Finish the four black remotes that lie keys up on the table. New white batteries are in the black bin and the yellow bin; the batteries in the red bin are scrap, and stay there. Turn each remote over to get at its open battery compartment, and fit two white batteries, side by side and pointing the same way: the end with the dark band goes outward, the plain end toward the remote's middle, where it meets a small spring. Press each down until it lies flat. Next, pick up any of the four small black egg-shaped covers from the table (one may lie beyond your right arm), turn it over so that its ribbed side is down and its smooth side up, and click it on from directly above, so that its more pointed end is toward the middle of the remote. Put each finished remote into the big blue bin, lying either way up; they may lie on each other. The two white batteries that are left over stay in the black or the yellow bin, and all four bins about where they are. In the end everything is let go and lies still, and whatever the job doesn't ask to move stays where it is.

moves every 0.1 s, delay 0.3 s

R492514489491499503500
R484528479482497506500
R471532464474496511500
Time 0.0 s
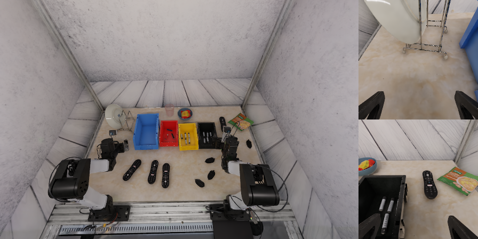C550 R561696385506534594600498495093 L398709382487547587599507511092

R460532453470494515500
R450525446468494517500
R446522444466494518500
R443516445466496516500
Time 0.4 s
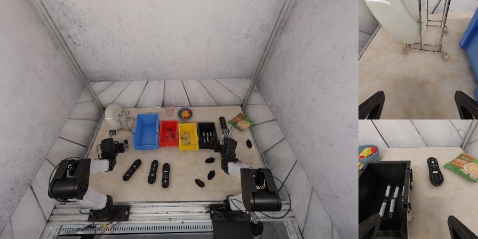C550 R555702377499551586600504498093 L398709382487547587599507511092

R444511445467497513500
R444509445467499509500
R446507446467501506500
R447507448468502502500
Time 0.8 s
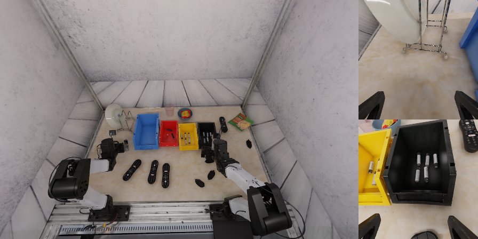C550 R535706362482572567598520505093 L398709382487547587599507511092

R449510448468504498500
R452512447469504492469
R453510448471505489469
R455509449473505484483
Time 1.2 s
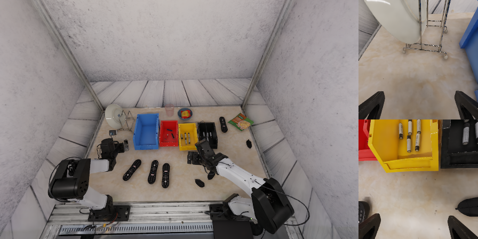C550 R512706347473587541596528505093 L398709382487547587599507511092

R456510449475505481500
R457511451479504479500
R458511453481503479500
R463509463486502484500
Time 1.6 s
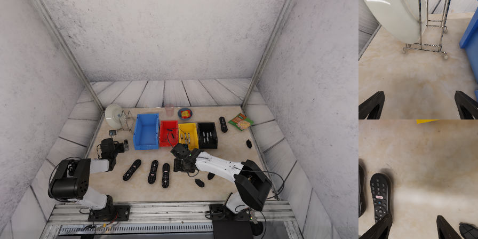C550 R491709333482597516598518502063 L398709382487547587599507511092

R468506474490501489500
R488503484494501492500
R501501490496501494500
R510501492496501494500
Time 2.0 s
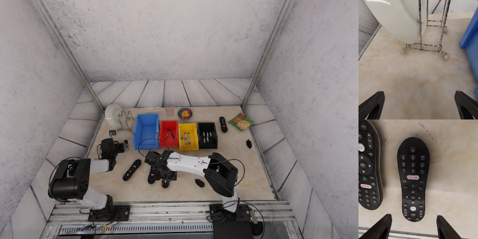C550 R473713322494600503600506502063 L398709382487547587599507511092

R510501493497501495500
R508501494497501495500
R508501495498500495500
R506501496498500496500
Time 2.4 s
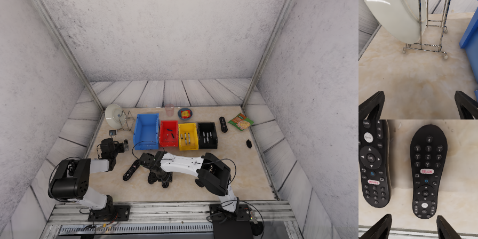C550 R471713321495600501600505502063 L398709382487547587599507511092

R504501497
R501501498
hold
hold
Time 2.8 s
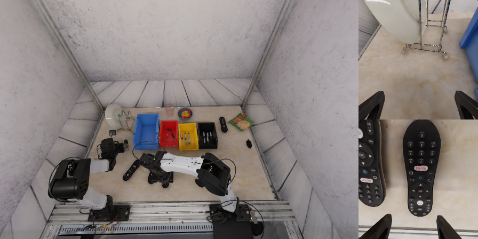C550 R473713320499600500600501501063 L398709382487547587599507511092

hold
hold
hold
R500507505501499502500
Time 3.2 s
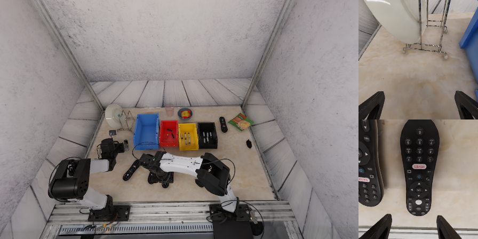C550 R473713320499600499600501501063 L398709382487547587599507511092

R500515510502498503500
R502524514501498502500
R504529516
R503527515
R503523511500499500500
R502514506
R502508504
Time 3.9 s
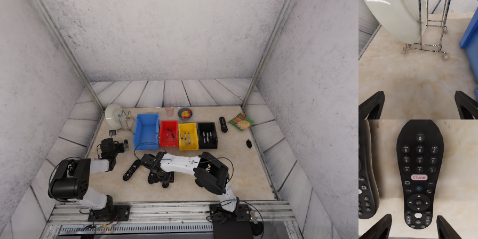C550 R474720323499600499600501501063 L398709382487547587599507511092

R503505503
R504505503
R505505503
R505504503
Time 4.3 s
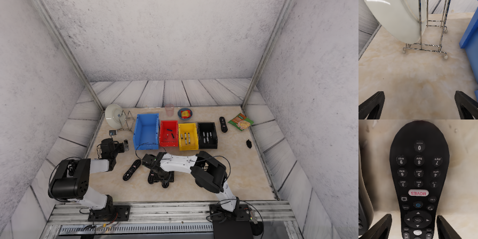C550 R473723323499600499600501502063 L398709382487547587599507511092

R504503503500499500467
R501500502500499501467
R499499501500499501482
R499499500501500500488
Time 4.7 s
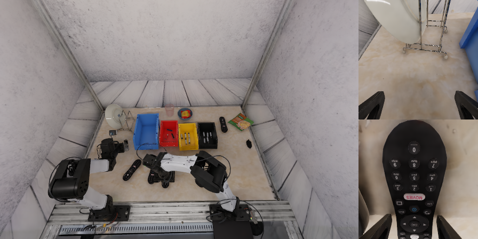C550 R474724324499600499600501502047 L398709382487547587599507511092

R499499500500500500488
R500499500500500500488
R501499499 L502501500500501499500
R503499499 L503502500499502499500
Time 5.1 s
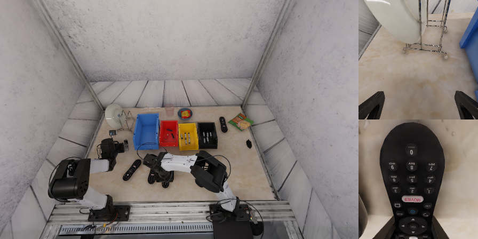C550 R474724324499600499600501503042 L398709382487547587599507511092

R502487498 L509498494499506492500
R502476498 L515494488499511486500
R496462501499502508490 L519481479501515477500
R488450505499503518490 L523471473502517471500
R482446512500506532490 L533469470502519468500
R481450516500507540490 L542473469501521466500
R488460514499507542490 L552483467498523466500
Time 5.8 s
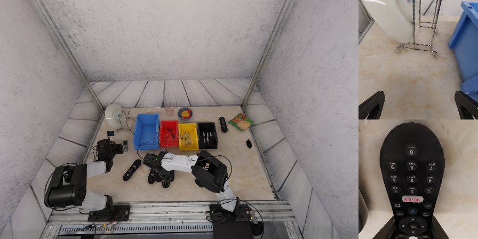C550 R474719324495600497600505502042 L400703378503546589600491501092

R488464514499506542490 L555488466496523466500
R486461515500505543490 L556488466495523467500
R485456516502504545490 L556485467496523467500
R485451517505502546490 L557484469496524469491
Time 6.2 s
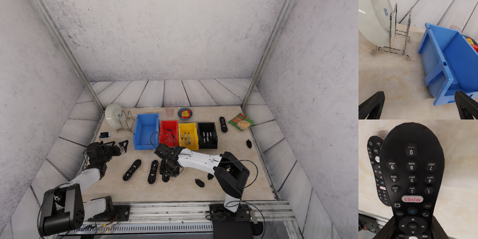C550 R476708328462593498592537491042 L412694370532536587591462482092

R488447517508500547490 L558481470496525470491
R490444516512496547490 L559478474495526473490
R492441516516494547490 L559476475495526475494
R495440514520491545490 L560476478493527477500
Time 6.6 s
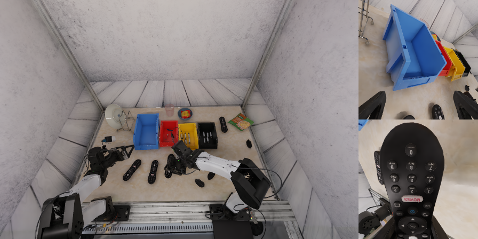C550 R479702332432573502572568484042 L429692360559527576569435469084

R499439511524489544490 L559477479491528478500
R502440509528487540490 L558474481491529479500
R505442507531486536490 L558468483493529479500
R505447506531486531490 L557467486493529480500
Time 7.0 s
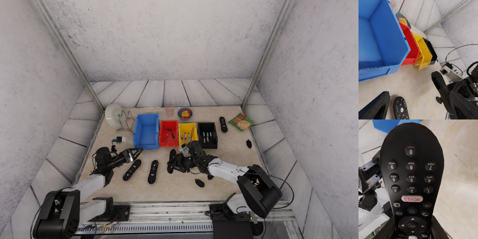C550 R482694337410543507543590492042 L448689353582517554542418462078

R507456504530486527490 L556471485491530482500
R507465503525488522490 L555479495489527486500
R507471502521490519490 L554485503488525490500
R504479500514492514490 L550488507493516494500
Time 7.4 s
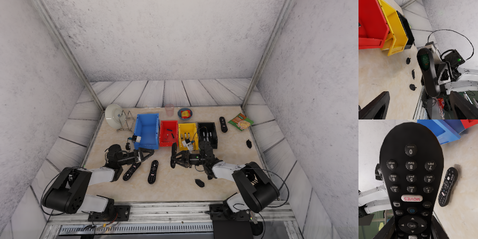C550 R486685340401515506516598514042 L467685348596507525515407467078

R503486499509494509490 L546491507498508496500
R501489498505496506490 L540492500501504498500
R501491499503497503490 L537494500501502498500
R500493499503498502490 L523496503
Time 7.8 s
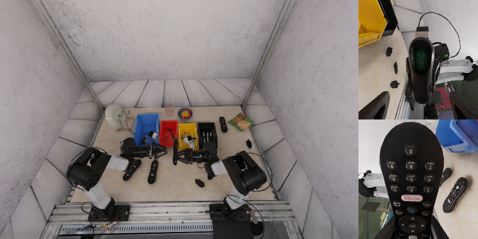C550 R488684342400503502503597524042 L484683349600501503502403475078

R500494499503498502490 L512499505
R499494499503498502490 L503500506
R499494500503499502490 L502498506
R499494500503499502490 L502498505
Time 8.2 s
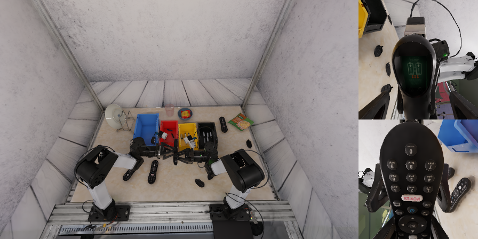C550 R489683342400501500501597525042 L493682347600500499500403475078

R499493500503499502490 L502498504
R499494500502499502490 L502498504
R499495500 L501499502
R499496501
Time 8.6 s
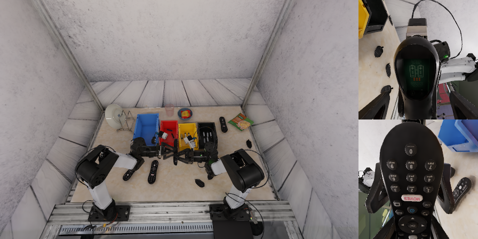C550 R489683342400501500501597525042 L494682348600500501500403475078

R500497501
R500498501
R500499501
R500499502
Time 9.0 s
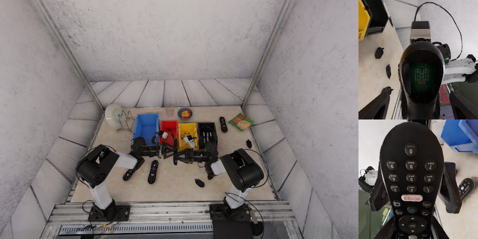C550 R489682342400500499499597526042 L494682348600500501500403475078

hold
hold
hold
hold
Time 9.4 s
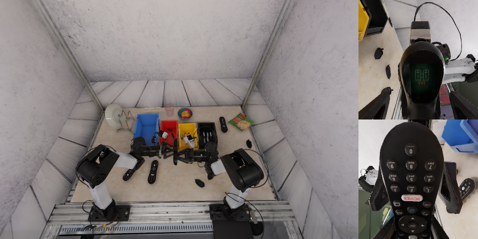C550 R489681342400499499499596527042 L494682348600499501500403474078

hold
L500500500500500500460
L500500500500500500460
L500500500500500500471
L500502500500500501490
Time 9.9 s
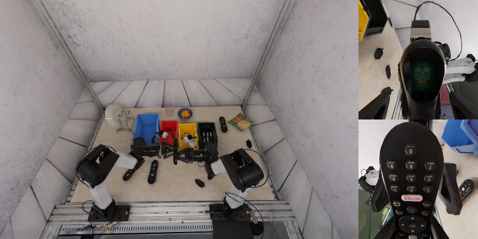C550 R489681342400499499499596527042 L494682348600499501500403474059

L500502500500500501491
L500502500500500501491
R499499498501499500523 L500503500
R499499497501498500523 L500503500499501501490
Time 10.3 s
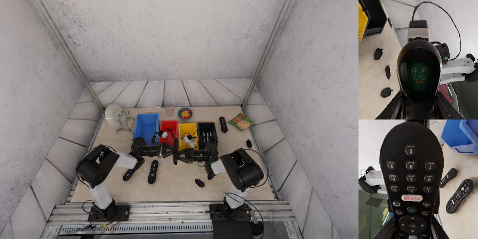C550 R489682342400500499499597526042 L494682348600499501499403474039

R511502497499499499516 L493512500496499505490
R523506497497499498500 L486518501493498509490
R535515494493505494500 L485529499488494516490
R540522486489510491500 L487535494485491522490
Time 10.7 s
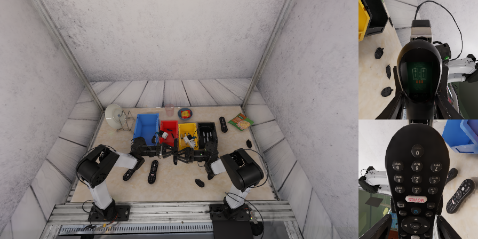C550 R489681342400499498499596526063 L494683348600501501501403476039

R535522483489511488500 L489538489485490527490
R528524487489510487500 L489539488486489530490
R524527493489510486500 L489539485487490533490
R524530496488511484500 L488537486488491534490
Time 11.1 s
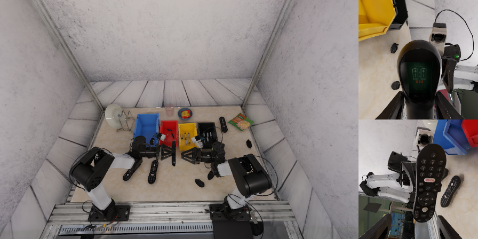C550 R501683342401505509507597522063 L490691349598519508520403489039

R527528501490513482500 L487531487492493536490
R530524505492515480500 L485528487494496537490
R535524510493516475500 L485524487496500538490
R539526512492517472500 L484521488498502538490
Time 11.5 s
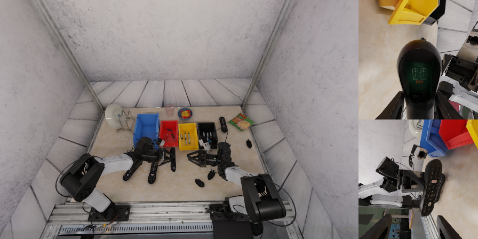C550 R509687343404517520521597516063 L489702344586550511550413503039

R543526518492516467460 L484521489499505538490
R545525521492515463460 L483526488498507539490
R543523524491512461474 L481526488498509539490
R541524526490510460494 L481524488498511538490
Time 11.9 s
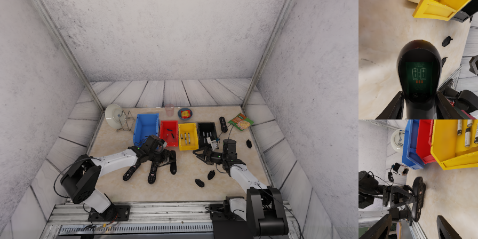C550 R520689351416538537544589508045 L488705343565575509576435502039

R539525525488508460500 L481520489499512537490
R538524524487506459500 L481518490499512537490
R532525521487503460500 L486518492500512535490
R529526519487502460500 L490518495501512532490
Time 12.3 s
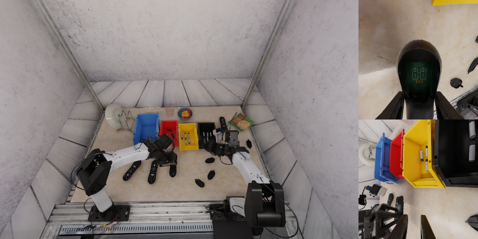C550 R531691365440565546573568498019 L488712341537593503593464492039

R521531516486499461500 L494522497501510525490
R515532516486497463500 L495524497501507519490
R506540516487495469500 L492522497500503512490
R502546515488495475500 L492518498500501508490
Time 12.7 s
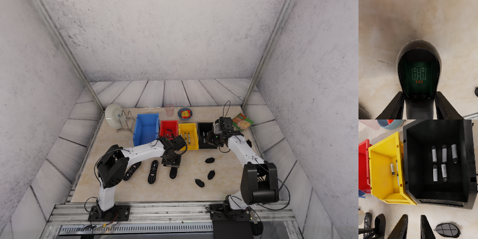C550 R537696377468586541592538492019 L491718341511599502597490479039

R503547509490497483500 L492509498500500505490
R505543505492498490500 L493506498500500504490
R506526501495499494500 L492506497500500504490
R504512500498499496500 L492506497499500504490
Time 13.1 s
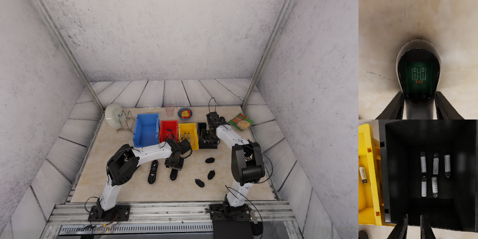C550 R535710384488595530599515495019 L490723341504600502597497476039

R503504498499499497500 L491506496499500504490
R503502497499499497500 L491506496499499504490
R503503496498499497500 L491506496499499504490
R503503495498500497500 L491506496499499504490
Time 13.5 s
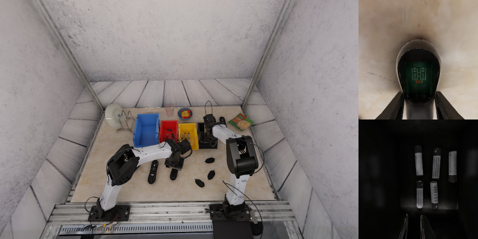C550 R536716386490596528599512495019 L490723341504600503597497475039

R503503495498500498500 L492505496499499504490
R503503495 L493505497499499504490
R502503495 L493505497499499503490
R501502495 L493505497499499503490
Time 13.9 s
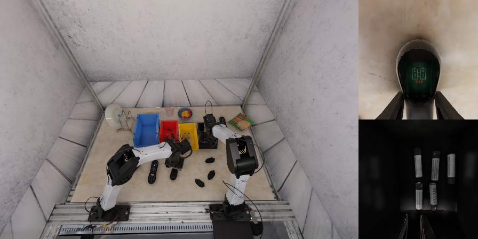C550 R537716386491596528599511495019 L490723341504600503597497475039

R500502496 L493505497499499503490
R500502497 L493505497499499503490
R500501498 L493505497499499503490
L493505497499499503490
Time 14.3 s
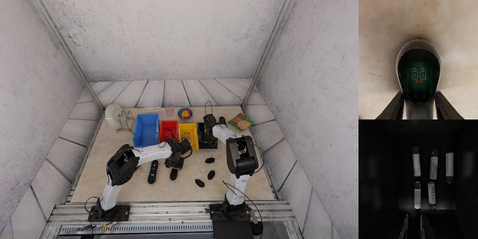C550 R537716385492596527599510495019 L490723341504600503597497475039

L493505497499499503490
R500506505500499498500 L493502499498499505530
R500511510500497496500 L493498500497499506530
R500515513500497496500 L493485499497499506520
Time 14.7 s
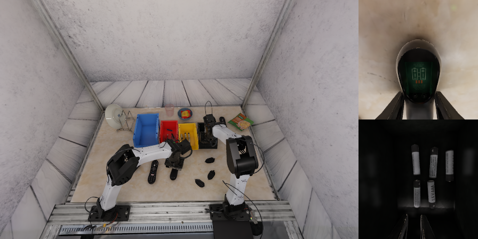C550 R537716385492596527599510495019 L490723341504600503597497475039

R498514517502497496500 L497468499498499503500
R497509516503498498500 L497454501499500500500
R496506515504498499500 L497445504501501497500
R496502512504499500500 L475445504502502495500
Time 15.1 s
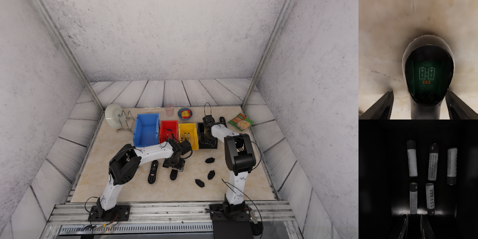C550 R538722385495597523600506497019 L488723340497600500597503475068

R496501510503499500500 L453446505503504494500
R496501509503499500500 L430450503502503496500
R496501509503499500500 L423456502501503497500
R496501509503499500500 L426463500500504498500
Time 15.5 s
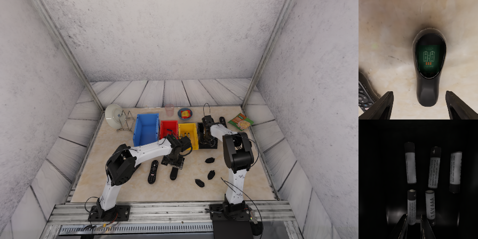C550 R538723387496597523600505497019 L482712340497600501596503474068

R496501509503499500500 L429466499500504498500
R497501508 L444471500501502497500
R497501507 L456475500502500497500
R497501506 L477482499502501497500
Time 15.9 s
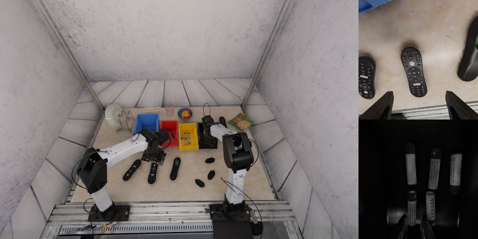C550 R538723387496597524600504498019 L456701341498600500597502476068

R497501505 L491487499501502497500
R498501504 L499490499501502497500
R498501502 L501491500501501497500
R499501502 L501491500502501497500
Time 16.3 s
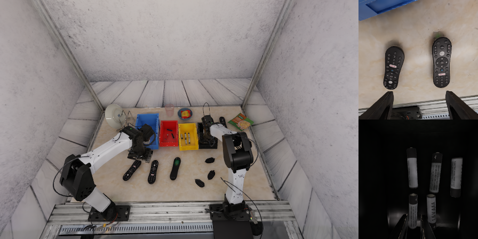C550 R537723388496597525600504498019 L445697341498600501597502477068

R499501501 L501491500502500497500
L501491500502500497500
L501492500501500497500
L502495500
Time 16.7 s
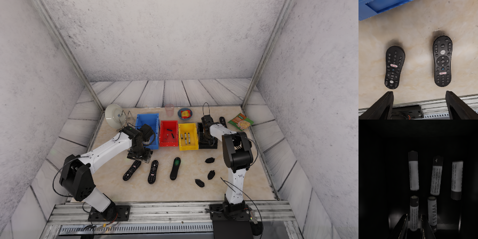C550 R537723389496597526600504498019 L445697341498600501597502476068

L502497501
L503498502
L503498502
L502498502
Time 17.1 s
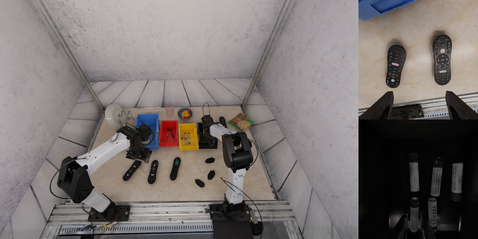C550 R537723389496596526600504498019 L444696341499600501597501476068

L501499502
hold
hold
hold
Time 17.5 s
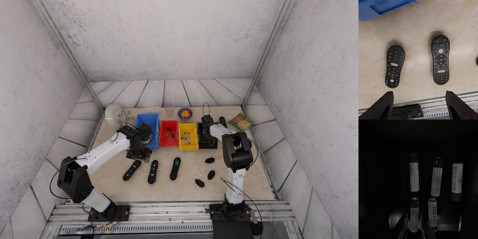C550 R537723389496596526600504498019 L445695341500600502597500476068

hold
R500500498499500500487
R501498497498500500487
R501488492496500500495
R501478488494500500500
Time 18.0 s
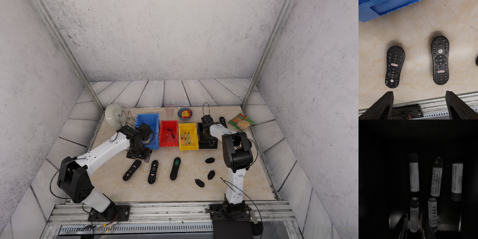C550 R538723389497596526600504498012 L445695341500600502597500476068

R501465485493500500500
R502454483493501500500
R497444472492503501500
R493435461490505502500
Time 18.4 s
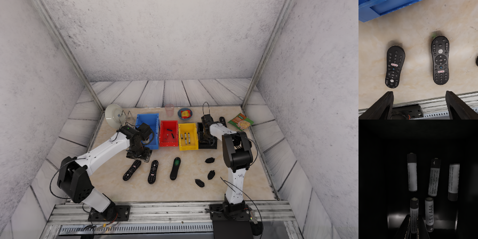C550 R538721389497597524600503498010 L445695341500600502597500476068

R482431447490508504500
R475432438489511506500
R470447428488513506500
R468459424487515506500
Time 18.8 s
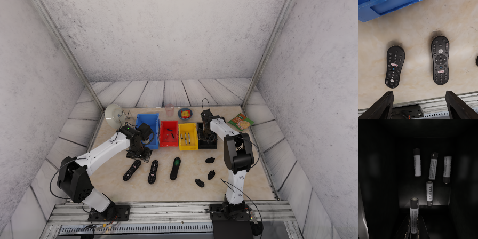C550 R535708384497598518600504497010 L445695341500600502597500476068

R461473427486516505500
R455483430485516503500
R448498441484515501500
R445508452484515499500
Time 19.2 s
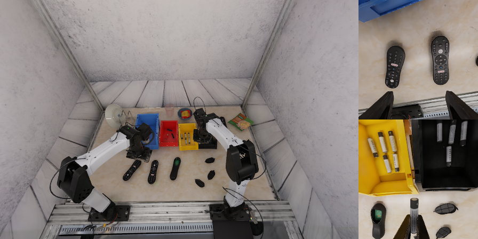C550 R521696367491599511599510489010 L445695341500600502597500476068

R449525464484514497500
R454538472486512496500
R469538478489510496500
R478531484492508498500
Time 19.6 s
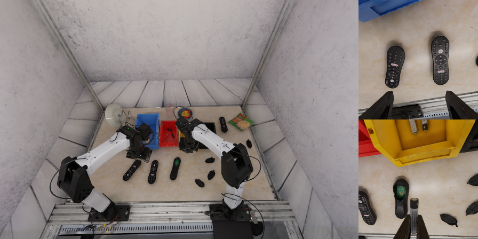C550 R500700353491600498598508482010 L445695341500600502597500476068

R492519490495506499500
R502513492497505498500
R507505492497504498500
R508499492497503497500
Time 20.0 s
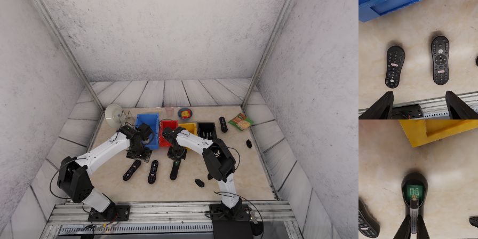C550 R489715348494599489597503478010 L445695341500600502597500476068

R507496492497502497500
R508495492497502497500
R508494492497502497500
R508494492497502498500
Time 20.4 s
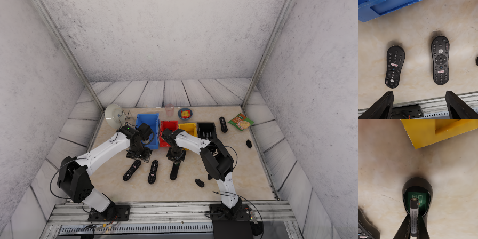C550 R489717348494599489597504477010 L445695341500600502597500476068

R507494492497502498500
R507494493498502498500
R505494495
R503495497
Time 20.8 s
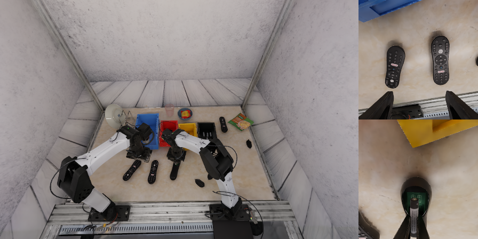C550 R490717347495599488597502476010 L445695341500600502597500476068

R502495499
R501495500
R500495501
R499497501
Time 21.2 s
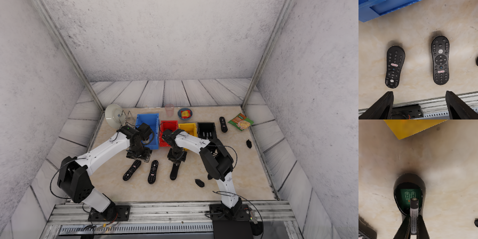C550 R491717346497599486597500474010 L445695341500600502597500476068

hold
hold
hold
R499503502500498500500
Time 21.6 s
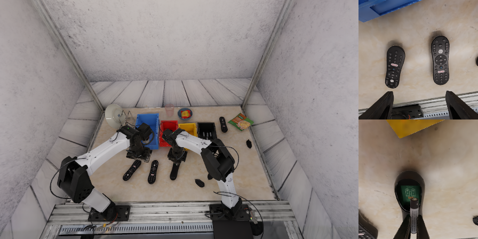C550 R491716346496599487597501474010 L445695341500600502597500476068

R499504503500496500500
R498504504500496500500
R498504504500497500500
R498506504
R498509504
R498511504
R497513504
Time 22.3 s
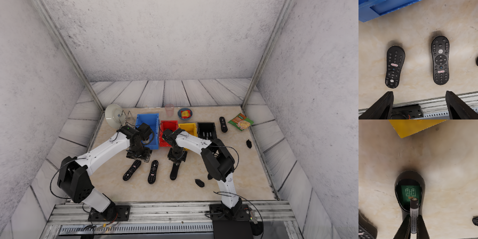C550 R491716346496599487597501475010 L445695341500600502597500476068

R498515503
R499517502
R499516502
R499514502
R498512503
R499512502
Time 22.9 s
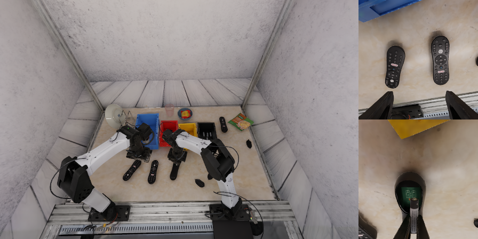C550 R491717346495599487597501475010 L445695341500600502597500476068

R500512503
R500512504
R501510504
R501506504
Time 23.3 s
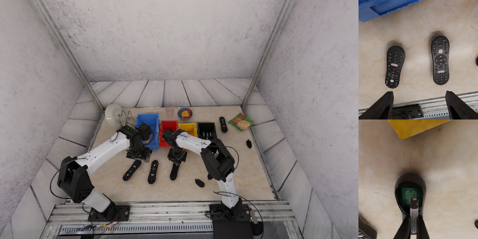C550 R491717346495599487597502476010 L445695341500600502597500476068

R500503505
R500502505
R500502505
R500502505
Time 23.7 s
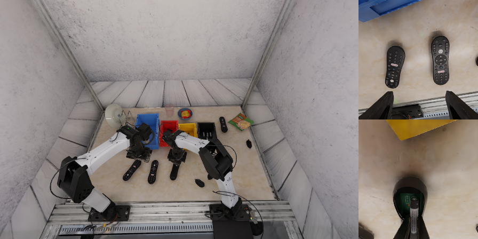C550 R491719346496599486597501477010 L445695341500600502597500476068

R500502505
R500502505
R499501505
R499499504
R499500503
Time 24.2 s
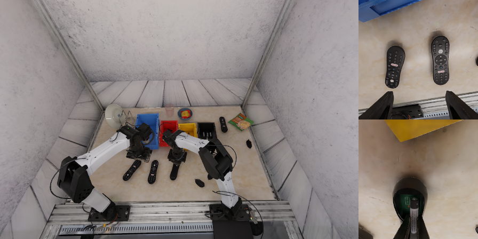C550 R491720346496599486597500478010 L445695341500600502597500476068

hold
hold
hold
R500499502
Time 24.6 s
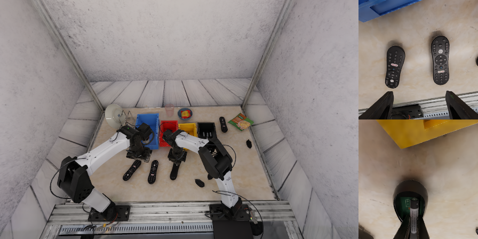C550 R491720347496599486597501478010 L445695341500600502597500476068

R501499504
R501499503
R501500502
R501500499500500499506
R502500498500500499506
R502494499500500499505
R502488499
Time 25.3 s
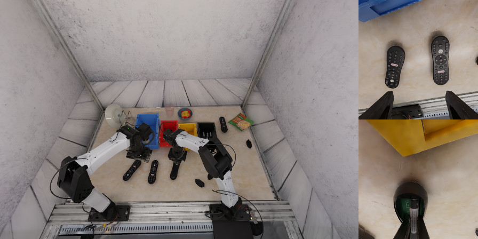C550 R491720348496599486597501477010 L445695341500600502597500476068

R501485500503500499500
R501484499505501498500
R502487498507501497500
R502488499510501497500
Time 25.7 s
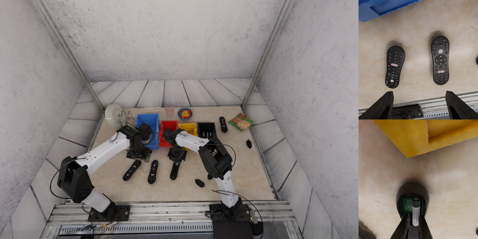C550 R490719349495599487597502477015 L445695341500600502597500476068

R501488496511500498500
R501490494511500498500
R501490496508501499500
R501491498506502499500
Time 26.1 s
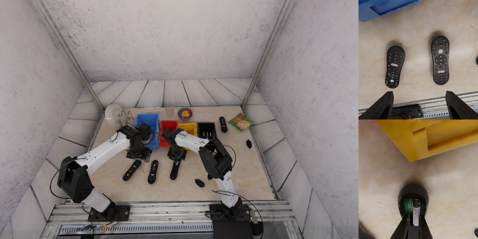C550 R491718349498600492598500478015 L445695341500600502597500476068

R501492499504502500500
R502492498504502500500
R502491497503501500500
R502492497503501500500
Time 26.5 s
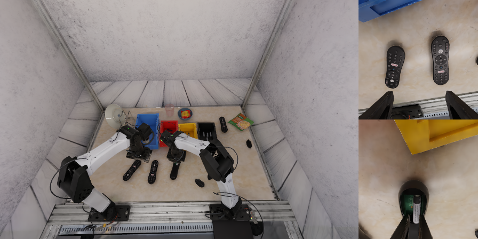C550 R491718349499600497598500478015 L445695341500600502597500476068

R501492497
R501495498
R501498498
hold
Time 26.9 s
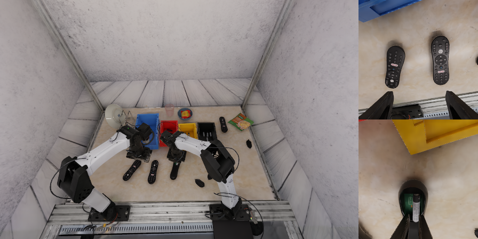C550 R491716349499600499597501478015 L445695341500600502597500476068

hold
hold
hold
R498506501500500500491
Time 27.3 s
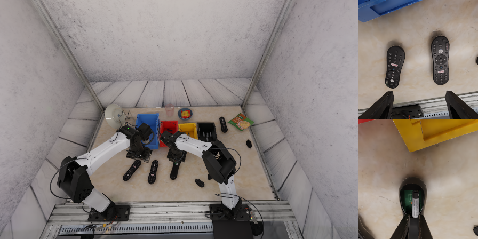C550 R491716348499600500597501477015 L445695341500600502597500476068

R496512503500500501491
R497515502500500500500
R498518501
R501521498497500497500
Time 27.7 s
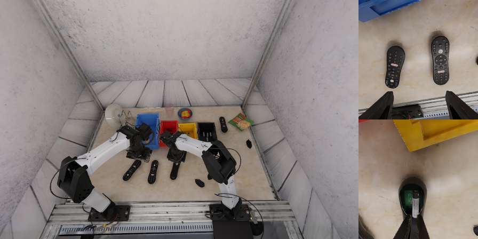C550 R491716349499600500597501477003 L445695341500600502597500476068

R504523496495500496500
R505524495494500494500
R506525494494500494500
R507527492493500493500
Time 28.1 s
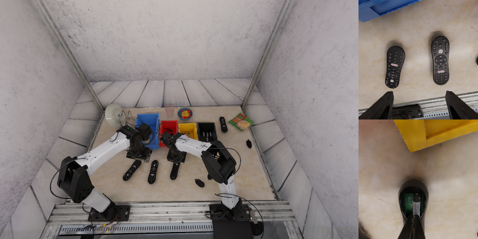C550 R491719348499600500597501477003 L445695341500600502597500476068

R509531491492500492500
R511535489491500491500
R513538488490500490500
R514542486489500489500
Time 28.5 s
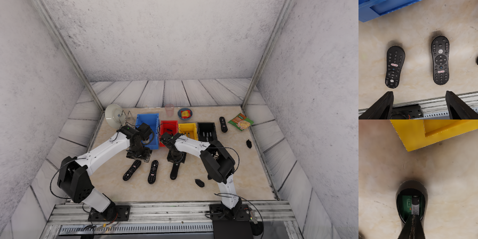C550 R491719348499600499597500477003 L445695341500600502597500476068

R516546485488500488500
R516543485489500489500
R515541485490500490500
R515541485490500490500
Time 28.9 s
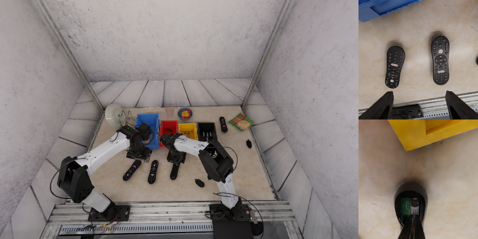C550 R491721348501600498597498477003 L445695341500600502597500476068

R515541485490500490500
R515541485490500490500
R516541485490500490500
R515541485490500490500
R515541485490500490500
R511529490493500494500
R506516494497500497500
R503504497499500500500
R500493500501500502500
R500483500
R501473499
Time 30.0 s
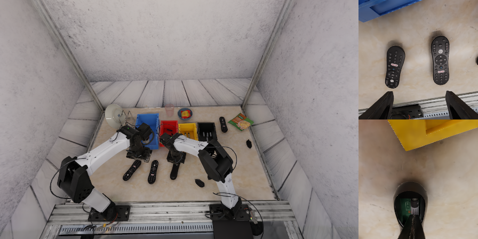C550 R491721348501600498597499477003 L445695341500600502597500476068

R514469501501498501500
R527469504501496502500
R550479504501495501500
R570492503499495499500
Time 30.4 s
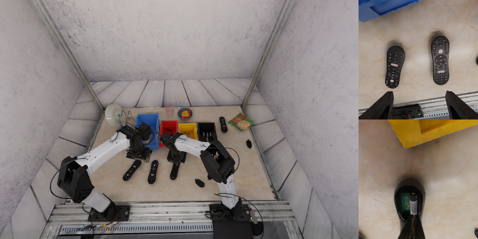C550 R491716348500600499597500478003 L445695341500600502597500476068

R580501501498494498500
R577502501499493499500
R572501503500493500500
R567500504501494501500
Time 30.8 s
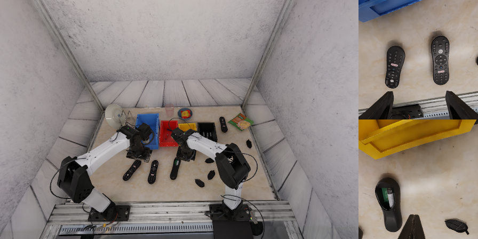C550 R511710348499600500597501477003 L445695341500600502597500476068

R553500504501496501500
R541501503501499500500
R522502503
R509502503500497501500
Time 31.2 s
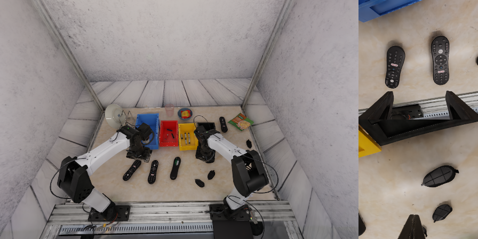C550 R535710348499600500597500475003 L445695341500600502597500476068

R502502503500496501500
R500501503500497501500
R500501503
R500501503
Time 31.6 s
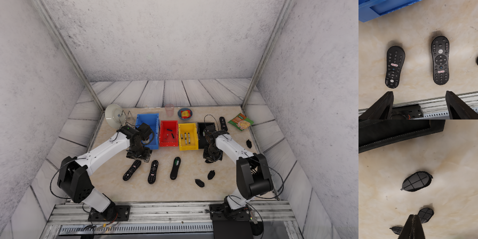C550 R541710348500600500597500476003 L445695341500600502597500476068

R500501503
R500501502
R499501502
R499501501
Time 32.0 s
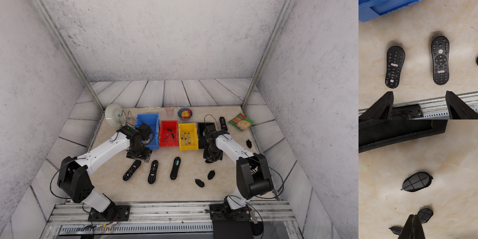C550 R541710348500600500597500477003 L445695341500600502597500476068

R499501501
hold
hold
hold
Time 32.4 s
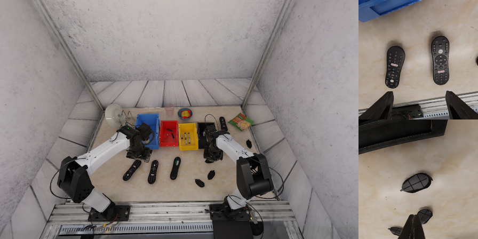C550 R541710349500600500597500477003 L445695341500600502597500476068

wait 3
R497487502502498500500
R494475502503495500500
R476470519507491500500
R459470533511487500500
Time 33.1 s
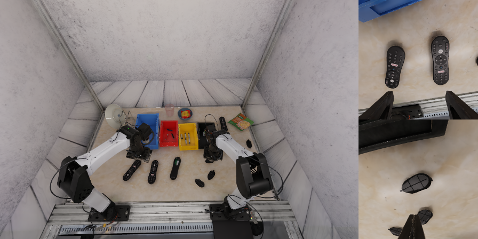C550 R541710349500600501597500477003 L445695341500600502597500476068

R443481544512485500500
R438494548511485499500
R437502555513486499516
R433502562517486501516
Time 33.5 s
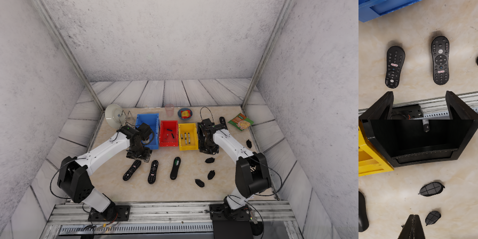C550 R529700360496599512599505490003 L445695341500600502597500476068

R448517556517488502509
R463534546515490502500
R487544527507495499500
R500546514501498496500
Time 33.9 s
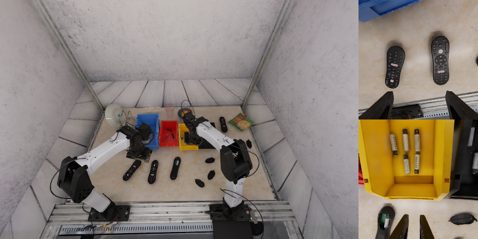C550 R507702377491597522600508506018 L445695341500600502597500476068

R505531507500499497500
R505516504
R504505503
R502503502
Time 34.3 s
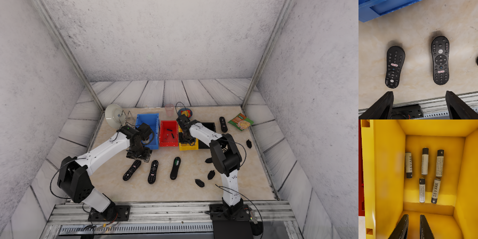C550 R504715382491597523599507511018 L445695341500600502597500476068

R502503500
R503503499
R502502499
hold
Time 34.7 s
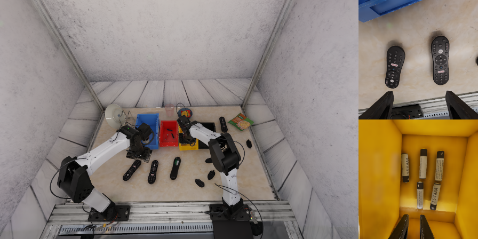C550 R504716383491597525599507511018 L445695341500600502597500476068

hold
hold
hold
hold
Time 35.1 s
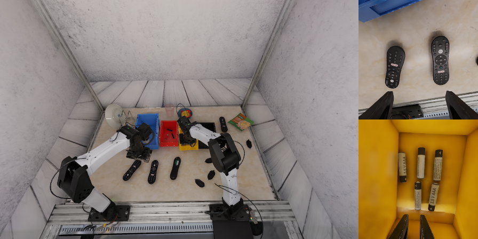C550 R505717383492596525599505511018 L445695341500600502597500476068

R500502506500498500500
R501505514500496500500
R500511518500497500500
R498516521
R497517514
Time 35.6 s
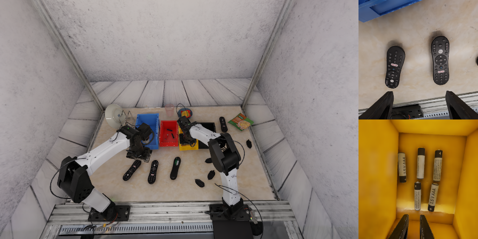C550 R505717383492596525599505512018 L445695341500600502597500476068

R496515509
R496508507
R497504506
R498505503
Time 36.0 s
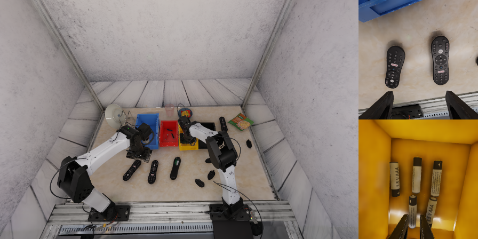C550 R506722387493597525599504513018 L445695341500600502597500476068

R498505502
R499505502
R499505501
R499505501
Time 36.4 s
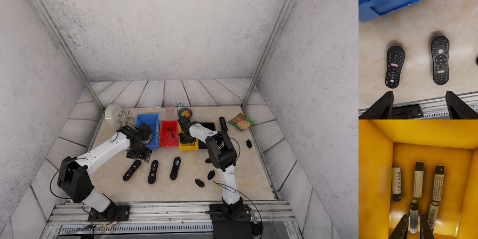C550 R505722388492596526599504514018 L445695341500600502597500476068

R498502502
R498501502
R498501502
hold
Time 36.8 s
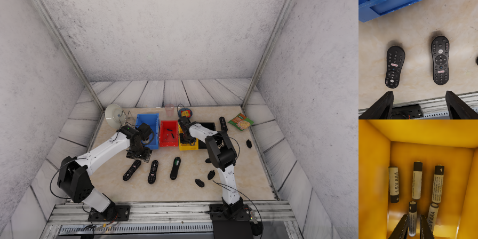C550 R506723388493596525599504514018 L445695341500600502597500476068

hold
hold
R499503500
R499504500
R500504500
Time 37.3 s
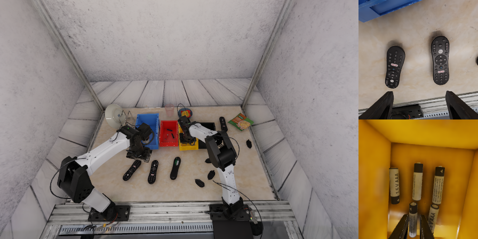C550 R505723388492596525599504514018 L445695341500600502597500476068

R500504500
R499504500
R499504500
R500504500
R499504500
R499504500
R499504500
R500502499499500500489
R502500497498500499489
R502490494497500499494
R503480490496500498500
R504466487495501498500
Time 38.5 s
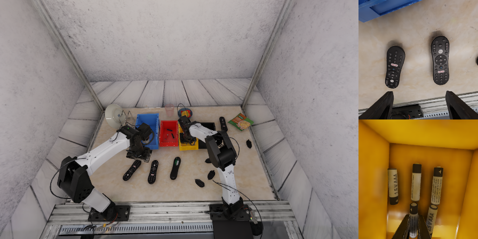C550 R506723389493597525599504513010 L445695341500600502597500476068

R505455485494501498500
R503447471492505499504
R501441457490510501500
R499445436487515503500
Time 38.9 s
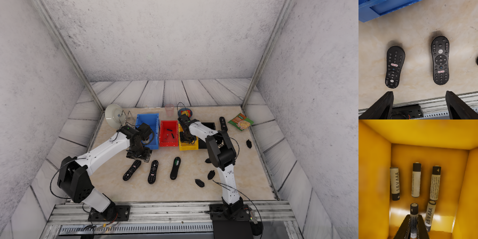C550 R506719388494598521599504513010 L445695341500600502597500476068

R494449422485519504500
R486463414483521503500
R483478411481522502500
R472502423479521498500
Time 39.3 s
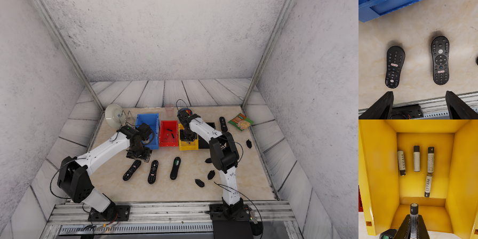C550 R504705378492599514600507503010 L445695341500600502597500476068

R463517437480520496500
R467527456484515495500
R475535469487511495500
R491528481492507496500
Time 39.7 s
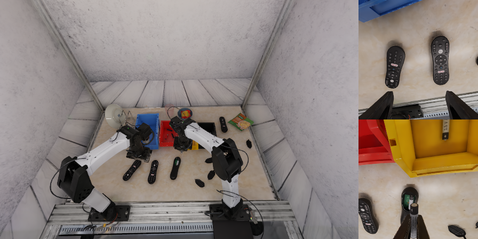C550 R494703356491600498599508486010 L445695341500600502597500476068

R500519489496505497500
R505509491498503498500
R506503492498502498500
R506500492498502497500
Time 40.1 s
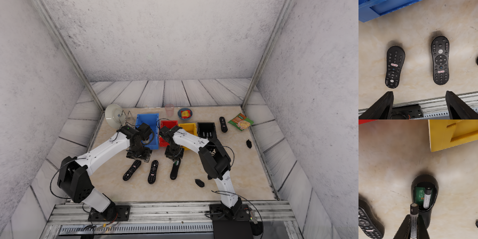C550 R486715349494599488598503480010 L445695341500600502597500476068

R506499492498502497500
R506499492498501497500
R506499492498501497500
R507499492498501497500
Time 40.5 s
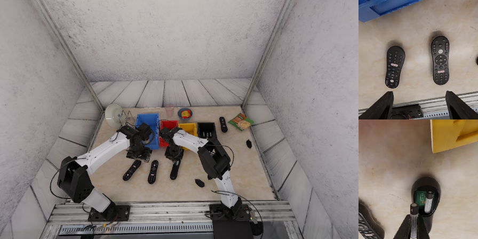C550 R486716349494599488598504479010 L445695341500600502597500476068

R507499493498501497500
R506498495
R503497497
R501496499
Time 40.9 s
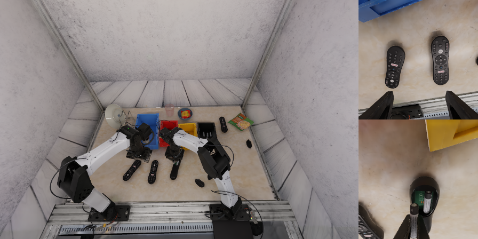C550 R487717348495599487597502478010 L445695341500600502597500476068

R500497499
R499497500
R499497500
R499497501
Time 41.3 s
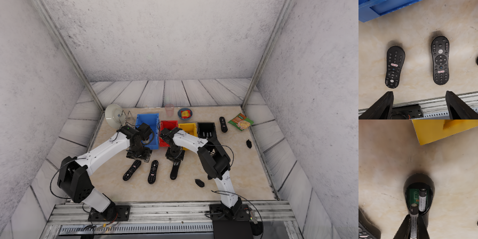C550 R488717347497599485597500477010 L445695341500600502597500476068

R499497500
R499497501
R499497501
R499497500
R499498500
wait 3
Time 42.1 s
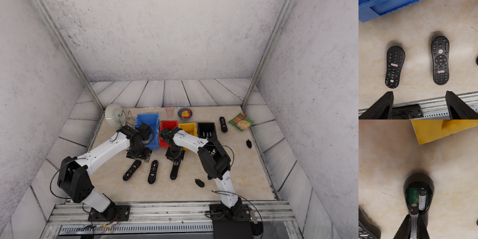C550 R488716348496599486597501477010 L445695341500600502597500476068

hold
R499504500
R499506501501499501500
R499509501
R498510502
R496509503
R496509503
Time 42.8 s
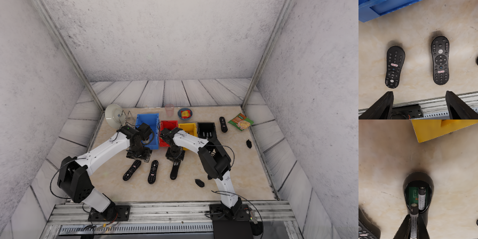C550 R489717347497599485597500477010 L445695341500600502597500476068

R497507503501499501500
R497505503
R498503503
R497503503
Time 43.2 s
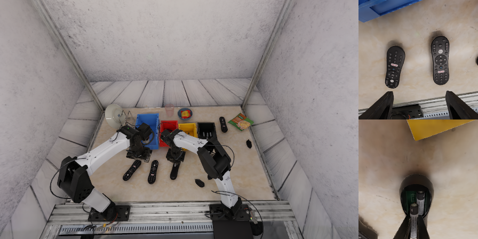C550 R489719347496599486597501477010 L445695341500600502597500476068

R498503504
R499503505
R500503505
R501503506
R501503506
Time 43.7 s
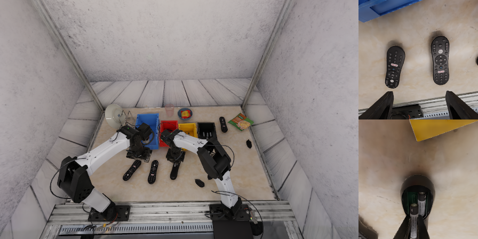C550 R488719347496599486597501478010 L445695341500600502597500476068

R501503506
R500503505
R500503505
R500503505
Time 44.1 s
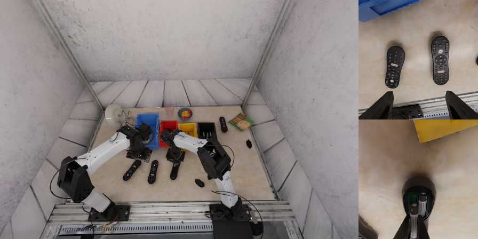C550 R488719347495599486598502479010 L445695341500600502597500476068

R500503505
R501503505
R502504503
R501503501
hold
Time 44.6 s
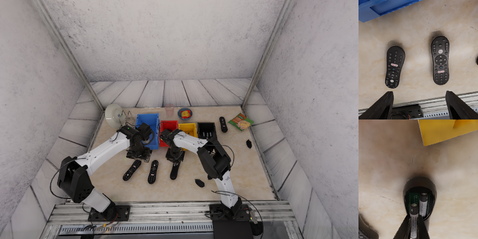C550 R488719348495599487598502479010 L445695341500600502597500476068

hold
hold
hold
R501500499500500499514
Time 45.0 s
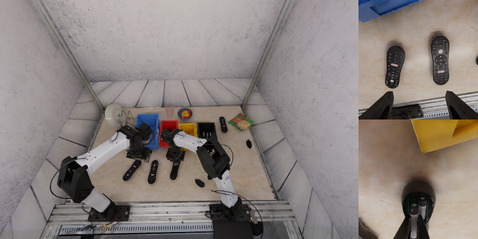C550 R488720348495599486598502478010 L445695341500600502597500476068

R501500499500500499506
R502494499
R502488499
R501486500502500498500
R501485500505500498500
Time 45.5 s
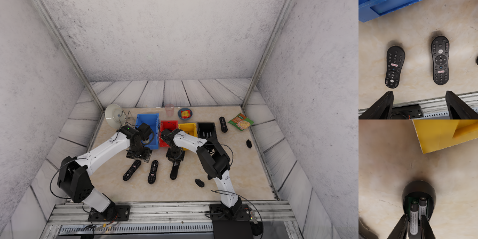C550 R488720348495599486598502478016 L445695341500600502597500476068

R502489501508500498500
R501491501510499498500
R501492499511499498500
R501492498511499499500
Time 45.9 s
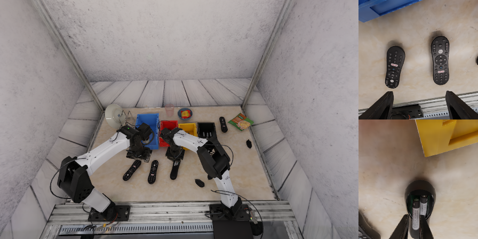C550 R488718350497599489598501479016 L445695341500600502597500476068

R501491499509500500500
R500491501506501501500
R500491502505502502500
R500491501504502502500
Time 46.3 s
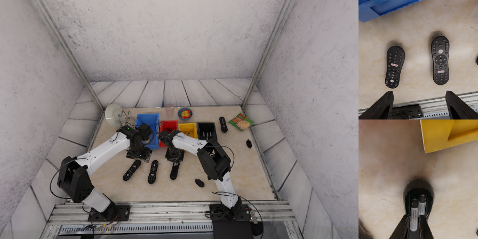C550 R489718349501600495598499482016 L445695341500600502597500476068

R500491500504502502500
R500492500503501501500
R499495499
hold
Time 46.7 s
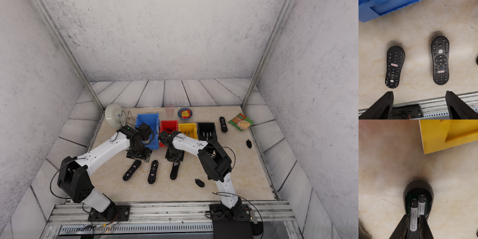C550 R489717349500600498598500481016 L445695341500600502597500476068

hold
hold
hold
hold
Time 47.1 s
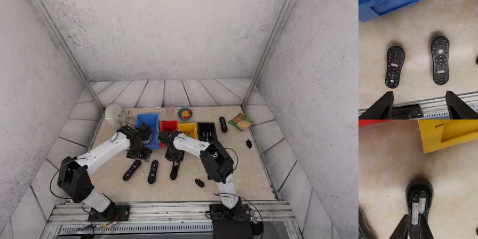C550 R488716349499600500598501481016 L445695341500600502597500476068

R499503497500500500504
R497505494
R497507493
R496507494
R497508497
R498508498
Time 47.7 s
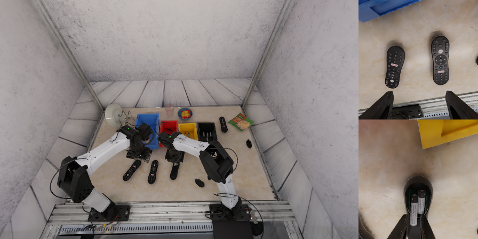C550 R488717347500600499598500481019 L445695341500600502597500476068

R498505500
R499503500
hold
hold
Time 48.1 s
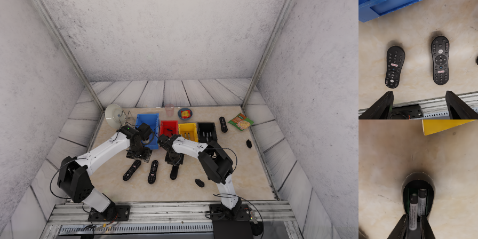C550 R488720346500600500598500481019 L445695341500600502597500476068

R499499500499500501488
R499499500499500501488
R499499499499500501494
hold
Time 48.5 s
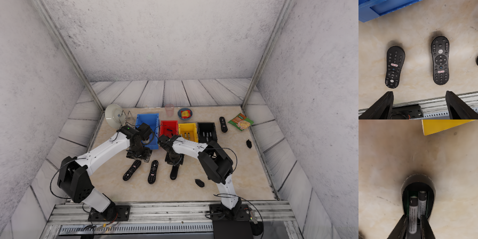C550 R488720346500600500598500481014 L445695341500600502597500476068

hold
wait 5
R501499502
R502499504
R502499505
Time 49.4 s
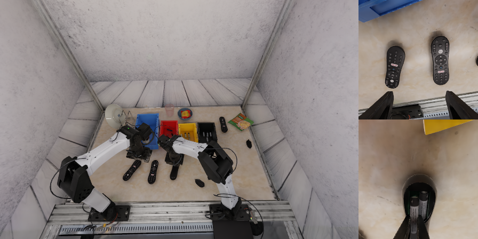C550 R488720346499600500598501481010 L445695341500600502597500476068

R501499506
R501499507
R501499507
R501499506
R501500505
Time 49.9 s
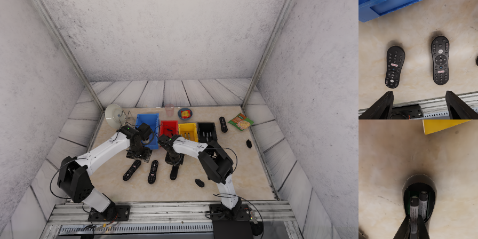C550 R488720346498600499598501480010 L445695341500600502597500476068

R500500504
R500500504
R500501504
R501502503
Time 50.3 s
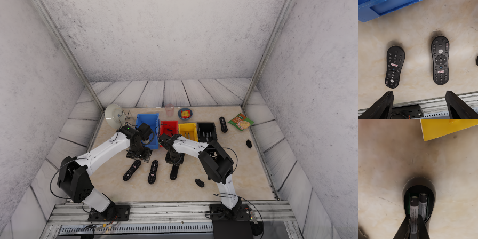C550 R488720347498600499598502480010 L445695341500600502597500476068

R501503501
R501504500
R501504500
R501504500
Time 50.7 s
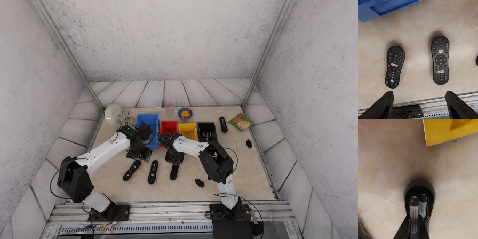C550 R488719348497600500598503481010 L445695341500600502597500476068

R501504500
R501503500
hold
hold
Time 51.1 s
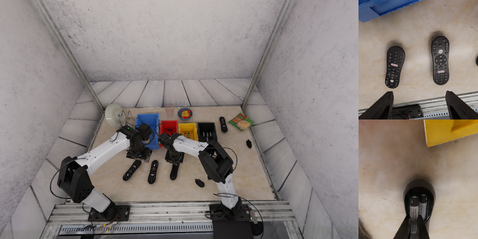C550 R488720348498600499598502481010 L445695341500600502597500476068

hold
R501500500500500499507
R501500499500500499507
R502495499500500499506
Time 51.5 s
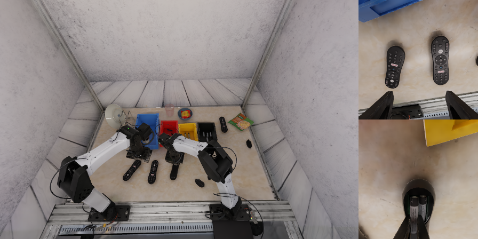C550 R488720348498600499598502481010 L445695341500600502597500476068

R502490499
R501487502
R500486505501499500500
R500489504
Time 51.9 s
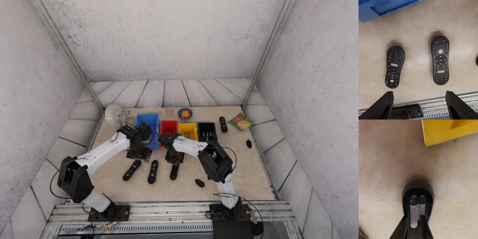C550 R488719348499600499598500481016 L445695341500600502597500476068

R502494502
R503497499
R502497500
R502497500
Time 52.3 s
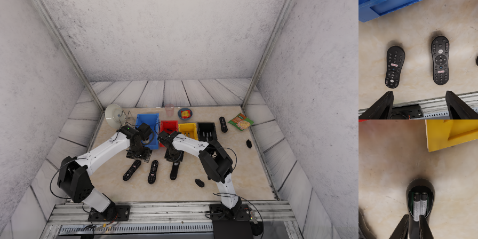C550 R488717349499600500598501482016 L445695341500600502597500476068

R502497500
R501497500
R501497500
R500497500
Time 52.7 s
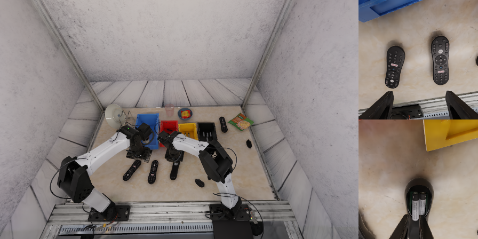C550 R488717349499600499598500482016 L445695341500600502597500476068

R500497500
R500498500
R500498500
R500498500
R500498500
R500498500
R500498500
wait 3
R498507501500499500490
R496513501500499501490
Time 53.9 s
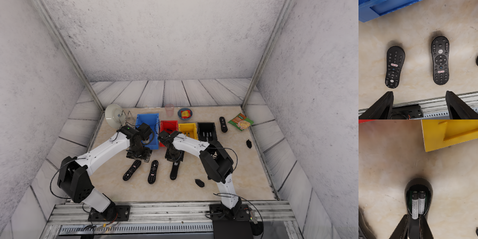C550 R488716349499600500598501482016 L445695341500600502597500476068

R497517500500499500495
R499519499499499499500
R501520497497499498500
R503522496496499496500
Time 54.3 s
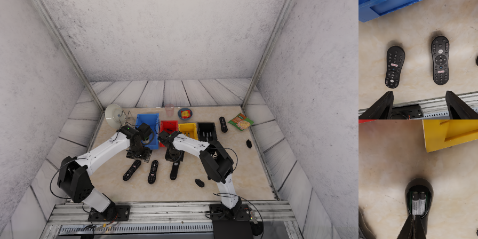C550 R488717349499600500598501482003 L445695341500600502597500476068

R504525494495500495500
R505528493494500494500
R506529492494500494500
R508533490492500493500
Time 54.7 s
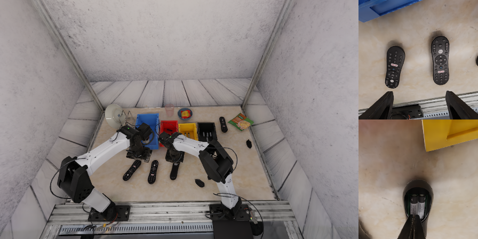C550 R488719348500600499599500483003 L445695341500600502597500476068

R510536487491500491500
R511540486490500490500
R513543485489500489500
R515547483488500489500
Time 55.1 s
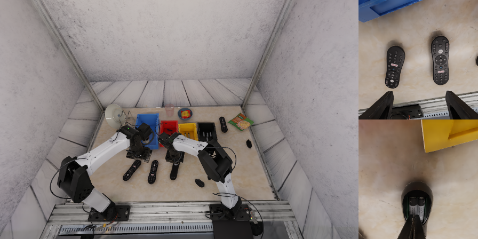C550 R489720349500600499599500483003 L445695341500600502597500476068

R515543484490500489500
R514542484490500490500
R514542484490500490500
R514542484490500490500
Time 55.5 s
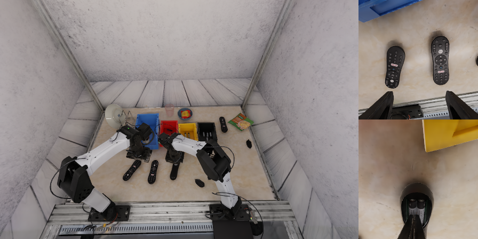C550 R489721349501600498598498483003 L445695341500600502597500476068

R514542484490500490500
R514542484490500490500
R515542484490500490500
R515542484490500490500
R510530489493500493500
R506517493496500497500
R503504497499500499500
R500492500501500502500
R500481500
R500470500
R515472495501506502500
R530478491502510503500
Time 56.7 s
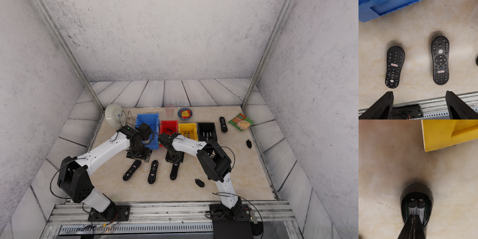C550 R489719349501600499598499483003 L445695341500600502597500476068

R555492481501516501500
R567502477500520501500
R571507476500521501500
R570507478501521501500
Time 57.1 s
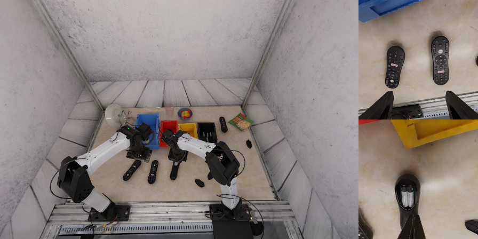C550 R498711345499600500597501476003 L445695341500600502597500476068

R565510480502520501540
R563515481502519501540
R550518484500516501534
R539517488500513500513
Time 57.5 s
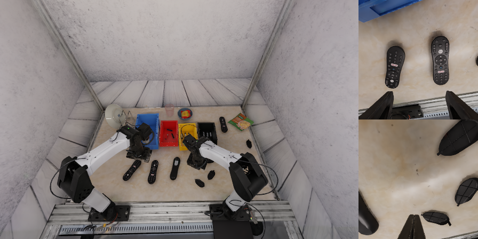C550 R525713336499600500589501454021 L445695341500600502597500476068

R518511496500506500507
R506507501
R499504503
R498503503
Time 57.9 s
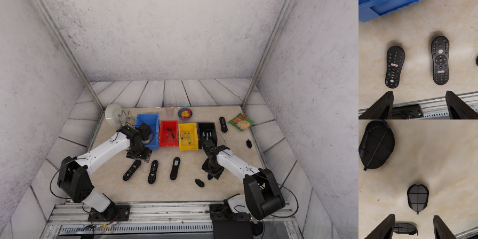C550 R541717331500600499579500439054 L445695341500600502597500476068

R499503501
R499503501
R499503501
R499503500
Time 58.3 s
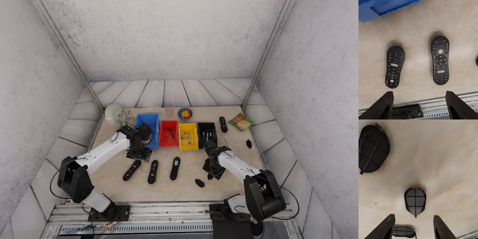C550 R541717331499600500579501439054 L445695341500600502597500476068

R500503499
R500502499
hold
hold
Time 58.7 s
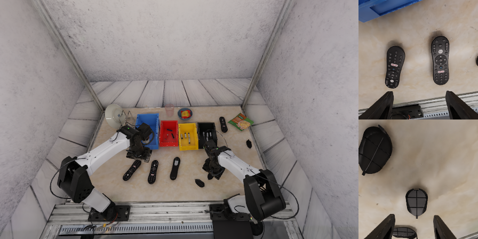C550 R541718332499600501579501439054 L445695341500600502597500476068

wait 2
R503509507502498501500
R506517515503496501500
R508520512501497501500
R506518508500499501500
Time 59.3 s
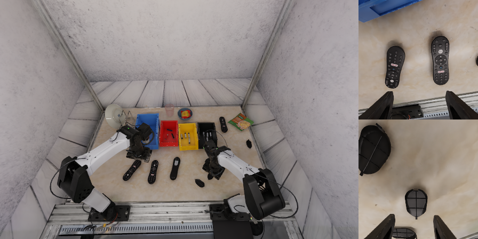C550 R541719332499600500580501440054 L445695341500600502597500476068

R502509505
R499504504
R499501503
R499501502
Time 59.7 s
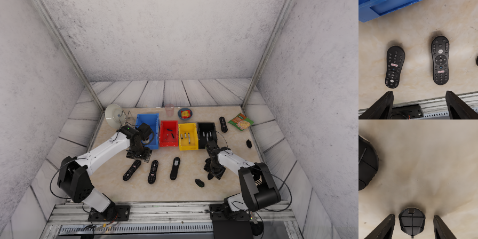C550 R544725333500600499581500441054 L445695341500600502597500476068

R499501502
R499501502
R499501502
hold
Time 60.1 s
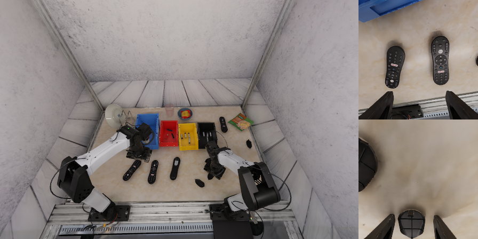C550 R544725334499600499581500441054 L445695341500600502597500476068

hold
R499501501500500500472
R499501501500500500472
R500500498499500500485 L501500500
R500500496498500500494 L502500500500499499500
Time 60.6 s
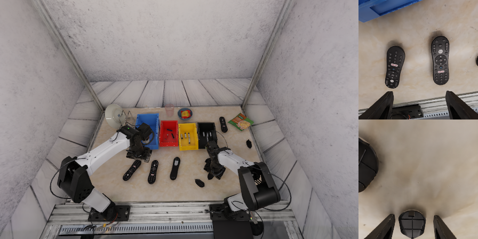C550 R544725334500600499581500441042 L445695341500600502597500476068

R501489493497500500494 L508499502502497493500
R501477490496500500494 L514497503503494487500
R492464497500501506504 L521494504505489478500
R482453506506502513500 L525489505507486471500
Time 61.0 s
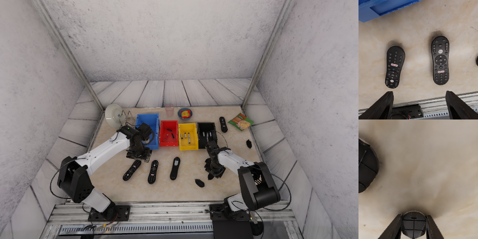C550 R544725334500600499581500441033 L445695341501600502597500476068

R470454513514503523500 L527485505509484466500
R461461513518503530500 L528482505509483464500
R458466511519503533500 L529480506509483463500
R456469511519503535500 L530478507508484462500
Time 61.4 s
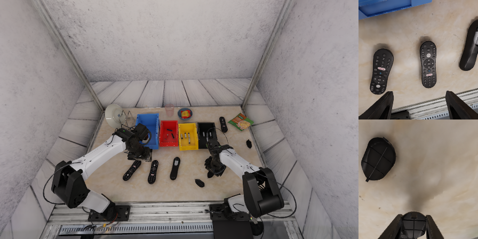C550 R540714336491599505580510441033 L450694341522597508597479486068

R456467513520502536500 L531476506508486461500
R455463515521501537500 L531474506508488459500
R454458515522497538500 L531470505508493458500
R453453515523494538500 L531465504508496457500
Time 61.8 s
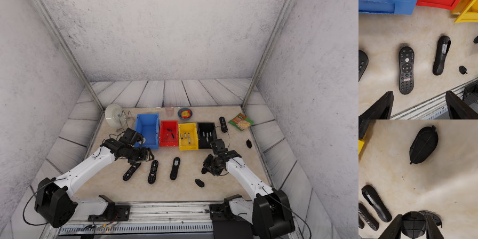C550 R530707337462590523570544444033 L456692340550584521586449500068

R454450513524490538500 L531462502508501457500
R454447511525487538500 L530460499509504457500
R456446508525484536500 L528461496509509460492
R457445506526481534500 L525462494509512463492
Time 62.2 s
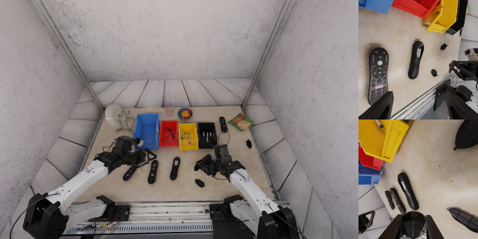C550 R519699339435567536551573456033 L463688339574561529562422505068

R459446502525479531500 L523463493510514467495
R460450499524478528500 L521467491510515470500
R464452497523477525500 L519469490510515474500
R466452495523477523500 L517470490510515476500
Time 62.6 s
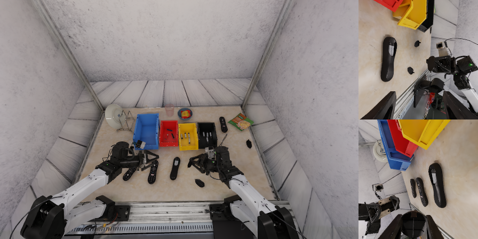C550 R508691341415539535531592474033 L470685337591533524533406501061

R469454494522478521500 L516470490510514478500
R470457492521478520500 L515473488509513480500
R473463493518480518500 L517479488507511483500
R475466494516481517500 L518485489505509486500
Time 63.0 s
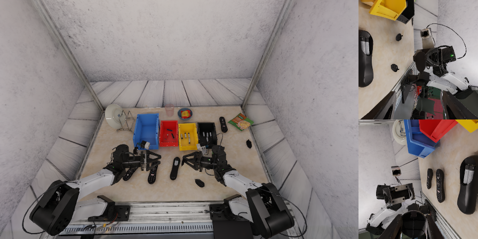C550 R499686341404518521516598489033 L474683336598513515514401499061

R479471497512485513500 L525492493502506490500
R482477497509488510500 L531496496500503494500
R488481497507492507500 L535493497501502496500
R492485497505494505500 L535488499504501496500
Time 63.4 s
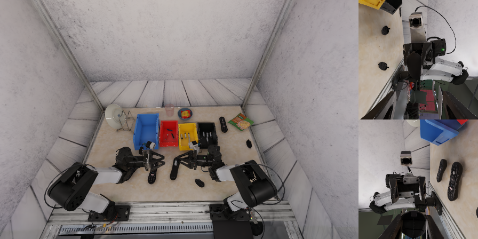C550 R492684340400505506505600496033 L480684334600503506503400501061

R495485498505496504500 L523486502505500495500
R496485499505496503500 L512489504504499496500
R496486499505497503500 L504491505504498496500
R496486499505497503500 L502489504504498496500
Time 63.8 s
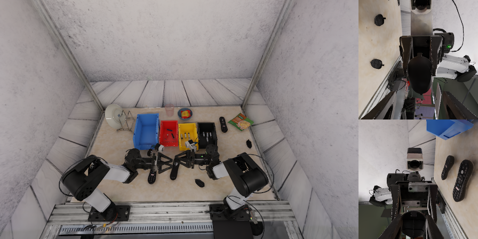C550 R490683339400502502502600496033 L491685331600503500503400503061

R496487499505497503500 L502489503504499496500
R496487499505497503500 L502489502504499496500
R496488499504498502500 L502490502504499497500
R498492499503498501500 L501493501503500498500
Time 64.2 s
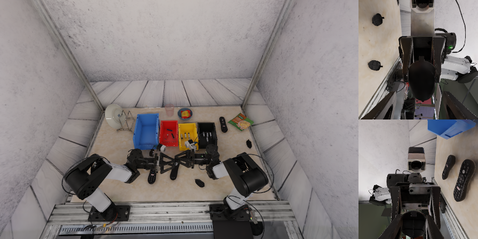C550 R490683339400502501502600497033 L492685331600503501503400503061

R499495499 L501497501
R500497499
R500498500
hold
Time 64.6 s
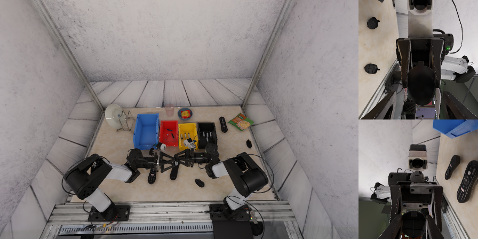C550 R489680339400500499500600500033 L492682332600500502500400500061

hold
hold
hold
hold
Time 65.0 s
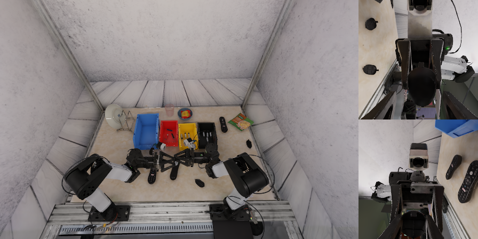C550 R489680339400500499500600501033 L492682332600500502500400500061

hold
hold
hold
L498498503
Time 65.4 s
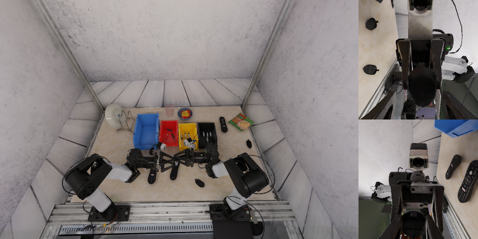C550 R489680339400500499500600500033 L492682332600500502500400500061

L497496506
L498496505
L498497503
L498498501
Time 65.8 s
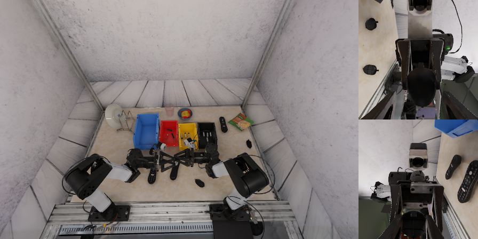C550 R489680339400500499500600501033 L492682333600500502500400500061

L498498500
L498498500500500500467
L498498499500500500467
L498498499500500500482
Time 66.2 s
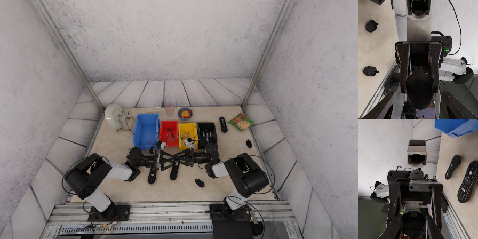C550 R489680339400500499500600501033 L492681334600500502500400500061

L498498499500500500486
L498498499500500500486
L498499499500500500486
L498499499
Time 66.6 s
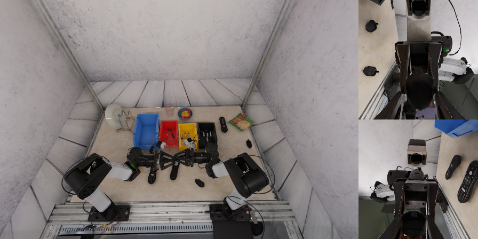C550 R489680339400500499500600501033 L492681334600500502500400500042

hold
R501501499499500500514 L499500499
R501501498499500500513 L499501498
R511501496499499500512 L493510499496499504490
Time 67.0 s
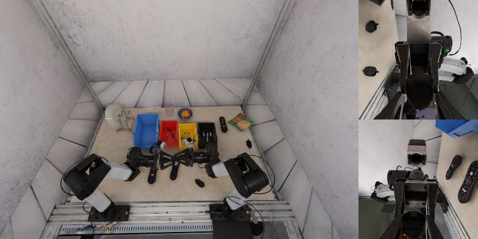C550 R488679339400500498500600501033 L492681334600500502500400499042

R522501495499498500511 L487518500492498508490
R537502494499500500511 L487529500489496516490
R547502495499503500500 L491539501487494522500
R553502493499507500500 L497541498487493526500
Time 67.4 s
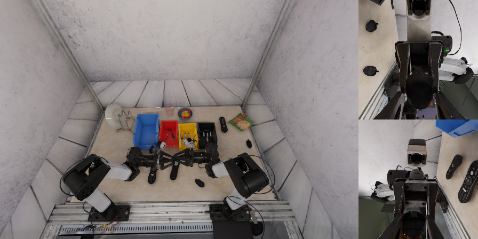C550 R490680339400500498500600501044 L490681334600502502502400501029

R556501494500511500500 L498541500488492528500
R548502494499511500500 L498537500491493530500
R537503495499509500500 L497536499493494531500
R519505495497503500500 L494536498494495534500
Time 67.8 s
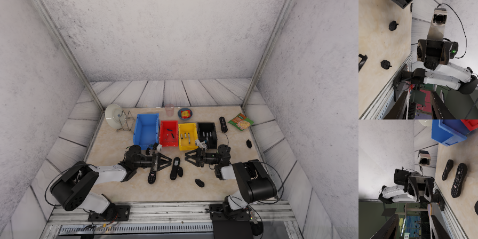C550 R508679341401499511500600502044 L487688334598521508520403512027

R507506495497500500500 L492537497495497536500
R501505495497499500500 L490534497497499538500
R500505496 L489533497498501540500
R501504496 L489533496498504541500
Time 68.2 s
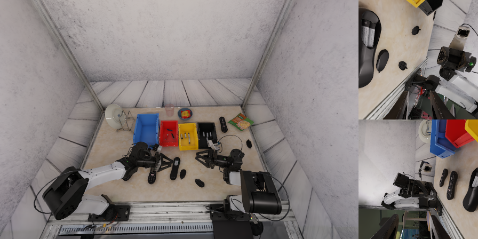C550 R517679341402499520500600503044 L488694335588546510544412518027

R501505496 L487535496498506542500
R501504497 L485534495498508542500
R500502498 L484532495499510542500
L484530494499512541500
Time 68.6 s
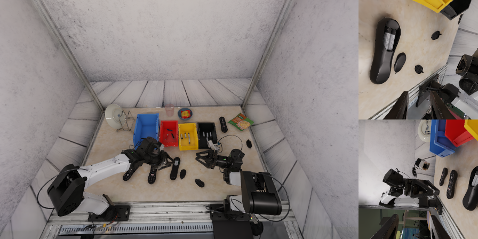C550 R518679340402499520500600502044 L488697336570571509569430516027

L482528494498514541500
L482526494498515540500
L482524494498516540500
L485523495498517537500
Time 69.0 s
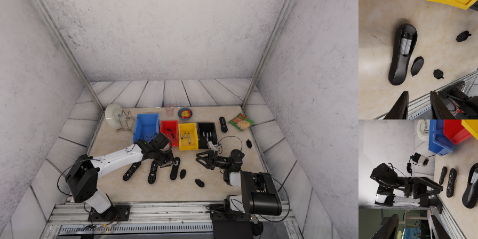C550 R518680340402500520500600501044 L489701337545589503589455508027

L487521496499516535500
L492519498500513528500
L497517500501511521500
L494513498500507515500
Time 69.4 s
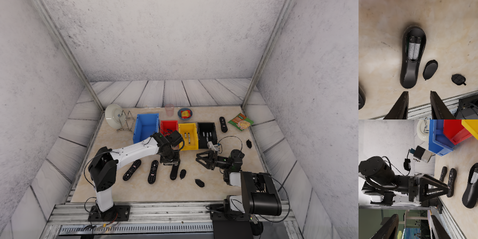C550 R518680340402500520500600501044 L491705339518598499598482494027

L491511497499505512500
L489510495499503511500
L490510495499503510500
L491511495499502509500
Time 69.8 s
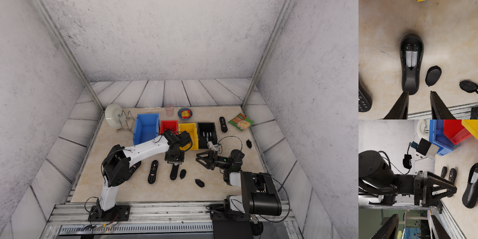C550 R518680340402500520500600501044 L492707341509600500599491487027

L492512495499502509500
L493510495499502507500
L495505496499502505500
L497501498
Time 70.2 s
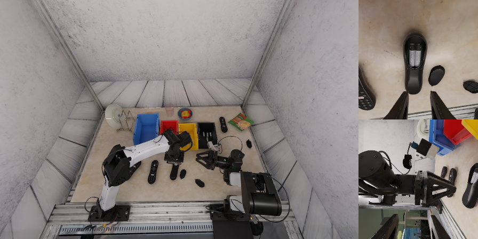C550 R518680340402500520500600501044 L491708340505600500599495486027

hold
hold
hold
hold
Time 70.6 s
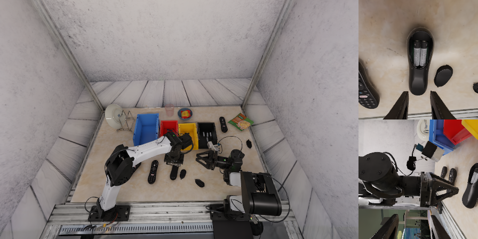C550 R518680340402500520500600501044 L490709340500600499599500484027

hold
L510505495503503498504
L519509491505506497500
L526515482506510496510
L527520477506512497507
L518517486505509498509
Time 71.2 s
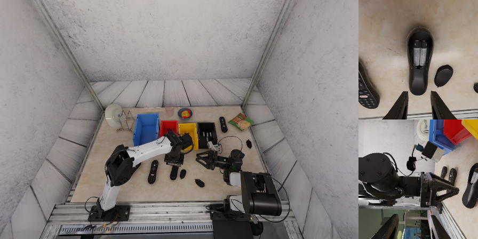C550 R518680340402500520500600501045 L492710338501600501598499482031

L510511496504504498505
L504505504502501498500
L499504507
L498503506
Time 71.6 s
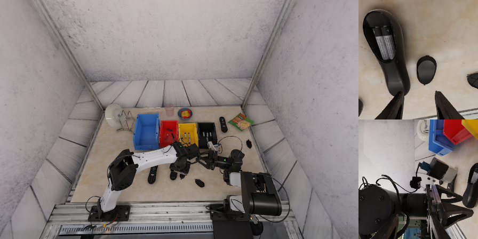C550 R518680340402500520500600501045 L499714330503600504595498470042

L498503505
L498503504
L499502502
hold
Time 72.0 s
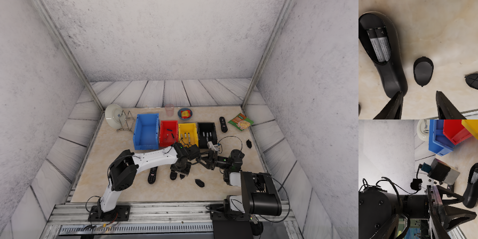C550 R518680340402500520500600501045 L499715331503600505595498470042

hold
hold
hold
hold
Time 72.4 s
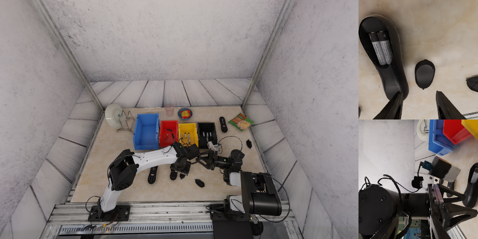C550 R518680340402500520500600501045 L499715332504600505595498470042

R507500506500503500500
R514500512500507500500
R527500520500514500500
R536500526500518500500 L500500501501500500500
R543500528500521500500 L503505494501502501500
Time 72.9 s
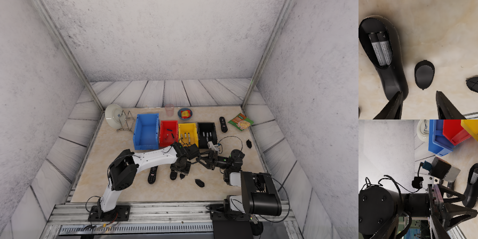C550 R519680341403500523500600501045 L499715332504600505595498470042

R545499528500522500500 L506510488502504501500
R538499523500518500500 L506509488501504501500
R531499519500514500500 L505507490501503501500
R519499513500508500500 L505503495
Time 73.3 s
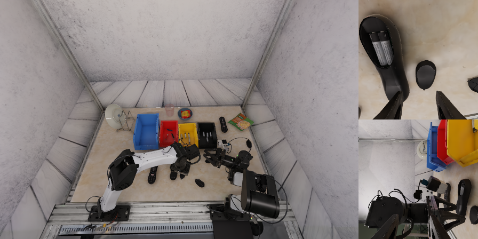C550 R532680348410500543500600501045 L498716332503600506595499470042

R510499509500505500500 L503501497
R505498507 L503501498
R503498506 L503501497
R503498506 L502501497
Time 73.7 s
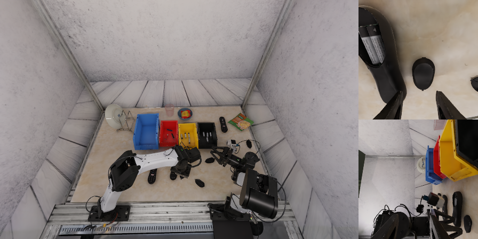C550 R539680351415500553500600500045 L499718330503600506595500468042

R503498506 L502500498
R503499505
R502500504
R501501502
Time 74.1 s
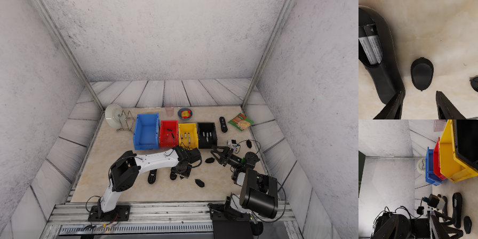C550 R540680352416500554500600501045 L500718329502600507594500467042

hold
hold
hold
L504502501499500499500
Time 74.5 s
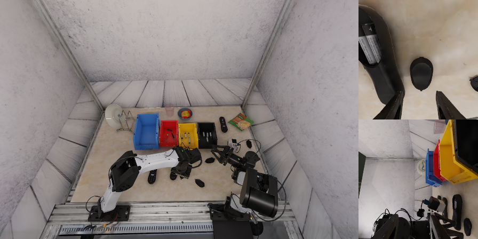C550 R540680353416500554500600500045 L500718329502600507594500467042

L507505501499501498500
L507508503
L506509505
L505509505
L504510503
L502511501
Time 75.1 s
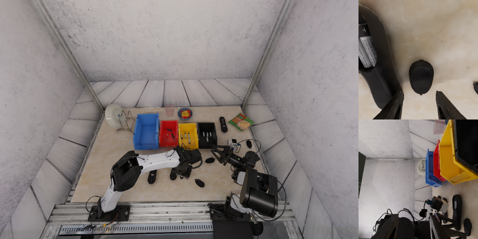C550 R540680353416500554500600500045 L500721330502600506594501467042

L499512500498500500500
L497509499
L497506499
L497503499
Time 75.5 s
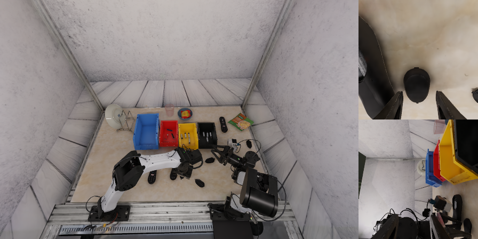C550 R540680353416500554500600500045 L502723330503600507594500467042

L498502499
L497502499
L497502499
L498502499
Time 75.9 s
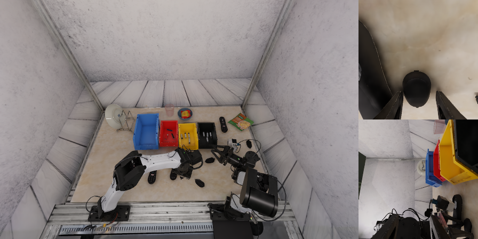C550 R540680353416500554500600500045 L502724330503600507594500467042

hold
hold
hold
L500500500500501500485
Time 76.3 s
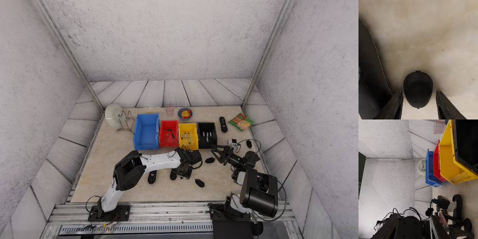C550 R540680353416500554500600500045 L501725330503600506594499467042

L500500500500501500485
L500500500500501500491
L500500499500500500495
L500500499500500500495
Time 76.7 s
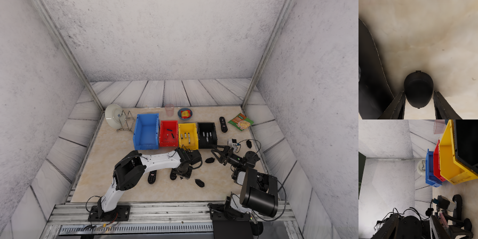C550 R540680353416500554500600500045 L501725330502600505594499467033

L499500499500500500495
L499494498500500501505
L498489498
L499483498
L500478498
L503473499
L507470500501500497500
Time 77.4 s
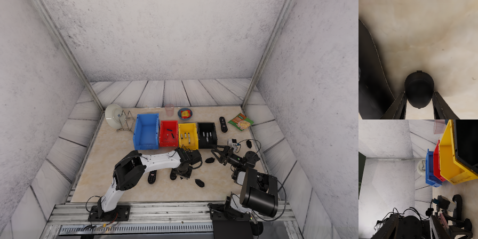C550 R540680353416500554500600500045 L501725330502600505594500466033

L507474500501500497500
L504479500
L503482499
L503482500502500497500
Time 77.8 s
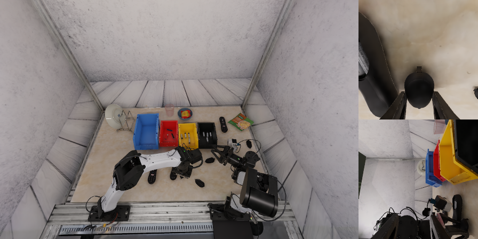C550 R540680353416500554500600500045 L501721330501600504594500466033

L504483500502500497500
L504483501502500497500
L504484501502500497500
L504487502502500498500
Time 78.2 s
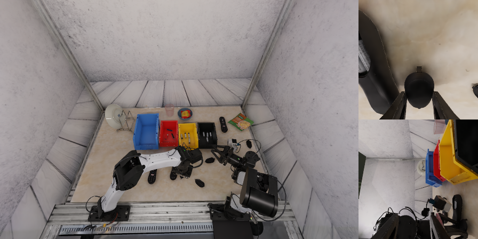C550 R540680353416500554500600500045 L501721330501600504594500466033

L502493501
hold
L498502500
L499502500
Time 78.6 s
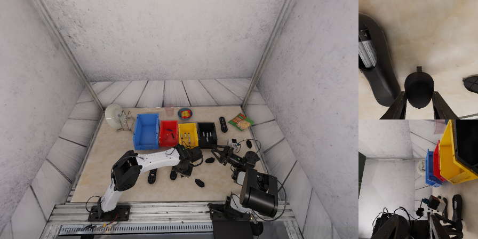C550 R540680353416500554500600500045 L502716330504600505594498466033

L499502501
L499502501
L499502500
hold
hold
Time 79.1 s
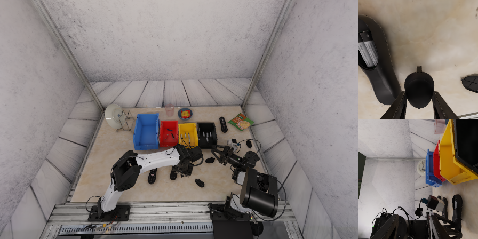C550 R540680353416500554500600500045 L502716330504600505594498466033

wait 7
L494492501499498501500
L490482503498496502500
L479476515496491502500
L472471528496487500500
L470476534497485498500
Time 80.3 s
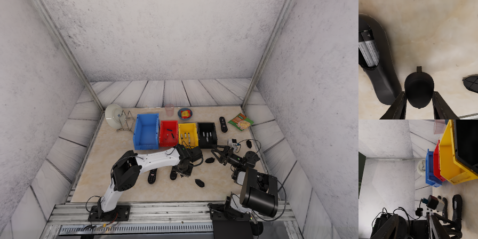C550 R540680353416500554500600500045 L500716330501600505594500467033

L471483532497487498500
L485490516498493498500
L494494504498497498500
L500495497
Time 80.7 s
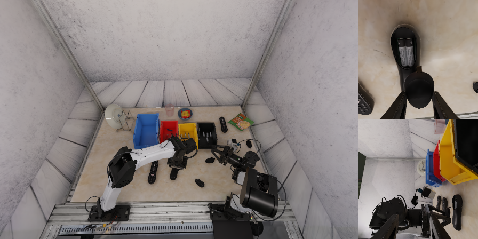C550 R540680353416500554500600500045 L491711340500600503598501481033

L500495497
L500495497
L500495497
L500496498
L500497499
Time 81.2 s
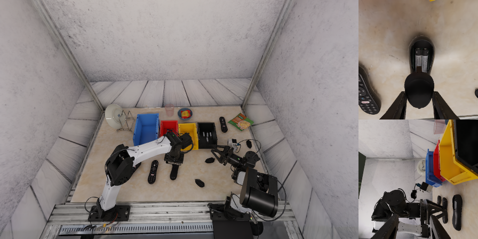C550 R540680353416500554500600500045 L490710342500600502599500484032

hold
hold
hold
hold
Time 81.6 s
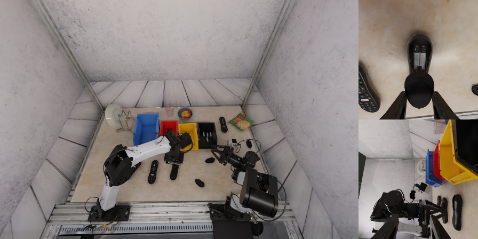C550 R540680353416500554500600500045 L490709341502600502599498483032

hold
L502503505500502501500
L503506510
L505508515500503500500
L505513518499504501500
L504517520499503502500
L504518520499503502500
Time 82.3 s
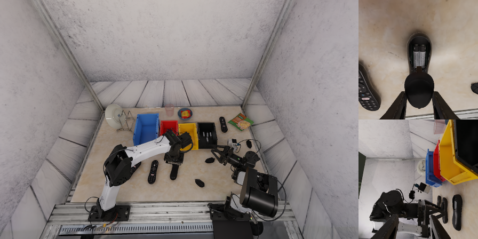C550 R540680353416500554500600500045 L491708342503600502598497482032

L504519514
L503519510
L502521507
L503522507
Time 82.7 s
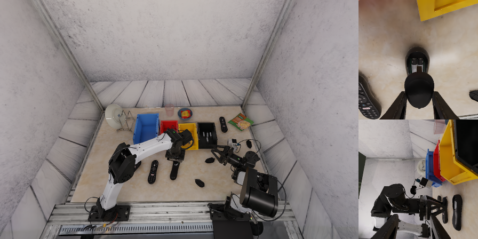C550 R540680353416500554500600500045 L492710347503600502598498480032

L502524506
L499526504
L498524503
L499520504
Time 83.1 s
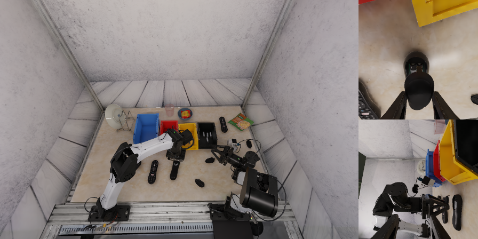C550 R540680353416500554500600500045 L493712348503600502598497479032

L500516505
L500515504
L499513503
L499509501
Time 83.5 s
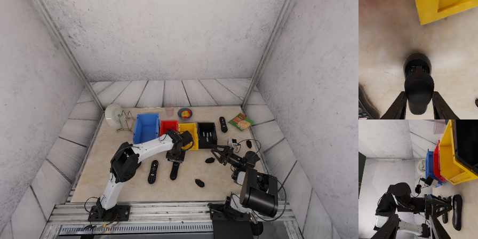C550 R540680353416500554500600500045 L492715347503600502598498479032

L499503501
hold
hold
hold
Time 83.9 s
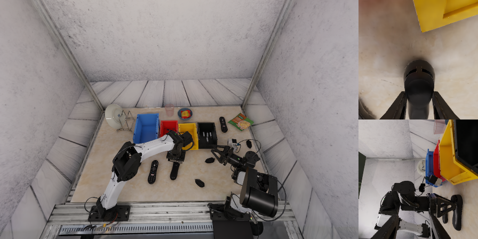C550 R540680353416500554500600500045 L492718348502600501598499479032

L499500499500499501514
L499499499499499501514
L498494499499499501509
L498488499
L499482499
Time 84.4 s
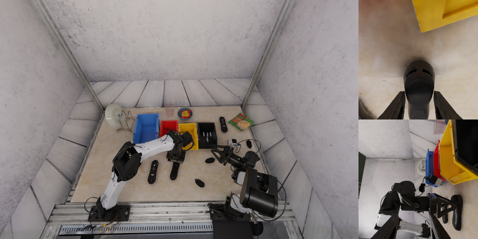C550 R540680353416500554500600500045 L492719348502600501598499479045

L501478500
L501482500
L500487500500500500500
L499492499
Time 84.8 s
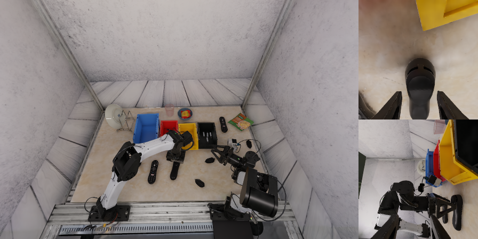C550 R540680353416500554500600500045 L492716348501600501598499479045

L499493499
L500496501500501500465
L501498503500501499465
L502500504501502499481
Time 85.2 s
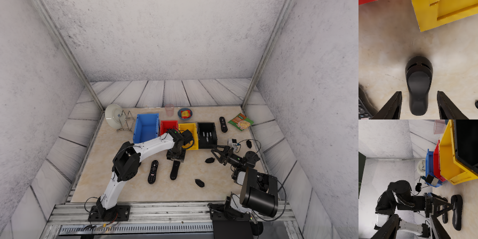C550 R540680353416500554500600500045 L492715349501600501598499479045

L503502505
L503507504
L503512503
L500514500499501501500
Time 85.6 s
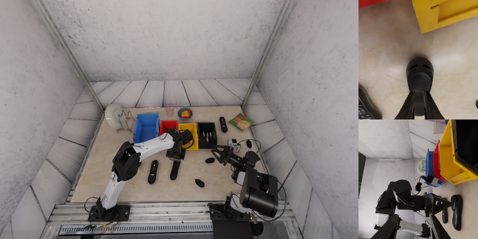C550 R540680353416500554500600500045 L492715349501600501598499478011

L497515498498500503500
L495516496497500504500
L493521495496500505500
L492525494495500506500
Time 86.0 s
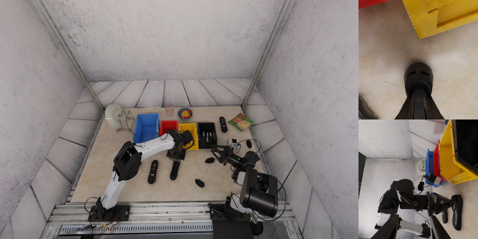C550 R540680353416500554500600500045 L493717350502600501597499477011

L490529492494500508500
L489533491493500509500
L487538490492500510500
L486542489491500511500
L484546487491500512500
L484546487491500511500
L483545487491500511500
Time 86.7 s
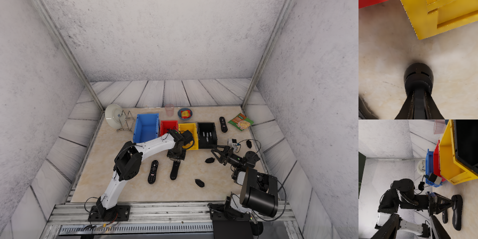C550 R540680353416500554500600500045 L493718350501600500597499477011

L484541487492500510500
L484541487491500511500
L484541487491500511500
L484541487492500511500
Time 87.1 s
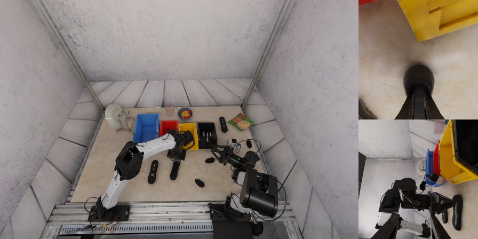C550 R540680353416500554500600500045 L493719350500600500597500477011

L484541487492500510500
L484541487492500510500
L488529490494500507500
L492516493497500504500
L494504495498500502500
L497493497500500500500
L498482500501500500500
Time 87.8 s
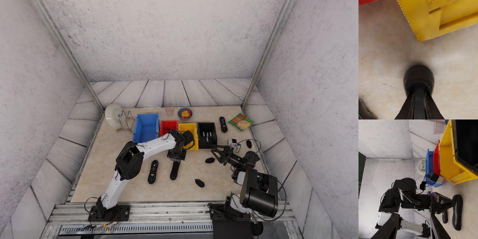C550 R540680353416500554500600500045 L493719350500600499597500477011

L499471502503499499500
L505464503514499496500
L512459504525498492500
L513460494535497487500
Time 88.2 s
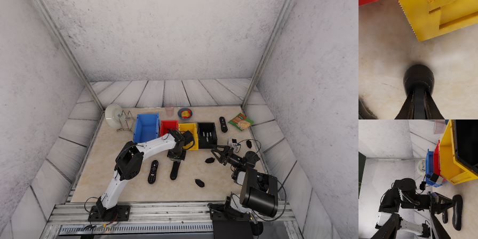C550 R540680353416500554500600500045 L492718350500600499597500477011

L518462485540497483500
L515478481538496482500
L512491485535495481500
L502504489525496487540
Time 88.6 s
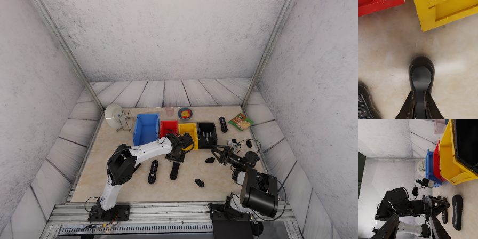C550 R540680353416500554500600500045 L491712345503598521597503476011

L493508488516497493540
L500496498511497494531
L506487503509497493511
L509482506507497493505
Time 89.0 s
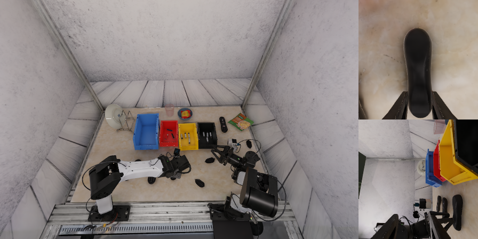C550 R540680353416500554500600500045 L487719335508590542596504474049

L507483504506498494500
L506484503505498494500
L506485502504498495500
L505487501503499495500
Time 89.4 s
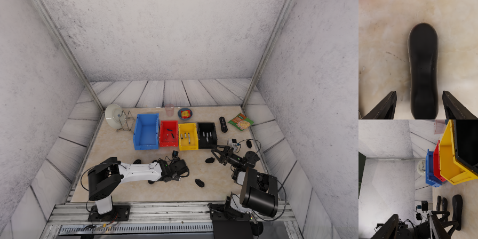C550 R540680353416500554500600500045 L487720335508589546597504476060

L503493501502499497500
L502497501
hold
hold
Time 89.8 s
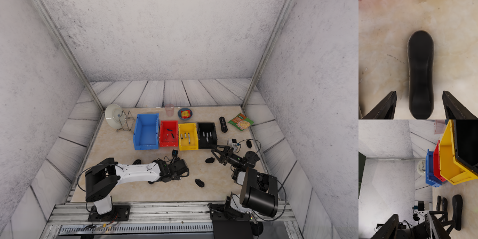C550 R540680353416500554500600500045 L489716336512587549597500477060

hold
L502507504
L505513508500501500500
L505520511
L503527511
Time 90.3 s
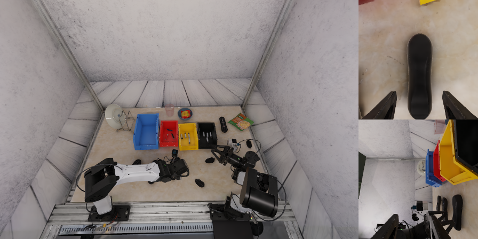C550 R540680353416500554500600500045 L489715336512586549597499478060

L499527509499501503500
L498523507498501503500
L499516504498502502500
L498512502498502502500
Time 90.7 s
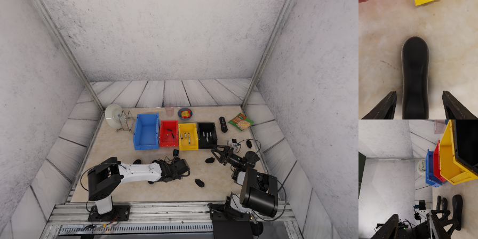C550 R540680353416500554500600500045 L490720338513585550597498478060

L497511501498502503500
L497510500498501503500
L497510501498501503500
L497510501498501503500
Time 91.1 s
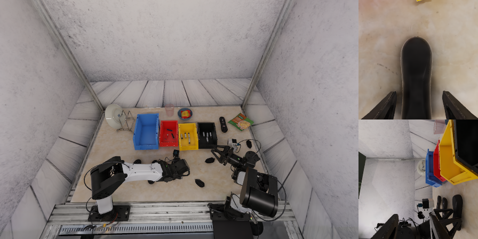C550 R540680353416500554500600500045 L491721339513585551597498477060

L497510501498501503470
L498509501498501502470
L499505500498501501484
L499504499498501501491
L499504499498501501491
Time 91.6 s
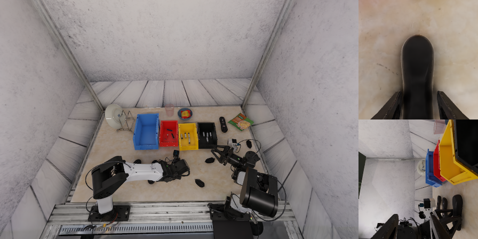C550 R540680353416500554500600500045 L490723339512586550597500477039

L499504499499501501492
L498505498498500501490
L496505497
L491496492497500504490
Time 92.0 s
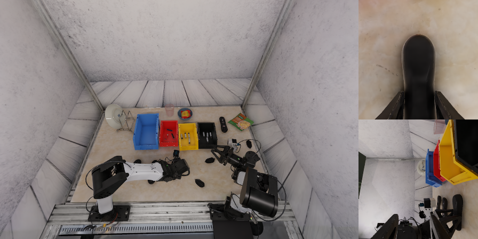C550 R540680353416500554500600500045 L490723340513586550597500476039

L486487487496500507490
L479471483496499510490
L475456480495499511490
L476434489498497510490
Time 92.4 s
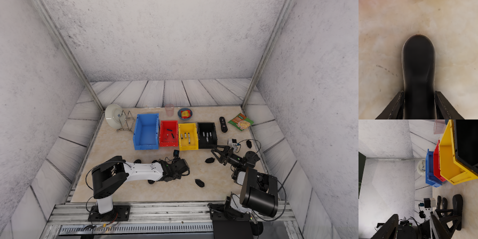C550 R540680353416500554500600500045 L490723339512586550597500476039

L482416497501496507490
L486410514505496503490
L483414527507496502490
L468437543507496503490
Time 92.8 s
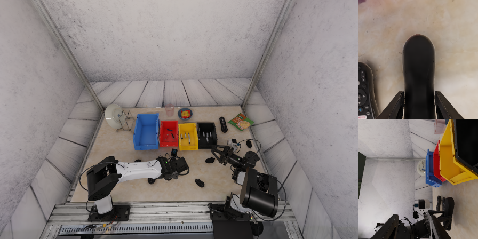C550 R540680353416500554500600500045 L485710337501590545597510477039

L457455555507496504490
L448472558506497506490
L449477559506498506490
L452477558507499505490
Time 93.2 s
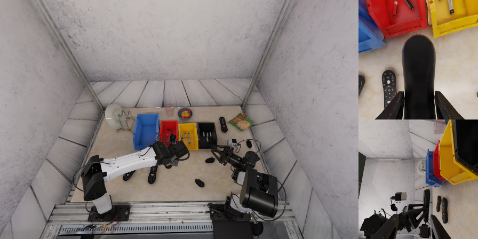C550 R540680353416500554500600500045 L480691349499588548598510483039

L455478560507499504490
L458480562507499504490
L459483564506498504490
L462492565507497504490
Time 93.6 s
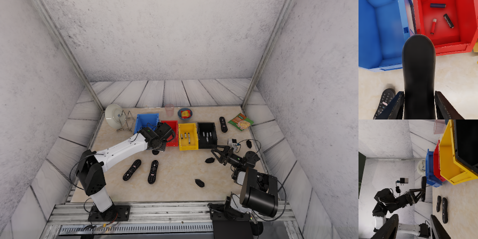C550 R540680353416500554500600500045 L460690367488587547598518490039

L463498566509495503490
L474519554509495503490
L484535544509495503490
L493540528507497503490
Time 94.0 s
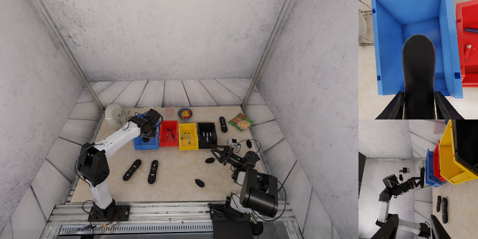C550 R540680353416500554500600500045 L444691387480586547597524497039

L496540518505498503490
L497528514506499502490
L497518515507499501490
L496514515507499500490
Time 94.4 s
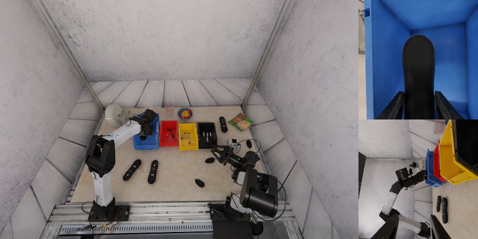C550 R540680353416500554500600500045 L438708395475586545596528500039

L495515515507499500490
L495514512505499501490
L496512510504499501490
L498503509505499501490
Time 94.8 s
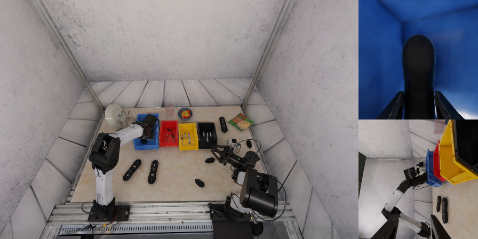C550 R540680353416500554500600500045 L436718396475585546596528500039

L498501505503499501490
L498500502
hold
hold
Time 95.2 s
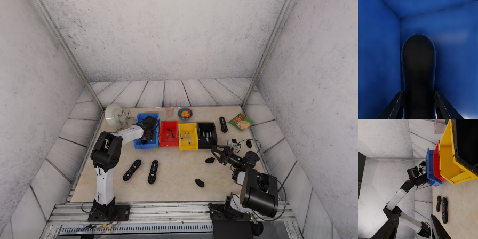C550 R540680353416500554500600500045 L436721399475584548596528502039

hold
hold
hold
hold
hold
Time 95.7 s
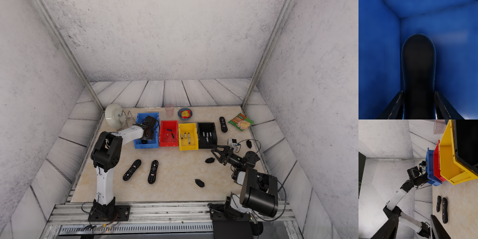C550 R540680353416500554500600500045 L435721399474584548596528502039

hold
hold
hold
hold
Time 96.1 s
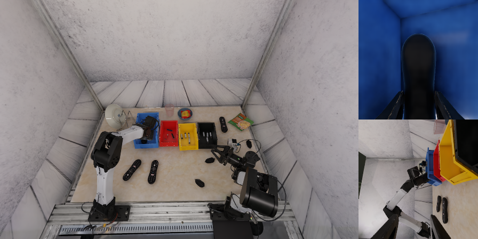C550 R540680353416500554500600500045 L435721399474584548596529502039

L500500498500500500514
L500501497499500500508
L503492489498499501500
L508480483498499501500
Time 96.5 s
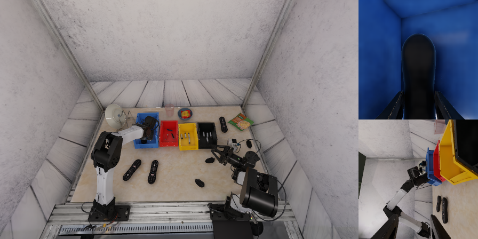C550 R540680353416500554500600500045 L435721399473583548596529502042

L511469475497499501500
L514459470496500500500
L515447461495501496500
L514442453494501493500
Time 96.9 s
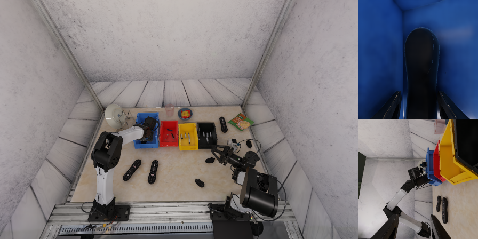C550 R540680353416500554500600500045 L435721395470585544595533502047

L512441440491501489500
L512446428487502486500
L510460417485501485500
L509473411483500485500
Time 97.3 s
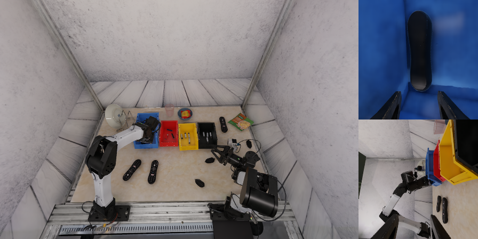C550 R540680353416500554500600500045 L438706383473587541595530498047

L515485411483499485500
L521491414483499484500
L534506424483499484515
L542520432482499485515
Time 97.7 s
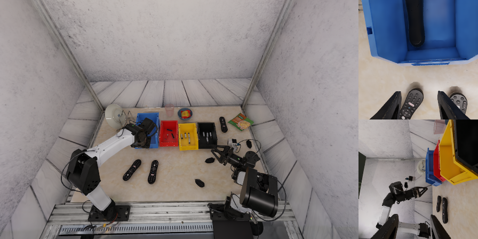C550 R540680353416500554500600500045 L441696360485594531598518494047

L540539446482499487509
L536551458483499489500
L524548468485498493500
L516538474488498495500
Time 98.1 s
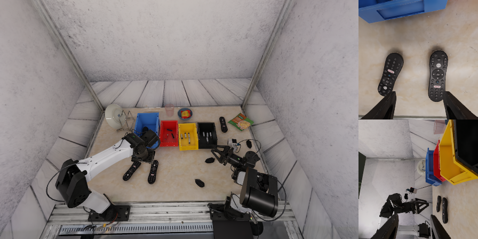C550 R540680353416500554500600500045 L451701338496599516599506488061

L513517484493499495500
L511505491496499495500
L510498495498499495500
L508497495498499496500
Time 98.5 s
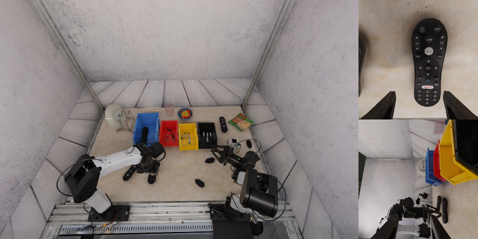C550 R540680353416500554500600500045 L454716330496600502599504488062

L507497494498499496500
L506497494498499497500
L505497495498499497500
L503497497
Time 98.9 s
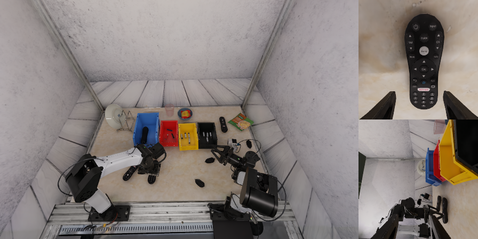C550 R540680353416500554500600500045 L456717330498600502599502489062

L501497498
L500497499
L500497500
L499498500
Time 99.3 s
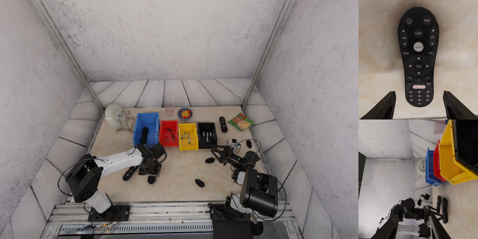C550 R540680353416500554500600500045 L457717328501600500599499490062

hold
hold
hold
hold
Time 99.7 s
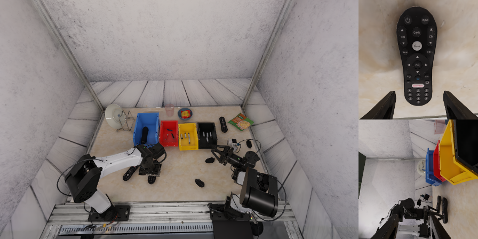C550 R540680353416500554500600500045 L457716329502600501599499490062

hold
L500510508501501500500
L502519517
L502524516
L500526514500500501500
L500518508
L500511506
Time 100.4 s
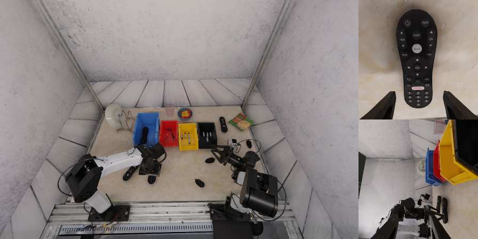C550 R540680353416500554500600500045 L457719330501600500600499490062

L500507505
L500506505
L500506505
L500506504
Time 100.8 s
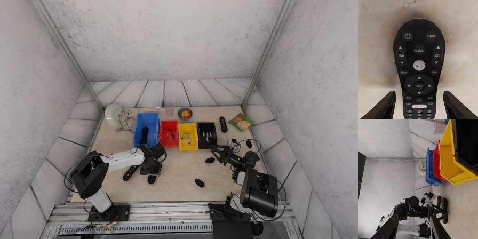C550 R540680353416500554500600500045 L457722331501600500600499490062

L500505503500501501468
L499504502500501501468
L499502502500501501483
L499501502500500501489
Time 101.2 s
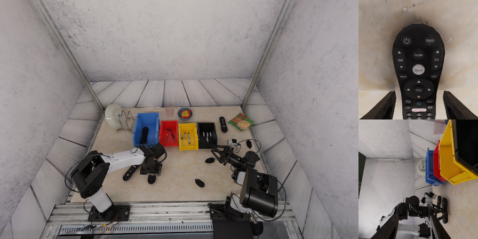C550 R540680353416500554500600500045 L457723332501600501599499490047

L499501501500500501489
L499501501500500501489
L498501500
L497501499499499502490
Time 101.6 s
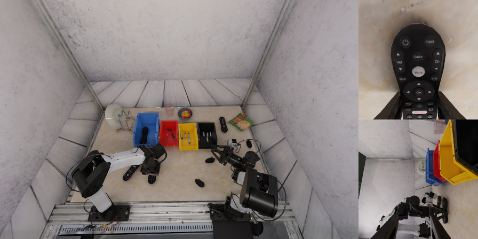C550 R540680353416500554500600500045 L457723332501600501599499489042

L496490498
L496479496498499502490
L503466498499498495490
L512456501501496487490
L522453505504494474490
L529455506506492465490
L529461505506491461490
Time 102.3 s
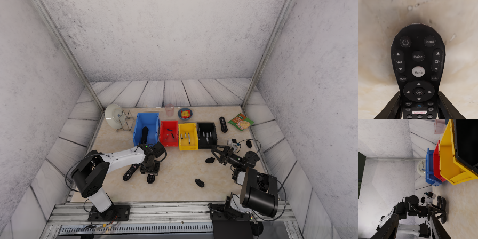C550 R540680353416500554500600500045 L457719332502600500600498491042

L529467503506491460490
L529466503506492459490
L531462505507493458490
L532456506508495456490
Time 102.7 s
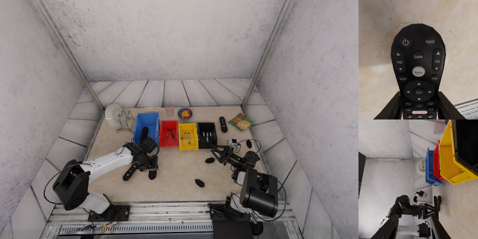C550 R540680353416500554500600500045 L461709334531595508595469499042

L533452506509497455490
L532448505511501454490
R500500500501500499500 L531444504513505454490
R489499498503497498500 L529442502516509455490
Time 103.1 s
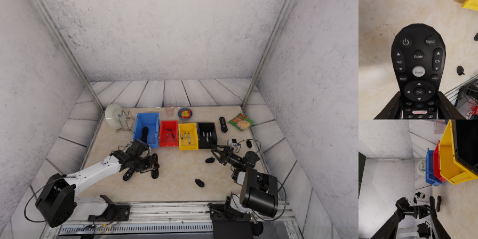C550 R540680353416500554500600500045 L465704334559579517579439506042

R477499496505494497500 L526439500518512456490
R456499492508488496500 L524440496519514460490
R442498490510484495500 L521440494521516463490
R431498486513481495500 L520443493522518466490
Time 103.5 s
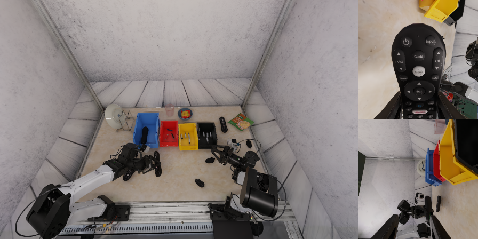C550 R538680353415500552501600502045 L470698335583552522553415501042

R428498486513480495500 L516448492521518470490
R427496488514480496500 L514452490520517473490
R428493490516480497500 L512453488520516475490
R431497493513484499533 L510459488517515479490
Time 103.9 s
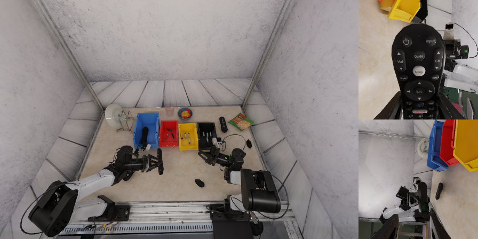C550 R515680346404500528503599510045 L474690335595525518528405488042

R434499495510487499533 L508466488515514482490
R445499500507494500518 L506474488510512486490
R453496504506499501500 L505482489506510490490
R462498505503501500500 L503485489505508493490
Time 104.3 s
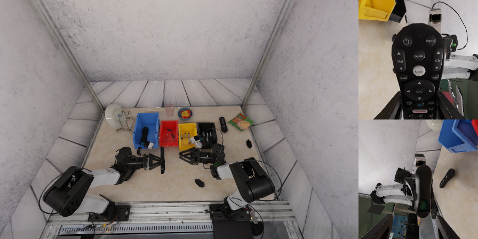C550 R490679340400500503501598522077 L477686335599508510510403479042

R465499502502500500500 L502486490505506495490
R478498503 L501485491506505496490
R488501503 L501486491506505496490
R496501504 L501487491505505496490
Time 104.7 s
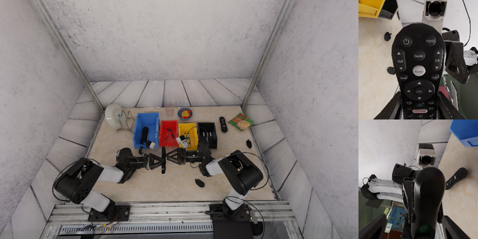C550 R476678339400500497499597526077 L478686335600504506505402479042

R497500503 L501487491505505496490
R497500502 L501487492505505496490
R497500502 L501489493504504497490
R498501501 L501492495503503498490
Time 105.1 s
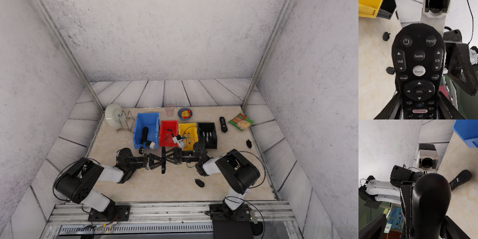C550 R474678339400500498499597526077 L478685334600503505504402478042

R499502501 L500495497
R499501500 L500496498
L500496499
L500498500
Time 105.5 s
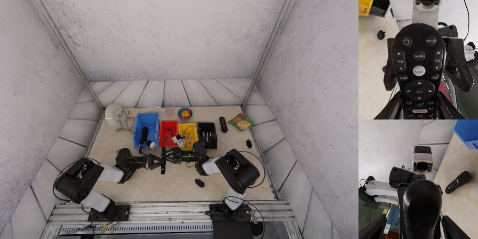C550 R473678340400500498499596527077 L478683333600500502501403476042

hold
hold
hold
R500500500500500500460
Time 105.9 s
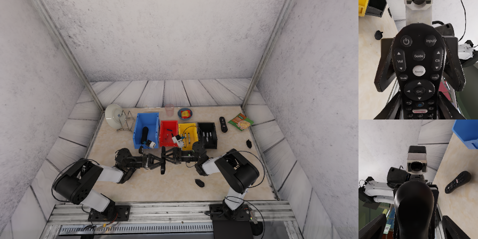C550 R473678340400500498500596527077 L478682332600500501500403474042

R500500500500500500460
R500500500500500500470
R500499500500500501489
R500499500500500501490
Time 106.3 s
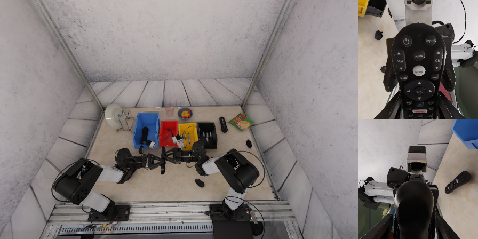C550 R473679340400500498500596526041 L478682332600499501500403474042

R500499500500500500490
R500500500 L501501500500500500523
R500501499 L501501499500501500523
R508511500496501495490 L491501498500501501516
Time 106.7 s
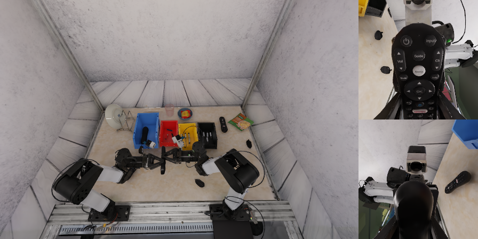C550 R473679340400500498500596526040 L478682332600499501500403474042

R515520502493503491490 L482501497500502501500
R517531501489506483490 L475502497500501501500
R518537498488508477490 L472502497
R517539496488510473490 L482501497500501500500
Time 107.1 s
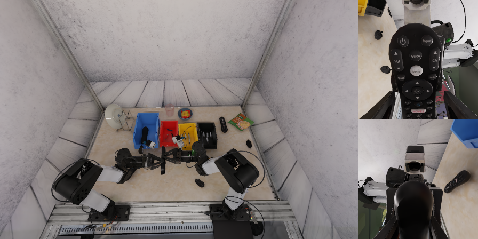C550 R473681340400503499503597524040 L476682333600500501500403474063

R518542495488511470490 L491501497
R520543496489511467490 L498501495
R520539495490510465490 L499501496
R521535495493507464490 L499501497
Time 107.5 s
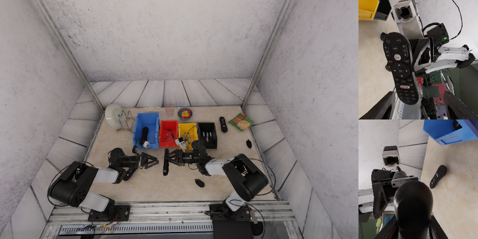C550 R478690341404525508526596512040 L470682334600500503501403475063

R522532494494504462490 L499501497
R523530493496500462490 L499501498
R523527493497498461490 L499501498
R524529493496495461490
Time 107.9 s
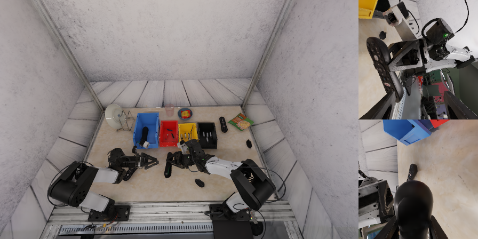C550 R480699342418555512556583502040 L470682333600500502500403474063

R524531492495492460490
R525529492495490461490
R526526491495488461490
R526523492496487462490
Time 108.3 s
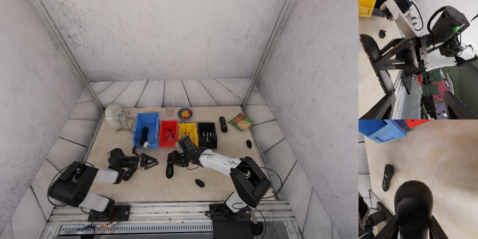C550 R482705343440580510580560505040 L470682332600500501500403474063

R526522492495487462490
R521521495496487465490
R517521497497488467490
R513523498498490474490
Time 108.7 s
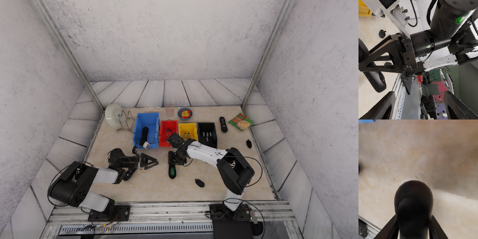C550 R483712344469595503594530515040 L470682332600500501500403474063

R511525498498493480490
R513522495497496487490
R513519494497498491490
R512510494497499494490
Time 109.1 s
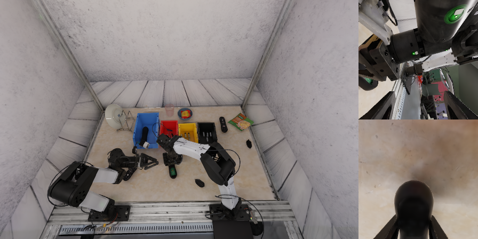C550 R481719346491600502596508526040 L470682332600500501500403474063

R510506494498500495490
R511505493497500496490
R511505492497500496490
R511506492497500496490
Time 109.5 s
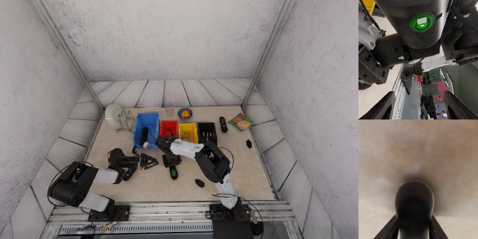C550 R482723346496600501596504527040 L470682332600500501500403474063

R511506492497500495490
R510504493497500496490
R509504493497500496490
R509504493497500496490
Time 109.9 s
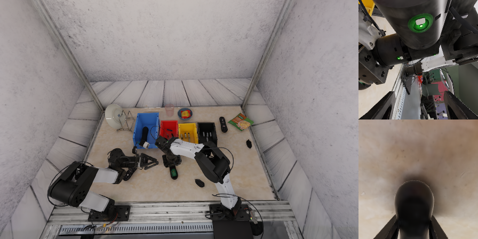C550 R482723346495600502596504527040 L470682332600500501500403474063

R508503494497500496490
R506502496498500497490
R503502498
hold
hold
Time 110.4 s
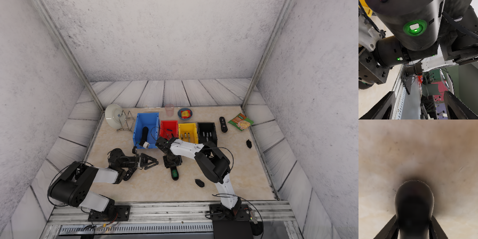C550 R485724344499600499596501527040 L470682332600500501500403474063

hold
R501501500500500500528 L492501499500498500500
R502501499499500499528 L484501498500496501500
R505488496498500498519 L472500498500493500500
R506474495498500497500 L465497497502492500500
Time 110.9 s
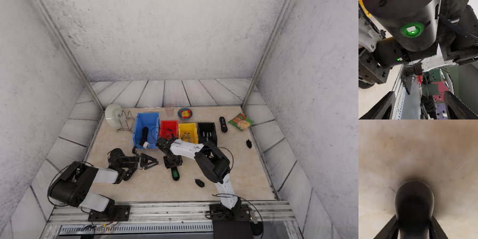C550 R485724344499600499596501527048 L469682333600500502500403475063

R506457500 L467498497501493500500
R503444506502500502500 L473498497501495500500
R513432520508502506500 L486498496
R526425530512503509500 L495500496500501500500
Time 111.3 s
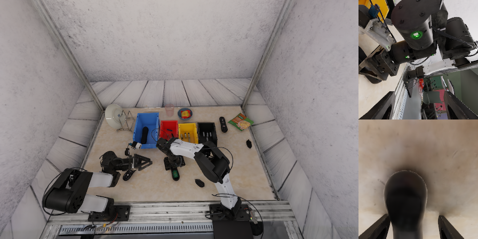C550 R488722341506600494596496527067 L458683334599500515504403475063

R543428542515505510500 L500499495
R551435549517505509500 L501499496
R557454552518505507500 L501499497
R560470554519504506500 L501499497
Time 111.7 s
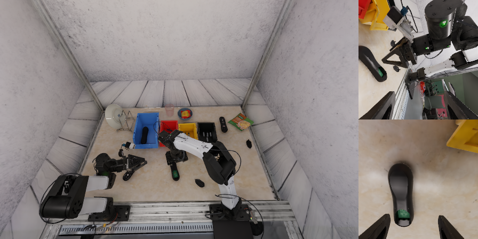C550 R495706348501600500597499524067 L454682334598500517504403475063

R562483557520504504500 L501499498
R561487563523505504500 L501499498
R556498566526506503460
R554507566527507502460
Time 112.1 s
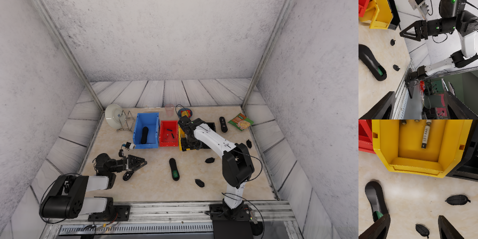C550 R518698363500599511599499514067 L454682333599500517504403475063

R543519556523505501471
R533525551519504501492
R516528538512502501500
R506531527505501501500
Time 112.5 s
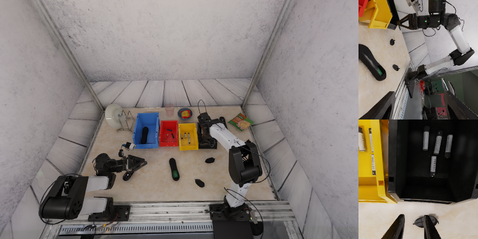C550 R538706376503597524600496503024 L454682333599500516504403475063

R499515521505500501500
R498501517506500502500
R498495512506499502500
R498494510505500502500
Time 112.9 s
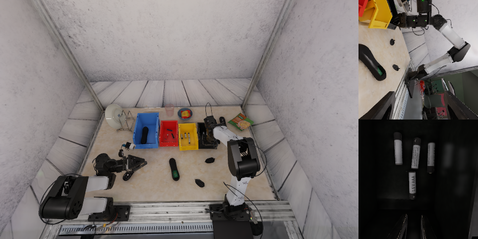C550 R543718382505596526600495501021 L454682333599500516504403475063

R498494510505500502500
R498493510505500502500
R498494510505500502500
R498494509504500502500
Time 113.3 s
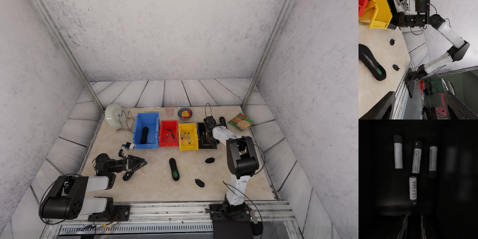C550 R543718383505596527600495501021 L454682333599500516504403475063

R498495506503500502500
R499495504
R499496503
R500496502
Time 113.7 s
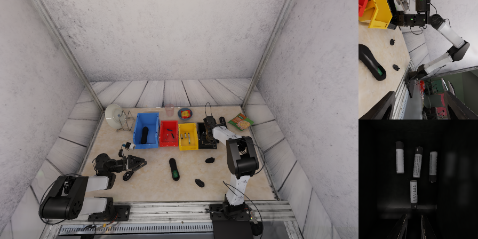C550 R543718384504595529600495501021 L454682333599500516504403475063

R500496502
R500496502
R500496502
R499496502
R499496501
R500497501
R500498501
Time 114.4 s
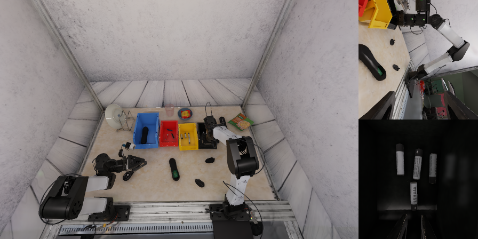C550 R543717385503595530600496501021 L454682333599500516504403475063

R500498501
R500498500
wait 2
R499503507501498499500
R499507514501497500500
R499512521501496500500
R499520524500496500500
R500527516497498499500
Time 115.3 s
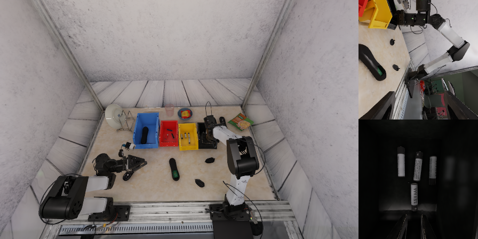C550 R543716386503595532600496502021 L454682333599500516504403475063

R499528508496499499500
R499521503497499499500
R499516502
R499513502
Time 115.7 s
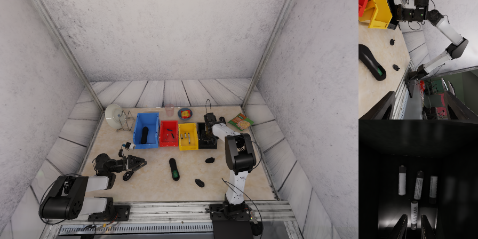C550 R542719392502595533600496505021 L454682333599500516504403475063

R500513501
R500513501
R500513500
R500512500
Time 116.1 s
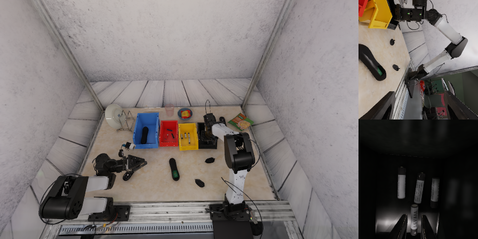C550 R542720393502594533600496505021 L454682333599500516504403475063

R500508499
R500503500
hold
hold
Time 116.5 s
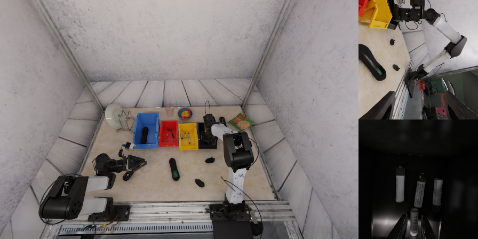C550 R542723393503595531600495505021 L454682333599500516504403475063

hold
R500501498499500500486
R500501496498500500486
R501491492496500500493
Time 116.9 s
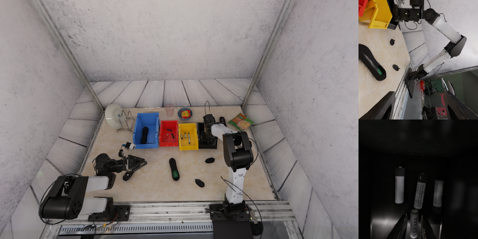C550 R542723393503595531600495505021 L454682333599500516504403475063

R502480488494500499500
R502465491496501499500
R501453494499501500500
R494447482504500499500
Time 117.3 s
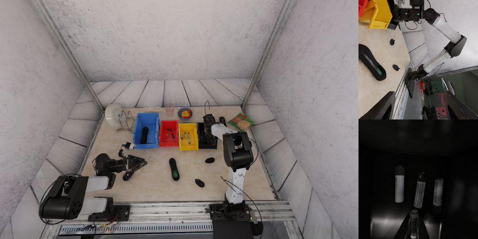C550 R542722393503596529600495505009 L454682333599500516504403475063

R487443469507500498500
R479451447509499497500
R472464432509499496500
R472480423509501497500
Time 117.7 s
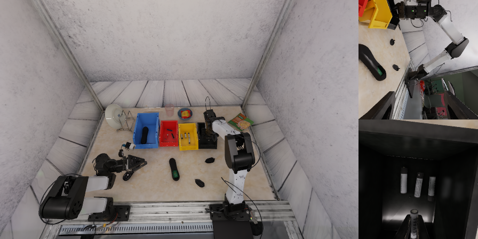C550 R541709391503595532600495506009 L454682333599500516504403475063

R475486425511503498500
R473489431514505500500
R470490436516506502500
R458491445518505506500
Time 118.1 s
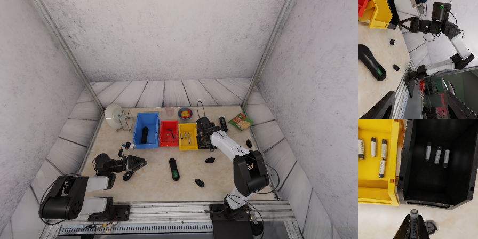C550 R530701367502592539599492513009 L454682333599500516504403475063

R450493452518505509500
R442500459518503513500
R437506463518502517500
R445517466515501516500
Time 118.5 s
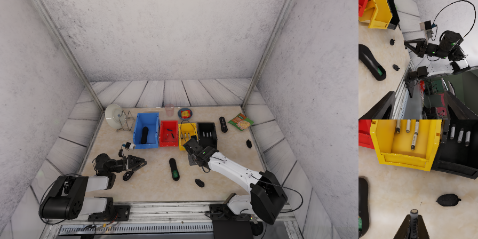C550 R513699344496586551598493520009 L454682333599500516504403475063

R451524469512500513500
R475528481509501507500
R494529491506502501500
R505517500505504500500
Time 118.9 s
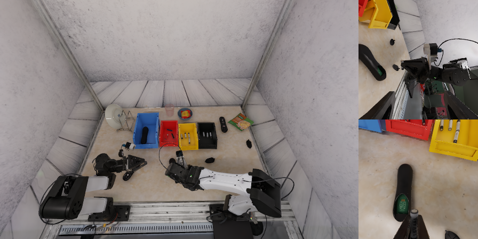C550 R493706329482579559596500529009 L454682333599500516504403475063

R506506504504504501500
R504498505504504502500
R505497504504504502500
R506498503504503501500
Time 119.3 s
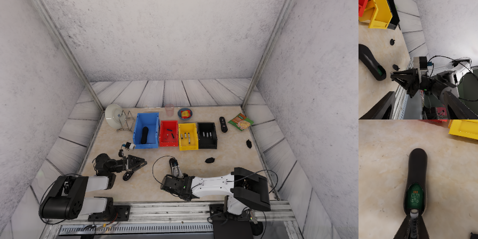C550 R490714325482578560595499530009 L454682333599500516504403475063

R507498504504503500500
R506498503503503500500
R504497502
R502497501
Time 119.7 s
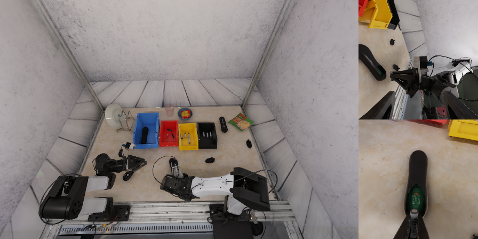C550 R490714326482577561596500529009 L454682333599500516504403475063

R501498500
R500498499
hold
hold
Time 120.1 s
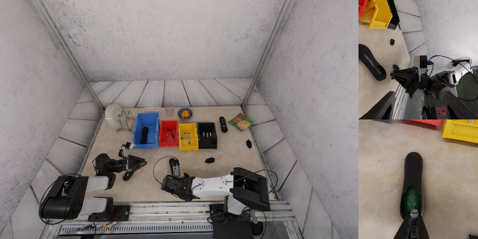C550 R491713327483576563596500526009 L454682333599500516504403475063

hold
hold
R498501506
R495501512499499500500
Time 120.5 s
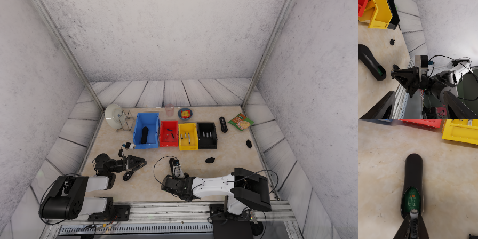C550 R491713327482575563596500527009 L454682333599500516504403475063

R493502518
R490503521
R487504520
R484502519499497501500
R484502514499497502500
R486503508499497502500
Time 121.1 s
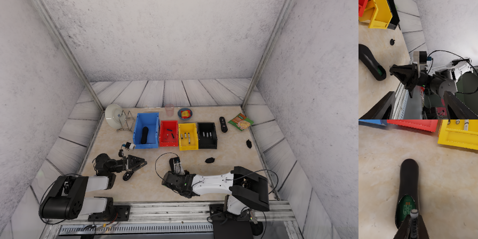C550 R492713332485575564597499525009 L454682333599500516504403475063

R488505504499497502500
R490506503
R491508503
R493510502
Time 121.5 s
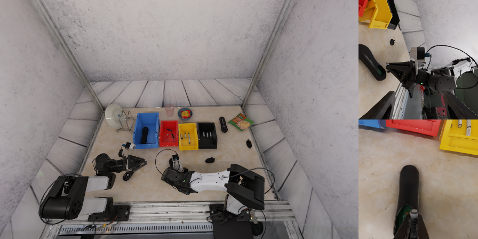C550 R490714335484575564597499525009 L454682333599500516504403475063

R495512501
R496513501
R497515500497498499500
R497515500497498499500
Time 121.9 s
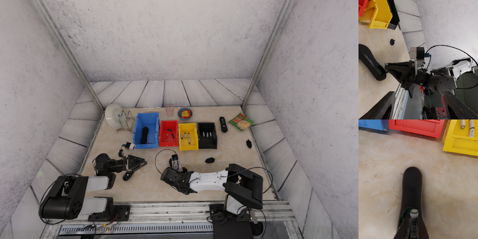C550 R489714335482574565597501525009 L454682333599500516504403475063

R498513500497498499500
R498510500498499499500
R498509501
R498508501
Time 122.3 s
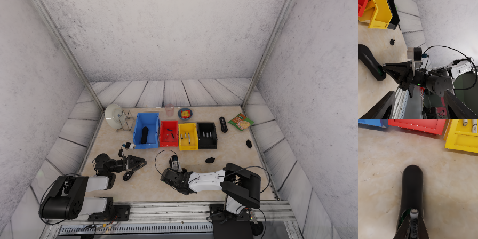C550 R489717335483574565597500525009 L454682333599500516504403475063

R498508499
R498507498
R499506497
R499505497
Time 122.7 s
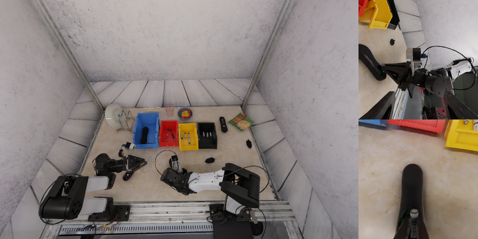C550 R489717335483574565597500525009 L454682333599500516504403475063

R499505497
R499505497
R499504497
R500504497
R500504497
R500504497
R499504498
R499503498
R499502499
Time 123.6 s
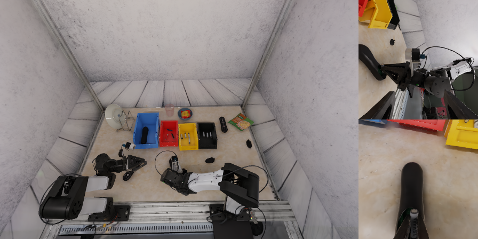C550 R489718335483575564597500525009 L454682333599500516504403475063

hold
hold
R501500499
R502500498
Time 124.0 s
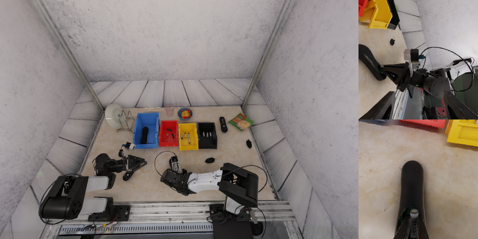C550 R489719334483576563597500526009 L454682333599500516504403475063

R502500498
R501499499
R502499498500499500507
R503500498499499499506
R507495496498499497505
R511491494496499494500
R514490490489498491500
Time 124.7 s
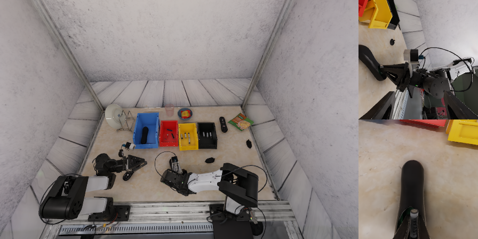C550 R489719334483575563597500526015 L454682333599500516504403475063

R513490487482498490500
R510489487473498490500
R510489486466499490500
R509491487463499490500
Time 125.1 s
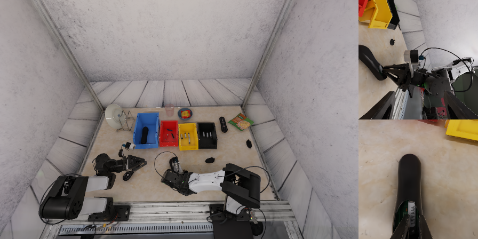C550 R491718331487581557596496528015 L454682333599500516504403475063

R508496486462497489500
R507502488464496489500
R504503491467497490500
R501503497475497493500
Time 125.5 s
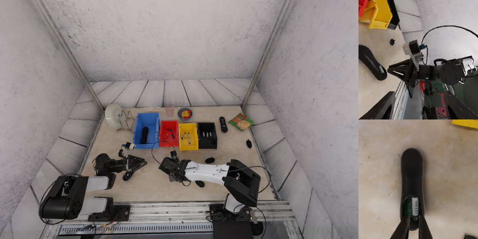C550 R490714331492595530596500526015 L454682333599500516504403475063

R498502503483498496500
R501500500489498497500
R503498499493498498500
R504497498496498499500
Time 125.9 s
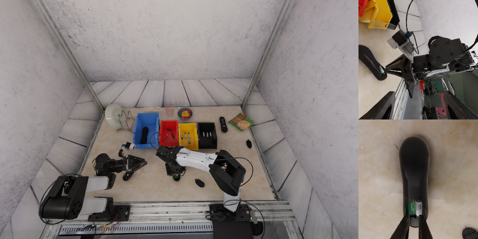C550 R488716333498600505597501526015 L454682333599500516504403475063

R504496499497498499500
R504496500
R504496501
R503497501
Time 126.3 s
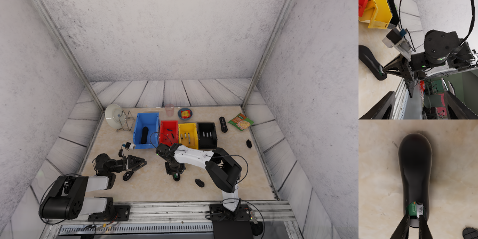C550 R488717332499600502596501527015 L454682333599500516504403475063

R501497501
hold
hold
hold
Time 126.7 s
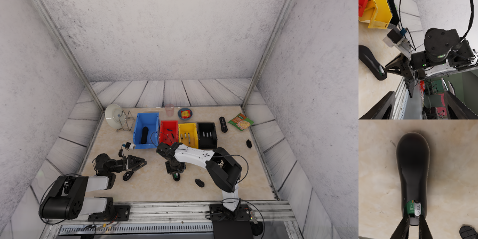C550 R489716333499600500596501528015 L454682333599500516504403475063

hold
hold
R499507502501499501491
R498513503501499501491
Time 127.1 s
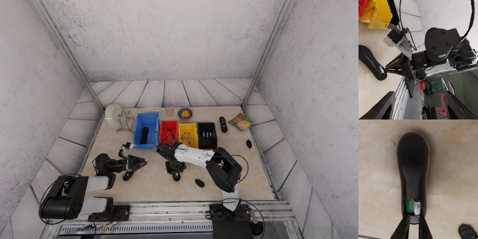C550 R489716332500600500596500528015 L454682333599500516504403475063

R499517502
R503520499499499499500
R506520496498500497500
R508519494497500496500
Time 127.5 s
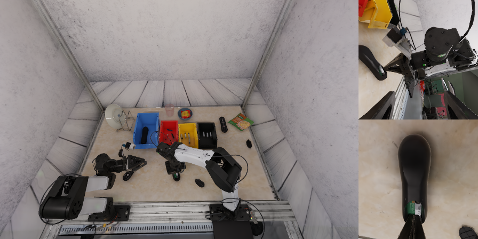C550 R489717333499600500596501529003 L454682333599500516504403475063

R509520493497500495500
R511524492496500493500
R514528490494500492500
R516531488493500491500
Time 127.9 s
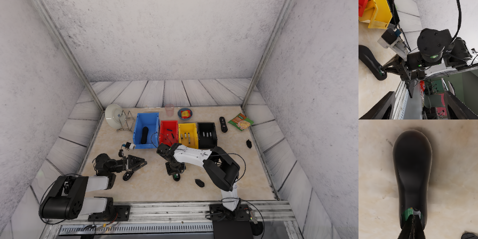C550 R489719333500600499596500529003 L454682333599500516504403475063

R518535486492500489500
R520535485492500489500
R520535485492500489500
R520535485493500490500
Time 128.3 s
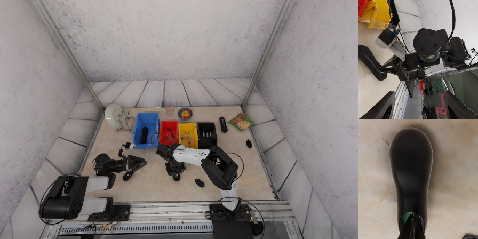C550 R489721333502600498596499529003 L454682333599500516504403475063

R520534485493500490500
R520534485493500490500
R520534485493500490500
R520534485493500490500
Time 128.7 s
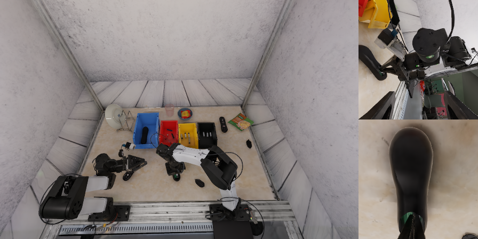C550 R489721333502600498596499529003 L454682333599500516504403475063

R520535485493500490500
R520535485493500490500
R515524489496500493500
R510513492498500497500
R506503495500500500500
R502493498502500502500
R507482495500500499500
R512471492499500497500
R512450496501502498500
R508434502505503501500
R511431524511505504500
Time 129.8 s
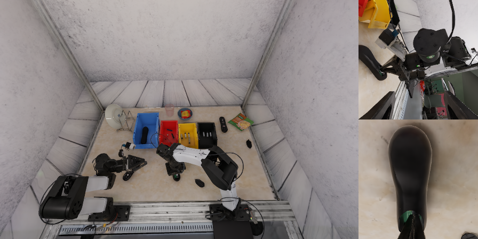C550 R491719332504600496596497529003 L454682333599500516504403475063

R517437543515507505500
R530461562516509502500
R536479572516508500500
R537490578517508500500
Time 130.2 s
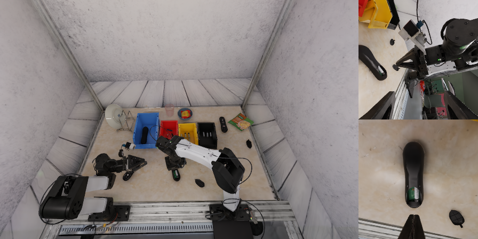C550 R491700338497600504597502525003 L454682333599500516504403475063

R531493585519508501500
R523507587521508502516
R518519585523509502516
R511538561518507500509
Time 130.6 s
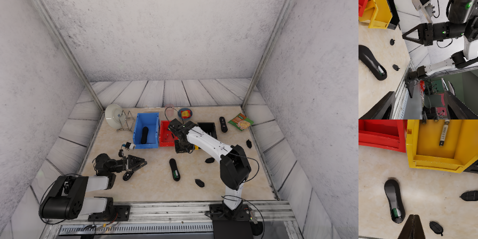C550 R504694361498599517599500512003 L454682333599500516504403475063

R506553541513506499500
R505554521505503497500
R504547513501501496500
R502525511502501498500
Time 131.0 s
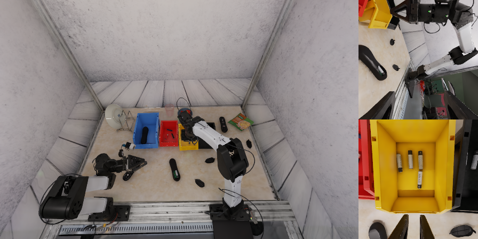C550 R511705381500595530600499502018 L454682333599500516504403475063

R502510510504501499500
R502503508504501499500
R502502506504500499500
R502502504504500499500
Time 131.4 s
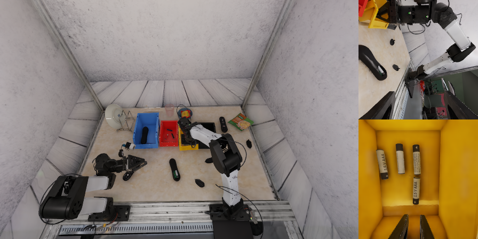C550 R511717382502596527600497502018 L454682333599500516504403475063

R502502504503501499500
R502501503
R501499503
R501500502
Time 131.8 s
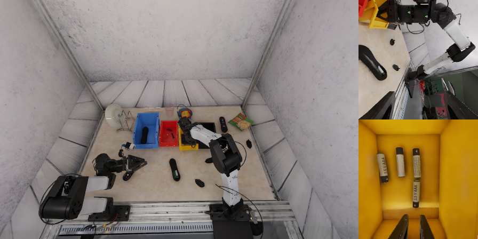C550 R511717383503596529600497502018 L454682333599500516504403475063

hold
hold
hold
hold
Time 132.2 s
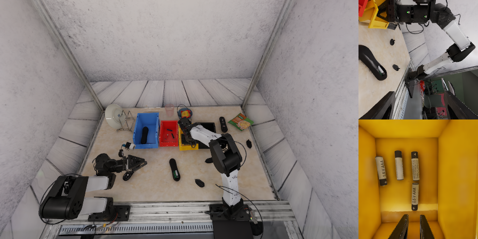C550 R511717384503595531600496502018 L454682333599500516504403475063

R500504506
R499508514
R498513520
R496513526
R496511521
R496508516
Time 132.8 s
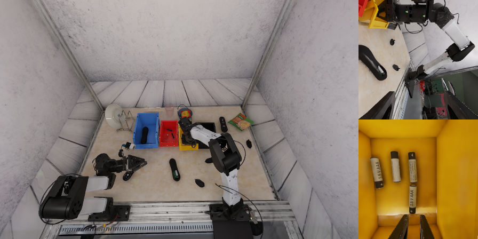C550 R512720386504596529600495500018 L454682333599500516504403475063

R496504509
R495501507
R495502506
R495501506
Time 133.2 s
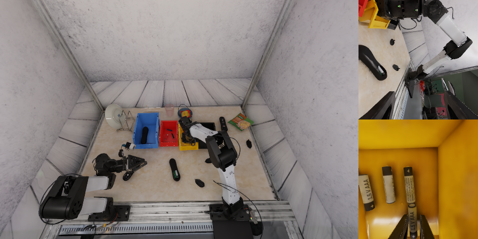C550 R512723390505595529600495500018 L454682333599500516504403475063

R496501505
R497501503
R498501501
R498501500
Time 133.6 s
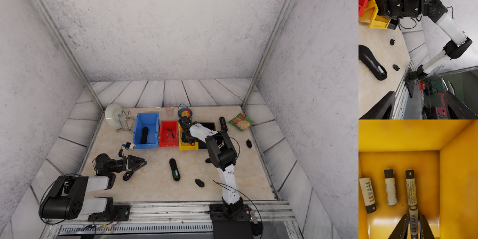C550 R512723391504595530600495501018 L454682333599500516504403475063

R498501500
R498501500
hold
hold
hold
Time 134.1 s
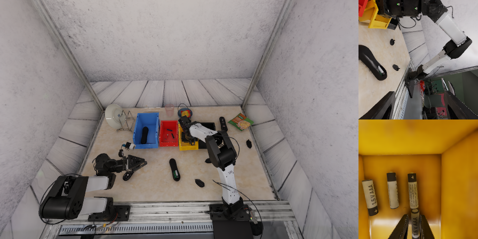C550 R511723392504595531600496501018 L454682333599500516504403475063

R501501498500501500489
R502502497499501499489
R504491493497501498494
R507481488495501497500
R506465491497501497500
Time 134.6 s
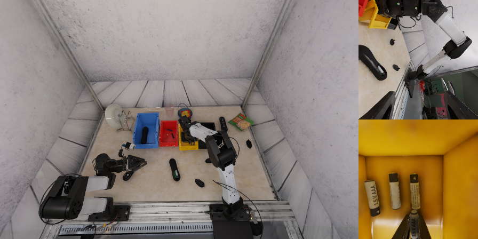C550 R511723392503595531600497501010 L454682333599500516504403475063

R504452494499501498500
R497443484504500499500
R492437471509498499500
R486440449514497498500
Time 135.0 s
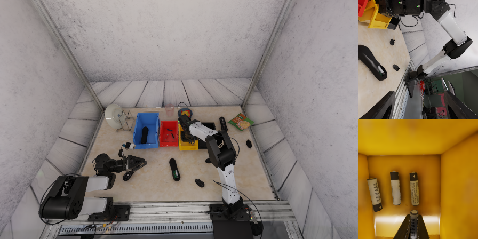C550 R511719392504596528600495501010 L454682333599500516504403475063

R479448434517495498500
R478464426518496499500
R480475428518497501500
R482481431519499505500
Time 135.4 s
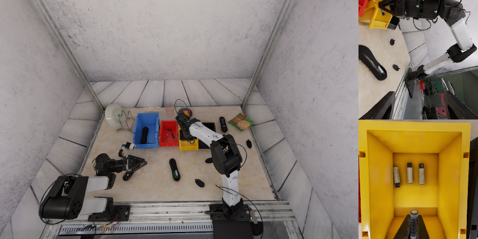C550 R505705379502593537600495507010 L454682333599500516504403475063

R480483433520499508500
R477489435521499512500
R475496437521498515500
R479508444517498514500
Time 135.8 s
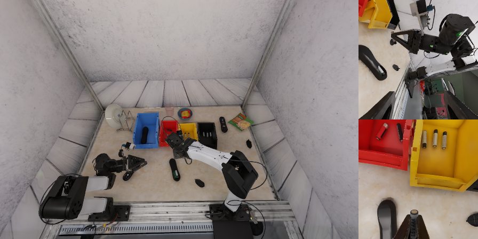C550 R496703352496588548598494518010 L454682333599500516504403475063

R483514451514497513500
R494517472510500508500
R505518487507501503500
R507509500506504502500
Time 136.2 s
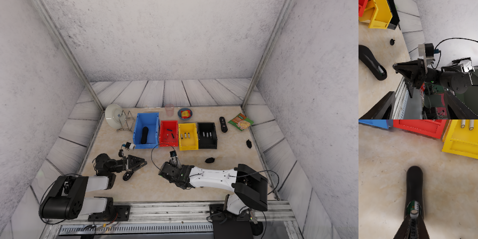C550 R488709328483580557595499530010 L454682333599500516504403475063

R508502503505504501500
R506495505505504502500
R506494504505503501500
R507495503505503501500
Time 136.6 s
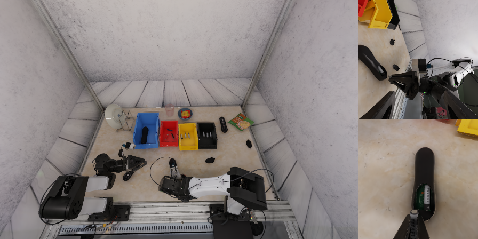C550 R488715324481579558595500531010 L454682333599500516504403475063

R508495503504503500500
R507495502503502500500
R504494501
R503495500
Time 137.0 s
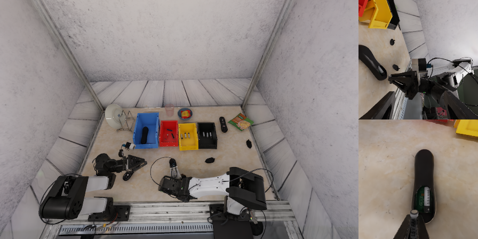C550 R488715325481577560596500530010 L454682333599500516504403475063

R502497499
hold
R502501499
hold
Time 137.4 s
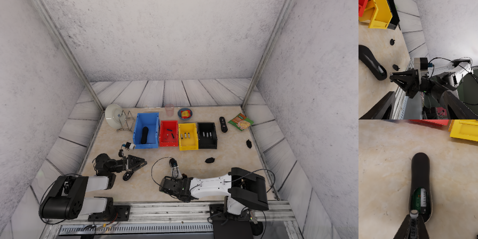C550 R489713325481576562596501529010 L454682333599500516504403475063

hold
hold
R500501500500500500504
hold
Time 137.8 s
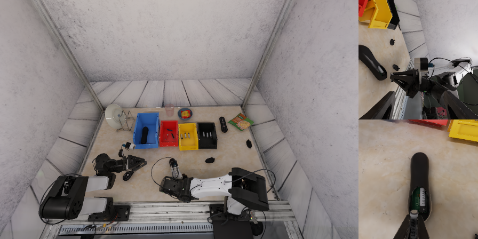C550 R489713325482576562596500529010 L454682333599500516504403475063

R496501506500499500500
R493500513500498500500
R491501518
R488501521500497501500
R486502521499496501500
R484502520499496502500
R484502515499497503500
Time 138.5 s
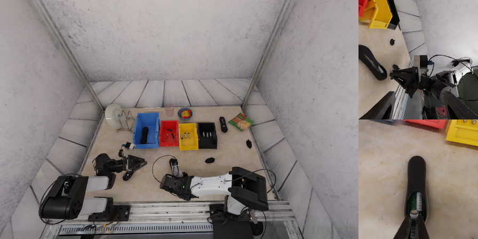C550 R490713329483576563596498528010 L454682333599500516504403475063

R485503509499497503500
R486504504499497503500
R487504503499498503500
R489506503
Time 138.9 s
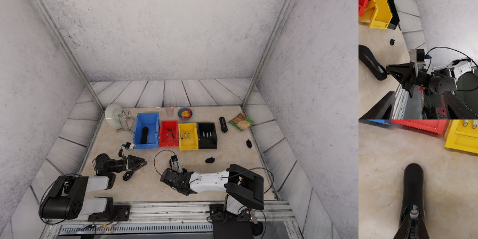C550 R489714333483576563596498529010 L454682333599500516504403475063

R490508503
R491509503
R492510502
R494512501
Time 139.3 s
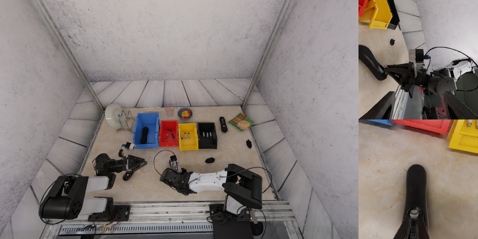C550 R488715334481575563596499529010 L454682333599500516504403475063

R495513501
R497512501
R496509501
R496507501
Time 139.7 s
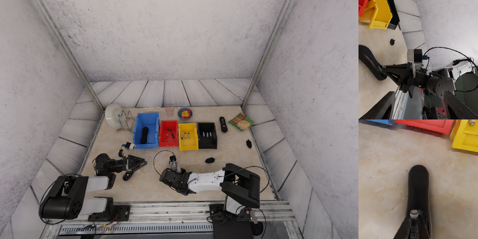C550 R487717334481575563596500529010 L454682333599500516504403475063

R496507501
R496507499
R496506498
R497505497
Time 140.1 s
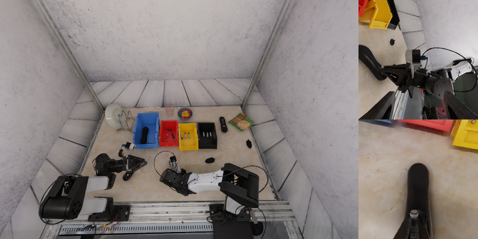C550 R487717334481575563596500529010 L454682333599500516504403475063

R498504497
R498504497499499499500
R499504497
R499504497
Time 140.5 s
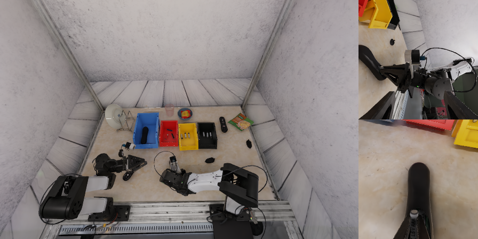C550 R487718334480575563596500529010 L454682333599500516504403475063

R498504497
R499504498
R499504498
R499504498
R499504498
R499503498
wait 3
R499500498
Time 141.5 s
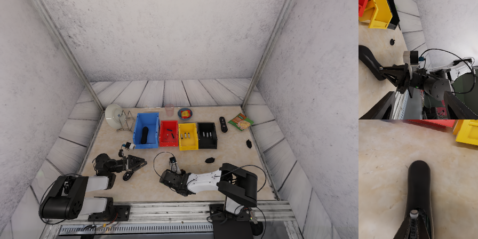C550 R487719333481576562595499530010 L454682333599500516504403475063

R498500497
R498500497
hold
R501500499499500500514
R502501499499500499506
R506496497498500497500
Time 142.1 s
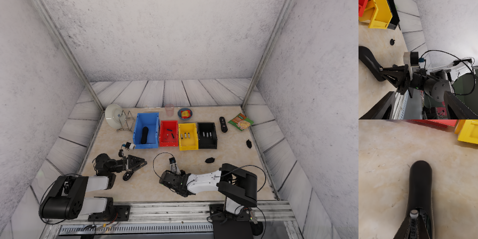C550 R486719333480576562595500530010 L454682333599500516504403475063

R509492495497499495500
R514491491489499491500
R516491488482498490500
R514490486473499489500
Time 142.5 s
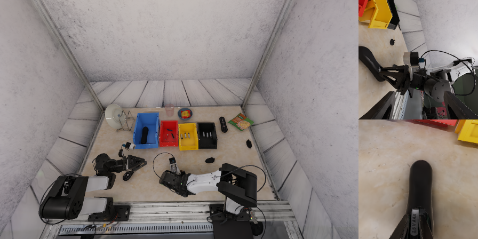C550 R487719332482577562595498530016 L454682333599500516504403475063

R514490486467500489500
R511491487464500489500
R511496486463499488500
R510503488465498488500
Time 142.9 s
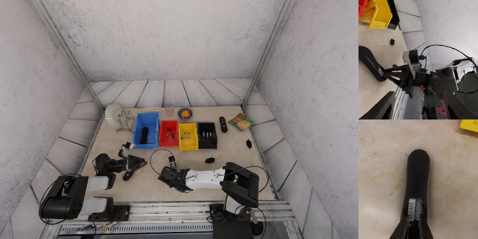C550 R489716330488589544595498531016 L454682333599500516504403475063

R508504491467498490500
R503503498475498494500
R499503503483499497500
R501501500490498498500
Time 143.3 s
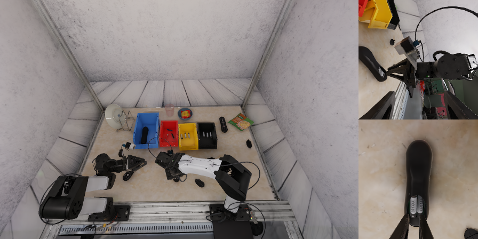C550 R488715330496599514596499529016 L454682333599500516504403475063

R503499498494498499500
R504497498496498499500
R504496499497498499500
R503496501
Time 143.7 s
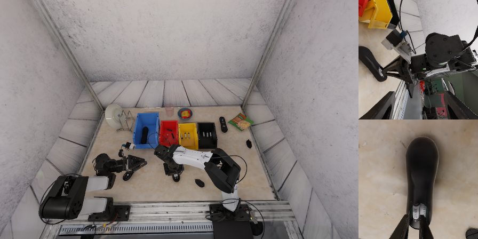C550 R487717331499600502596501529016 L454682333599500516504403475063

R503497501
R503498501
R502500500
hold
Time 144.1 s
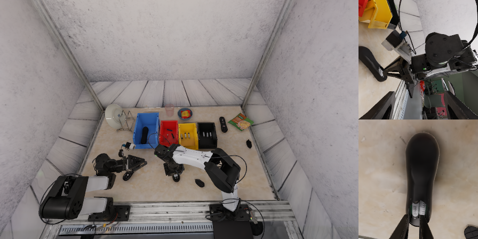C550 R487716331499600501596501530016 L454682333599500516504403475063

hold
hold
hold
R497505501501501501490
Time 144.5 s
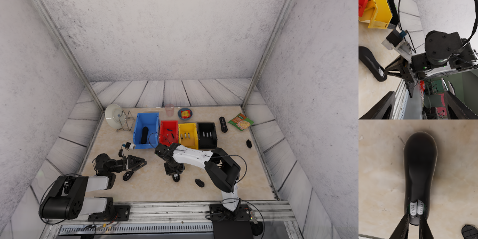C550 R488716331500600499595500530016 L454682333599500516504403475063

R494512501501502501490
R496516499
R499518498500501499500
R504518495499501498500
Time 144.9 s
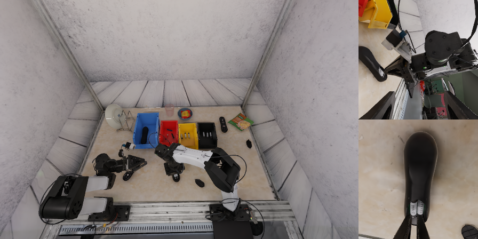C550 R487717331500600499595500530003 L454682333599500516504403475063

R507518494498501496500
R509520492497501495500
R512524490495501493500
R513528489495501492500
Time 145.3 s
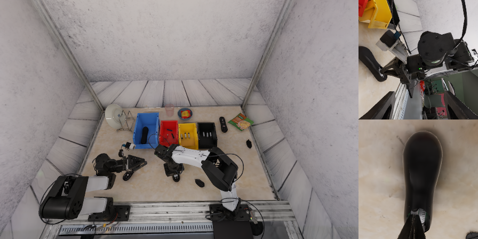C550 R487719331500600499595500530003 L454682333599500516504403475063

R516532487494501490500
R518536486493501489500
R521540484492502488500
R520535484493501489500
R500500500500500500500
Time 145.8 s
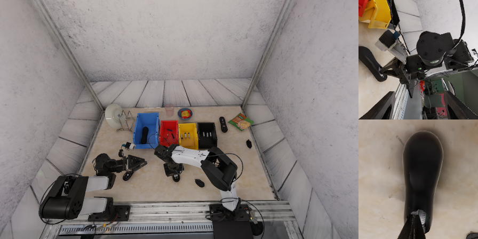C550 R487721331502600498595499530003 L454682333599500516504403475063

R500500500
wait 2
R501498498501501500500
R502495497502502501500
R502483497502500501500
R502472497501498501500
R517470494501487502500
R529472492503476504500
R552483482502466504500
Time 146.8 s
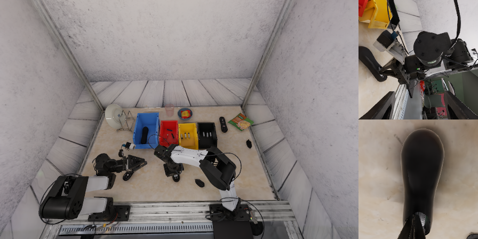C550 R488720331503600497595498530003 L454682333599500516504403475063

R568494476502461502500
R569504476502461501500
R563509479503463502500
R548512485503473502540
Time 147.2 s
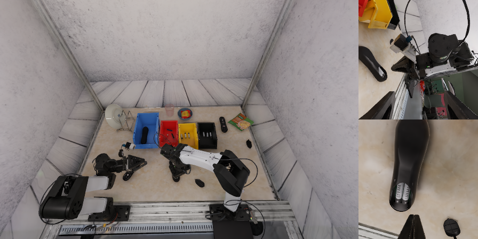C550 R502714326501600498585500553003 L454682333599500516504403475063

R537514489502483502540
R518510496502490502534
R506505500503494502513
R499501502504496502507
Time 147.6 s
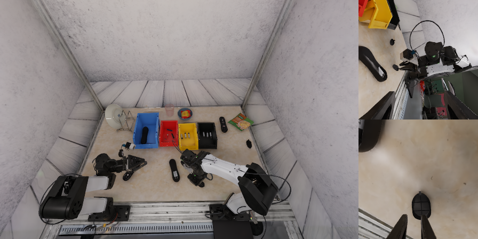C550 R522717318502600497568501573042 L454682333599500516504403475063

R499500502503497502500
R500500501503498502500
R500500500502499502500
hold
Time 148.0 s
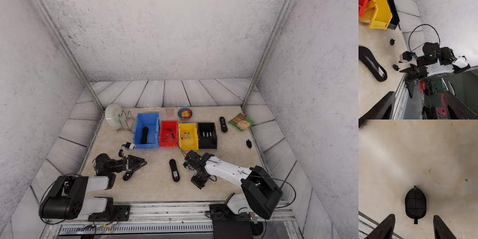C550 R524718318501600498565501576054 L454682333599500516504403475063

hold
hold
hold
hold
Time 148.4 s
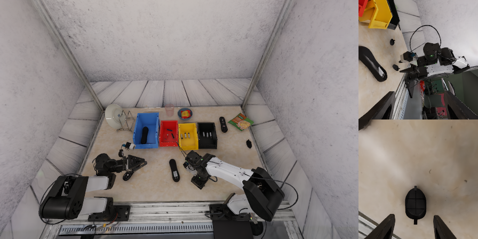C550 R524718318500600500564501577054 L454682333599500516504403475063

hold
R495508505503499502500
R489516511506498504500
R492519508504498502500
R495519504501498500500
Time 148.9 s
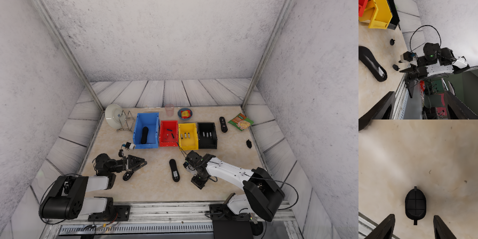C550 R523719318499600500564500577054 L454682333599500516504403475063

R496513502
R498508501
R498503501
R499503500
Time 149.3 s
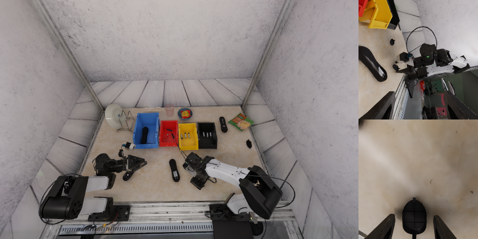C550 R523724319498600502563500577054 L454682333599500516504403475063

R500503499
R500503499
R500503499
R500502499
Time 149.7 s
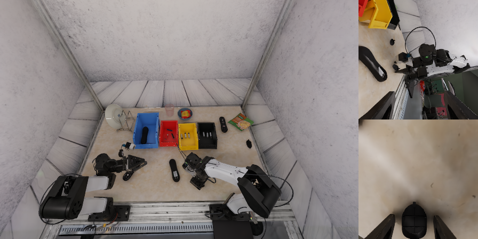C550 R522724320497600502563500578054 L454682333599500516504403475063

hold
hold
R500501500499500499472
R500501500499500499472
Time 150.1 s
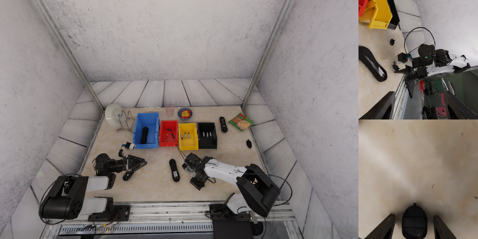C550 R522725319498600502563500578054 L454682333599500516504403475063

R502501498499500498485
R504501496498501498494
R506489493497501497494
R507477491496501497494
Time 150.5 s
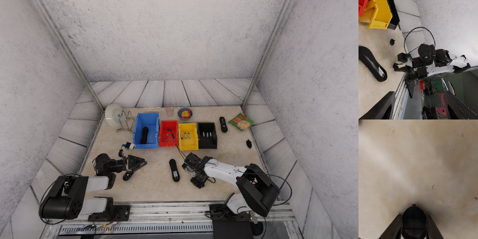C550 R522725320498600502563500578033 L454682333599500516504403475063

R499465495496506505504
R487455503499510514500
R479459508500517523500
R475466509498523529500
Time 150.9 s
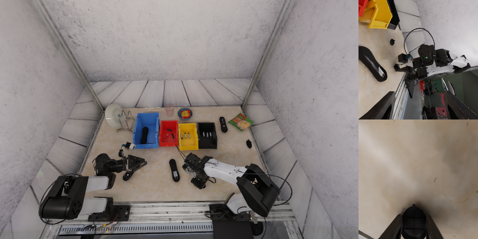C550 R523721318500600500562500578033 L454682333599500516504403475063

R475473509496525531500
R473475510497526533500
R473476511497525534500
R472474512497525536500
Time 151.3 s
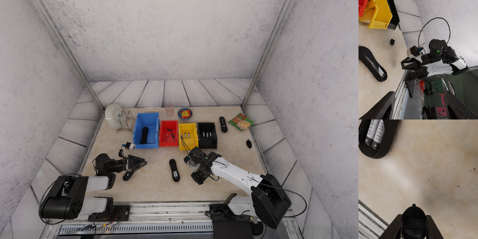C550 R518711322478598503574514566033 L454682333599500516504403475063

R470469515497523537500
R469466516498522539500
R469463516497519540500
R469459517497516542500
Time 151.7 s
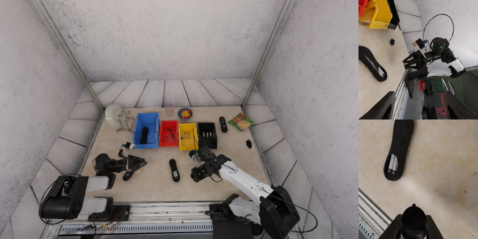C550 R513706325453588510580538546033 L454682333599500516504403475063

R469454518497512543500
R469450518498509545500
R470447516498505545500
R471444514498501544500
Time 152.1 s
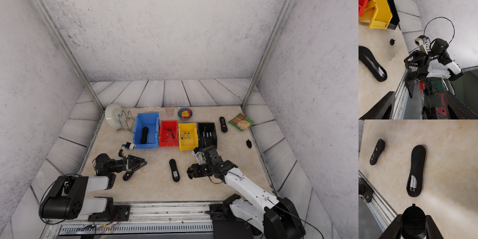C550 R506699329429568518570566528033 L454682333599500516504403475063

R473443512499496541500 L499500501499499500500
R476446510499493537500 L499500502
R479451508500491533500 L510499505494499500500
R482453506500490530500 L521498506490499499500
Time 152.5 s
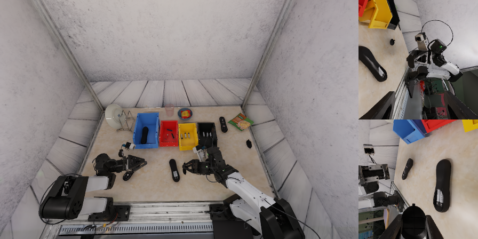C550 R499691332410540520543589518033 L454682333599500516504403475063

R484456504501489527500 L541497506484502498500
R486457502502489524500 L554496508480504497500
R488463500502490521500 L560498509480504498500
R489469499501491518500 L559496509484503498500
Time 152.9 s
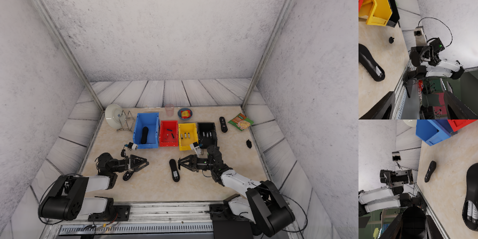C550 R493685335402517512518598510033 L461682332599500513503402481063

R492479499500492514500 L550494508491500498500
R493486498499493510500 L543494508496498498500
R496487498501495506500 L535494506499498498500
R497486498503497504500 L532494503500499498500
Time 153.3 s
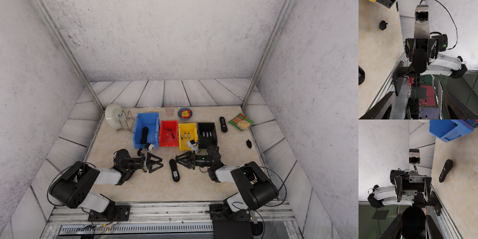C550 R490682337400503506504600503033 L481683331600502502502400499063

R498485499505497504500 L521494503
R499485499505498504500 L511494504
R499485500505498504500 L503495505501498498500
R499487500505498503500 L502495505
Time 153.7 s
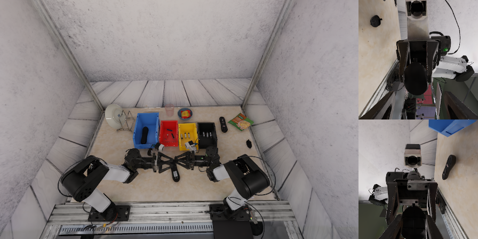C550 R489683337400502503502600498033 L491683331600502500502400501063

R499488500505498503500 L502495504
R499489500504498502500 L502495504
R500491500504499502500 L501495503
R500494500 L501497502
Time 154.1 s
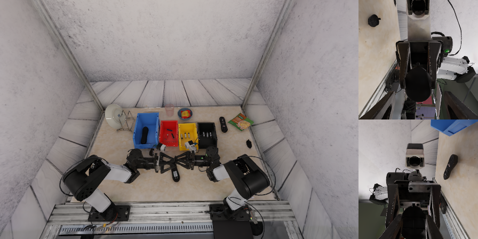C550 R489681337400500502500600500033 L492683331600502501502400501063

R500496500
R501498500
R500498500
hold
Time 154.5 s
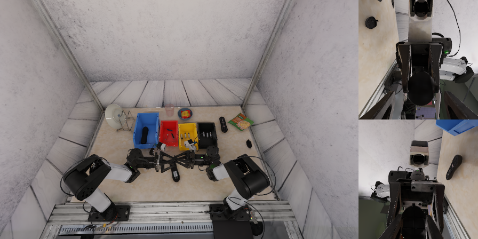C550 R489680337400499501499600503033 L492682332600500501500400500063

hold
hold
hold
hold
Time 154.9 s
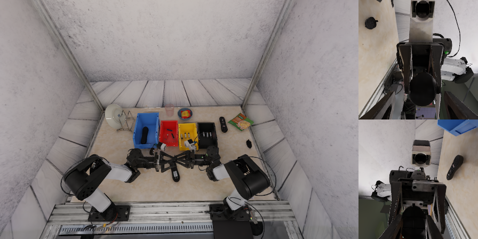C550 R489679337400498501498600504033 L492682332600500501500400500063

L500499497
L501497495
L500497495
L499497496
L499498496
L499499496
L499499496499500501464
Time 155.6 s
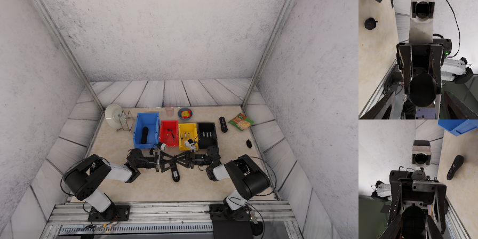C550 R489679337400498501498600504033 L493681332600500502500400500063

L499499496499500501464
L499500497500500501480
L499502497500500500487
L499502497500501500486
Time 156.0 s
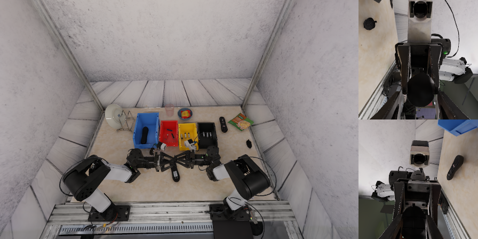C550 R489679337400498501498600503032 L493681332600500502500400500041

L499502498500501500486
L499501498
L499501499
hold
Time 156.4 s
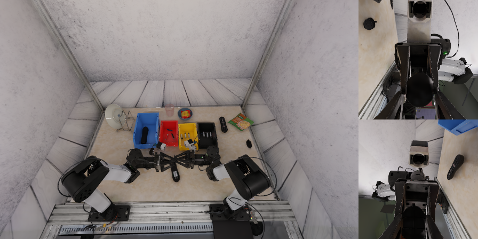C550 R489679337400498501498600503032 L493681332600500503500400500041

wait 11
L500501499500500500514
L500501499500500500513
L500501498500500500511
L501498501
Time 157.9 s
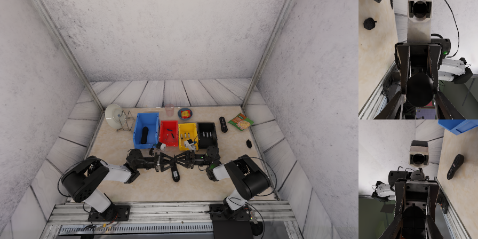C550 R489679336400498500498600504033 L492681331600500502500400500043

L501497502
L501497502
L501497503
L501496503
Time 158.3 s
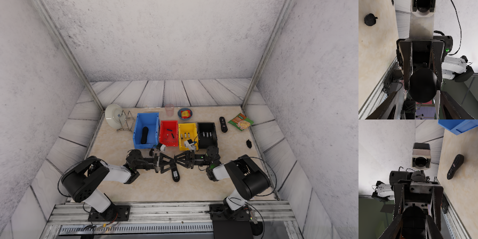C550 R489679336400498500498600503033 L492682329600501500501400501054

L501496503
L501496503
L501496503
L501496503
L501496503
L501497503
L500498502
L500498501
hold
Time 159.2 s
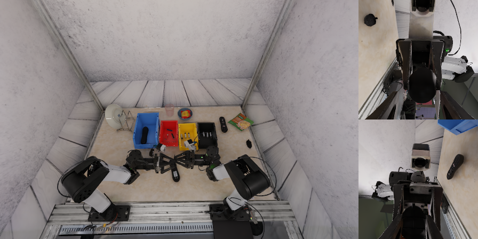C550 R489679336400498500498600503033 L492681330600500502500400501054

hold
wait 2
L500500501500500500473
L500500501500500500473
L500500500500500500486
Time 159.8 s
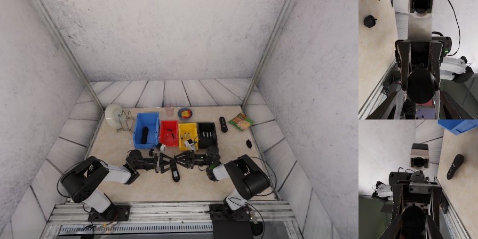C550 R489679336400498500498600503033 L492681330600500502500400500054

L500500500500500500494
L500500500500500500494
L500500500500500500494
R501500499500499500514 L500502500499501501504
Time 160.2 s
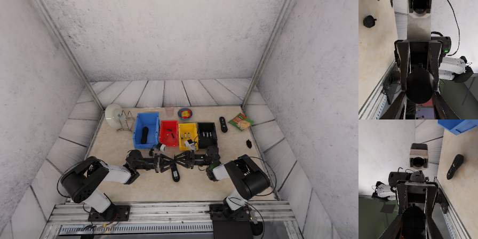C550 R489679336400498500498600503033 L492681330600500502500400500033

R500500498500499500513 L501503500
R510500497500498500509 L494512501494499506500
R520500495 L488522501489498511500
R534501500499501500500 L488532498483496519500
R541500503499504500500 L490543494479494525500
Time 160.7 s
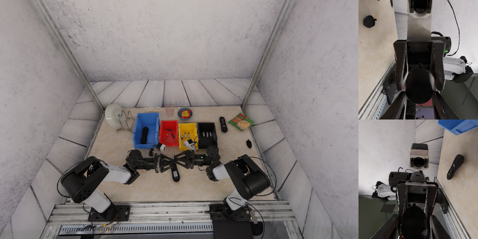C550 R489679337400498501498600504045 L492681330600501502500400501033

R548497513500511500500 L493547490476493529500
R553496520500516500500 L493547490476491531500
R554497523500518500500 L494542489478491533500
R551500523499518500500 L492540489479491534500
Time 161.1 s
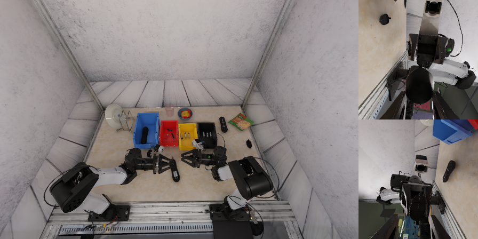C550 R502680342401499511499600503045 L490686330598517506515402515033

R539501517498514500500 L489539489480492537500
R529501511498510500500 L486540488481492540500
R515501503498504500500 L485538486485494542500
R506501498 L483536485487496543500
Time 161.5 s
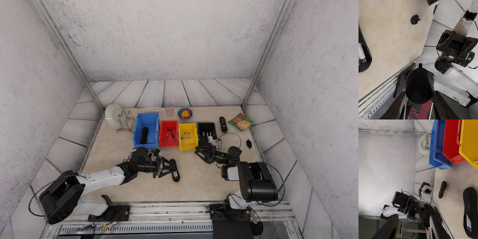C550 R521679352407498536500600505045 L491692327590543508538414533033

R500501496 L482538486490498545500
R499501496 L479537487491499545500
R499500496 L478534487494502545500
R499500496 L477531487496503546500
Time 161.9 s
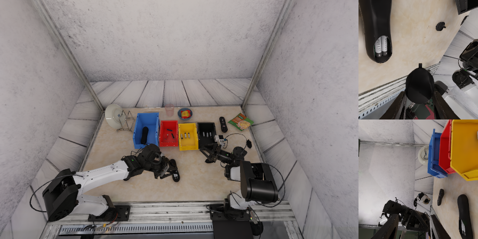C550 R525679354409498540500600505045 L492696325571570505562434543033

R500500497 L477529487497505546500
L476527487498506546500
L480526489499506542500
L484525491499506539500
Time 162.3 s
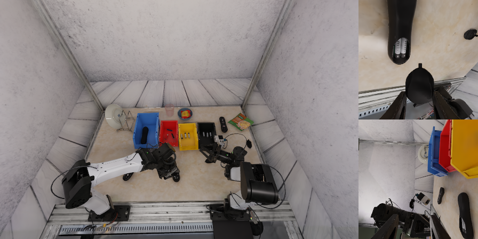C550 R524679353408498539500600504045 L494701323542591502582461541033

L488526493499505530500
L490527495499503522500
L484522495499502517500
L483514495499501513500
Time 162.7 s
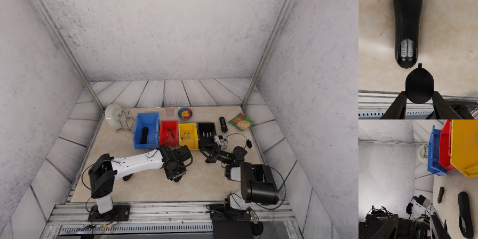C550 R524679353408499539500600503045 L499706323516599502592485535033

L484508496499500510500
L485507496498500509500
L485507495498500509500
L485507495498500509500
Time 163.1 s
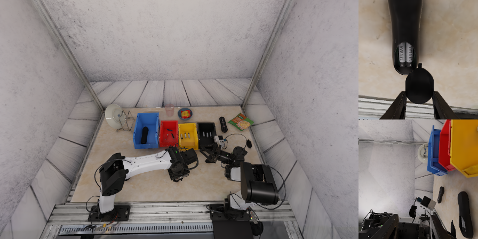C550 R524679353408499539500600503045 L498710322509600502594491534033

L486507495498500508500
L489506496498500507500
L493504497499500504500
L497501499
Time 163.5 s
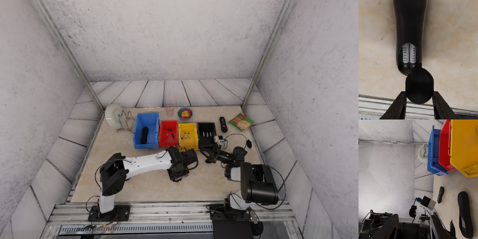C550 R524679353408499539500600503045 L496711322505600502594495534033

L499500499
hold
hold
hold
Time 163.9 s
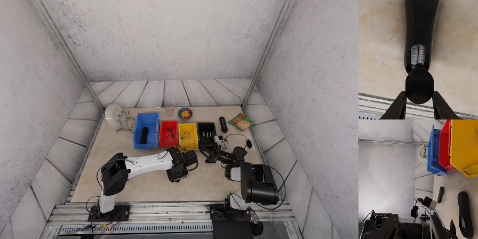C550 R524679353408499539500600503045 L494712321501600501594499534033

L498501507500503500500
L495503513500505499500
L495506514500505499500
L496510513500503499500
L497514509
L499517504
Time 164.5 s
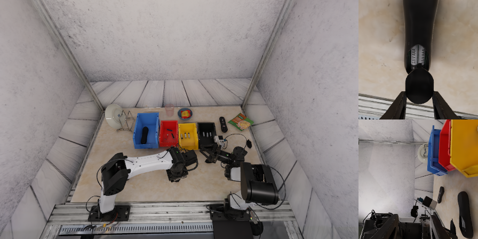C550 R524679353408499539500600503045 L494712323501600501595498530033

L499518503
L499518502
L499514503
L500509503
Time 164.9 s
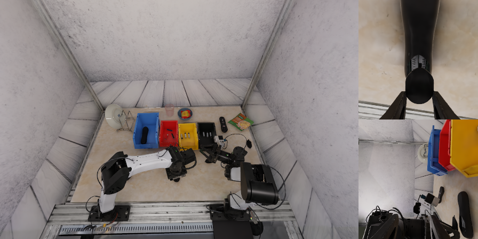C550 R524679353408499539500600503045 L493715324501600501596499529033

L501506503
L500505503
L499505503
L499506502
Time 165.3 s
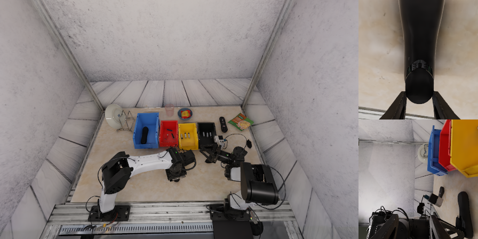C550 R524679353408499539500600503045 L493717324502600501596498529033

L499505502
L499504501
L500502500
hold
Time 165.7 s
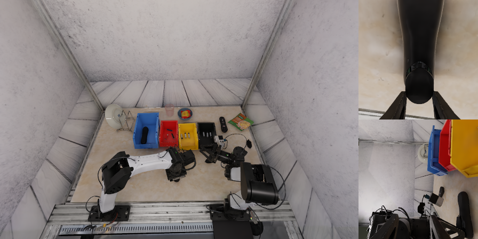C550 R524679353408499539500600503045 L493718324502600501596498529033

hold
L499499499499500501514
L498498499499500501513
L498493499499500501509
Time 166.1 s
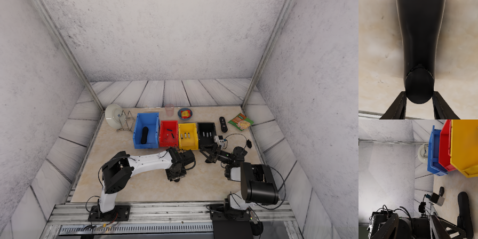C550 R524679353408499539500600503045 L492718325502600501596498529033

L498486499
L498481499
L501476500
L502479500
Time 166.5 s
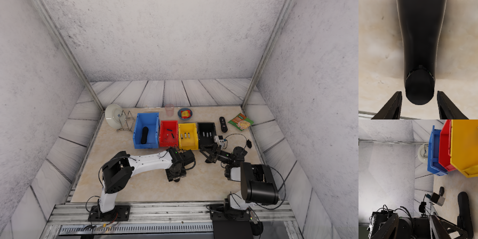C550 R524679353408499539500600503045 L492719324501600501596499529045

L502483500
L500487499
L501488500
L501491504501502499465
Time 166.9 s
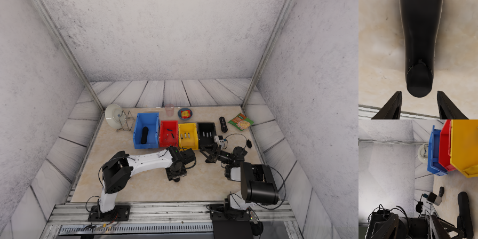C550 R524679353408499539500600503045 L492716325500600500596500529045

L501494507501503499465
L500496510501503499481
L501499512
L502504509
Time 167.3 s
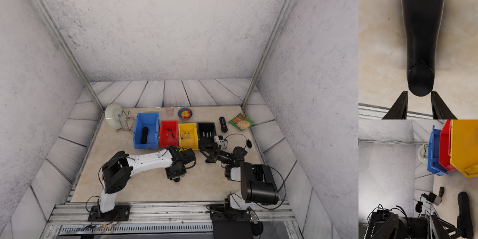C550 R524679353408499539500600503045 L492716325500600500596500528011

L503509505
L501510501500501500500
L497512498499500503500
L494516496498500505500
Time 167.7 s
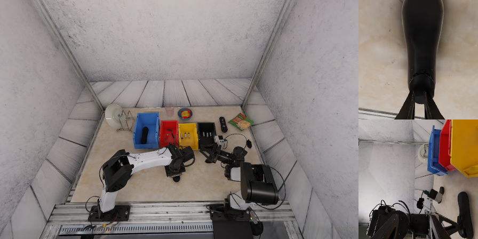C550 R524679353408499539500600503045 L491717328500600500596500526011

L492520495497500506500
L490525494496500508500
L488529493496500509500
L486533492495500510500
L484537491494500512500
L484537491494500512500
L485535491494500511500
L484532491495500511500
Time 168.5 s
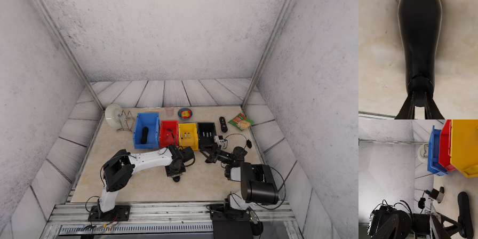C550 R524679353408499539500600503045 L491718328500600500597500526011

L485532491495500510500
L485532491495500510500
L485532491495500510500
L485532491495500510500
L484532491495500510500
L489522493497500507500
L493512496499500504500
L496502497500500501500
L498492499501500499500
L497482500502500500500
L496472501503500501500
L496468509512499503500
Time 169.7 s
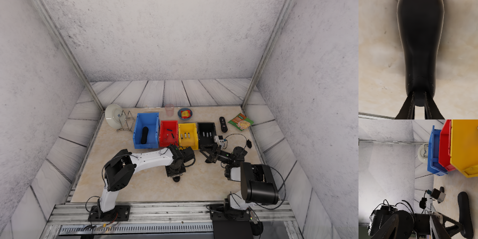C550 R524679353408499539500600503045 L491719328499600500597501526011

L498465517521499504500
L501473524531499504500
L504481526537499504500
L503489523536498504500
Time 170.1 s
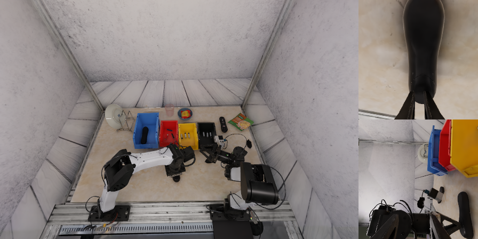C550 R524679353408499539500600503045 L490716330495600505596503526011

L500494520534497503500
L499495514526497501540
L499496509520498501540
L501491507513499499531
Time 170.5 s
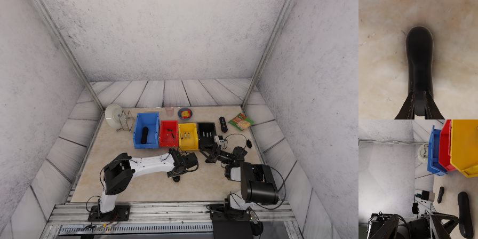C550 R524679353408499539500600503045 L489717334488593534597504525011

L503488506510499498510
L503488505507499498505
L503488504506499498500
L502489502505499498500
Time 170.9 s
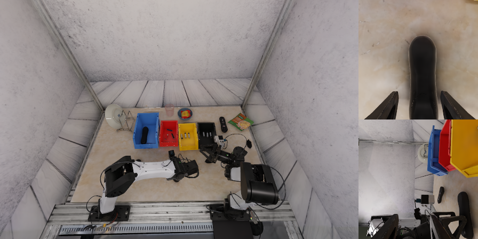C550 R524679353408499539500600503045 L488719335486588545597503525059

L502489502504499498500
L502490501504499498500
L502491501503499498500
L501492501
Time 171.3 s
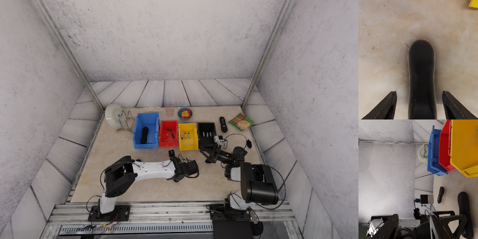C550 R524679353408499539500600503045 L488718336485587547597503525059

L501495501
L500497500
hold
hold
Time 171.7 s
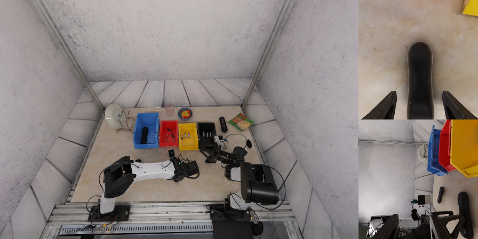C550 R524679353408499539500600503045 L489716336487586549597500526059

L501506505499500499500
L502513510500501498500
L501519511
L498524512499501500500
L497524510
L497523507498501502500
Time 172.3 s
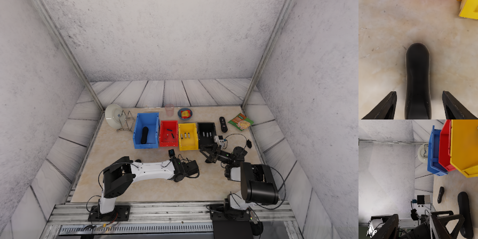C550 R524679353408499539500600503045 L490717337489586550596498526059

L496522503498501504500
L496520501497501504500
L496517501497501504500
L497515501498501503500
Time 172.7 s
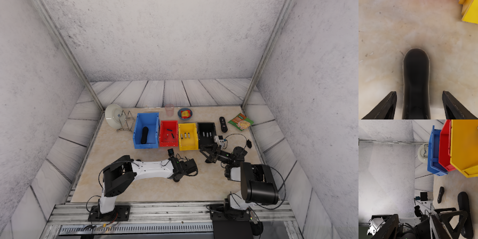C550 R524679353408499539500600503045 L489720340489586551596496527059

L497515501498501503500
L496515501498501503500
L496514500498501503471
L497509499498501502471
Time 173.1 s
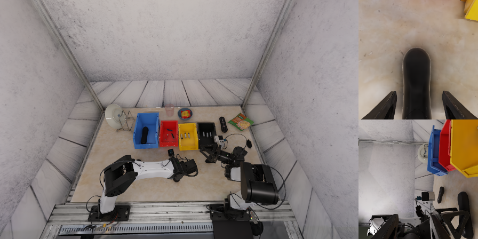C550 R524679353408499539500600503045 L489720340489586551596497526059

L500503499499501501484
L500502499499500500491
L500502499499500500491
L500502499499500500491
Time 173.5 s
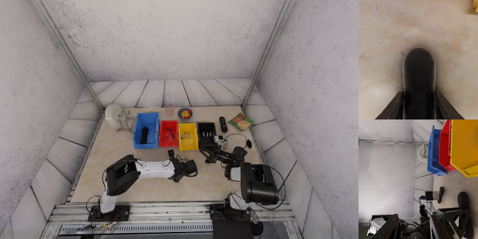C550 R524679353408499539500600503045 L488723340487586550597500526039

L499502498
L498502498498499501490
L495492493498500503490
L493482488497500504490
L492467488496501504490
L493452489495502502490
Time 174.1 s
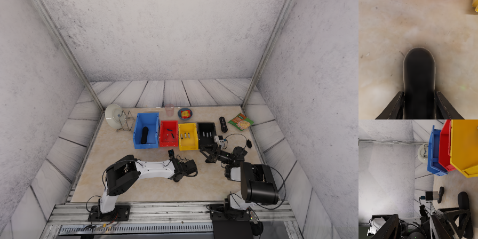C550 R524679353408499539500600503045 L488723340487586550597500526039

L488434502495504497490
L482421513494507493490
L473418525494508490490
L469421531495509490490
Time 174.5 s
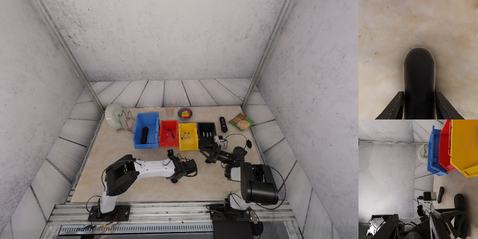C550 R524679353408499539500600503045 L486717337484588544597506524039

L465438537497511489490
L463451540499513489490
L463465550503513489490
L465475557506513489490
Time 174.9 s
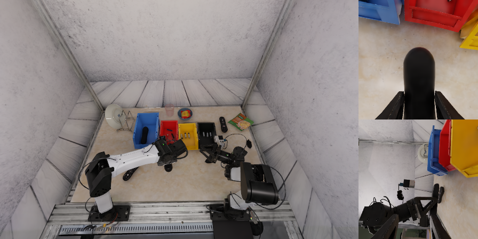C550 R524679353408499539500600503045 L476696349495592539598496521039

L475482565509514489490
L483483571512513488490
L489485577515513489490
L492488582518513490490
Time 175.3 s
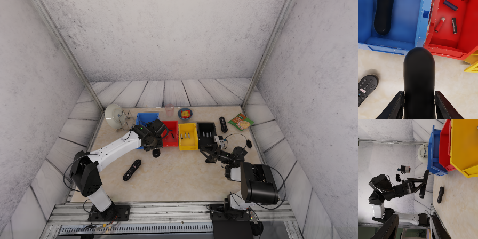C550 R524679353408499539500600503045 L459691366504592538598489517039

L492489580519511491490
L491489576520509492490
L496494555515506494490
L500499536511504495490
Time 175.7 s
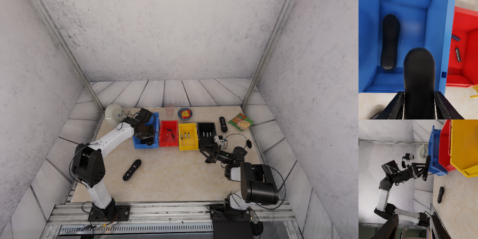C550 R524679353408499539500600503045 L449696388512590543598482510039

L507492521509504496490
L509485516509503496490
L510482512509503496490
L509483510508502497490
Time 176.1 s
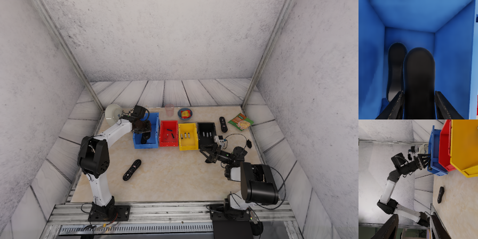C550 R524679353408499539500600503045 L445702399515587546598480507039

L508484509507501497490
L507484508507501497490
L506485507506501498490
L504486505505501498490
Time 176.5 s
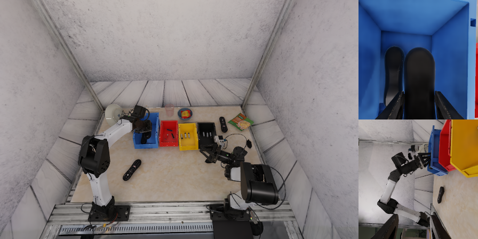C550 R524679353408499539500600503045 L445702400516586548597478505039

L503488503503500499490
L501489502
L501490501
L501490501
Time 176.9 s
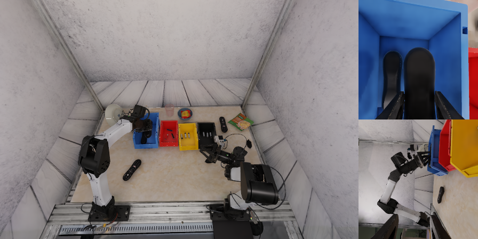C550 R524679353408499539500600503045 L446701402518584550597477504039

L501491501
L501494501
L501497501
hold
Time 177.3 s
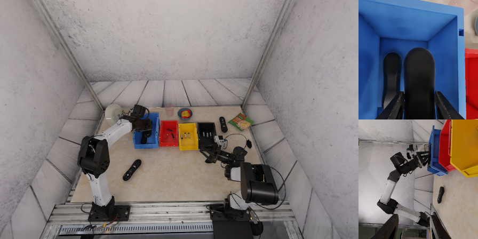C550 R524679353408499539500600503045 L446699402518584552597476504039

L500502498
L499503498
L499503498
L499503499
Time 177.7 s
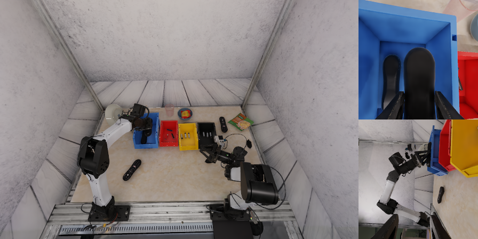C550 R524679353408499539500600503045 L447697403519583553597476503039

L500502499
L500502500
hold
hold
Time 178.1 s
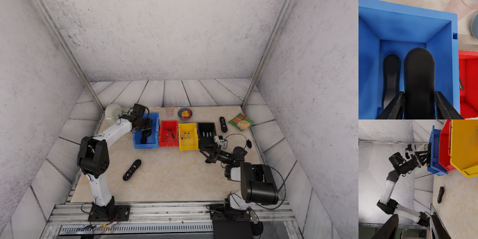C550 R524679353408499539500600503045 L447698402518583552597476504039

hold
L501508502501500499490
L501515505503500499490
L501524505
L501532504
L501533505
L502535507500500500490
L502538508
L502540507
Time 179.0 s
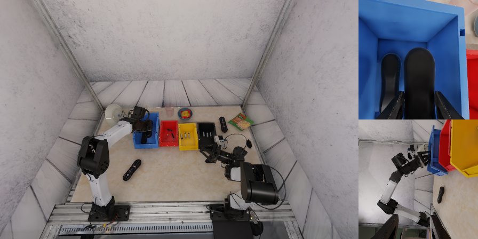C550 R524679353408499539500600503045 L447702403519582554597475503039

L501540506
L501540505
L501536504498500500490
L500534502
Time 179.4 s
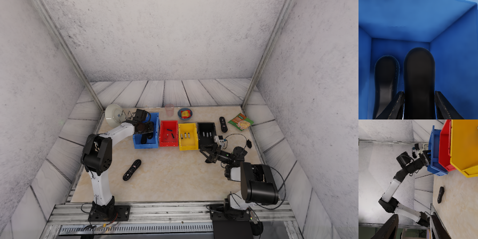C550 R524679353408499539500600503045 L447710405519582554597476503039

L499526500
L499520499
L498516499
L498516499
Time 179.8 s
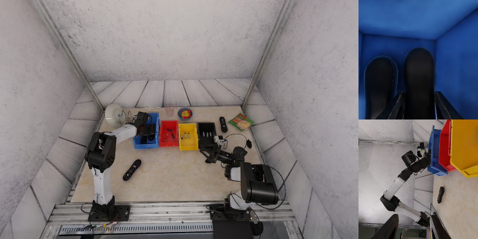C550 R524679353408499539500600503045 L448717406519582553597476503039

L498517498
L498517497
L499516497
L499511497
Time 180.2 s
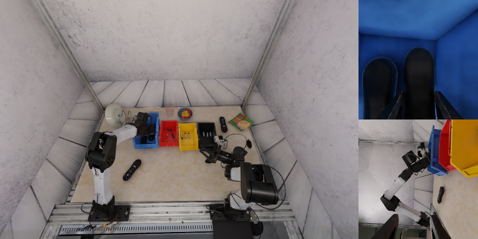C550 R524679353408499539500600503045 L448717407519582554597475503039

L500504500
hold
L500498501
hold
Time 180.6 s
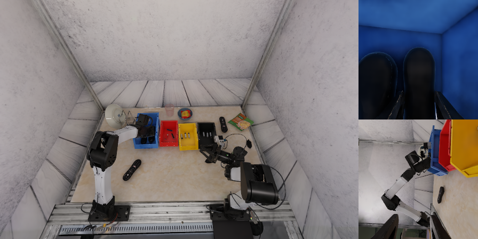C550 R524679353408499539500600503045 L448721405519583552597476503039

hold
hold
L500500499499500501514
L500500498499500501508
L497491492
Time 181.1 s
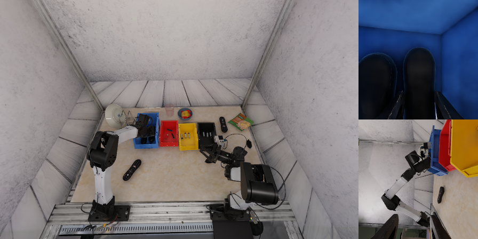C550 R524679353408499539500600503045 L448721406519583552597476503039

L493482485498500501500
L488474472495500502500
L486465462493501503500
L484456455489503506500
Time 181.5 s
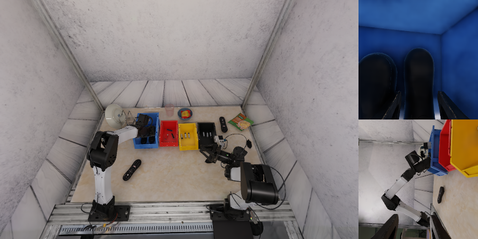C550 R524679353408499539500600503045 L448721405519583552597476503047

L483453449485506509500
L482445450484511512500
L483434454486515513500
L479442446489517513500
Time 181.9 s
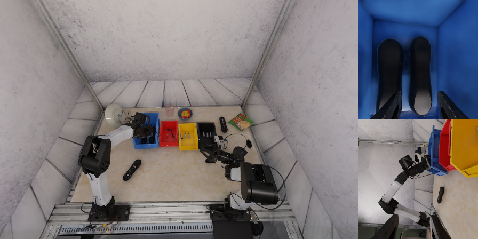C550 R524679353408499539500600503045 L444709395517587546598479504047

L475457434491517512500
L469480418488517513500
L466494412486517513500
L464502409484517513515
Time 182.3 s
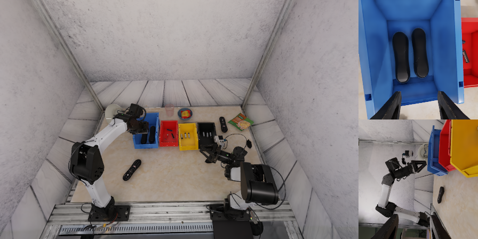C550 R524679353408499539500600503045 L441689384515591539599487492047

L464504408484517512515
L465504413486517511509
L467505419489518510500
L472524435490518509500
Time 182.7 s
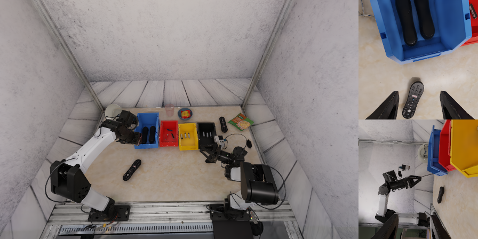C550 R524679353408499539500600503045 L432687359511595527597495478061

L477542449490519509500
L483562466489517509500
L489569482490515508500
L492558486491512506500
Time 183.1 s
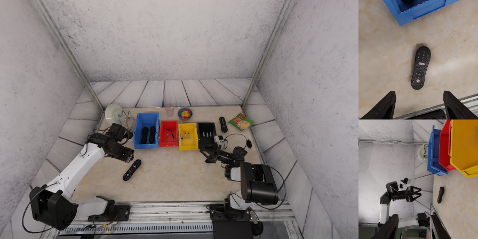C550 R524679353408499539500600503045 L424693338508598518593499463062

L492546485490509505500
L494524490494507504500
L495510494497504503500
L496502496499503502500
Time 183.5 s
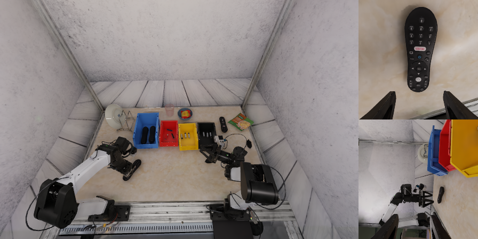C550 R524679353408499539500600503045 L421713330503600503588498452062

L496500494498502502500
L495500492497502502500
L495500492497502502500
L496500492497502502500
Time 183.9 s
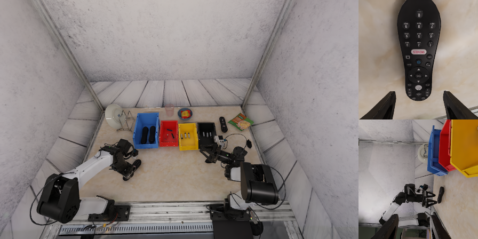C550 R524679353408499539500600503045 L421716331503600503587499450062

L496500493
L497500494
L498500496
L499500498
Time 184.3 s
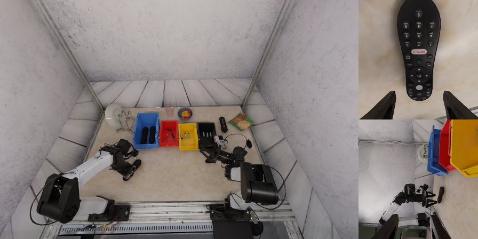C550 R524679353408499539500600503045 L421716330502600502586499449062

hold
hold
hold
hold
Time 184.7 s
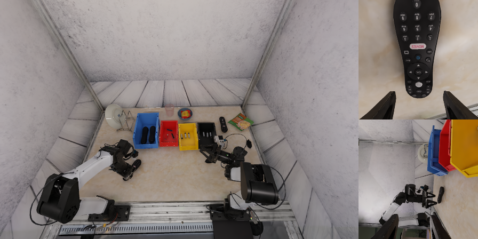C550 R524679353408499539500600503045 L420716329501600500586499448062

L503506507502499499500
L506513513504499499500
L507519514503499499500
L507522514
L506519511501499500500
L505515509
L504509507
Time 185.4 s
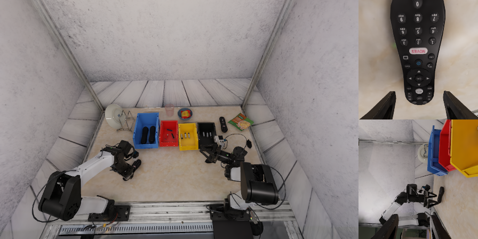C550 R524679353408499539500600503045 L420720330501600500586499448062

L504506505
L503504504
L503503503
L503503502
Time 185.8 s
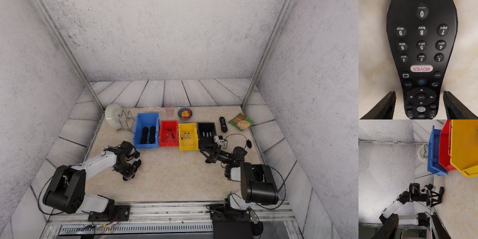C550 R524679353408499539500600503045 L421723331501600500586500449062

L503502502
L503502502499500500468
L502502501499500500468
L501501501500500500483
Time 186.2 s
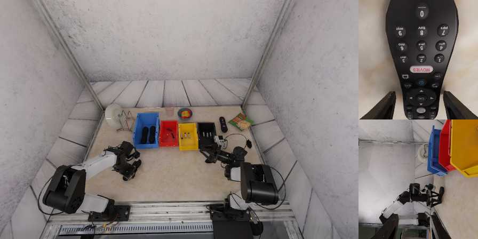C550 R524679353408499539500600503045 L421724331501600501586500449062

L501500502500500500489
L501500502500500500489
L501500502500500500489
L500500500
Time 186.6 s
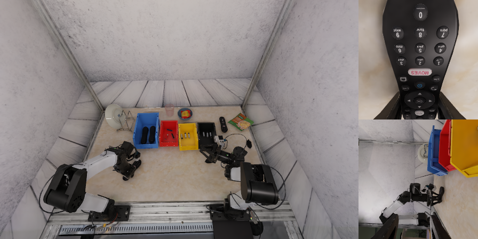C550 R524679353408499539500600503045 L421724331501600500586500449041

L500500498498500500490
L499489494497500500490
L499478491495500500490
L506465498499497495490
L514456506504494489490
L525459511509488479490
L532466511511484472490
L534473510511482469490
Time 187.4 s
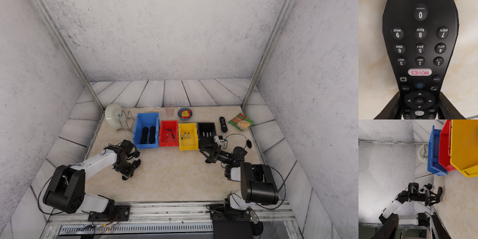C550 R524679353408499539500600503045 L422717332503600500587498451041

L535476511512481467490
L536476513512482466490
L537473516513483465490
L539468518514485463490
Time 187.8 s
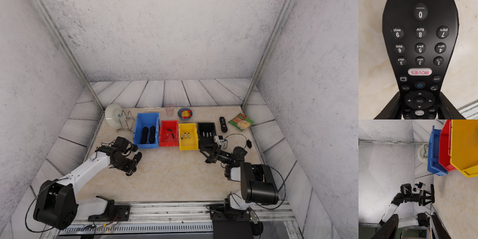C550 R524679353408499539500600503045 L431709334526596514591481464041

L540464519514487462490
L541460518513491460490
L543456518513495459490
L543453516513500458490
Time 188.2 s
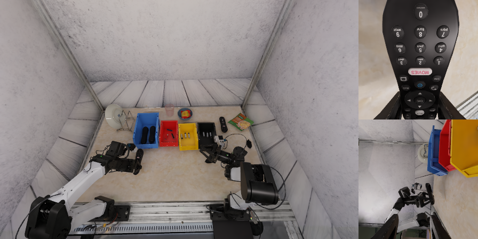C550 R524679353408499539500600503045 L440705336549582529587456477042

L543450514513503458490
L542448510512508459490
R500500501501501500500 L541447507512512461490
R489500500503498499500 L539449505511516465490
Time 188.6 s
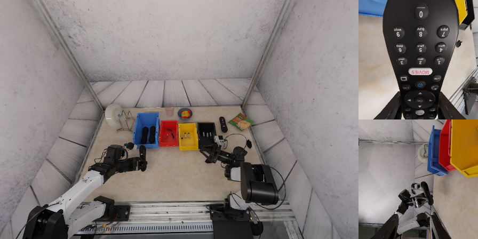C550 R524679353408499539500600503045 L451699339571559538568430480042

R477500499506494498500 L538452502510519468490
R457500497510488496500 L535453500510520471490
R444498497515484495500 L533454498510520473490
R434496499518481496500 L529456496510520476490
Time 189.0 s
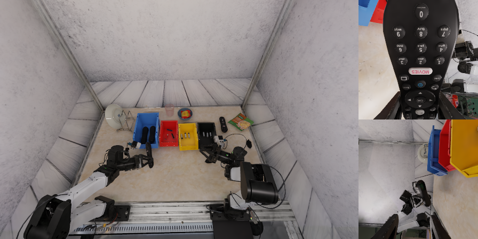C550 R522680352407499536500600503045 L462693341589533532541412477042

R430498499517480496500 L526459496509519477490
R433500501514484497533 L523463497508517480490
R438498502512488498533 L521465498508515482490
R448500504507494499517 L516470499508512486490
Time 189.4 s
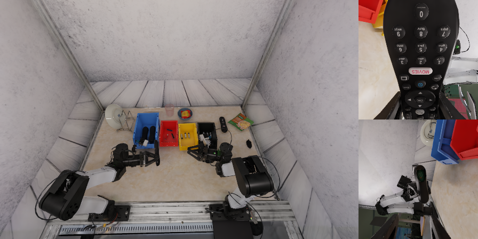C550 R501680349401499512501599517045 L471689341598514516518404477042

R455501506503499499500 L512477499507509490490
R462501504501501500500 L507482499507506493490
R466500502501501500500 L504485499507504496490
R478500503 L502485499508503496490
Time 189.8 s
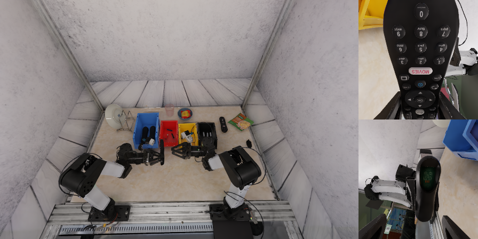C550 R482679348400499498499596526077 L477687342600504506505402480042

R488499505 L501485500508502497490
R496499506 L501485500508502497490
R497499505 L501486500508502497490
R497499504 L501486500508502497490
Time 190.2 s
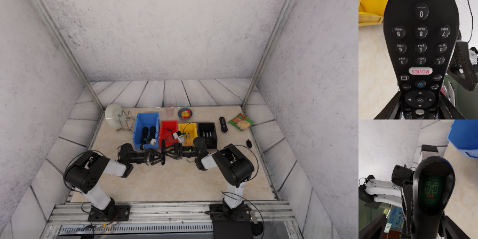C550 R474679347400499498499596526077 L478687341600503504503402481042

R497499503 L501487500508502497490
R497500502 L500489500507501498490
R498501501 L500492500505501498490
L500495500504500499490
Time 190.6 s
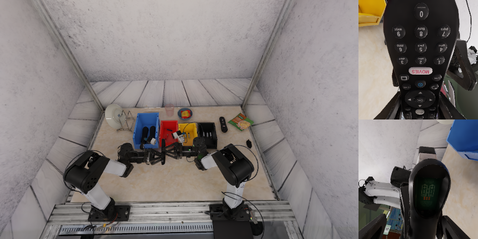C550 R474679348400499499499596527077 L478685341600501503502402479042

L500498500
hold
hold
hold
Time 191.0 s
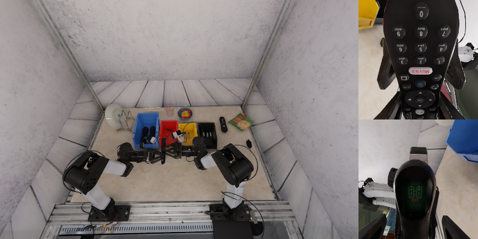C550 R473679349400500499499596527077 L478683341600500502500403474042

hold
hold
R499498502
R498497504
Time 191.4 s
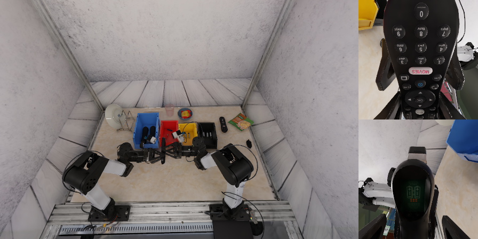C550 R473679349400500499499596527077 L478683341600500502500404473042

R498498504
R499500502
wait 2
R501501500499500500460
R501501500499500500460
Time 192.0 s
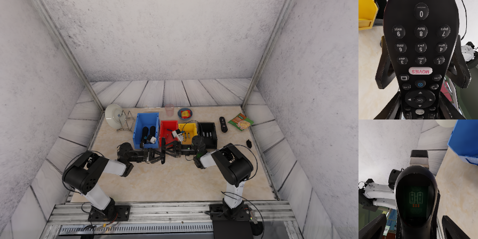C550 R473678350400499499499596528077 L478683341600500502500404473042

R501501500499500500471
R501499499500499500490
R501499499500499500490
R501499500500500500490
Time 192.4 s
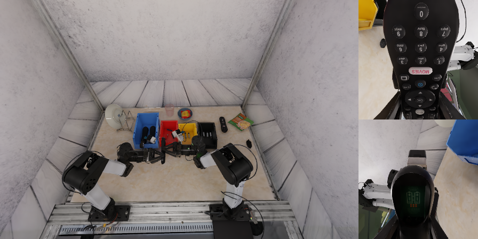C550 R473679350400500500499596527040 L478683341600499502500404473042

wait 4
R500500499 L500501499499501500523
R500501499500499499490 L500501498499502500523
R507510500496501495490 L487501496499503500516
R515518500493502492490 L474501496499503500500
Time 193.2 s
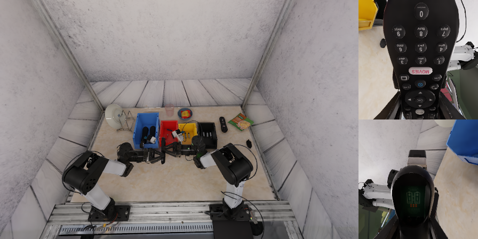C550 R473679350400500500500596527040 L478683341600499502500404473047

R516527497490506485490 L454501497499498500500
R516533493488508479490 L441498499501492500500
R515535489488510474490 L445496498502490500500
R516539488488512471490 L454496498502490500500
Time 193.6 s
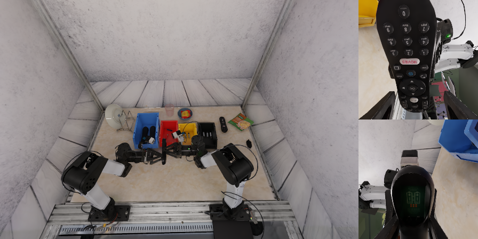C550 R475684350400507502507598519040 L472685341600500503501403476063

R518543485489511467490 L475499498501495500500
R520545483489510464490 L488502498
R521540485492507462490 L497501498
R520532487496505462490 L499501498
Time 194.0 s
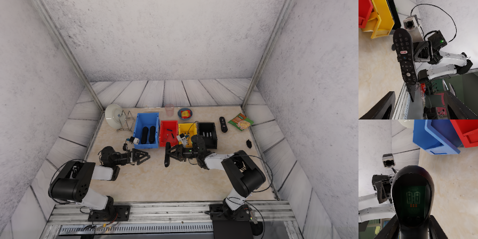C550 R478692348406531510532594507040 L455683342598500518504403475063

R519525489499501462490 L499501498
R520523489500498462490
R521521490501495463490
R521523491501492463490
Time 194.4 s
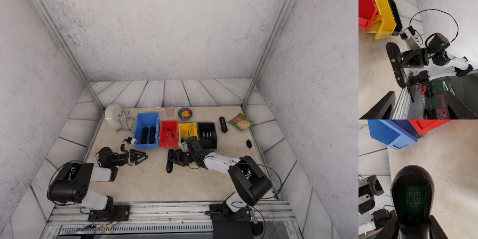C550 R482702344423563511563578498040 L455683342599500517504403475063

R522527490499490462490
R522527490499489461490
R521524490499488462490
R521521491500488463490
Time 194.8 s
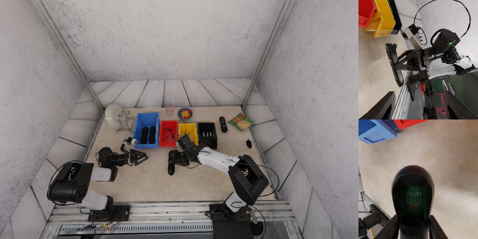C550 R484706343447584509585553505040 L455683341599500516504403475063

R517521494501488466490
R512520496502488468490
R508523497501490475490
R506526498501492481490
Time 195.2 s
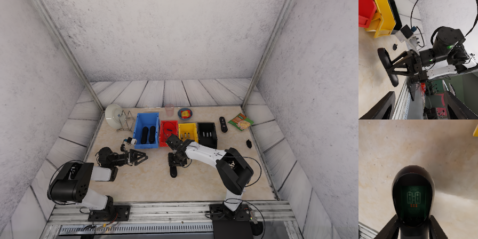C550 R485713342475597505596524516040 L454683341599500516504403475063

R509524497500495487490
R509521497499498491490
R507512498500499495490
R506508497500499496490
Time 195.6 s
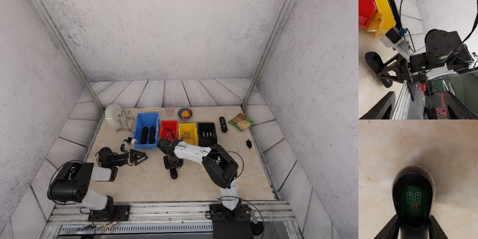C550 R484721342493600505597506525040 L454683341599500516504403475063

R506506497500499496490
R507506496499499496490
R507506496499499496490
R507506496499499496490
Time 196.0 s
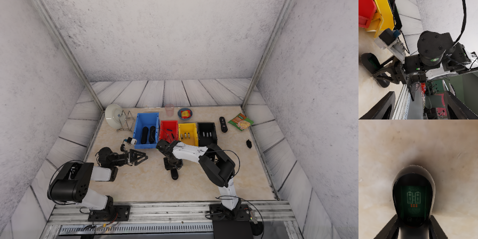C550 R484722342494600505597505525040 L454683341599500516504403475063

R507506496499499496490
R506506496499499496490
R504504497
R502502498
R502502498
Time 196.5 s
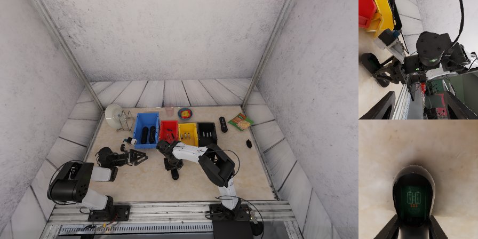C550 R485723342496600505597503525040 L454683341599500516504403475063

R502502498
R502502498
R502502498
R502502498
R502502498
R502501499
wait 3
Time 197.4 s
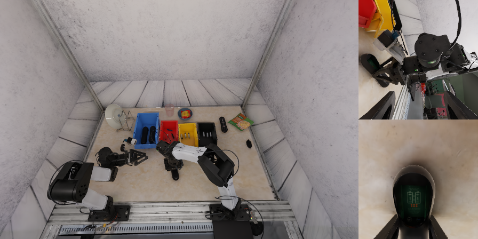C550 R485723341497600505597502526040 L454683341599500516504403475063

hold
R501500499499500500529
R502499498499500499529
R504488496498500498519
R504474496499501499500
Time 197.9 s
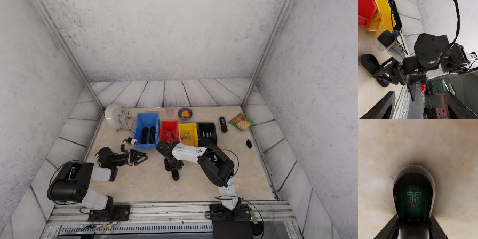C550 R486724341498600504597501526048 L454683341599500516504403475063

R502459498
R498447502502501503500
R502434508507502508500
R509426512511502511500
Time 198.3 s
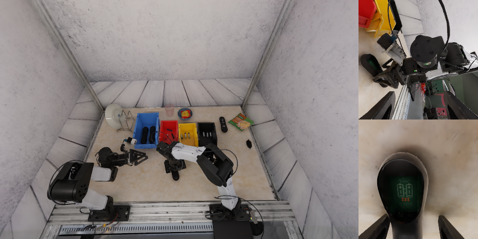C550 R489723338505600499596496526067 L454683341599500516504403475063

R522439532514503512500
R531455553515503511500
R534474570514505509500
R529485575514505507500
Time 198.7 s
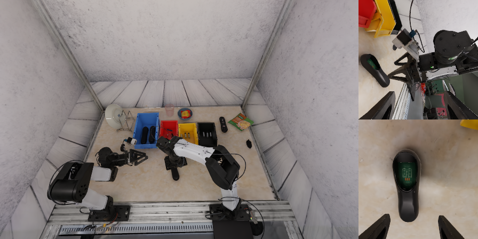C550 R491707340499600505597500526067 L454683341599500516504403475063

R517485580516505508460
R508486586517504508460
R500492590519505508470
R496497592520505508490
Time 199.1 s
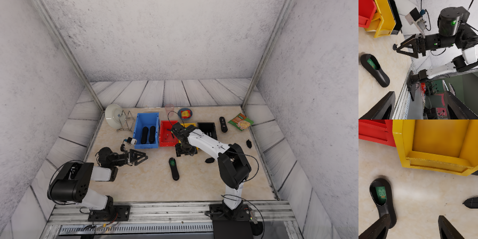C550 R505704360497599512599500516049 L454683341599500516504403475063

R491510577518504507495
R488519563515503507500
R491520543511502505500
R493516534508501505500
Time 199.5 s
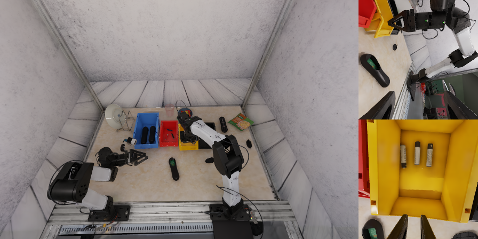C550 R507708384496597523599502511019 L454683341599500516504403475063

R494501528508501505500
R495490525509501506500
R493482523510501506500
R492481521509501506500
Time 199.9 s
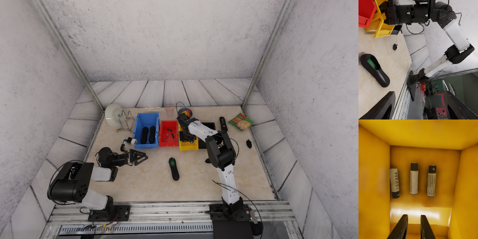C550 R507721389497597522599501510019 L454683341599500516504403475063

R493481520509501506500
R494481519509501506500
R495483516507501505500
R496486511505501504500
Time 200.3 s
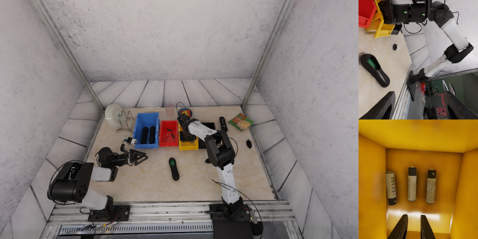C550 R506721390496597524599501510019 L454683341599500516504403475063

R496488507504500503500
R497492502502500502500
R498493500
R499494499
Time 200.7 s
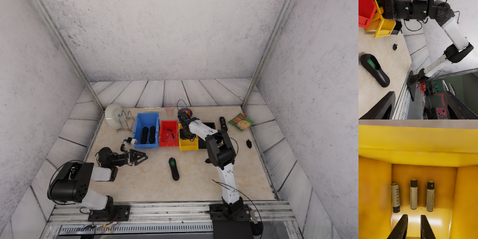C550 R506718395494595529600503509019 L454683341599500516504403475063

R499495499
R500497499
hold
hold
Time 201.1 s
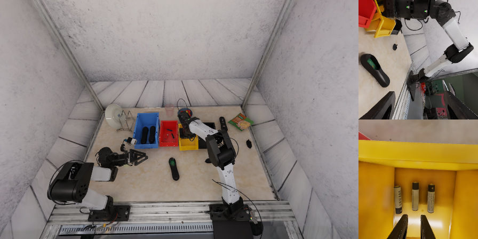C550 R505717395493595531599504509019 L454683341599500516504403475063

hold
hold
hold
hold
R499509506
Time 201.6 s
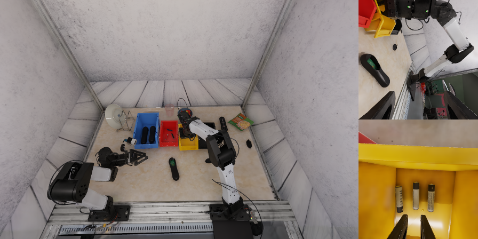C550 R505716395493595531599504509019 L454683341599500516504403475063

R497516513501499501500
R497523513500499500500
R500533510
R502533505497499498500
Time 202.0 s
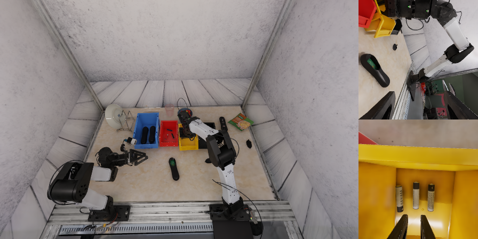C550 R505715396492594532599505509019 L454683341599500516504403475063

R502527503497499498500
R501520502
R501518502
R501519502
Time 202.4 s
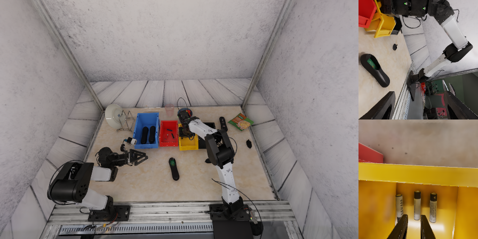C550 R504719398492595532599505509019 L454683341599500516504403475063

R501519502
R501517501
R501510501
R501503501
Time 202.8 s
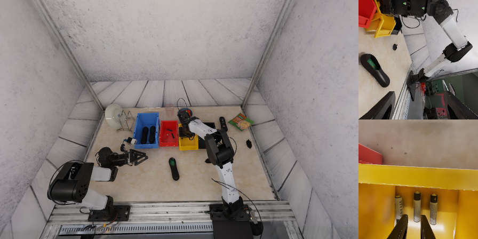C550 R504721399492595531599505510019 L454683341599500516504403475063

hold
hold
hold
hold
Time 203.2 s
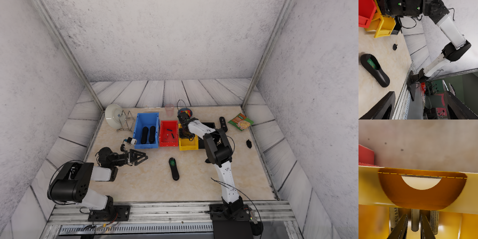C550 R505723399493595531599504510019 L454683341599500516504403475063

hold
R500502497499500500487
R501502496498500500487
R503491492497500499494
R505481489495500498500
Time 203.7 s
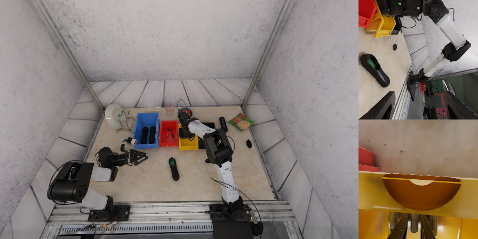C550 R505723399493595531599504510012 L454683341599500516504403475063

R506466486494500497500
R506454485494500497500
R504445470492499498500
R502438454490497498500
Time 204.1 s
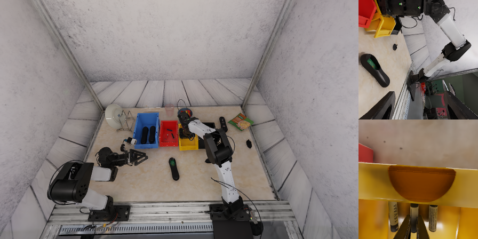C550 R505721398494596528599504510010 L454683341599500516504403475063

R499436437488496499500
R494435428489495500500
R489449418488495500500
R489465412487496499500
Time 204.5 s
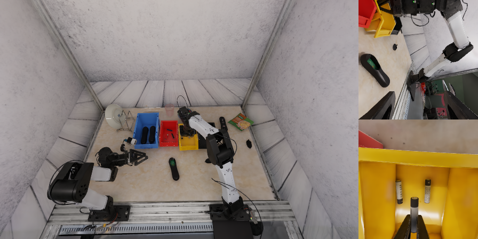C550 R506708391496598520599502511010 L454683341599500516504403475063

R482486411485496497500
R473498416484497496500
R465520431485496496500
R465538443487496496500
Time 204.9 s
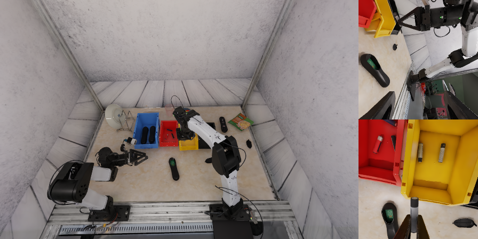C550 R500695368494599511598504520009 L454683341599500516504403475063

R477549458488498494500
R484554470489499494500
R494542482493501495500
R500528488496502497500
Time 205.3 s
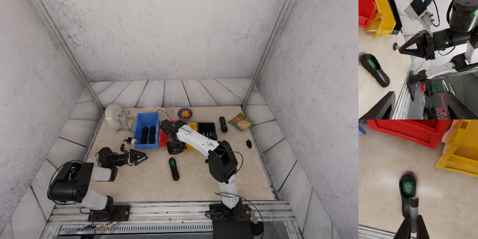C550 R487704349497600498596503528009 L454683341599500516504403475063

R503513491498502498500
R502505492
R503503492
R504503491498501498500
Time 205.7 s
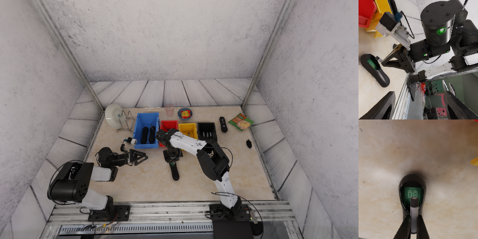C550 R485715347500600493596502528009 L454683341599500516504403475063

R505503490498501497500
R505503490497501497500
R504501491498501498500
R504499494
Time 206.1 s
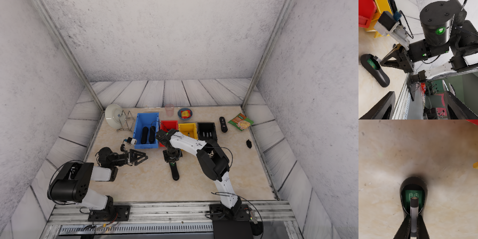C550 R485716347500600493596502528009 L454683341599500516504403475063

R504499495
R502497497
R501497499
R501497499
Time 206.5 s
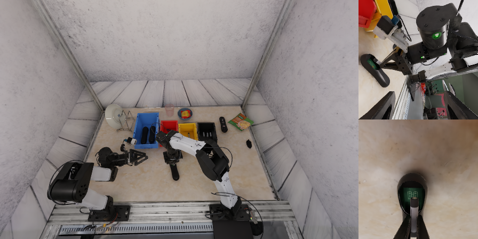C550 R486717345501600492596501527009 L454683341599500516504403475063

R500497500
R500497500
R500497500
R500497500
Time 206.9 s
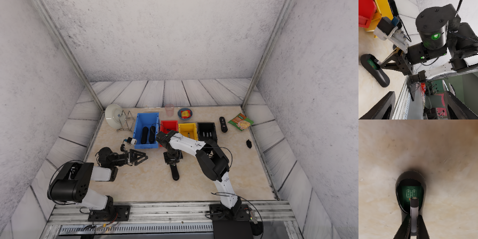C550 R486717345502600491596500527009 L454683341599500516504403475063

R499497501
R499497501
R499497501
R499497501
R499498501
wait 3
R499501502
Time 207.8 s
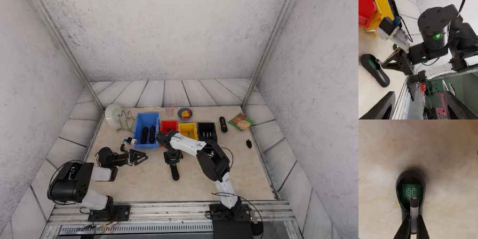C550 R486716345501600492596501527009 L454683341599500516504403475063

R498503504
R498503504
R498502504
R498505504
R498507504
R498509504
R498511504
R498513504
R499515504
R500515503
R501514502
R501513502
R501513502
R501512503
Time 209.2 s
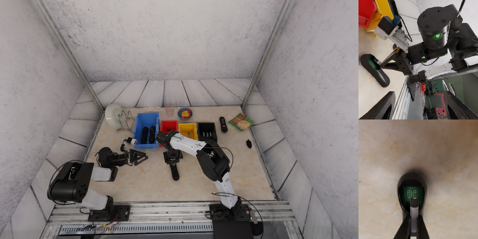C550 R486716345501600492596502527009 L454683341599500516504403475063

R501512503
R501511504
R501510503
R500506503
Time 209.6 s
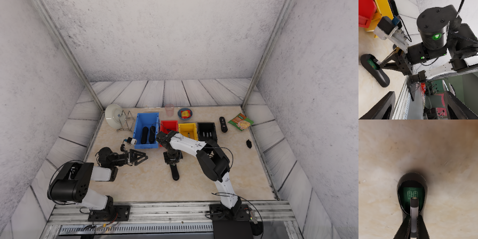C550 R485717345500600493596502527009 L454683341599500516504403475063

R500502504
R500501504
R500501504
R500501504
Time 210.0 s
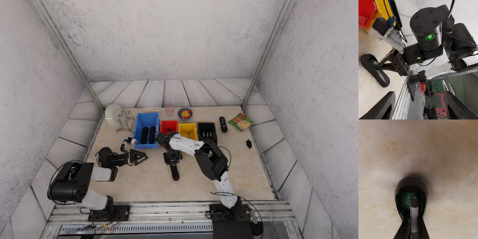C550 R486720345502600491596501527009 L454683341599500516504403475063

R500500504
R500500504
R499500504
R499499503
R499499502
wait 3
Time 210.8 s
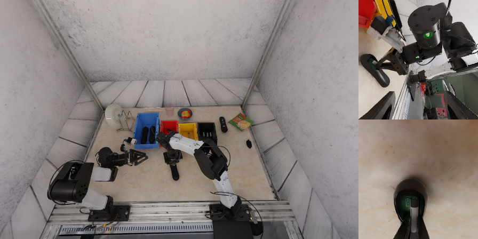C550 R485720346501600491596501527009 L454683341599500516504403475063

hold
hold
R501500499499500499507
R502500499499500499507
R502494499499500499505
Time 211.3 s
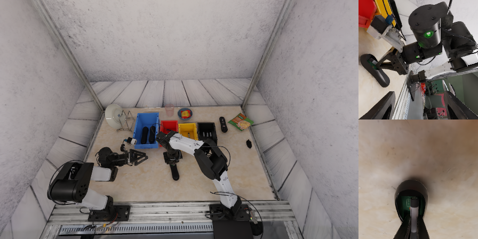C550 R485720347501600492596501527009 L454683341599500516504403475063

R502488499
R499485501503500500500
R497486502506500501500
R499491499507500502500
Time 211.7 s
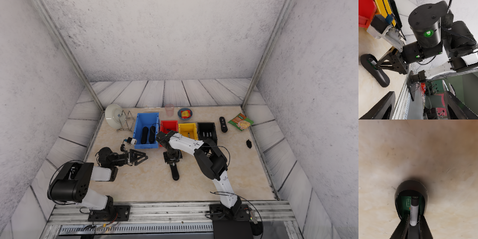C550 R485719347502600491596501527015 L454683341599500516504403475063

R500493499509500502500
R499492498508500503500
R496490500507500503500
R495490502506501503500
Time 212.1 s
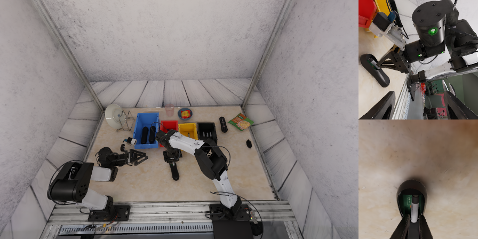C550 R486718347502600493596500528015 L454683341599500516504403475063

R497491502505501502500
R498491501505501502500
R498491500504501502500
R498491500504501502500
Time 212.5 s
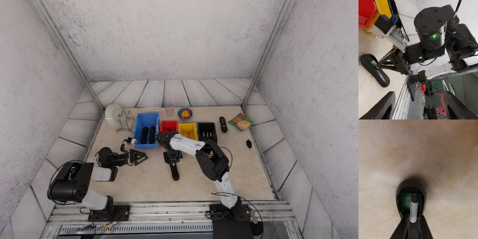C550 R485718347501600496596500528015 L454683341599500516504403475063

R498494500
hold
hold
R501502500
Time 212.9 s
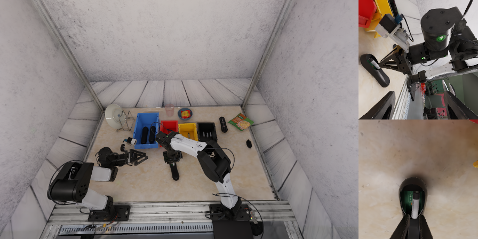C550 R485715347499600500596501528015 L454683341599500516504403475063

hold
hold
R499507501500499500491
R497513502500499500491
R498517500
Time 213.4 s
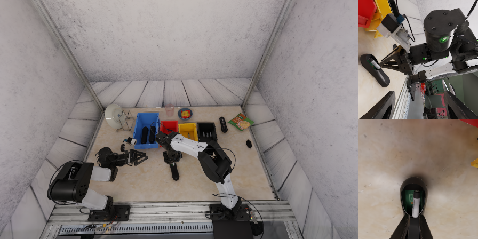C550 R485715347499600500596501527015 L454683341599500516504403475063

R500519499498499499500
R503522496496499496500
R505523495495499495500
R507525493494499494500
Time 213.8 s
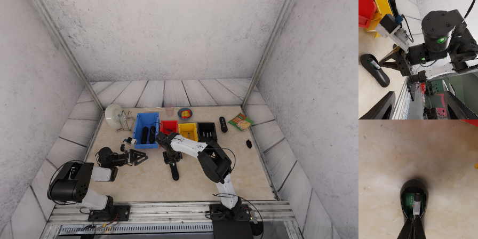C550 R484717347498600501596502527004 L454683341599500516504403475063

R507525493494499494500
R509528491493499493500
R511532489492500491500
R512536488491500490500
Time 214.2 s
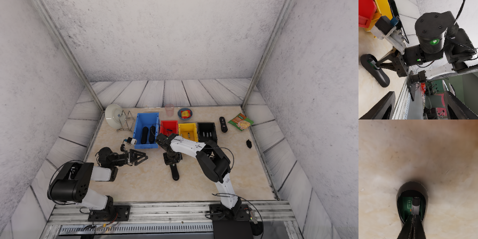C550 R485719347499600500596501527004 L454683341599500516504403475063

R514540486490499489500
R516544485489499488500
R517544484488499488500
R516544484489499489500
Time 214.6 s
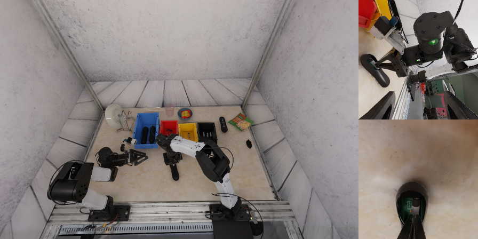C550 R485721347501600499596499527004 L454683341599500516504403475063

R516544484489500489500
R517544483489500489500
R517544483489499489500
R517544484489499489500
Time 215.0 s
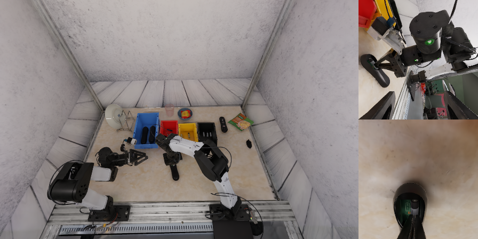C550 R485721347502600498596498527004 L454683341599500516504403475063

R516544484489499490500
R516544484489500490500
R516544484489500490500
R512531488492500493500
R507518493496499497500
R504505496498499499500
R501493499500499502500
R502482498
R504471497499499500500
R514456507503500501500
R522446518508500502500
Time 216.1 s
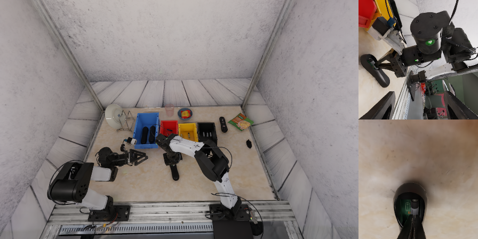C550 R485720347501600499596499527004 L454683341599500516504403475063

R540449533514501503500
R554456546518503503500
R553475562520505501500
R543491574520505499500
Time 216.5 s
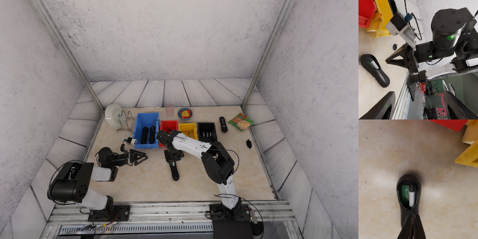C550 R489706351497600506597501526004 L454683341599500516504403475063

R526506586520505498515
R518515591520505497515
R510528583516504497509
R508536572513503497500
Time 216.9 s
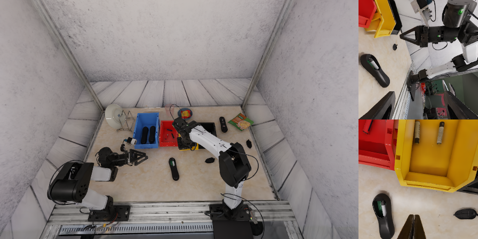C550 R507699370498597525599498516010 L454683341599500516504403475063

R505538548507501498500
R504538532503499498500
R501524520
R500514514
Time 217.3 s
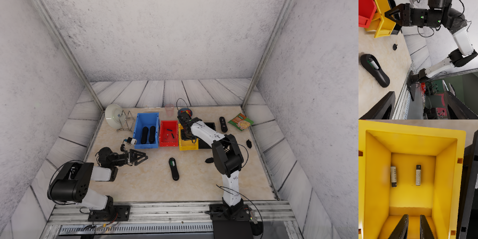C550 R511711390504594534599493509018 L454683341599500516504403475063

R500508511
R501507509
R502508508
R502508507
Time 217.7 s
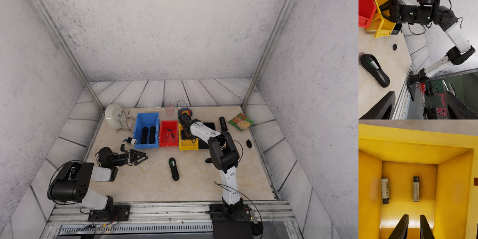C550 R511715393503593536599493510018 L454683341599500516504403475063

R502507506
R501504505
R500500504
R499497504
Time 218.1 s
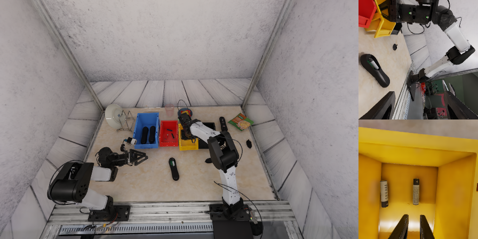C550 R511717394504593536599492511018 L454683341599500516504403475063

R499497502
hold
hold
hold
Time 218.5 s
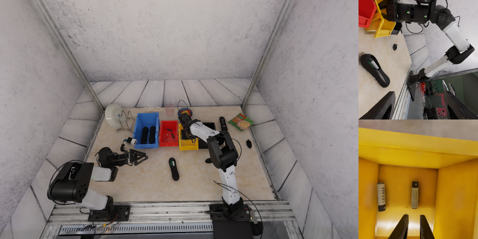C550 R511717395504593536599492511018 L454683341599500516504403475063

R499507507
R499515514
R500520514
R501521508
R501513503
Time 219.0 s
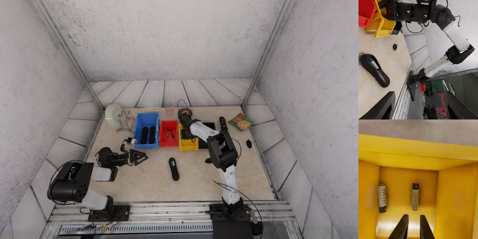C550 R511718397504593537599492511018 L454683341599500516504403475063

R499505501
R499503499
R500504498
R500504497
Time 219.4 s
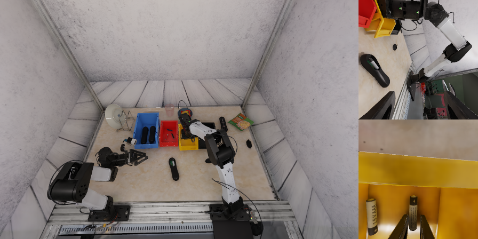C550 R511722399504593537599492510018 L454683341599500516504403475063

R500504497
R500504497
R500504496
R500504496
R500504497
R500502498
hold
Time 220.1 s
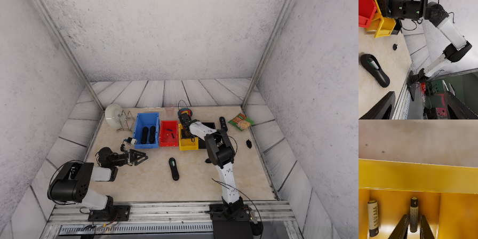C550 R511723399504593537599492510018 L454683341599500516504403475063

hold
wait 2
R500501498499500500489
R500502497498500500489
R503491494497500499494
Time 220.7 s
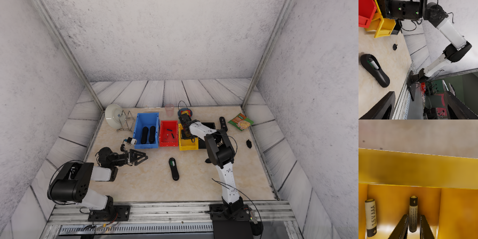C550 R511723399504593537599491510018 L454683341599500516504403475063

R505481491495500498500
R505467489494500497500
R504454490495500498500
R498444479496499500500
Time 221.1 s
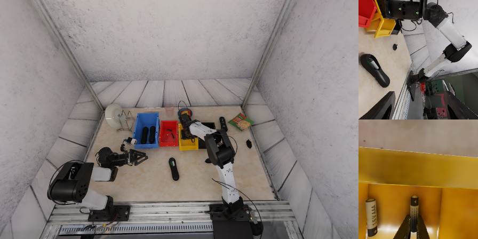C550 R511723398504594535599492511010 L454683341599500516504403475063

R493439466495498502500
R487442445492497504500
R480446433491496506500
R477461420489496506500
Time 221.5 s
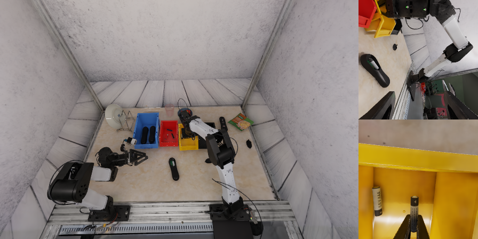C550 R513715393506596528599490512010 L454683341599500516504403475063

R480476412486497504500
R472486418484498502500
R461489428485499502500
R452502440486499501500
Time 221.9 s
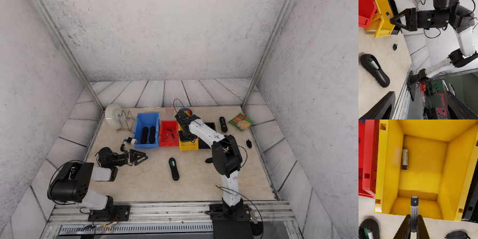C550 R505703372500598519598497520010 L454683341599500516504403475063

R448514449487498501500
R458525464489499499500
R469531474491500498500
R484523486495502499500
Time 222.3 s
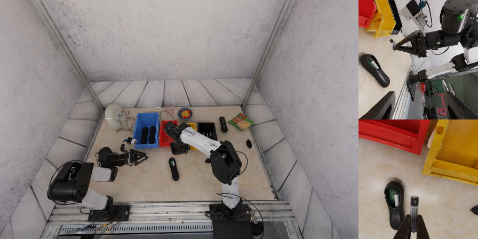C550 R490705352498600505596501528010 L454683341599500516504403475063

R492514494
R497505498
R499501498
R499497498
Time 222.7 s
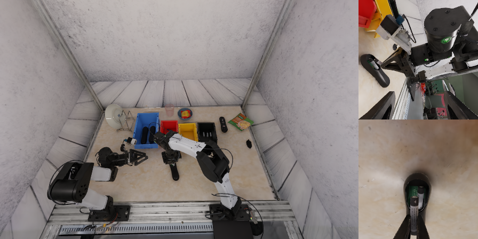C550 R483715346500600497596501529010 L454683341599500516504403475063

R500497498
R500496497
R501496497
R501496497
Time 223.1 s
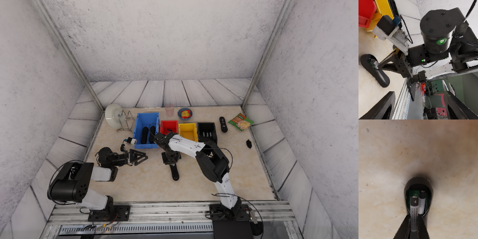C550 R483717346499600497596501529010 L454683341599500516504403475063

R501496497
R501496497
R501496497
R500496498
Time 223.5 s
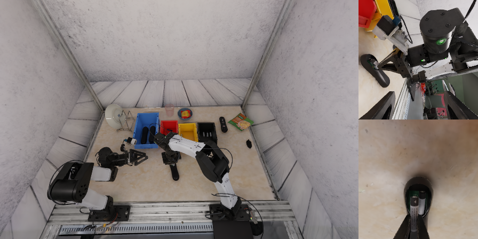C550 R483717346499600497596501527010 L454683341599500516504403475063

R500496499
R500496501
R499496501
R499497502
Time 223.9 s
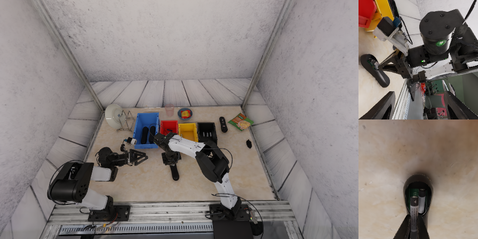C550 R483717345501600496596500527010 L454683341599500516504403475063

R499497502
R499497502
R499497501
R499498501
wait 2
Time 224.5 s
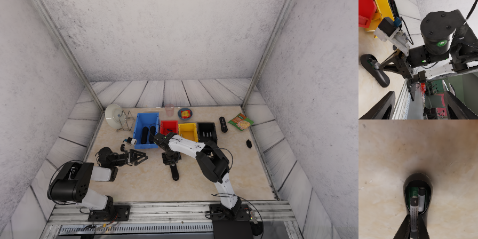C550 R483716345500600497596501527010 L454683341599500516504403475063

hold
R498503501
R498505501
R498508501
R498511501
R498513500
R499515499
R501515497
R501513497
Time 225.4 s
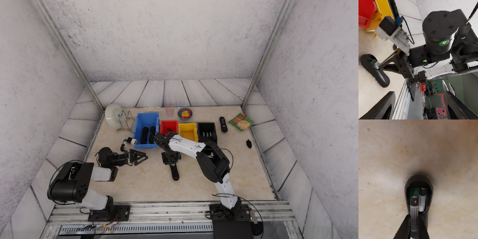C550 R483716345499600498596502527010 L454683341599500516504403475063

R501512497
R500511498
R501510499
R501510499
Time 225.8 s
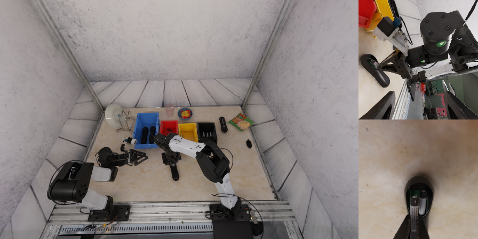C550 R483717345499600498596502527010 L454683341599500516504403475063

R502510500498500498500
R502510501
R501509502
R501509503
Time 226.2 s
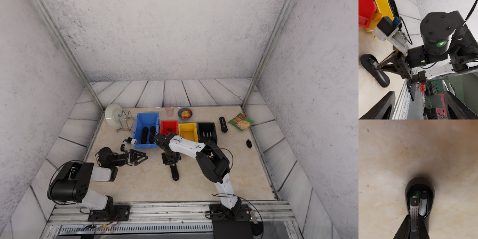C550 R482717346498600498596502527010 L454683341599500516504403475063

R501509502
R501510502
R501510501498501497500
R502510501498501497500
R502509501498501498500
R503508501
R502505500
R501502500
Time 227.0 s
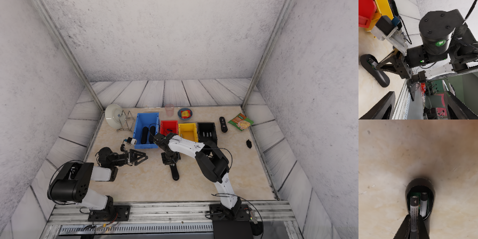C550 R482718346499600498596502527010 L454683341599500516504403475063

hold
hold
hold
R501500500500500499506
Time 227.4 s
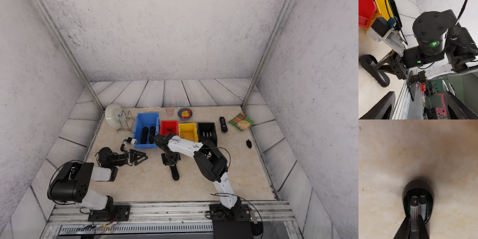C550 R482719346500600497596501527010 L454683341599500516504403475063

R502500499500500499506
R502493500500500499505
R501487501
R499486502503498501500
R498489503504496501500
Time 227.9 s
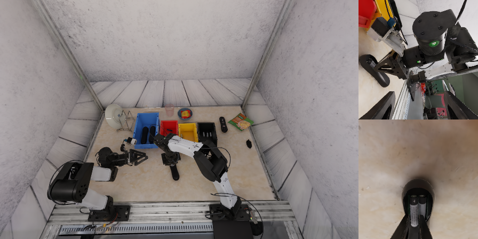C550 R483719345501600496596501527014 L454683341599500516504403475063

R500493501504497501500
R500493500503497501500
R500493501503497501500
R500493501503497501500
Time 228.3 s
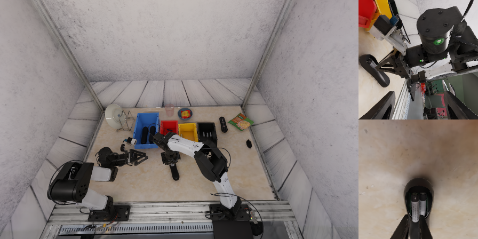C550 R482718346500600496596501527015 L454683341599500516504403475063

R500493500503498501500
R500493501503498501500
R500494502503499501500
R499496502
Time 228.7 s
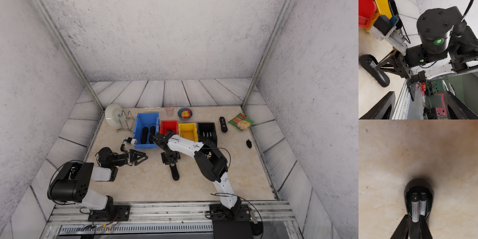C550 R482717346500600497596501528015 L454683341599500516504403475063

hold
hold
hold
hold
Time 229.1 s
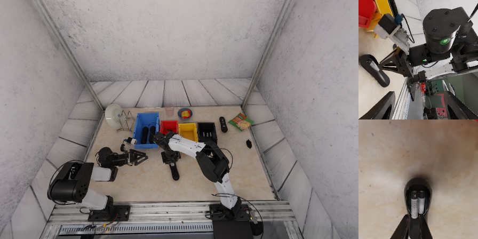C550 R482716347499600499596501529015 L454683341599500516504403475063

hold
R498507500500500500491
R496513501501499501491
R498517499500499500500
R499518498499499499500
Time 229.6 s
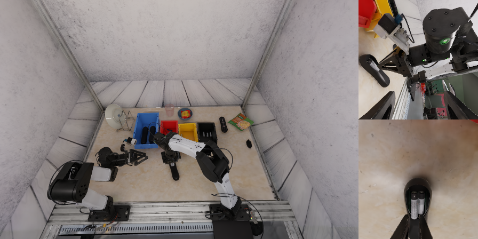C550 R482716347499600500596501529010 L454683341599500516504403475063

R501518497497500497500
R504520496496500496500
R506524494495500494500
R508528492494500493500
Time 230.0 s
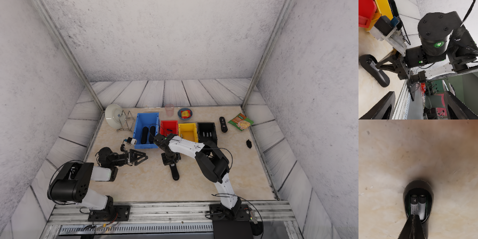C550 R482718346498600500595501530002 L454683341599500516504403475063

R510530491493500492500
R512534489492500491500
R513538487491500489500
R515542486490500488500
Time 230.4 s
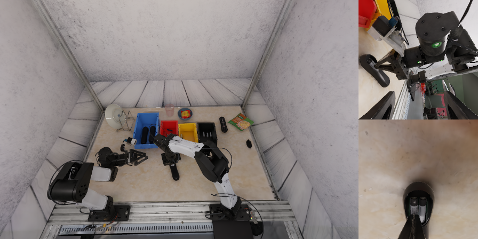C550 R482719347499600500595501530002 L454683341599500516504403475063

R517546484489500487500
R519550483488500486500
R519549483488500487500
R519545484489500488500
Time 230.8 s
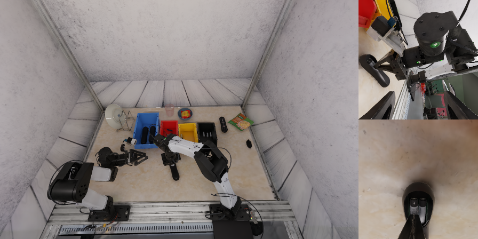C550 R482720346500600499595500530002 L454683341599500516504403475063

R518545484489500488500
R518545484489500488500
R518545484489500488500
R518545484489500488500
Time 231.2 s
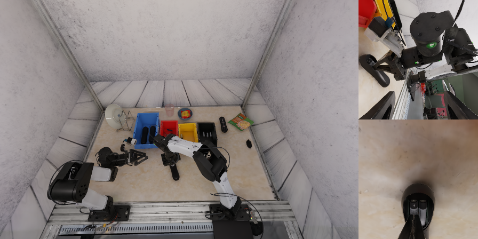C550 R482721346501600499595500530002 L454683341599500516504403475063

R518545484489500488500
R518545484490500488500
R515538486491500490500
R512531489493500492500
R508519493496500496500
R503506496499500499500
R502500497500500500500
R501494499500500501500
R502484498
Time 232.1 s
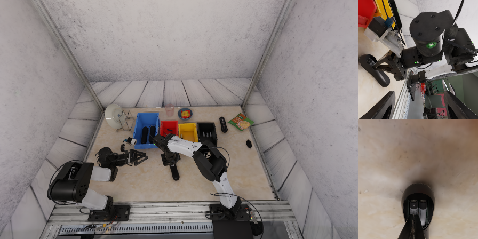C550 R482721346501600499595500530002 L454683341599500516504403475063

R502473498499501500500
R510470501500510500500
R516471505501519501500
R528482506500529501500
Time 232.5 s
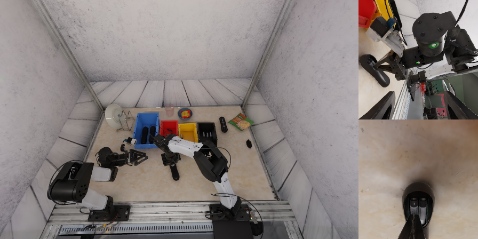C550 R483719346500600499595500530002 L454683341599500516504403475063

R538494507499535501500
R546504505498538499500
R543506506498538500500
R539504507500538501500
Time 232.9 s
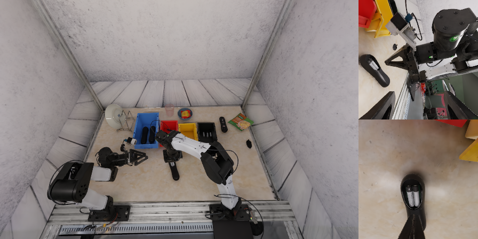C550 R489711348498600501599502511002 L454683341599500516504403475063

R538501508501537501500
R539500508501537501500
R539500508501537501500
R540501508500537501540
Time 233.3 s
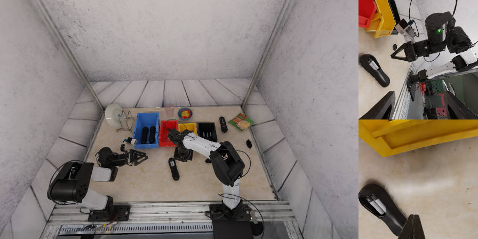C550 R504713349500600499597500475002 L454683341599500516504403475063

R541502507500537501540
R540503507500537501534
R540504506500537501514
R538507507500537501507
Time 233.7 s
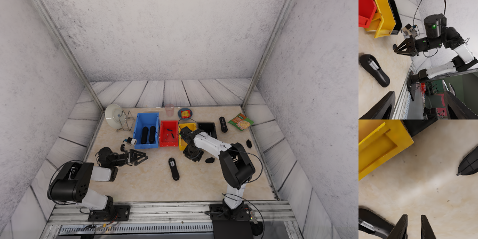C550 R518713352499600500582501443041 L454683341599500516504403475063

R538509507500536501500
R537511506500534500500
R536511505500533500500
R529509504500526500500
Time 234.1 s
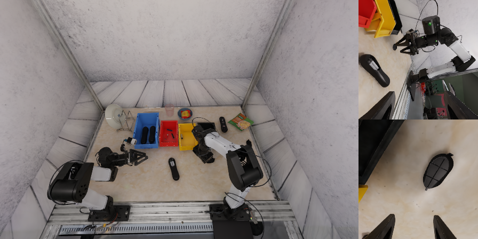C550 R532715354499600501557501418054 L454683341599500516504403475063

R523508503500521500500
R513505502500513500500
R507503501500508500500
R503501500500505500500
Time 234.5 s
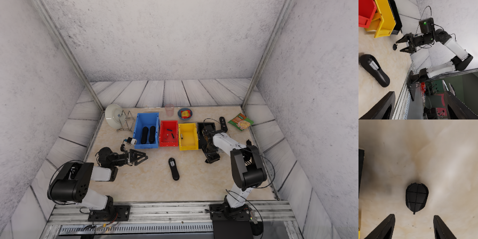C550 R542718355499600500532501405054 L454683341599500516504403475063

R503501500499504500500
R503501499499503500500
R503501499499503500500
R502501499
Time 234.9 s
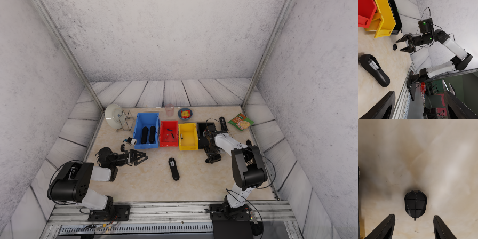C550 R543718355499600501528501404054 L454683341599500516504403475063

hold
hold
hold
R504509502500499500500
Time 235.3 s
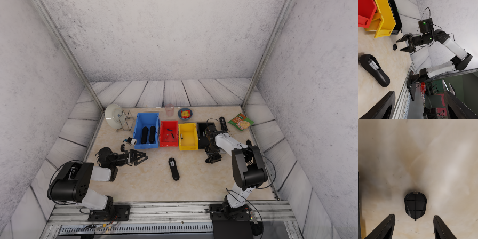C550 R544718355499600501526501403054 L454683341599500516504403475063

R507518506501497500500
R508521504500497500500
R506522501498497500500
R502516501499497500500
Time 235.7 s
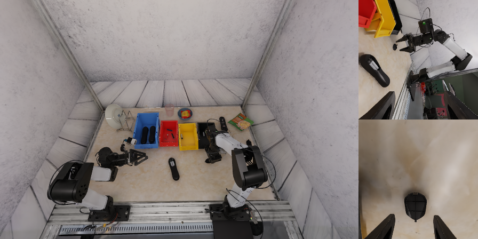C550 R545719356499600502525502403054 L454683341599500516504403475063

R500510501499497500500
R499507501500497500500
R499506501499497500500
R499506500499497500500
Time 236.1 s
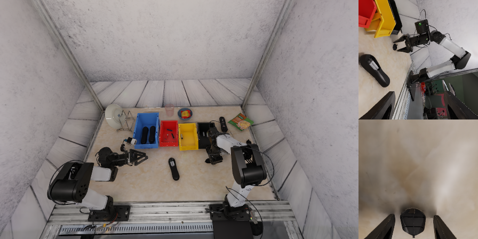C550 R547724356499600501525501403054 L454683341599500516504403475063

R499505500499497500500
R499505500
R499503499
R499502499
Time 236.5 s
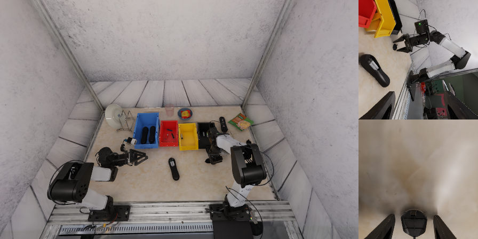C550 R547724356499600501526501403054 L454683341599500516504403475063

R499502499
R499502499499500500473
R500502499499500500473
R500502498499500500485
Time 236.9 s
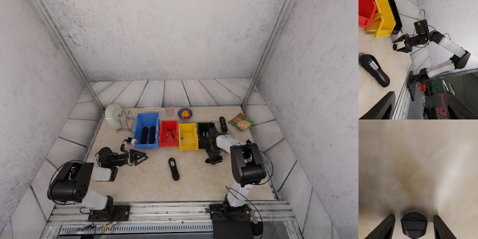C550 R547725356499600501527501404054 L454683341599500516504403475063

R500502497498500500494
R500490495497500500494
R499478493497500500494
R490465497502498506504
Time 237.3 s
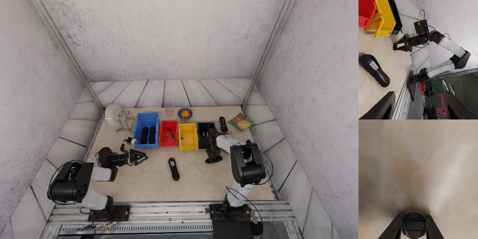C550 R547725356499600500527501404033 L454683341599500516504403475063

R481453504509497512500
R469450509520494521500
R459454512527492527500
R455462506528490529500
R454467503527489530500
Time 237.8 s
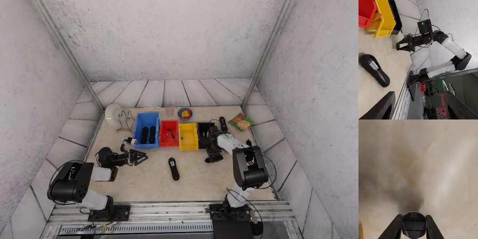C550 R544716356491599506528508404033 L454683341599500516504403475063

R453464504528488530500
R453460505530487531500
R453457504531485531500
R453455504531483531500
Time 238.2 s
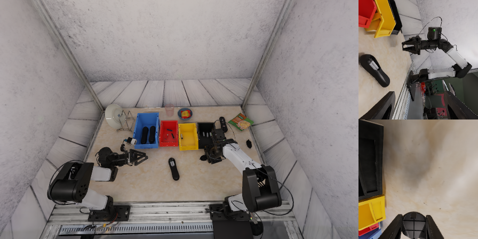C550 R533708353466590526530537412033 L454683341599500516504403475063

R454452503532481530500
R454449502533479529500
R456447499534478528500
R456446496535477527500
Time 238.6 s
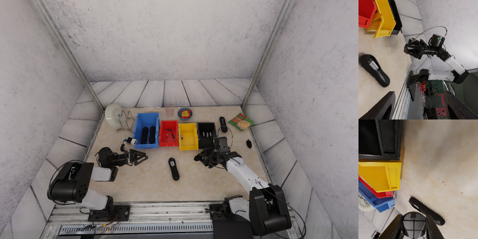C550 R522701351440570539527564427033 L454683341599500516504403475063

R458446494535475526500 L500500501
R459444491536474525500 L500500502499499500500
R461445490536473523500 L511499501494499499500
R462449486535473522500 L521499499489499498500
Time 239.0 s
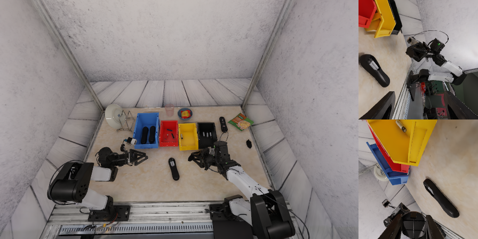C550 R511694348419544539522584450033 L454683341599500516504403475063

R465452484534473521500 L540497493483502498500
R467454481533473520500 L553496489479504497500
R470459482530475518500 L559494489480505498500
R472464482527477516500 L559492492484504498500
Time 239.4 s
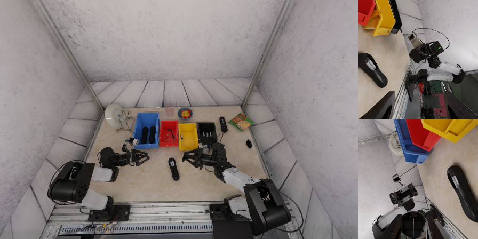C550 R500687346406520526514596476033 L460683340599500514503402482063

R477472486520481513500 L551495499489501499500
R481477490514485510500 L545498503493499500500
R488479495510490507500 L537499504496498500500
R493481496507493505500 L534498502498499500500
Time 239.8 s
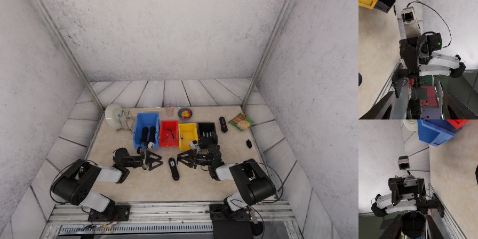C550 R492685341400506508505600492033 L480681333600500502500400496063

R496482498507495504500 L522499502
R497484498506496504500 L511500503
R497485498506497504500 L504500504
R497485499506497504500 L503500503
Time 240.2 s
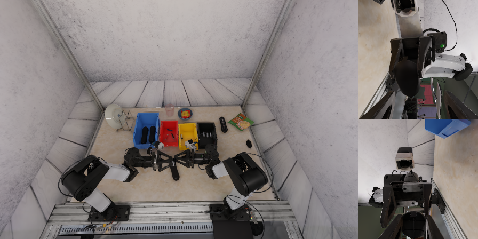C550 R489684340400503502503600495033 L491681332600500500500400499063

R497485499506497503500 L502499503
R497487499505497503500 L502499502
R498491498503498502500 L502499502
R499495498 L502499501
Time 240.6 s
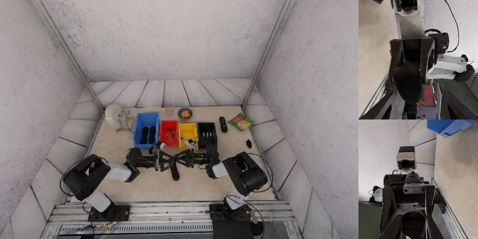C550 R489682340400501501501600498033 L492682333600500502500400499063

R500497499
hold
hold
hold
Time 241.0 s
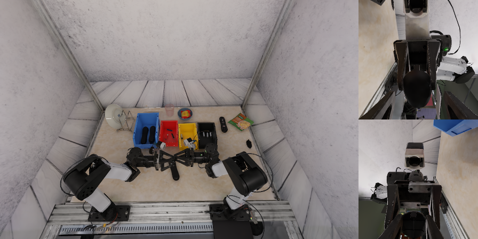C550 R489680340400500499500600500033 L492681333600500502500400500063

L500500500500501499464
L500500500500501499464
L500499499500501499481
L500498499501500499495
L500498499501500499495
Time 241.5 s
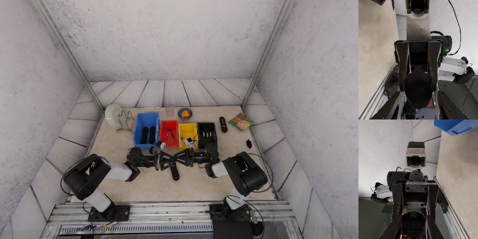C550 R489680340400500499500600500033 L492682334600501502501400501033

L499498500501500499495
L499498500501500500505
hold
hold
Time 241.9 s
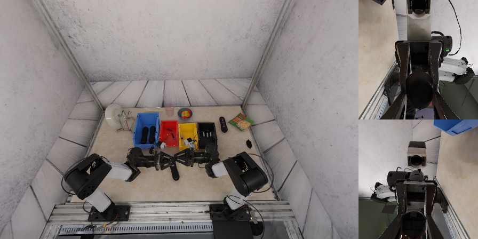C550 R489680340400500499500600500033 L492682334600500502500400501033

R500500499501500500514 L500500499
R500500498501499500513 L500501499500500501500
R512502497500498499509 L493510500496499505500
R524506495498497498500 L487520501491498510500
R536514503496499496500 L486530499485495517500
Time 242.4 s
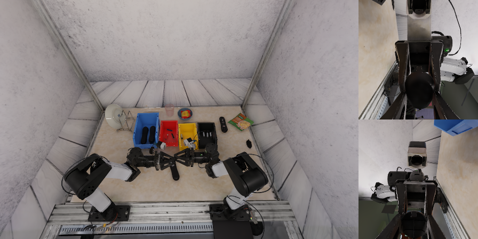C550 R489680339400500499500600500045 L492682334600500502500400501033

R544522510494501494500 L487541498480493524500
R542527515493503493500 L489544496479491528500
R538525518493504493500 L489544497479490531500
R532518518496503494500 L489539497481489533500
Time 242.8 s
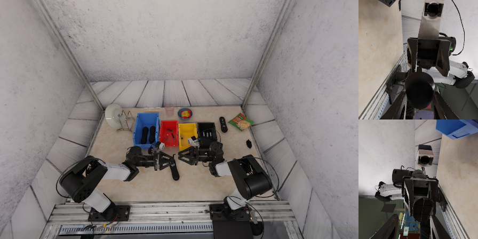C550 R498679343400501502501600502045 L490685334599510505509401509033

R529515515497502495500 L488537496482489534500
R526515511497502496500 L485537494484490537500
R525515508496502497500 L482539493484491539500
R524514507496501498500 L480536493486494541500
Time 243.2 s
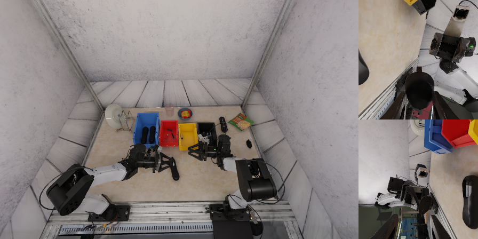C550 R510682353401508510508600502045 L489692335593536512532409527033

R525513509496501498500 L479533492488496542500
R526514511496502499500 L478534492489499544500
R528514510495503499500 L476533490490501545500
R532513516495503499500 L474531490491504545500
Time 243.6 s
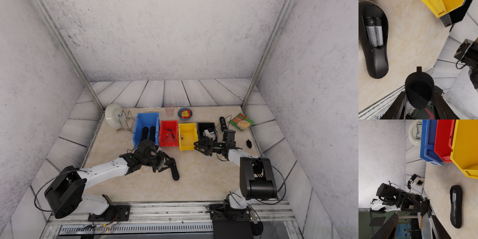C550 R518682360402512516513599507045 L489696337576564513555426538033

R536511523496504499500 L472528490492506545500
R545512533496506498500 L471526490493507545500
R550514537496507498500 L470523489493508545500
R555516543495508497500 L474521490494508542500
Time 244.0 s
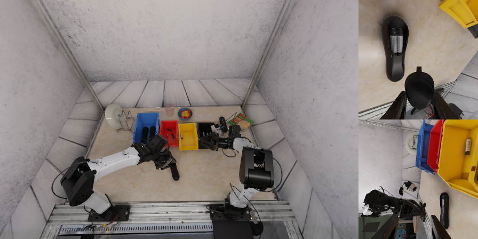C550 R529683371404515522518598510045 L489701338549587507578452539033

R556518545495507498500 L477518492494508539500
R555519545494507499500 L482515495496507532500
R554520544494507501500 L486512497497506525500
R552521541493507502500 L484508495497504517500
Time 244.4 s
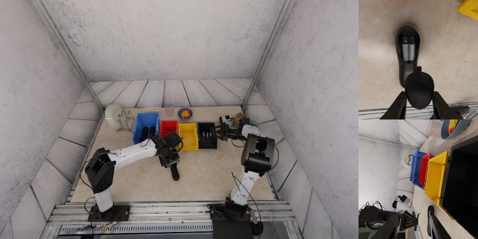C550 R547683389407519533525596514045 L490706340519598503592481533033

R551521540493507502500 L483505493497502512500
R545521534493506503500 L482504491497501510500
R538521528493505503500 L483503491497501509500
R527521518493504504500 L483503491497501509500
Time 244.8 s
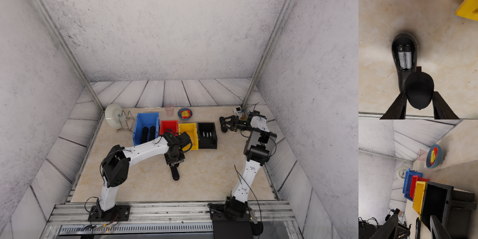C550 R566685408412521541531594517045 L492709342508600503595491530033

R520521512493503504500 L484504491496501509500
R511521503491502505500 L484503491496501509500
R506521499490501506500 L484503491496501509500
R502522494489501507500 L486503492497501508500
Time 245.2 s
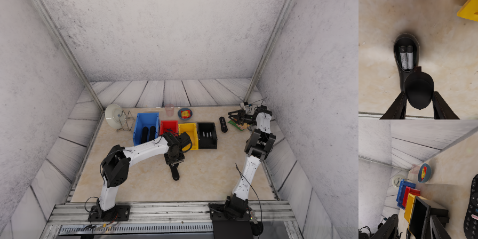C550 R577685418414522547535591521045 L492709342507600504595492530033

R501522494489501507500 L489503493497501506500
R501522494490501506500 L493502495498500504500
R501522494490501506500 L496501497
R501520495491501506500
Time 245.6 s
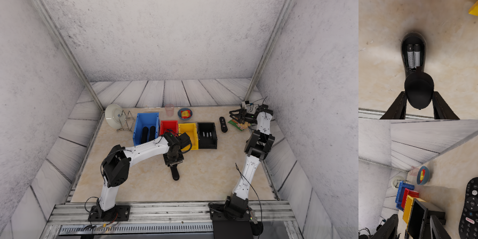C550 R579685419415522547535591521045 L489709340502600501596498529033

R501516496493500505500
R500508497496500503500
hold
R499491500
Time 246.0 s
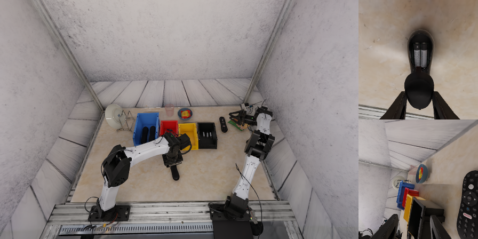C550 R579691418414522546531594513045 L488709339499600500596501529033

R499491501503500499500
R499491501503500499500
R499491501503500499500
R500488501504500499500
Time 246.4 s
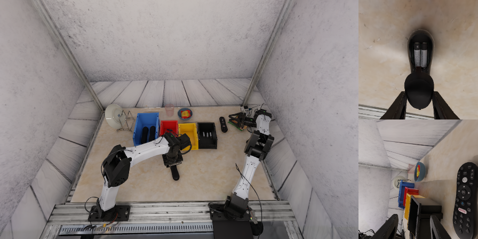C550 R579693418414522545529595509045 L488709339499600500596501529033

R500487501504500499500
R500489501
R499494501
hold
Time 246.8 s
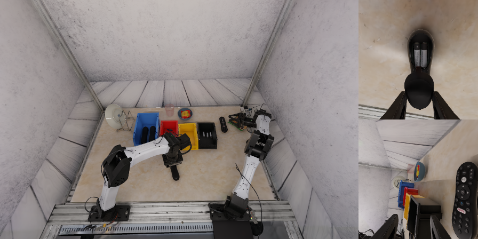C550 R579693418414522546530595510045 L488709339499600500596501529033

hold
hold
hold
hold
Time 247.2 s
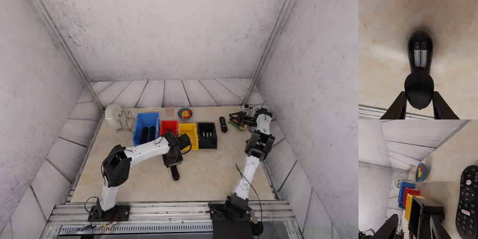C550 R579691418414522546530595512045 L488709339499600500596501529033

L498502507501501499500
L497505513
L495507517
L493509518
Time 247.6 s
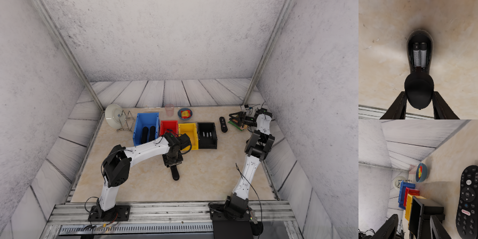C550 R579691418414521546530595512045 L488709339500600501596500529033

L493509520501502501500
L495508520
L497508516
L498510512
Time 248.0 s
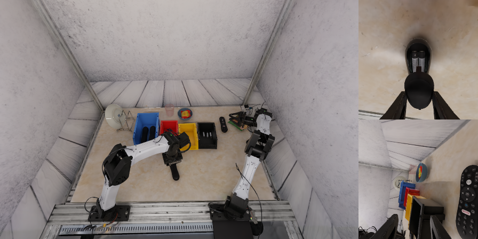C550 R579691418414521546530595512045 L487712343500600501596500529033

L497512508
L497514505
L494516503
L492518501
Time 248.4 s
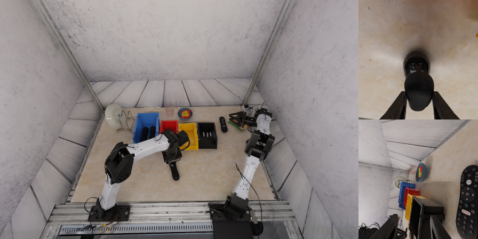C550 R579691418414521546530595512045 L487714347501600502596498528033

L492514501
L494510502
L494507503
L494506502
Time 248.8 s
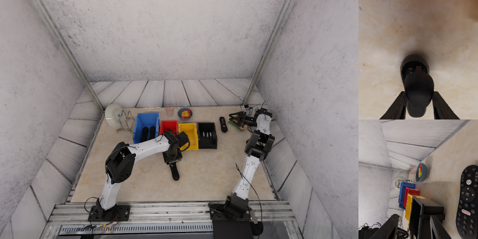C550 R579691418414521546530595512045 L487717346501600502596498528033

L493506502
L493506502
L493506501
L494505500
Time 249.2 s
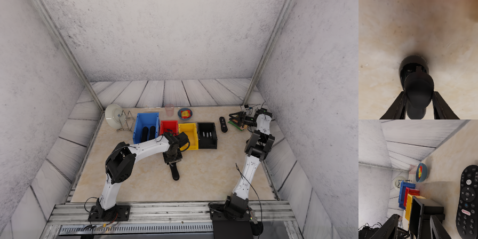C550 R579691418414521546530595512045 L487717347502600503596497528033

L496503500
hold
hold
hold
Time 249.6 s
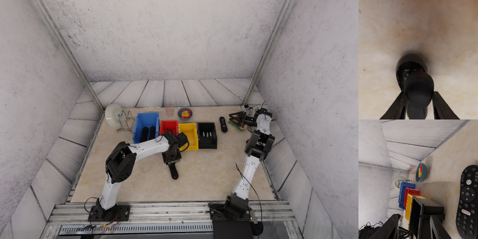C550 R579691418414521546530595512045 L486719347500600502596499527033

hold
L498491499499499501500
L496482497498498502500
L498473493499497502500
L501466490500496500500
L501472482500495499500
L501476477501494498500
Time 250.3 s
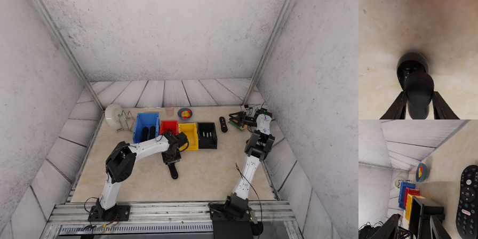C550 R579691418414521546530595512045 L485716347499600501596501527033

L503478480502495497500
L502483486501497498500
L502487493501497498500
L501489495
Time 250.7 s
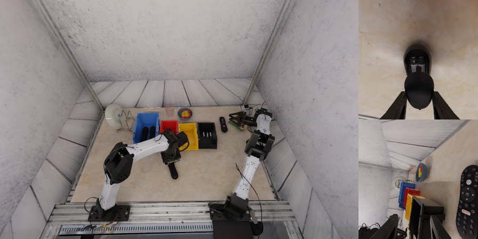C550 R579691418414521546530595512045 L485712343498600501595502531033

L501489495
L501489495
L501489496
L501491497
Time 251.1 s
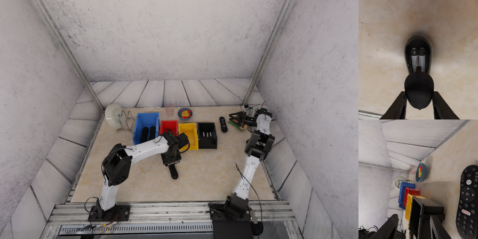C550 R579691418414521546530595512045 L485712342498600501595502532033

L501495498
L501499498
hold
hold
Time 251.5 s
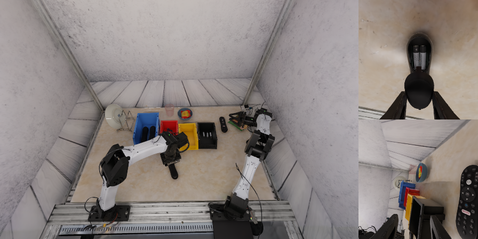C550 R579691418414521546530595512045 L485709341499600502594500534033

hold
L499503506
L497506512
L496508516
L496510519
L496513521
L498515522
L501518518
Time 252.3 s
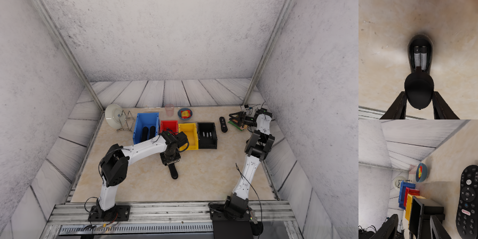C550 R579691418414521546530595512045 L484709343499600502594500534033

L503519515501502499500
L504519511
L503521508
L500524505
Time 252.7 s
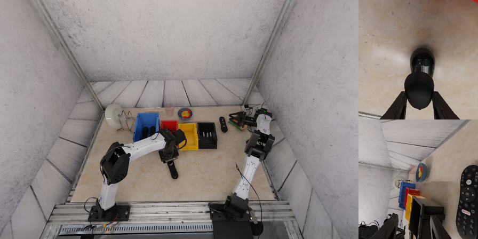C550 R579691418414521546530595512045 L482711347499600502594500534033

L499525504
L499522505
L500518505
L500515505
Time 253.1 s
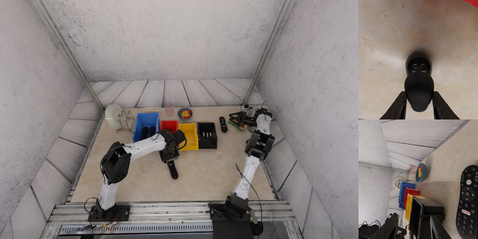C550 R579691418414521546530595512045 L483714347500600503594498534033

L499514505
L498514504
L498514504
L498512503
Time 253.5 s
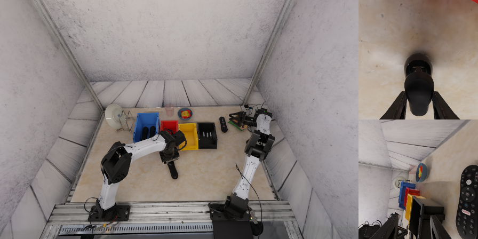C550 R579691418414521546530595512045 L483715348501600504594498534033

L499507502
L500502501
hold
hold
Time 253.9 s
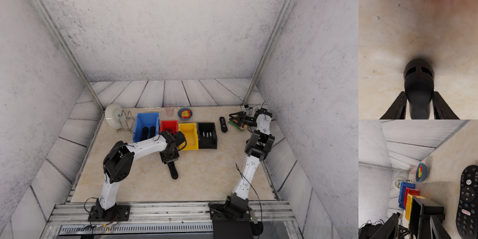C550 R579691418414521546530595512045 L483718349500600502594500533033

L499500500499500500514
L499500499499500501514
L498494499499500501509
L498489498
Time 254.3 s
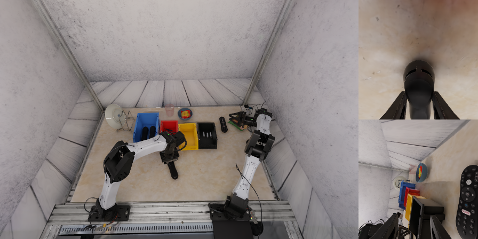C550 R579691418414521546530595512045 L483719349500600502595500533037

L499483498
L501479500
L502481501
L501486501
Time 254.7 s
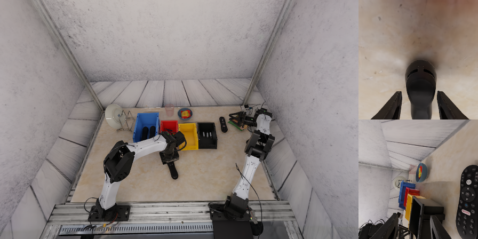C550 R579691418414521546530595512045 L482718348498600501595501533045

L500490500500500499500
L501491500
L502495503500499498465
L501500505500498497465
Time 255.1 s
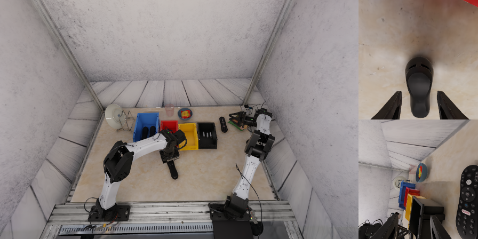C550 R579691418414521546530595512045 L482715349499600501595501533045

L501504505500498497481
L501509503
L500512499499500500500
L500513497498500501500
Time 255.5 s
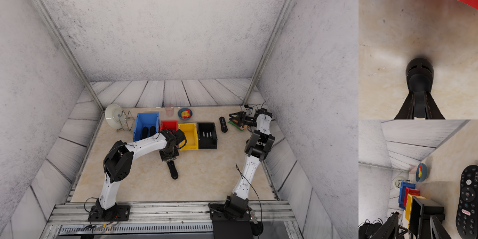C550 R579691418414521546530595512045 L482716350500600502594500534011

L498514496497500502500
L496518494495500503500
L495522492494500504500
L494525491493500506500
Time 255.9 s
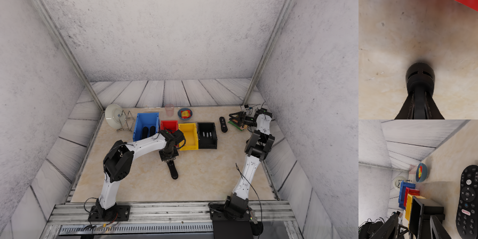C550 R579691418414521546530595512045 L482718350500600501594500534011

L492529490493500507500
L491533489492500508500
L489537487491500508500
L488541486490500509500
L488540486490500509500
L488540486491500509500
L488536486491500508500
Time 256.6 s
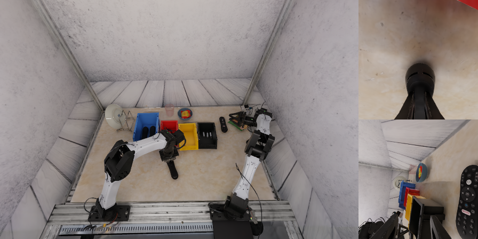C550 R579691418414521546530595512045 L482718350499600501594501534011

L488536486491500508500
L488536486492500508500
L488535486492500508500
L488536486492500508500
L488535486491500508500
R500507500499499492500 L492524490494500505500
R500515501499499483500 L495513493497500503500
R502522502498498472500 L497503495499500500500
R503525502498498464500 L499492498500500498500
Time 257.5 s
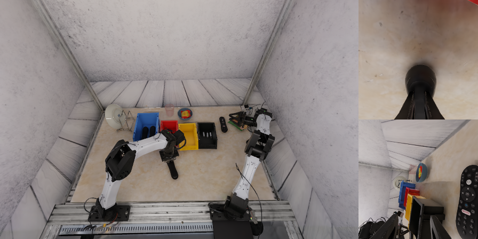C550 R579691418414522546530595512045 L482719350498600500594502534011

R502521501498497459500 L498482499501499499500
R503515500498497456500 L497472500501499501500
R506507501496498455500 L499468498510497505500
R510504502495500455500 L503466498519495508500
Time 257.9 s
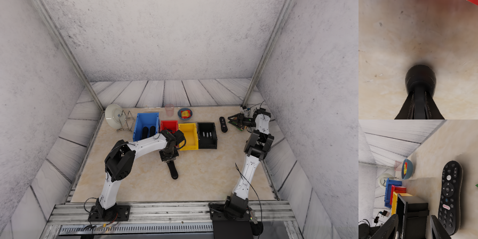C550 R579702417421544542551585506045 L482719350499600500594501534011

R512505504495502456500 L508476490529494510500
R514507505494504456500 L515485483535495510500
R516504510498507456516 L513494478535496507500
R517500514503508456516 L512497480534497503500
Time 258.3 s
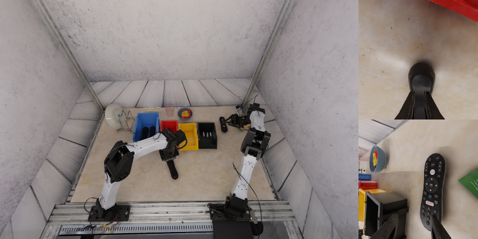C550 R577708417442574535580560505045 L483714349492599512593504535011

R514497511505508459509 L508495486527497500540
R512493510507508461500 L508491490522498498540
R507490508506506470500 L507487499515498496531
R502489505505505478500 L504486501509498496511
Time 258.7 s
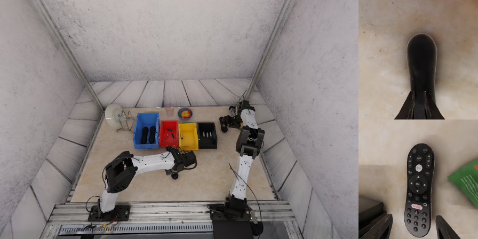C550 R575716417473592529596527503061 L486719336481591537595507532029

R506484507506504486500 L503484504506498496505
R509481506506505490500 L502484503505498496500
R511477508507504493500 L502485503505498497500
R510476508507504494500 L502485503505499497500
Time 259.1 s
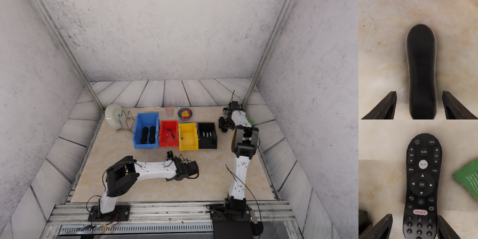C550 R573721416493596528600506503061 L487720335481588544595504532060

R508476508506503495500 L502485502504499497500
R508477507506503495500 L502485502504499497500
R506480506505503496500 L502487502503499497500
R504485505504502497500 L501491502502499498500
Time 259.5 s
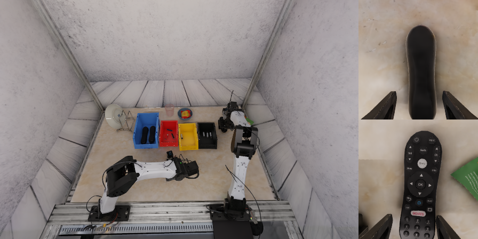C550 R574720416496595529600503502061 L487719336481587545594503533060

R502494503 L500497501
hold
R498503500
R498503501
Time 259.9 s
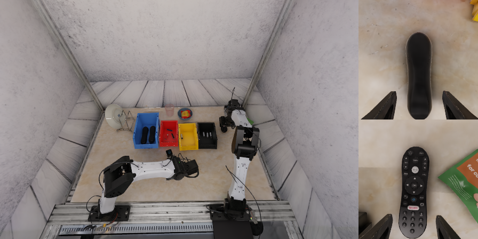C550 R576714418500594534600500500061 L487716337483586548594499534060

R498503500
R498503500
R499503500
R499503500
R500503500
R500502500
R500502500
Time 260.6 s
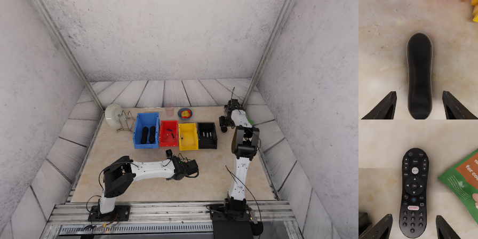C550 R575714418500594534600500500061 L487716337483586548594499534060

R500502500
R500502500
R500502500
R500502500
R500502500
R500502500
R500509505500501500500 L501507504
R499515510 L501514509501501499500
R499521513500502500500 L500520511
R498525513 L496526511500501500500
R499521509 L493527509
R500516506 L494526506499500503500
R501508504 L496520503499500503500
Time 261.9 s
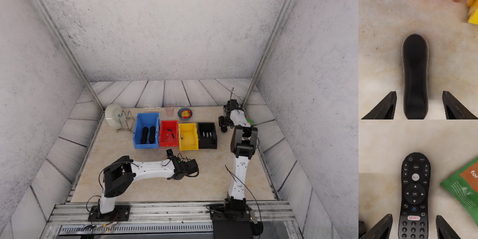C550 R575719421500594534600500499061 L488717338486586549594497534060

R501504502 L496516501499500503500
R501504501 L495512501
R501505499 L495511501
R501505499 L496511501
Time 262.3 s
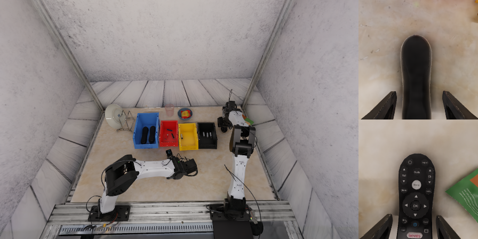C550 R575722422501594535600500499061 L487721340485586548594498534060

R500505498 L496511501
R500505498498501501469 L495510501499500502470
R500505498498501501469 L496508500499500502470
R500505498498500501482 L498503500500501501484
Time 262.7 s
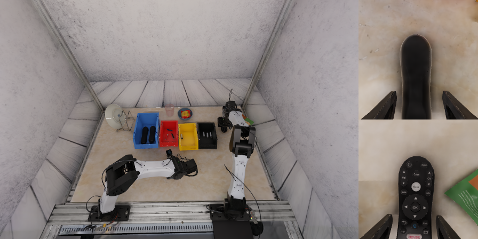C550 R575722423501594535600500499061 L487722340484586548594498534060

R500505497498500500488 L499503500500500501491
R500505497498500500488 L498503500500500500491
R500505497498500500488 L498503500500500500491
R500505496 L497503499499500501490
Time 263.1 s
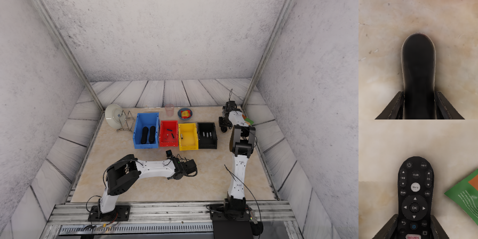C550 R575722423501593535600500498042 L486723340483586548594499534039

R500505495 L495503498
R500494491497500501490 L494492493498500503490
R500484488496500501490 L492481488497500505490
R500472487497500501490 L491466488496502505490
R501461490 L492450490495503503490
R502462496502500500490 L493432504493506497490
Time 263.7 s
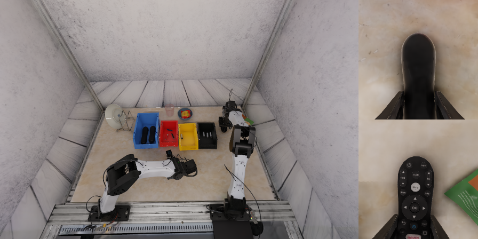C550 R575722422501594534600500498042 L485723340482586548594501534039

R503464502505500499490 L490419515491509493490
R503469503506500499490 L485415526491509491490
R502470503506500499490 L482417530491510491490
R503469504506500499490 L481428536493513490490
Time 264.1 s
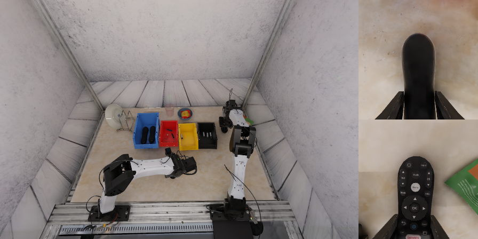C550 R574720419500596529600501498042 L483710340482589542595505530039

R503469504506500499490 L480438541494516488490
R503469505507500499490 L475454551499516487490
R503469506507500499490 L474464560504516486490
R502473506507500499490 L475471565509517485490
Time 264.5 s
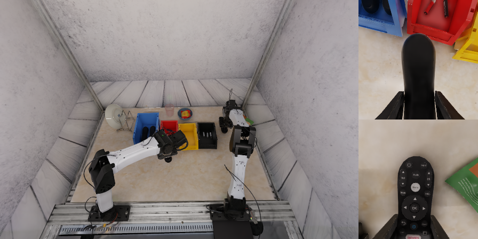C550 R574720419500596528600501498042 L476690356493593537597497525039

R501483504505500499490 L480472571514517484490
R500495503 L482478574519517485490
R500505502 L484487576522516486490
R501508501 L484504568520514489490
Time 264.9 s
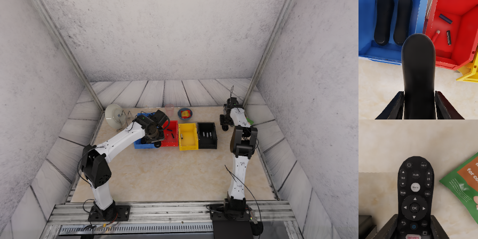C550 R574711420501594534600500498042 L460687376504593537598489518039

R500507501 L484517561517512492490
R500507500 L491523539511509494490
R500508499 L498521521506507495490
R500508499 L507504512506506495490
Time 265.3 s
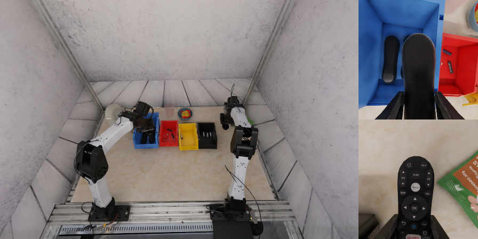C550 R575710421501594535600500498042 L448693395513588546597480510039

R500508498 L512490512507505495490
R499508497 L515482513508504495490
R500508498 L514482511508503495490
R500507498 L513482510507503495490
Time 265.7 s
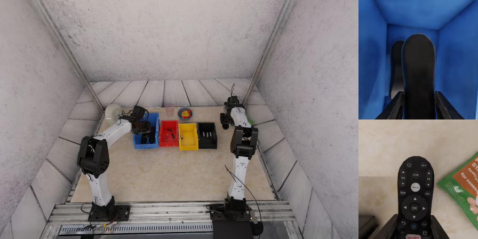C550 R575710421501593536600500498042 L443703398514588544598481507039

R500504499 L513482510507503495490
R500504499 L511484509506502496490
R500503499 L508485507505501497490
R500502499 L506487505504501498490
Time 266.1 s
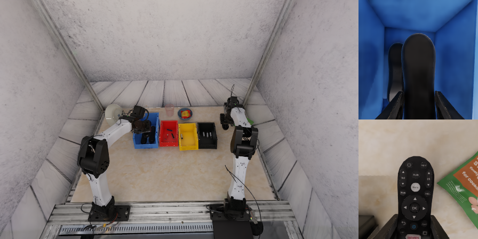C550 R575711421501594535600500498042 L444702399516587546598479506039

L504489504503501498490
L502492502
L500494501
L499495500
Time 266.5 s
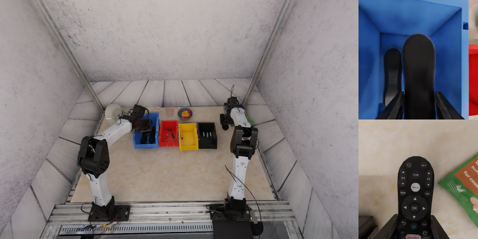C550 R575712420501594535600500498042 L446700401519585549597477504039

L499496500
L499496499
L499496499
L499497499
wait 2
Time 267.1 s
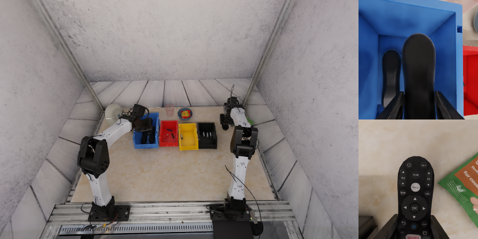C550 R575712420501594535600500498042 L446699401519585550597476503039

L499502499
L499502499
L499502499
L499502499
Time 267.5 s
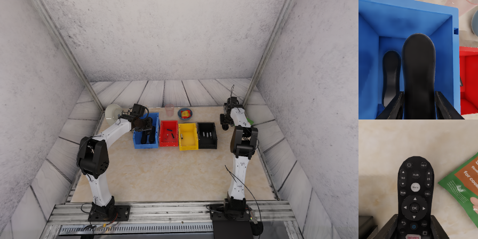C550 R575712420501594535600500498042 L446698401520584550597476503039

L500502499
L500502499
L500508501501499500490
L501515503
L502522503
L503528503
L504532503
L505536503
L505540502
L504543501
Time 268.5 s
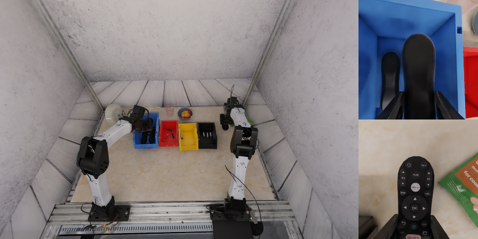C550 R575712420501594535600500498042 L447701402520583552597475502039

L502541499497499501490
L501536499497499501490
L501528499
L501523499
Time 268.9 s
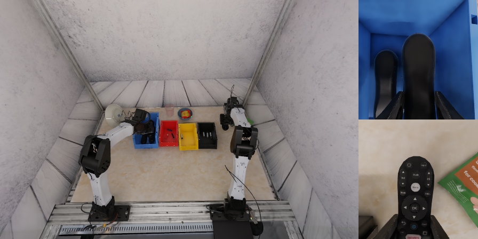C550 R575712420501594534600500498042 L448708402521583552597475502039

L501520499
L500520498497499501490
L500521497496499501490
L500521497496499501490
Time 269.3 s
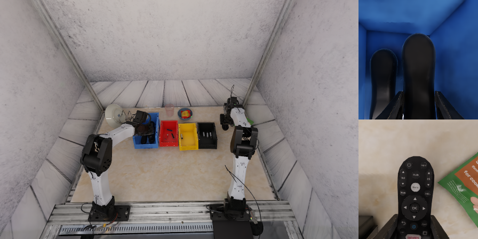C550 R575712420501594534600500498042 L448710402521583552597475502039

L500519496497499501490
L500512497
L500504499
L500499502
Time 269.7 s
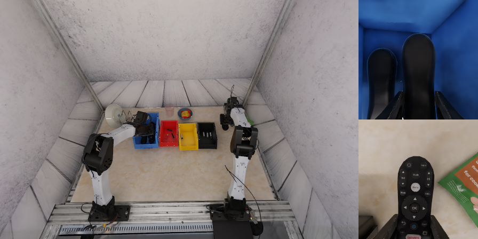C550 R575712420501594534600500498042 L448715402520584550597475502039

hold
hold
hold
hold
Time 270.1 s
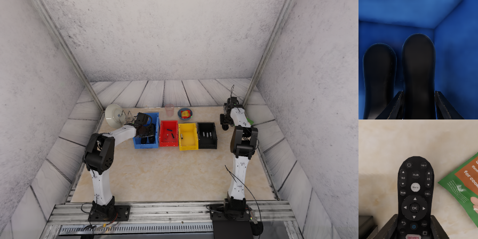C550 R575712420501594534600500498042 L448715401520584550597475503039

R491494487494503507490 L499501499499500500514
R482488473489507514490 L499501498499500500508
R471470461486511524490 L496493491498500501500
R462451456486516530490 L493484484497500501500
R459432456489518533490 L491472478497501501500
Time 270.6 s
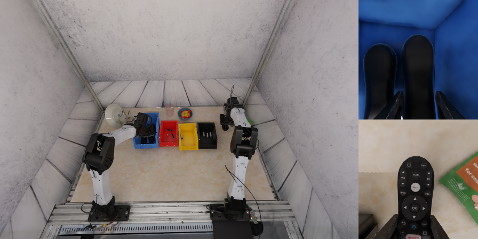C550 R573713417498596529600503497042 L448715402520584550597476503049

R458417458492520534490 L490458475499501500500
R457416461493520533490 L495441478507507496500
R455424461492520533490 L501434480513512492500
R451442456488518532490 L511438480521519489500
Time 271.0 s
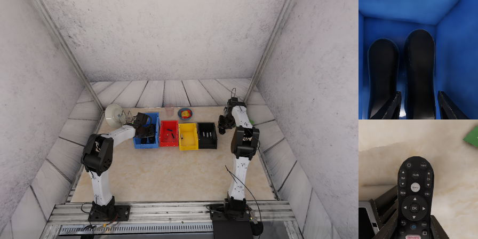C550 R563703405476596515594527480042 L447711398519585549597476503047

R448456450484517531490 L519441484528524487500
R445470444478517530490 L526454479531526486500
R443477444476517529490 L531459474533527486500
R437479448474516528490 L534464468534527487500
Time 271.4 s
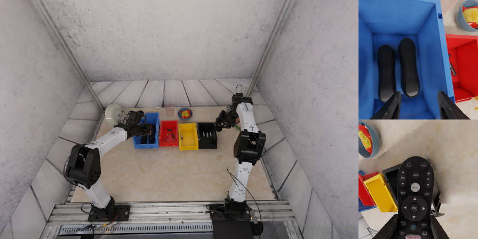C550 R553686393454587514578548461042 L449694391533573559594469487047

R435479452473515527490 L536462465535527487500
R433477460472515525490 L538461463537527487500
R432478463470515524490 L537460461538527487500
R431478468469514522490 L534461459539526488531
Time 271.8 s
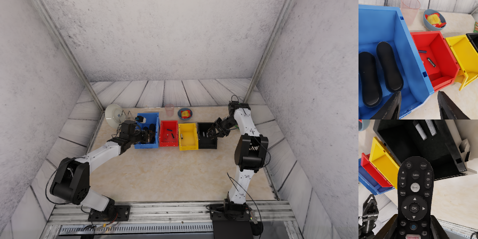C550 R537685376435576499559550437042 L456691381554553565584465459047

R432478470468513521490 L533461458539525488531
R433477473468512520490 L531461457539524488517
R434477474468511519490 L529462456539523487500
R437477475469508517490 L526467457537522488500
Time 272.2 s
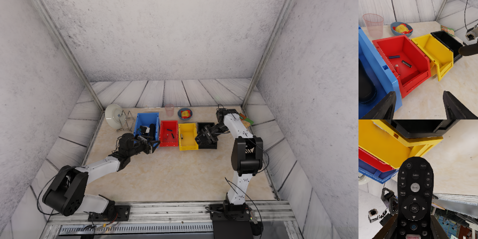C550 R516685364423561484545535417042 L466689367574530561568472432077

R441477475471506516490 L524475457535521489500
R454479477477504513490 L525486461528518492500
R467481479481503510490 L526496465522516495500
R482480488489502508490 L531500482514511498500
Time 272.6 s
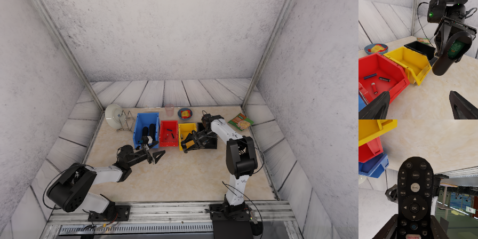C550 R497685355415545472537512408042 L475686355587507549549488414078

R491479493495501507490 L534503498507506500500
R495481496498501506490 L535496508505503500500
R496482495498501506490 L534490512505501498500
R497482495498501506490 L521493509504500499500
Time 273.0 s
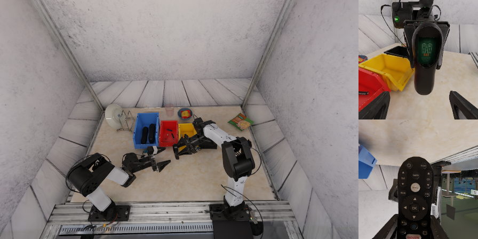C550 R490685350413538468535501406042 L485690347593502536536496407078

R497482495498500506490 L510499506
R497482495499500506490 L502500504
R497482495499500505490 L500499503
R497484496499500504490 L501499503
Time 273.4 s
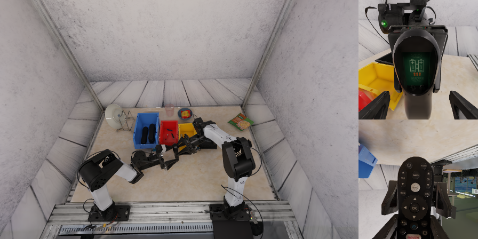C550 R490685350413538468535501406042 L493688349594498534534499406078

R498489497499500503490 L501499502
R498495498 L501499502
hold
hold
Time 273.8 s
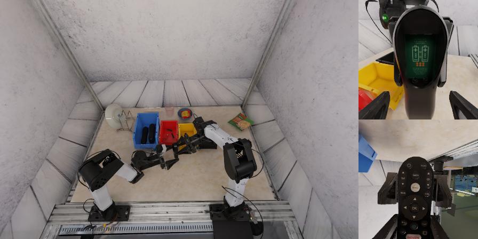C550 R489681349411534468534502406042 L493688350594498535535500406078

hold
hold
hold
L498497499
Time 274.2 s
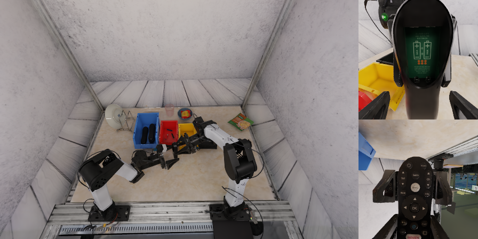C550 R489680349411533468534501406042 L494688350594499535535500406078

L496496499
L496495498
L496494498
L496494498
L496496499
L496497499500500500460
L496497499500500500460
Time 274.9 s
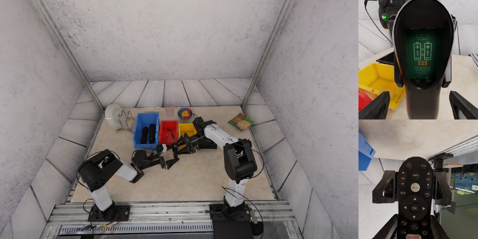C550 R489680349411533468534501406042 L494688350594499535535500406078

L497496498500500500471
L496497500501499499489
L497497501501499499490
R501502500 L497497501501499499490
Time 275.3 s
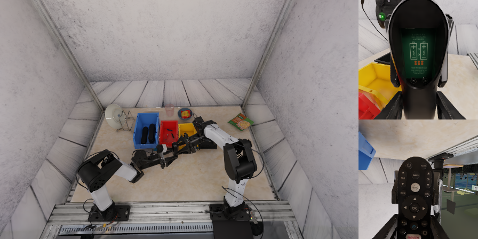C550 R488680349411533468534502406042 L494688349594500533533500406041

R502502500 L497498501
R502502500 L498498501
R502502500 L498498501
R502502500 L498498501
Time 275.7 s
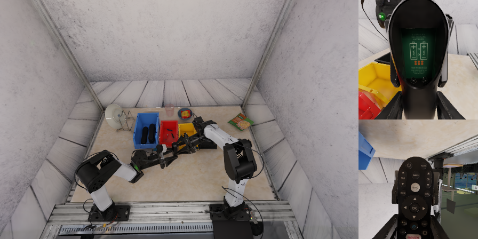C550 R488680349411533468535502406042 L493688349594500533533500406041

R502502500 L499498501
R502502498499500499522 L499499501
R503502496498499499522 L499500501500500500490
R511500495498498498516 L494511499494499504490
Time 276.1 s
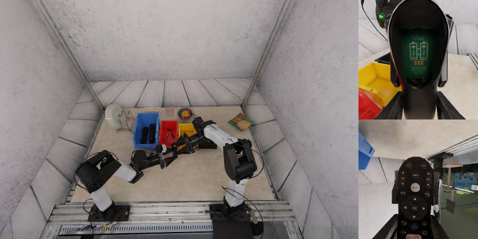C550 R488680349411533468535502406042 L493688349594500534534500406041

R518497496499497498500 L492522493487499508490
R529497500504496497500 L491535489477497516490
R535502503509495496500 L493546488469495521490
R538515504519491492500 L497546485466495523490
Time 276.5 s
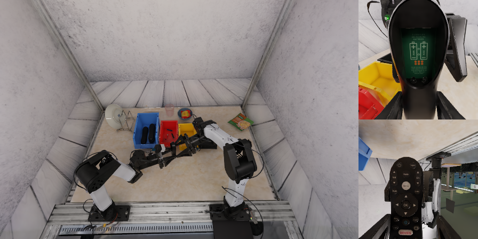C550 R490678348412533466536501407063 L491688348594501535535499406041

R538525505528487488500 L498548482464494525490
R537529509531484485500 L499543480464494525490
R538528514533482484500 L498537480465493525490
R539525520533482484500 L496534480466492525490
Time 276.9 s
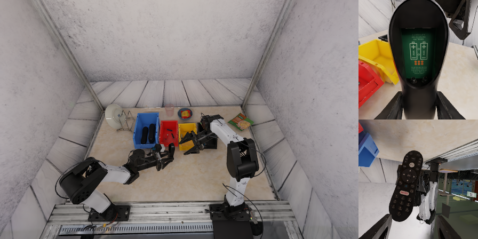C550 R501678350415543469540513409063 L487696347589526538543483411041

R539526523533482484500 L494533478467492527490
R539527526532482483500 L493531477469491529490
R538527529532482482500 L492529477471491530490
R537526536533482481460 L491528477473491532490
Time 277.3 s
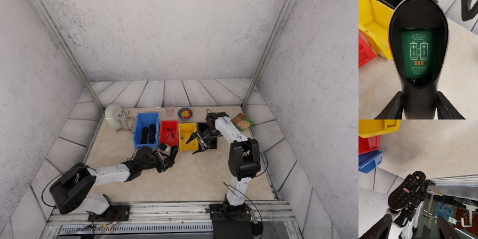C550 R512684355427563474555533424063 L487703343578553533554469422041

R536525541534482480460 L488531477474491534490
R535524546534481479474 L486533475476491537490
R534522550534481478494 L484530474478491538490
R532521554533481476500 L484527474480492539490
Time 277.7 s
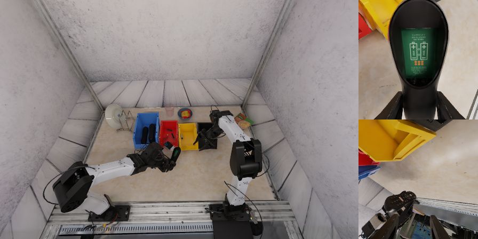C550 R522690361443580484572540444024 L488706341561576525568467434041

R531521557533482475500 L483525474482492540490
R530521560532482475500 L488524478485493537490
R529521561532483474500 L492523480487493535490
R524523562530484473500 L496526484490495527490
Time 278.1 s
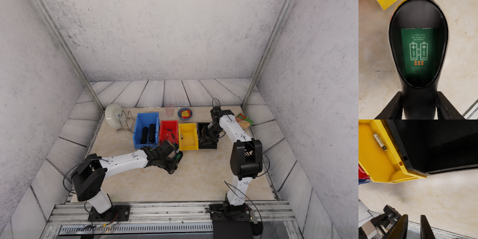C550 R530694371462592500588537469019 L489712338534593514580479444041

R519525560529485473500 L499528487493496521490
R509537554523487477500 L494526487495498515490
R501546549517489480500 L493522488496499511490
R501551537509493487500 L493514488497500508490
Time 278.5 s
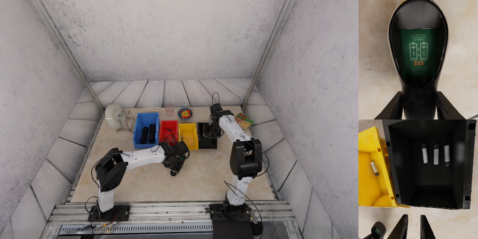C550 R537698385482596522598520492019 L492719337513599507586493449041

R502551526503497492500 L493510488497500507490
R504535517502499495500 L492509487497500508490
R503520514503500497500 L491510487497500508490
R503511512504500498500 L491510486497501508490
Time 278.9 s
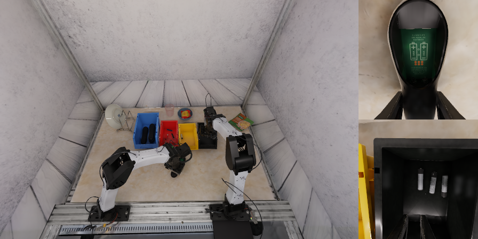C550 R537711393492596528600508502019 L492722337510599507586495450041

R503509511504500498500 L491510486496501508490
R503509510504500498500 L491509487496501508490
R502509510504500498500 L492506491497500506490
R502510508503500498500 L494501496498500504490
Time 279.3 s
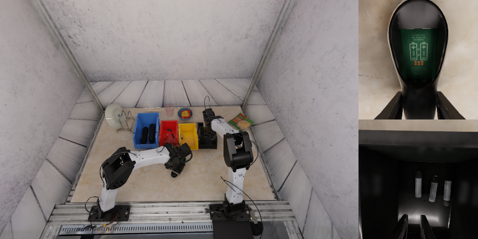C550 R537714394493596527600507503019 L492723336509599507586496450041

R501508505 L497498499
R501505503 L499498499
L502498501
L504498502
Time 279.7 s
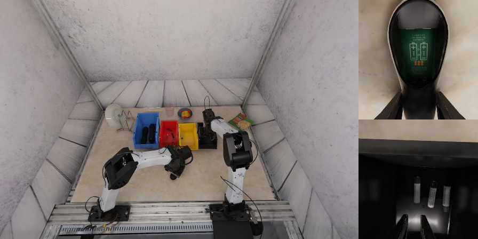C550 R537716397494595530600505503019 L490724333503600503586499450041

L504498502
L503499501
hold
hold
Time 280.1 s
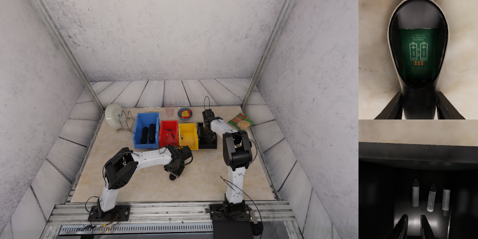C550 R537717397495595531600505503019 L490724333502600503586500450041

hold
R500505504 L500500500500500500528
R499509509 L499500499500500500528
R499513514500499501500 L495489497499500502519
R498511519 L492478495498500503500
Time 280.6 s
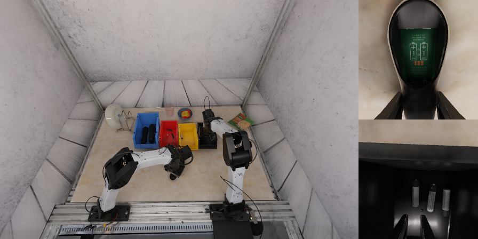C550 R537717397495595531600504503019 L490724333503600503586499450049

R497505519503499501500 L492464498499500502500
R497501517504500501500 L493454501501501499500
R498501512503500501500 L470460502502502497500
R499501508 L447469503502504497500
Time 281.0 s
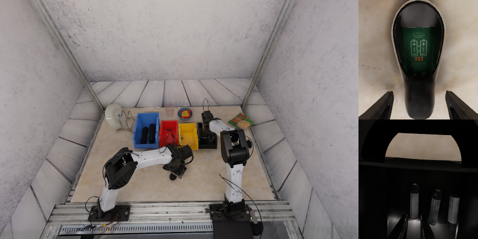C550 R537723399495596528600504504019 L490721333501600502586500450068

R499501508 L423483501501504499500
R498501508 L416493502500504500500
R499501508 L421498500500504499500
R499501507 L427498499501504499500
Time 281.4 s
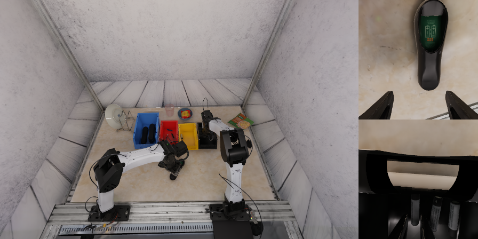C550 R537723400495596529600504504019 L477711333503600504586500449068

R499501507 L443498500501503498500
R499501505 L455498499501501498500
R500501504 L475499499
R500501502 L488500497
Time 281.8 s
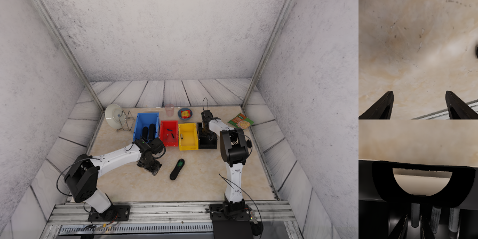C550 R537723401495595530600504504019 L451710333501600503587500451068

L496500497
L497500497
L498500497
L498501497
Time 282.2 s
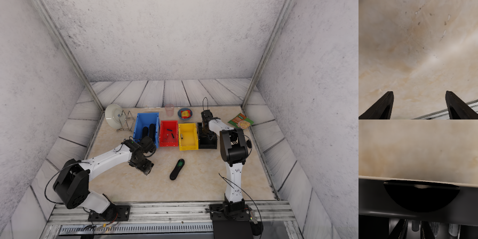C550 R537723402495595531600504504019 L446710334501600503587500450068

L498500497
L499499498
L500499500
hold
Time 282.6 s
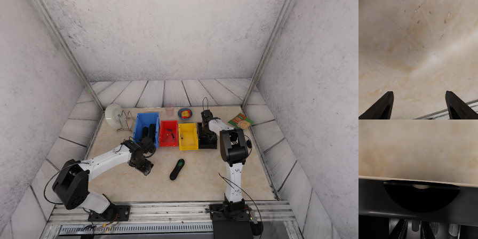C550 R537723402495595531600504504019 L445710333501600503586501449068

hold
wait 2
R500499498499500500488
R500498496498500500488
R499488492496500500494
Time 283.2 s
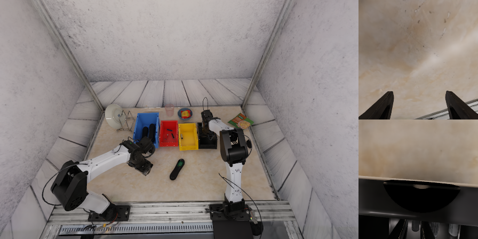C550 R537723402495595531600504504019 L445710333502600504586500449068

R499477487494499500500
R499463484493500500500
R499451483493501500500
R493441469492505503500
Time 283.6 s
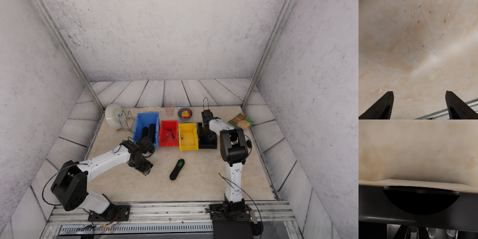C550 R537722402496595529600503503010 L445710333503600504586500449068

R488434455491510505500
R480432437489515507500
R472431428490519509500
R466444420489521509500
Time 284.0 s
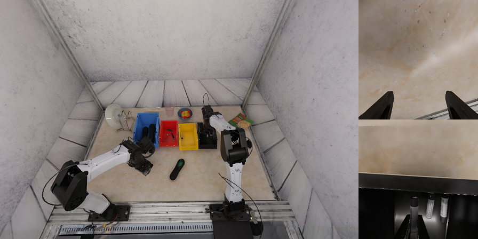C550 R538713398496597523600504499010 L445710333503600504586500449068

R467459414488522509500
R465477411485524506500
R461486413483525505500
R451496424484525503500
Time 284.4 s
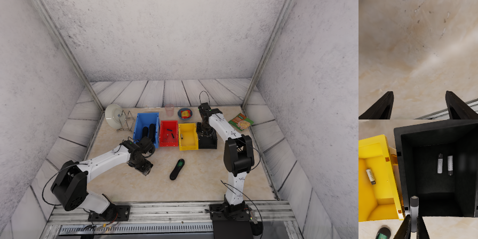C550 R527696381491598518598512484009 L445710333503600504586500449068

R445503433485524501500
R446520444486522500500
R451536451487520498500
R466546460487516496500
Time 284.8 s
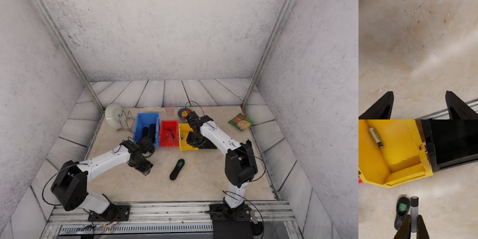C550 R510696360490599507593512466009 L445710333503600504586500449068

R476543468490512496500
R490528479494508497500
R500518485496505497500
R504507488498503498500
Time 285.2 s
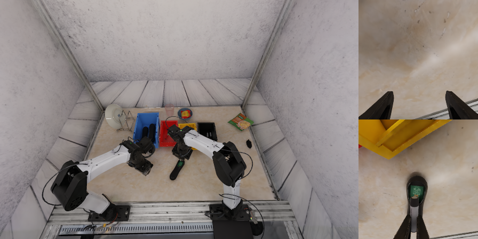C550 R495711348493600495589504454009 L445710333503600504586500449068

R505501489498502498500
R506497489498501498500
R505495489498501498500
R506495488497501498500
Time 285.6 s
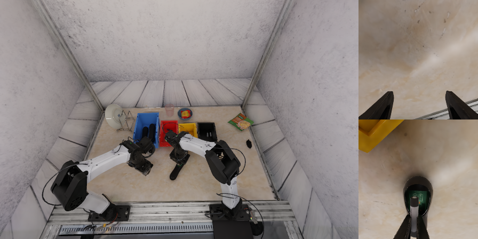C550 R494717346493600494587503451009 L445710333503600504586500449068

R507495488497501497500
R506495488497500497500
R505494490
R504494493
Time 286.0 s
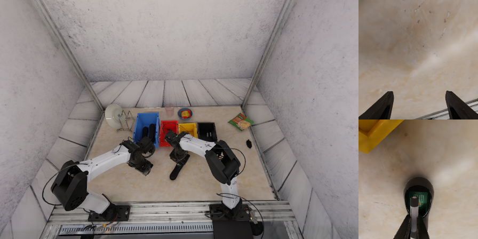C550 R494717346493600494587503451009 L445710333502600504586500449068

R503494497
R501495500
R500496501
R500498502
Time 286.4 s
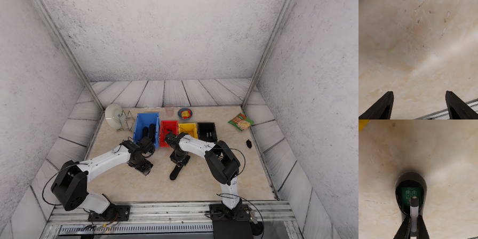C550 R495717343496599491587499451009 L445710333502600504586500449068

R499499502
hold
hold
R499501503
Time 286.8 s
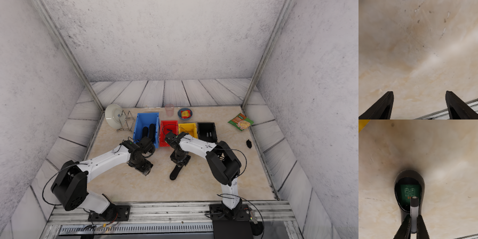C550 R495716343495599491587500451009 L445710333502600504586500449068

R499502505501499501500
R499502505
R498502505
R498504504
R497506504
R497508504
R498510504
R499512503
R499514503
R499512503
R499510503
R499509502
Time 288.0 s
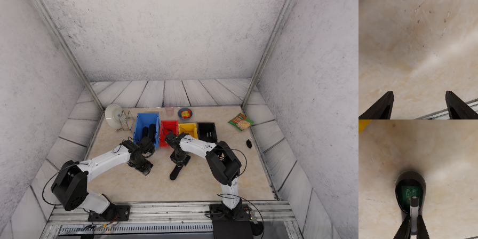C550 R495717344495600492587501451009 L445710333502600504586500449068

R500509502
R501509503
R501508503
R502507504
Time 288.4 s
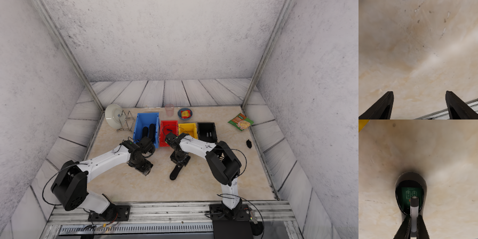C550 R495717344494600492587501451009 L445710333502600504586500449068

R502507503
R502506503
R502506503
R501506503
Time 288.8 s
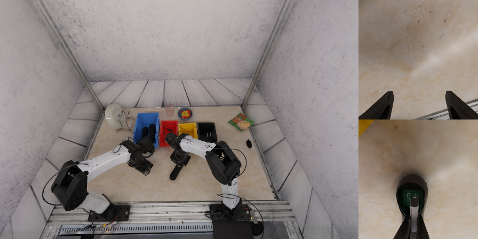C550 R495718345494600493587502452009 L445710333502600504586500449068

R501506502
R500505502
R500505502
R500505502
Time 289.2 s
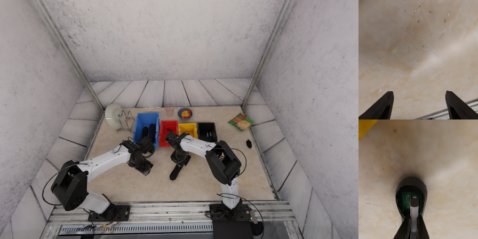C550 R495718345494600493588502452009 L445710333502600504586500449068

R500504502
R500501502
R499499502
R499499501
R499499501
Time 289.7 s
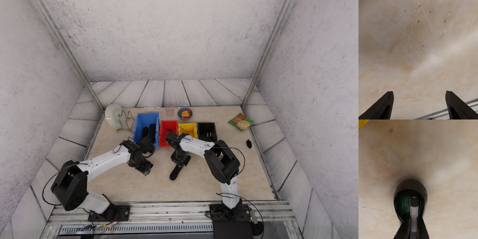C550 R496720345495600491588500452009 L445710333502600504586500449068

R499499502
R499499501
R499499501
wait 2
R500499500500500500507
R500499499500500499507
R501493499500500499505
R502488499
R502486499502501497500
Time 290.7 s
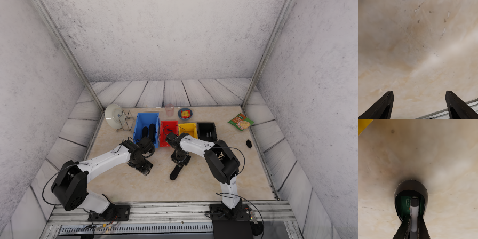C550 R496719345494600492588501452015 L445710333502600504586500449068

R503486499504501496500
R504491498506501495500
R504494497507501495500
R503494496506501496500
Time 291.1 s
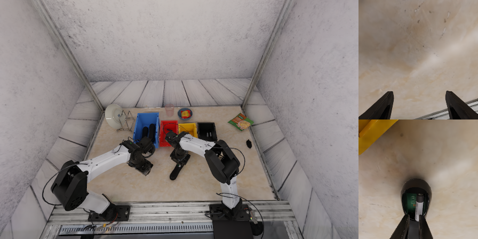C550 R495717347494600493588502452015 L445710333502600504586500449068

R503494497505502498500
R504494498503502499500
R504494498503502499500
R504494497503501499500
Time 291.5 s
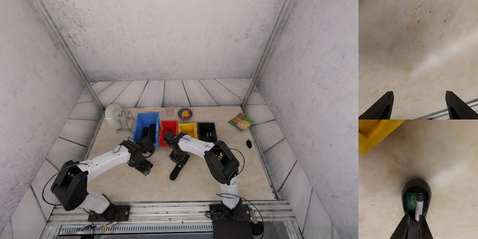C550 R495717347498600497588500452015 L445710333502600504586500449068

R504494497503501499500
R503495497
R501497499
hold
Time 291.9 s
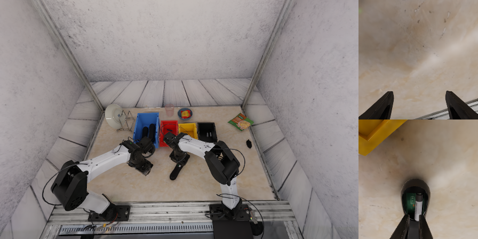C550 R495716346498600499587501451015 L445710333502600504586500449068

hold
hold
hold
R499507500499500500491
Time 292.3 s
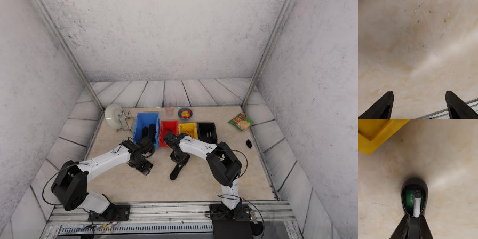C550 R496715346499600500587501451015 L445710333502600504586500449068

R497512501500500501491
R498516501499500500500
R498518500
R500518498497500498500
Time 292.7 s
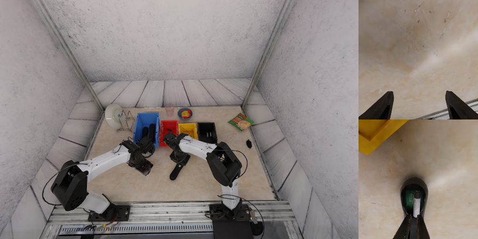C550 R496716346498600501587502451004 L445710333502600504586500449068

R504521495495500496500
R505522493494500495500
R506523492494500495500
R507524491493500494500
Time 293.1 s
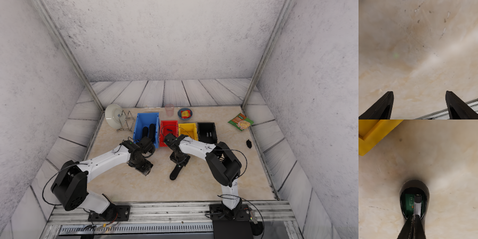C550 R496719346499600500587501451004 L445710333502600504586500449068

R509528489492500493500
R511531488491500492500
R512535486490500491500
R514538484489500490500
R515541483488500489500
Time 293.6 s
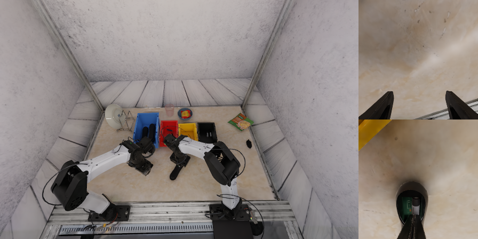C550 R496720346500600500587500451004 L445710333502600504586500449068

R515537484489500490500
R515537484489500490500
R515537484490500491500
R515537484490500491500
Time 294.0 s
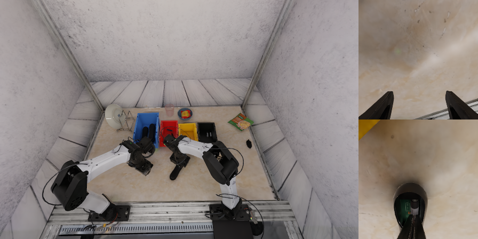C550 R496721346501600498587498451004 L445710333502600504586500449068

R515537484490500491500
R515537484490500491500
R515537484490500491500
R515537484490500491500
R511525489493500494500
R506514493496500497500
R503503496498500500500
R500493499501500502500
R503483497499499500500
R506473495498498499500
R512460503499493499500
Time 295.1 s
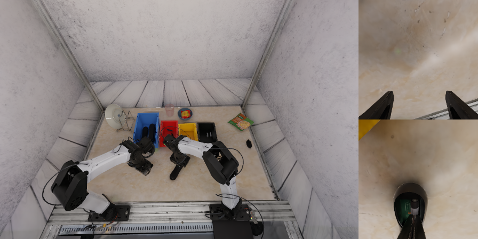C550 R496721346501600499587499451004 L445710333502600504586500449068

R516450512502489500500
R526445527506483501500
R537445539509479501500
R547456549511478500500
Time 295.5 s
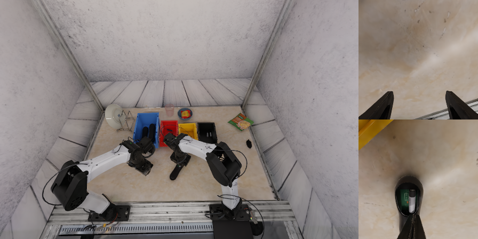C550 R497712346500600499589499454004 L445710333502600504586500449068

R551466553512477499500
R553480557512477496500
R552488561513477495500
R550496566516478494515
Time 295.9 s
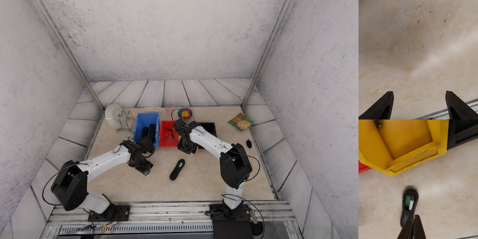C550 R510697360497599511594507467004 L445710333502600504586500449068

R548502572518479493515
R545518571517482492509
R543532569515484491500
R533545556510488492500
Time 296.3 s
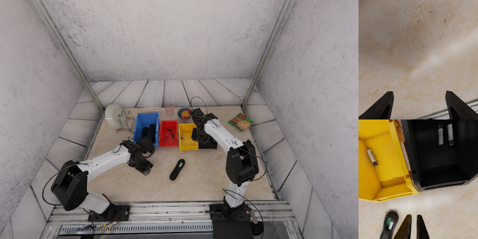C550 R529694377500597523598505482017 L445710333502600504586500449068

R525552543505492494500
R513549529501494496500
R506544520499496498500
R502528514
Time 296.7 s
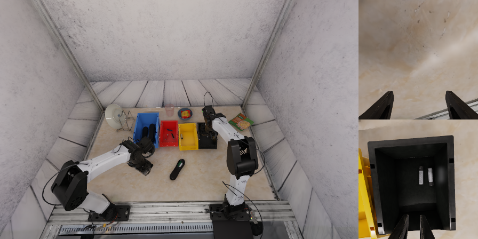C550 R542706392505595531600498491018 L445710333502600504586500449068

R501517510
R501509508
R501508507
R502509506
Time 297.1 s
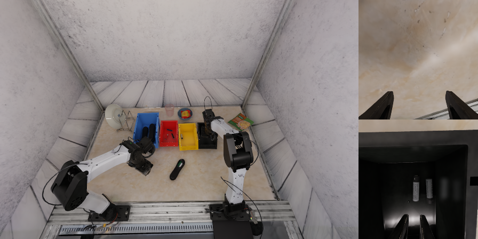C550 R543715395506595529600496494018 L445710333502600504586500449068

R502509505
R502509504
R501507502
R500503501
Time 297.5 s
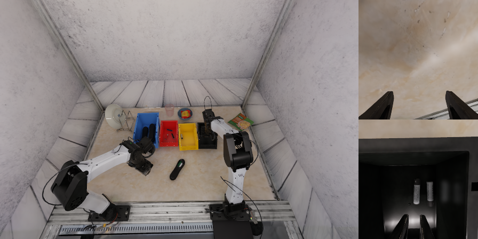C550 R542715396506595531600496494018 L445710333502600504586500449068

hold
hold
hold
R500507507500501501500
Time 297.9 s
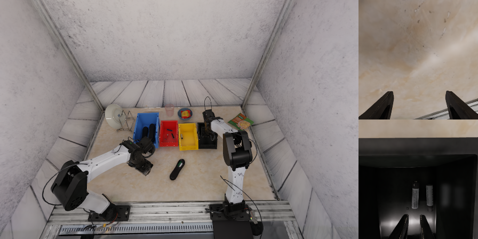C550 R543717397506595530600495495018 L445710333502600504586500449068

R502515514501503501500
R502518515
R501515514501502501500
R499502512503501501500
R499501510
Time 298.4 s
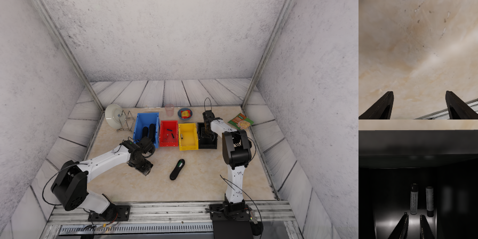C550 R544723397507596528600495494018 L445710333502600504586500449068

R499501508
R499501507
R499501507
R499501507
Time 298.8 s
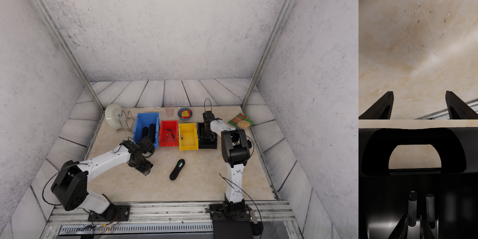C550 R544723399507595529600495494018 L445710333502600504586500449068

R499501506
R499501505
R499501505
R499501504
R500501502
R500501498499501500489
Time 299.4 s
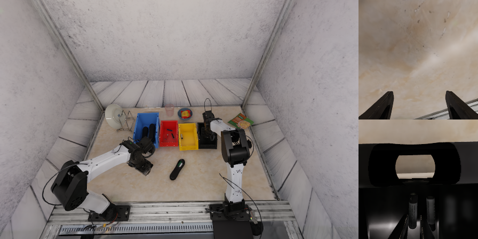C550 R544723400506595530600495494018 L445710333502600504586500449068

R501500495498501500489
R502489491496501499494
R503479486494501499500
R504464483493502499500
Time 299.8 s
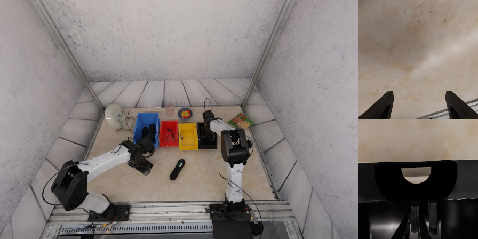C550 R543723401505595531600497494010 L445710333502600504586500449068

R503453482493502499500
R492442472493506502500
R482433461492510505500
R467430449492514509500
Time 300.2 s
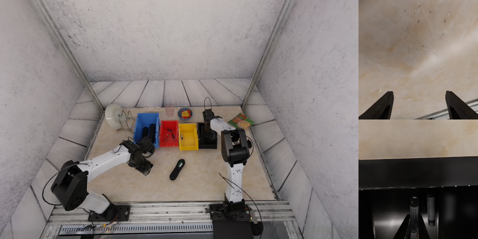C550 R544719399506596526600496493010 L445710333502600504586500449068

R453431442493516511500
R443447435492516512500
R442461431490517511500
R443475429488518510500
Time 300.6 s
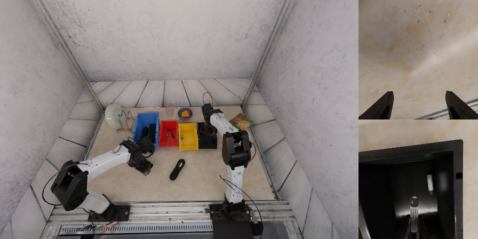C550 R536703392503598520598501482010 L445710333502600504586500449068

R446484425487519508500
R448495425485520506500
R449502427485519504500
R453517434486518503500
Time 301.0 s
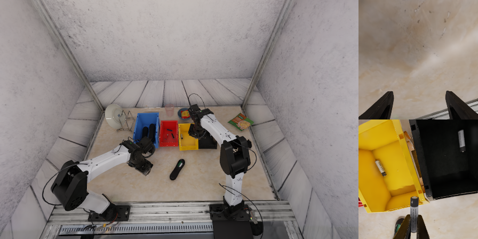C550 R515696375494599513595510470009 L445710333502600504586500449068

R458530439487516501500
R469535450489512500500
R476535462491508499500
R490529475493505498500
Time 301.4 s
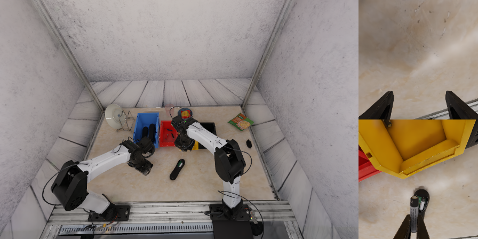C550 R497703355492600500590507457009 L445710333502600504586500449068

R500522483495503497500
R505510488497501498500
R505502490
R505498491
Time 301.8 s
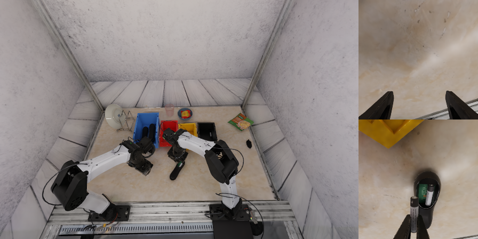C550 R491715347492599492587503451009 L445710333502600504586500449068

R506497490
R507497490498500497500
R507497489498500497500
R507496490498500497500
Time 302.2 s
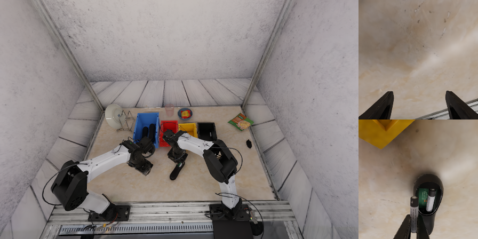C550 R490716347492599493587504451009 L445710333502600504586500449068

R505495491
R504494494
R502494497
R501494499
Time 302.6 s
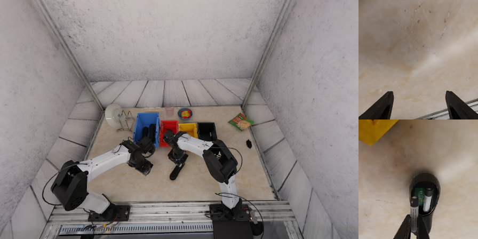C550 R492717345494599491587501451009 L445710333502600504586500449068

R500495501
R499497501
hold
hold
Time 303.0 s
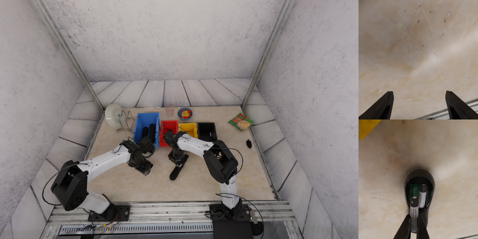C550 R492716344494599490587500451009 L445710333502600504586500449068

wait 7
R501502504500501501500
R503504507500503501500
R503504507500503500500
R502504505
R502504505
R501504505
R501506505
R501508505501501501500
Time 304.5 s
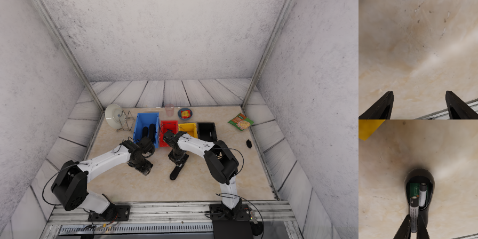C550 R492715345494599491587500450009 L445710333502600504586500449068

R500510504
R501512503
R502512502
R502513501
R503512501
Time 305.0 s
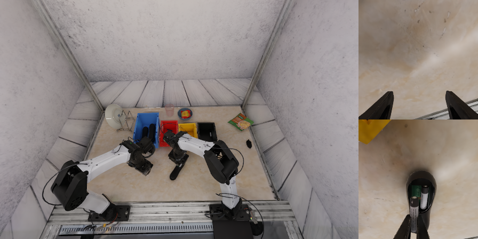C550 R492716345493599492586502450009 L445710333502600504586500449068

R503510501498501499500
R503510501
R503510500
R503509501
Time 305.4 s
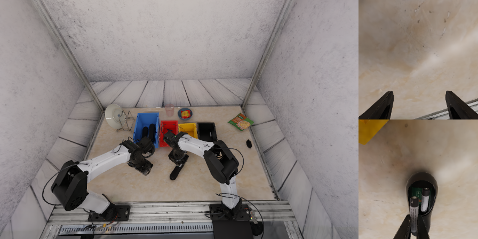C550 R492717345492599492586503450009 L445710333502600504586500449068

R504509502
R504509502
R504509502
R504509503
R503508502
R502506501
R501504500
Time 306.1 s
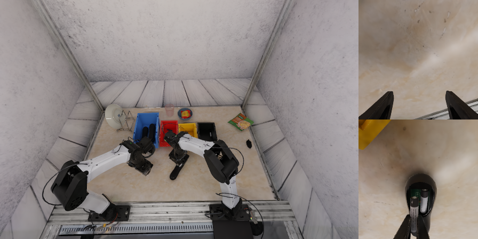C550 R493718346492599491586502448009 L445710333502600504586500449068

R501504500
R501504500
R501503500
R501502500
hold
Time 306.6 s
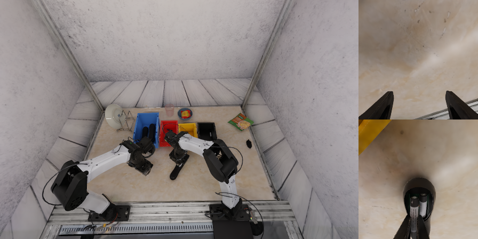C550 R493719347493599491585502448009 L445710333502600504586500449068

hold
hold
R501500499500499499507
R501500498500500499506
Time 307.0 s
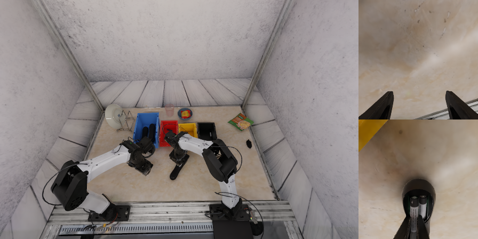C550 R493719347493599491586501448009 L445710333502600504586500449068

R502494499500500499505
R502487499
R501485500503500498500
R499482502506499497500
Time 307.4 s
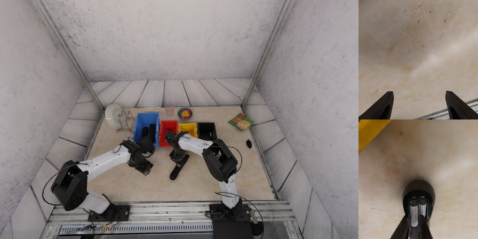C550 R493719347494599491586501449015 L445710333502600504586500449068

R498485502508498497500
R497487501509498497500
R496487500508499499500
R496487500506500501500
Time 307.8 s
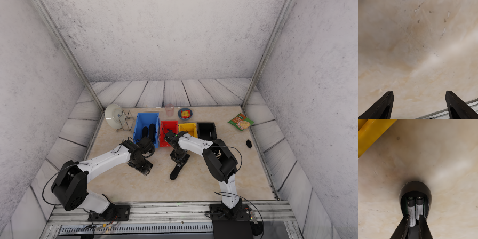C550 R495719347498600493586498449015 L445710333502600504586500449068

R497487501505501502500
R497488501504501502500
R497488500503501502500
R497488500503501502500
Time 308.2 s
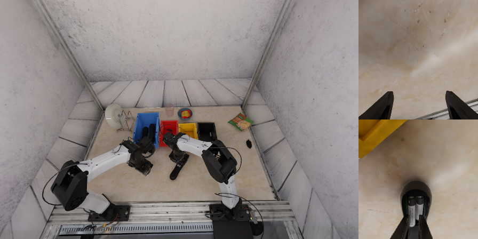C550 R495719347501600497588498452015 L445710333502600504586500449068

R497490499503501502500
R498494499
R499498499
hold
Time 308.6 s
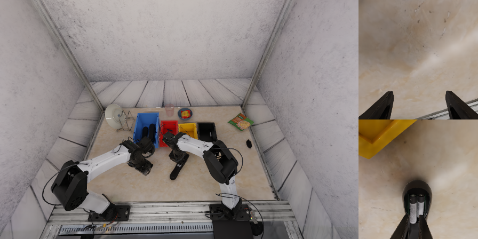C550 R494716348499600499587500451015 L445710333502600504586500449068

hold
hold
hold
hold
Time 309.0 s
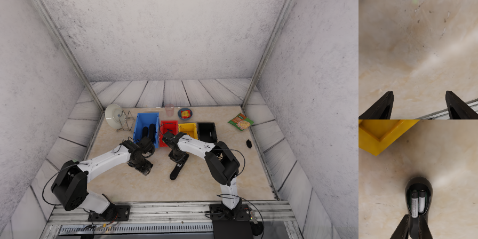C550 R494715347499600500587501451015 L445710333502600504586500449068

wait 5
R498507501500500500491
R496513502500499501491
R497517501
R500520499498499499500
R503520496497499497500
R504520495496499496500
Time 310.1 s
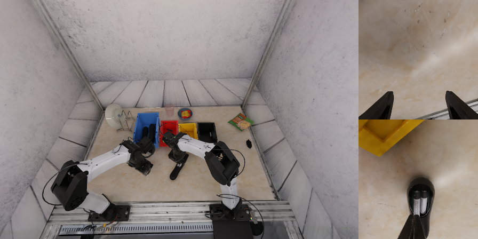C550 R493716348498600501587503451003 L445710333502600504586500449068

R506519493495499496500
R508523491494499495500
R510527490493500493500
R511530488492499492500
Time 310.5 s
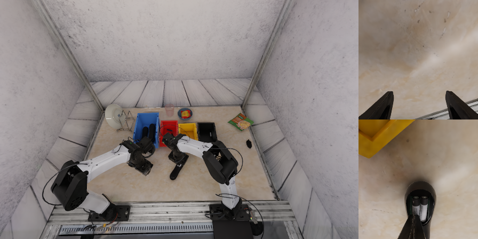C550 R493719348499600500587501451003 L445710333502600504586500449068

R513534486491499491500
R515537485490499490500
R516541483489500489500
R518545481488499488500
R518544481488500489500
R518544481488499489500
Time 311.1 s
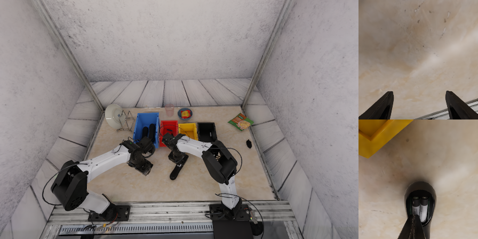C550 R493719348500600499587500451003 L445710333502600504586500449068

R518542482489500490500
R518542482489500490500
R518542482489500490500
R518542482489500490500
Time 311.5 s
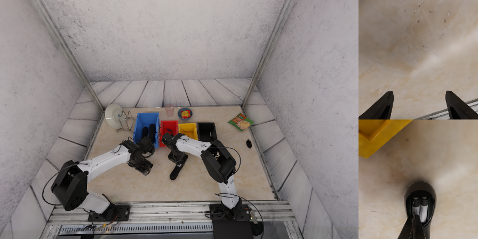C550 R493720348501600498587499451003 L445710333502600504586500449068

R518542482489500490500
R518542482489500490500
R520546480488500489500
R522550478487500487500
R524554476486500486500
R526556474485500485500
R525554475485499486500
R525554475485499486500
R525554475486500486500
R525554475486500486500
R520544479489500490500
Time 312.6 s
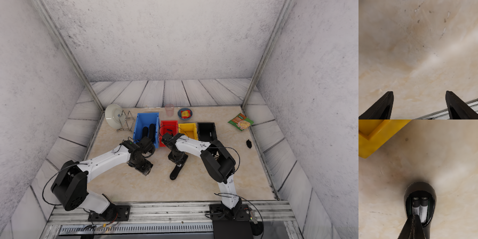C550 R493720348501600498587498451003 L445710333502600504586500449068

R516535484492499493500
R512527488494499495500
R508521491496500497500
R508522491496500497500
R509524490495500496500
R508524490494500496500
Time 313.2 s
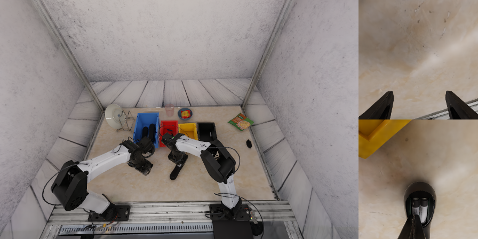C550 R493720348501600499587499451003 L445710333502600504586500449068

R508524490494500496500
R508524489494499495500
R508524489494499495500
R509524489494500495500
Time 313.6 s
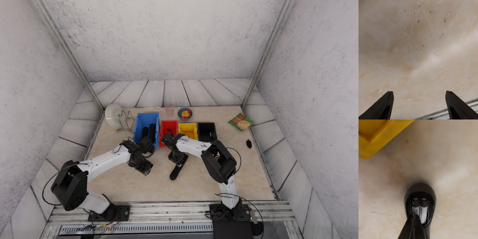C550 R494720348500600500587499451003 L445710333502600504586500449068

R508524490494500496500
R512530486492500494500
R515535483490499491500
R518541480488500489500
R521546477486500488500
R524551474485500486500
R500500500500500500500
hold
R501500499
R501501499
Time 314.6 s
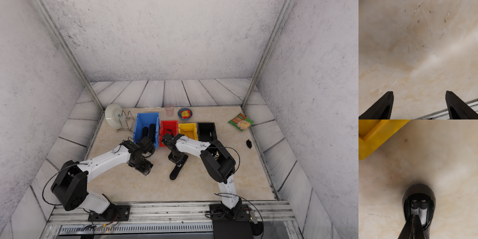C550 R494721348501600499587498451002 L445710333502600504586500449068

R502498498500500501500
R503494497500500502500
R504483496499499501500
R505473495498498500500
R516465501499494501500
R527460509500491502500
R548463515501488502500
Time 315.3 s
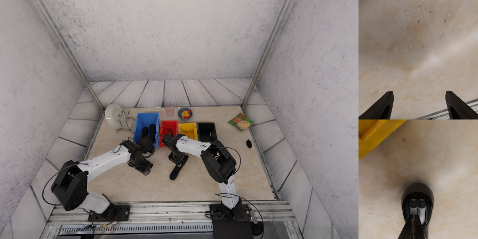C550 R495719347502600498587497451002 L445710333502600504586500449068

R564470520500486502500
R574479518499485501500
R576485515498484500500
R574489514498483500500
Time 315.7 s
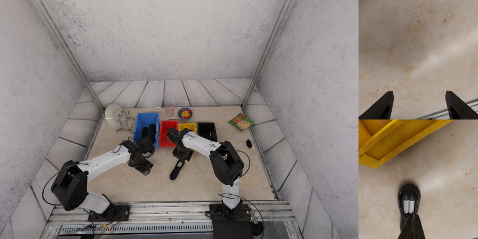C550 R505709353499600501590501456002 L445710333502600504586500449068

R572491515499482500500
R572494515499483500500
R572496515499483500500
R572496515499484500500
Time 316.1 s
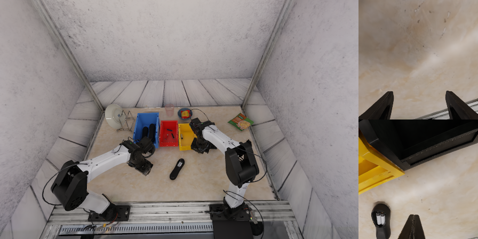C550 R531705360500600500593500463002 L445710333502600504586500449068

R572496517499484500500
R571497521500484501540
R571500522499484501540
R570506521499485501534
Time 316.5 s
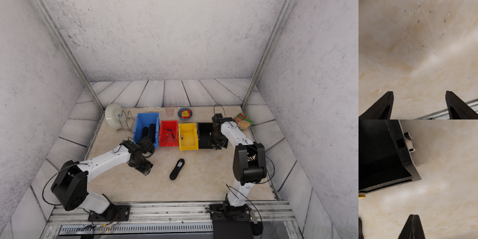C550 R556704366500600500596500471002 L445710333502600504586500449068

R570510522499485501514
R568518521499486501507
R567523521499487501500
R563527518499488501500
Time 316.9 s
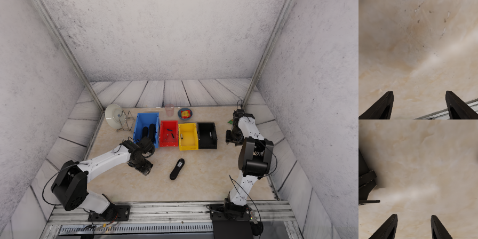C550 R581705373501600501598499478054 L445710333502600504586500449068

R560528518500489501500
R548523515500492501500
R538519514501495501500
R521511509501496502500
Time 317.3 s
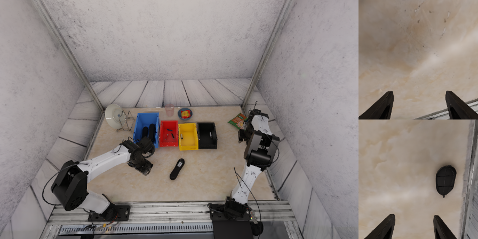C550 R603713379501600499599499485054 L445710333502600504586500449068

R509505504501497502500
R501503501500497503500
R500502501500498503500
R500502501500498503500
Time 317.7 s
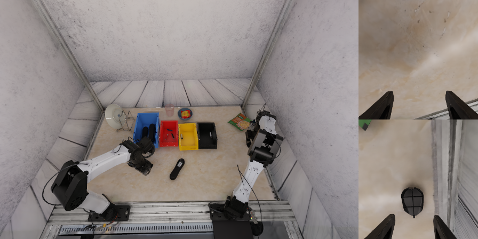C550 R613718382503600500599497487054 L445710333502600504586500449068

R499502501
R498504500
R497504500
R498502500
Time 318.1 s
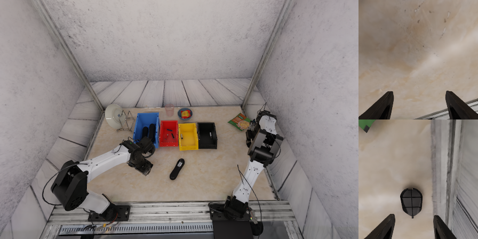C550 R613717383503600500599497489054 L445710333502600504586500449068

hold
hold
hold
hold
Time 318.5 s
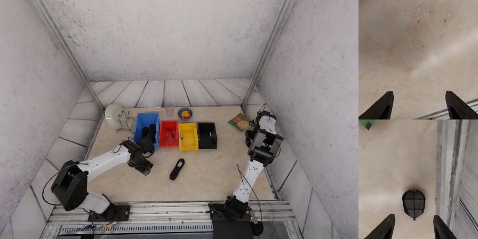C550 R612719382500600499600500490054 L445710333502600504586500449068

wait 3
R500507509501499499500
R500514517502498499500
R499519516
R499521512
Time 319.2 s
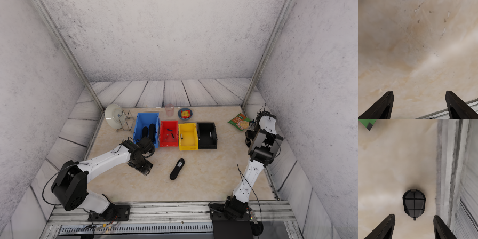C550 R612718383500600500599500490054 L445710333502600504586500449068

R497514508
R496508507
R495506505
R494506503
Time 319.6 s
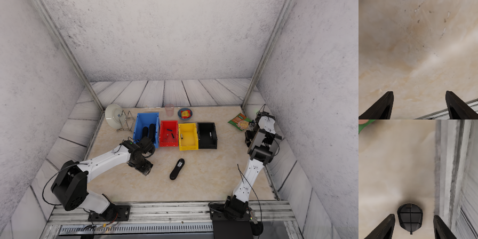C550 R614723386500600501599500490054 L445710333502600504586500449068

R495506503
R495506502
R495506501
R496505500
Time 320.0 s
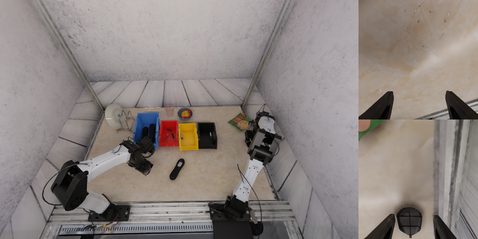C550 R614723386501600502600499490054 L445710333502600504586500449068

R499503500
hold
hold
hold
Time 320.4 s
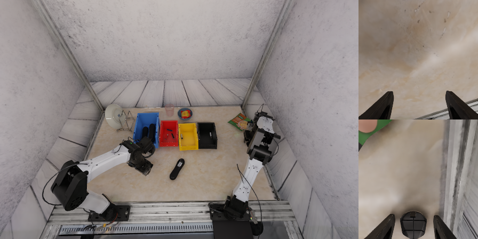C550 R612724387501600501600499491054 L445710333502600504586500449068

R500500500499501500472
R500500500499501500472
R500500498498500500485
R500500497498500500494
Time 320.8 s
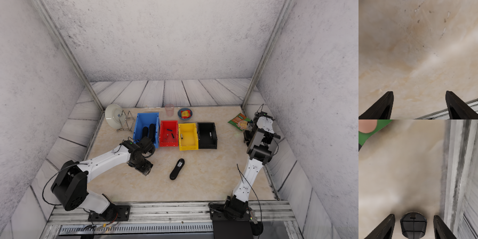C550 R612724387500600502600500491042 L445710333502600504586500449068

R499489496498500500494
R498478496498501501494
R494465500503502502504
R489456505509503503500
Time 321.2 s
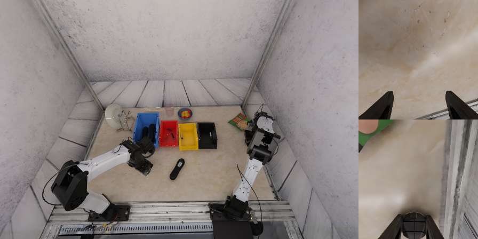C550 R612724387500600501600500491033 L445710333502600504586500449068

R475458506518504506500
R463454508527505508500 L502500500500499499500
R452453505532506511500 L508498501501497492500
R449454507535507512500 L513495502501494486500
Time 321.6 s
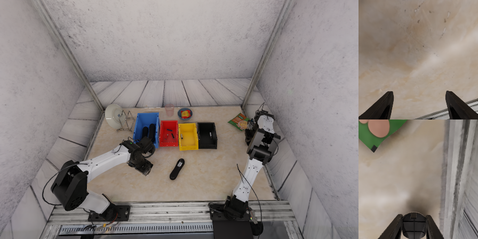C550 R610720386496600503599504489033 L445710333502600504586500449068

R445456505536508514500 L520489504503489477500
R441456503536509516500 L526482506504485469500
R434455499536507520500 L529478507505483465500
R430452496535506523500 L531475509505482462500
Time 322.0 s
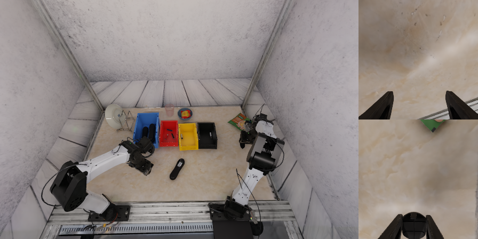C550 R592712380484595526597520485033 L447710333511599504588492453068

R428453492532502527500 L531473509505483461500
R427454489529499529500 L532471510506484460500
R428454489526495531500 L532466510506487459500
R429455487523491532500 L533462510506490457500
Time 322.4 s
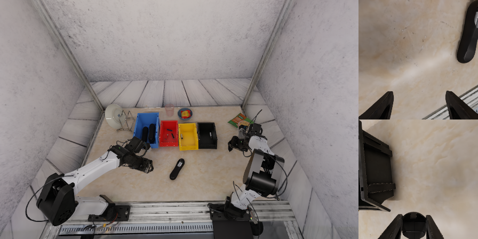C550 R569705372467580550589544487033 L453705334540590514588466468068

R431454487521488532500 L533457510506494456500
R432454485519486531500 L533454508507498455500
R431454483517483529500 L532451506508503455500
R432452481515480528500 L530449503509507456500
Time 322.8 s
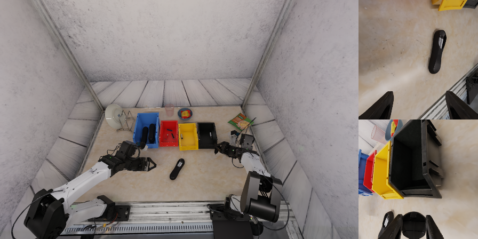C550 R547697364443558558571570501033 L460699335567570525574436479068

R433452481514477526500 L527449501509511460492
R435453480512476525500 L525450498510514463492
R439454479512476523500 L523454496510516468495
R443457478510476522500 L520458494510516471500
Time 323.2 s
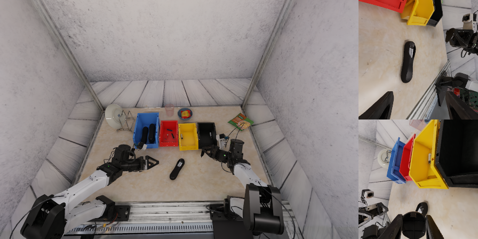C550 R524690356419535548547587517033 L468692335588540526546414478065

R449460478509478520500 L518460493510515475500
R453461477509479519500 L516463493510514477500
R459467478508481517500 L517470493508512480500
R464472479506483515500 L519477493505511483500
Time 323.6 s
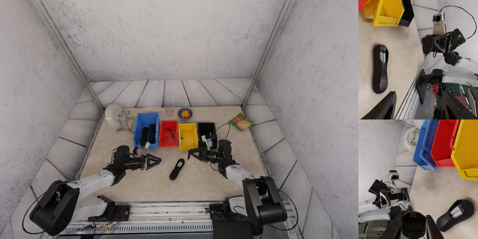C550 R505684348404516525522594526033 L474686336597516515520405474060

R472480484504487511500 L527486493502508489500
R479484489503491509500 L534490496501504493500
R488484496505495506500 L537488497503503494500
R494484501506498505500 L537487500504502495500
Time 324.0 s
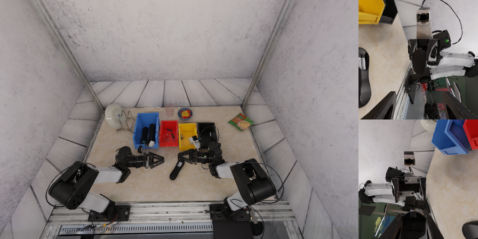C550 R492683341400505505506597524033 L480685335600504506505403477060

R498481503508500504500 L523488502504500496500
R499482502508500504500 L512487504505499496500
R499483502508500504500 L504489504504498496500
R499484502508500504500 L503490504504498496500
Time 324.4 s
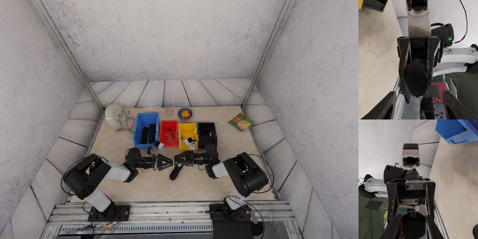C550 R489684339400503501503598520033 L491685332600503499503402478060

R499484502508500504500 L502490503504499496500
R499484502508500503500 L502490503505499496500
R499486502506500503500 L502490502504500497500
R499489501505500502500 L502492501503500498500
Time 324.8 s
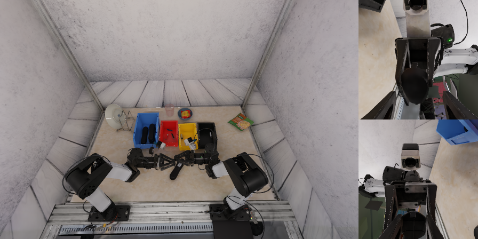C550 R489683339400503501503598521033 L492685333600502501503403478060

R500492500504500502500 L501496501
R500494499 L500498500
R500496499
hold
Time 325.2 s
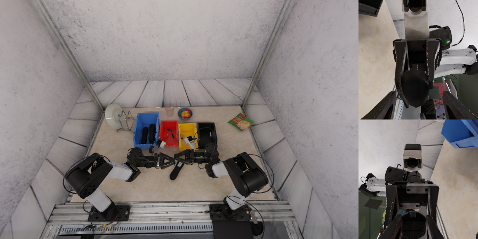C550 R489680340400501501501597526033 L492683334600500501500403475060

hold
hold
hold
hold
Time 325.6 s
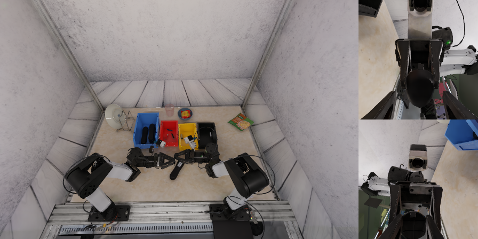C550 R489679340400500501500596528033 L492682334600500501500403475060

hold
hold
hold
hold
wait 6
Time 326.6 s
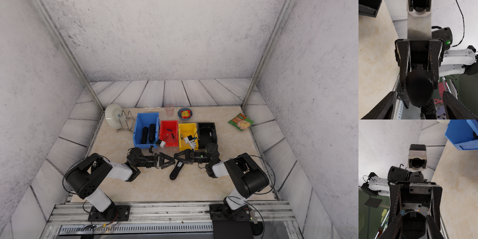C550 R489679340400500501500596527033 L492682333600500501500403475060

L501500500
L502499500
L502499500
L502500499
L501501499
hold
L501501499500500500467
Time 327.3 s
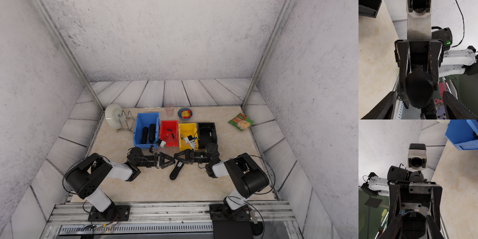C550 R489679340400500501500596527033 L492682334600500501500403474060

L501501499500500500467
L501501499500500500483
L501500499500500500495
L501500499500500500495
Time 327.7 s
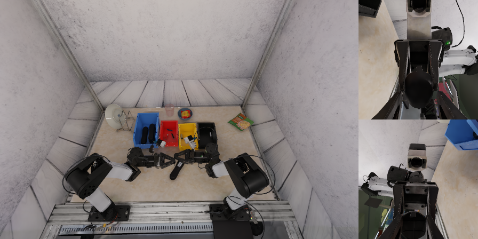C550 R489679340400499501500596528033 L492682334600500502500403475032

L501500499500500500495
L501500499500500500505
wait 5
R500501499499499499514 L500501499
R500501498500498499513 L500502499
R510501497500498500509 L493510500497499504500
R521498496502497500500 L485519504494497508500
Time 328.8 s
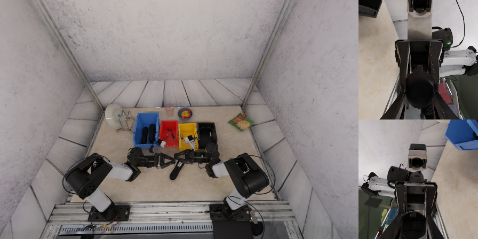C550 R489679340400500501500596527037 L493682334600500502500403475032

R535497503502502500500 L485529504490495516500
R545495510503507501500 L487537502487493522500
R554496520504514501500 L490539501488492526500
R558498528503519500500 L492540502489492529500
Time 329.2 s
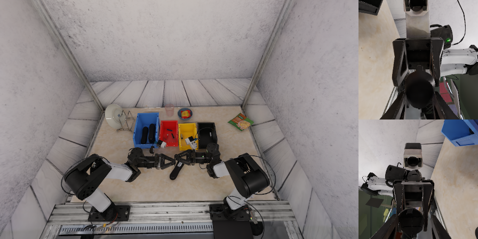C550 R494681340400501501501597524045 L492684333600505502505403477032

R562495533504523500500 L492537502491493530500
R562493534505524499500 L491536500492494531500
R559496532504523499500 L488536499493496534500
R557498531503522499500 L486535498494497536500
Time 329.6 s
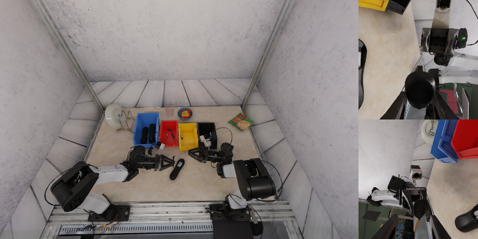C550 R513680350403501524506597523045 L491691334596527509528405484032

R545498526503518499500 L485532498496499538500
R536498523503514499500 L483531497496501539500
R521496516503508499500 L482532497497504540500
R513495511504505499500 L481534497496505541500
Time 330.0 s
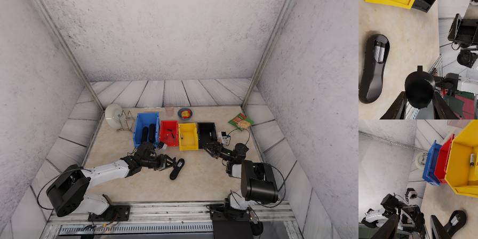C550 R532680360412501548512597521045 L491695335584553511554417486032

R508495508504503499500 L480533496496508541500
R506495507504502499500 L479530496497509540500
R506495507504502499500 L479527496497511539500
R506494506504502499500 L477526495497512539500
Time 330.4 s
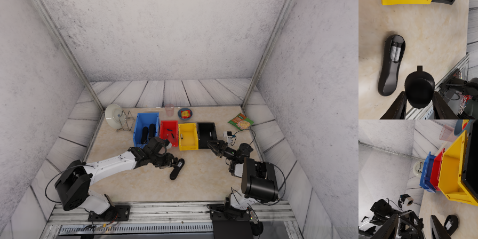C550 R535680362414501552513597520045 L492699336562578508578440480032

R505495505503502499500 L478524496496513539500
R503497503 L477522496496514538500
R501498502 L480520497496513536500
L482519498496513533500
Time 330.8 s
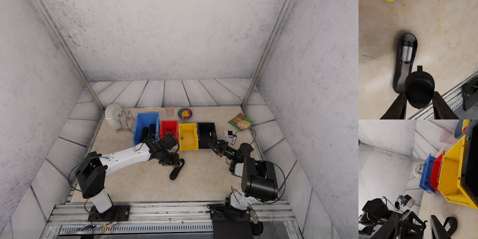C550 R537680363415500553514596522045 L493703337536593504589467468032

L488517500497509526500
L492515502498506519500
L488512501498503513500
L485509499497500510500
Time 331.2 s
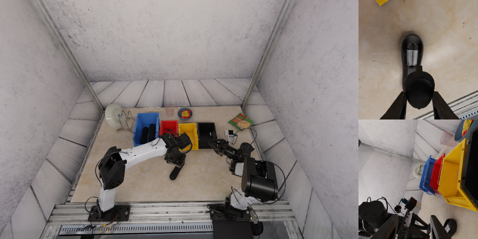C550 R537679364415500553514596523045 L496707339512599502588490454032

L483508498496499509500
L485508498496498508500
L486508498496498507500
L487510498496498507500
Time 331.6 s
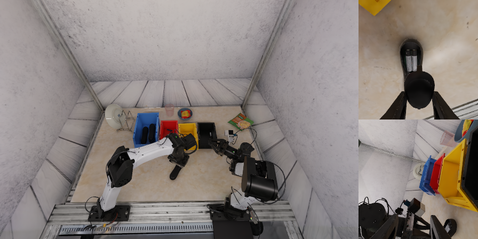C550 R537679364416500553514596523045 L496707340507600504587496451032

L488509498496498506500
L492506498497499504500
L496501499
L498499501
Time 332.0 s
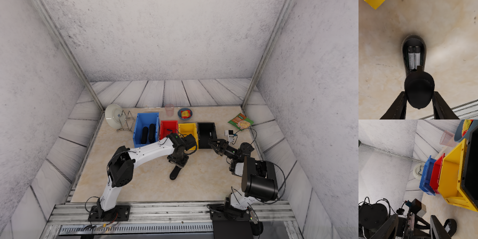C550 R537679364416500553514596523045 L494709339502600501587499451032

L499499502
L500499502
hold
hold
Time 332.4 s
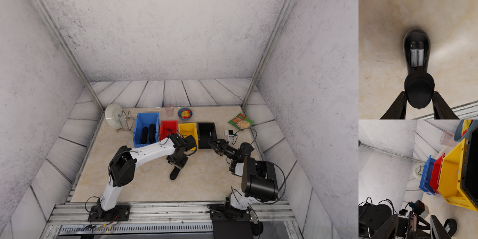C550 R537679364416500553514596522045 L493710338500600500587500451032

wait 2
L503502505
L504504511
L506507514
L505510514
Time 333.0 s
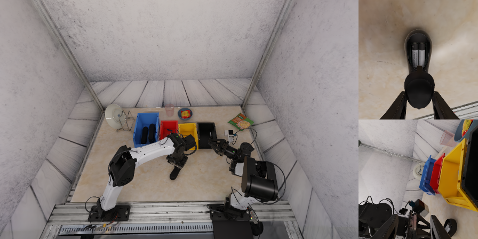C550 R537679364416500553514596523045 L493709339500600500587500451032

L505510513500500500500
L506509512
L505510509
L505512507
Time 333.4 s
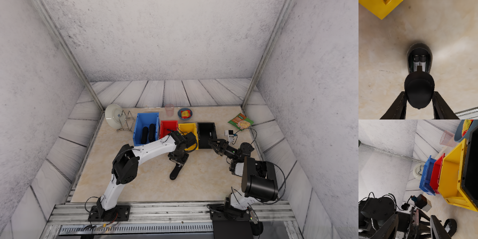C550 R537679364416500553514596523045 L496711344501600501588499452032

L502514503
L503514502
L502515501
L499518500
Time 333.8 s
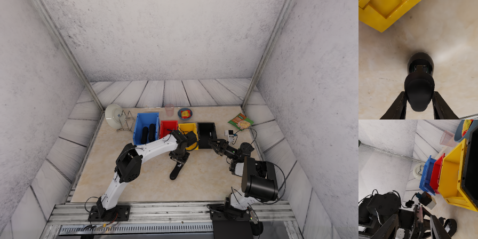C550 R537679364416500553514596523045 L496714346501600500588499453032

L498516499
L499512499
L500508500
L499508499
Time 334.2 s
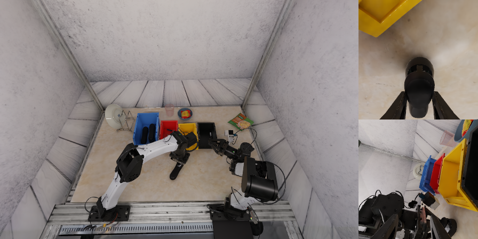C550 R537679364416500553514596523045 L497716346501600501588499453032

L498508499
L498508499
L498506499
L499504499
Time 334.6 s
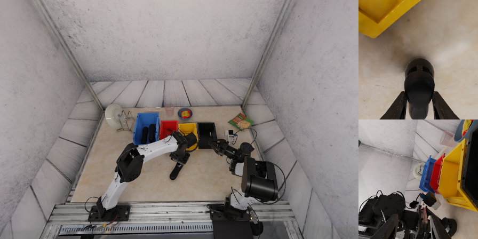C550 R537679364416500553514596523045 L497717347502600501588499453032

L499503500
hold
hold
hold
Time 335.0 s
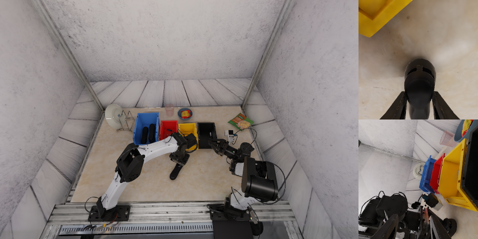C550 R537679364416500553514596523045 L496718346501600501588499452032

L499500499500500501514
L499500499499500501514
L498494499499500501510
L498488498
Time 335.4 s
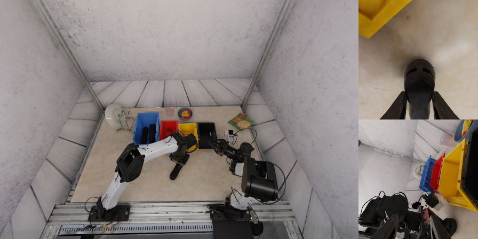C550 R537679364416500553514596523045 L497719346501600501588499452036

L499482499
L501477500
L502480501
L502485500501500499500
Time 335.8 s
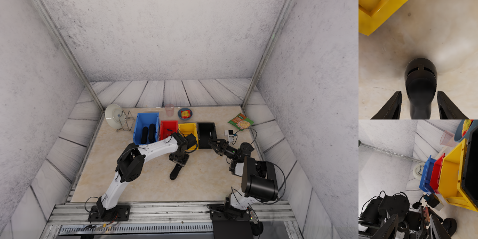C550 R537679364416500553514596523045 L496718346500600500588500452046

L500491499
L500492499
L502494501501501499464
L503496502500501499464
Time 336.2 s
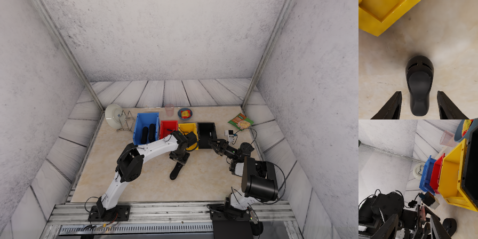C550 R537679364416500553514596523045 L497715346501600500588500452046

L504498504501501499481
L506500505
L505503504
L506506504
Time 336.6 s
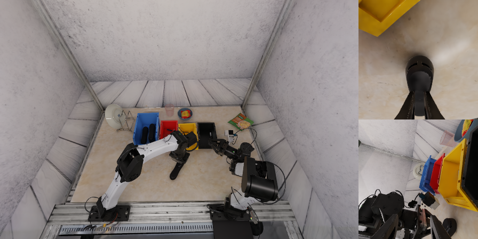C550 R537679364416500553514596523045 L497716347501600500587500451011

L504507503501501499500
L501509501500501500500
L498513498498501502500
L496517497497500503500
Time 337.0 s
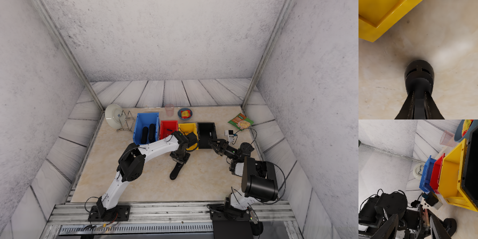C550 R537679364416500553514596523045 L497717347500600500587500451011

L495521496496500504500
L493525495496500505500
L492529494495500506500
L491532493494500508500
L489536492493500509500
L488540491493500510500
L487544490492500510500
L485547489492500511500
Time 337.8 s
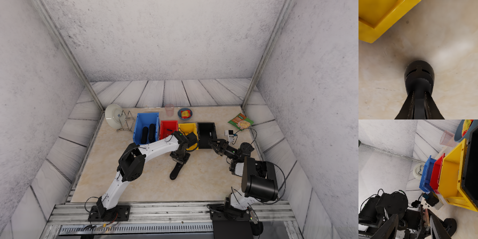C550 R537679364416500553514596523045 L497718347500600500587500451011

L485547489492500511500
L486546489492500511500
L486542489492500510500
L486542489493500510500
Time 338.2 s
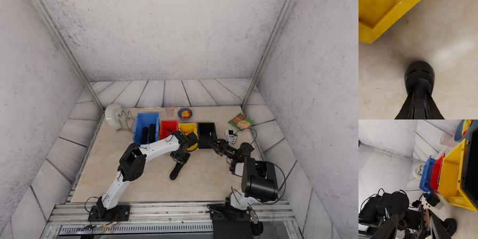C550 R537679364416500553514596523045 L497719347499600499587500451011

L486542489493500510500
L486542489493500510500
L486542489493500510500
L486542489493500510500
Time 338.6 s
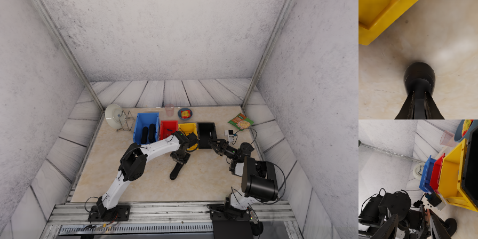C550 R537679364416500554514596523045 L497719347499600499587500451011

L490529492495500506500
L494516495498500503500
L496504497499500501500
L499492499501500499500
L499482500501500499500
L500472501502500498500
L507464503509500493500
L513459505517500487500
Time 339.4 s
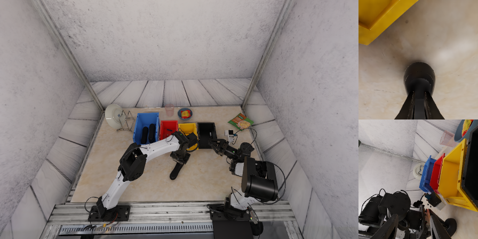C550 R537679364416500553514596523045 L497719347499600499587500451011

L513460500524500483500
L514462497529499479500
L514469492531498477500
L514474491531497475500
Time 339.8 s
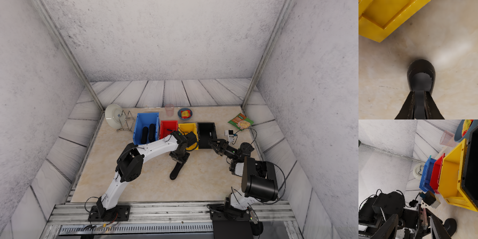C550 R537679364416500554514596523045 L496714347503600507587501450011

L510485493528496476540
L509492494525496477540
L503498494518496484531
L497502492512497490511
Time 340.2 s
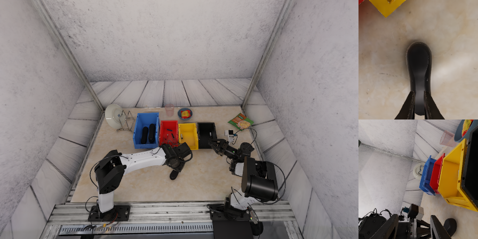C550 R537679364416500554514596523045 L492713339516594529586501448029

L503492498509497492505
L507485503507498492500
L512480506507498491500
L511480505506498492500
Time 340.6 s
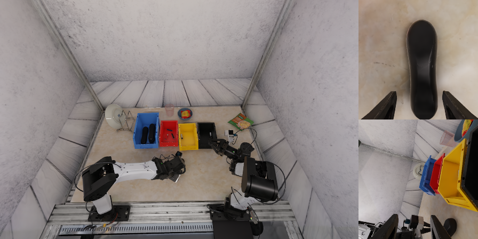C550 R537679364416500554514596523045 L487721334519590538586503449060

L509482504505498493500
L508483503504498493500
L507486502503499494500
L505491501502499496500
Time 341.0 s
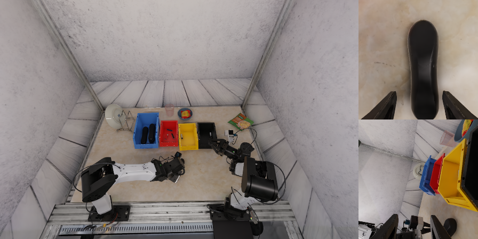C550 R537679364416500554514596523045 L488719335521589541586503450060

L502498500
hold
L499502500
L499502500
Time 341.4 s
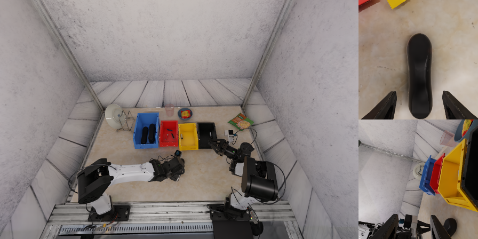C550 R537679364416500554514596523045 L490715335526586544587499451060

hold
L503507504
L506513508500500500500
L507520510
L507525510
L504522509
L502519507
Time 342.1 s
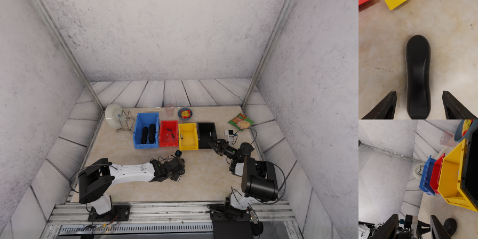C550 R537679364416500554514596523045 L492717336526586544587499451060

L501513504499501501500
L500509503
L500507502
L499507502
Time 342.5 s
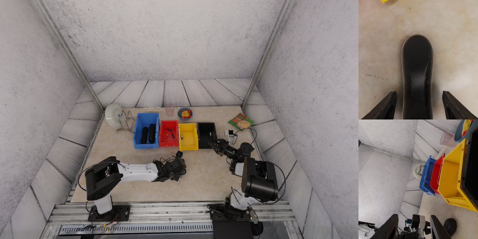C550 R537679364416500554514596523045 L493722338526585545588499452060

L499507502
L499507502
L499506501499501502470
L501503499499501501470
L502500499500501500484
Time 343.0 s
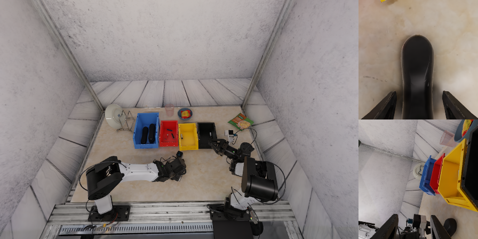C550 R537679364416500554514596523045 L492723338526586545588499452060

L501500499500501500491
L501500499500501500491
L501500499499500500491
L500501499
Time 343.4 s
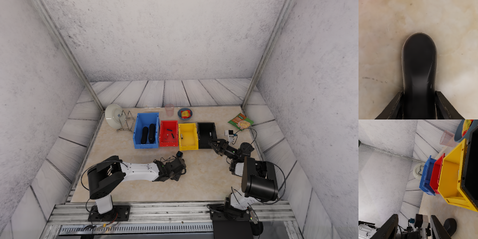C550 R537679364416500554514596523045 L492724338525586544587500451040

L498501498499500501490
L492492493498500504490
L485483487497500507490
L475467489497498510490
L467452494498495511490
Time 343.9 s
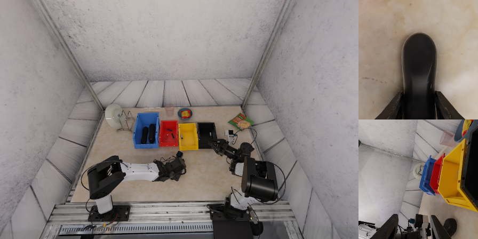C550 R537679364416500554514596523045 L492724338525586544587500451040

L465434511501491510490
L461425526504488510490
L457426544507484509490
L454431552509483509490
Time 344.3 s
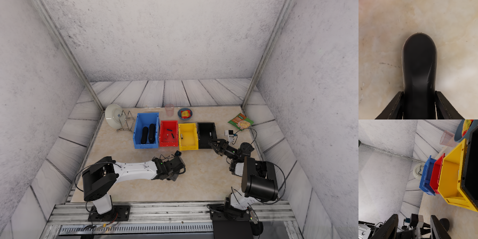C550 R537679364416500554514596523045 L487714336517590540587506451040

L450449559509484510490
L447464563509485510490
L441482565506486513490
L440494565504486515490
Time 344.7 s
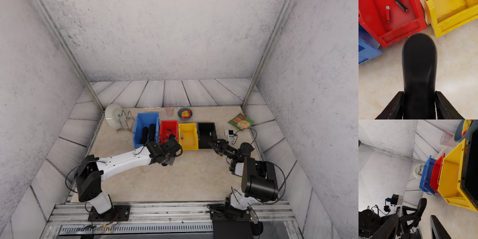C550 R537679364416500554514596523045 L478692353507587548594511468040

L441499564503486515490
L442499564503486514490
L445502562503486512490
L448506560504486512490
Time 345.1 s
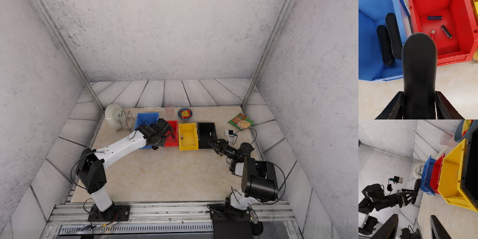C550 R537679364416500554514596523045 L460691375489586550597521485040

L461513542503490510490
L473517526502493508490
L486508513503497505490
L494498508504499503490
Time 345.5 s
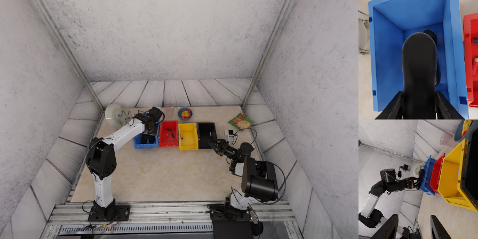C550 R537679364416500554514596523045 L443696395474584547595530500040

L497493505504499503490
L497493503504499503490
L497493503504499503490
L496493503503498503490
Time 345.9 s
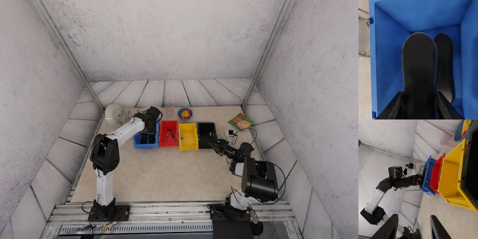C550 R537679364416500554514596523045 L441700397472584546595532500040

L496494502503498502490
L497495501
L498496501
L499497500
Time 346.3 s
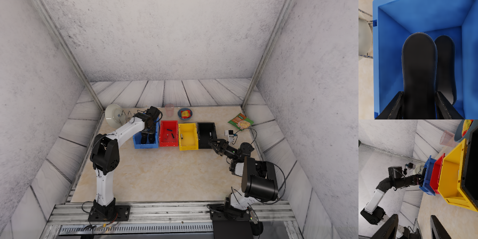C550 R537679364416500554514596523045 L440699398470583547594534502040

L500497500
L501497500
L501497500
L500498500
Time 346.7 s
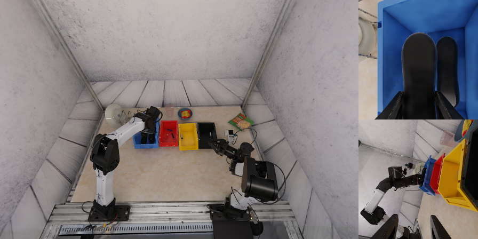C550 R537679364416500554514596523045 L439699398468582547594535502040

L500498500
L501498500
L501498499
L501498500
L500498500
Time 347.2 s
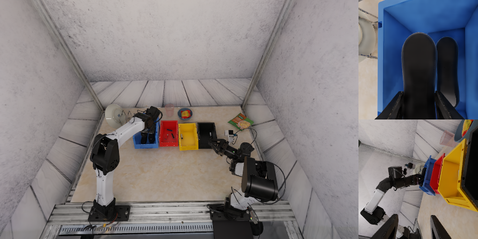C550 R537679364416500554514596523045 L439699398468582547594535503040

L500498500
L500498500
L501498500
L501498500
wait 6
L500506503501501500490
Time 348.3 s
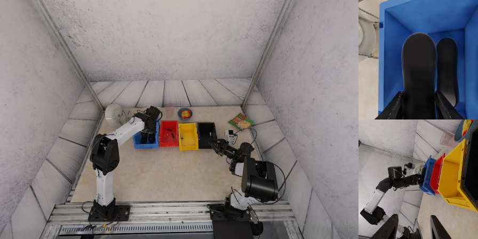C550 R537679364416500554514596523045 L439698398468582548594534503040

L500513506502501499490
L497520507
L495525506
L494527507
L492528508
L490532507
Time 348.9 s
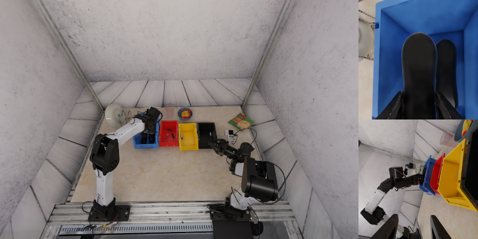C550 R537679364416500554514596523045 L440702399469581550594533504040

L490535506497501501490
L491535503496502502490
L492534502495501502490
L494532499495502502490
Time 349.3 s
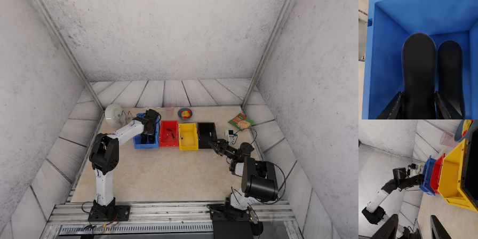C550 R537679364416500554514596523045 L437706400470580551595532505040

L496528499494501502490
L497525498495501502490
L497522499495501502490
L497521499495501502490
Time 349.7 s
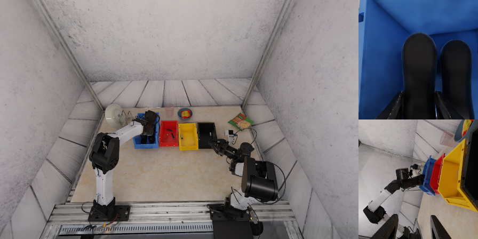C550 R537679364416500554514596523045 L436709401470580551595532505040

L497521499495501502490
L497518498496501502490
L498511499
L499503499
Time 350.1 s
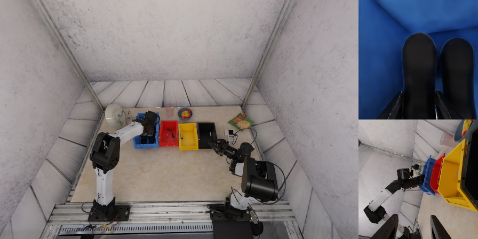C550 R537679364416500554514596523045 L436712401469581550594533504040

hold
L500502499
L499501499
L500501499
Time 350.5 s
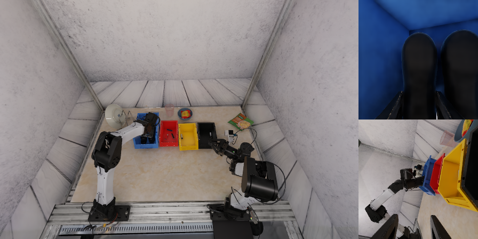C550 R537679364416500554514596523045 L435714401469582549594534503040

hold
L499501498499500500514
L499501497499500500507
L502493490498499501500
L506486483497500501500
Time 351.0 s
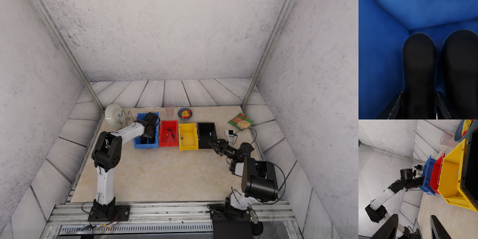C550 R537679364416500554514596523045 L435714401469582548594534502042

L509475475496500502500
L510463471496499502500
L511448470
L509437473
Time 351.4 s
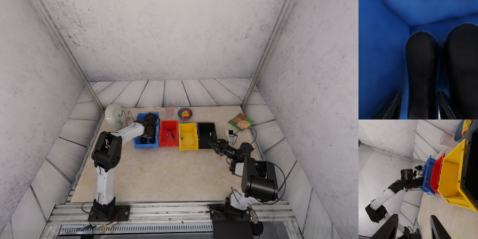C550 R537679364416500554514596523045 L435715398468583545593536501046

L502429473504498499500
L496426471505498499500
L487445455505498499500
L482463441505497499500
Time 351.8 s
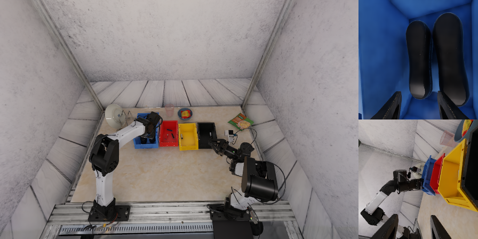C550 R537679364416500554514596523045 L439702391469584544594535500046

L477483429502498501500
L477492430
L482493446501498501524
L486493459501498501524
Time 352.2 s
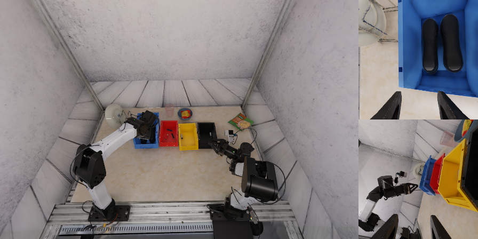C550 R537679364416500554514596523045 L435689375470583548594533501046

L491493477501498501513
L494495486
L495496492
L496496494
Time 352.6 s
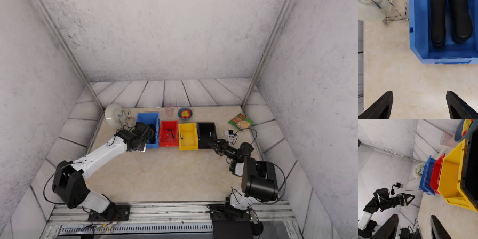C550 R537679364416500554514596523045 L431688361470583548594533501070

L496495494
L496495494
L497495495
L497496496
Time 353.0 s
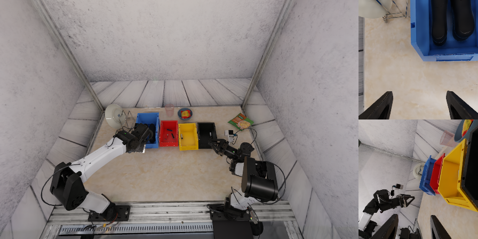C550 R537679364416500554514596523045 L431689361470583548594534502070

L498498498
hold
hold
hold
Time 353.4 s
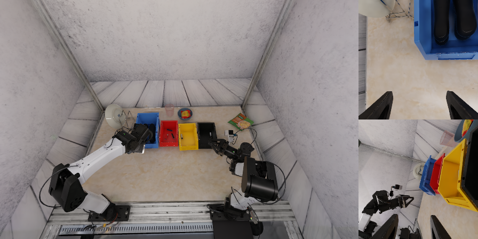C550 R537679364416500554514596523045 L430687359469582548594534503070

hold
hold
hold
hold
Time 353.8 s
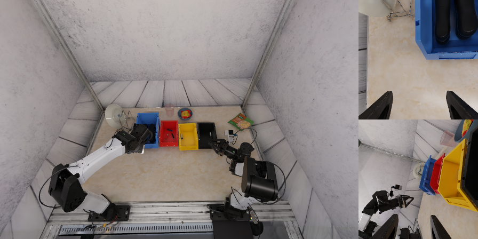C550 R537679364416500554514596523045 L430687359468582548594535503070

hold
hold
hold
hold
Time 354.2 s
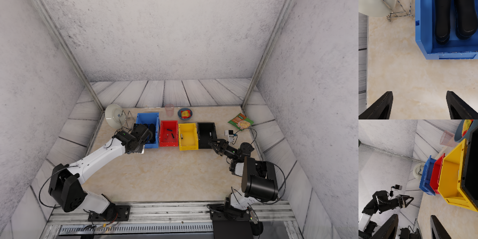C550 R537679364416500554514596523045 L430687359468582548594535503070

hold
hold
hold
hold
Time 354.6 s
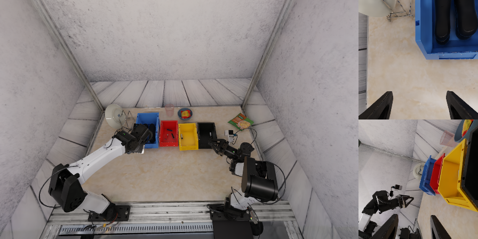C550 R537679364416500554514596523045 L430687359468582548594535503070

done
